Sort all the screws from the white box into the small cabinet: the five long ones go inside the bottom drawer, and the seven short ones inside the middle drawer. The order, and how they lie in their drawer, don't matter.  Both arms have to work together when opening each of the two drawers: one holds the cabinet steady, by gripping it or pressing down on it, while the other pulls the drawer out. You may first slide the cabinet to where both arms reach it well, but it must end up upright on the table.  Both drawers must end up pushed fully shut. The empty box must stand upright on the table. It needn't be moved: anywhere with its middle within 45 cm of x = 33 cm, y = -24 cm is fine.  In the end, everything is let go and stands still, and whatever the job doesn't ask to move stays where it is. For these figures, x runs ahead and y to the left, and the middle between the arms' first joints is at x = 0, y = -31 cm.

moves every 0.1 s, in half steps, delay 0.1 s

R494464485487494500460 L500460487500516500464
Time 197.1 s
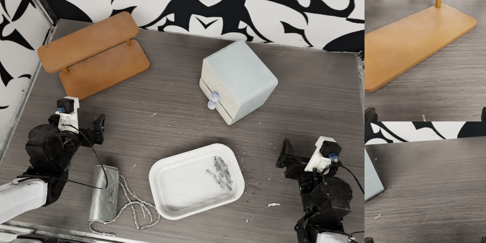C569 R585664299512534593599505486088 L430671322519547586597502478087

R490428468474486499460 L499420473499532502464
R474422465467482498466 L528404474502540501481
R457462464456478499486 L565414482500546500500
R448544456439480504493 L587460484492544501500
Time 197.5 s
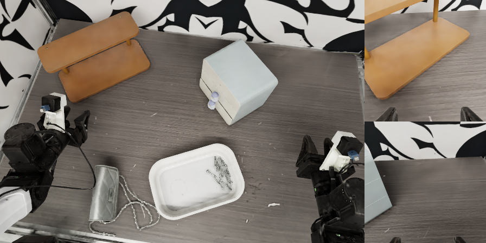C569 R585645297510531594599503489039 L429658320526543586595503470052

R438578453435480503500 L594492485486536501500
R438564455445482500500 L596492492492528501500
R438528465459482499500 L601482504500524500500
R460508479476490498500 L566480512503512500500
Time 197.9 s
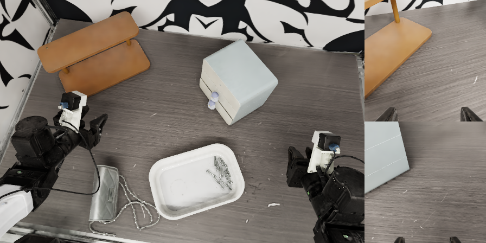C569 R575654292499558582600503499036 L444657318541549577588501452052

R464504480476492498500 L560480516503508500500
R460504479474492496500 L566474522505508497500
R449500480473490498500 L584472524505512497500
R465502486479494498500 L564474520505508497500
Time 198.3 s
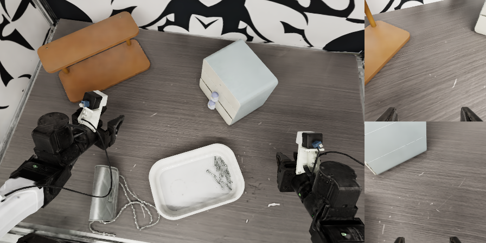C569 R567655289493568573600503507036 L455658318547551572583501445052

R467510480476496498500 L563470522507508495500
R464512477473494498500 L572468524510510495500
R450506479473490498500 L591470525508514494500
R465502486480494499500 L570468523508510494500
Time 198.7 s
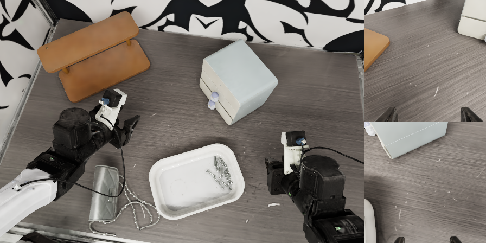C569 R560657287489576564599503513036 L466659319552553568579501439052

R465504483479496498500 L567468523509510492500
R461506480474494496500 L574468524511512493500
R450504479471492497500 L594472525509518492500
R466502484479494498500 L575470519508514494500
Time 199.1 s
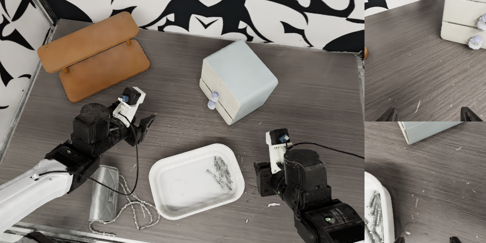C569 R553658285486583554598505518036 L477659320556553563574501433052

R471506481479496498500 L574470521509516492500
R471510481474494496500 L581472519509518492500
R459508481471490497500 L599478519506524492500
R468504486477492499500 L581476513506520492500
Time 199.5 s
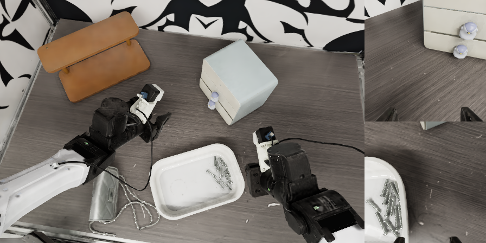C569 R547660284485589544597506522036 L488660322561553559569501428052

R479510488476490501500 L573492510506522492500
R489518491473490501500 L572510508506524492500
R488520495470486501500 L579526509507528495500
R492514494477488499500 L566510506508522494500
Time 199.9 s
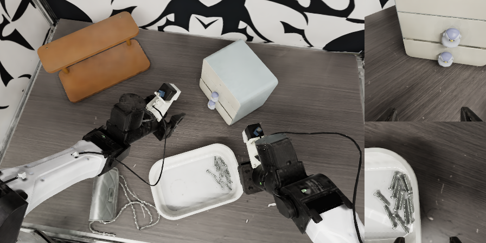C569 R544663283484593532596508526036 L497664323566553553562500422052

R496504492486490501500 L545500506511518491500
R496496489492494501500 L532494509512516489500
R498494493494496500500 L526504509512514489500
R495494496 L522512508509514492500
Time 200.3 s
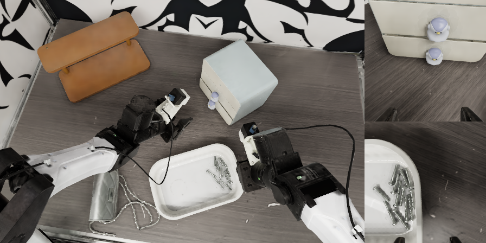C569 R543664283483595525596509528036 L502670323570554548557499418052

R497494497 L519506506509512492500
R497496497 L516500506509510492500
L513500506508508494500
L510504506508508494500
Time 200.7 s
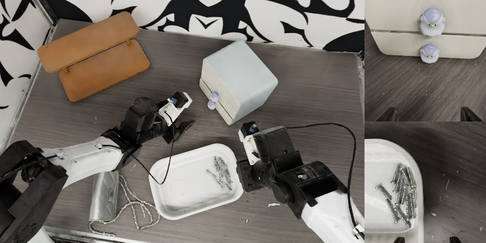C569 R543664283483595524595510529036 L504673323572552546554499416052

L509508505507508495500
L507510504507508495500
L505504504505508497500
L505498504505506497500
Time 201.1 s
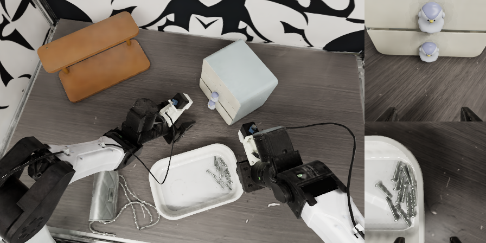C569 R543664282483596523595510529036 L504675323573552545553500415052

L504496501504506495500
L506496502504504495500
L506496502504504495500
L504496501504504495500
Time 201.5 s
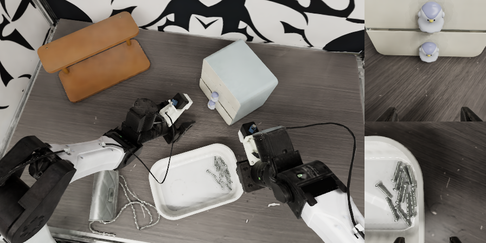C569 R543664282483596523595510529036 L504675323573551545552500415052

L504498501
hold
hold
hold
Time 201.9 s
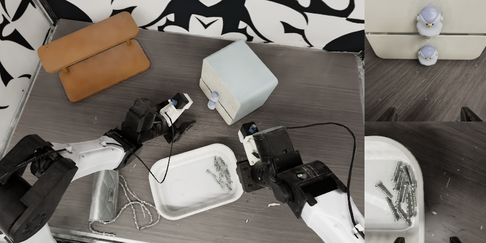C569 R543664282483596523595510529036 L505675324575549544551500414052

hold
hold
hold
R495508503 L521514512
R490516505502502501500 L546528526
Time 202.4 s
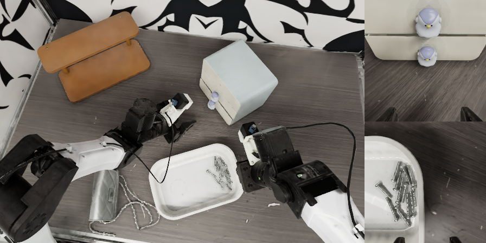C569 R543664282483596524595510529036 L505675324575549544550501414052

R488524505 L569534540500502500500
R489522501500504500500 L561512536
R490532497 L562496535
R493538496 L557490535
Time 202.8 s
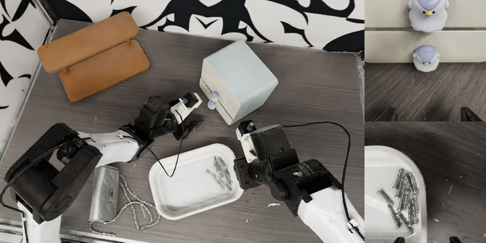C569 R541665284482595525595510529036 L512683328576550542548500413052

R495540496 L557496538
R497536497 L545504527
R497530497 L536506520495494503500
R498530496 L530504517495494503500
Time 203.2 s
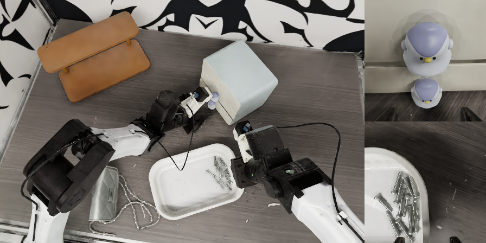C569 R540669285482595525595511528036 L520682333577547543548502412052

R498528493 L530498517496494502500
R498528493 L527498515496496502500
R498526493 L524500512496496502500
R498526493 L524500512496496502500
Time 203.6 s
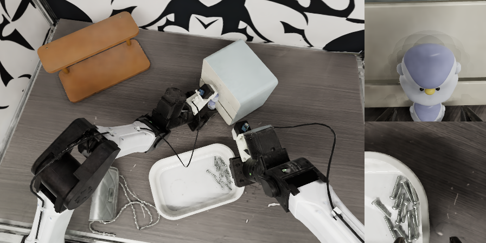C569 R540671286482595525595511528036 L523682335577548543548502412052

R501526490 L524500512496496502500
R501524490 L522498511496496502500
R502522488 L518498507496494502500
R502518488 L513498503496494502500
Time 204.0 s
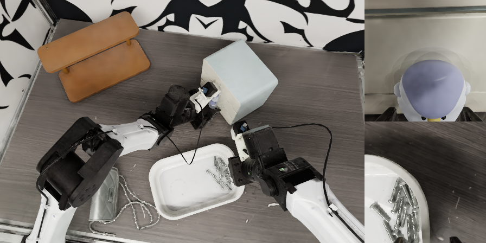C569 R540672287481595525595511528036 L525683337576548543548502412052

R502518486 L513496503
R502516486 L512496502
R502516486 L512494502
R503514487 L510494503
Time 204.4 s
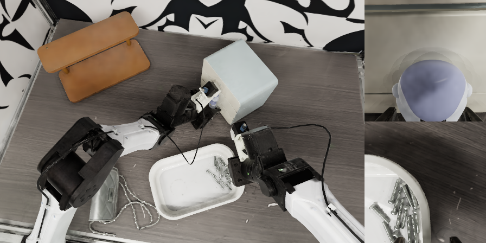C569 R539673286481595525595511528036 L525683337575549543549502413052

R502508494 L509494502
R504504498 L506496502
L503496500
L503496500
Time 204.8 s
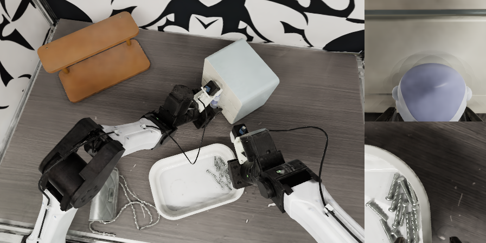C569 R540675285483596524596511527036 L526683337575550544550501414052

hold
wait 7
R500500500502500501464 L500498500501502498460
R500500500500500500464 L500498500501502498460
R500498500500500500486 L499498502501502498467
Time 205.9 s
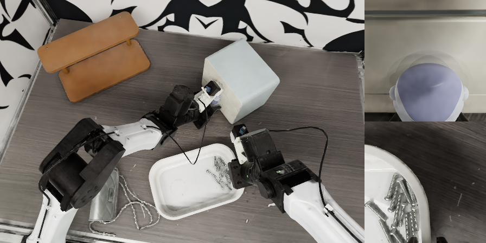C569 R540675285483596524596510527011 L527683337575550544550501414030

R500498500500500500494 L500498500500502500474
R500498500500500500494 L500498500500502500474
R500498500500500500494 L500498500500502500474
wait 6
R524492497503500497494 L511498499
R545488493504500493494 L521498500
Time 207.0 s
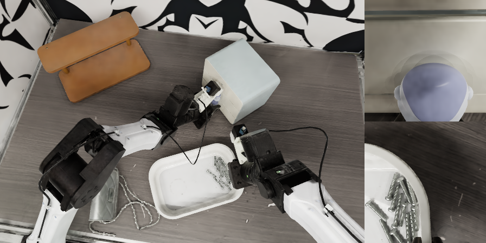C569 R540675285482595524596511528007 L527683337575550544550501414026

R564482489503500490494 L538498501
R577478487503500487494 L555498500
R578478485504498485494 L565498497
R574478484504496485494 L569500496
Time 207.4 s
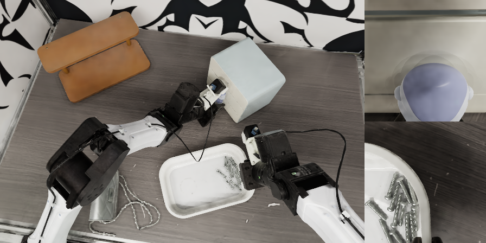C569 R548673284486596525597507525007 L532683338576550542548501413026

R571478481504494485494 L566500496
R570478483504492485494 L564500499500494500490
R570478483504492485494 L552500500500494500490
R571480484504492485494 L541500501500492500490
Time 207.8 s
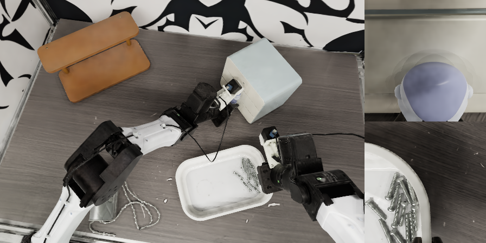C569 R560670282492596527597501525007 L543683338576550541547501412027

R546476486504492483494 L523502498500492500490
R519472490506492481494 L510502501500492500490
R501470493506494481494 L504502501500492500490
R497468495504494480494 L504502501500494500490
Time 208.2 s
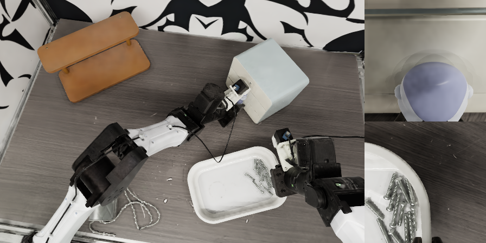C569 R566667281497596529597495525007 L546683338576549541547501412026

R503474497504498483494 L503502500500494500490
R508482496503500487494 L503500500500494500490
R511488496501500490494 L502500501500494500490
R511490499502500491494
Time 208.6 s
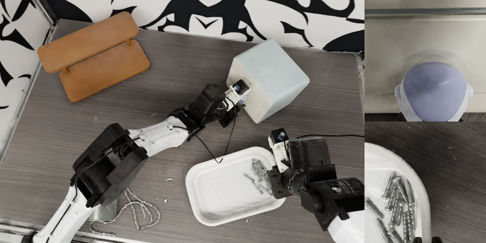C569 R564664280501595530596491527007 L547683338576549542548501412026

R511490499502500491494
R511490499502500491494 L497500503
R510492501502500491494 L497502503
R509492502501500493494 L497500503
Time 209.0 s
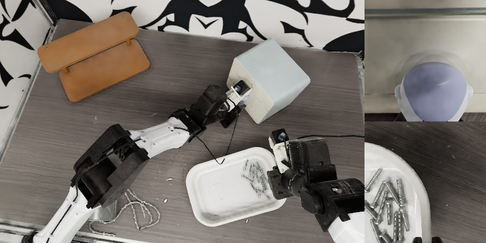C569 R565664280502595530596490527007 L547683338575549543549501413026

R512506502500500500494 L497500503
R515518504498500506494 L497502503
R516534506496498515494 L497500503
R513544506495498522494
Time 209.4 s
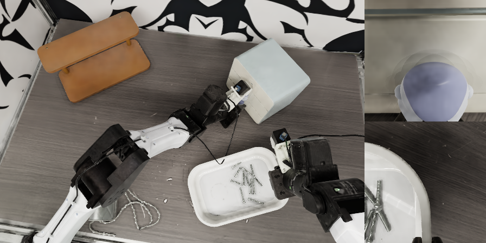C569 R566663280503595530596489527007 L547683338575549543549501413026

R502544504493496523494
R495542506496496523494
R493540505498494521494
R492540504496496523494
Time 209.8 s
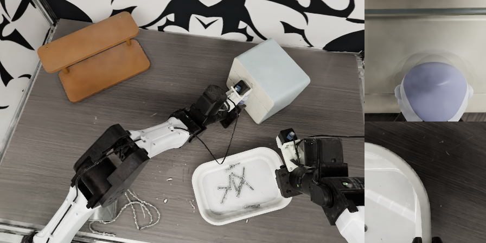C569 R569667280496596527596496526007 L547683338575549543549501413026

R490534502497496519494
R489532504497496519494
R489534501497496519494
R489534501496498520494
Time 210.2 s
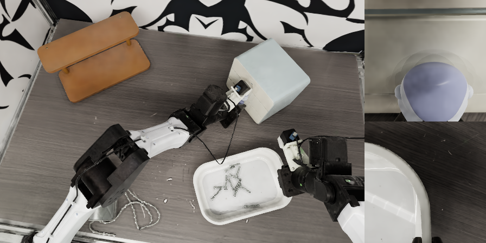C569 R570670281492596526596501526007 L547683338575549543549501413026

R487532500497498519494
R487528500497498519494
R486524498497498516494
R484522500498498514494
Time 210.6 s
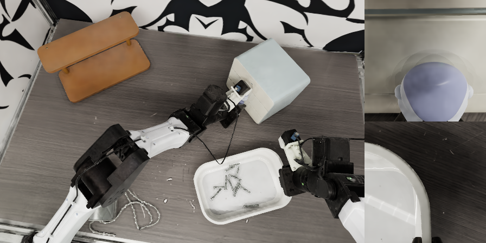C569 R571672281488596525596505526007 L547683338575549543549501413026

R484520500498498512494
R486518498498498512494
R486518498498498512494
R488514498498498512494
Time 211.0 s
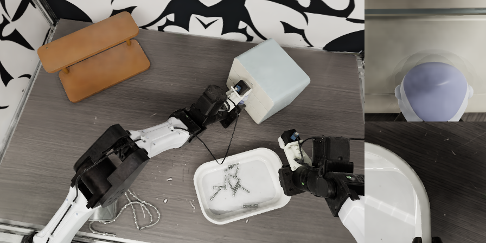C569 R570673281486596525596507527007 L547683338575549543549501413026

R490510497498498509494
R493504499
R494500498
R496500499
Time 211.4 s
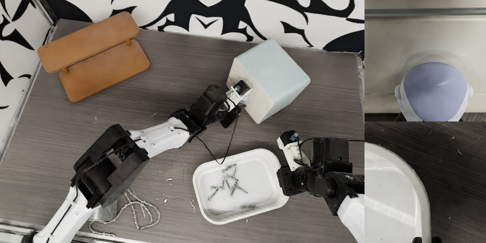C569 R570675281483595524596510527007 L547683338575549543549501413026

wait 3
R498500499500500500524
R498500499500500500524
R498498499500500500518
R499496502
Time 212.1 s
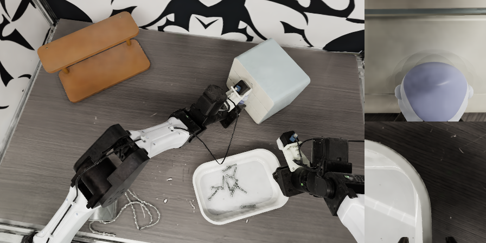C569 R570675281483596524596510527029 L547683338575549543549501413026

R499496502
R499496502
R499496502
hold
R506452492
R511408483
R515370504508504499500
R513358524514506502500
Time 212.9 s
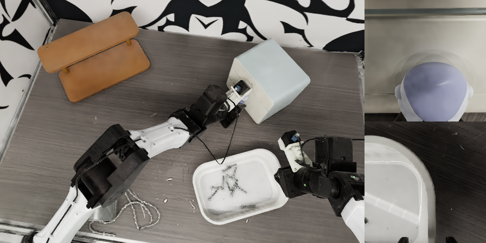C569 R570668280483596524596510528029 L547683338575549543549501413026

R507384553514508502500
R500410574516512503500
R497424597519514503500
R495430611521516502500
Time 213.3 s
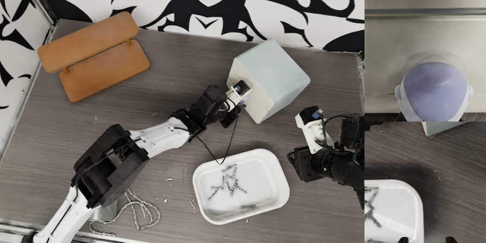C569 R571648290484592536596507526029 L547683338575549543549501413026

R498434608523516501500
R503440602526518501500
R504444595526516501500
R506460570518514500500
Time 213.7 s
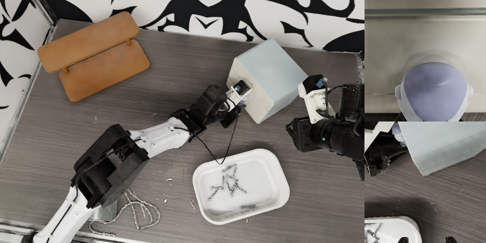C569 R569640305485588545597506522029 L547683338575549543549501413026

R506460576521512500500
R506458583523514498500
R504452598527514499500
R504458579524512499500
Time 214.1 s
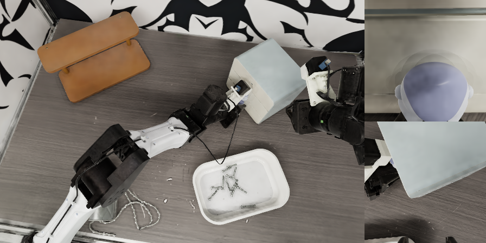C569 R569635315486585551598505518029 L547683338575549543549501413026

R505458580524512499500
R506456586525514498500
R503450605530514499500
R506460583524512499500
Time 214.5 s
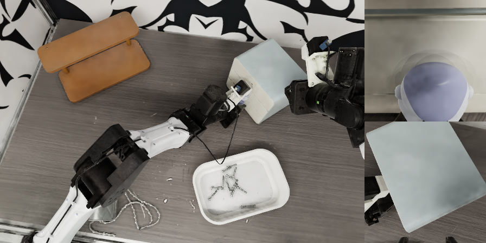C569 R568631325489580559599503515029 L547683338576549543549501413026

R507472585524514499500
R507482590527516499500
R506484586527514499500
R507514563521510500500
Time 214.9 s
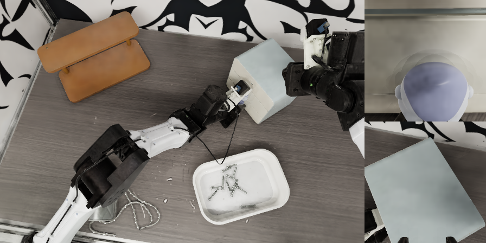C569 R568630336491575565599502511029 L547683338576549543549501413026

R509530542518508500500
R510526529516508500500
R510524522511508499500
R509506526514506499500
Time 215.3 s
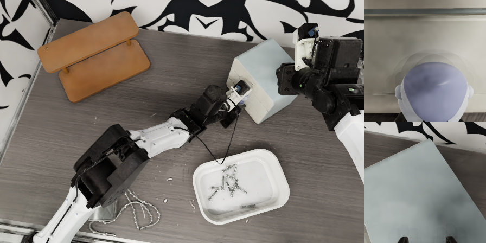C569 R568637339492574567600502509029 L547683338576549543549501413026

R509508523514506499500
R507516519511506499500
R507518516508506499500
R509514518510504498500
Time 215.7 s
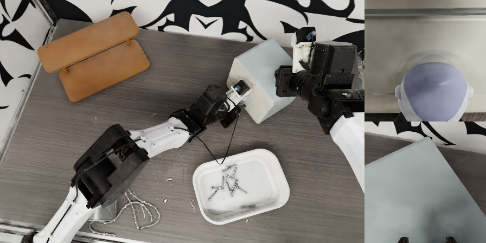C569 R568640340493572569600502509029 L547683338576549543549501413026

R507516519510504498500
R507522516508504499500
R507520516508504499500
R507518516508504499500
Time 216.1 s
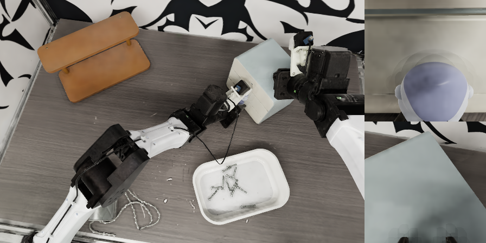C569 R568643340493572569600502508029 L547683338576549543549501413026

R507516516508504499500
R508516515506504500500
R508524512
R508530509
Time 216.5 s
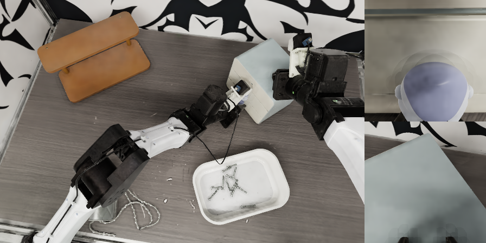C569 R568644341493570572600502509029 L547683338576549543549501413026

R506530508
R508530506
R507530504
R507530504496504499500
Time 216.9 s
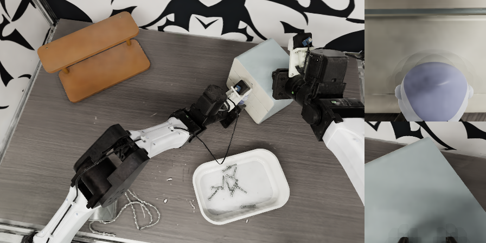C569 R568644342493568573600502509029 L547683338576549543549501413026

R509530502496504499500
R507530501496504499500
R508530499496504499500
R507530498493504499500
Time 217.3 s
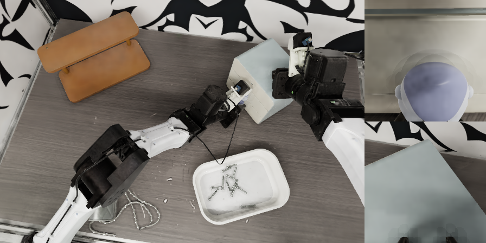C569 R568644343493567574600502508029 L547683338576549543549501413026

R507530495493504499500
R506530492491504498500
R506530492491504498500
R506528490490502499500
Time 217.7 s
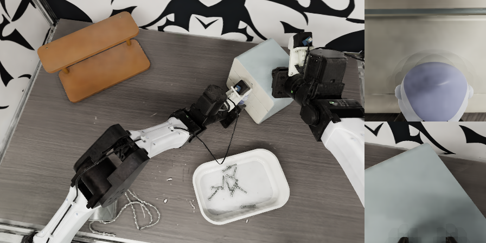C569 R568644343493566575600502508029 L547683338576549543549501413026

R506528490488502498500
R505528488488502498500
R505528488488502498500
R505538488488502498500 L479502488
R505546488488502498500 L457502474
R505546488488502498500 L439502461
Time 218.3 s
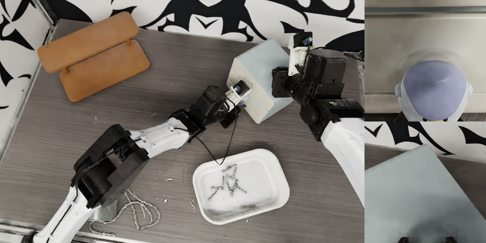C569 R568644344493565576600502507029 L546683337576548544549501413026

R504546485488502498500 L431504455
R503544484486500498500 L451502469
R504546483484500497500 L455502470
R503544481483500499500 L456502471498500506490
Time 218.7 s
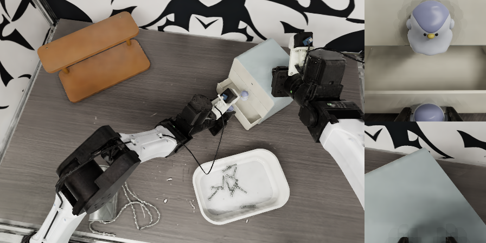C569 R568644345494563577600502507029 L538683332576547544550501413026

R503544481483500499500 L451502469498500506490
R503546481483500499500 L464502477498502506490
R503546481483500499500 L469502481498502506490
R504546480483500499500 L470502483498502506490
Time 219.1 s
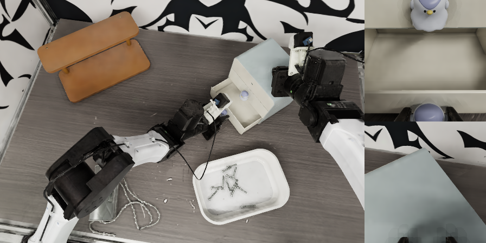C569 R568644345494563577600502507029 L533683328576547545550501413026

R504546480483500499500 L467502480498502506490
R504546480483500499500 L470502483498502506490
R504546480483500499500 L472502484498502506490
R504546480483500499500 L472502484498502506490
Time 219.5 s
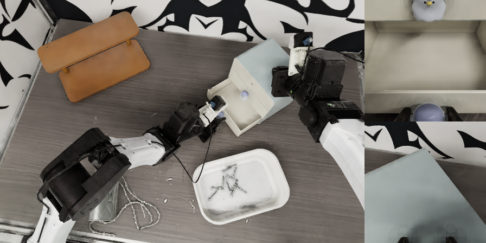C569 R568644345494563577600502507029 L530683327576547545550501413026

R504546480483500499500 L472502484498502506490
R504546480483500499500 L475502486496502507490
R504546480483500499500 L481500489498502506490
R504546480481500497500 L484502491498502506490
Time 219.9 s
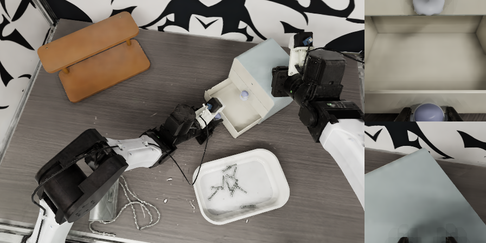C569 R568644345494563577600502507029 L528683325576547545550501413026

R504546480483500499500 L484502491496502507490
R504546480483500499500 L485502493496502507490
R503546481483500499500 L485502493496502507490
R504546480481500497500 L487500494498502506490
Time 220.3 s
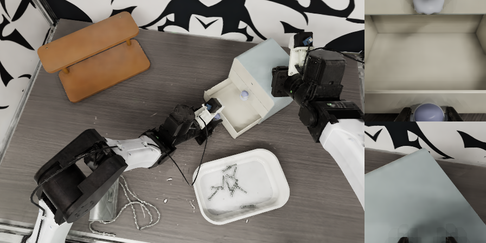C569 R568644345494563577600502507029 L527683325576547545550501413026

R504546480481500497500 L491502495496502505490
R504544480483500499500 L495502496
R502544479483500499500 L497504497
R502544479483500499500 L500504497
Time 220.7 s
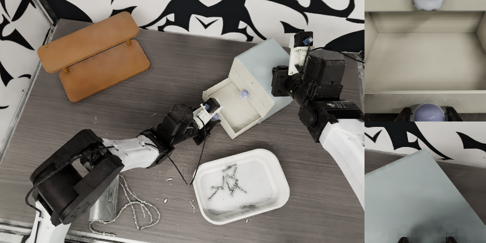C569 R568643345494563578600501507029 L526682325576548544549501413026

R502546479483500499500 L500504497
R502546479481500497500 L500504497
R502546479480500499500 L501504498
R502546479480500499500
R502544479481500497500
R502544479481500497500
R502544479481500497500
R502544479481500497500
R502544479483500499500
R502522488482500500500 L501502498499500502518
R501500498483500499500 L500502500499500502518
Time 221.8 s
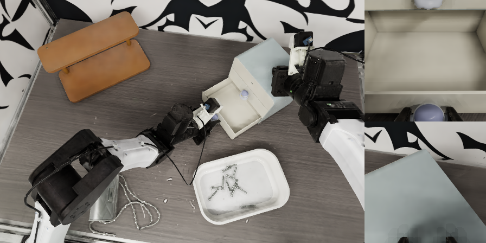C569 R568644345494563578600501507029 L526683324576549543549501413027

R500470494476500498500 L500500500500500500516
R497444485473498498500 L506486505504500495500
R495416478473498498500 L508482506506500492500
R496414481486496498500 L508482506506500492500
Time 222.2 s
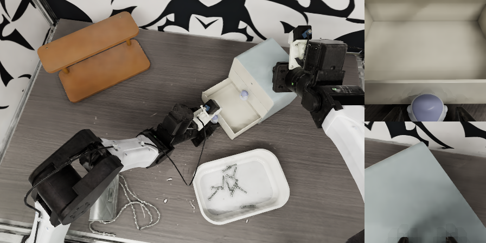C569 R569643345495573568600502506029 L525685323574553542549500413043

R484434457490496499500 L499462502506498492500
R473468430488494498500 L491446495505498494500
R464474412488494498500 L481432489
R470448433 L484442491
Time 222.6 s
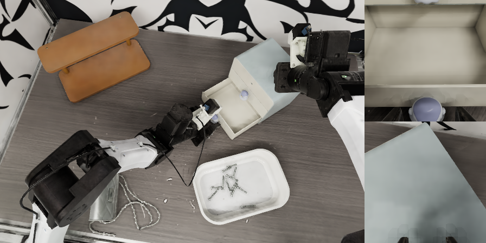C569 R567643339495582557600501507029 L525681323575550543549501413043

R474432438507498501500 L470460495500496500500
R475446437507498501500 L455484494495492503500
R471458426504498501500 L441494492492492506500
R474452444509498502500 L453492494493492505500
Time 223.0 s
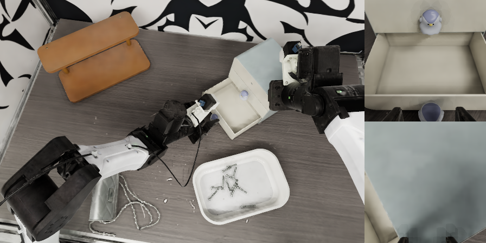C569 R563644327495586550600500509029 L521672323575547545551502414043

R473458443506500502500 L455496501496492502500
R472466440503500503500 L449510504496490502500
R470470430503500503500 L437522507495488503500
R476456448509500502500 L448514509497490500500
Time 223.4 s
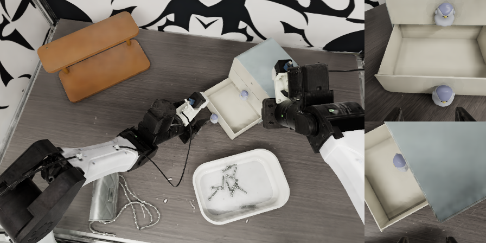C569 R559648316496590544600500510029 L514672323573550548554501416043

R477458449509500502500 L474498506
R476464448507500504500 L495486503
R472476434503500503500 L501484498
R476470451505500504500 L501488498
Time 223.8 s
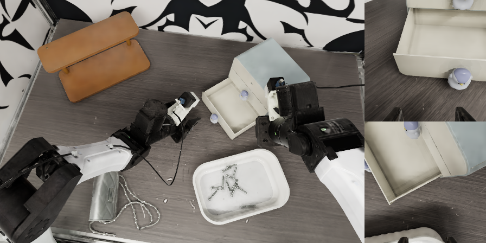C569 R555651305496592538599500511029 L509674325570551550557501418043

R476472454505502504500 L501490496
R475478450505502504500 L501490496
R472488434502500504500 L500492497
R476480451503500505500 L498496499
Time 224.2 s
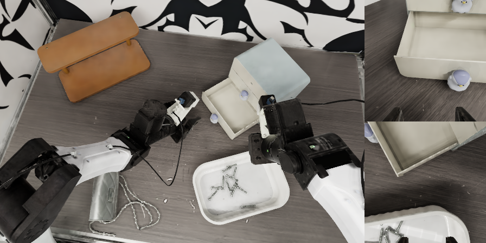C569 R551655294497595531599499512029 L509673324571550550557501418043

R478480455503502505500 L500500500
R475484452503502505500 L500502497
R469494440500500506500
R476486454502502507500
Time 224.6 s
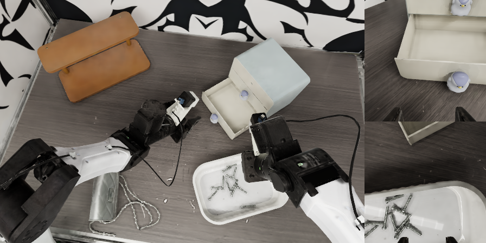C569 R548660284498597524599499513029 L509673324571549550557501418043

R479482466505504507500
R481480473505504507500
R479482472505502507500
R483480477506502508500
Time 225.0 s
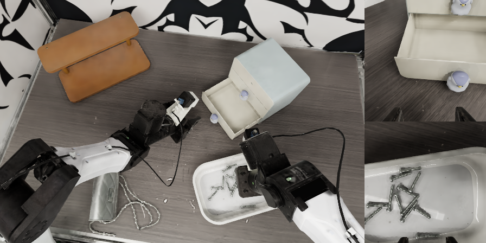C569 R545663276499598518599499513029 L508673324571549550557501418043

R485476484509502508500
R484474491509502508500
R484472494509500508500
R485474496509500508500
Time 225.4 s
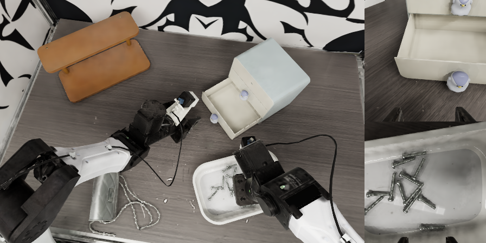C569 R544665272499599515599499513029 L508673324571549550557501418043

R487476494509500508500
R484474494509500508500
R486472498511500509500
R486468504512500510500
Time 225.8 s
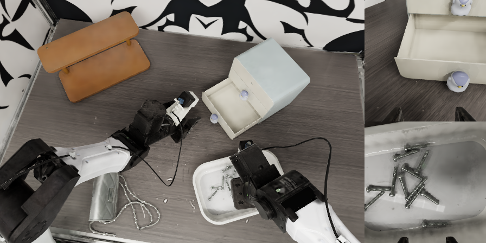C569 R543667269500599513599498513029 L508673324571549550557501418043

R489468507512502510500
R488466511512500510500
R488466511512500510500
R488466511512500510500
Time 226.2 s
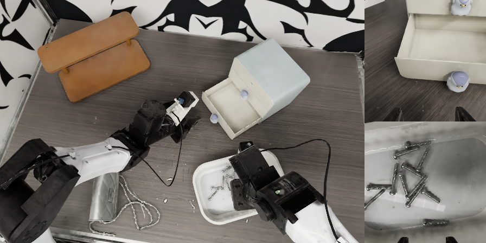C569 R543667269500599513599498513029 L508673324571549550557501418043

R488466511512500510500
R488470511511500509500
R489478509508500506500
R491488508505500504500
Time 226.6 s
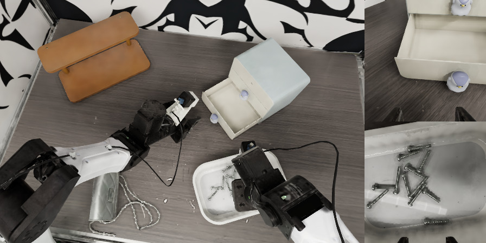C569 R543664269498599516599500513029 L508673324571549550557501418043

R492492506
R495494503
R496496505
R497496503
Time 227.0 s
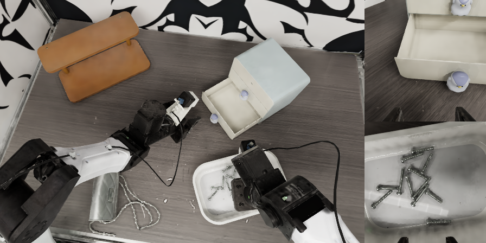C569 R542663270497598517599501513029 L508673324571549550557501418043

hold
hold
hold
R489500501499514502484
R477498499496528502484
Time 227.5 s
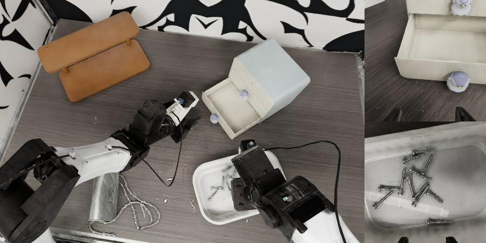C569 R541663270496598518599502512026 L508673324571549550557501418043

R469498500493542502491
R471506497489550501500
R478514492486554498500
R482514490485556496500
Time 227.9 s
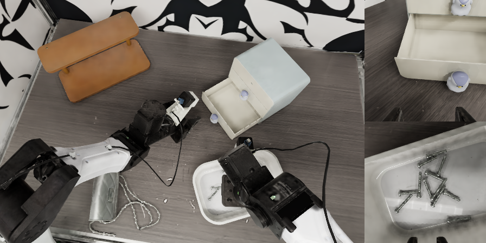C569 R535660270494598518600506496014 L508673324571549550557501418043

R481512492487558494500
R482510493487558494500
R484512491487558494500
R486512491487558494500
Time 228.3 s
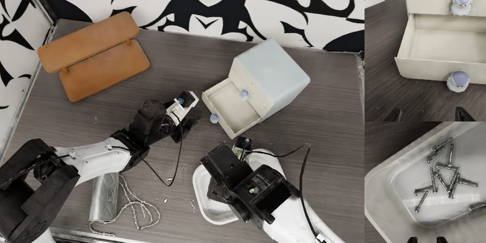C569 R529660270496599514595508471014 L508673324571549550557501418043

R488516490485558493500
R489520491485554493500
R496520489488542492500
R505526488488532492500
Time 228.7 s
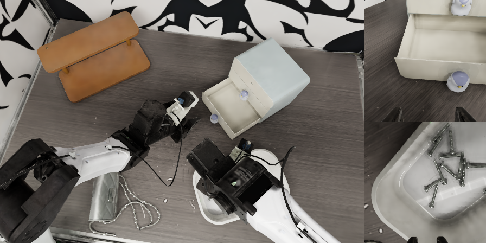C569 R525660270497599511585508448014 L508673324571549550557501418043

R510528488488526492500
R512532489488524492500
R512536492488524492500
R512536492490524494500
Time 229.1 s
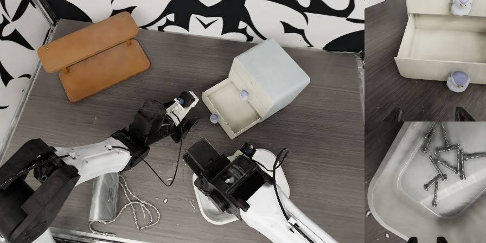C569 R524662269499600509577507437014 L508673324571549550557501418043

R512532492491518492500
R514528493491510492500
R516528490491506492500
R516526490491504492500
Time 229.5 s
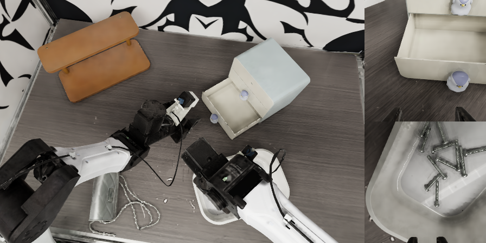C569 R524663269498600509572507431014 L508673324571549550557501418043

R516526490492502491500
R518526491492502491500
R518524491492502491500
R514514493495502493500
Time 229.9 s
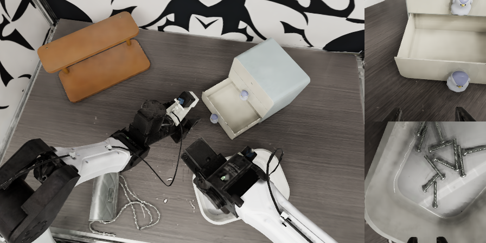C569 R524665269500600506572505431014 L508673324571549550557501418043

R508506496
R507500498
R506500500
R506500500
R506498500
R504498501
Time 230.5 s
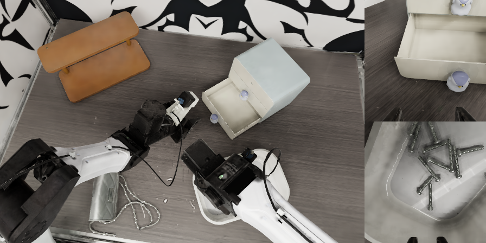C569 R525666268501600505572502430014 L508673324571549550557501418043

hold
hold
hold
hold
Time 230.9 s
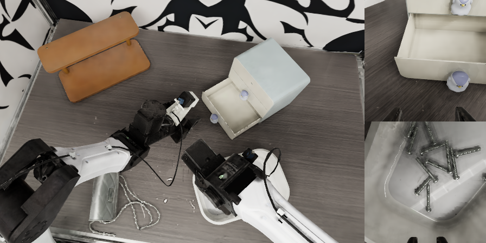C569 R526666268502600505572502430014 L508673324571549550557501418043

hold
R503522497505500507500
R506542492511500512500
R508550491514500514500
R495524506517500517500
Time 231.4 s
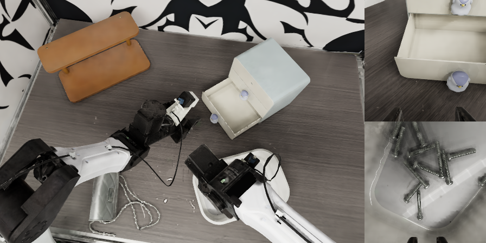C569 R529672265504600503571500430014 L508673324571549550557501418043

R478510523517500517500
R475510526514500514500
R480516520509498511500
R486520514506498508500
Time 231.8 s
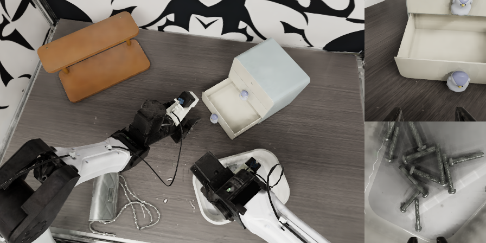C569 R529676265499600509571507430014 L508673324571549550557501418043

R488520511505498507500
R489522509503498505500
R491524508
R491524508
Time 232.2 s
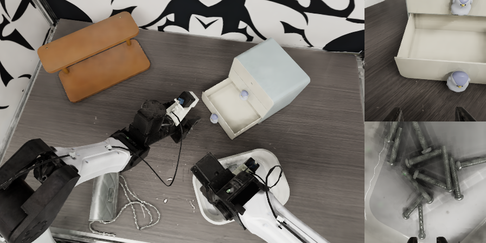C569 R528679266498599510571509430014 L508673324571549550557501418043

R491518508
R490512505
R490506505
R492506504
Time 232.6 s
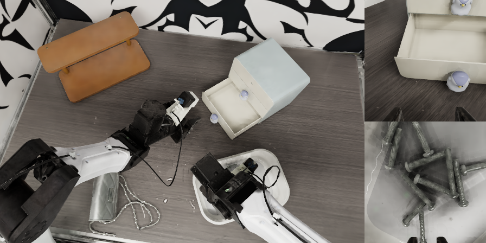C569 R528681267498599511570509430014 L508673324571549550557501418043

R493504502
R493504502
R494504500
R494504500
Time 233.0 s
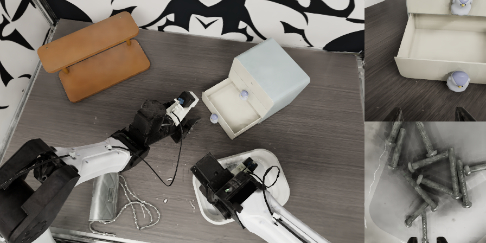C569 R528681267497599511571510430014 L508673324571549550557501418043

R496502499
hold
hold
hold
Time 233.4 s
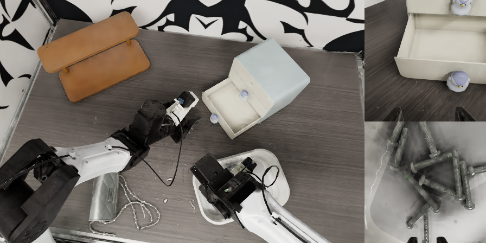C569 R527681268497599512571511430014 L508673324571549550557501418043

R498506499
R500512500
R500514500
R499516502
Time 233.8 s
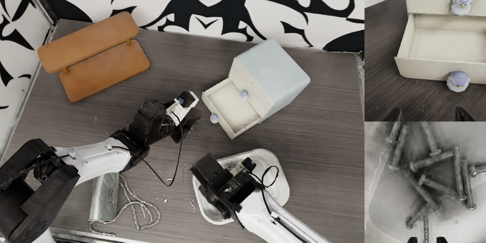C569 R527682267496599511571510430014 L508673324571549550557501418043

R497514503
R499510504
R499512504
R499512504
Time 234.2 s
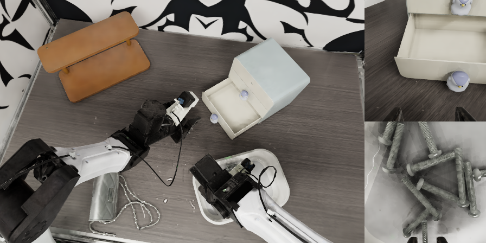C569 R527684267496599511571510431014 L508673324571549550557501418043

R500510503
R502506501
hold
hold
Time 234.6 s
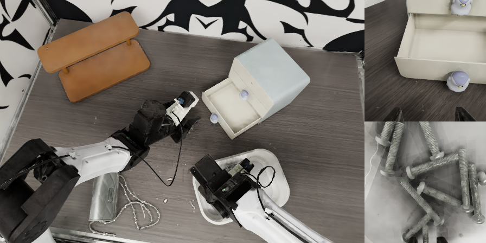C569 R527686268496599511571510431014 L508673324571549550557501418043

hold
R502504501
R502508501
R500508500
R500506500
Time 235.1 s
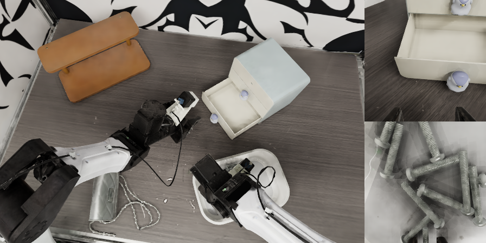C569 R527686268496599511571511431014 L508673324571549550557501418043

R500504500
R500504500
R500504500
R500504500
R501504498
R501504498
R501502498498502499486
R501500498498502499486
hold
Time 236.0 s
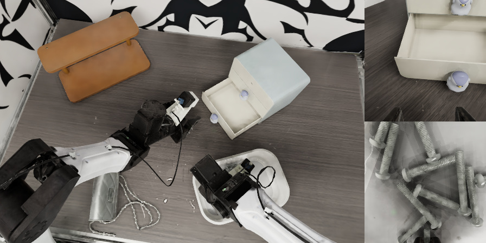C569 R527686267496599510571510430004 L508673324571549550557501418043

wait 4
R497500503
R497500503
R497500503
R498454499
R500408494
R498366493
R499334492505502504497
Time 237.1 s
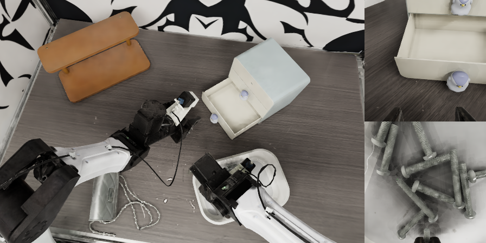C569 R527682267498600509571508430004 L508673324571549550557501418043

R503350505504490498497
R510378519501476490497
R513422540501462483497
R516454558502454479497
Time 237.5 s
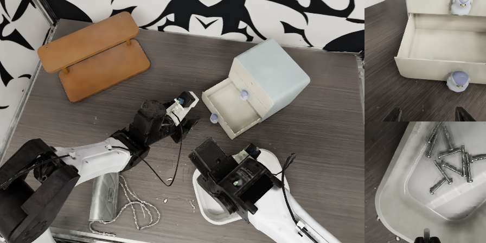C569 R524661272494599514574514435004 L508673324571549550557501418043

R520474569504450474497
R515474578507446477497
R513470584511442478497
R516466587512442479497
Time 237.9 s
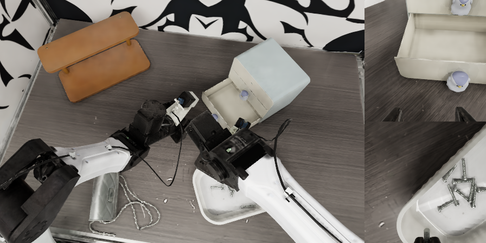C569 R525658284500599513588506453004 L508673324571549550557501418043

R523470585511442478497
R527474583509442477497
R534478581508442475497
R537478581506442474497
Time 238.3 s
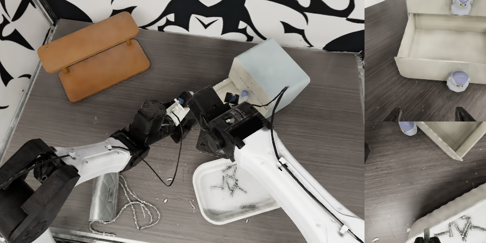C569 R526657298504599517597500477004 L508673324571549550557501418043

R543480579506442474497
R548482577506444474497
R554484572505444473497
R556486573505444473497
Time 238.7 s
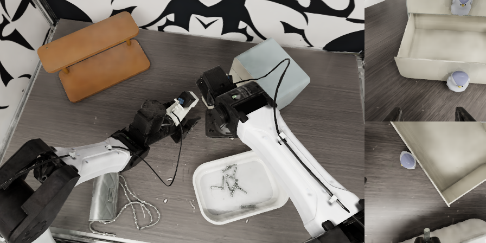C569 R532658310510598519599490502004 L508673324571549550557501418043

R559486576506444471497
R559488576506444471497
R556500576506444474497
R552510575506446474497
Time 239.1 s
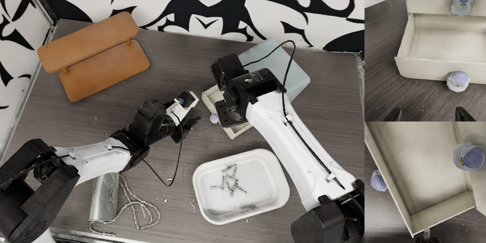C569 R541660320517596520594478527004 L508673324571549550557501418043

R535506558507460480497
R516522543509472486497
R505532531511484493497
R500542521511490496497
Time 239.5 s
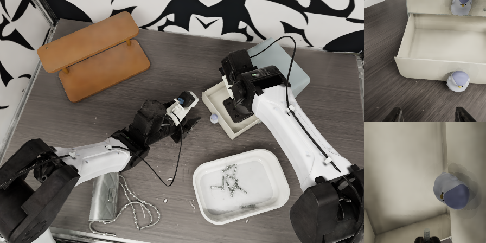C569 R546667327521595522585471543004 L508673324571549550557501418043

R500528518510494498497
R498520521511498499497
R498514521511498499497
R500518516508500499497
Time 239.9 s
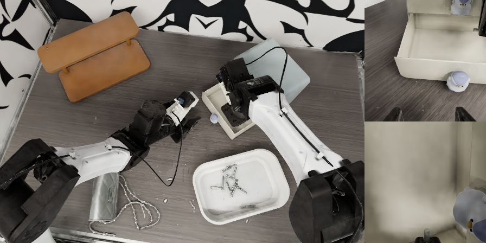C569 R546674327520595524584470546004 L508673324571549550557501418043

R501518514507500498497
R500514513507500498497
R500510513507500498497
R501506511507500498497
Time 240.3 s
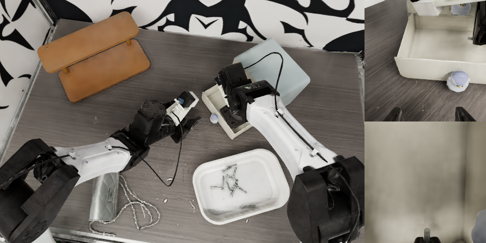C569 R546679327520595524584470546004 L508673324571549550557501418043

R501506511507500498497
R502508510507500498497
R502504510
R502498510
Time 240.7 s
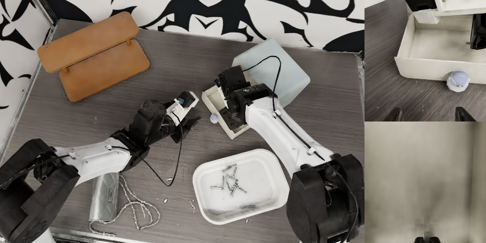C569 R546681328520595525584470546004 L508673324571549550557501418043

R502492510
R502488510
R502488507
R502488507
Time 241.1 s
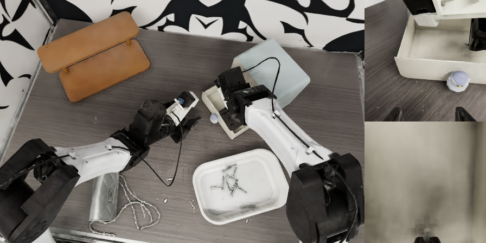C569 R546682328520594526584469546004 L508673324571549550557501418043

R500490506
R499490504
R499492504
R499492502
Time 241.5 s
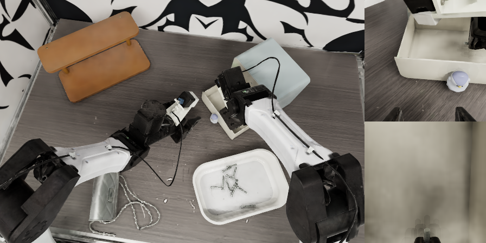C569 R547682328521594527583468545004 L508673324571549550557501418043

R497492503
R499492502
R499492502
R499492502
R499492502
R499492502
R499492502
R499492502
R499494502
R499494502
R499494502
R499494502
R499496502
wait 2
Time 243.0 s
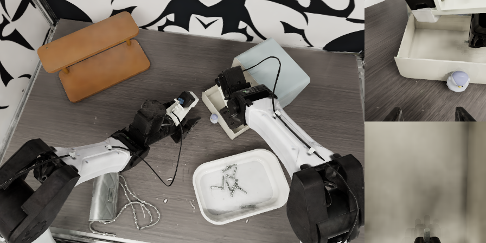C569 R546681329521594527583468545004 L508673324571549550557501418043

hold
R500500500500500500514
R500500500500500500511
R500500500500500500508
hold
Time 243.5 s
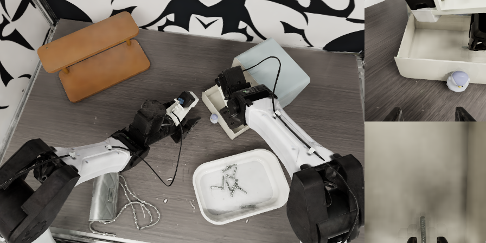C569 R546681329521594527583468545015 L508673324571549550557501418043

hold
hold
R500464500498516506500
R500428500498530512500
R498406493499544517500
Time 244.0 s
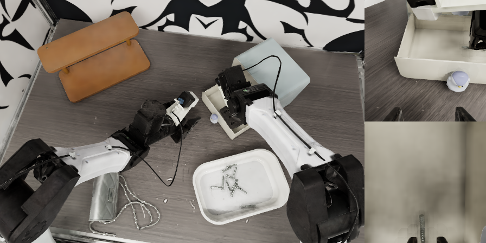C569 R546678329521594527584468543014 L508673324571549550557501418043

R502412476494552519500
R505442441487556518500
R505462423486558517500
R505482407486560517500
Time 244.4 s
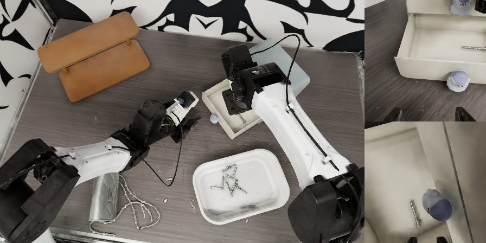C569 R546663329519594526594475522014 L508673324571549550557501418043

R500492403487560515500
R496502397487560515500
R490508400488560514500
R490510400491560514500
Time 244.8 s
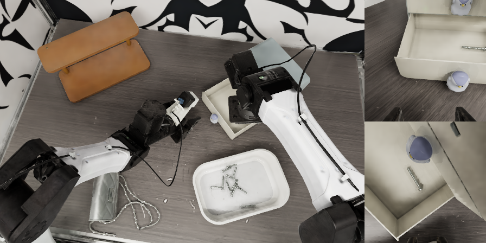C569 R548659317519596519598482496014 L508673324571549550557501418043

R491508403492562512500
R493508403492562512500
R494508405494562510500
R495512404492564509500
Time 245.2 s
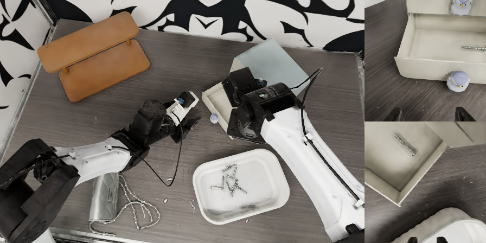C569 R547658304517598513595487470014 L508673324571549550557501418043

R495512401491564508500
R496514402490564505500
R496514402490564505500
R497516401490564502500
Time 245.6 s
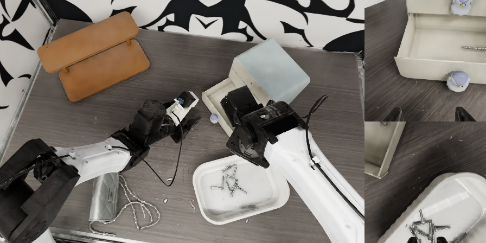C569 R547658290516598509583491445014 L508673324571549550557501418043

R499516399489564501500
R499516399489564501500
R500516401487562500500
R504516424488548498500
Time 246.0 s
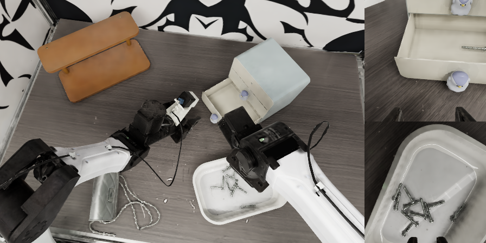C569 R546658277515599504565493424014 L508673324571549550557501418043

R504518430487548497500
R505522436487548497500
R505522439485540496500
R507526448487542494500
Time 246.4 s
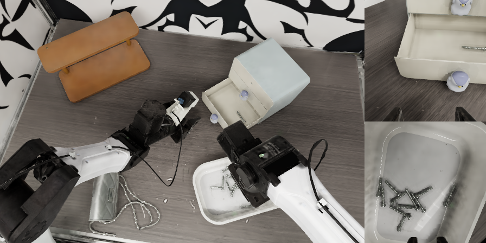C569 R545660269514599500547494412014 L508673324571549550557501418043

R509530458488542492500
R511534462486540491500
R507534470488536492500
R508532475488532492500
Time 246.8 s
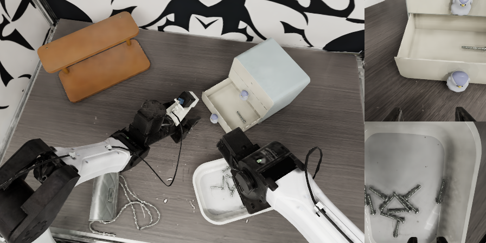C569 R546662265514599497531492405014 L508673324571549550557501418043

R507536477488530492500
R509538477485530493500
R511540478484528491500
R511534478484520491500
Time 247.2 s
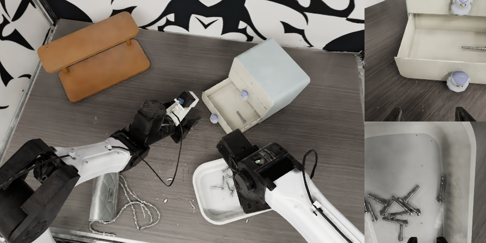C569 R545664265514599496519493402014 L508673324571549550557501418043

R511528478485514493500
R512524476485510493500
R512522476485508493500
R512522476485506493500
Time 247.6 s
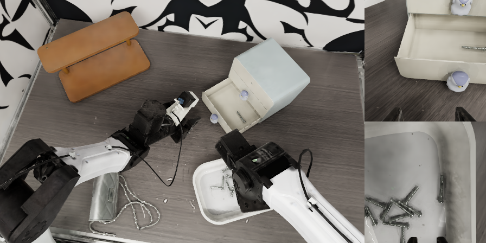C569 R545665265514599495514493401014 L508673324571549550557501418043

R512520476485506493500
R511518481485504493500
R509510484488502495500
R508504488493502496500
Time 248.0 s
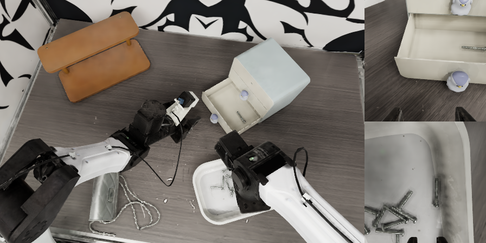C569 R546668263515598490512488401014 L508673324571549550557501418043

R505498491
R502498494
hold
hold
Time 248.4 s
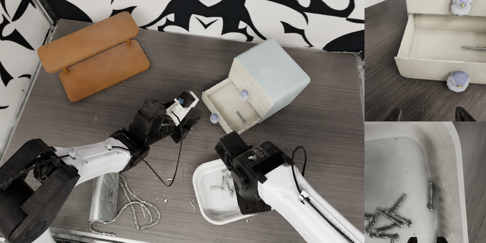C569 R547668262517598488511486402014 L508673324571549550557501418043

hold
hold
R505524497
R512544492
R515554492
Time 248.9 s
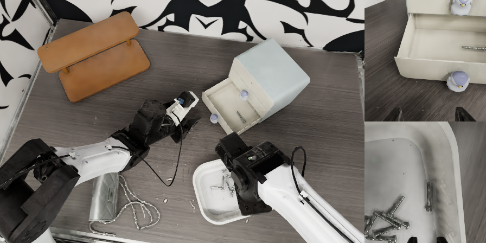C569 R547669260517597486510484402014 L508673324571549550557501418043

R505538507507500504500
R497530516510500506500
R496528517510498506500
R500530513507498504500
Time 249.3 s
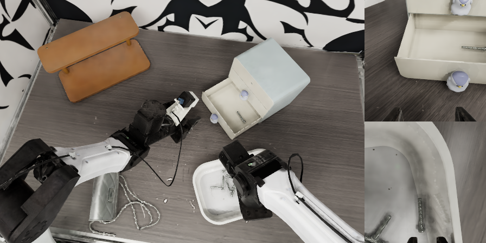C569 R550676258518597485509483402014 L508673324571549550557501418043

R498528512507498504500
R497524513507498504500
R497524513506498502500
R500524513506498502500
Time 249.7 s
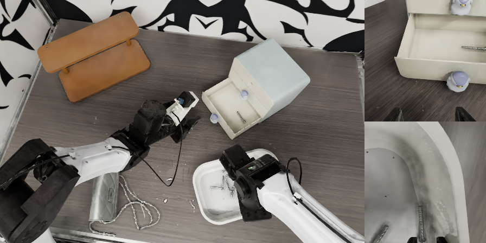C569 R550679257517597486509484402014 L508673324571549550557501418043

R500524513
R499520510
R498512512504496501500
R498508512
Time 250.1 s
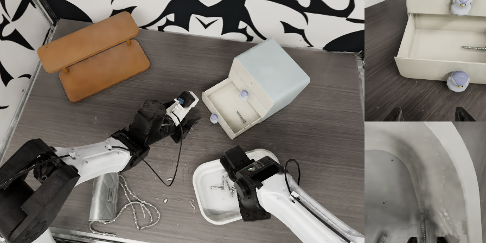C569 R551682257517598486508485402014 L508673324571549550557501418043

R498506512
R498506512
R498504512
R498502509
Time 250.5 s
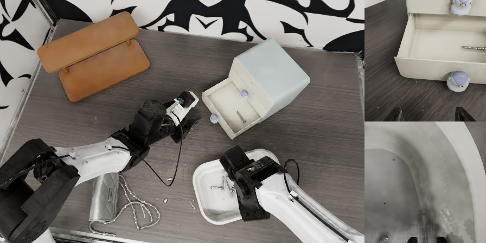C569 R550683258517598487509485402014 L508673324571549550557501418043

R499502507
R500500506
hold
hold
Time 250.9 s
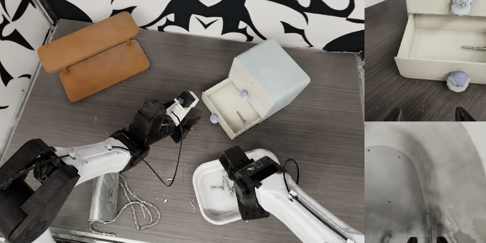C569 R550683259516598488510486401014 L508673324571549550557501418043

hold
R504504501
R504510498
R504512498
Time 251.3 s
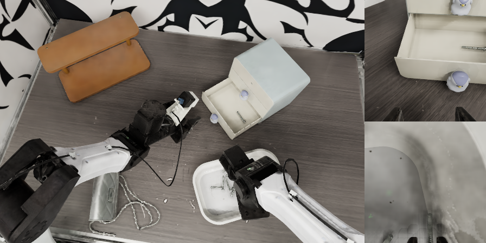C569 R550683259516598488510486401014 L508673324571549550557501418043

R507516495
R505518497
R504514495
R503510497
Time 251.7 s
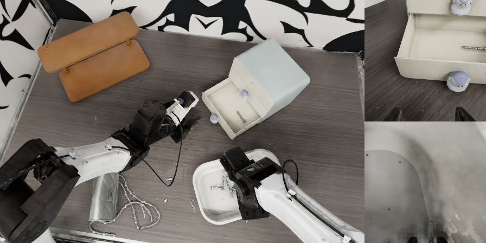C569 R551685259517598488510486401014 L508673324571549550557501418043

R501504498
R501504498
R501504498
R501504498
R503504497
R501504498
R501504498
R501500498500500500486
R503498497500500500486
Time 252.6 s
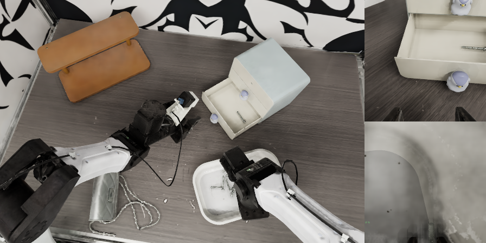C569 R551686259517598488510487401009 L508673324571549550557501418043

R502496494
R501496496
R501496496
R501496496
R502496494
R501496496
R501496496
R502496494
R501496496
R501496496
R500496497
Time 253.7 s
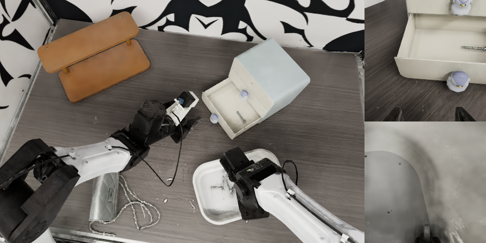C569 R551686258517598488510486401004 L508673324571549550557501418043

hold
hold
R497498503
hold
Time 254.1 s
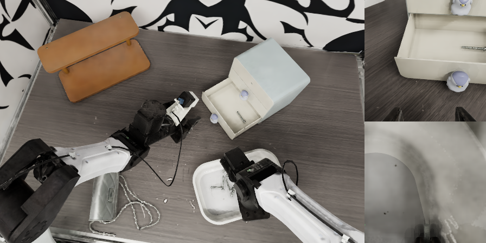C569 R551686258517598488510486402004 L508673324571549550557501418043

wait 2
R491456508500486506497
R484410513501470508497
R478372520501458511497
R476360519498452512497
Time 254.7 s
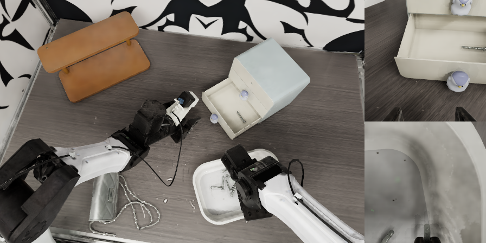C569 R550678260515598491517488402004 L508673324571549550557501418043

R477386515492446506497
R477414515489442504497
R475446526489440504497
R472468539490440502497
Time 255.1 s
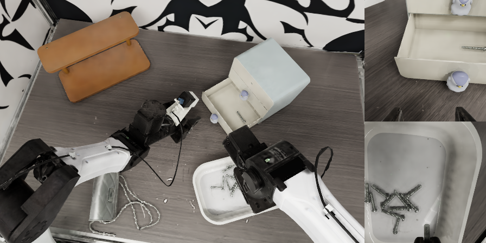C569 R547659267511599497540493408004 L508673324571549550557501418043

R467488551490440502497
R465494562495440503497
R463496568499440504497
R465496572500440506497
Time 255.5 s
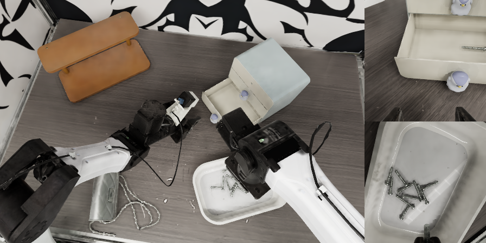C569 R542655275511599498563491423004 L508673324571549550557501418043

R469498576502440504497
R474500577500440503497
R480504580502440501497
R484504581502440501497
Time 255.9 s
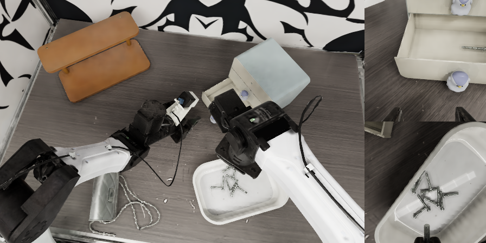C569 R538653286508600501582494443004 L508673324571549550557501418043

R491508582503440500497
R494510581504440501497
R501512582506438500497
R504514585506438500497
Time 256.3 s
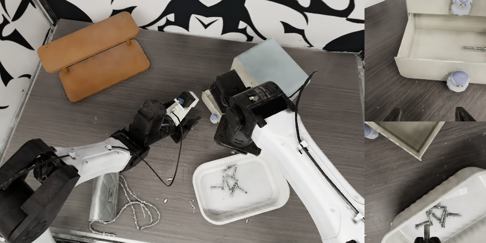C569 R537653297507600504594495467004 L508673324571549550557501418043

R505516590508438499497
R508518593508438499497
R511522593510438498497
R512522594511438499497
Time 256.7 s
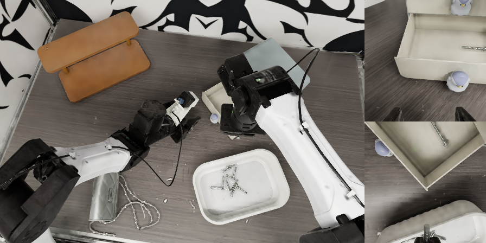C569 R539654307506600506600494494004 L508673324571549550557501418043

R513526593511438499497
R511528593511438499497
R506540586511438499497
R501554577511438499497
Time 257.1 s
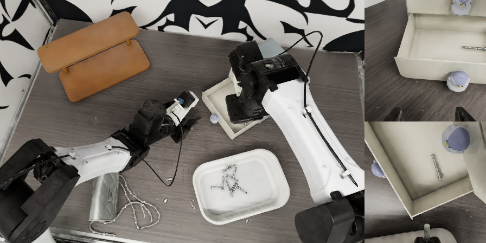C569 R543657318506599510598492521004 L508673324571549550557501418043

R495574559513440498497
R488586545513446500497
R485586537511454499497
R482564540516462503497
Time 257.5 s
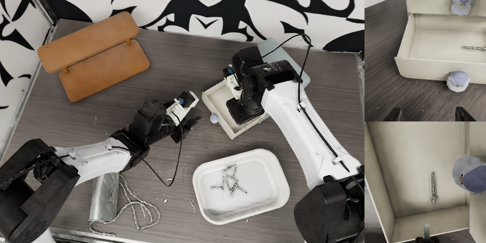C569 R545667321506599511589490545004 L508673324571549550557501418043

R481544547519470506497
R482540540516476506497
R485532537516480506497
R486528532513484506497
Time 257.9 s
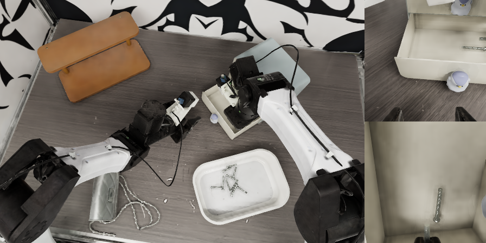C569 R544675323506599514581487557004 L508673324571549550557501418043

R487526528512486505497
R487522528512488505497
R486524525510488506497
R485524524509488505497
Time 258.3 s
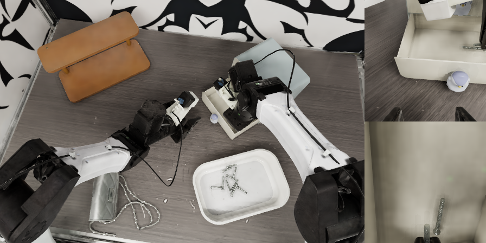C569 R544678324505599516578486561004 L508673324571549550557501418043

R485518524509490505497
R486514522509494505497
R488512521508496506497
R487512518506496505497
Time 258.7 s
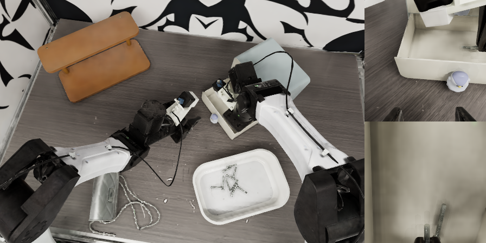C569 R544679324505598518576485564004 L508673324571549550557501418043

R486510520506496505497
R487510518506498505497
R489510517505498507497
R491510511
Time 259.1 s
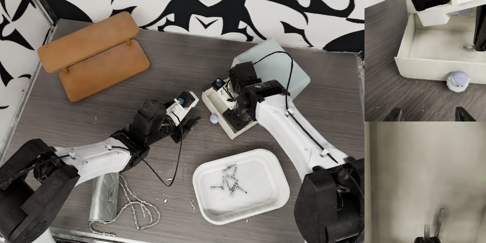C569 R543679326504598520575484564004 L508673324571549550557501418043

R493512505
R497512500
R500508497
hold
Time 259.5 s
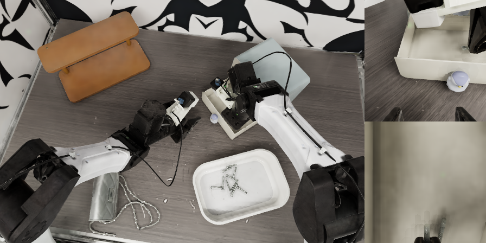C569 R542680327502598521575485564004 L508673324571549550557501418043

hold
hold
R503500500498500499514
R503500500498500499510
R501500498498500499508
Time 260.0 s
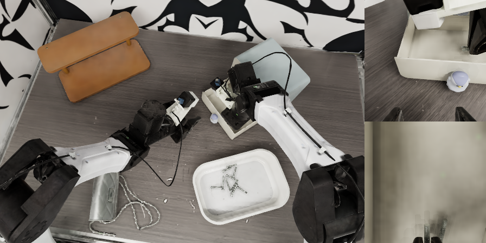C569 R542681327502598521575485564010 L508673324571549550557501418043

hold
hold
hold
R500452500502504501500
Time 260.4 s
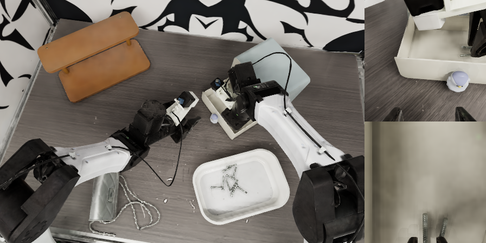C569 R542681326502598520575485565014 L508673324571549550557501418043

R500406503502506504500
R498370487503508505500
R496352468504512508500
R496380431501512508500
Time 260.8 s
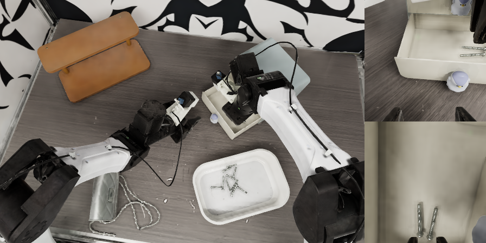C569 R542672327502598520576486564014 L508673324571549550557501418043

R494406411502512510500
R489434402502512510500
R482458398501512511500
R478466405504512511500
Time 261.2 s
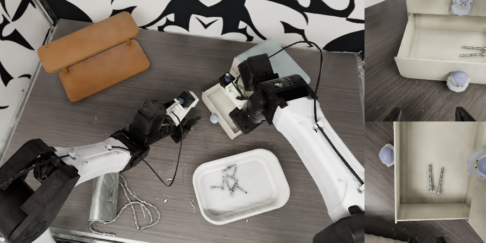C569 R543660315500598518580489560014 L508673324571549550557501418043

R477468410505512512500
R481466445509510511500
R481470448509510511500
R484476439509510511500
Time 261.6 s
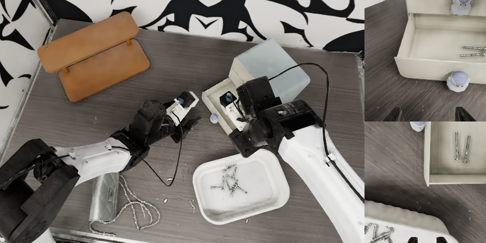C569 R542658301498599517582492557014 L508673324571549550557501418043

R482482416507510511500
R482478440509508511500
R481478445511510512500
R484488439509512511500
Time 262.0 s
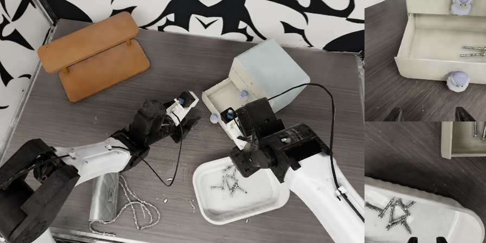C569 R540657290497598517584494554014 L508673324571549550557501418043

R483494418507512511500
R484488442508508509500
R486490446509510511500
R487496442509512511500
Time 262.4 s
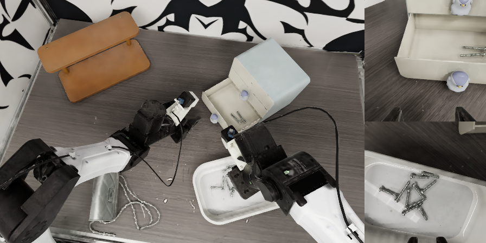C569 R539657279494598518586495551014 L508673324571549550557501418043

R487504426505512510500
R488496443508510509500
R489508470508512509500
R493522486506512508500
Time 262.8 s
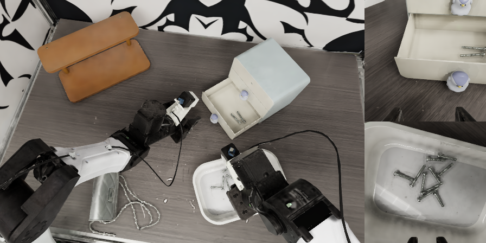C569 R537659268492598518587498549014 L508673324571549550557501418043

R492530494506512508500
R490522499508510509500
R487514502509506511500
R488510505511506509500
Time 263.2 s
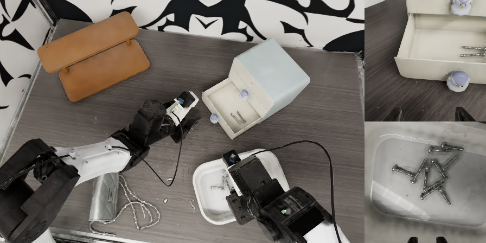C569 R538665266492598517589499545014 L508673324571549550557501418043

R488508505509504508500
R487508502509504508500
R487508502509504508500
R490508499508504506500
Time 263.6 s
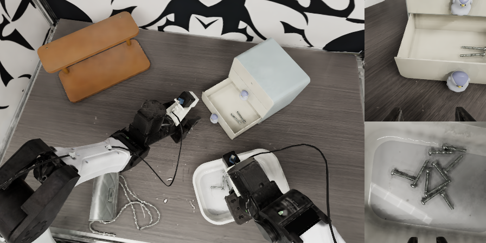C569 R538667266491598519590500543014 L508673324571549550557501418043

R490500502508504506500
R492496504508502506500
R492494504508502506500
R493494502506502505500
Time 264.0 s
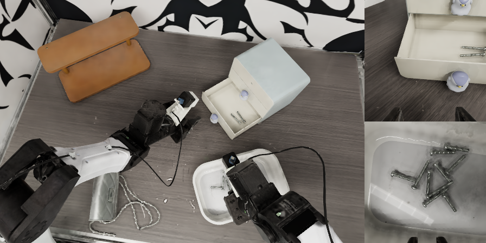C569 R537669266491598519591500542014 L508673324571549550557501418043

R494494500506502505500
R494492500506500505500
R494492500505500504500
R494494500
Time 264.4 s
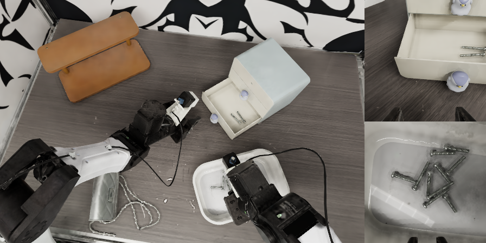C569 R537668266490597521591501542014 L508673324571549550557501418043

R496498502
hold
hold
hold
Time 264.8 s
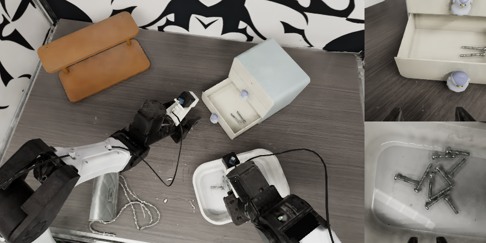C569 R536668266489597522591501542014 L508673324571549550557501418043

hold
R487520497490508497486
R474540494480518493486
R474566499481516492500
R481578513488514495500
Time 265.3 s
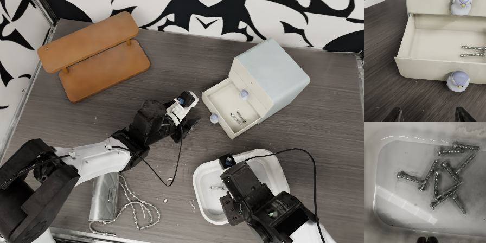C569 R534672265491598516592502539000 L508673324571549550557501418043

R489558519498510499500
R494542516500506500500
R497528513
R499520510
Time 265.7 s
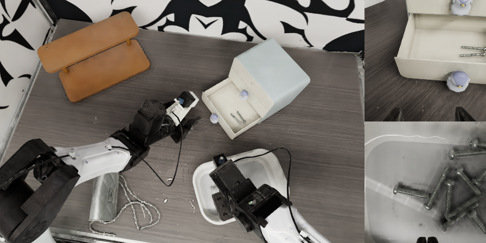C569 R532681266493599513593502535000 L508673324571549550557501418043

R503520505
R506520502
R506518502
R507522501
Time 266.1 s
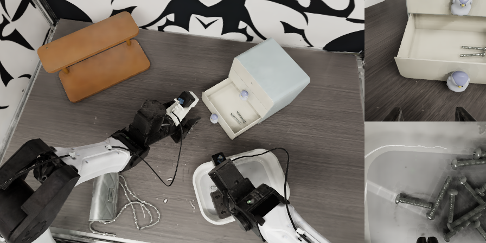C569 R531682267492599515593503535000 L508673324571549550557501418043

R508524499
R508526499495502496500
R507528501
R507522501
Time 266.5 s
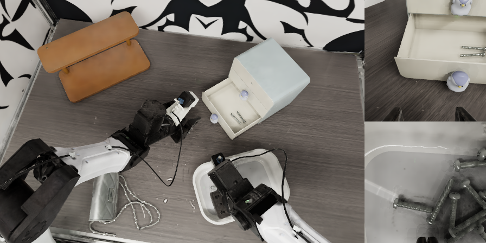C569 R531684267492599514593503535000 L508673324571549550557501418043

R507518501
R514512509
R516512519
R519510527
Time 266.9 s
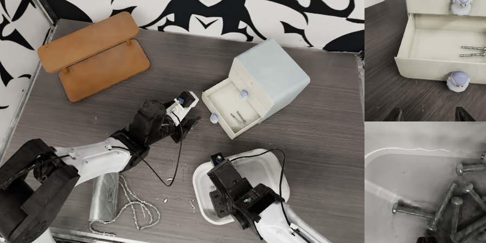C569 R531685268492599514594503535000 L508673324571549550557501418043

R518508534
R515500539
R515500539
R513502537
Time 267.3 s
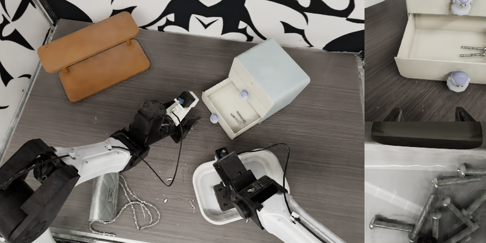C569 R534686272493599514594502533000 L508673324571549550557501418043

R514502536
R511504525
R507502516
R504504508
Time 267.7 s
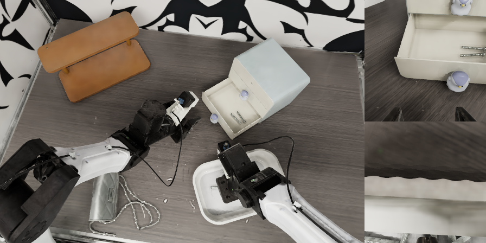C569 R536686276493599514594502533000 L508673324571549550557501418043

R504504508
R504466501497502497500
R507428495497506497500
R506398490498514499500
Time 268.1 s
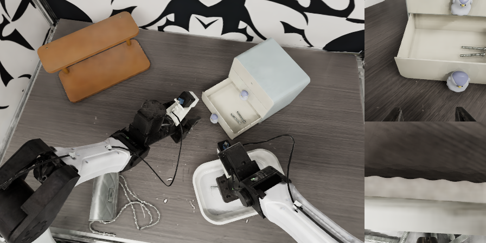C569 R536684276493599513594502534000 L508673324571549550557501418043

R508384481498520499500
R499412476497532497500
R492446472492538494500
R488476474491544492500
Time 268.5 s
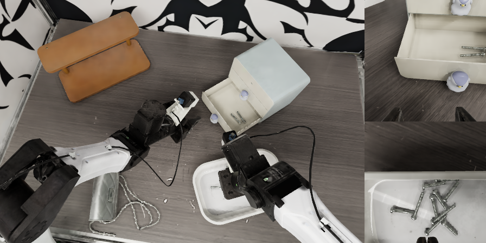C569 R534668277491598517597504525000 L508673324571549550557501418043

R493486484494544492500
R498492493495540493500
R501504498496536492500
R504512501498530493500
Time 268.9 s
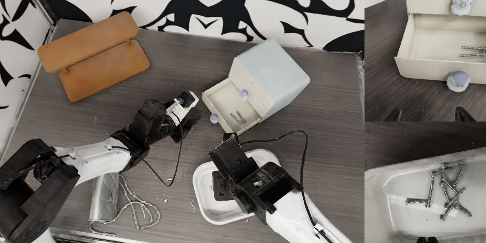C569 R531665274494599515600505508000 L508673324571549550557501418043

R505516504499528492500
R505518507501526493500
R504516508501522493500
R504512508502516494500
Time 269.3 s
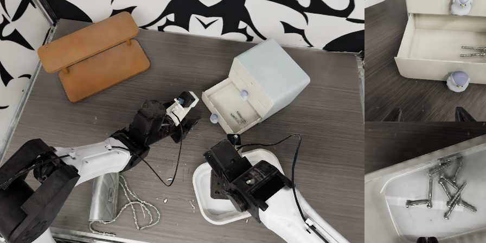C569 R531667274497599514600504496000 L508673324571549550557501418043

R505506507502510494500
R505504507502506494500
R506504505502504494500
R506504505502502494500
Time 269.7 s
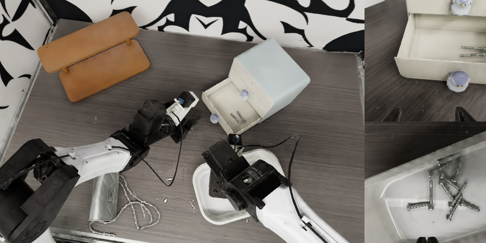C569 R531668274497599514599504491000 L508673324571549550557501418043

R506502505502502494500
R505500504
hold
hold
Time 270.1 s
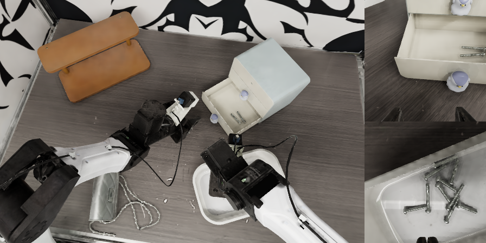C569 R531668274500599515599502490000 L508673324571549550557501418043

hold
hold
hold
hold
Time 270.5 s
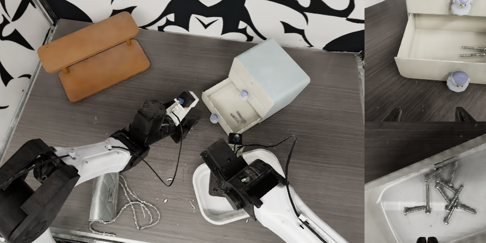C569 R531668275500599515599502490000 L508673324571549550557501418043

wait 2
R500526506500502500518
R501550508500502500518
R502550507498502499513
R506556505
R507550511
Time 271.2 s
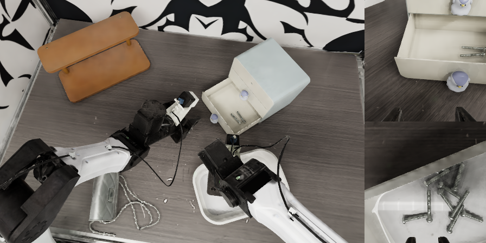C569 R531673275501599514599501490017 L508673324571549550557501418043

R507550511
R509546508
R508536506
R509528505
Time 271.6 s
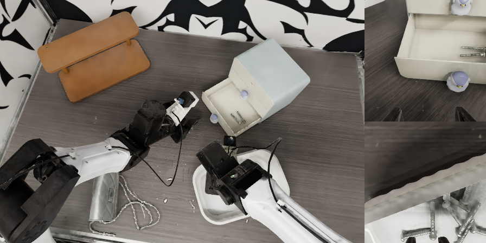C569 R530679276501599514599501489017 L508673324571549550557501418043

R509524502
R510522501
R511520499
R513520498
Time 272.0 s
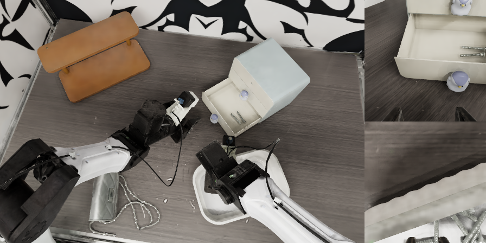C569 R530681277500599515599502489017 L508673324571549550557501418043

R515522497
R517524496
R515528497
R513528498
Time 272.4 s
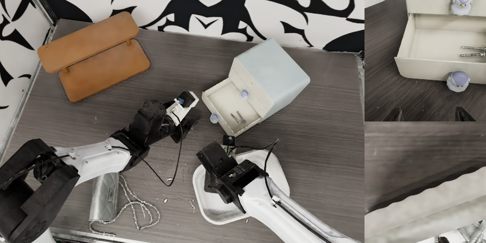C569 R530683278500599516599502489017 L508673324571549550557501418043

R513524498
R514518496
R514514496
R514512493
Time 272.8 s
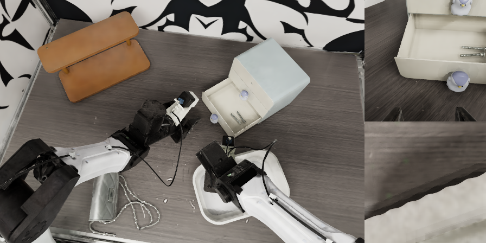C569 R530685278500599516599502489017 L508673324571549550557501418043

R514512493
R514512493
R514512493
R512512492
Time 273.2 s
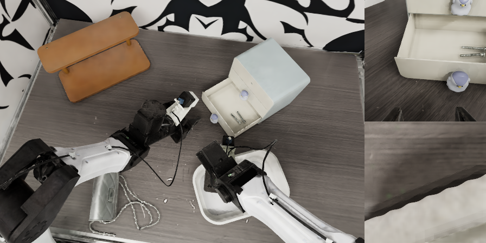C569 R530685278500599516599502489017 L508673324571549550557501418043

R512490489
R513468485
R511446481
R507428482
R501434493
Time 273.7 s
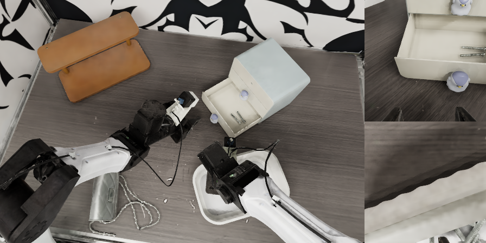C569 R531683276501599514599500489017 L508673324571549550557501418043

R498454499
R501476496
R501482496
R497482500
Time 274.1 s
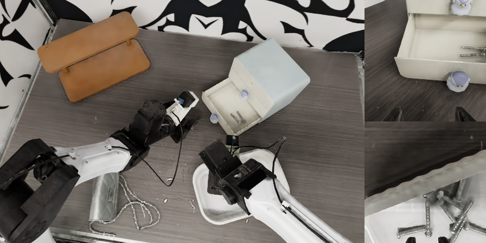C569 R532678276501599514599500489017 L508673324571549550557501418043

R496482502
R496482505505502504500
R495484506505502504500
R495490503
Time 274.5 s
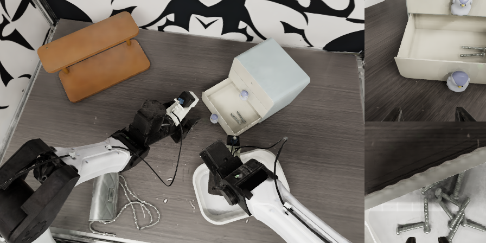C569 R532676276501599514599500489017 L508673324571549550557501418043

R497498500
R498502499
hold
R500520500
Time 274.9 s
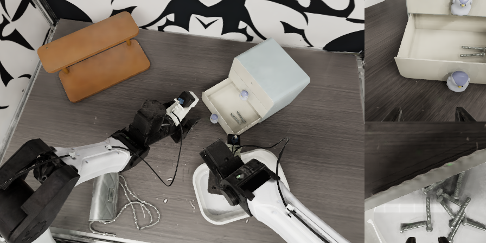C569 R532675276500599515599501488017 L508673324571549550557501418043

R502534501
R504544501
R506546500
R507544501
R507542501
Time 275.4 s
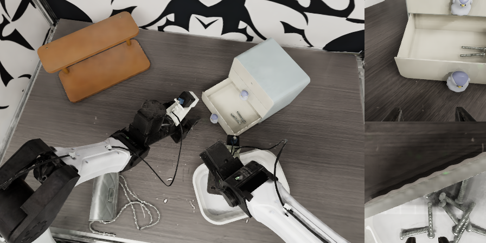C569 R531678277500599516599502488017 L508673324571549550557501418043

R508538499
R510536498
R510532498
R510532495494500498500
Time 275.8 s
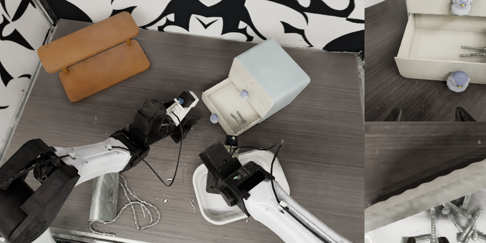C569 R531680277499599517599503488017 L508673324571549550557501418043

R511536493494500498500
R511538493493500496500
R512542495493498496500
R511542496494498498500
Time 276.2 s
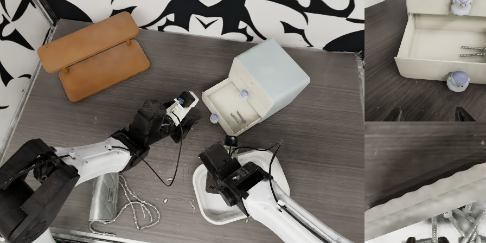C569 R531681278499599517599503488017 L508673324571549550557501418043

R511536496494500498500
R511530493494498498500
R510526495494498498500
R511526493494498498500
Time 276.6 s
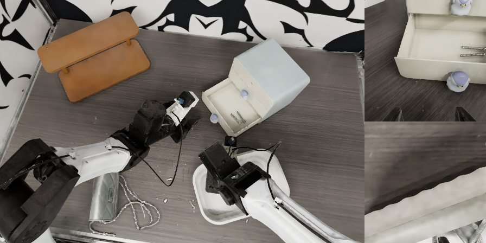C569 R531683278499599517599503488017 L508673324571549550557501418043

R511526493494500498500
R512526492493500496500
R509522492494500498500
R505512494
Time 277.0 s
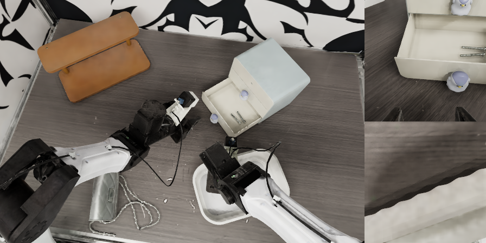C569 R532685278500599516599502488017 L508673324571549550557501418043

R500504497
hold
hold
R498502499500500500483
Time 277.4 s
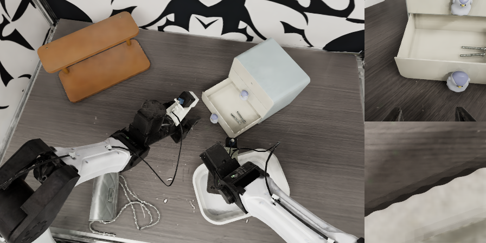C569 R532686277501599515599501488017 L508673324571549550557501418043

R498502499500500500483
R501502496498500499495
R501502496
R503502497
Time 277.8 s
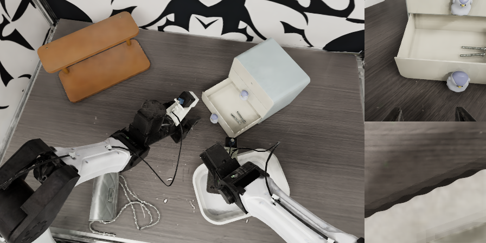C569 R532686278500599515599502488004 L508673324571549550557501418043

R503502497
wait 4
R500456494
R499412489
R499370486
R491336492506500505497
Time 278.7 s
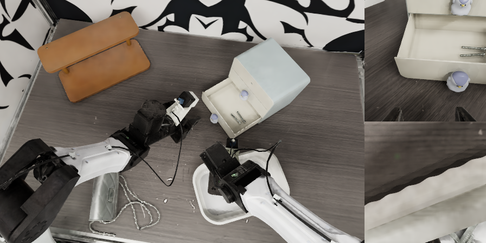C569 R533682276502599512599499488004 L508673324571549550557501418043

R492330488506500505497
R498340477
R513360500498490493497
R524374531499482486497
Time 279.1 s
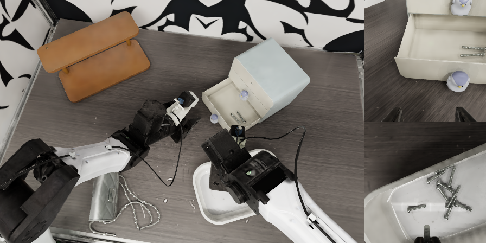C569 R531659277499599516599503489004 L508673324571549550557501418043

R532404556500474482497
R540436568500472479497
R542454565499468476497
R538460569501466477497
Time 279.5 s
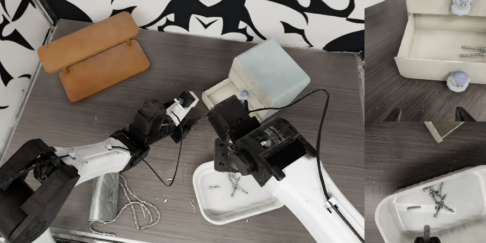C569 R533645287503599516600497498004 L508673324571549550557501418043

R533458578505464478497
R534462581507464480497
R534476584507462480497
R534488584507462480497
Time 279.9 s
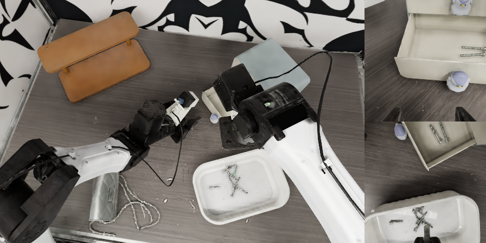C569 R537642300509598517599489513004 L508673324571549550557501418043

R533496585508464478497
R529504587508464478497
R527508589510466479497
R527512591510466482497
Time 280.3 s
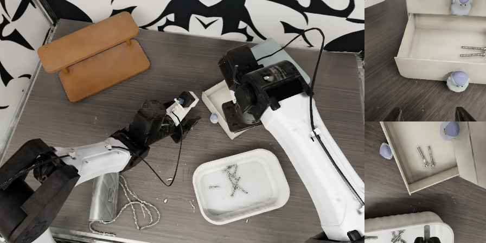C569 R541645312516597518594480528004 L508673324571549550557501418043

R526520590511468483497
R523528588513470485497
R518528578513474488497
R509540560515480492497
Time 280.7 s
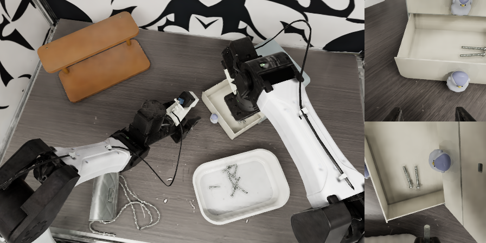C569 R545653322520596520587473541004 L508673324571549550557501418043

R502552544515488494497
R501550530513492498497
R498548527516496500497
R496542533517498501497
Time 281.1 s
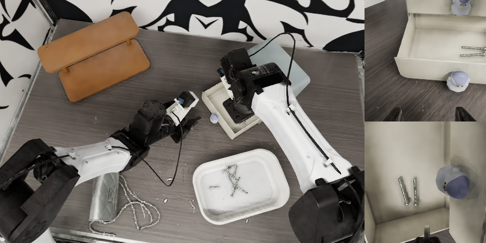C569 R546665325522596520583471547004 L508673324571549550557501418043

R497542529517498501497
R497518531517498501497
R497516531516500500497
R497512529514500502497
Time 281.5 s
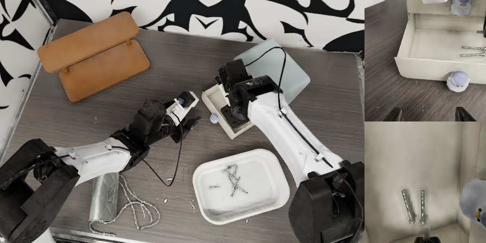C569 R546673325521595522583470547004 L508673324571549550557501418043

R498518524511500499497
R500522518508500499497
R500516518508500499497
R500512518508500499497
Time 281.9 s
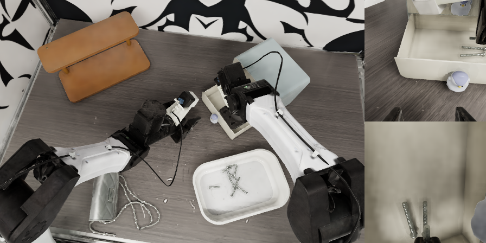C569 R546678326521595524583470547004 L508673324571549550557501418043

R500508518508500499497
R500510518508500499497
R501512514507500498497
R501506514507500498497
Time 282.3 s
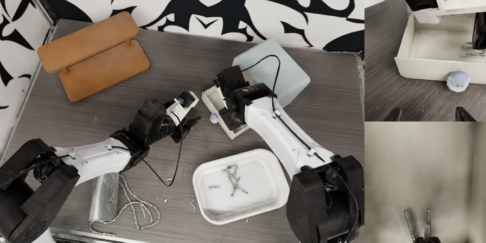C569 R546680327521595524583470547004 L508673324571549550557501418043

R501498514507500498497
R501492517508500499497
R501492514508500499497
R501492514506500500497
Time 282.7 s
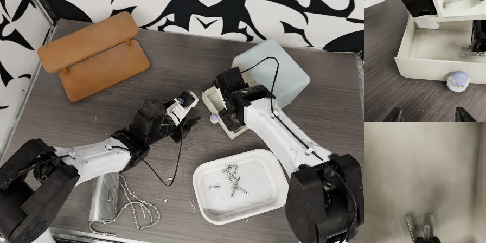C569 R546682327521595525583470547004 L508673324571549550557501418043

R501490514506500500497
R501488514506500500497
R500488513506500500497
R500490513
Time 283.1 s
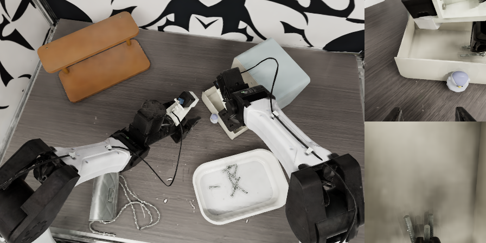C569 R546682327521594525583469547004 L508673324571549550557501418043

R499490510
R499492507
R500496503
hold
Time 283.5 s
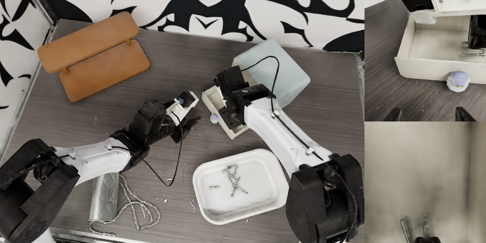C569 R546681329521594527583468546004 L508673324571549550557501418043

hold
R500500500500500500518
R498500499500500500518
R498500499500500500514
hold
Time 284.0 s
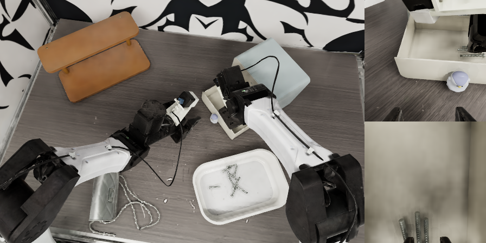C569 R546681329521594527583468546020 L508673324571549550557501418043

hold
hold
R500454497499512504500
R500408497498522509500
R496384471497536513500
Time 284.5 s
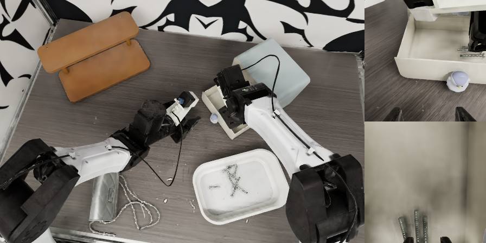C569 R546678329521594527584468544021 L508673324571549550557501418043

R495388435493544518500
R494432393486544517500
R489452380486542517500
R477468378490540518500
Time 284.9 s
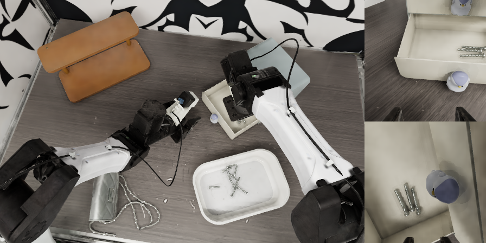C569 R547664324521595523592473527021 L508673324571549550557501418043

R477482407493528515500
R478488411494528516500
R480488412497532516500
R479488398496534517500
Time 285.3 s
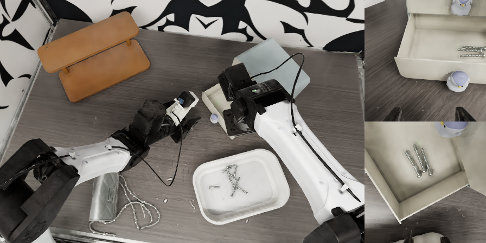C569 R545662311519597517596478515021 L508673324571549550557501418043

R477482422498526514500
R477484422500528516500
R480490415497530516500
R480496397496534517500
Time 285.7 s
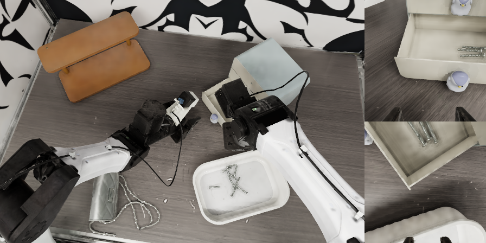C569 R543660300517598515599483502021 L508673324571549550557501418043

R481492421497528513500
R479494419498528514500
R481498414496532515500
R483504394494534516500
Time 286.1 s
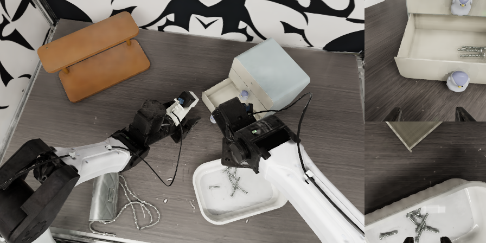C569 R541660288514598512599488489021 L508673324571549550557501418043

R483498418496528515500
R484500423496530515500
R486506430494530513500
R488512424494530513500
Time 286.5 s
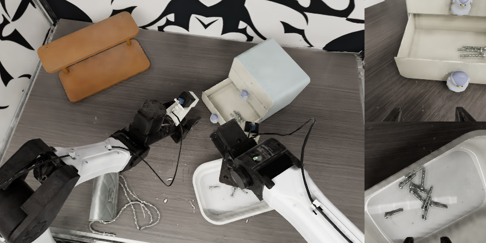C569 R539660277510599510597493477021 L508673324571549550557501418043

R487508432495528512500
R490504450497522510500
R493510468497520510500
R495520478497520510500
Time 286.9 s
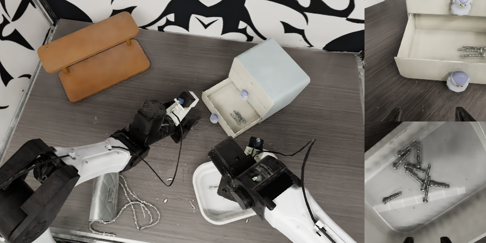C569 R538662269507599508594496466021 L508673324571549550557501418043

R497524479495518509500
R497522482497518510500
R497518485497516510500
R499518486497516510500
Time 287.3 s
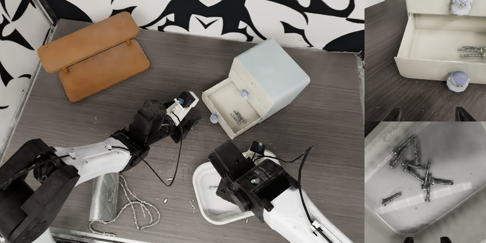C569 R538665268505600507591498459021 L508673324571549550557501418043

R499518486498516509500
R500514487496514507500
R500510484496510505500
R500504487496506505500
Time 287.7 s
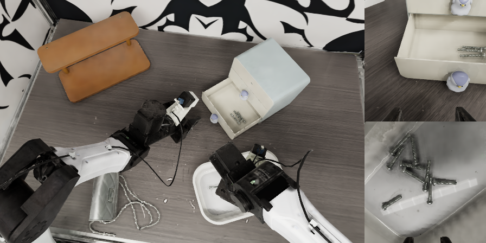C569 R537668268503600507589501454021 L508673324571549550557501418043

R502504486496504505500
R503504484495504503500
R504504483495504503500
R503502484
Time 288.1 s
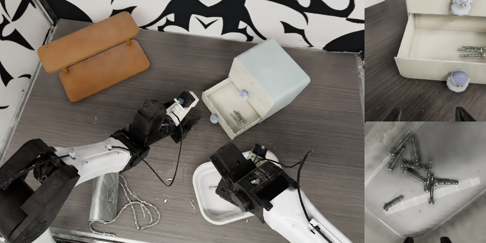C569 R537668267501600506588502453021 L508673324571549550557501418043

R502498488
R502496494
R503498497
R503500497
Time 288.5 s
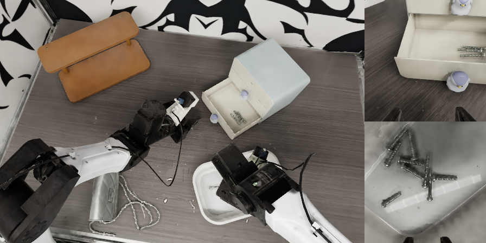C569 R537668266500600505588503452021 L508673324571549550557501418043

hold
hold
hold
hold
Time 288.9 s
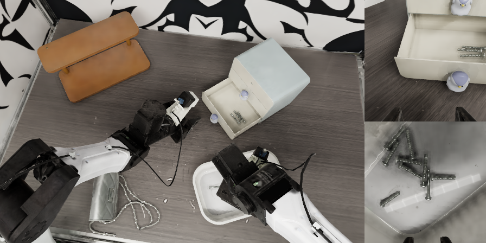C569 R538668266500600505588502452021 L508673324571549550557501418043

hold
R502526504
R503544505
R504556508501502498500
R498542514
R496538517
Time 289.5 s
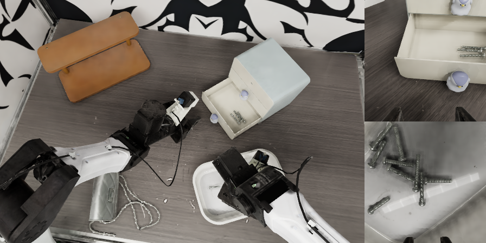C569 R539673265501600503587500451021 L508673324571549550557501418043

R496536517
R498538514
R498536512
R497530513
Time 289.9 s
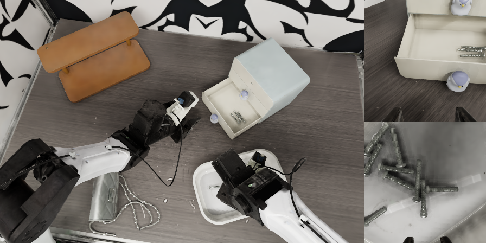C569 R539678265501600504587501451021 L508673324571549550557501418043

R498528514
R500528513
R501528511
R499524510
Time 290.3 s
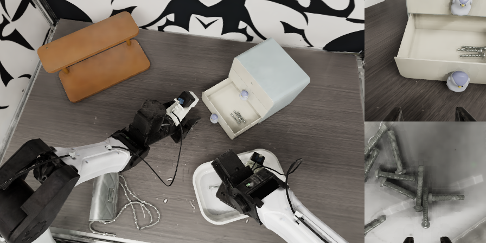C569 R539681266500600505587502450021 L508673324571549550557501418043

R499518510
R499512510
R499510507
R500510506
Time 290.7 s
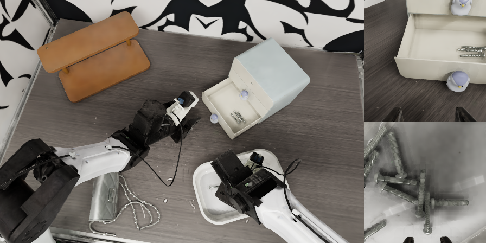C569 R538682266500600505587502450021 L508673324571549550557501418043

R502510504
R502506504
R502502504
hold
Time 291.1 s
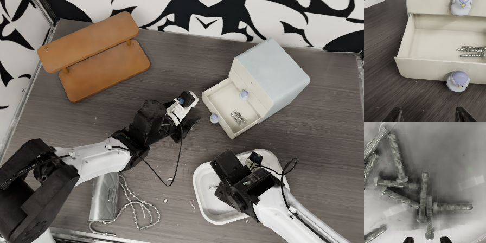C569 R538684267500600505587502450021 L508673324571549550557501418043

hold
hold
R503506500
R503512500
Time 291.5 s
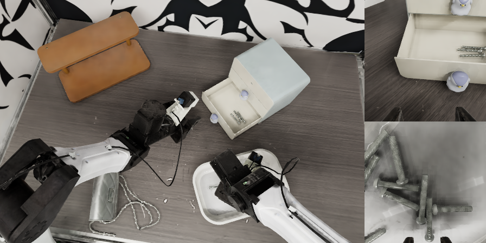C569 R538684267501600505587502451021 L508673324571549550557501418043

R503512500
R502514501
R500516503
R499512502
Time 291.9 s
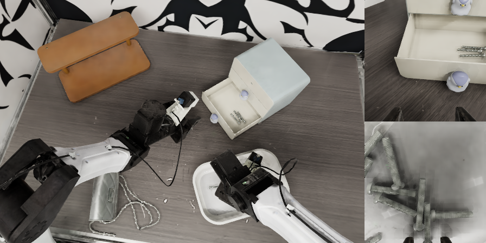C569 R539686267501600505587501451021 L508673324571549550557501418043

R499508502
hold
hold
R500502500500500500479
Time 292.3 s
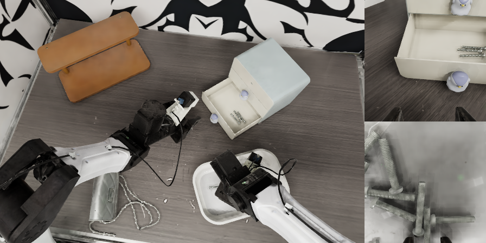C569 R539686267501600505587501451021 L508673324571549550557501418043

R498502499500500500479
R500502497498500499493
R500502497498500499493
R503502497498500499493
R503502497
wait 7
R500458494
R498414493
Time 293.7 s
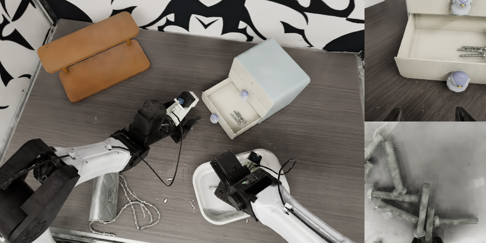C569 R539686268501600505587502451008 L508673324571549550557501418043

R497370495
R489340501505500504493
R494358519506484502493
R505392531503470497493
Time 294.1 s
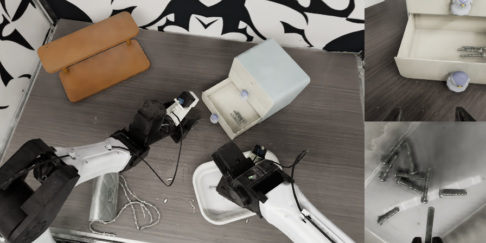C569 R538671269501600506587502451008 L508673324571549550557501418043

R514436546501458493493
R516462561502450491493
R513478571503446490493
R509478579506442492493
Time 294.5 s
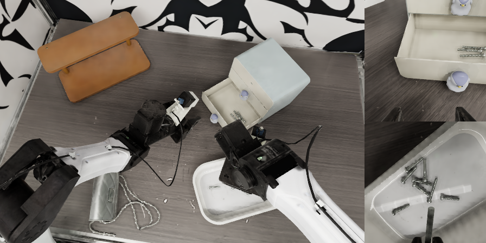C569 R539662277504600506594499467008 L508673324571549550557501418043

R506474586510440495493
R504472588511440496493
R503474589511440496493
R500474589511440496493
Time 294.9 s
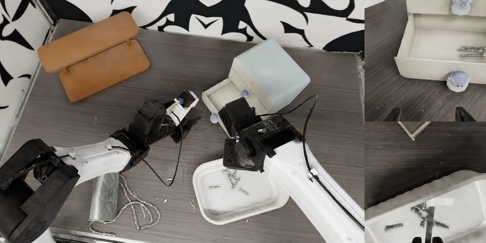C569 R541662289506600507600494492008 L508673324571549550557501418043

R501476592513440498493
R499478594513440498493
R499480594513440498493
R498480595513440498493
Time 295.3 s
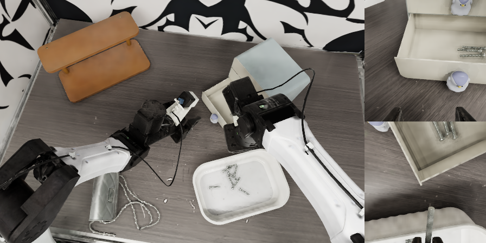C569 R542662302507599510598491519008 L508673324571549550557501418043

R498480595514440499493
R498480595514440499493
R498488595514440499493
R495494595513440500493
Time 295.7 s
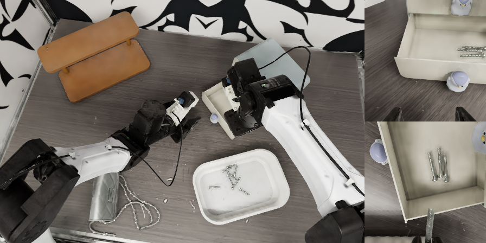C569 R543663315507599514589487544008 L508673324571549550557501418043

R493522573512452502493
R489538551510464503493
R484542531509476505493
R482526524509484508493
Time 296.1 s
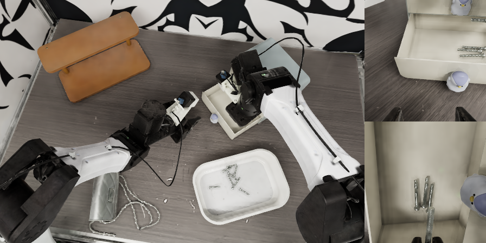C569 R545669324508598516578484561008 L508673324571549550557501418043

R482520524509490511493
R482516521509494511493
R480518520509496511493
R480520517508496509493
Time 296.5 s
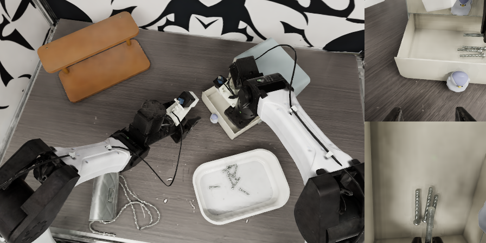C569 R545675325508598517575483564008 L508673324571549550557501418043

R481514516508496509493
R481508516508496509493
R483506517508498509493
R484506515507498511493
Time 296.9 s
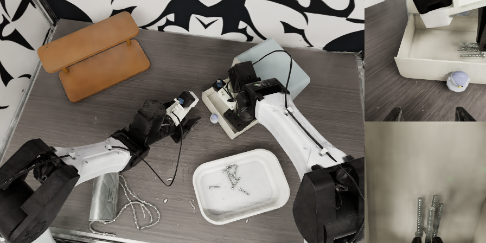C569 R545679325507598517575483564008 L508673324571549550557501418043

R484508515507498511493
R484502513507498511493
R481496513507498511493
R481492513507498511493
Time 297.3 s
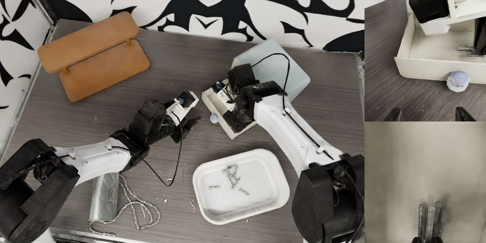C569 R545682325507598518575483564008 L508673324571549550557501418043

R481490513507498511493
R482490511505498510493
R484490510505498510493
R484490510504498508493
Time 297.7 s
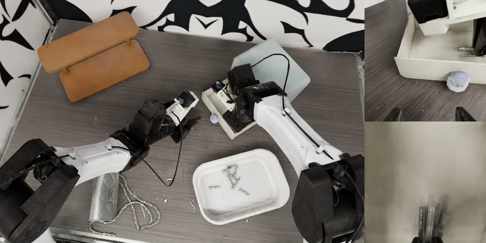C569 R544682325506598518575483564008 L508673324571549550557501418043

R488490508505498507493
R494490508
R496490507
R499490504
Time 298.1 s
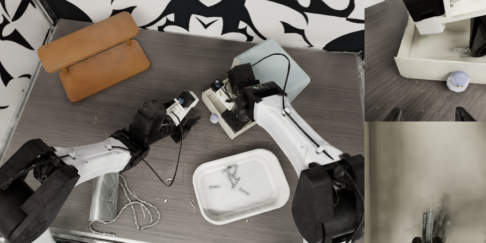C569 R543682326503598519575485564008 L508673324571549550557501418043

R500490503
R500492503
R500492503
R500492503
R502492501
R500492503
R500492503
R500492503
R502492501
R502492501
R500492503
R502494501
hold
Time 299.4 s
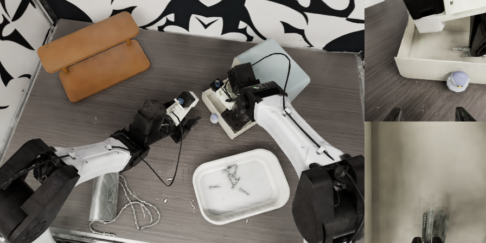C569 R542681326503598520575485565008 L508673324571549550557501418043

hold
hold
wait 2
R498502499500500500514
R500502500500500500508
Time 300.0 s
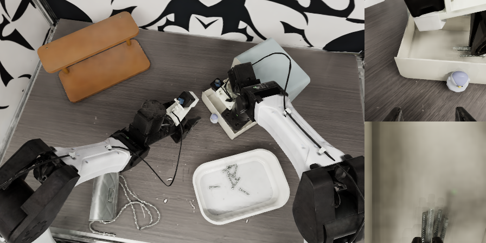C569 R542681326502598520575485565008 L508673324571549550557501418043

R500502500498500499505
hold
hold
hold
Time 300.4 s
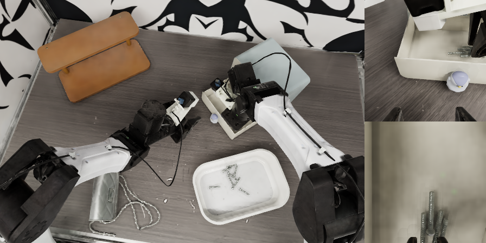C569 R542681327502598521575485564015 L508673324571549550557501418043

hold
R501458498499514502500
R500416497497528503500
R500394484498540506500
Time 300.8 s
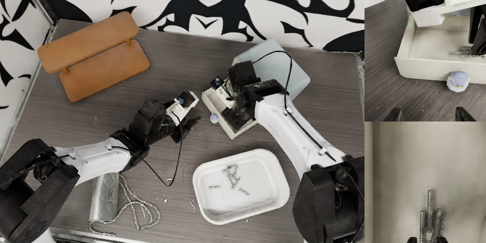C569 R542678327502598520576485563015 L508673324571549550557501418043

R503396463498550506500
R504432424493554505500
R501460406493556505500
R497486395493556505500
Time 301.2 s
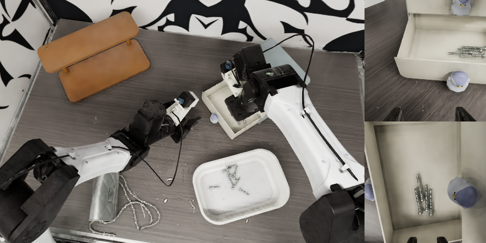C569 R543661324503597523588487545015 L508673324571549550557501418043

R498500394493558505500
R500506429497544503500
R499506433500546503500
R498506431503548503500
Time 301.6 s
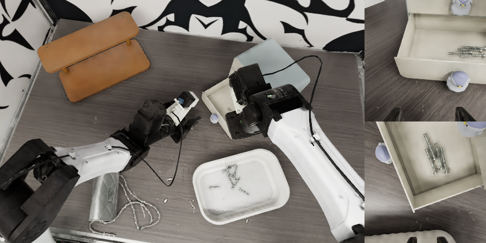C569 R542659309504598519597491524015 L508673324571549550557501418043

R499508442502538501500
R496504439504540501500
R499504433506546502500
R502512442503538500500
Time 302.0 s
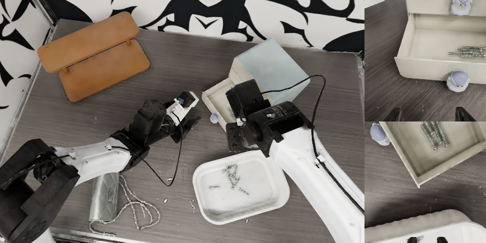C569 R542658299506598519600493506015 L508673324571549550557501418043

R500510438504542501500
R500512435507546501500
R504516443503538500500
R504512440504540501500
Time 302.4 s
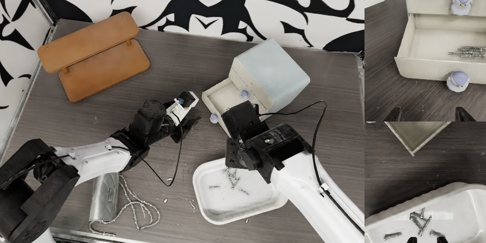C569 R542659289507598519599495488015 L508673324571549550557501418043

R505512444506542500500
R506516440504538498500
R506522450504542498500
R510528461504542498500
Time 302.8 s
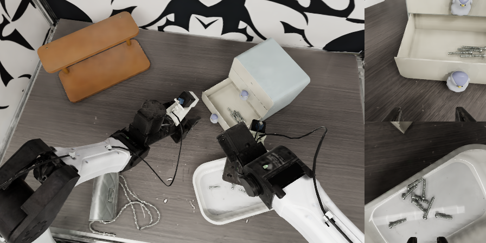C569 R541659280508598520596498472015 L508673324571549550557501418043

R513534466503540497500
R512534479505536497500
R511530493507530498500
R510528501507526498500
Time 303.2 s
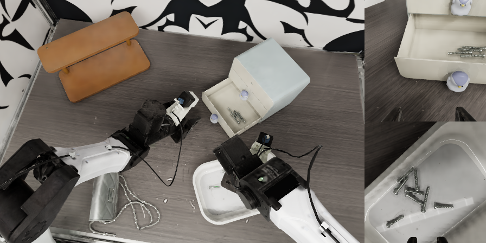C569 R542662275510598519590499456015 L508673324571549550557501418043

R509528502505522497500
R510528501504520495500
R513532500504520495500
R513532498502516494500
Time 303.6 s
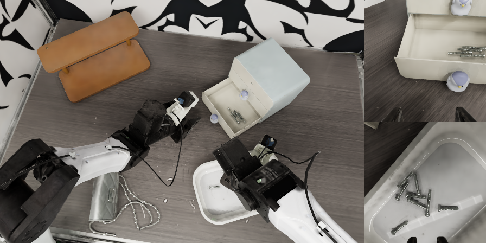C569 R542664275510597521585503448015 L508673324571549550557501418043

R513528498501512493500
R513522498499508492500
R513520498499506492500
R512522495498504490500
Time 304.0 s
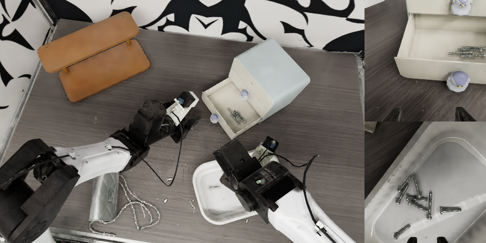C569 R542665276509597522583505444015 L508673324571549550557501418043

R512522495498504490500
R511520493496502492500
R507514495498500493500
R501506498
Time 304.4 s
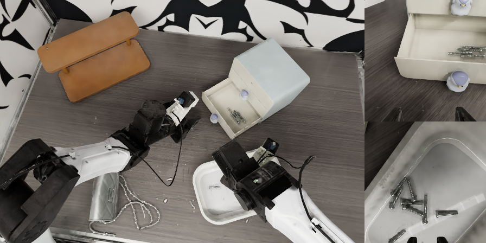C569 R543667275513597521582502443015 L508673324571549550557501418043

R500502500
hold
hold
hold
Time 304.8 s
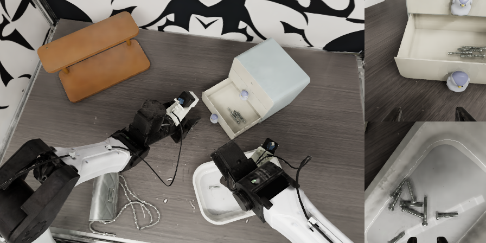C569 R543668275514597522582501443015 L508673324571549550557501418043

hold
R483512480499502502506
R469522463499504502506
R469520466
R477530478500506500500
R486534491502508501500
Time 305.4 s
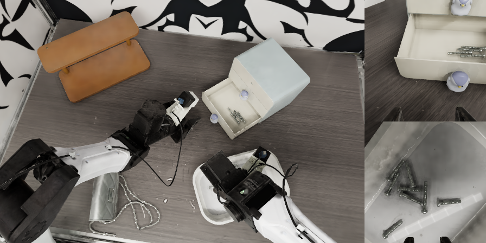C569 R539671270514597521583500444020 L508673324571549550557501418043

R489538491502508501500
R493534499503506503500
R495526509505504504500
R500522513
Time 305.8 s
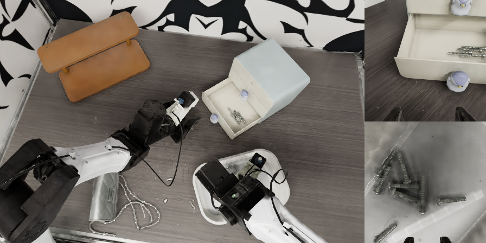C569 R538677268515597520581499441020 L508673324571549550557501418043

R500520513
R502516513
R502516513
R504516511
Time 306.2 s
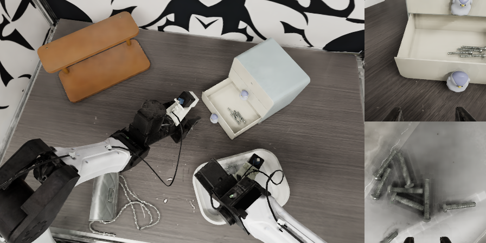C569 R538680269514597521581501441020 L508673324571549550557501418043

R505516510
R504510508
R505504507
R503500505
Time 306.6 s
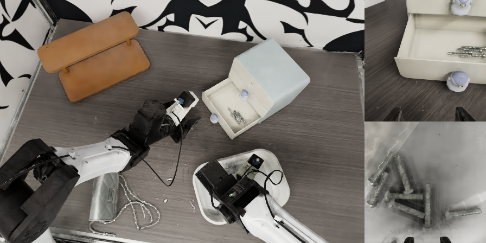C569 R538683270514597521581501441020 L508673324571549550557501418043

R505500504
R505500504
R505500504
R505500504
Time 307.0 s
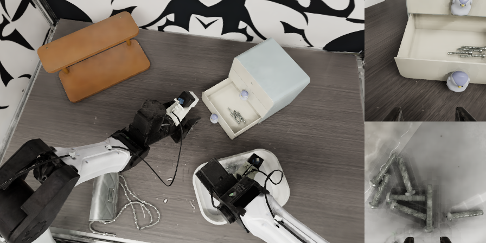C569 R538683270514597521581502441020 L508673324571549550557501418043

hold
hold
hold
hold
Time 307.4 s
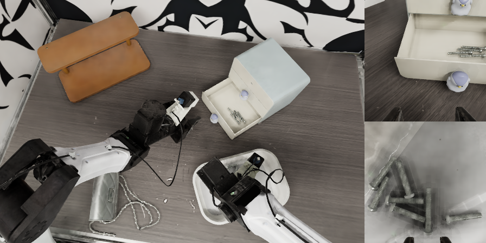C569 R538683270514597521581501441020 L508673324571549550557501418043

R500506500
R500510503
R502512501
R503514503
R502516504
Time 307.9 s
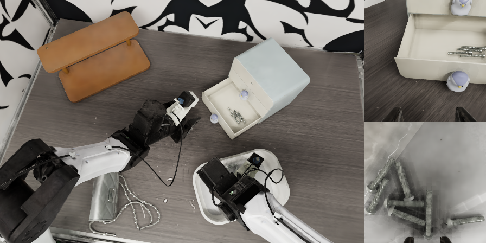C569 R539684271514597521581501441020 L508673324571549550557501418043

R502512504
R500508503
hold
hold
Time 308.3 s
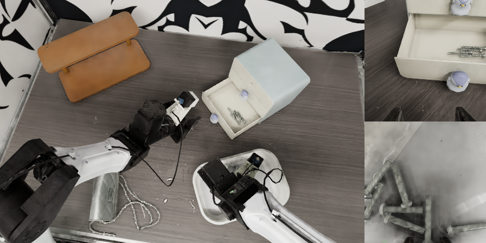C569 R539686271514597521581501441020 L508673324571549550557501418043

hold
hold
R501502498500500500480
R500502500500500500480
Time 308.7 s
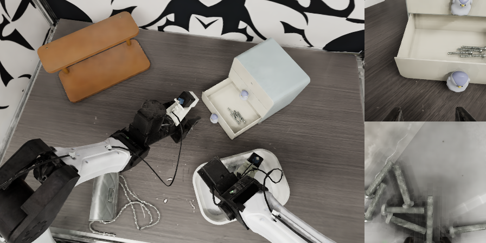C569 R539686271514597522581502441014 L508673324571549550557501418043

R503502497498500499493
R503502497498500499493
R503500497498500499493
R503500497
R503502497
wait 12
R495456488497492497493
R487412478497484497493
R478370479497476497493
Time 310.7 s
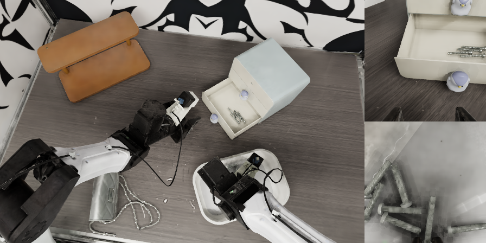C569 R540685270516597519581498442008 L508673324571549550557501418043

R463336495505470504493
R470360527505466504493
R487400547498462499493
R496438557495464496493
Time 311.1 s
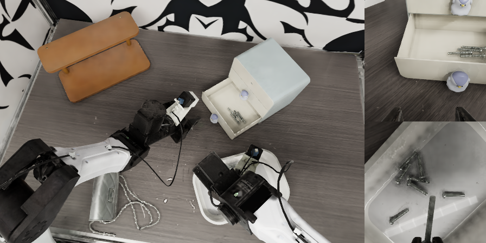C569 R536666271514597521589497454008 L508673324571549550557501418043

R496460573497464497493
R490470583500462500493
R487472596500460503493
R482472574505468507493
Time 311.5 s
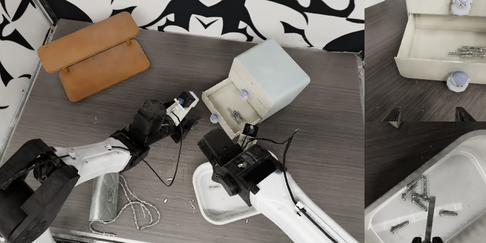C569 R538662281517597518594490468008 L508673324571549550557501418043

R479472577505468507493
R478472581505466510493
R475472604505464510493
R478474581507472511493
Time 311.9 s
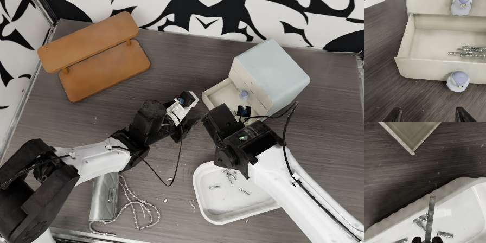C569 R539662292517597517597486482008 L508673324571549550557501418043

R478476578505470510493
R478474581505468510493
R476474603506464508493
R478476581508472509493
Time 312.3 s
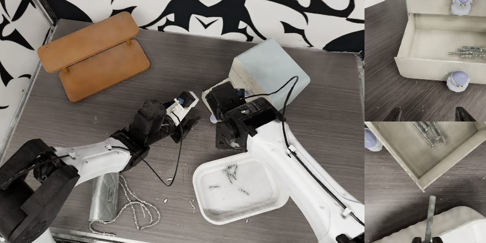C569 R539662304516597517599485495008 L508673324571549550557501418043

R481478578506472508493
R481478581504468508493
R477478601505464510493
R479480577506472508493
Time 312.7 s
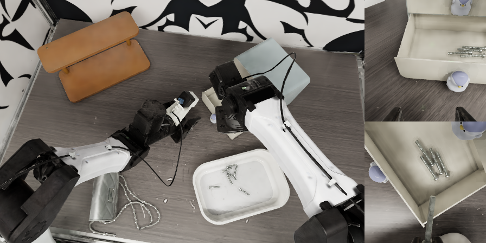C569 R539662316514597517598484508008 L508673324571549550557501418043

R485482555506476508493
R482482543504478508493
R478480554507478511493
R477484562508480509493
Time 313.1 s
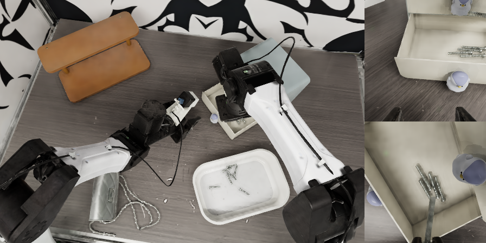C569 R540664323514598516597483519008 L508673324571549550557501418043

R481486560508480509493
R483486557506480508493
R483512551505474510493
R481530544505472510493
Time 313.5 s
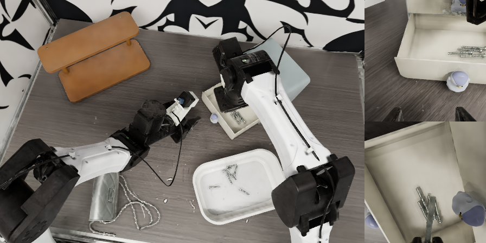C569 R539665331513598517595483527008 L508673324571549550557501418043

R480544536504472508493
R476528535508478509493
R473524532509482511493
R473516529512484510493
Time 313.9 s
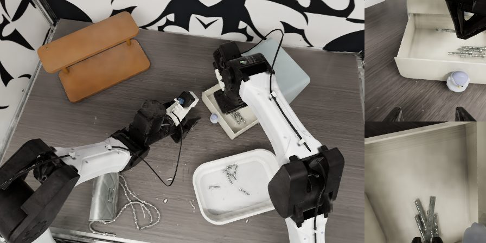C569 R540674333513598513591483539008 L508673324571549550557501418043

R474516528514486512493
R475512529514488512493
R474502531515490513493
R473490535517492514493
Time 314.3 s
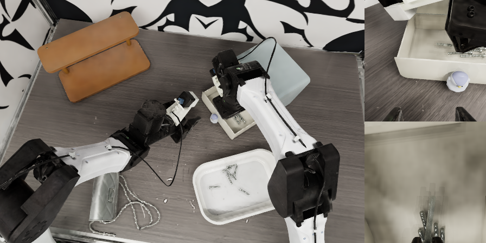C569 R540680332513598512588483544008 L508673324571549550557501418043

R474492533515492513493
R474492531514494514493
R475494529512494513493
R478492526512494513493
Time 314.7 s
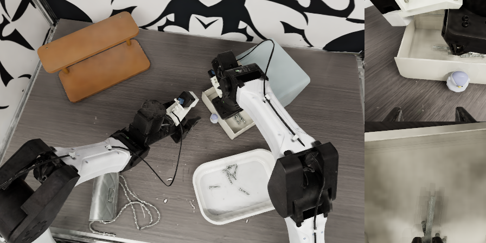C569 R539682333512598514587482547008 L508673324571549550557501418043

R478488526511496512493
R478486526511498512493
R477484525511498512493
R477484525511498512493
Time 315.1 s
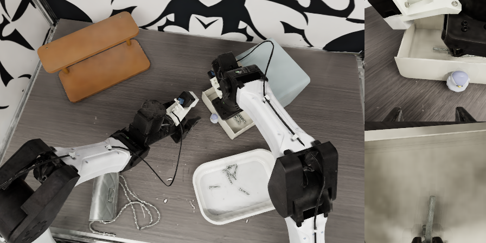C569 R539683333512598514586482548008 L508673324571549550557501418043

R477484525511498512493
R481484523511498512493
R483484520509498508493
R488484514508500506493
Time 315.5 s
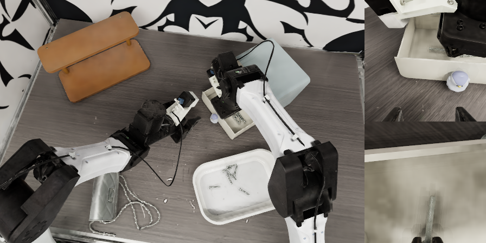C569 R538683334509598516586484548008 L508673324571549550557501418043

R494486510506500502493
R499490504
R500490503
R502492501
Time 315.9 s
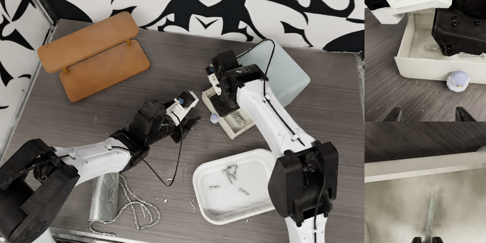C569 R537682336507598519587485548008 L508673324571549550557501418043

R500492500
R500492500
R501492498
R503492500
R501494498
R500492500
R500494500
R500494500
R500494500
R500494500
R501494498
R501496498
hold
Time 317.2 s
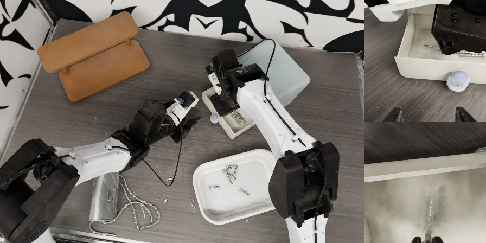C569 R537681336507598519587484547008 L508673324571549550557501418043

R501504498
R503506497
R501506498
R500506497497500500514
R500506497497500500507
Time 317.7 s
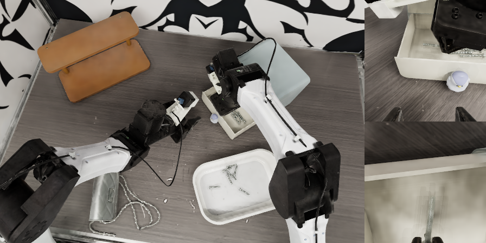C569 R537681336507598520587484547008 L508672324571549550557501418043

R501506498
R500504500
R500504500
R497504500
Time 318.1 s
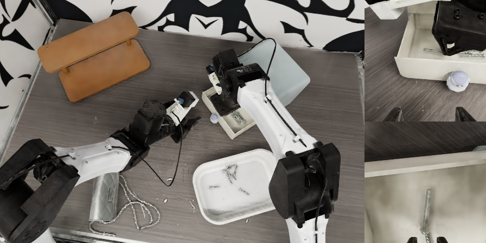C569 R537681336507598519587485548015 L508672324571549550557501418043

R499504502
R499504502
R499504502
R499476502502502501500
R500446500506504502500
R500420500507506504500
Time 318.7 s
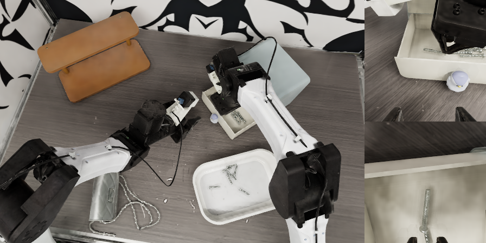C569 R537679336507598520587484547015 L508672324571549550557501418043

R500428497507506504500
R501408498509506505500
R501398498510506506500
R500388497512508508500
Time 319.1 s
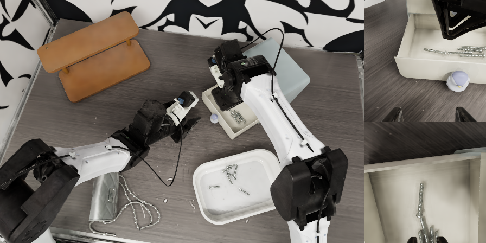C569 R537671337506597522588484545015 L508672324571549550557501418043

R501410493509506505500
R503428490506506505500
R503446490503504503500
R502452491503504503500
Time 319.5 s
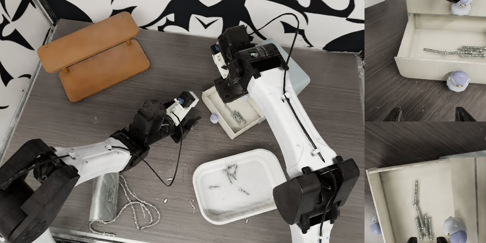C569 R536659337504596527589484543015 L508672324571549550557501418043

R502450494505504504500
R502454494503504503500
R501454493503504503500
R501462496503504503500
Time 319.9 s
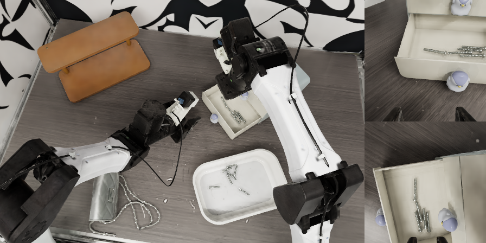C569 R537651337503596529589484542015 L508672324571549550557501418043

R502480494
R502492491
R501496496497504500500
R506490492497506503500
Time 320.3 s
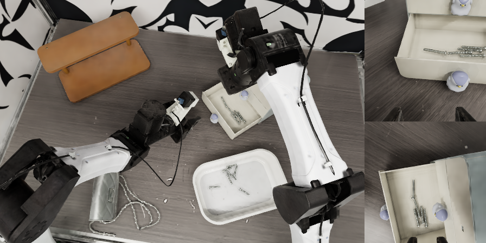C569 R537643337502594533590484540015 L508672324571549550557501418043

R516482490499508504500
R520464488503508505500
R525444489508510506500
R520444488510508506500 L530492499502506501500
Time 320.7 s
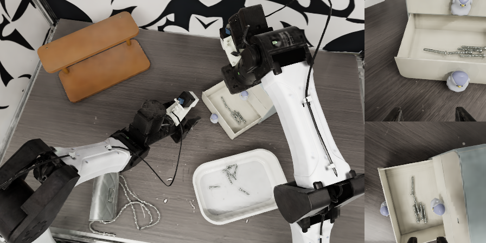C569 R539642336502595532591485538015 L508672324571549550557501418043

R513448490510506506500 L558484497502510501500
R506462492507504504500 L558484499500510500500
R504476498507504504500 L570490494499512502500
R506488500505504504500 L570504491495512506500
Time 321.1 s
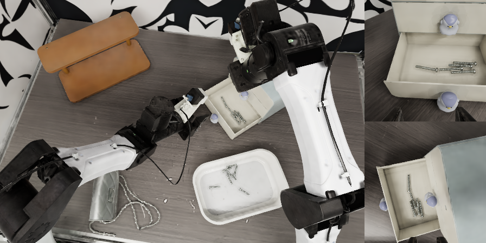C569 R541635335501594535592486536015 L516667325574546549554502416043

R506492500 L556512492494510508500
R508482499507504504500 L535516490494506508500
R511474499512504505500 L511522493495502506500
R514472496512504505500 L501524498495500506500
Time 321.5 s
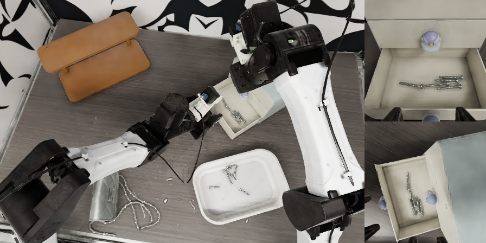C569 R542637334501594533592486536015 L524666324576547545550502414043

R514468502513504506500 L501520498496500505500
R515470504515504507500 L503518500
R513476503513504506500 L503518500
R517476499513504506500 L503514500
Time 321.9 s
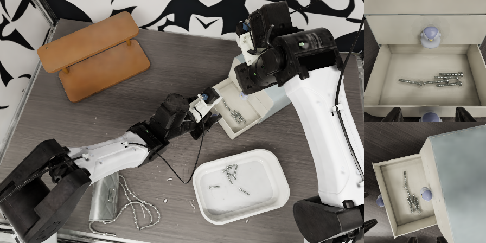C569 R544635332501593535593487534015 L523667324576548544550501413043

R521470500515504507500 L503508500
R527466496518506507500
R527464496518506507500 L504496501
R531470503522508508500 L502496501
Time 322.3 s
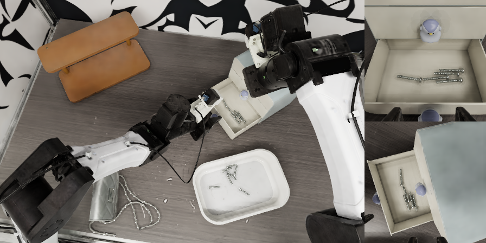C569 R549633330500593538594488531015 L524669324575550544550501413043

R535476514527508512500
R541482519528510513500
R543480526531512516500
R534482537534512516500
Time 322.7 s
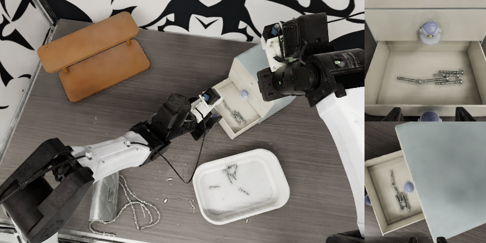C569 R556632329498590544596489525015 L524668324575549544550501413043

R526486543534512516500
R523490551535512514500
R523492553537512515500
R523492551534512516500
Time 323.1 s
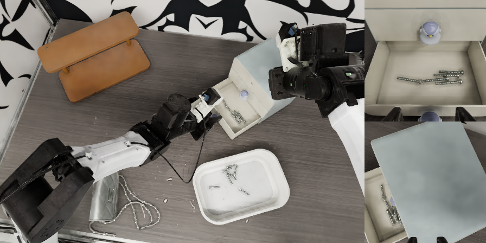C569 R562634333497585553598493518015 L524668324575549544550501413043

R521484547532512514500
R516478543532510512500
R507474532526506509500
R506476526523504509500
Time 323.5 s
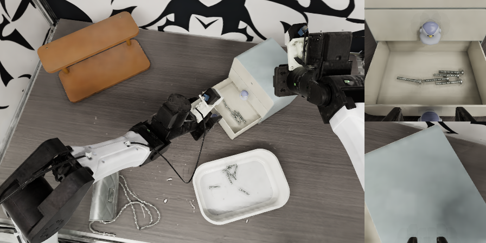C569 R566637337496579561599496512015 L524668324575549544550501413043

R506474524522504508500
R510482522520506507500
R509484521520506507500
R509484521520506507500
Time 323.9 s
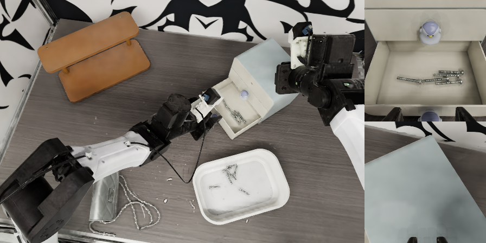C569 R567637340495576565600498510015 L524668324575549544550501413043

R507480519518506507500
R506476515516504506500
R502476513515502504500
R501478508513502503500
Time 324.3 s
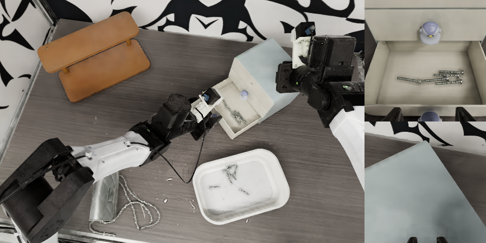C569 R568638342495574568600500508015 L524668324575549544550501413043

R500482506510502503500
R502484504509502502500
R502484504509502502500
R500484503509500502500
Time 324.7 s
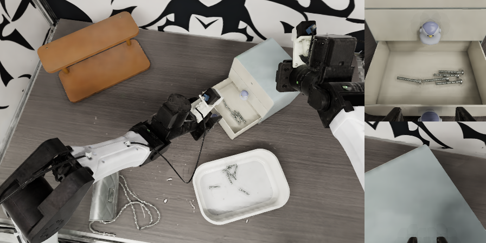C569 R568637342495572569600500507015 L524668324575549544550501413043

R500484503507500501500
R500488503
R500496503
hold
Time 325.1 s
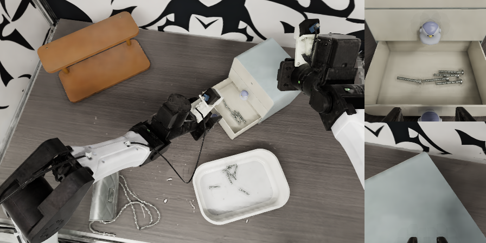C569 R568635343495570572600500507015 L524668324575549544550501413043

hold
R500504497
R500504497
R501504498
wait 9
R498520499499500502515 L500502500500500500508
R498538499499500502515 L500500500500500500508
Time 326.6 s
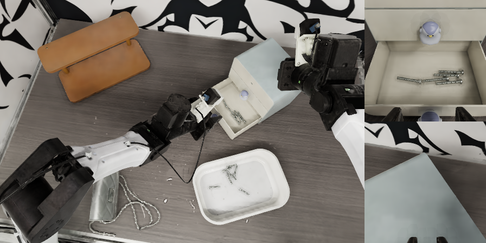C569 R568635343495570572600501507018 L524668324575549544550501413045

R497542500500500500509 L500528500500500500505
R499528507 L502556501
R500516513507500501500 L507580504
R498518514508500499500 L510590506
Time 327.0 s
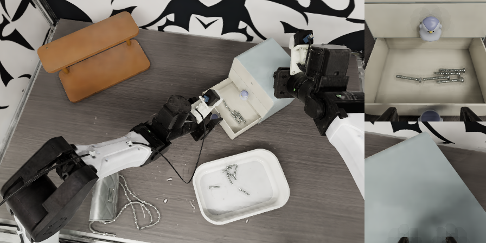C569 R568643341494572569600501507029 L524673324575550544550501413051

R500524513506500500500 L531556519
R501524511 L552518534507500495500
R499528507 L573482546509500492500
R499534504 L581468550509500489500
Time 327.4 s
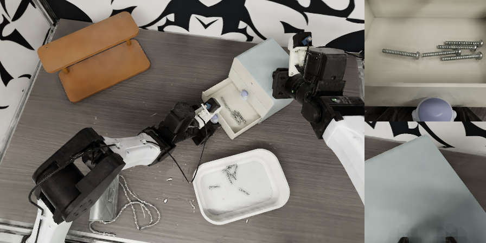C569 R568644342494569572600501507029 L527686326573554542550500413051

R500534500 L576478543505500494500
R501534498493502499500 L564498536
R501534496493502499500 L545510525
R501534496490502499500 L535512517
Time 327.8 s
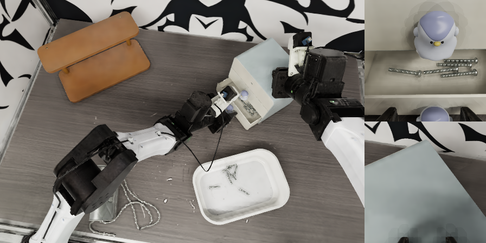C569 R568644343494567574600501507029 L538681334576548544549503413051

R501536496490502499500 L532510514
R500534494490502499500 L532508514
R500534494490500499500 L531506513
R500534494490500499500 L526506509
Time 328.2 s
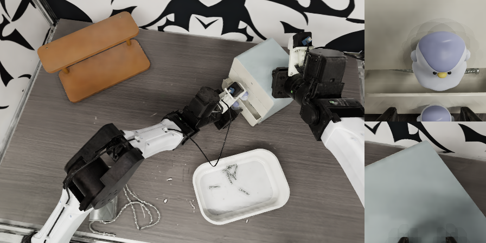C569 R568644343494567574600501507029 L543682337575549544549503413051

R502532494490500499500 L525506508
R500532494490500499500 L525506508
R501532493490500499500 L525504508
R499530492490500499500 L523504507
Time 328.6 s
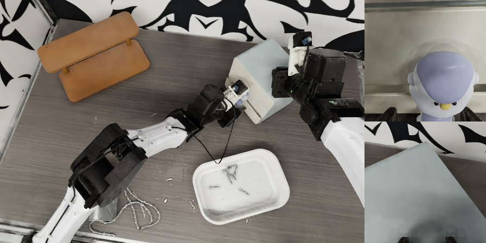C569 R568644343494566575600501507029 L545683338575550544549503413051

R501532490490500499500 L516504503
R501532490490500499500 L513504500
R502532488490500499500 L511502499
R502532488488500498500 L513502500
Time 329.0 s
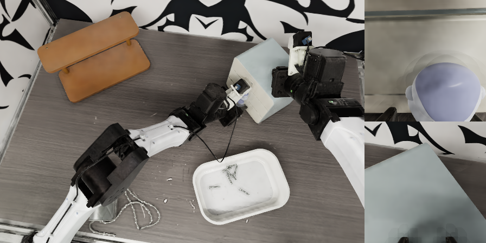C569 R568644344494566575600501507029 L546683339574550544549503413051

R502532488488500498500 L513500500
R502530488488500498500 L511500499
R500530487488500498500 L511500499
R500528487490500499500 L510498498
R502528488490500499500 L508496499
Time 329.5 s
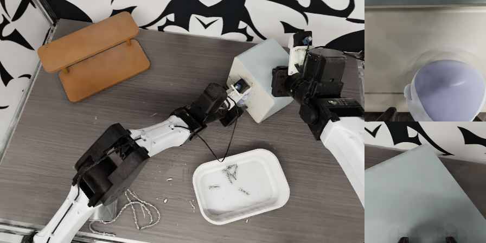C569 R568644344494565575600501507029 L547684339574551544550502413051

R502528486488500498500 L507494498
R500528487488500498500 L506494500
R500528487488500498500 L506494500
R502528486488500498500 L495486493510500485500
R502528486488500498500 L483478489518500473500
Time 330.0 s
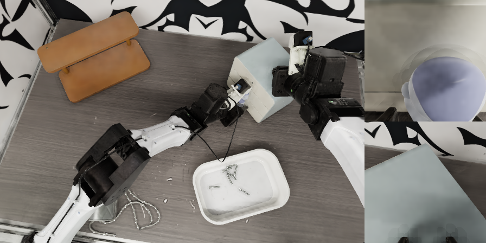C569 R568644344494565576600501507029 L547684339574551544550501414051

R502528486488500498500 L483450486519500471500
R502528486488500498500 L483414489515500476500
R502528486488500498500 L502380504514500480500
R502528486488500498500 L512366510510502485500
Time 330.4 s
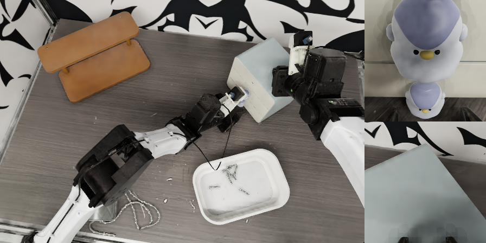C569 R568644344494565576600501507029 L545685336578543546551501414051

R502528486488500498500 L511386512510502488500
R500528487488500498500 L504420508506500492500
R502528486488500498500 L493452502
R502528486488500498500 L490462502
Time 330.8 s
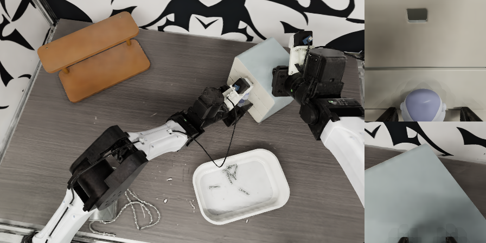C569 R568644344494565576600501507029 L548675338580536548550502414051

R500528487488500498500 L490462502
R500528487488500498500 L490462502
R502528486488500498500 L490464502
R502528486488500498500 L490474502
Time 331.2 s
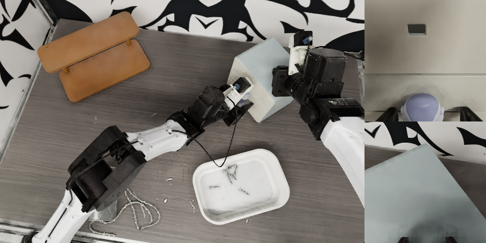C569 R568644344494565576600501507029 L548672338580536548550502414051

R502528486488500498500 L490494502
R502528486488500498500 L493510499
R500528484488500498500 L497520497
R500528484488500498500 L497516500
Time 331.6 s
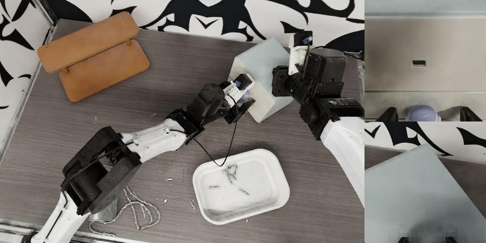C569 R569644344494565576600501507029 L548668337581535548550502414051

R499528486488500498500 L499510502
R502528486488500498500 L499510502
R502528486487500500500 L499510502
R502528486487500500500 L499510502
R499528486488500498500 L499508502
R499528486488500498500 L499510502
R502528486488500498500 L499508502
R502528486488500498500 L499508502
R499528486488500498500 L500508500
R499528486488500498500 L500508500
R502528486488500498500 L500508500
R502528486488500498500 L500508500
R499528486488500498500 L500508500
R499528486487500500500 L500508500499502502460
R502528486488500498500 L500508500499502502460
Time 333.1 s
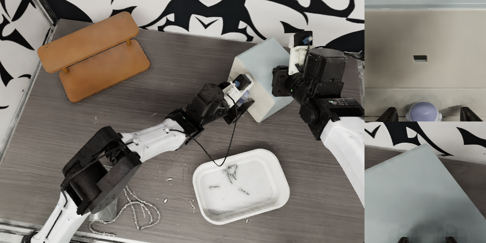C569 R569644344494565576600501507029 L548669337581535548550502414042

R502528486488500498500 L501506498499502502467
R500528484488500498500 L504506495499502502475
R500528484488500498500 L504506495499502502475
R500528484488500498500 L504506495499502502475
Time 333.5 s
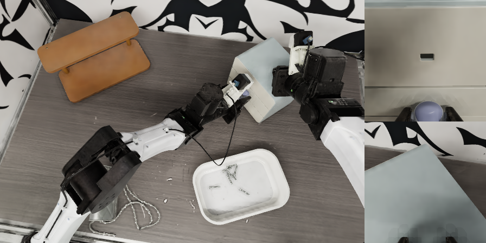C569 R569644344494565576600501507029 L547669338580535548550502414026

R500528484488500498500 L504506495
R500528484488500498500 L503506497
R500528484488500498500 L503504497
R500528484488500498500 L503504497
R500528484488500498500 L480506483
R500528484488500498500 L458506472
R500528484488500498500 L438506458
R500528484488500498500 L429506451
R500528484488500498500 L432506453
R500528484488500498500 L441506458
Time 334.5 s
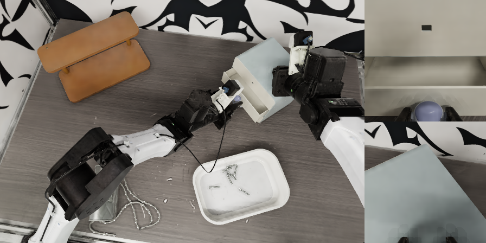C569 R569644344494565576600501507029 L540669333581534548550502414026

R500528484488500498500 L449504465
R500528484488500498500 L464504475
R502528486488500498500 L468504476
R500528484488500498500 L470504477
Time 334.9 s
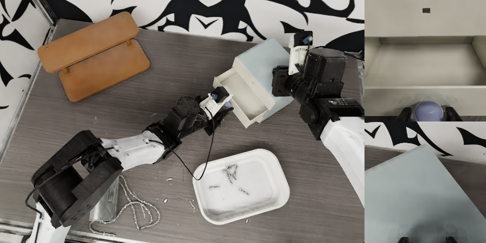C569 R569644344494565576600501507029 L534669329581534548550502414026

R500528484488500498500 L468504476
R500528484488500498500 L470504477
R500528484488500498500 L471504478
R502528486488500498500 L471504478
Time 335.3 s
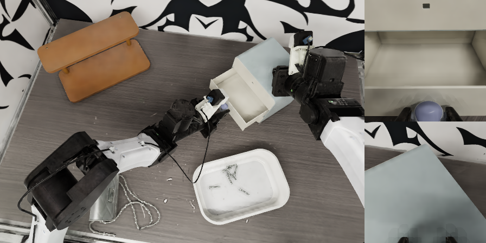C569 R569644344494565576600501507029 L531669327581534548550502414026

R500528484488500498500 L470504480
R500528484488500498500 L474504481
R500528484488500498500 L479504485
R500528484488500498500 L483504489
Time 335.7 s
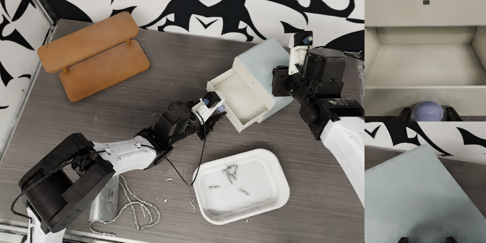C569 R569644344494565576600501507029 L529669326581534548550502414026

R500528484488500498500 L486504488
R502528486488500498500 L486504488
R500528484488500498500 L488504490
R500528484488500498500 L492504494
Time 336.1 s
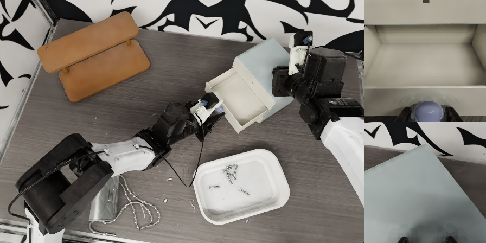C569 R569644344494565576600501507029 L527669325581534548550502414026

R500528484488500498500 L495504496
R500528484488500498500 L498504496
R500528484488500498500 L500504497
R500528484488500498500 L500504497
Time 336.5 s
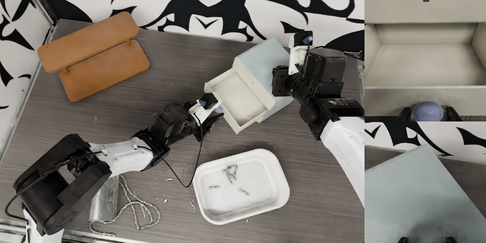C569 R569644344494565576600501507029 L527669324581534548550502413026

R500528484488500498500 L500504497
R500528484488500498500
R500528484488500498500
R500528484488500498500
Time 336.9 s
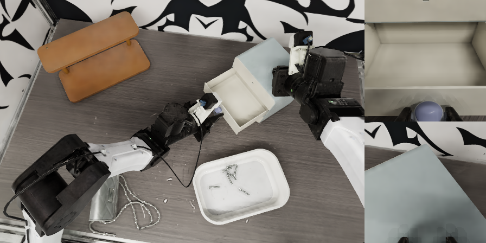C569 R569644344494565576600501507029 L527669324581535547550502413026

R499516492488500498500 L500502500500498500519
R500502497488500498500 L500502500500498500519
R498474490486496498500 L499502502500498500517
R496446483487494497500 L505476512506498492500
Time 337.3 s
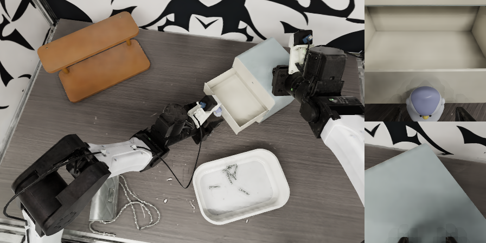C569 R569644345494567574600501506029 L525673323579541545549500413043

R494428476491492495500 L509462518513496488500
R486440454491482492500 L501436511513496488500
R478450439493474489500 L489414504513496488500
R476452438498472490500 L484408500512496489500
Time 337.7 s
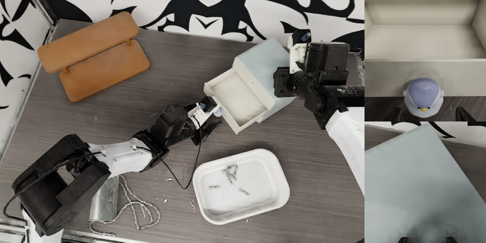C569 R568644340494576565600500509029 L525673322579542545549500413044

R471462423493468489500 L467406501511492491500
R465474418491464489500 L452422504506490492500
R465478426492466491500 L448448506503490497500
R462488418488464490500 L435472515501486498500
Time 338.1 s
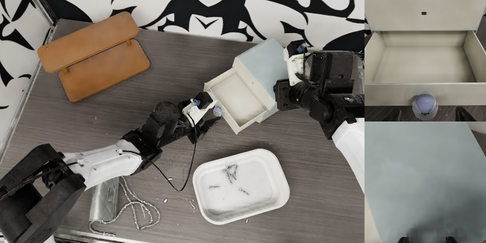C569 R567644331491581558598495521029 L521661321580537547550501414044

R460498411485460490500 L429486521503484497500
R461502412485464490500 L435496518503486497500
R462512402479462490500 L460486516507490495500
R500500500500500500500 L500500500500500500500
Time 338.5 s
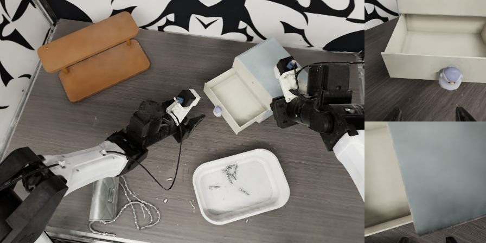C569 R564650320490588547594494532029 L510664323576541551556500417044

R500500500500500500500 L500500500500500500500
R504464542519506503500
R498454543521502502500 L499494504
R498434543529502503500 L500492503
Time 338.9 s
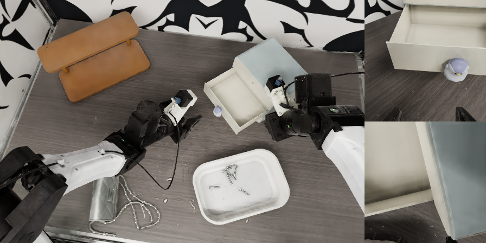C569 R563661314489594532594499535029 L509665323575543551557499418044

R498430546530502502500 L503490503
R498428546530502502500 L503490503
R497404531530500502488 L503490503
R494384516530500502488 L500492503
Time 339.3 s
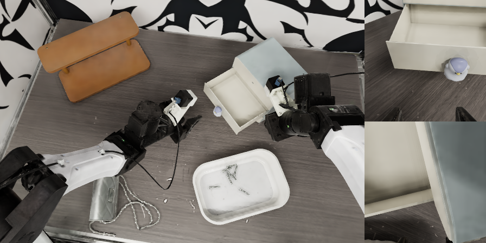C569 R563661314489594532594499535027 L509665322575543551557499418044

R484392481521486497493 L502492504
R476414448509474492500 L500492503
R478444452504476493500 L503492503
R468470442498466490500 L502494501
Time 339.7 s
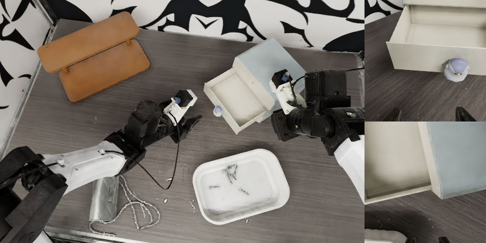C569 R562649311489592537592495538018 L509665323575543551557499418044

R466484432493460486500 L502494501
R473486443496466489500
R471484436496462486500
R470486430496460486500
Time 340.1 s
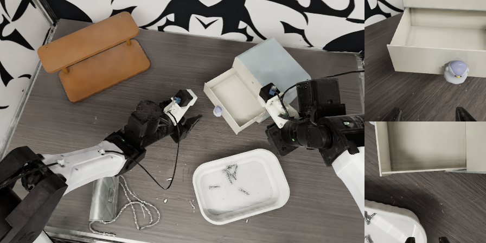C569 R558649302488595530585494552018 L509665323575542551557500418044

R474486444496466489500
R472492437496464489500
R472498434495460488500
R474498441496466489500
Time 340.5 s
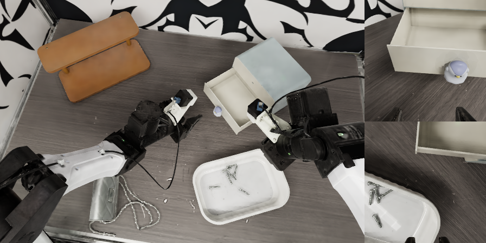C569 R554650293490597522575493566018 L509665323575542551557500418044

R474508441498466490500
R477520444498468490500
R475530440498468490500
R480516462502474494500
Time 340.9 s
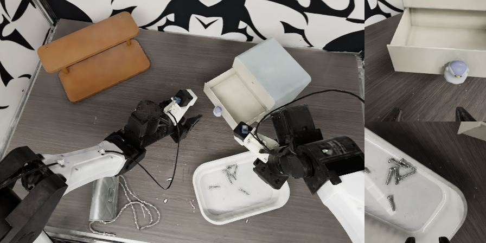C569 R549655283492599513563494577018 L509665323575542551557500418044

R486514480505482497500
R488512492510486498500
R487518494508486499500
R487514494510488501500
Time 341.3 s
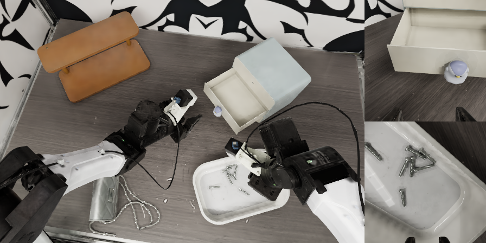C569 R548661277495599509557496582018 L509665323575542551557500418044

R489508501512490502500
R487504502512490502500
R486500504512490502500
R487500502510490501500
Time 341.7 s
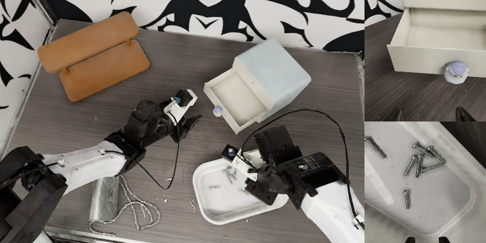C569 R547665275495600508554496584018 L509665323575542551557500418044

R489502501510490501500
R490500502509492502500
R492496504509492502500
R492492506509494502500
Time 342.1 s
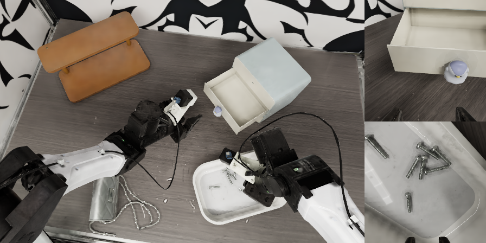C569 R546667275496600508553495585018 L509665323575542551557500418044

R490490505509494502500
R492490504509494502500
R492490504509494502500
R493490502509494502500
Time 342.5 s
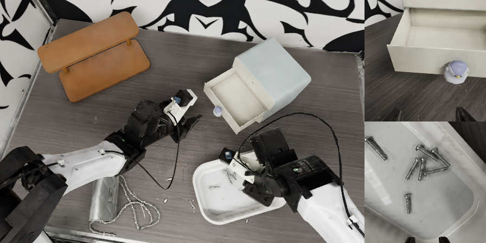C569 R546667275495599509552495585018 L509665323575542551557500418044

R495490503506496502500
R496490505504496501500
R497496503
R497496503
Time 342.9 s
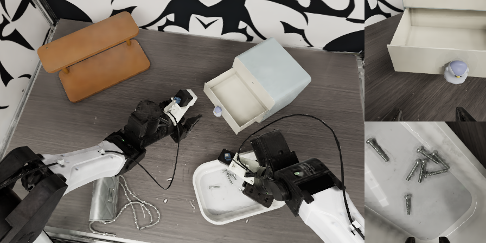C569 R545666275495599511550493586018 L509665323575542551557500418044

R497496503
R500496503
R500496503
R500496503
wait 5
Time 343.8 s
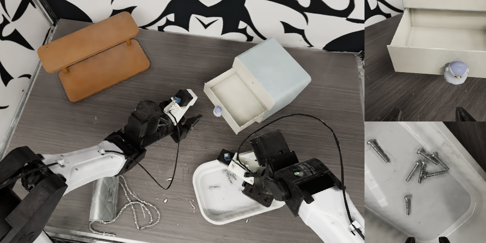C569 R545666275494599512550493586018 L509664323575542551557500418044

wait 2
R501524480490504499500
R500546463482506500500
R500560453476508501500
R499558455476508501500
R495558469483506501500
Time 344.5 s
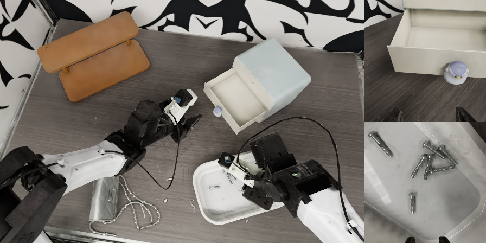C569 R546669272496600507551496586018 L509664323575542551557500418044

R491556482487504502500
R490558487490504502500
R492554488492502504500
R491546489495502503500
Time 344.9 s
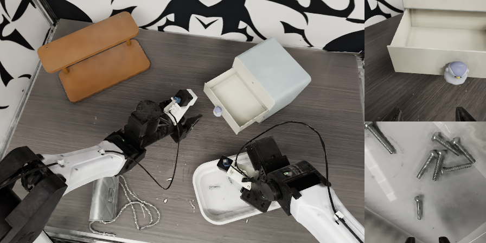C569 R546675271496600504552499585018 L509664323575542551557500418044

R491540489495502503500
R492540488493502502500
R492540485493502502500
R493540484490502502500
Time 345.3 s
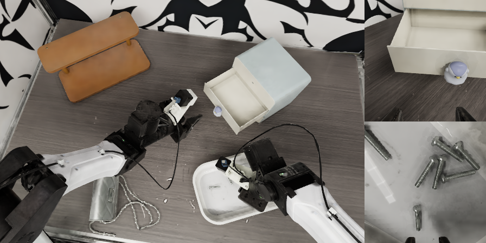C569 R546678271496600504552498585018 L509664323575542551557500418044

R494536485492502501500
R496532483492502501500
R497526482492502501500
R497524482490502502500
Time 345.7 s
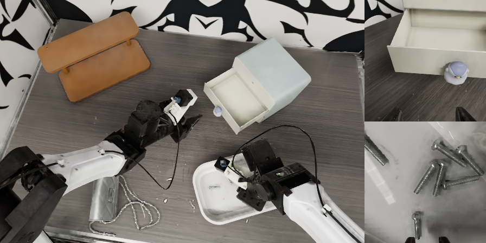C569 R545681272496600505552498585018 L509664323575542551557500418044

R497522482490502502500
R497522479490502502500
R497520482492502501500
R498512487
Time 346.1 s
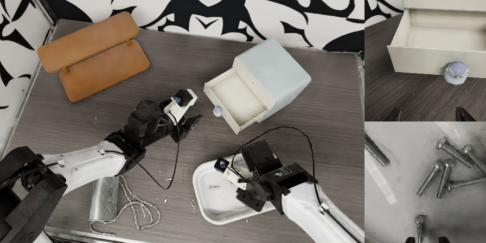C569 R545682271495600503553500585018 L509664323575542551557500418044

R498504496
hold
hold
hold
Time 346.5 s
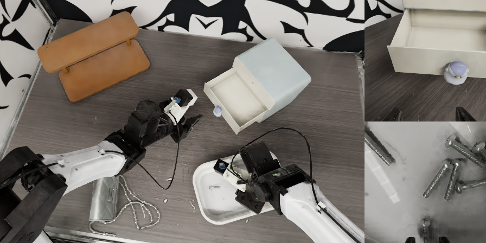C569 R545683270495600501553502585018 L509664323575542551557500418044

R501506498
R500512500
R500514500
R499514502
R497516503
R497510503
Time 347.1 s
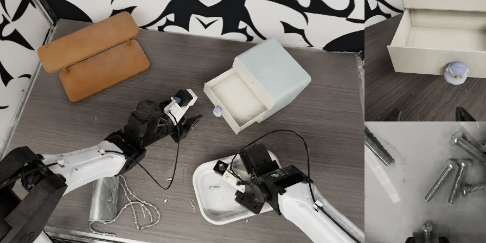C569 R545686269495600500553502585018 L509664323575542551557500418044

R497506503
R499502504
hold
R499502502500498500482
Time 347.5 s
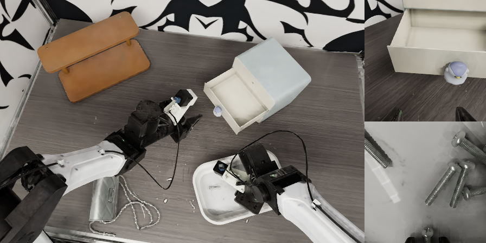C569 R545687269495600500553502584018 L509664323575542551557500418044

R499502502500498500482
R500502500500498500495
hold
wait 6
R504458498501502498497
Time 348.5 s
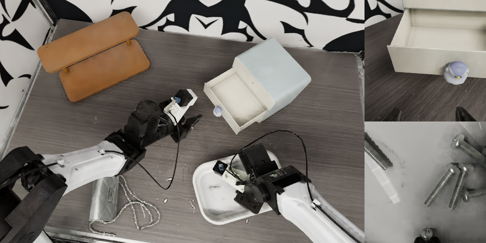C569 R545687269495600501553502585004 L509664323575542551557500418044

R505414497
R507372498504506498497
R505342504508508499497
R509340505507510498497
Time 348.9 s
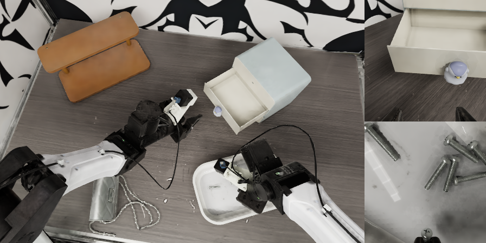C569 R544676270494600502553501585004 L509664323575542551557500418044

R516352500501512496497
R516374527500514494497
R517390554501516493497
R516416568501516493497
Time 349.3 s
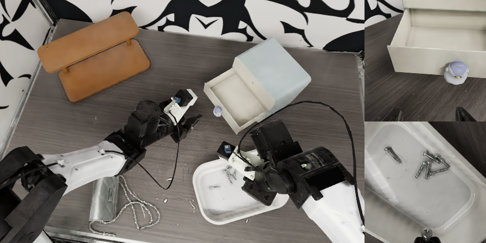C569 R543654276493599507555498583004 L509664323575542551557500418044

R517440570501518493497
R518448562501516493497
R517450567504516493497
R515452575507516495497
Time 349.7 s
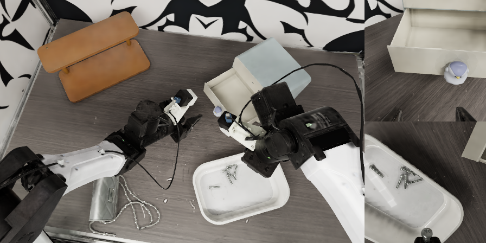C569 R542646289494599508559497580004 L509664323575542551557500418044

R515456575507516495497
R515464578507518495497
R514470580507518495497
R514476580507518495497
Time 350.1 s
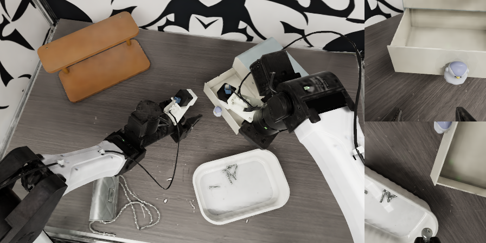C569 R542642303495599512563494577004 L509664323575542551557500418044

R517480564507516495497
R517484548507514495497
R517484538504514495497
R516484540507514495497
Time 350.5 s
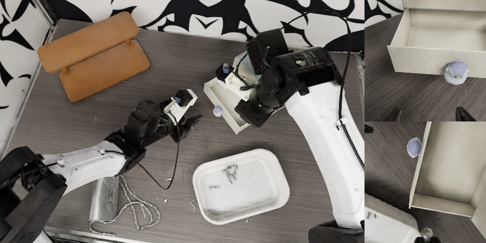C569 R541642314497599513566492574004 L509664323575542551557500418044

R515486544507514495497
R518488541505514497497
R518510544507514495497
R519534545507516495497
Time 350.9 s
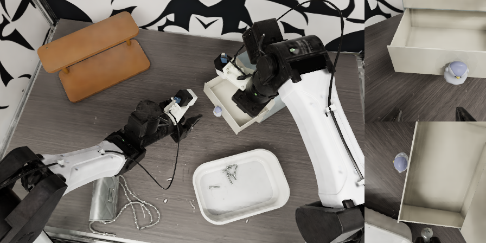C569 R541643321497599515568491572004 L509664323575542551557500418044

R519540537507516495497
R515544531508514496497
R515542526510514498497
R516538521513512498497
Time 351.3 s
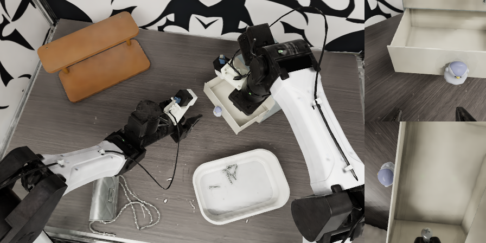C569 R541652324499599513571491570004 L509664323575542551557500418044

R515526523517512499497
R513496524518510500497
R512480526523510501497
R511472527523510501497
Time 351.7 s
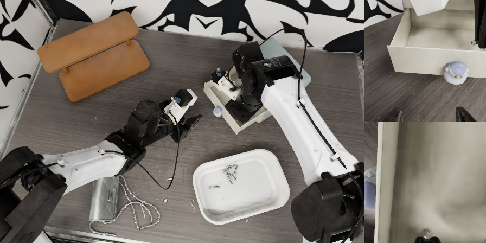C569 R542665324501599511572492569004 L509664323575542551557500418044

R513480519518510500497
R513478519518510500497
R513474519518510500497
R513470519518510500497
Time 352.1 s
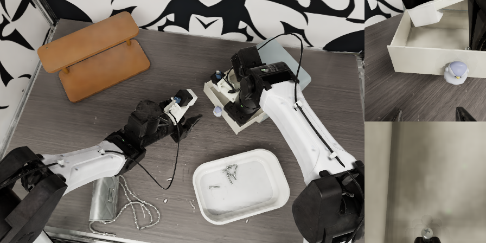C569 R542669324501599512572491568004 L509664323575542551557500418044

R512466520518508500497
R513464519518508500497
R513464519517508499497
R513462516516508500497
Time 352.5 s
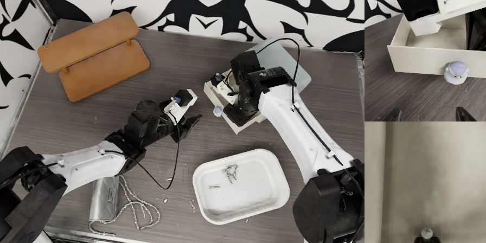C569 R542672325501599514573490568004 L509664323575542551557500418044

R513462516514508499497
R514462514513508500497
R514462514511508499497
R514462512511508499497
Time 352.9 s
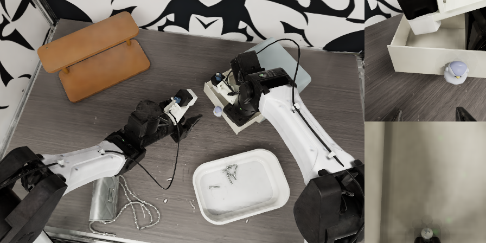C569 R542672325501599515573489567004 L509664323575542551557500418044

R512462510511508499497
R512464510511508499497
R509468511508506499497
R508482506506504500497
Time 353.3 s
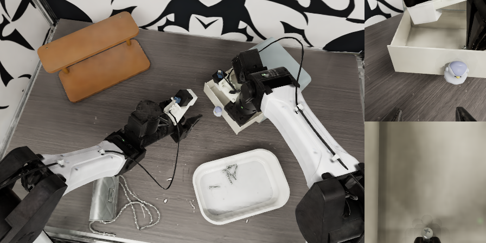C569 R543668326501598519575486565004 L509664323575542551557500418044

R503496503
hold
hold
hold
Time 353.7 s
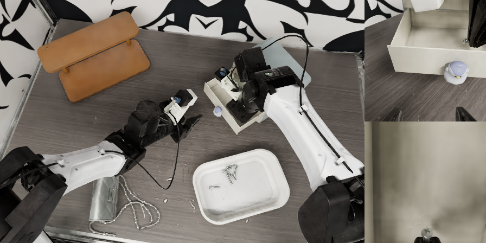C569 R544667326502598520576485564004 L509664323575542551557500418044

R497500500500498500514
R497500500500498500514
R499500502500498500511
hold
hold
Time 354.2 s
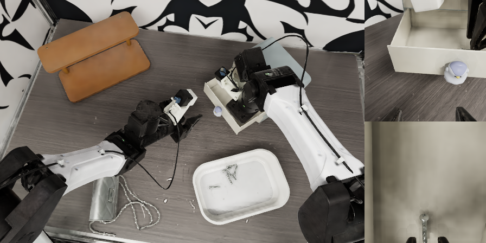C569 R544667326502598520576485564016 L509664323575542551557500418044

hold
R499454502499494502500
R499408502499488502500
R498396496497486500500
R504422480490484499500
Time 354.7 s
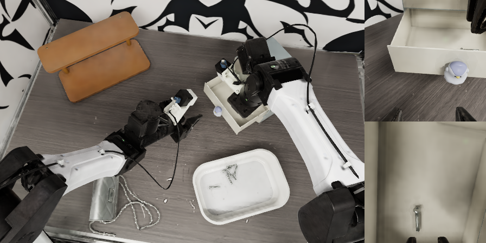C569 R543656329501597525574482565016 L509664323575542551557500418044

R506460458480484499500
R506472455476484498500
R506488447477480499500
R506504434479476500500
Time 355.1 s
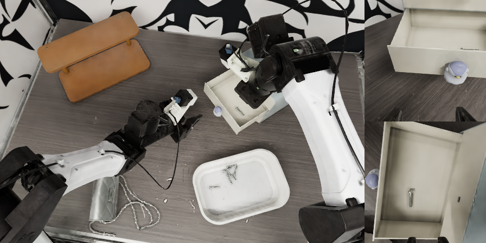C569 R544641328499596527570481569016 L509664323575542551557500418044

R506522419476474501500
R506504416482472503500
R502486418490468505500
R501484409492462506500
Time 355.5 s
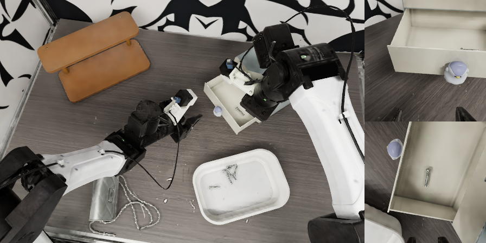C569 R545642317499598517561487578016 L509664323575542551557500418044

R498494412492462506500
R489502414491458508500
R479508414491456508500
R477512428489462507500
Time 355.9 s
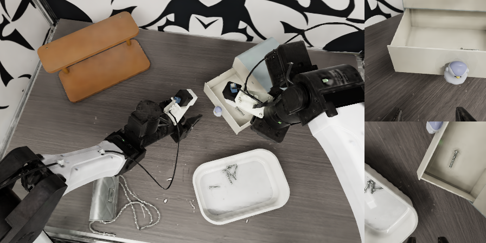C569 R546639303495599514547490588016 L509664323575542551557500418044

R465514426489460507500
R452516423489454507500
R454520427488460508500
R447520429488460508500
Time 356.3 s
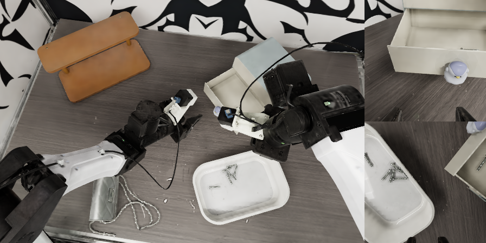C569 R543640292492599510530493595016 L509664323575542551557500418044

R443522428488458508500
R446524436488462505500
R443528431486462507500
R443532431486462507500
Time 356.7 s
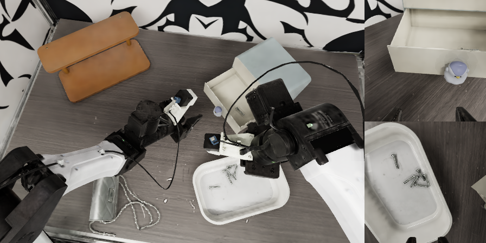C569 R535641284489599506511496599016 L509664323575542551557500418044

R449534433486464507500
R459554449489472507500
R472572465490482505500
R478586473492488504500
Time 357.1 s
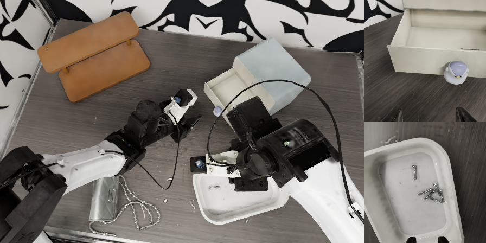C569 R529647276487599500496499600016 L509664323575542551557500418044

R479566482493490505500
R479556490496494507500
R481550494498496506500
R483554489495496506500
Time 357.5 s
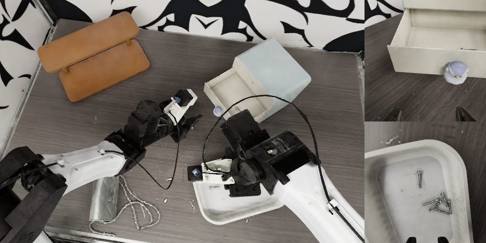C569 R528656274487599499493500600016 L509664323575542551557500418044

R485550487493496505500
R488546487493496505500
R489542485492496504500
R490540484490496502500
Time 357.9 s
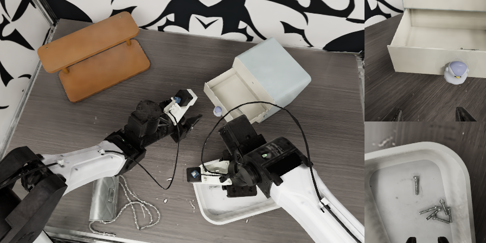C569 R527661275486599501492498600016 L509664323575542551557500418044

R489540482490496502500
R490542481489496501500
R492544478487496500500
R492538478487496500500
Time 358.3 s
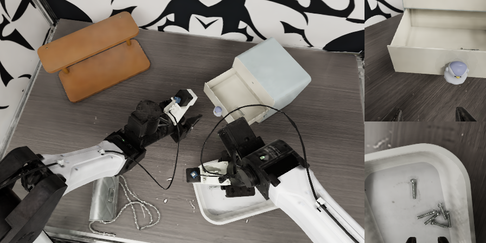C569 R526664275485599503492496600016 L509664323575542551557500418044

R492534478487496500500
R494530476487498500500
R495528478487498500500
R497528476486498498500
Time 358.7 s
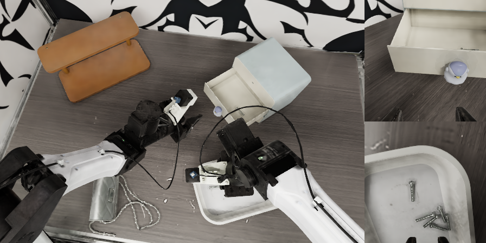C569 R526664276485599503492496600016 L509664323575542551557500418044

R497528476486498498500
R497524476487498500500
R499514483492498501500
R499504492
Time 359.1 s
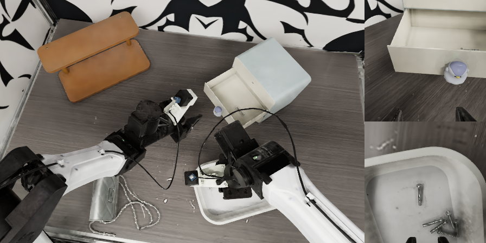C569 R526668273486599498491500600016 L509664323575542551557500418044

hold
hold
hold
hold
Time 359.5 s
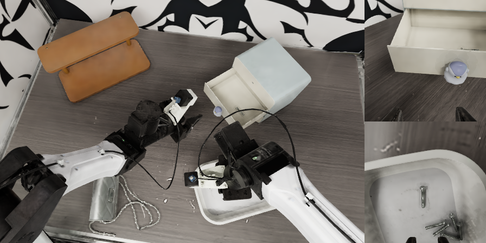C569 R525668273485599497491501600016 L509664323575542551557500418044

R495524496498504499500
R491542495498506499500
R488554495498508499500
R488536505503508500500
R487526512506506502500
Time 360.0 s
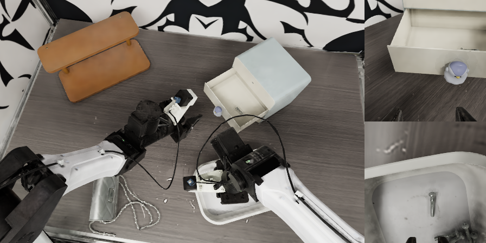C569 R525674270487599494492505600016 L509664323575542551557500418044

R487522515507504504500
R490526512506504502500
R491526511
R491520511
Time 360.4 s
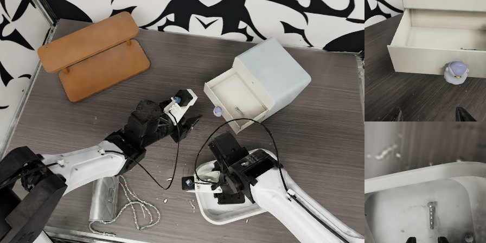C569 R524678271486599495493504600016 L509664323575542551557500418044

R491518511
R492518509
R492518509
R492514509
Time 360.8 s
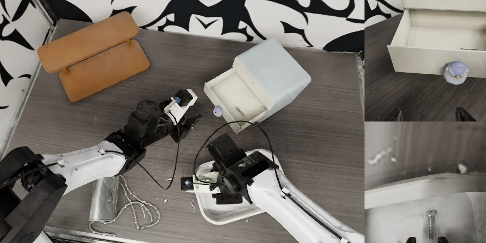C569 R523681271485599495494504600016 L509664323575542551557500418044

R494508508
R495504509
R496502507
R498502506
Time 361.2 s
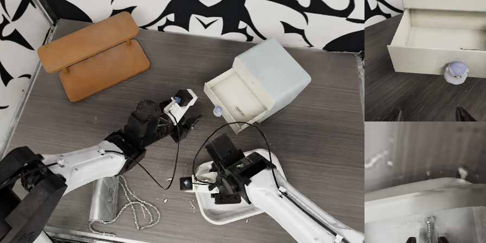C569 R523683271485599496494503600016 L509664323575542551557500418044

R498502506
R499502504
hold
hold
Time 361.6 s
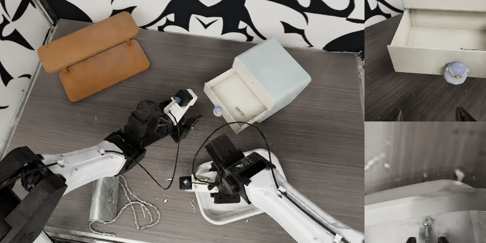C569 R522683272485599497494502600016 L509664323575542551557500418044

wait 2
R502506501
R500512500
R500514500
R499514502
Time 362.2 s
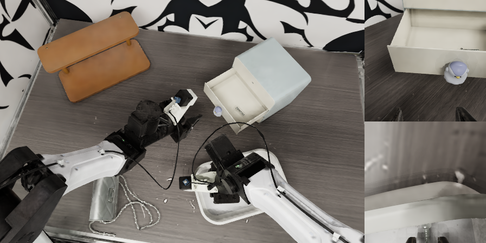C569 R522684272485599497495503600016 L509664323575542551557500418044

R499514504
R499510504
R499506504
R499500504
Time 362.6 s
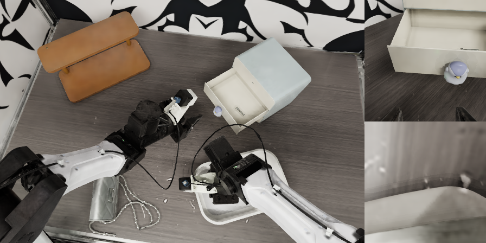C569 R522686271485599496495503600016 L509664323575542551557500418044

hold
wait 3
R500500503501500498483
R500500503501500498483
R500500500500500497495
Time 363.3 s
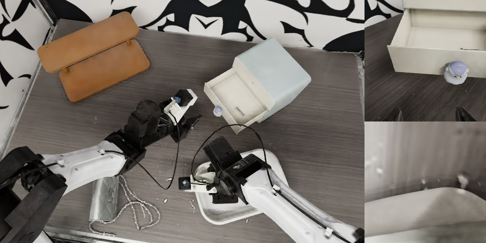C569 R522686272485599497495502600004 L509664323575542551557500418044

hold
hold
hold
hold
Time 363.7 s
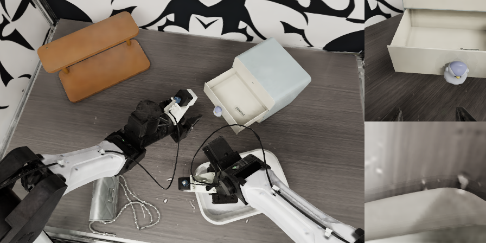C569 R522686272486599497495502600004 L509664323575542551557500418044

hold
hold
hold
R506454500502504501497
R510410501503508500497
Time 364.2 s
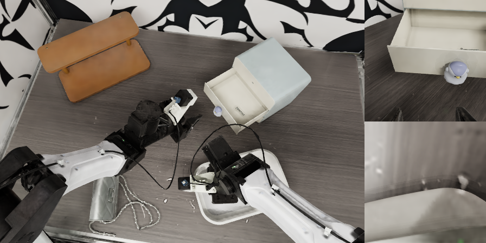C569 R522686272486599497495502600004 L509664323575542551557500418044

R513366503504510501497
R515338504507512501497
R522336495506514500497
R531346485500514497497
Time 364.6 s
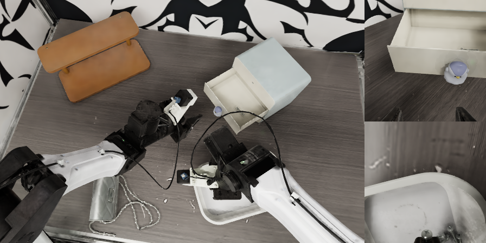C569 R521668274485599502498498600004 L509664323575542551557500418044

R543370499498524493497
R547384522501532493497
R552420547505540491497
R553452561505544491497
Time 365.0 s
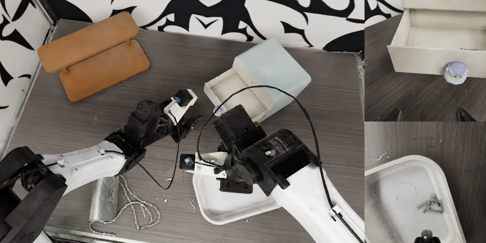C569 R524647279486599507509494599004 L509664323575542551557500418044

R542484549501536490497
R539490556504538493497
R537482568509540492497
R531476563511534496497
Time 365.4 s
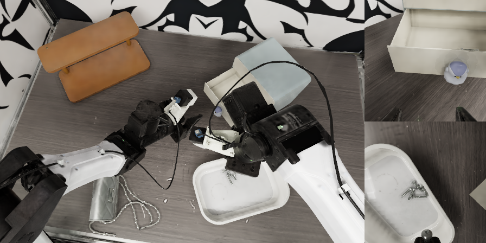C569 R530644288493599510527493596004 L509664323575542551557500418044

R533478570514538496497
R539484572514542493497
R531486560512534495497
R534488565514538496497
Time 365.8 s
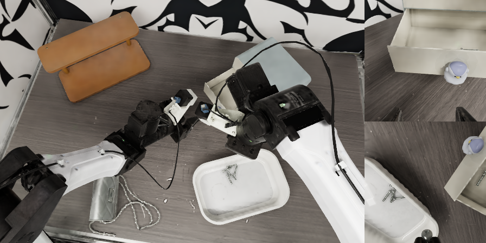C569 R534643299498599515544487589004 L509664323575542551557500418044

R536490569515542494497
R538490585518550494497
R543494591519554493497
R544498587519556493497
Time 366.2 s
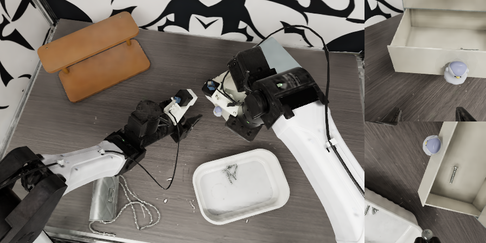C569 R538643310505598520559481578004 L509664323575542551557500418044

R545498586519556490497
R545510583519554490497
R545522580519554490497
R540520552514540493497
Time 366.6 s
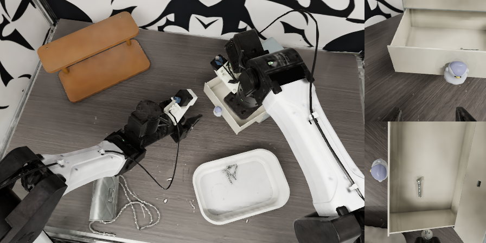C569 R542646323515596525576473559004 L509664323575542551557500418044

R531522531511526496497
R523524519511516499497
R517534517511510499497
R515536516513508500497
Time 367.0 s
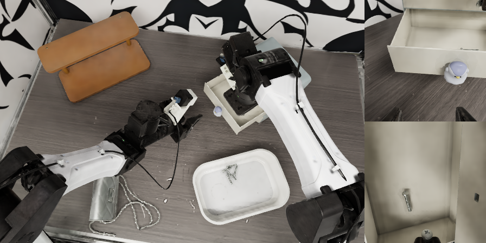C569 R545654327521595522581471550004 L509664323575542551557500418044

R513524522516506500497
R512512523519504503497
R511498525519504503497
R510492522519504503497
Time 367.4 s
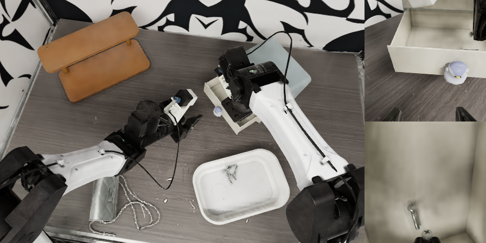C569 R545665326522595520582471550004 L509664323575542551557500418044

R510482522519504503497
R512482520517504501497
R511480518514504502497
R513478516514504502497
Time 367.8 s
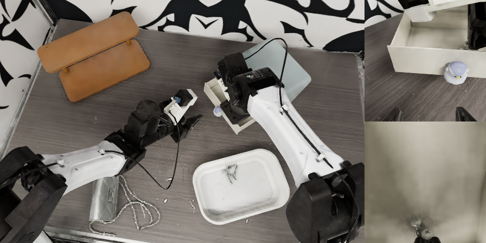C569 R545669327522595522582470549004 L509664323575542551557500418044

R514484514514504502497
R514484512513504500497
R514476512513504500497
R512476510512504502497
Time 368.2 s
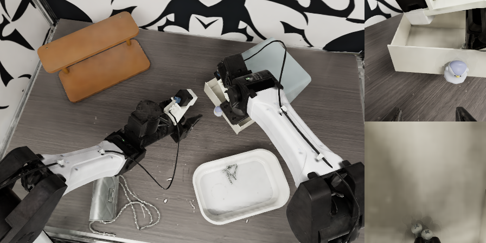C569 R545670327522595523582469548004 L509664323575542551557500418044

R511474512510504503497
R509476511510502503497
R511476509510502503497
R509476508509502502497
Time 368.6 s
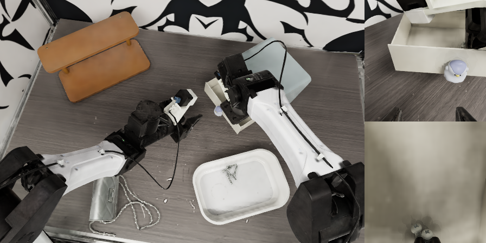C569 R546670328522594524582468548004 L509664323575542551557500418044

R506478508506502502497
R502480507
R498486506
R496488505
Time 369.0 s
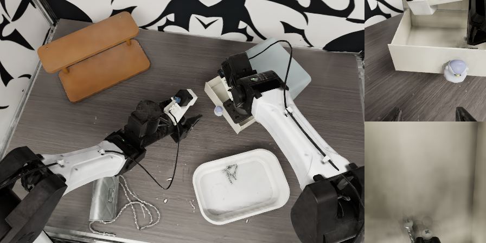C569 R547668328522594526583468546004 L509664323575542551557500418044

R496490505
R497492503
R498496499
hold
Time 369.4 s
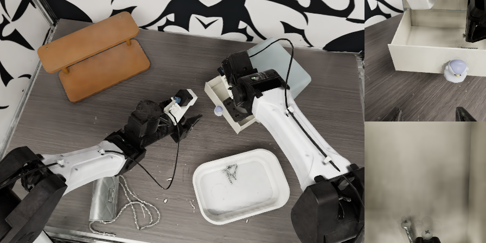C569 R547667329522594527583468545004 L509664323575542551557500418044

hold
hold
hold
hold
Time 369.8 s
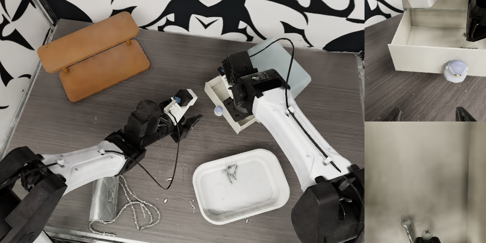C569 R547667329522594527583468545004 L509664323575542551557500418044

hold
R500502500500500500514
R500502500500500500508
R500502500500500500505
hold
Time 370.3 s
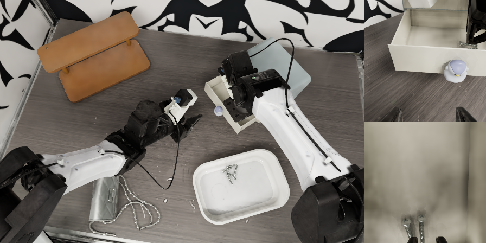C569 R547667329522594527583468546013 L509664323575542551557500418044

hold
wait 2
R500456500499500504500
R498410499496502507500
R497392497497502510500
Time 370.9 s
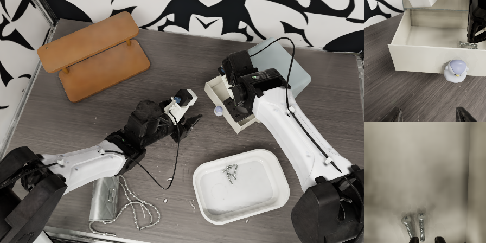C569 R547664329521594527583468546012 L509664323575542551557500418044

R501406490492502509500
R506448468482502506500
R505464463478500505500
R500484450479500503500
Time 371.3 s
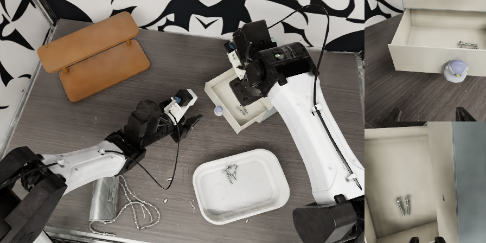C569 R546643330515594532586471543012 L509664323575542551557500418044

R495502438477500502500
R493512428476502503500
R491490427485502506500
R484478426491502508500
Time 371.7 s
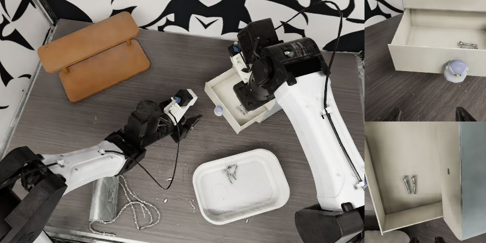C569 R547641323514596524587477544012 L509664323575542551557500418044

R478480424494500508500
R475490424494500508500
R478498427492500506500
R475504424494500508500
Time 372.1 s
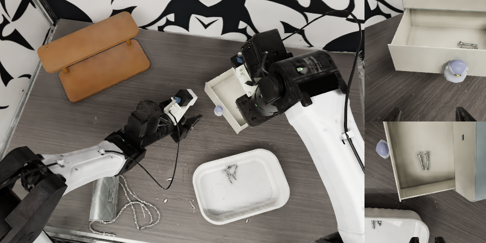C569 R545636311510597522588480544012 L509664323575542551557500418044

R476508420494502510500
R474512413494502510500
R477510444495502509500
R477518447497502510500
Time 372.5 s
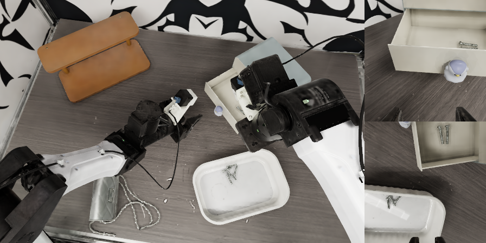C569 R543635297507598519588485544012 L509664323575542551557500418044

R477528441494502510500
R476538420491502511500
R477524444495500509500
R476530451497502510500
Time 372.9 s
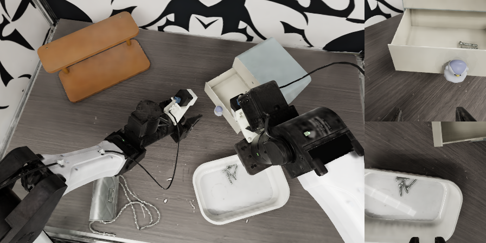C569 R542638286503599517589490544012 L509664323575542551557500418044

R477542449495502512500
R476558432492502512500
R477570449494502510500
R477580475497502510500
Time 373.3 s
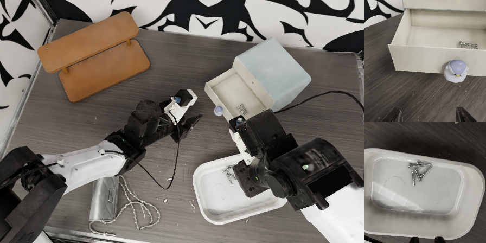C569 R540644276499599514590495543012 L509664323575542551557500418044

R480588496498502509500
R481570504499500507500
R482556509502500507500
R484548513502500507500
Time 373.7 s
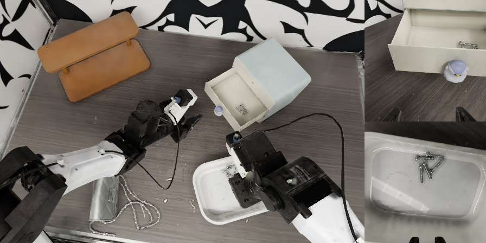C569 R539655273496599512591498542012 L509664323575542551557500418044

R488550508
R489548507
R492542506
R493540505
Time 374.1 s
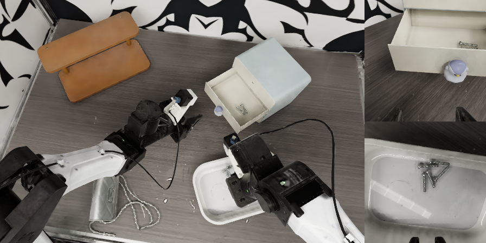C569 R538660274494599514591500542012 L509664323575542551557500418044

R495540503
R496540502
R496542499493500499500
R497542497493500499500
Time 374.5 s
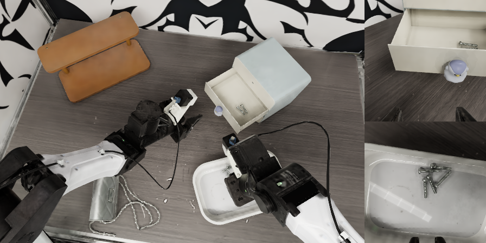C569 R538663274493598516591500542012 L509664323575542551557500418044

R497536497493500499500
R500530497493498499500
R500526497493498499500
R500526494491498498500
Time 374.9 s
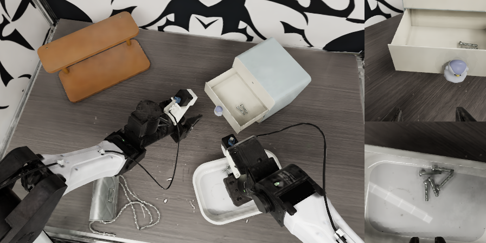C569 R537665275492598516591501542012 L509664323575542551557500418044

R500526494491498498500
R500526494491498498500
R501522496494498498500
R501512496
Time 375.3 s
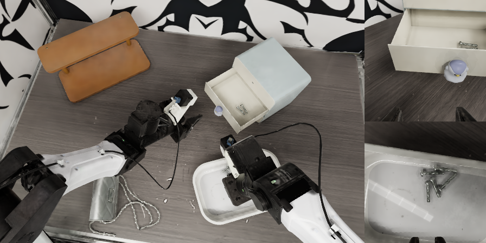C569 R537667274492599514591501542012 L509664323575542551557500418044

hold
hold
hold
R500524506498502499500
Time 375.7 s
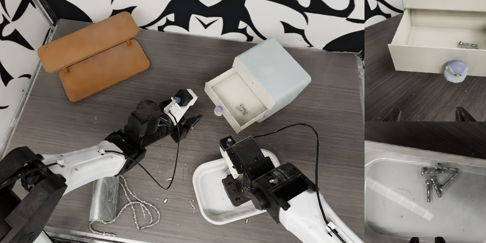C569 R537668274493599513591501542012 L509664323575542551557500418044

R501544508
R501556511498506499500
R499538510
R496524515505504504500
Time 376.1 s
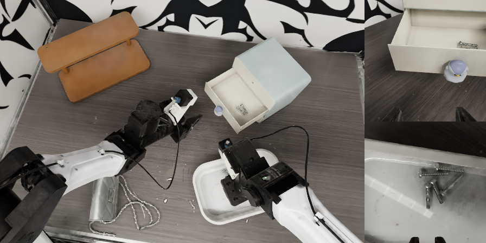C569 R537675274494599510591501542012 L509664323575542551557500418044

R496520517506504502500
R497524513
R497524510
R498520509
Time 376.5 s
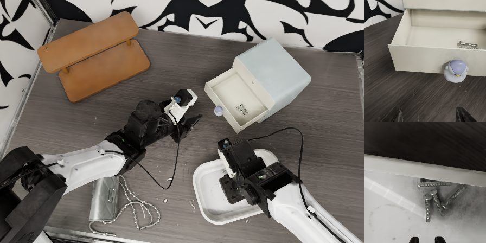C569 R537679275493599511591501542012 L509664323575542551557500418044

R498518509
R499518507
R499518507
R500512506
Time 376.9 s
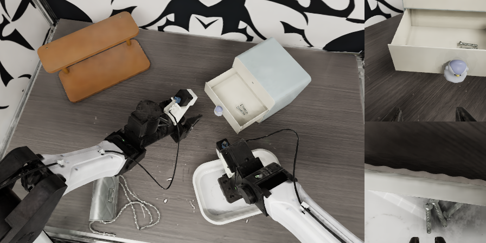C569 R537682276493599512591501542012 L509664323575542551557500418044

R500508506
R500504503
hold
hold
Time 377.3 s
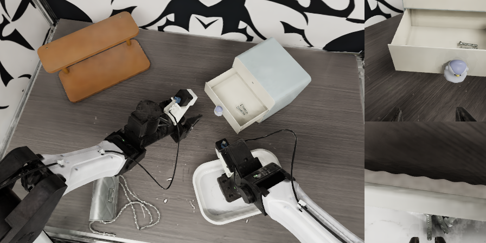C569 R536683277493599512591501542012 L509664323575542551557500418044

hold
hold
hold
hold
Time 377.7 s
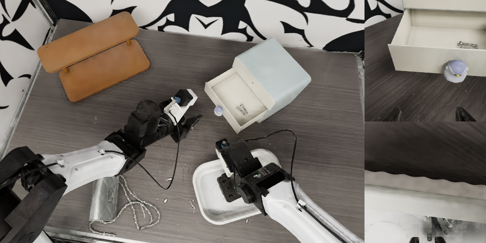C569 R536683277493599512591502541012 L509664323575542551557500418044

R502506501
R502512501
R500512503
R499514504
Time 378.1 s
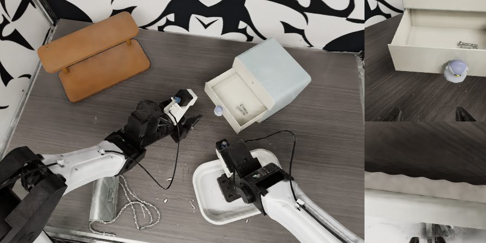C569 R536684276493599512591502540012 L509664323575542551557500418044

R499512507
R500510506
R499504504
R499500504
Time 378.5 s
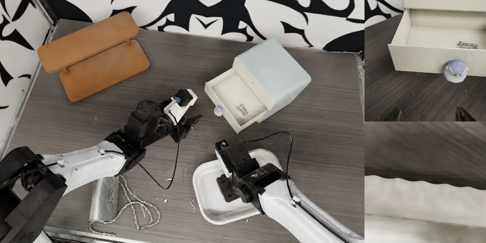C569 R536686277493599511591502540012 L509664323575542551557500418044

hold
hold
hold
R502500501500500500488
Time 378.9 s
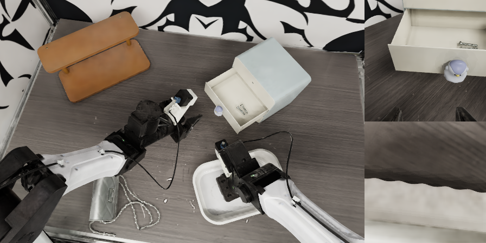C569 R536686277493599512591502540012 L509664323575542551557500418044

R502500501500500500488
hold
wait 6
R504454495501500498497
R505406491502498494497
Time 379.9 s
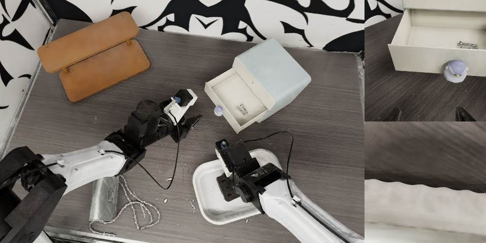C569 R536686277493599512592502540004 L509664323575542551557500418044

R506362490505498494497
R502332494511498493497
R507334485508496491497
R513346472500496487497
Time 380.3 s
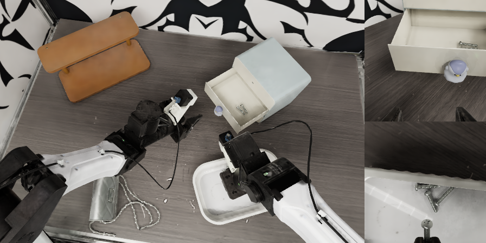C569 R536667279494598516591499540004 L509664323575542551557500418044

R524370502497498482497
R530388536498498480497
R532426561500496482497
R536462569497496482497
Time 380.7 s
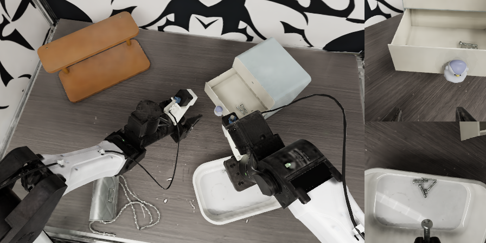C569 R537646284498598520591494541004 L509664323575542551557500418044

R533480567496494483497
R520482548499494489497
R514480554503492490497
R515480563505492488497
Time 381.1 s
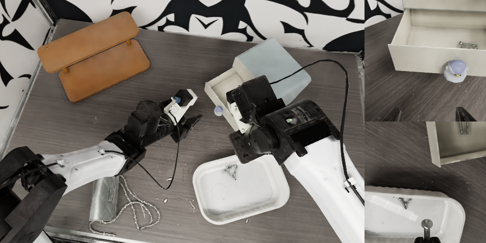C569 R541644295504598518591489541004 L509664323575542551557500418044

R517480582506492487497
R515486565506494490497
R516492561505494488497
R517492564506494487497
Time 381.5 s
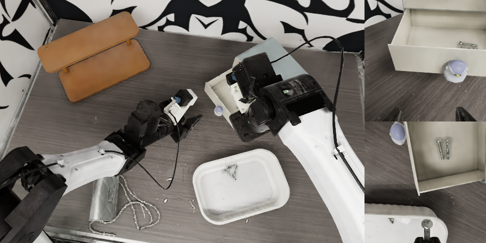C569 R543644306508598519589484542004 L509664323575542551557500418044

R515492584509494486497
R515494563508494488497
R516506558506494487497
R516512561506494487497
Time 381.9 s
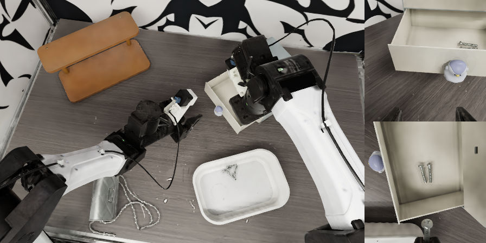C569 R545645317513597522588479543004 L509664323575542551557500418044

R515518575509494486497
R513532558508496488497
R509540536506496490497
R503542521506496492497
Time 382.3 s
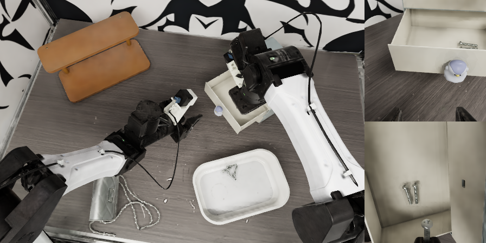C569 R547651326517596523586474545004 L509664323575542551557500418044

R500548518508496494497
R499528517510498495497
R497520519511498496497
R496514520513498498497
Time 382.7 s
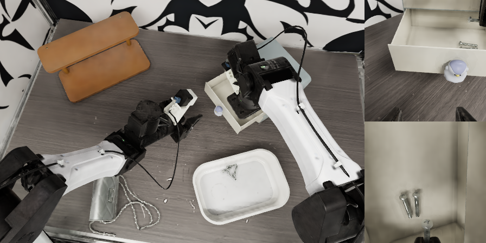C569 R548660327520595522584472546004 L509664323575542551557500418044

R497520513510498498497
R497516510508498496497
R497506513510498498497
R496500515510498498497
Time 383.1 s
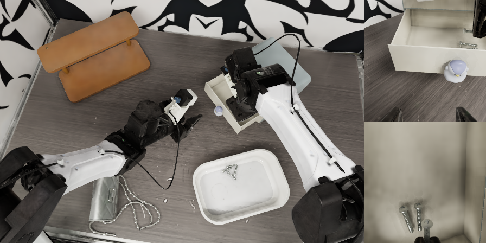C569 R548665327521595523584471545004 L509664323575542551557500418044

R495502512508498499497
R495504509507498498497
R495506506507498498497
R496502507507498498497
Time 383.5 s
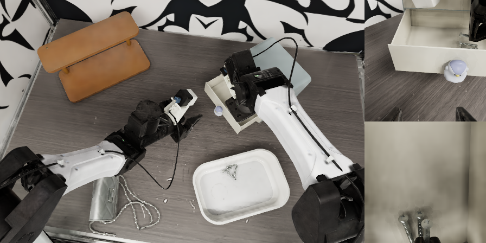C569 R548667328521595524584470545004 L509664323575542551557500418044

R495496506507498498497
R495488509507498498497
R494486508507498498497
R495486506504498498497
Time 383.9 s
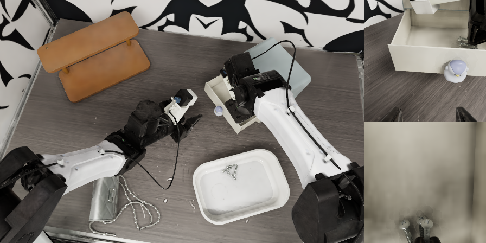C569 R548669328521595525584470545004 L509664323575542551557500418044

R495486506
R495486503
R495488503
R493488505
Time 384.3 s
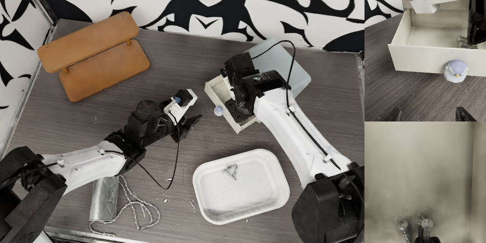C569 R548669328522594525584469545004 L509664323575542551557500418044

R495488503
R497488503
R500492503
R502494501
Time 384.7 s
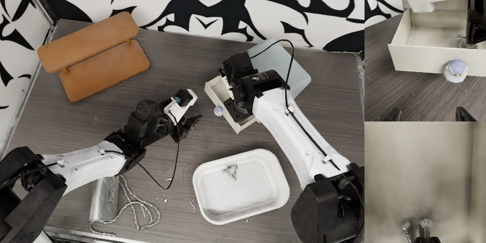C569 R548668329522594526583468545004 L509664323575542551557500418044

R500494500
hold
hold
hold
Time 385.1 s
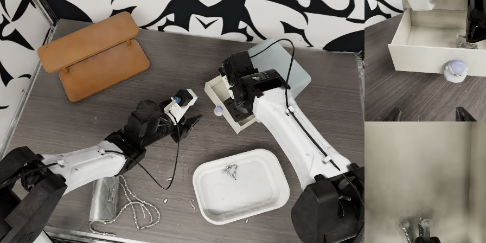C569 R548668329522594526583468545004 L509664323575542551557500418044

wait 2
R500498500502500501514
R500498500502500501511
R500498500502500501508
hold
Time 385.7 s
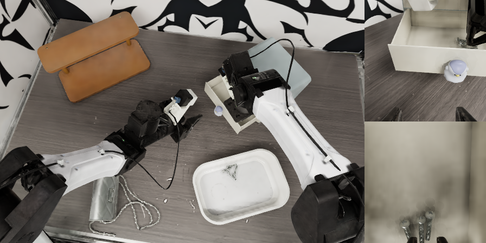C569 R548668329522594526583468545015 L509664323575542551557500418044

hold
hold
R501460498502510504500
R501418498501520508500
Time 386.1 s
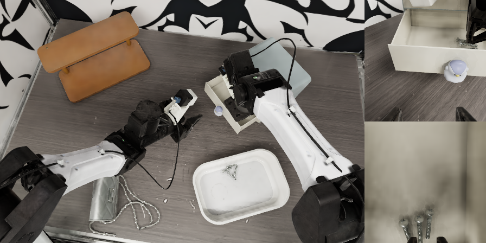C569 R547667329521594527584468545014 L509664323575542551557500418044

R500398497502524510500
R499406492501526511500
R505446473491524511500
R506462465485524508500
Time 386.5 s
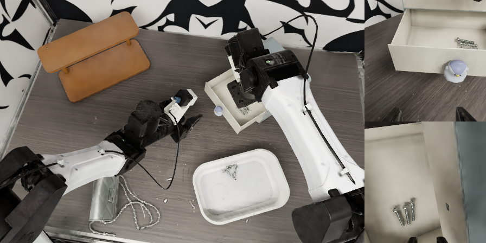C569 R547649332519593533589469535014 L509664323575542551557500418044

R496458439487528512500
R490458413488534514500
R486484396486532514500
R480482399491528514500
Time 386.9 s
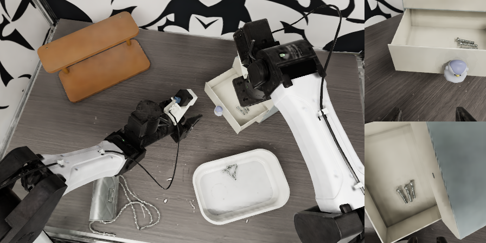C569 R548640324519594529594474524014 L509664323575542551557500418044

R480486415496526515500
R483492428497526513500
R481506424497528513500
R479514414497532513500
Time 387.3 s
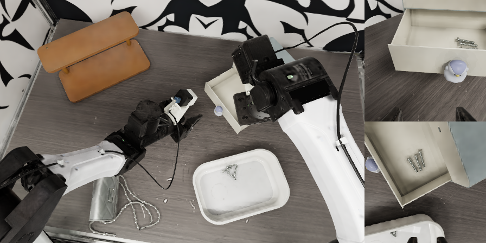C569 R546635311517595527597479513014 L509664323575542551557500418044

R477514410498532514500
R476518417503536518500
R477524422504538519500
R479532429503538518500
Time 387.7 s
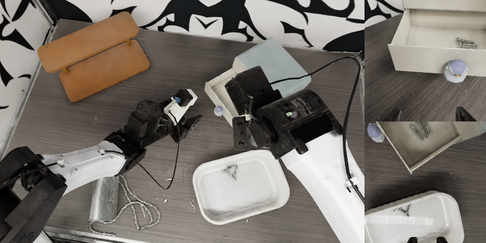C569 R544636295515596524599485500014 L509664323575542551557500418044

R476542435503540518500
R476554438502540520500
R478556442503538518500
R483568465503532515500
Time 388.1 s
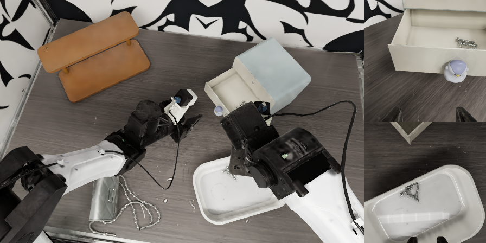C569 R542642283512596523598492484014 L509664323575542551557500418044

R483578486504528514500
R487584500502522513500
R486566507502516510500
R485552511504512508500
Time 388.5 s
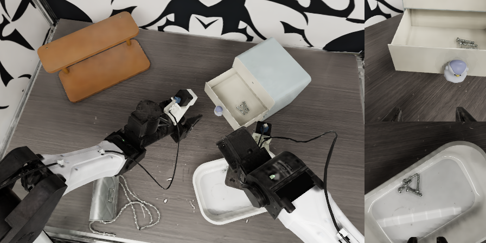C569 R542654278511597523596496473014 L509664323575542551557500418044

R486544514504510508500
R491550508500508506500
R493548505499508504500
R495544503497506503500
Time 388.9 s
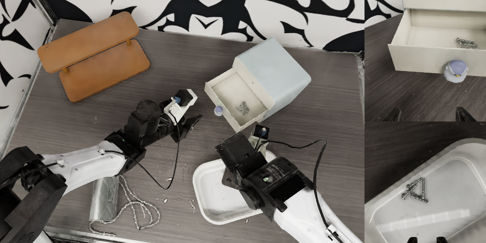C569 R541660279508596525595500469014 L509664323575542551557500418044

R496538505496506502500
R497538503496506502500
R499540502494506500500
R501544498493506499500
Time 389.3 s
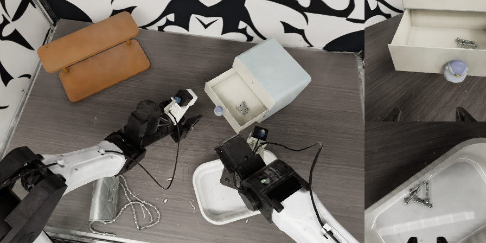C569 R540662280507596527595502468014 L509664323575542551557500418044

R501542498493506499500
R501536498493504499500
R500530497491504498500
R501526496491504498500
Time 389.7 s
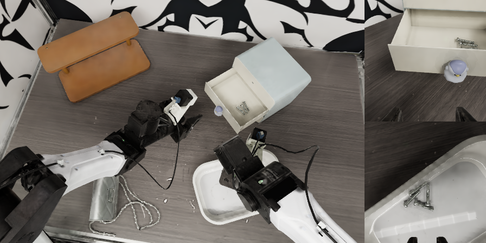C569 R540665280507596528594503467014 L509664323575542551557500418044

R502526494491504498500
R504524495491504498500
R504524495491504498500
R502520494491502498500
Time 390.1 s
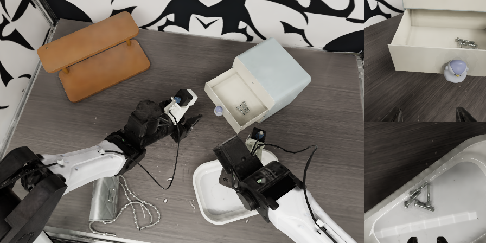C569 R540666280507596527594503467014 L509664323575542551557500418044

R501512496
R503504497
hold
hold
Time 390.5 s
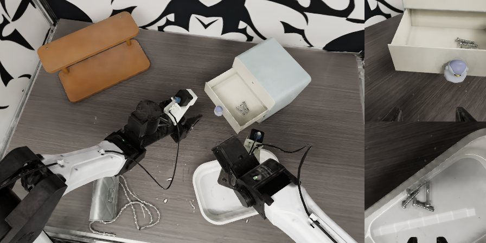C569 R540668280507597524594502466014 L509664323575542551557500418044

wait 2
R505524504
R507544511
R508556515
R500538518
R495524522507494504500
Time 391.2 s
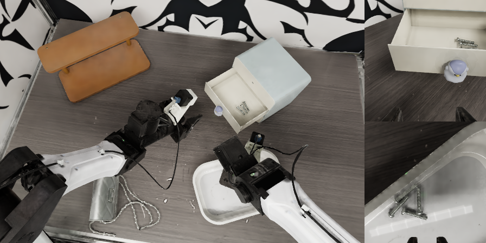C569 R542675279510597521593498464014 L509664323575542551557500418044

R492518525507494504500
R496522520506494502500
R496522517504496501500
R496518515504496501500
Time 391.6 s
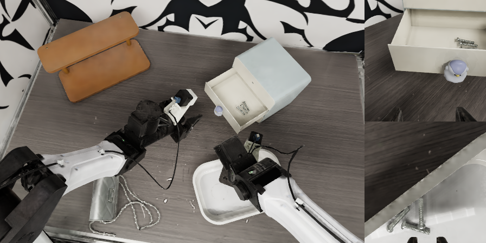C569 R542679281509597522593500465014 L509664323575542551557500418044

R496516515504496501500
R497516516504496501500
R498518514
R498512512
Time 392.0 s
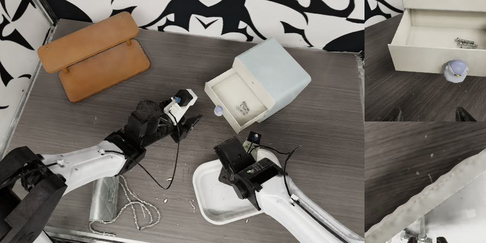C569 R542682282509597522594500465014 L509664323575542551557500418044

R497506510
R495502509
R496500507
R498500506
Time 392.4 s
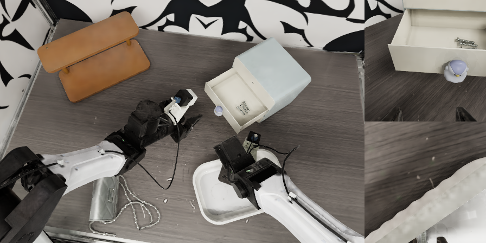C569 R542683283508597523594500465014 L509664323575542551557500418044

R496500505
R497500503
hold
hold
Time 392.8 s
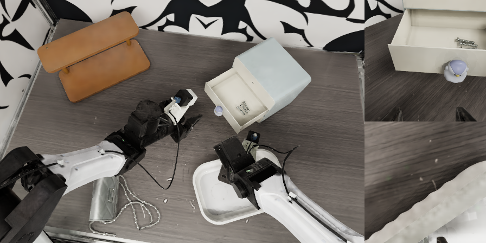C569 R542683283508597524594501466014 L509664323575542551557500418044

hold
R500506503
R500512503
R500514503
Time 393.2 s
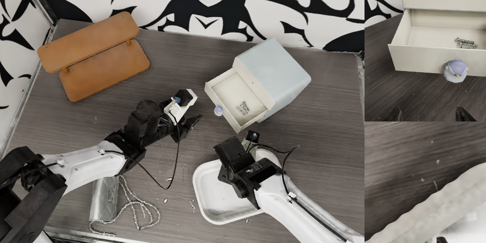C569 R542683284508597524594501466014 L509664323575542551557500418044

R502514504
R502514507
R502510507
R500506506
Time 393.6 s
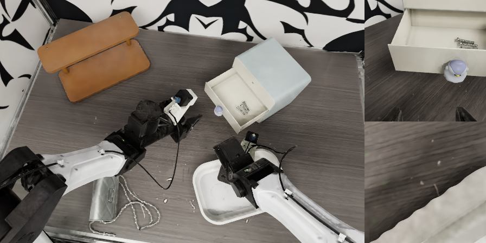C569 R542686284508597523594500466014 L509664323575542551557500418044

R500502503
hold
hold
hold
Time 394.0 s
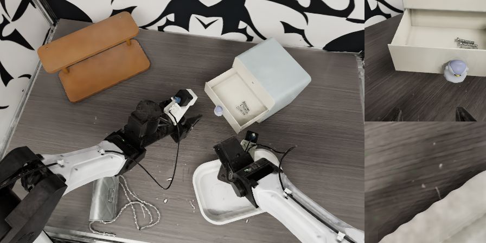C569 R542686284508597524594501467014 L509664323575542551557500418044

R500502500499500502486
R500502500499500502486
hold
R503502497
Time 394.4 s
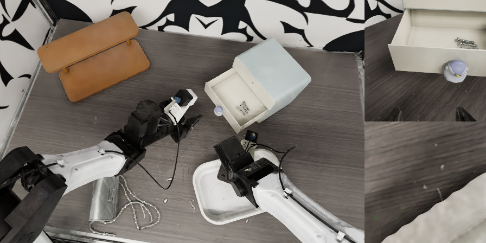C569 R542686285507597524594502467004 L509664323575542551557500418044

R503502497
R503502497
R503502497
hold
R503502497
R503502497
R503502497
R503502497
R503502497
R499458489
R495414478
R490370471
R485338474
R496344489503490500497
R517366496497480495497
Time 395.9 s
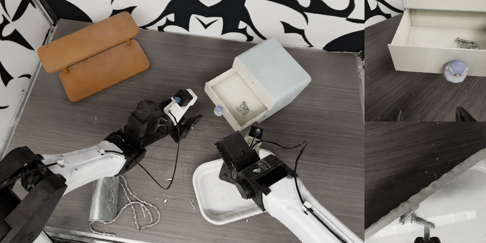C569 R541669283506597525595503467004 L509664323575542551557500418044

R540406515492466488497
R550428534490456487497
R538454527493462489497
R530464536492456491497
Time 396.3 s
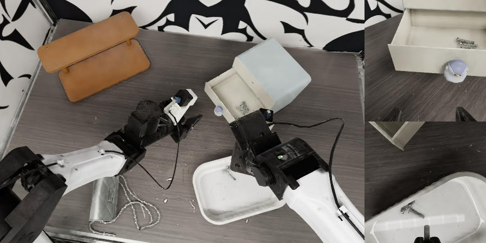C569 R546655288506597525598499479004 L509664323575542551557500418044

R528464542492450491497
R524456562496444492497
R523454572499442492497
R509460570498440490497
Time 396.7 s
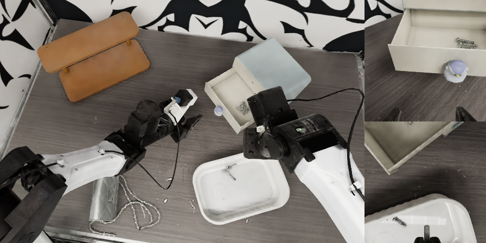C569 R551651297506597523600494499004 L509664323575542551557500418044

R499466570495438490497
R486470569495438490497
R479474568495438490497
R473476569495440490497
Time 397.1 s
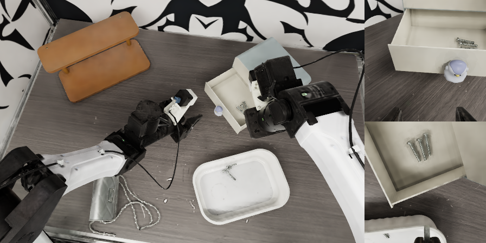C569 R551648310505597522596489527004 L509664323575542551557500418044

R470480569495442490497
R469496565494442492497
R468512559494444492497
R477530533494458495497
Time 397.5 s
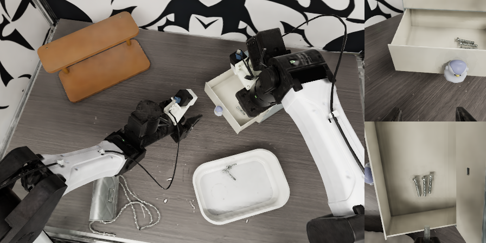C569 R546647324504597523584485552004 L509664323575542551557500418044

R485540511494474498497
R491542498497486500497
R490544502502492501497
R489524507505494504497
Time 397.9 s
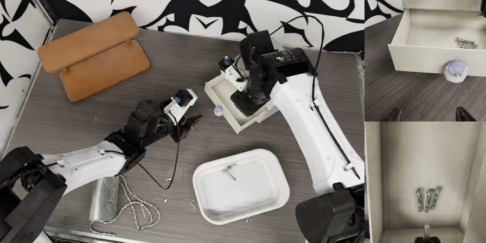C569 R545657326505598517576485563004 L509664323575542551557500418044

R487512512509496505497
R487506515512498505497
R489510509509498505497
R491506508509498505497
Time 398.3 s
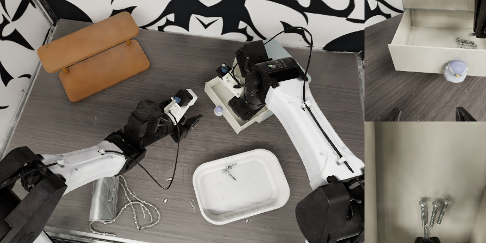C569 R545664326505599516575486564004 L509664323575542551557500418044

R491496511510498506497
R488492511510498506497
R489488509509498505497
R489486509509498505497
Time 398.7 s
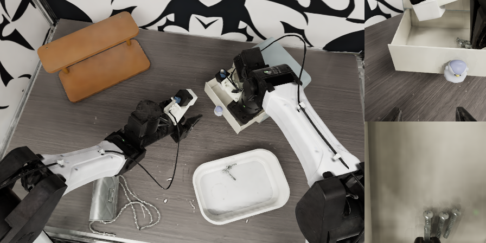C569 R545669326505599516575486565004 L509664323575542551557500418044

R491488508509500505497
R490488505506500505497
R492484504506500505497
R492480504506500505497
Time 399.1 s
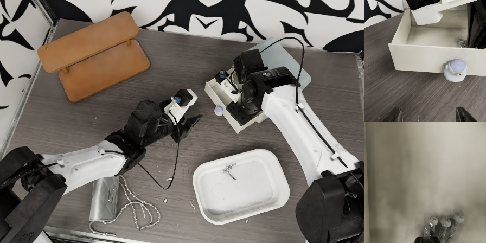C569 R545670326505598517575485564004 L509664323575542551557500418044

R490480505506500505497
R490478502506500505497
R490476502506500505497
R492476504505500504497
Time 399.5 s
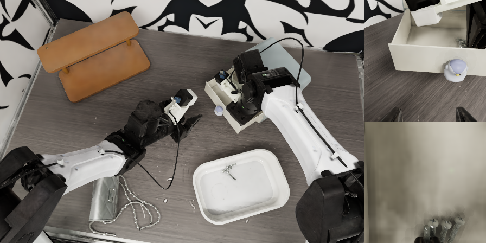C569 R545671326504598518575485564004 L509664323575542551557500418044

R495476503
R497478503
R497480503
R499486502
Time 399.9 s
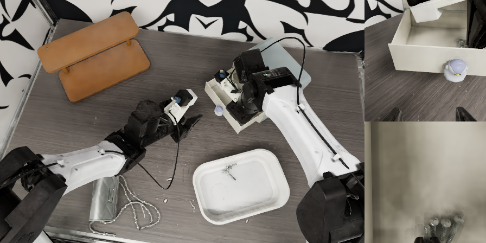C569 R544669326503598519575485564004 L509664323575542551557500418044

R499492502
hold
hold
hold
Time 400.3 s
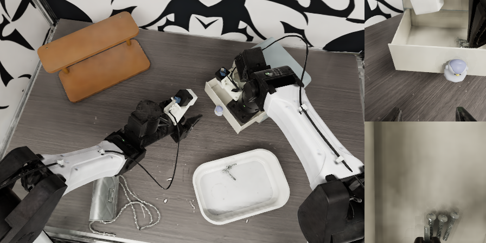C569 R544667327503598520575485564004 L509664323575542551557500418044

hold
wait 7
R500502500500498500514
R500502500500498500514
R500502500500498500512
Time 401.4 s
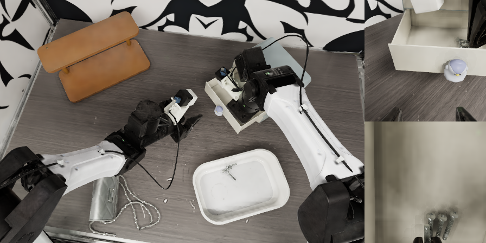C569 R544667327503598520576485564011 L509664323575542551557500418044

hold
hold
hold
R500454500
R500408500497496503500
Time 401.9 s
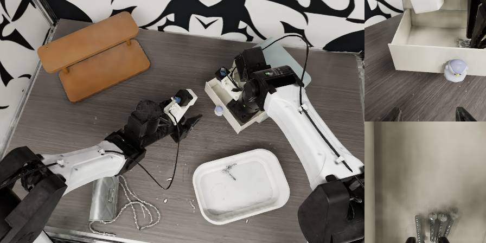C569 R544667327503598520575485564017 L509664323575542551557500418044

R500398497496496505500
R502426486492496504500
R507476464480496499500
R508492460476498498500
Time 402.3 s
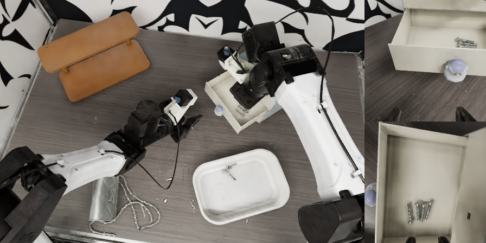C569 R542648330499596527575483564017 L509664323575542551557500418044

R507488470480498499500
R508486475483498499500
R505492457483498499500
R504496440483498499500
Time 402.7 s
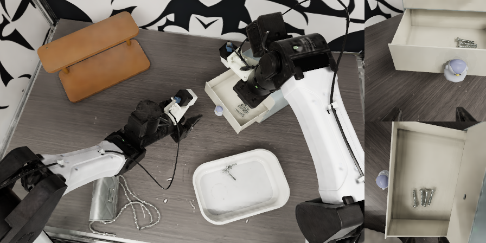C569 R543641327498597524574486566017 L509664323575542551557500418044

R502494426483498501500
R501472422490498502500
R496462421496496505500
R490472418496496505500
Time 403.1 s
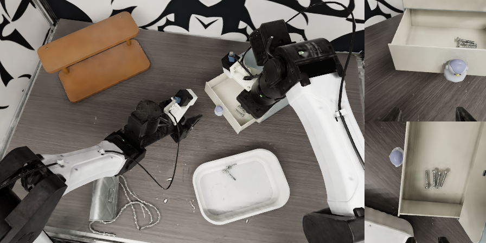C569 R544640317498599517573490567017 L509664323575542551557500418044

R490488418493496505500
R490496426493498505500
R489506423495498506500
R490512416496498507500
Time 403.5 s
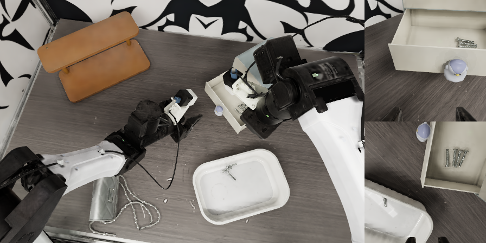C569 R543637304496599514571493570017 L509664323575542551557500418044

R490516410496498507500
R489512438499500507500
R487522444499500507500
R487538444496500507500
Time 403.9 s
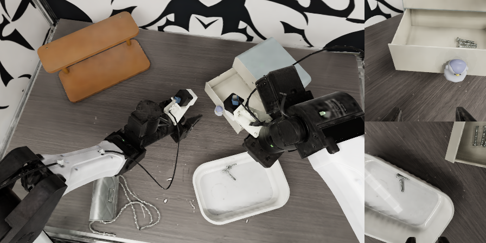C569 R542638291494599512570496571017 L509664323575542551557500418044

R488552427494498508500
R489536448496498507500
R489546470499500507500
R489564488
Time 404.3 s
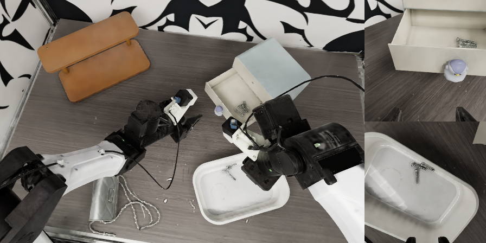C569 R542645281491599509568499573017 L509664323575542551557500418044

R490586487
R489568491499500504500
R487554502
R489544509505500507500
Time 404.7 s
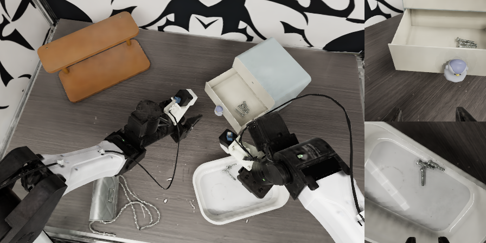C569 R541656278491599507568501573017 L509664323575542551557500418044

R490546505
R493542502
R495536503
R494534500
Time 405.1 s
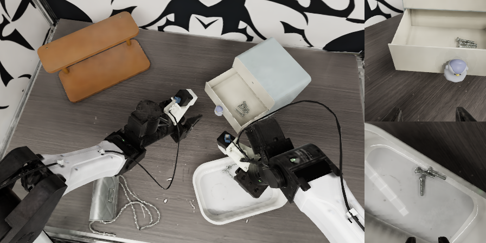C569 R541661279489599510568500573017 L509664323575542551557500418044

R496534499
R498536496
R498538493493500499500
R498538493493500499500
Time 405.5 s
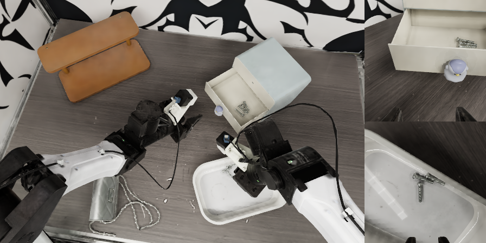C569 R540664280488599512568500573017 L509664323575542551557500418044

R499534492493500499500
R499528492493500499500
R499524492493500499500
R499522492493500499500
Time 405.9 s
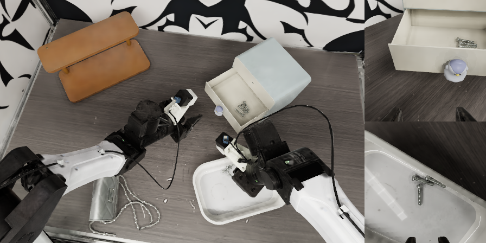C569 R540666280488599512568499573017 L509664323575542551557500418044

R499522489492500501500
R500522487490500499500
R502520488493500499500
R501512493
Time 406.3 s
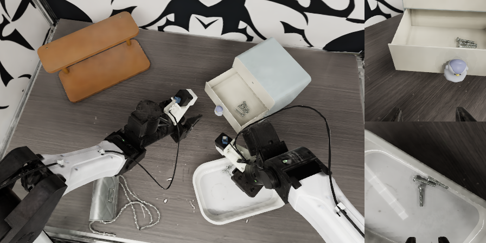C569 R540667280488599510568501573017 L509664323575542551557500418044

R501504496
hold
hold
R493522502500506500500
R489542504500508500500
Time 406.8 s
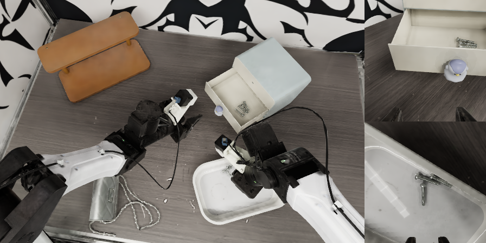C569 R540669279488599509568502573017 L509664323575542551557500418044

R486554504500512500500
R490538505500510500500
R491526514504508501500
R494522516506506500500
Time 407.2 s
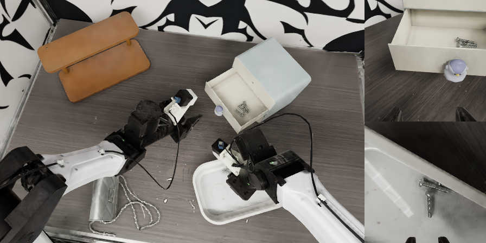C569 R538676278488599506571504571017 L509664323575542551557500418044

R495526512
R496526507
R496522507
R498518509
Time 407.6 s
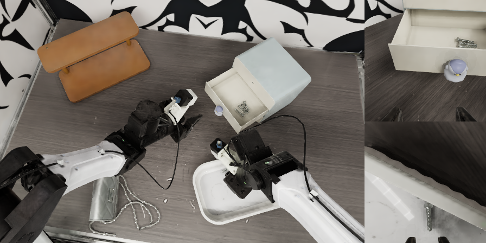C569 R537680279488599507572504570017 L509664323575542551557500418044

R499518507
R500520506
R500516506
R502510504
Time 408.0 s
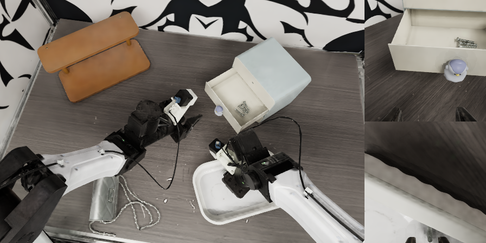C569 R537683280488599508572504570017 L509664323575542551557500418044

R503504505
R505502504
R503502503
R504502501
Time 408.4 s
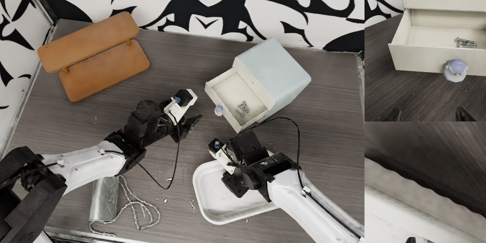C569 R537683280487599508572503570017 L509664323575542551557500418044

R504502501
hold
hold
hold
hold
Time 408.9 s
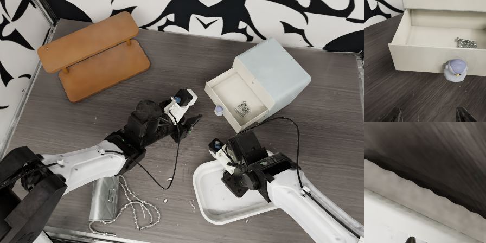C569 R537683280488599509572502569017 L509664323575542551557500418044

R500506500
R499512502
R499512502
R497514503
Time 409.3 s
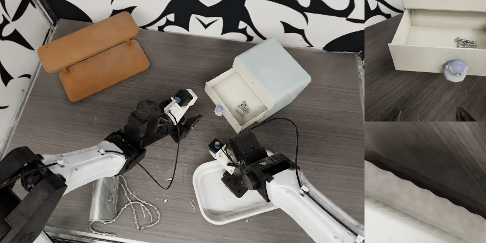C569 R537684280489599508572502569017 L509664323575542551557500418044

R496512505
R496510505
R497506503
R497502503
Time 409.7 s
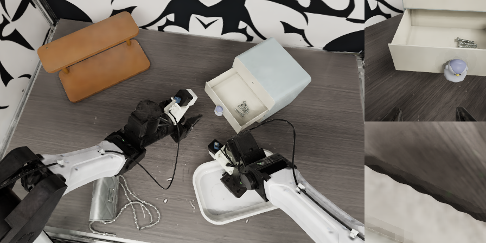C569 R537686280489599508572502569017 L509664323575542551557500418044

R497502503
R497502503
R497502503
R497502503
R497502503
R497502503
R497500503502500501483
R497496503502500501483
R499496502502500501495
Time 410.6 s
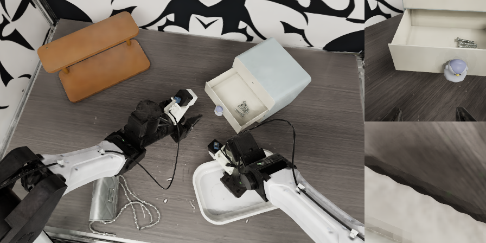C569 R537686281489599508572502569005 L509664323575542551557500418044

hold
hold
hold
hold
R499496502
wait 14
R500496503
R500496503
hold
R500498503
hold
hold
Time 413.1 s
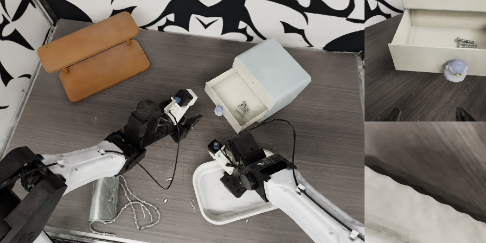C569 R537686281489599509572502569004 L509664323575542551557500418044

hold
R503456500503502500497
R505412497506504500497
R508374494507506501497
R512364489506508500497
R517374477498508496497
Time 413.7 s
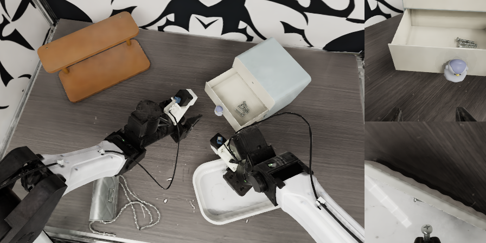C569 R536671282486598516573499568004 L509664323575542551557500418044

R520386467494508492497
R521400491492508491497
R520408517494510492497
R515440547495510493497
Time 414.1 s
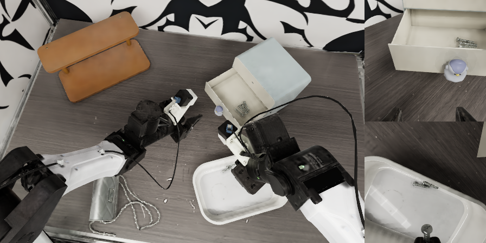C569 R537648283487597521575496566004 L509664323575542551557500418044

R514480564494510492497
R514510570491508492497
R509516576494506492497
R507508585500506494497
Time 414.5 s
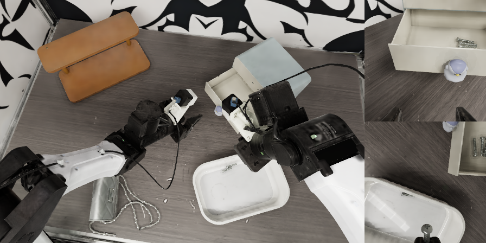C569 R538641294489597523578495562004 L509664323575542551557500418044

R504504588501506496497
R505510590502506494497
R506518592502506494497
R506524589502506494497
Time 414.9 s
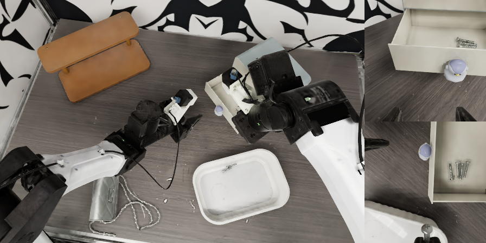C569 R538638308490596527581492558004 L509664323575542551557500418044

R507530590502506494497
R506532592504508495497
R506534592504508495497
R507548587504508495497
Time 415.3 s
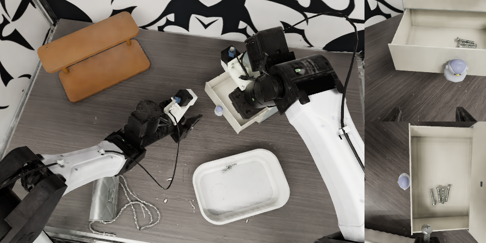C569 R538639322492595531583489555004 L509664323575542551557500418044

R507562585504510495497
R507568572504510495497
R505572556504508498497
R503572539504506498497
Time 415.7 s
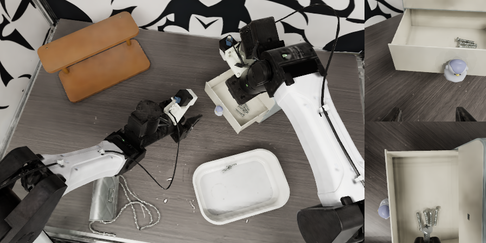C569 R539645333494594533584487552004 L509664323575542551557500418044

R502574528506506500497
R505582522504506498497
R503556521506504500497
R503540524508504499497
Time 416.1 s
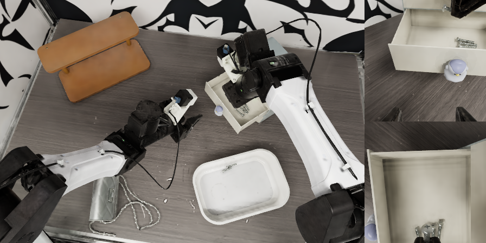C569 R539656334496595532585487551004 L509664323575542551557500418044

R501532524510504501497
R504542517507504501497
R504540511506504500497
R504530514506504500497
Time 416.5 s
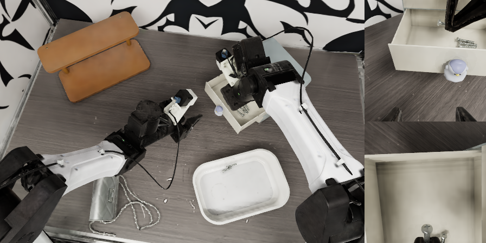C569 R539661335496594534585486550004 L509664323575542551557500418044

R503520515507504501497
R503520515507504501497
R505528510506504500497
R504528508
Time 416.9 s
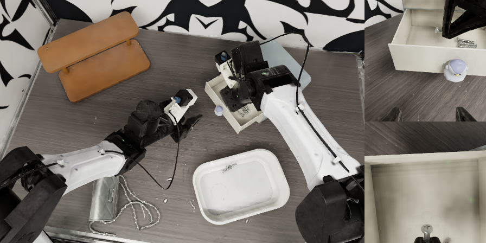C569 R539664336496594535586486550004 L509664323575542551557500418044

R504520508
R504510511
R505506510
R505506507
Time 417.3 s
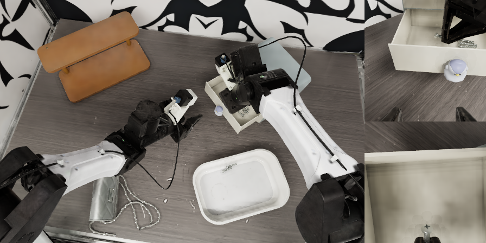C569 R539666336496593536586485549004 L509664323575542551557500418044

R503508505
R503508505
R505506504
R503504503
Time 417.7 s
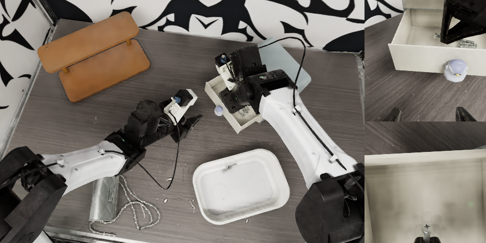C569 R539666337496593537586485548004 L509664323575542551557500418044

hold
hold
hold
hold
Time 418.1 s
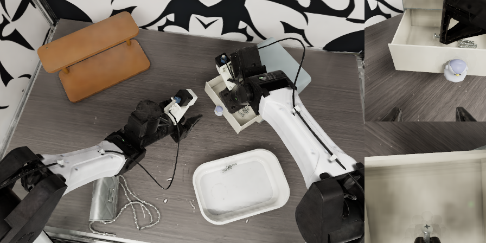C569 R539667337496593537586484548004 L509664323575542551557500418044

hold
R500500500497500500514
R500500500497500500513
R500500500499500502511
hold
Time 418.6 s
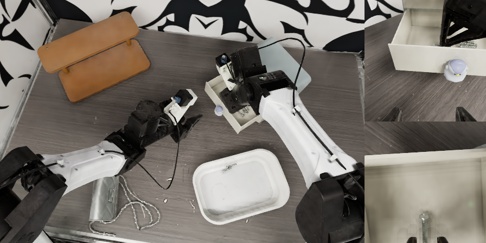C569 R539667337497593537586484548015 L509664323575542551557500418044

hold
hold
R497454500497512503500
R497408500495522506500
R498406499495526506500
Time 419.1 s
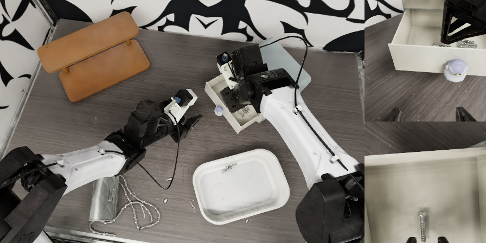C569 R540662337496593538588485545016 L509664323575542551557500418044

R502442486489524501500
R507498467479520498500
R506514465474518496500
R500508472479516498500
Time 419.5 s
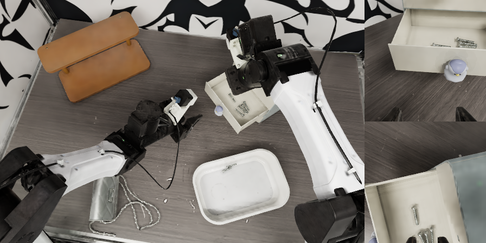C569 R540645339497591541593488534016 L509664323575542551557500418044

R495494478484516497500
R489490454486526498500
R480488431484536500500
R483502436486530498500
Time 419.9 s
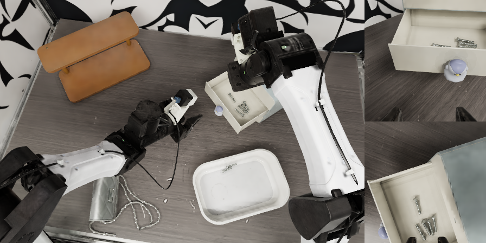C569 R540641336499593537596491525016 L509664323575542551557500418044

R486494439490528499500
R494488442497528500500
R495488441498530499500
R488488440501530498500
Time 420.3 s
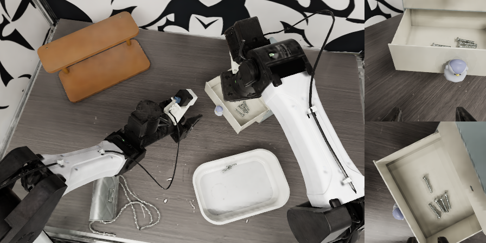C569 R538642327503595530599493512016 L509664323575542551557500418044

R480488434503534500500
R479494419503542500500
R485494435504536501500
R485496435507540501500
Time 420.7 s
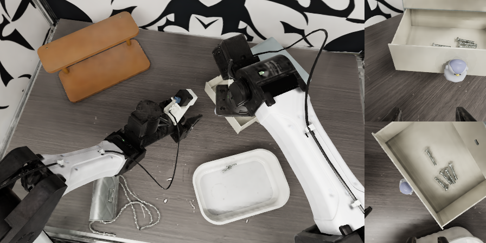C569 R534641316507596528600494497016 L509664323575542551557500418044

R486502430507544501500
R488506437507538498500
R483510433508540499500
R487514432511542499500
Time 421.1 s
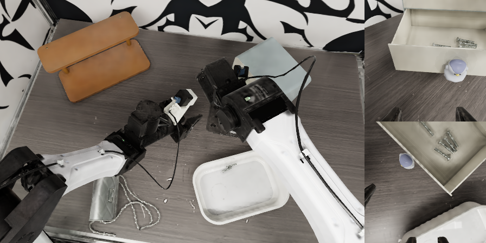C569 R531642305510596527598495479016 L509664323575542551557500418044

R492516435510540498500
R490520434513540498500
R489524436515542497500
R492528435514540496500
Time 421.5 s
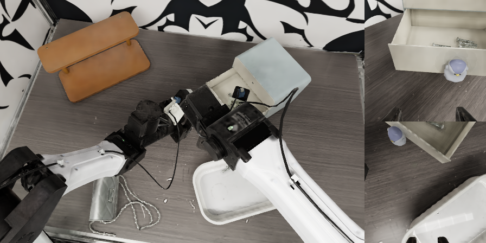C569 R528645294515595527592497462016 L509664323575542551557500418044

R490528434515540497500
R490530434517544499500
R496528439515540497500
R500540450518542497500
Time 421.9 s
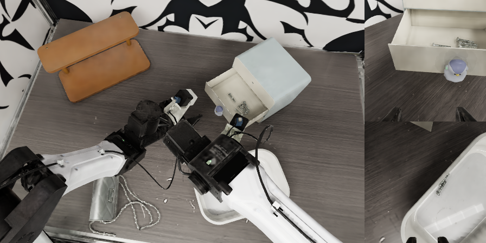C569 R524650282519594528584499446016 L509664323575542551557500418044

R507546464521542497500
R511546475519538496500
R512540489518532497500
R513536503518526497500
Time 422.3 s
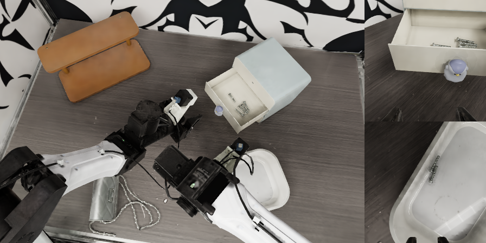C569 R523658275524593529573503432016 L509664323575542551557500418044

R517536504515520494500
R517534504512516492500
R516532503511512491500
R516532503506510490500
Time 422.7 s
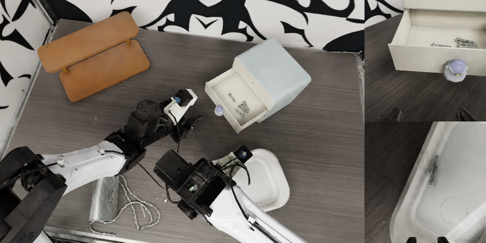C569 R524661276524591533564510424016 L509664323575542551557500418044

R518534500505508488500
R520536498503508487500
R521534497504506485500
R521530497502504486500
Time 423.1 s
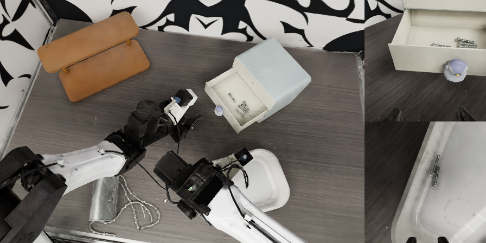C569 R524664277525591534560513421016 L509664323575542551557500418044

R519524496502502486500
R518518494500500484500
R519518496500498484500
R519518493497498485500
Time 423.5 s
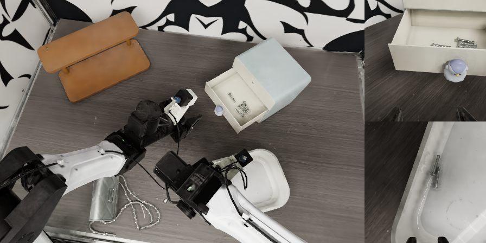C569 R524665277525590535558514420016 L509664323575542551557500418044

R519516493499498486500
R516514493499498486500
R514508493498498490500
R507502495500498494500
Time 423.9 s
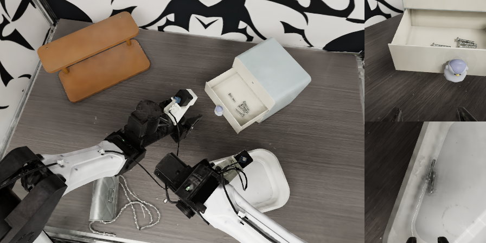C569 R525667277529589534559511420016 L509664323575542551557500418044

R505500497
R503500497
hold
hold
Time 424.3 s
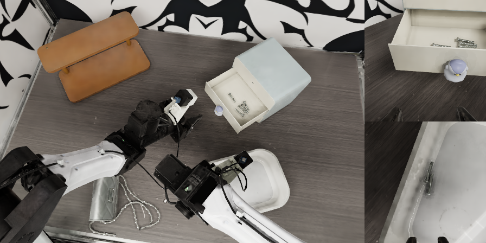C569 R526667276531589535560510420016 L509664323575542551557500418044

hold
R509522508499502502500
R518542516
R523554522499506502500
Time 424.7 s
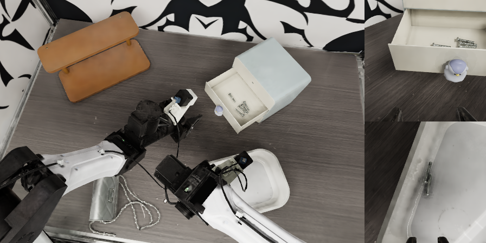C569 R527668276532588534560509420016 L509664323575542551557500418044

R513540524
R504532527503502505500
R501528524505500507500
R503530521
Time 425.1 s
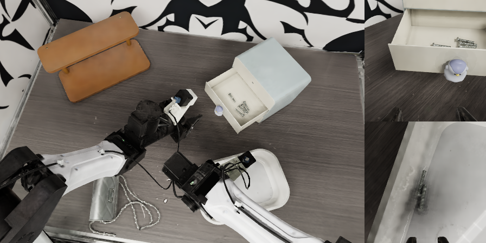C569 R530675278533589532558508419016 L509664323575542551557500418044

R503528521
R503524521
R503522521
R503522518
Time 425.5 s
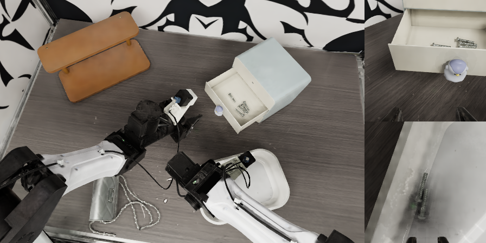C569 R531678279533589533558508419016 L509664323575542551557500418044

R503522518
R504518517
R501512514
R500508513
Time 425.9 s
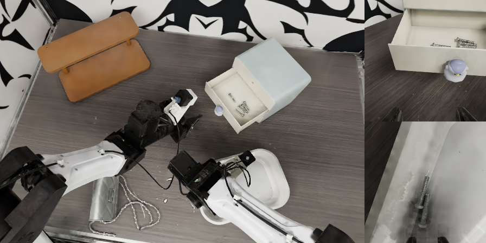C569 R532681280533589533558509419016 L509664323575542551557500418044

R499506510
R499506510
R501506508
R502504507
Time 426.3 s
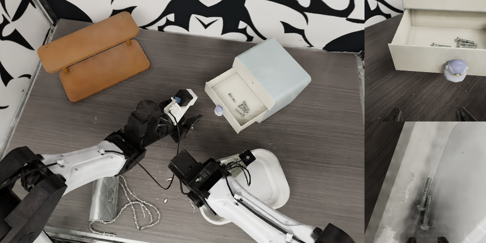C569 R532681281532589534558509419016 L509664323575542551557500418044

R500504506
R499502502
hold
hold
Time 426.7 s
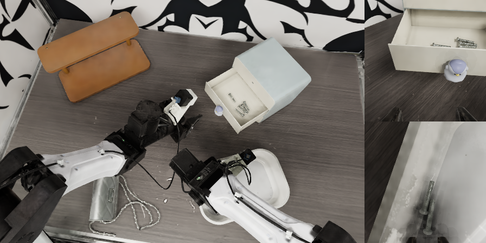C569 R532682282532589534558510419016 L509664323575542551557500418044

hold
R502506501
R503510503
R505514504
R505516504
R503516505
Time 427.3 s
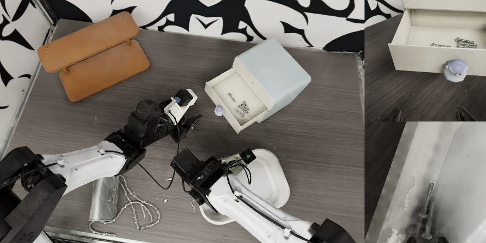C569 R533683282532589534558510419016 L509664323575542551557500418044

R503512505
R500506506
R499502504
hold
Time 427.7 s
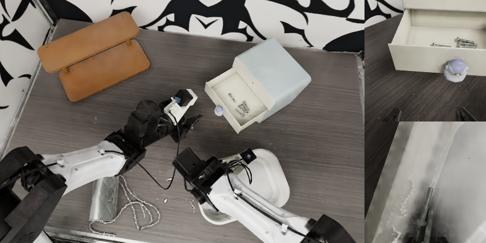C569 R534685282532589534558510419016 L509664323575542551557500418044

hold
hold
R498500499499500502484
R498500499499502502484
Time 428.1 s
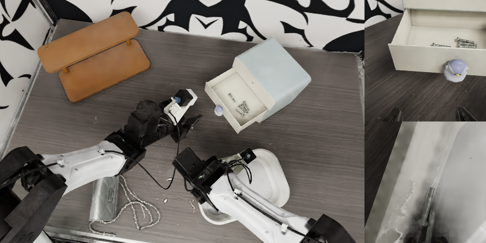C569 R533685283532589534558510419012 L509664323575542551557500418044

R498500499499502502493
R498500499499500502493
R497500500500500500493
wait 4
R485458487494492498493
R472416474491484495493
R462378465490476494493
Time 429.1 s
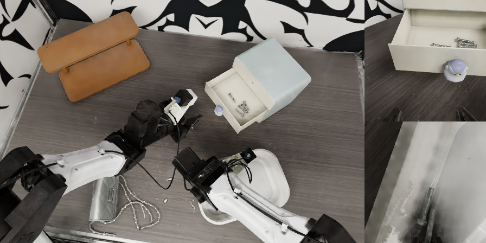C569 R533683282532589532559508420008 L509664323575542551557500418044

R458354454488470495493
R479354469484464491493
R500368487480460486493
R528402516479456482493
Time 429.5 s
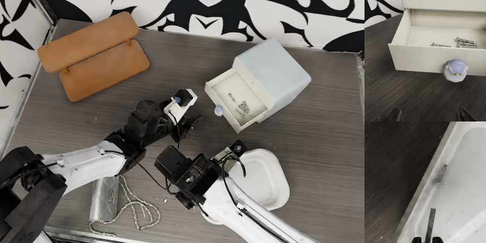C569 R524664280528590534570505429008 L509664323575542551557500418044

R543428536477452481493
R544454532482460484493
R538460542482458487493
R531464550482454487493
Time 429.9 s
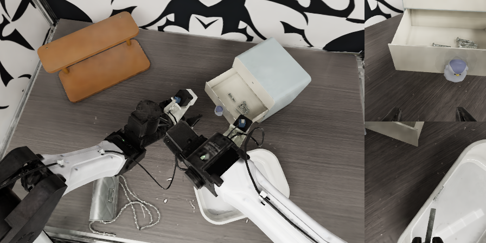C569 R529654287529591530581494442008 L509664323575542551557500418044

R520466548486458491493
R526472556486458491493
R527476557483452489493
R518480550486460491493
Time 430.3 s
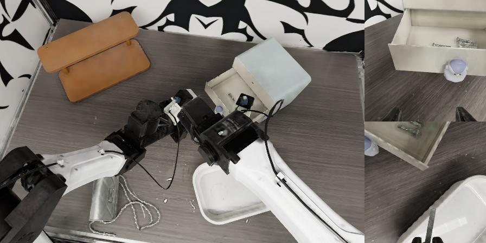C569 R534649296528592529590486458008 L509664323575542551557500418044

R523480556488456492493
R525480560486452491493
R517482551490460494493
R521482559491458492493
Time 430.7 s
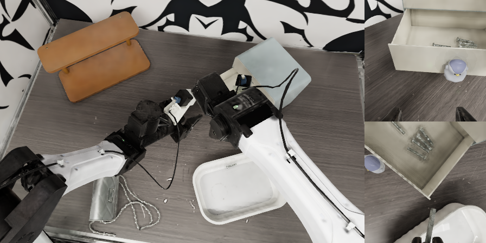C569 R538647306526593527595480476008 L509664323575542551557500418044

R524486562488454490493
R517486551491460492493
R522490558491458492493
R526490562488452492493
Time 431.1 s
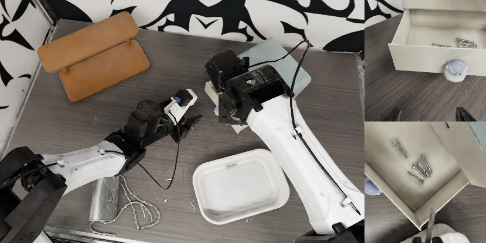C569 R542646315526593526597475494008 L509664323575542551557500418044

R517490554493460496493
R517506554492458494493
R517520548489452491493
R507534545492454494493
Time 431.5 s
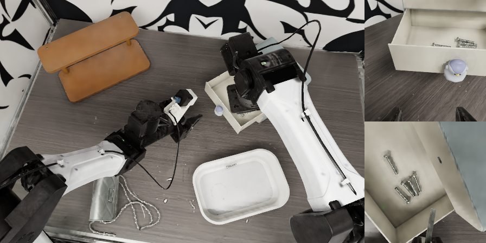C569 R547647323525594525595471512008 L509664323575542551557500418044

R500544534495460496493
R498548521500468497493
R493548520501470498493
R490538521504474501493
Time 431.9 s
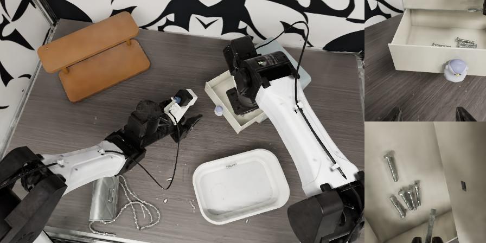C569 R548656326525594521590469532008 L509664323575542551557500418044

R489524525509478502493
R490518521510484503493
R492512519510486503493
R491506516510488503493
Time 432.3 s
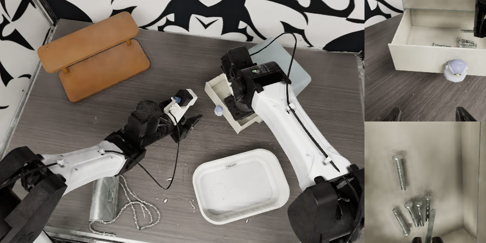C569 R548664327524595521586469541008 L509664323575542551557500418044

R491498516512490505493
R493496515510492503493
R493494515509492505493
R493494515509492505493
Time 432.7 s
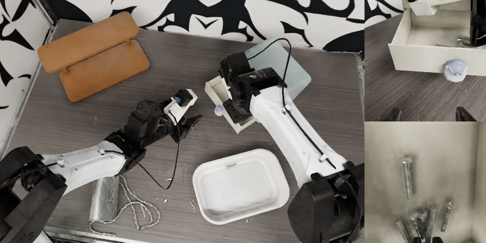C569 R547668327524594522584468544008 L509664323575542551557500418044

R494494513509494505493
R495492509507496504493
R494486510509496505493
R495486509507496504493
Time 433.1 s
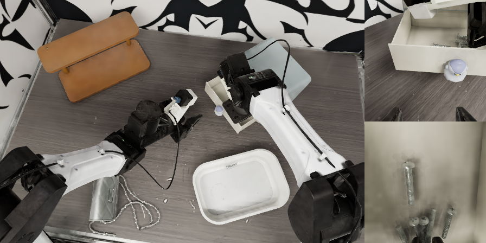C569 R547669328523594523583468546008 L509664323575542551557500418044

R494486508507498504493
R495486506507498504493
R496486505506498505493
R496486505505498504493
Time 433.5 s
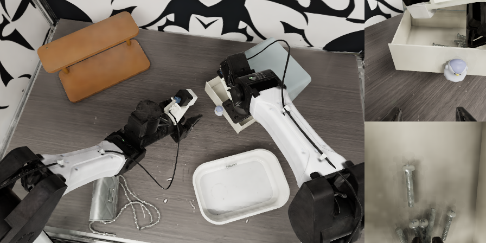C569 R547669328523594525583468546008 L509664323575542551557500418044

R496486505
R497486503
R497486503
R500488503
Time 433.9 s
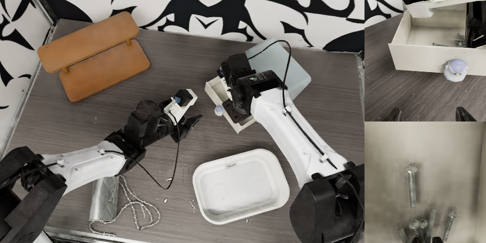C569 R547669328522594525583469547008 L509664323575542551557500418044

R500492503
R500496503
hold
hold
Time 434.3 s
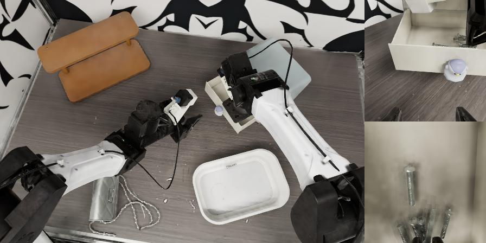C569 R547668328521594526583468546008 L509664323575542551557500418044

R500498503503500500514
R500498503501500498507
R502498501501500498505
hold
hold
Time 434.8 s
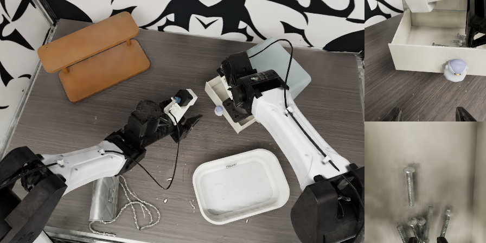C569 R547668329521594527583468546015 L509664323575542551557500418044

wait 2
R502472501503516505500
R502446501507532511500
R500422500509544518500
R501418493509550521500
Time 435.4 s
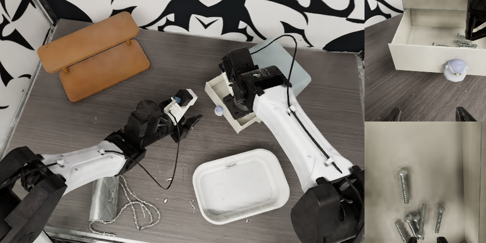C569 R546662330520594529587469539015 L509664323575542551557500418044

R500430479503554521500
R496440468499556523500
R482454453498558524500
R469470440498558524500
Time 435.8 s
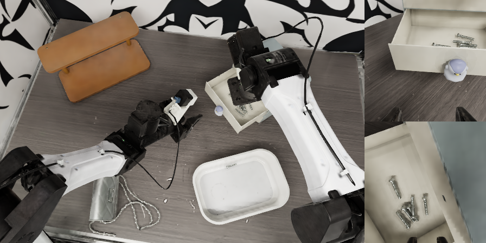C569 R547647331518593532596476515015 L509664323575542551557500418044

R452488423495556525500
R435490416498552524500
R446500428497542519500
R454506430497544519500
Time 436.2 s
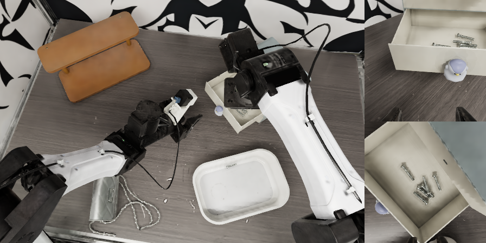C569 R541642322516594530599486491015 L509664323575542551557500418044

R461512428499550520500
R465518421499554520500
R466514419502556523500
R475514427503558524500
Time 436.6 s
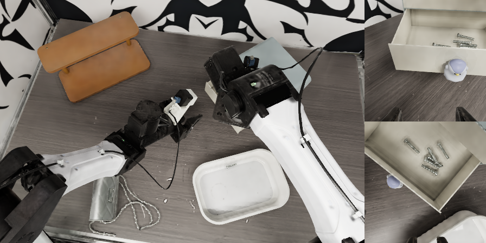C569 R536642310515595528595494470015 L509664323575542551557500418044

R487516432505560525500
R495522435503562524500
R497524435503560524500
R500526435505560522500
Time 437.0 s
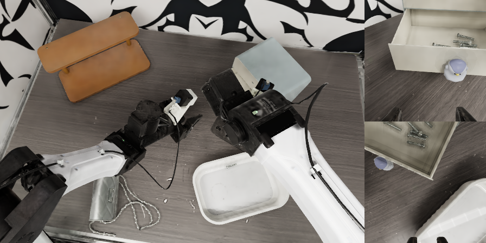C569 R536642299513595528584505445015 L509664323575542551557500418044

R503528434503558521500
R503534437502558523500
R505540441502558523500
R503566450500558521500
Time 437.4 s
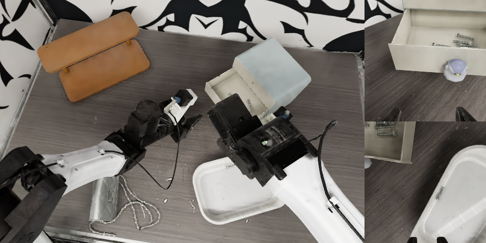C569 R538644288511595528565515425015 L509664323575542551557500418044

R500580463502554520500
R494574476500542516500
R491568492501532514500
R489558501501522511500
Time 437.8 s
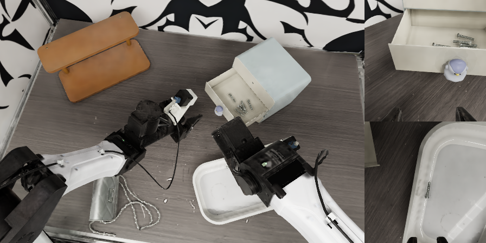C569 R540654282510596527544520412015 L509664323575542551557500418044

R490556499501518508500
R493552499498514506500
R494548498496512505500
R495544496495510503500
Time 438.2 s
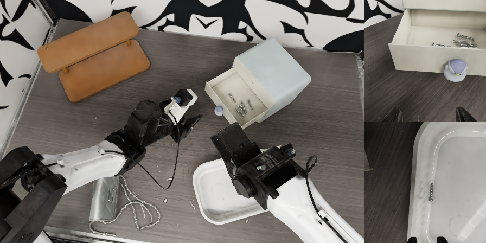C569 R539660282508595529536525410015 L509664323575542551557500418044

R500546494493508502500
R502548491492508501500
R503550490490508499500
R502550488490508499500
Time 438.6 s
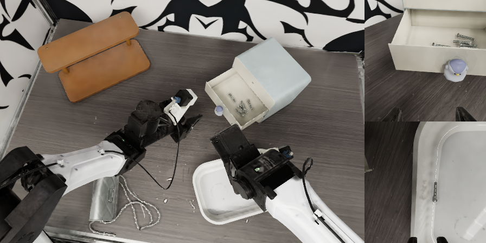C569 R539662283506595531532528410015 L509664323575542551557500418044

R502546488490506497500
R503542487490504497500
R503538487488504495500
R506536487488504495500
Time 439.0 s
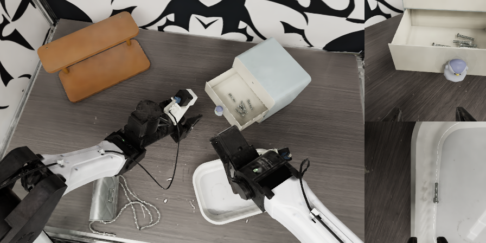C569 R538664284506595532530529409015 L509664323575542551557500418044

R507536485488502495500
R507534485488502495500
R506530487488502495500
R503518490491502498500
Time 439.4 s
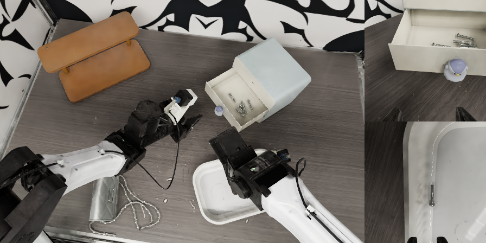C569 R539666283507595529530526408015 L509664323575542551557500418044

R502506494
R500500497
hold
hold
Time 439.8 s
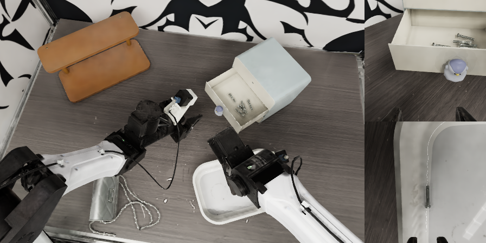C569 R539668282508596527529524407015 L509664323575542551557500418044

R506522505500504500494
R508542512500506500494
R510554516500508500500
R506540515503506500500
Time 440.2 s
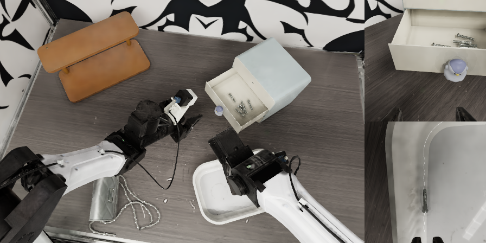C569 R540672282509596525528522407008 L509664323575542551557500418044

R500530518506504502500
R499524520506502502500
R500526518
R501526517
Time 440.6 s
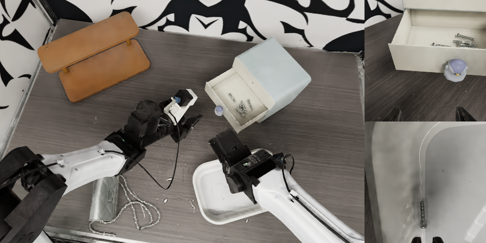C569 R540677283509596525526522406008 L509664323575542551557500418044

R500522513
R500520513
R501520511
R502522513
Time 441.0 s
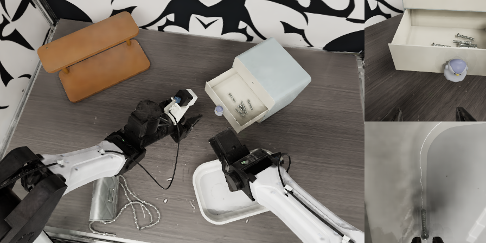C569 R541680285509596525525522406008 L509664323575542551557500418044

R502516510
R501510508
R499506507
R499504504
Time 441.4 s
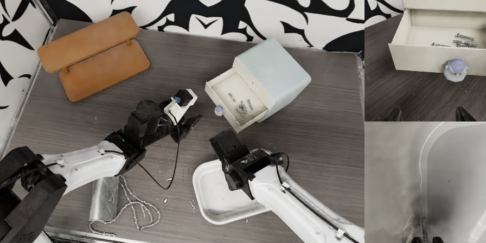C569 R541682285509596526524523406008 L509664323575542551557500418044

R500504503
R500504503
R500504503
hold
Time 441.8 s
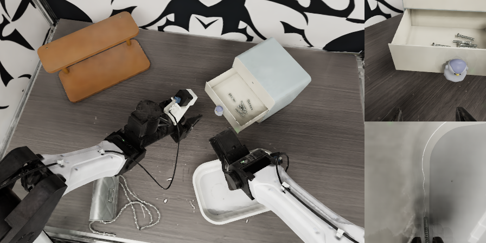C569 R541683286509596526525523406008 L509664323575542551557500418044

hold
hold
hold
R502506501
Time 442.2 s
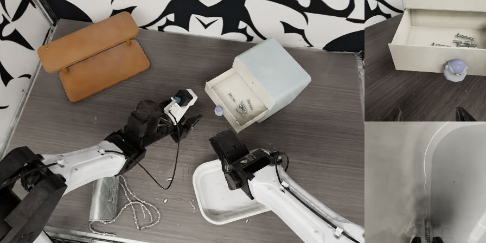C569 R541683286509596526526523406008 L509664323575542551557500418044

R503512503
R503514503
R502514504
R500512506
R500510506
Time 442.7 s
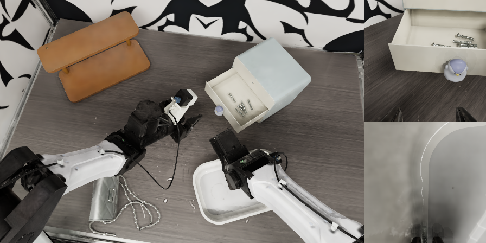C569 R541685286509596526526523406008 L509664323575542551557500418044

R500506506
R500502503
hold
hold
R500502500502502501492
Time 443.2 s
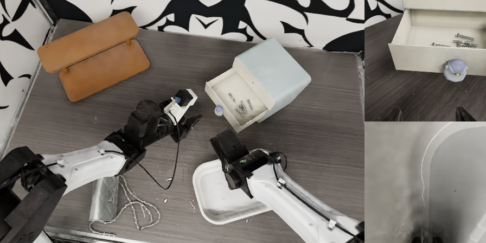C569 R541686286509596526526523406008 L509664323575542551557500418044

R500502500500502500492
hold
hold
hold
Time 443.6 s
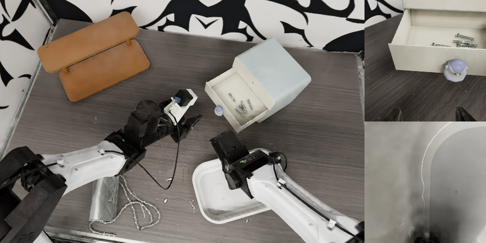C569 R541686287509596526526523406004 L509664323575542551557500418044

hold
hold
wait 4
R496454492500488497497
R491410482501474496497
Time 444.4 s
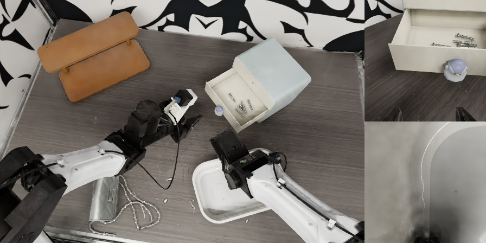C569 R541686287509596526525523406004 L509664323575542551557500418044

R489370475501464493497
R483340470502456494497
R494350485502450491497
R511378493498446487497
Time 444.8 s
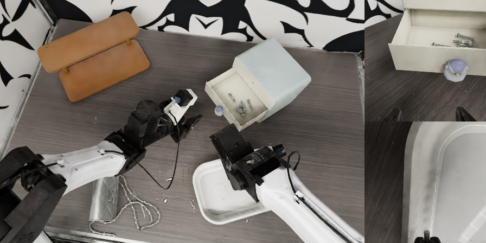C569 R539669286507596529538524411004 L509664323575542551557500418044

R529416512494442485497
R536434528494440485497
R539446546497438485497
R534452555499436486497
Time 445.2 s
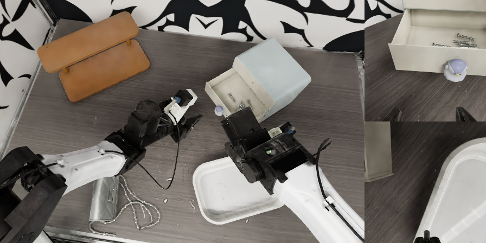C569 R543656290506595529559520422004 L509664323575542551557500418044

R525462560499434486497
R524464562499434489497
R514462564502434488497
R507464566502434488497
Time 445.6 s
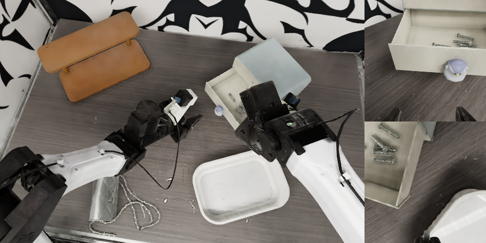C569 R549651301505596529579514440004 L509664323575542551557500418044

R497466568503434487497
R492470569503434487497
R486472566505436488497
R483474567505438488497
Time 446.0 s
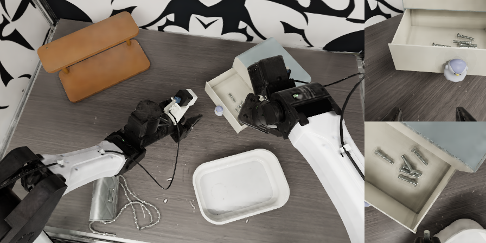C569 R549648313503595530593508464004 L509664323575542551557500418044

R474476567506438487497
R470478569506438487497
R467482567506438487497
R467484567506438487497
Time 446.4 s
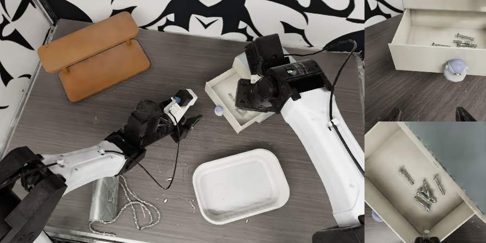C569 R546647325502595532600501491004 L509664323575542551557500418044

R469498558506440487497
R470512551506440487497
R478528529505448488497
R482534521506456492497
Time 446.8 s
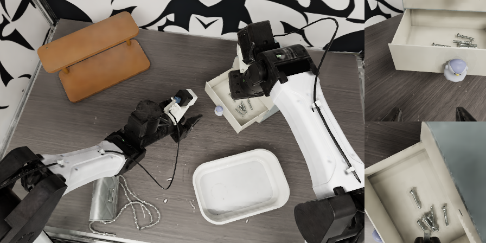C569 R543650334501595532598494516004 L509664323575542551557500418044

R483534517510462495497
R483534517511466496497
R483524520514470499497
R485514521516472500497
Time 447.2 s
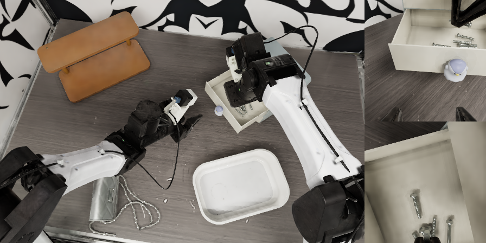C569 R542660334501596529594489532004 L509664323575542551557500418044

R485504521517476501497
R486494520516480503497
R486488520517482504497
R486482520517484504497
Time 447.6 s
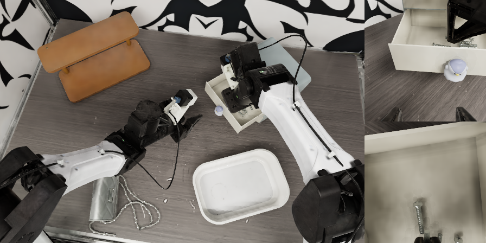C569 R542667335501595530590486541004 L509664323575542551557500418044

R486484514515486504497
R487482512515486504497
R488486508512488505497
R488478511512490505497
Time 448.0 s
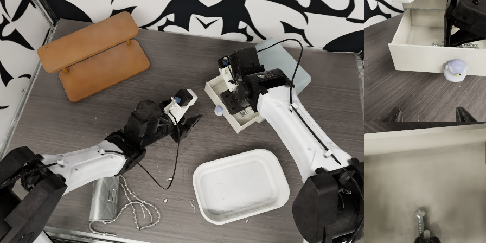C569 R541670336501595532588484544004 L509664323575542551557500418044

R488478508510492506497
R489478507508492506497
R489478504508494506497
R489478504508494506497
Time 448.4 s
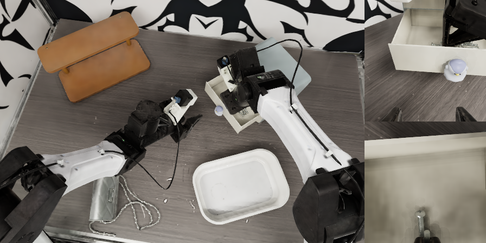C569 R541670336500594534587483546004 L509664323575542551557500418044

R487478502508494506497
R489478504506494505497
R492478504505496504497
R496478505
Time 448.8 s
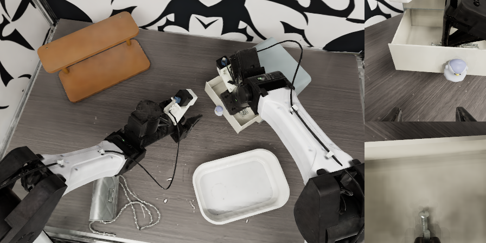C569 R540670336498594535587485547004 L509664323575542551557500418044

R498478506
R500480506
R500486506
R502492504
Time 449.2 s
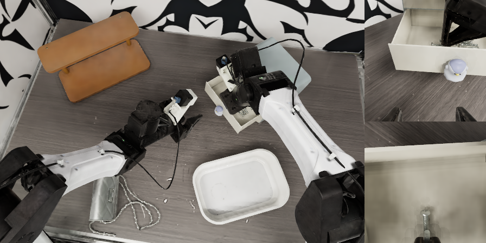C569 R540668336497593536587485548004 L509664323575542551557500418044

R500496503
R502496504
R502496504
R500498503
hold
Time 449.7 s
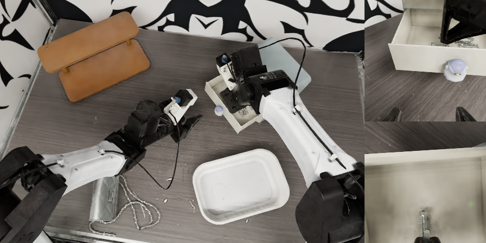C569 R540667337496593537587485548004 L509664323575542551557500418044

R501504498
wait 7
R500502500500500500514
R500502500500500500511
R500502500500500500508
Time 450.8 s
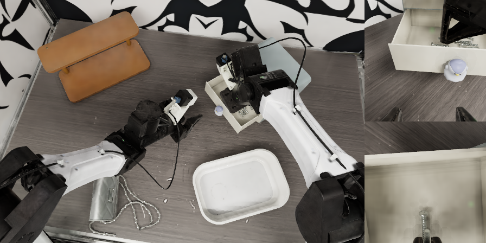C569 R540667337496593537587485548010 L509664323575542551557500418044

hold
hold
hold
hold
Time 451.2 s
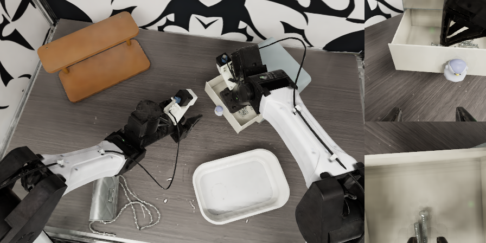C569 R540667337496593537587485548015 L509664323575542551557500418044

hold
R500472500503502503500
R500442500505504504500
R500418500506506505500
R499402502510508506500
R500404497509508508500
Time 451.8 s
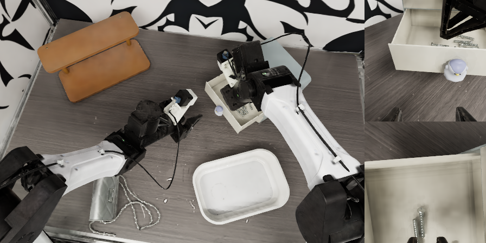C569 R540661338496592538587484547015 L509664323575542551557500418044

R501416493505508507500
R502426491503510505500
R505430488503510505500
R509432484503510505500
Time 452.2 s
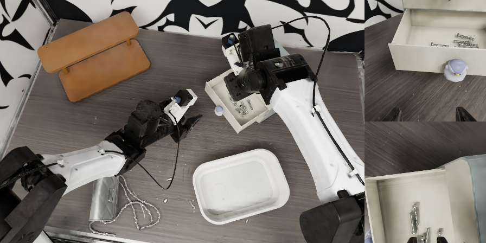C569 R539648339495590543589485543015 L509664323575542551557500418044

R513428485505510507500
R512422486505510507500
R520430483508510506500 L526484501503504497500
R529444478506510508500 L550466503507506495500
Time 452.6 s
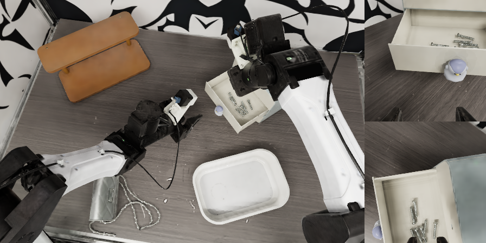C569 R540638337494589546591486540015 L509664323575542551557500418044

R533464473505510507500 L561458505508506494500
R535474474504508508500 L573456504508508494500
R532478477505508507500 L573468504504508495500
R524478484506506508500 L563480506501506498500
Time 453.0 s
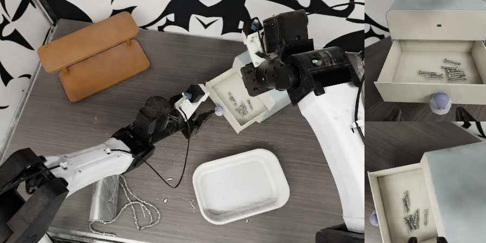C569 R546632334495587549593486535015 L519655323580534550552502415044

R529480490509508511500 L540494505
R535482496514510512500 L517508501
R545486499517514514500 L506518502496498505500
R548484502518514516500 L503518503496498505500
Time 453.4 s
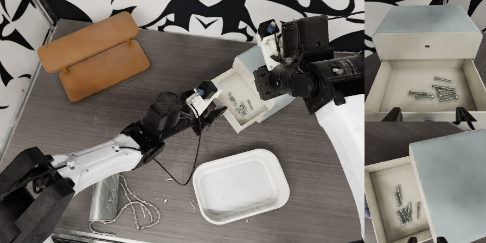C569 R553630331495586551595487530015 L525651324582532548550503413044

R540490518521514518500 L503516503
R531496534523514517500 L504516501
R523506543523514517500 L504512501
R524510546523512517500 L504506501
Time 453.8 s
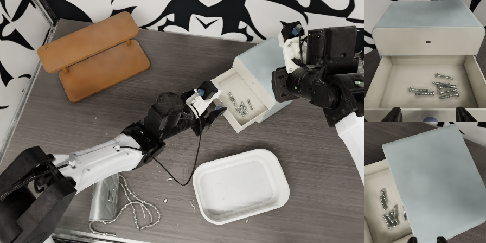C569 R561630331495582558597491521015 L525653324581534548550503414044

R522510545523512517500
R519506545521512515500 L502496501
R512500542520510514500
R504498532517506511500
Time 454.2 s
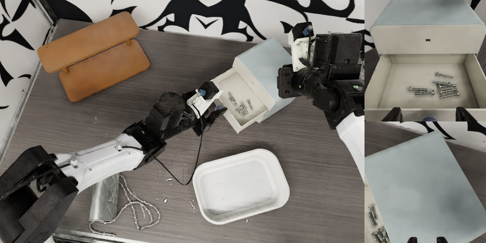C569 R566633336495577564599494514015 L525654324581534548551503414044

R504506527512504510500
R505512522511504509500
R506514524509506508500
R506514524508506509500
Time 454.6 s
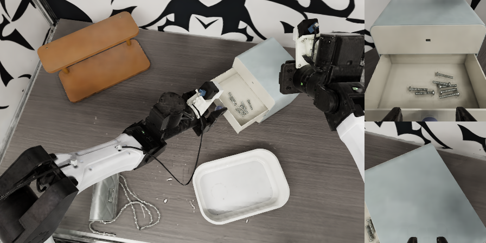C569 R568633339495573568599497511015 L525654324581534548551503414044

R506514524508506509500
R508518525506506508500
R504522519505504507500
R500524516
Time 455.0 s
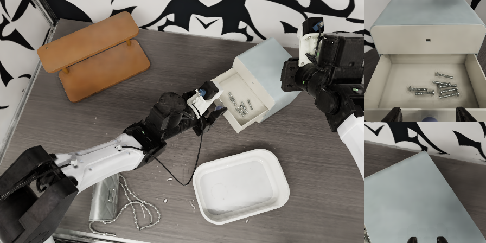C569 R569632341495570571600498508015 L525654324581534548551503414044

R498526512
R497524510
R497522510
R498522509
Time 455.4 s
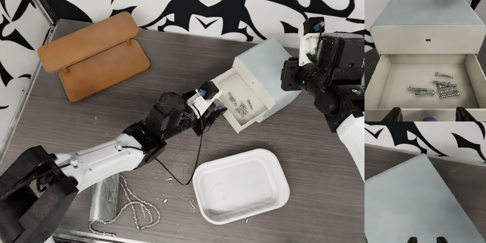C569 R569632341495569572600499507015 L525654324581534548551503414044

R498522509
R499520504
R500510503
hold
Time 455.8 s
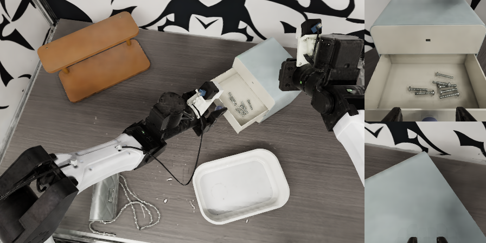C569 R569635342495569572600500507015 L525654324581534548551503414044

hold
hold
hold
R500516500498498499515 L500500500500500500508
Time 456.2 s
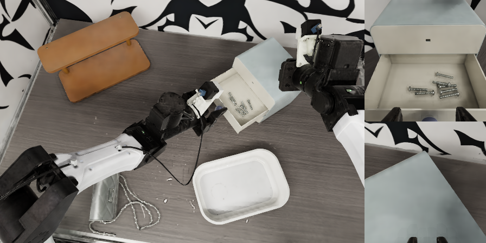C569 R569635342494569572600501507015 L525654324581534548551503414044

R500532500498498499515 L500500500500500500508
R500540500498498499509 L502528501
R500540500 L502556501
R500534503 L505582504497500500500
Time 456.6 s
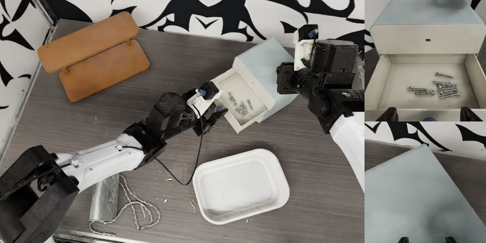C569 R569640342494570571600501507029 L526655324581534549551503414051

R500528503 L506592502
R499526504 L522566511
R499526504 L540534524
R500526503 L558502536
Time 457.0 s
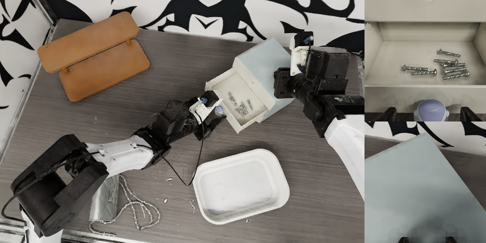C569 R569644342494570572600501507029 L527670325580538547551501414051

R500532500 L568480544505500494500
R501532496 L564486541
R501532493493500499500 L554504535
R501532490491500498500 L536520523495500506500
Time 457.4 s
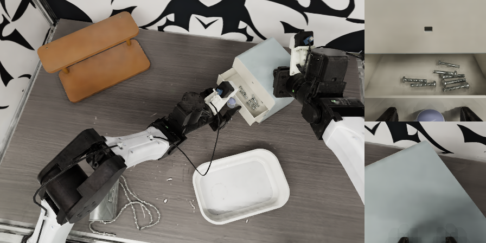C569 R569644344494566575600501508029 L539666333582531548550502414051

R501532490490500499500 L527526518494500508500
R502532488488500498500 L523524517494500508500
R500532487488500498500 L523520517495500506500
R500532487488500498500 L521518512495500506500
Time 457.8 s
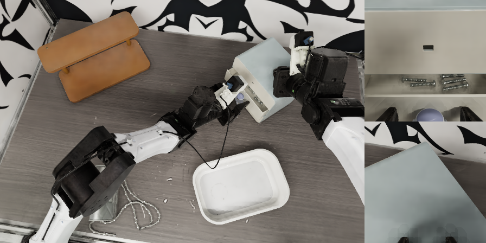C569 R569644344494566575600501508029 L544667336582532548550502413051

R502532488488500498500 L510518506495498506500
R500530487488500498500 L509520505495498506500
R499530489490500499500 L509520505496500505500
R499530489490500499500 L514518509
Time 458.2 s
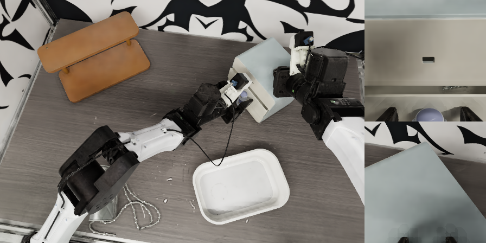C569 R569644344494566575600501508029 L547667338581533548550502414051

R499530489490500499500 L514516509
R500530487488500498500 L514516509
R500530487488500498500 L509514505
R502530486488500498500 L506514502
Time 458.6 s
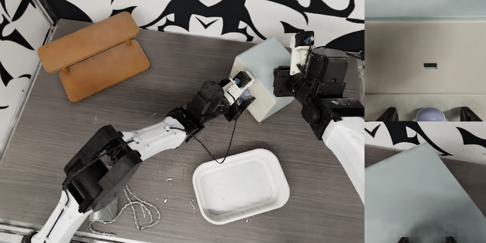C569 R569644344494565576600501507029 L549667339581533548551502414052

R500530484487500500500 L503514500
R500530484487500500500 L503514500
R500530484487500500500 L503514500
R499530483487500500500 L501514498
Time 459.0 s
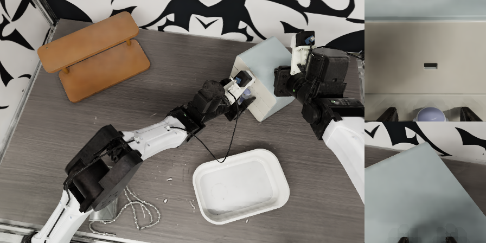C569 R570644344494565576600501507029 L549668340581534548551502414052

R497528485488498498500 L501512498
R497528485488498498500 L500510497
R497528485488498498500 L498504499
R497528485488498498500 L500498500
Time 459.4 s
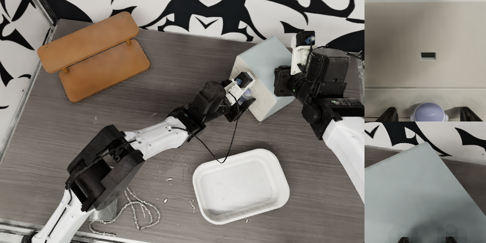C569 R570644344494565576600501507029 L549670339581535548550502414052

R497528485488498498500
R497528485488498498500 L499496502
R497528485488498498500 L499496502
R497528485488498498500 L499496502
R497528485488498498500 L499496502
R497528485488498498500 L499496502
R497528485488498498500 L499496502
R497528485488498498500 L499496502
R497528485488498498500
R497528485488498498500
R497528485488500498500
R497528485488498498500
R497528485488498498500
R497528485488498498500 L502498501
R497528485488498498500 L504496501
R497528485488498498500 L506496502
R497528485488498498500 L506496505
R497528485488498498500 L506498505
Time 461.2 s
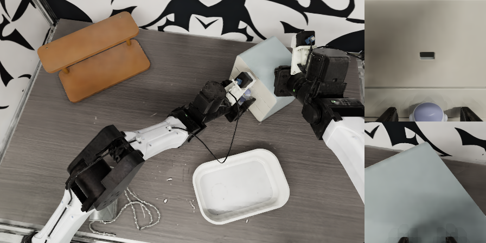C569 R570644344494565576600501507029 L549670339580535548550502414052

R497528485488498498500 L506498505
R497528485488498498500 L505498504
R497528485488498498500 L505498504
R497528485488498498500 L505498504
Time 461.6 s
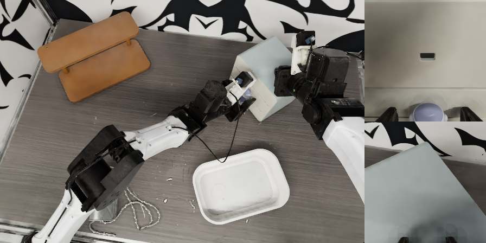C569 R570644345494565576600501507029 L549669340580536548550502414052

R497528485488498498500 L505498504
R497528485488498498500 L505498504
R496528483487498500500 L503500503
R496528483487498500500
R496526483487498500500
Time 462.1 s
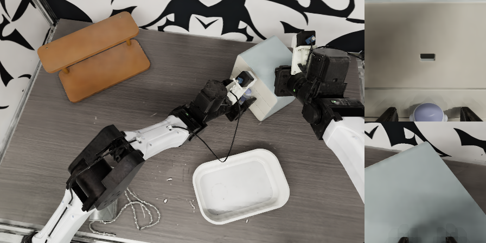C569 R570644345494565576600501507029 L550669340580536548550502414052

R497526485488498498500
R499496483491500498500 L476498485
R500466482496500499500 L451498469
R500458482 L444500463
R500426460500500500500 L432452453
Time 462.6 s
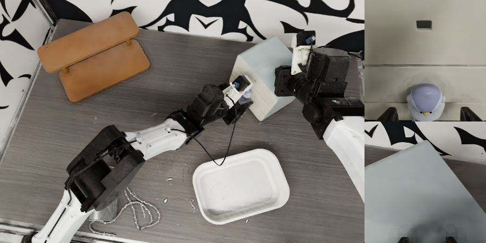C569 R570644344494566575600501507029 L546674337580538547550501414052

R502394442 L427394456506500492500
R504370412508500499500 L415354452508500491500
R505374439517500501500 L441372468509502489500
R506354434526500501500 L440386462506504492500
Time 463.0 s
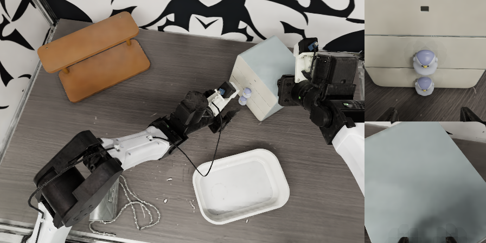C569 R570642333494575566600501507029 L536664330579538548552501414052

R505370470531500500500 L459448468
R503390487530500499500 L466490469496504505500
R504400508531500500500 L480502480496504505500
R503408518531500500500 L481510482495504506500
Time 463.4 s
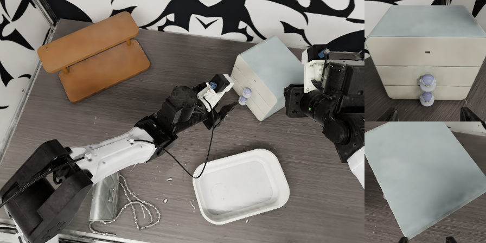C569 R570636325495576565600501507029 L532653328581532549551502414052

R503406521533500502500 L483508483495504506500
R502404523534500500500 L483506483496502505500
R502406523534500500500 L485502487
R501416524531500500500 L491494492
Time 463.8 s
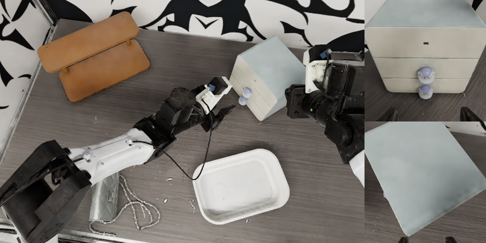C569 R570634324495574567600501507029 L530655327580535548551501414052

R499438523523500501500 L497490497
R500466518514500502500 L498496499
R499490510
R500502503 L500504500
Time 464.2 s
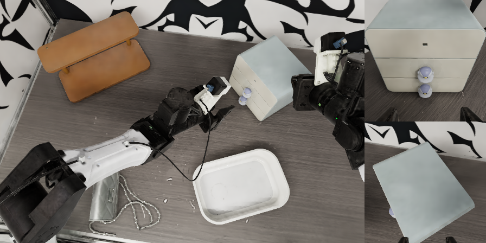C569 R570624327495566575600500507029 L530653326581535548550501414052

R500506500
R500508500
R501508498
R501508498
R501508498
R498508499
R498508499
R498508499
R498508499
R498508499
R498508499
R501506498
R501508498
R501508498
R498506499
R500508500
R500506500
R501506498
R501506498
R500506500
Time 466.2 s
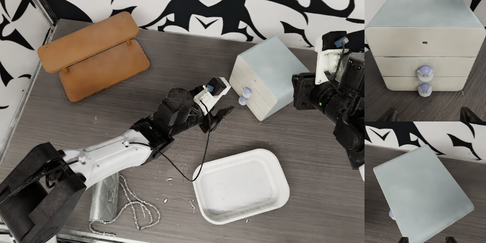C569 R571624327494565576600501507029 L529654326581535548550501414052

hold
hold
hold
hold
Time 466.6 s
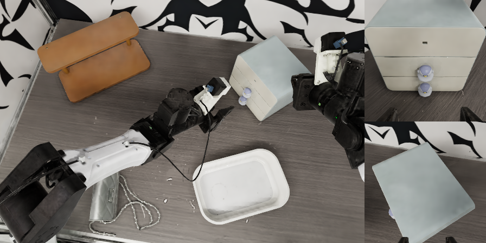C569 R571624327494566575600501507029 L529654326581535548550501414052

done
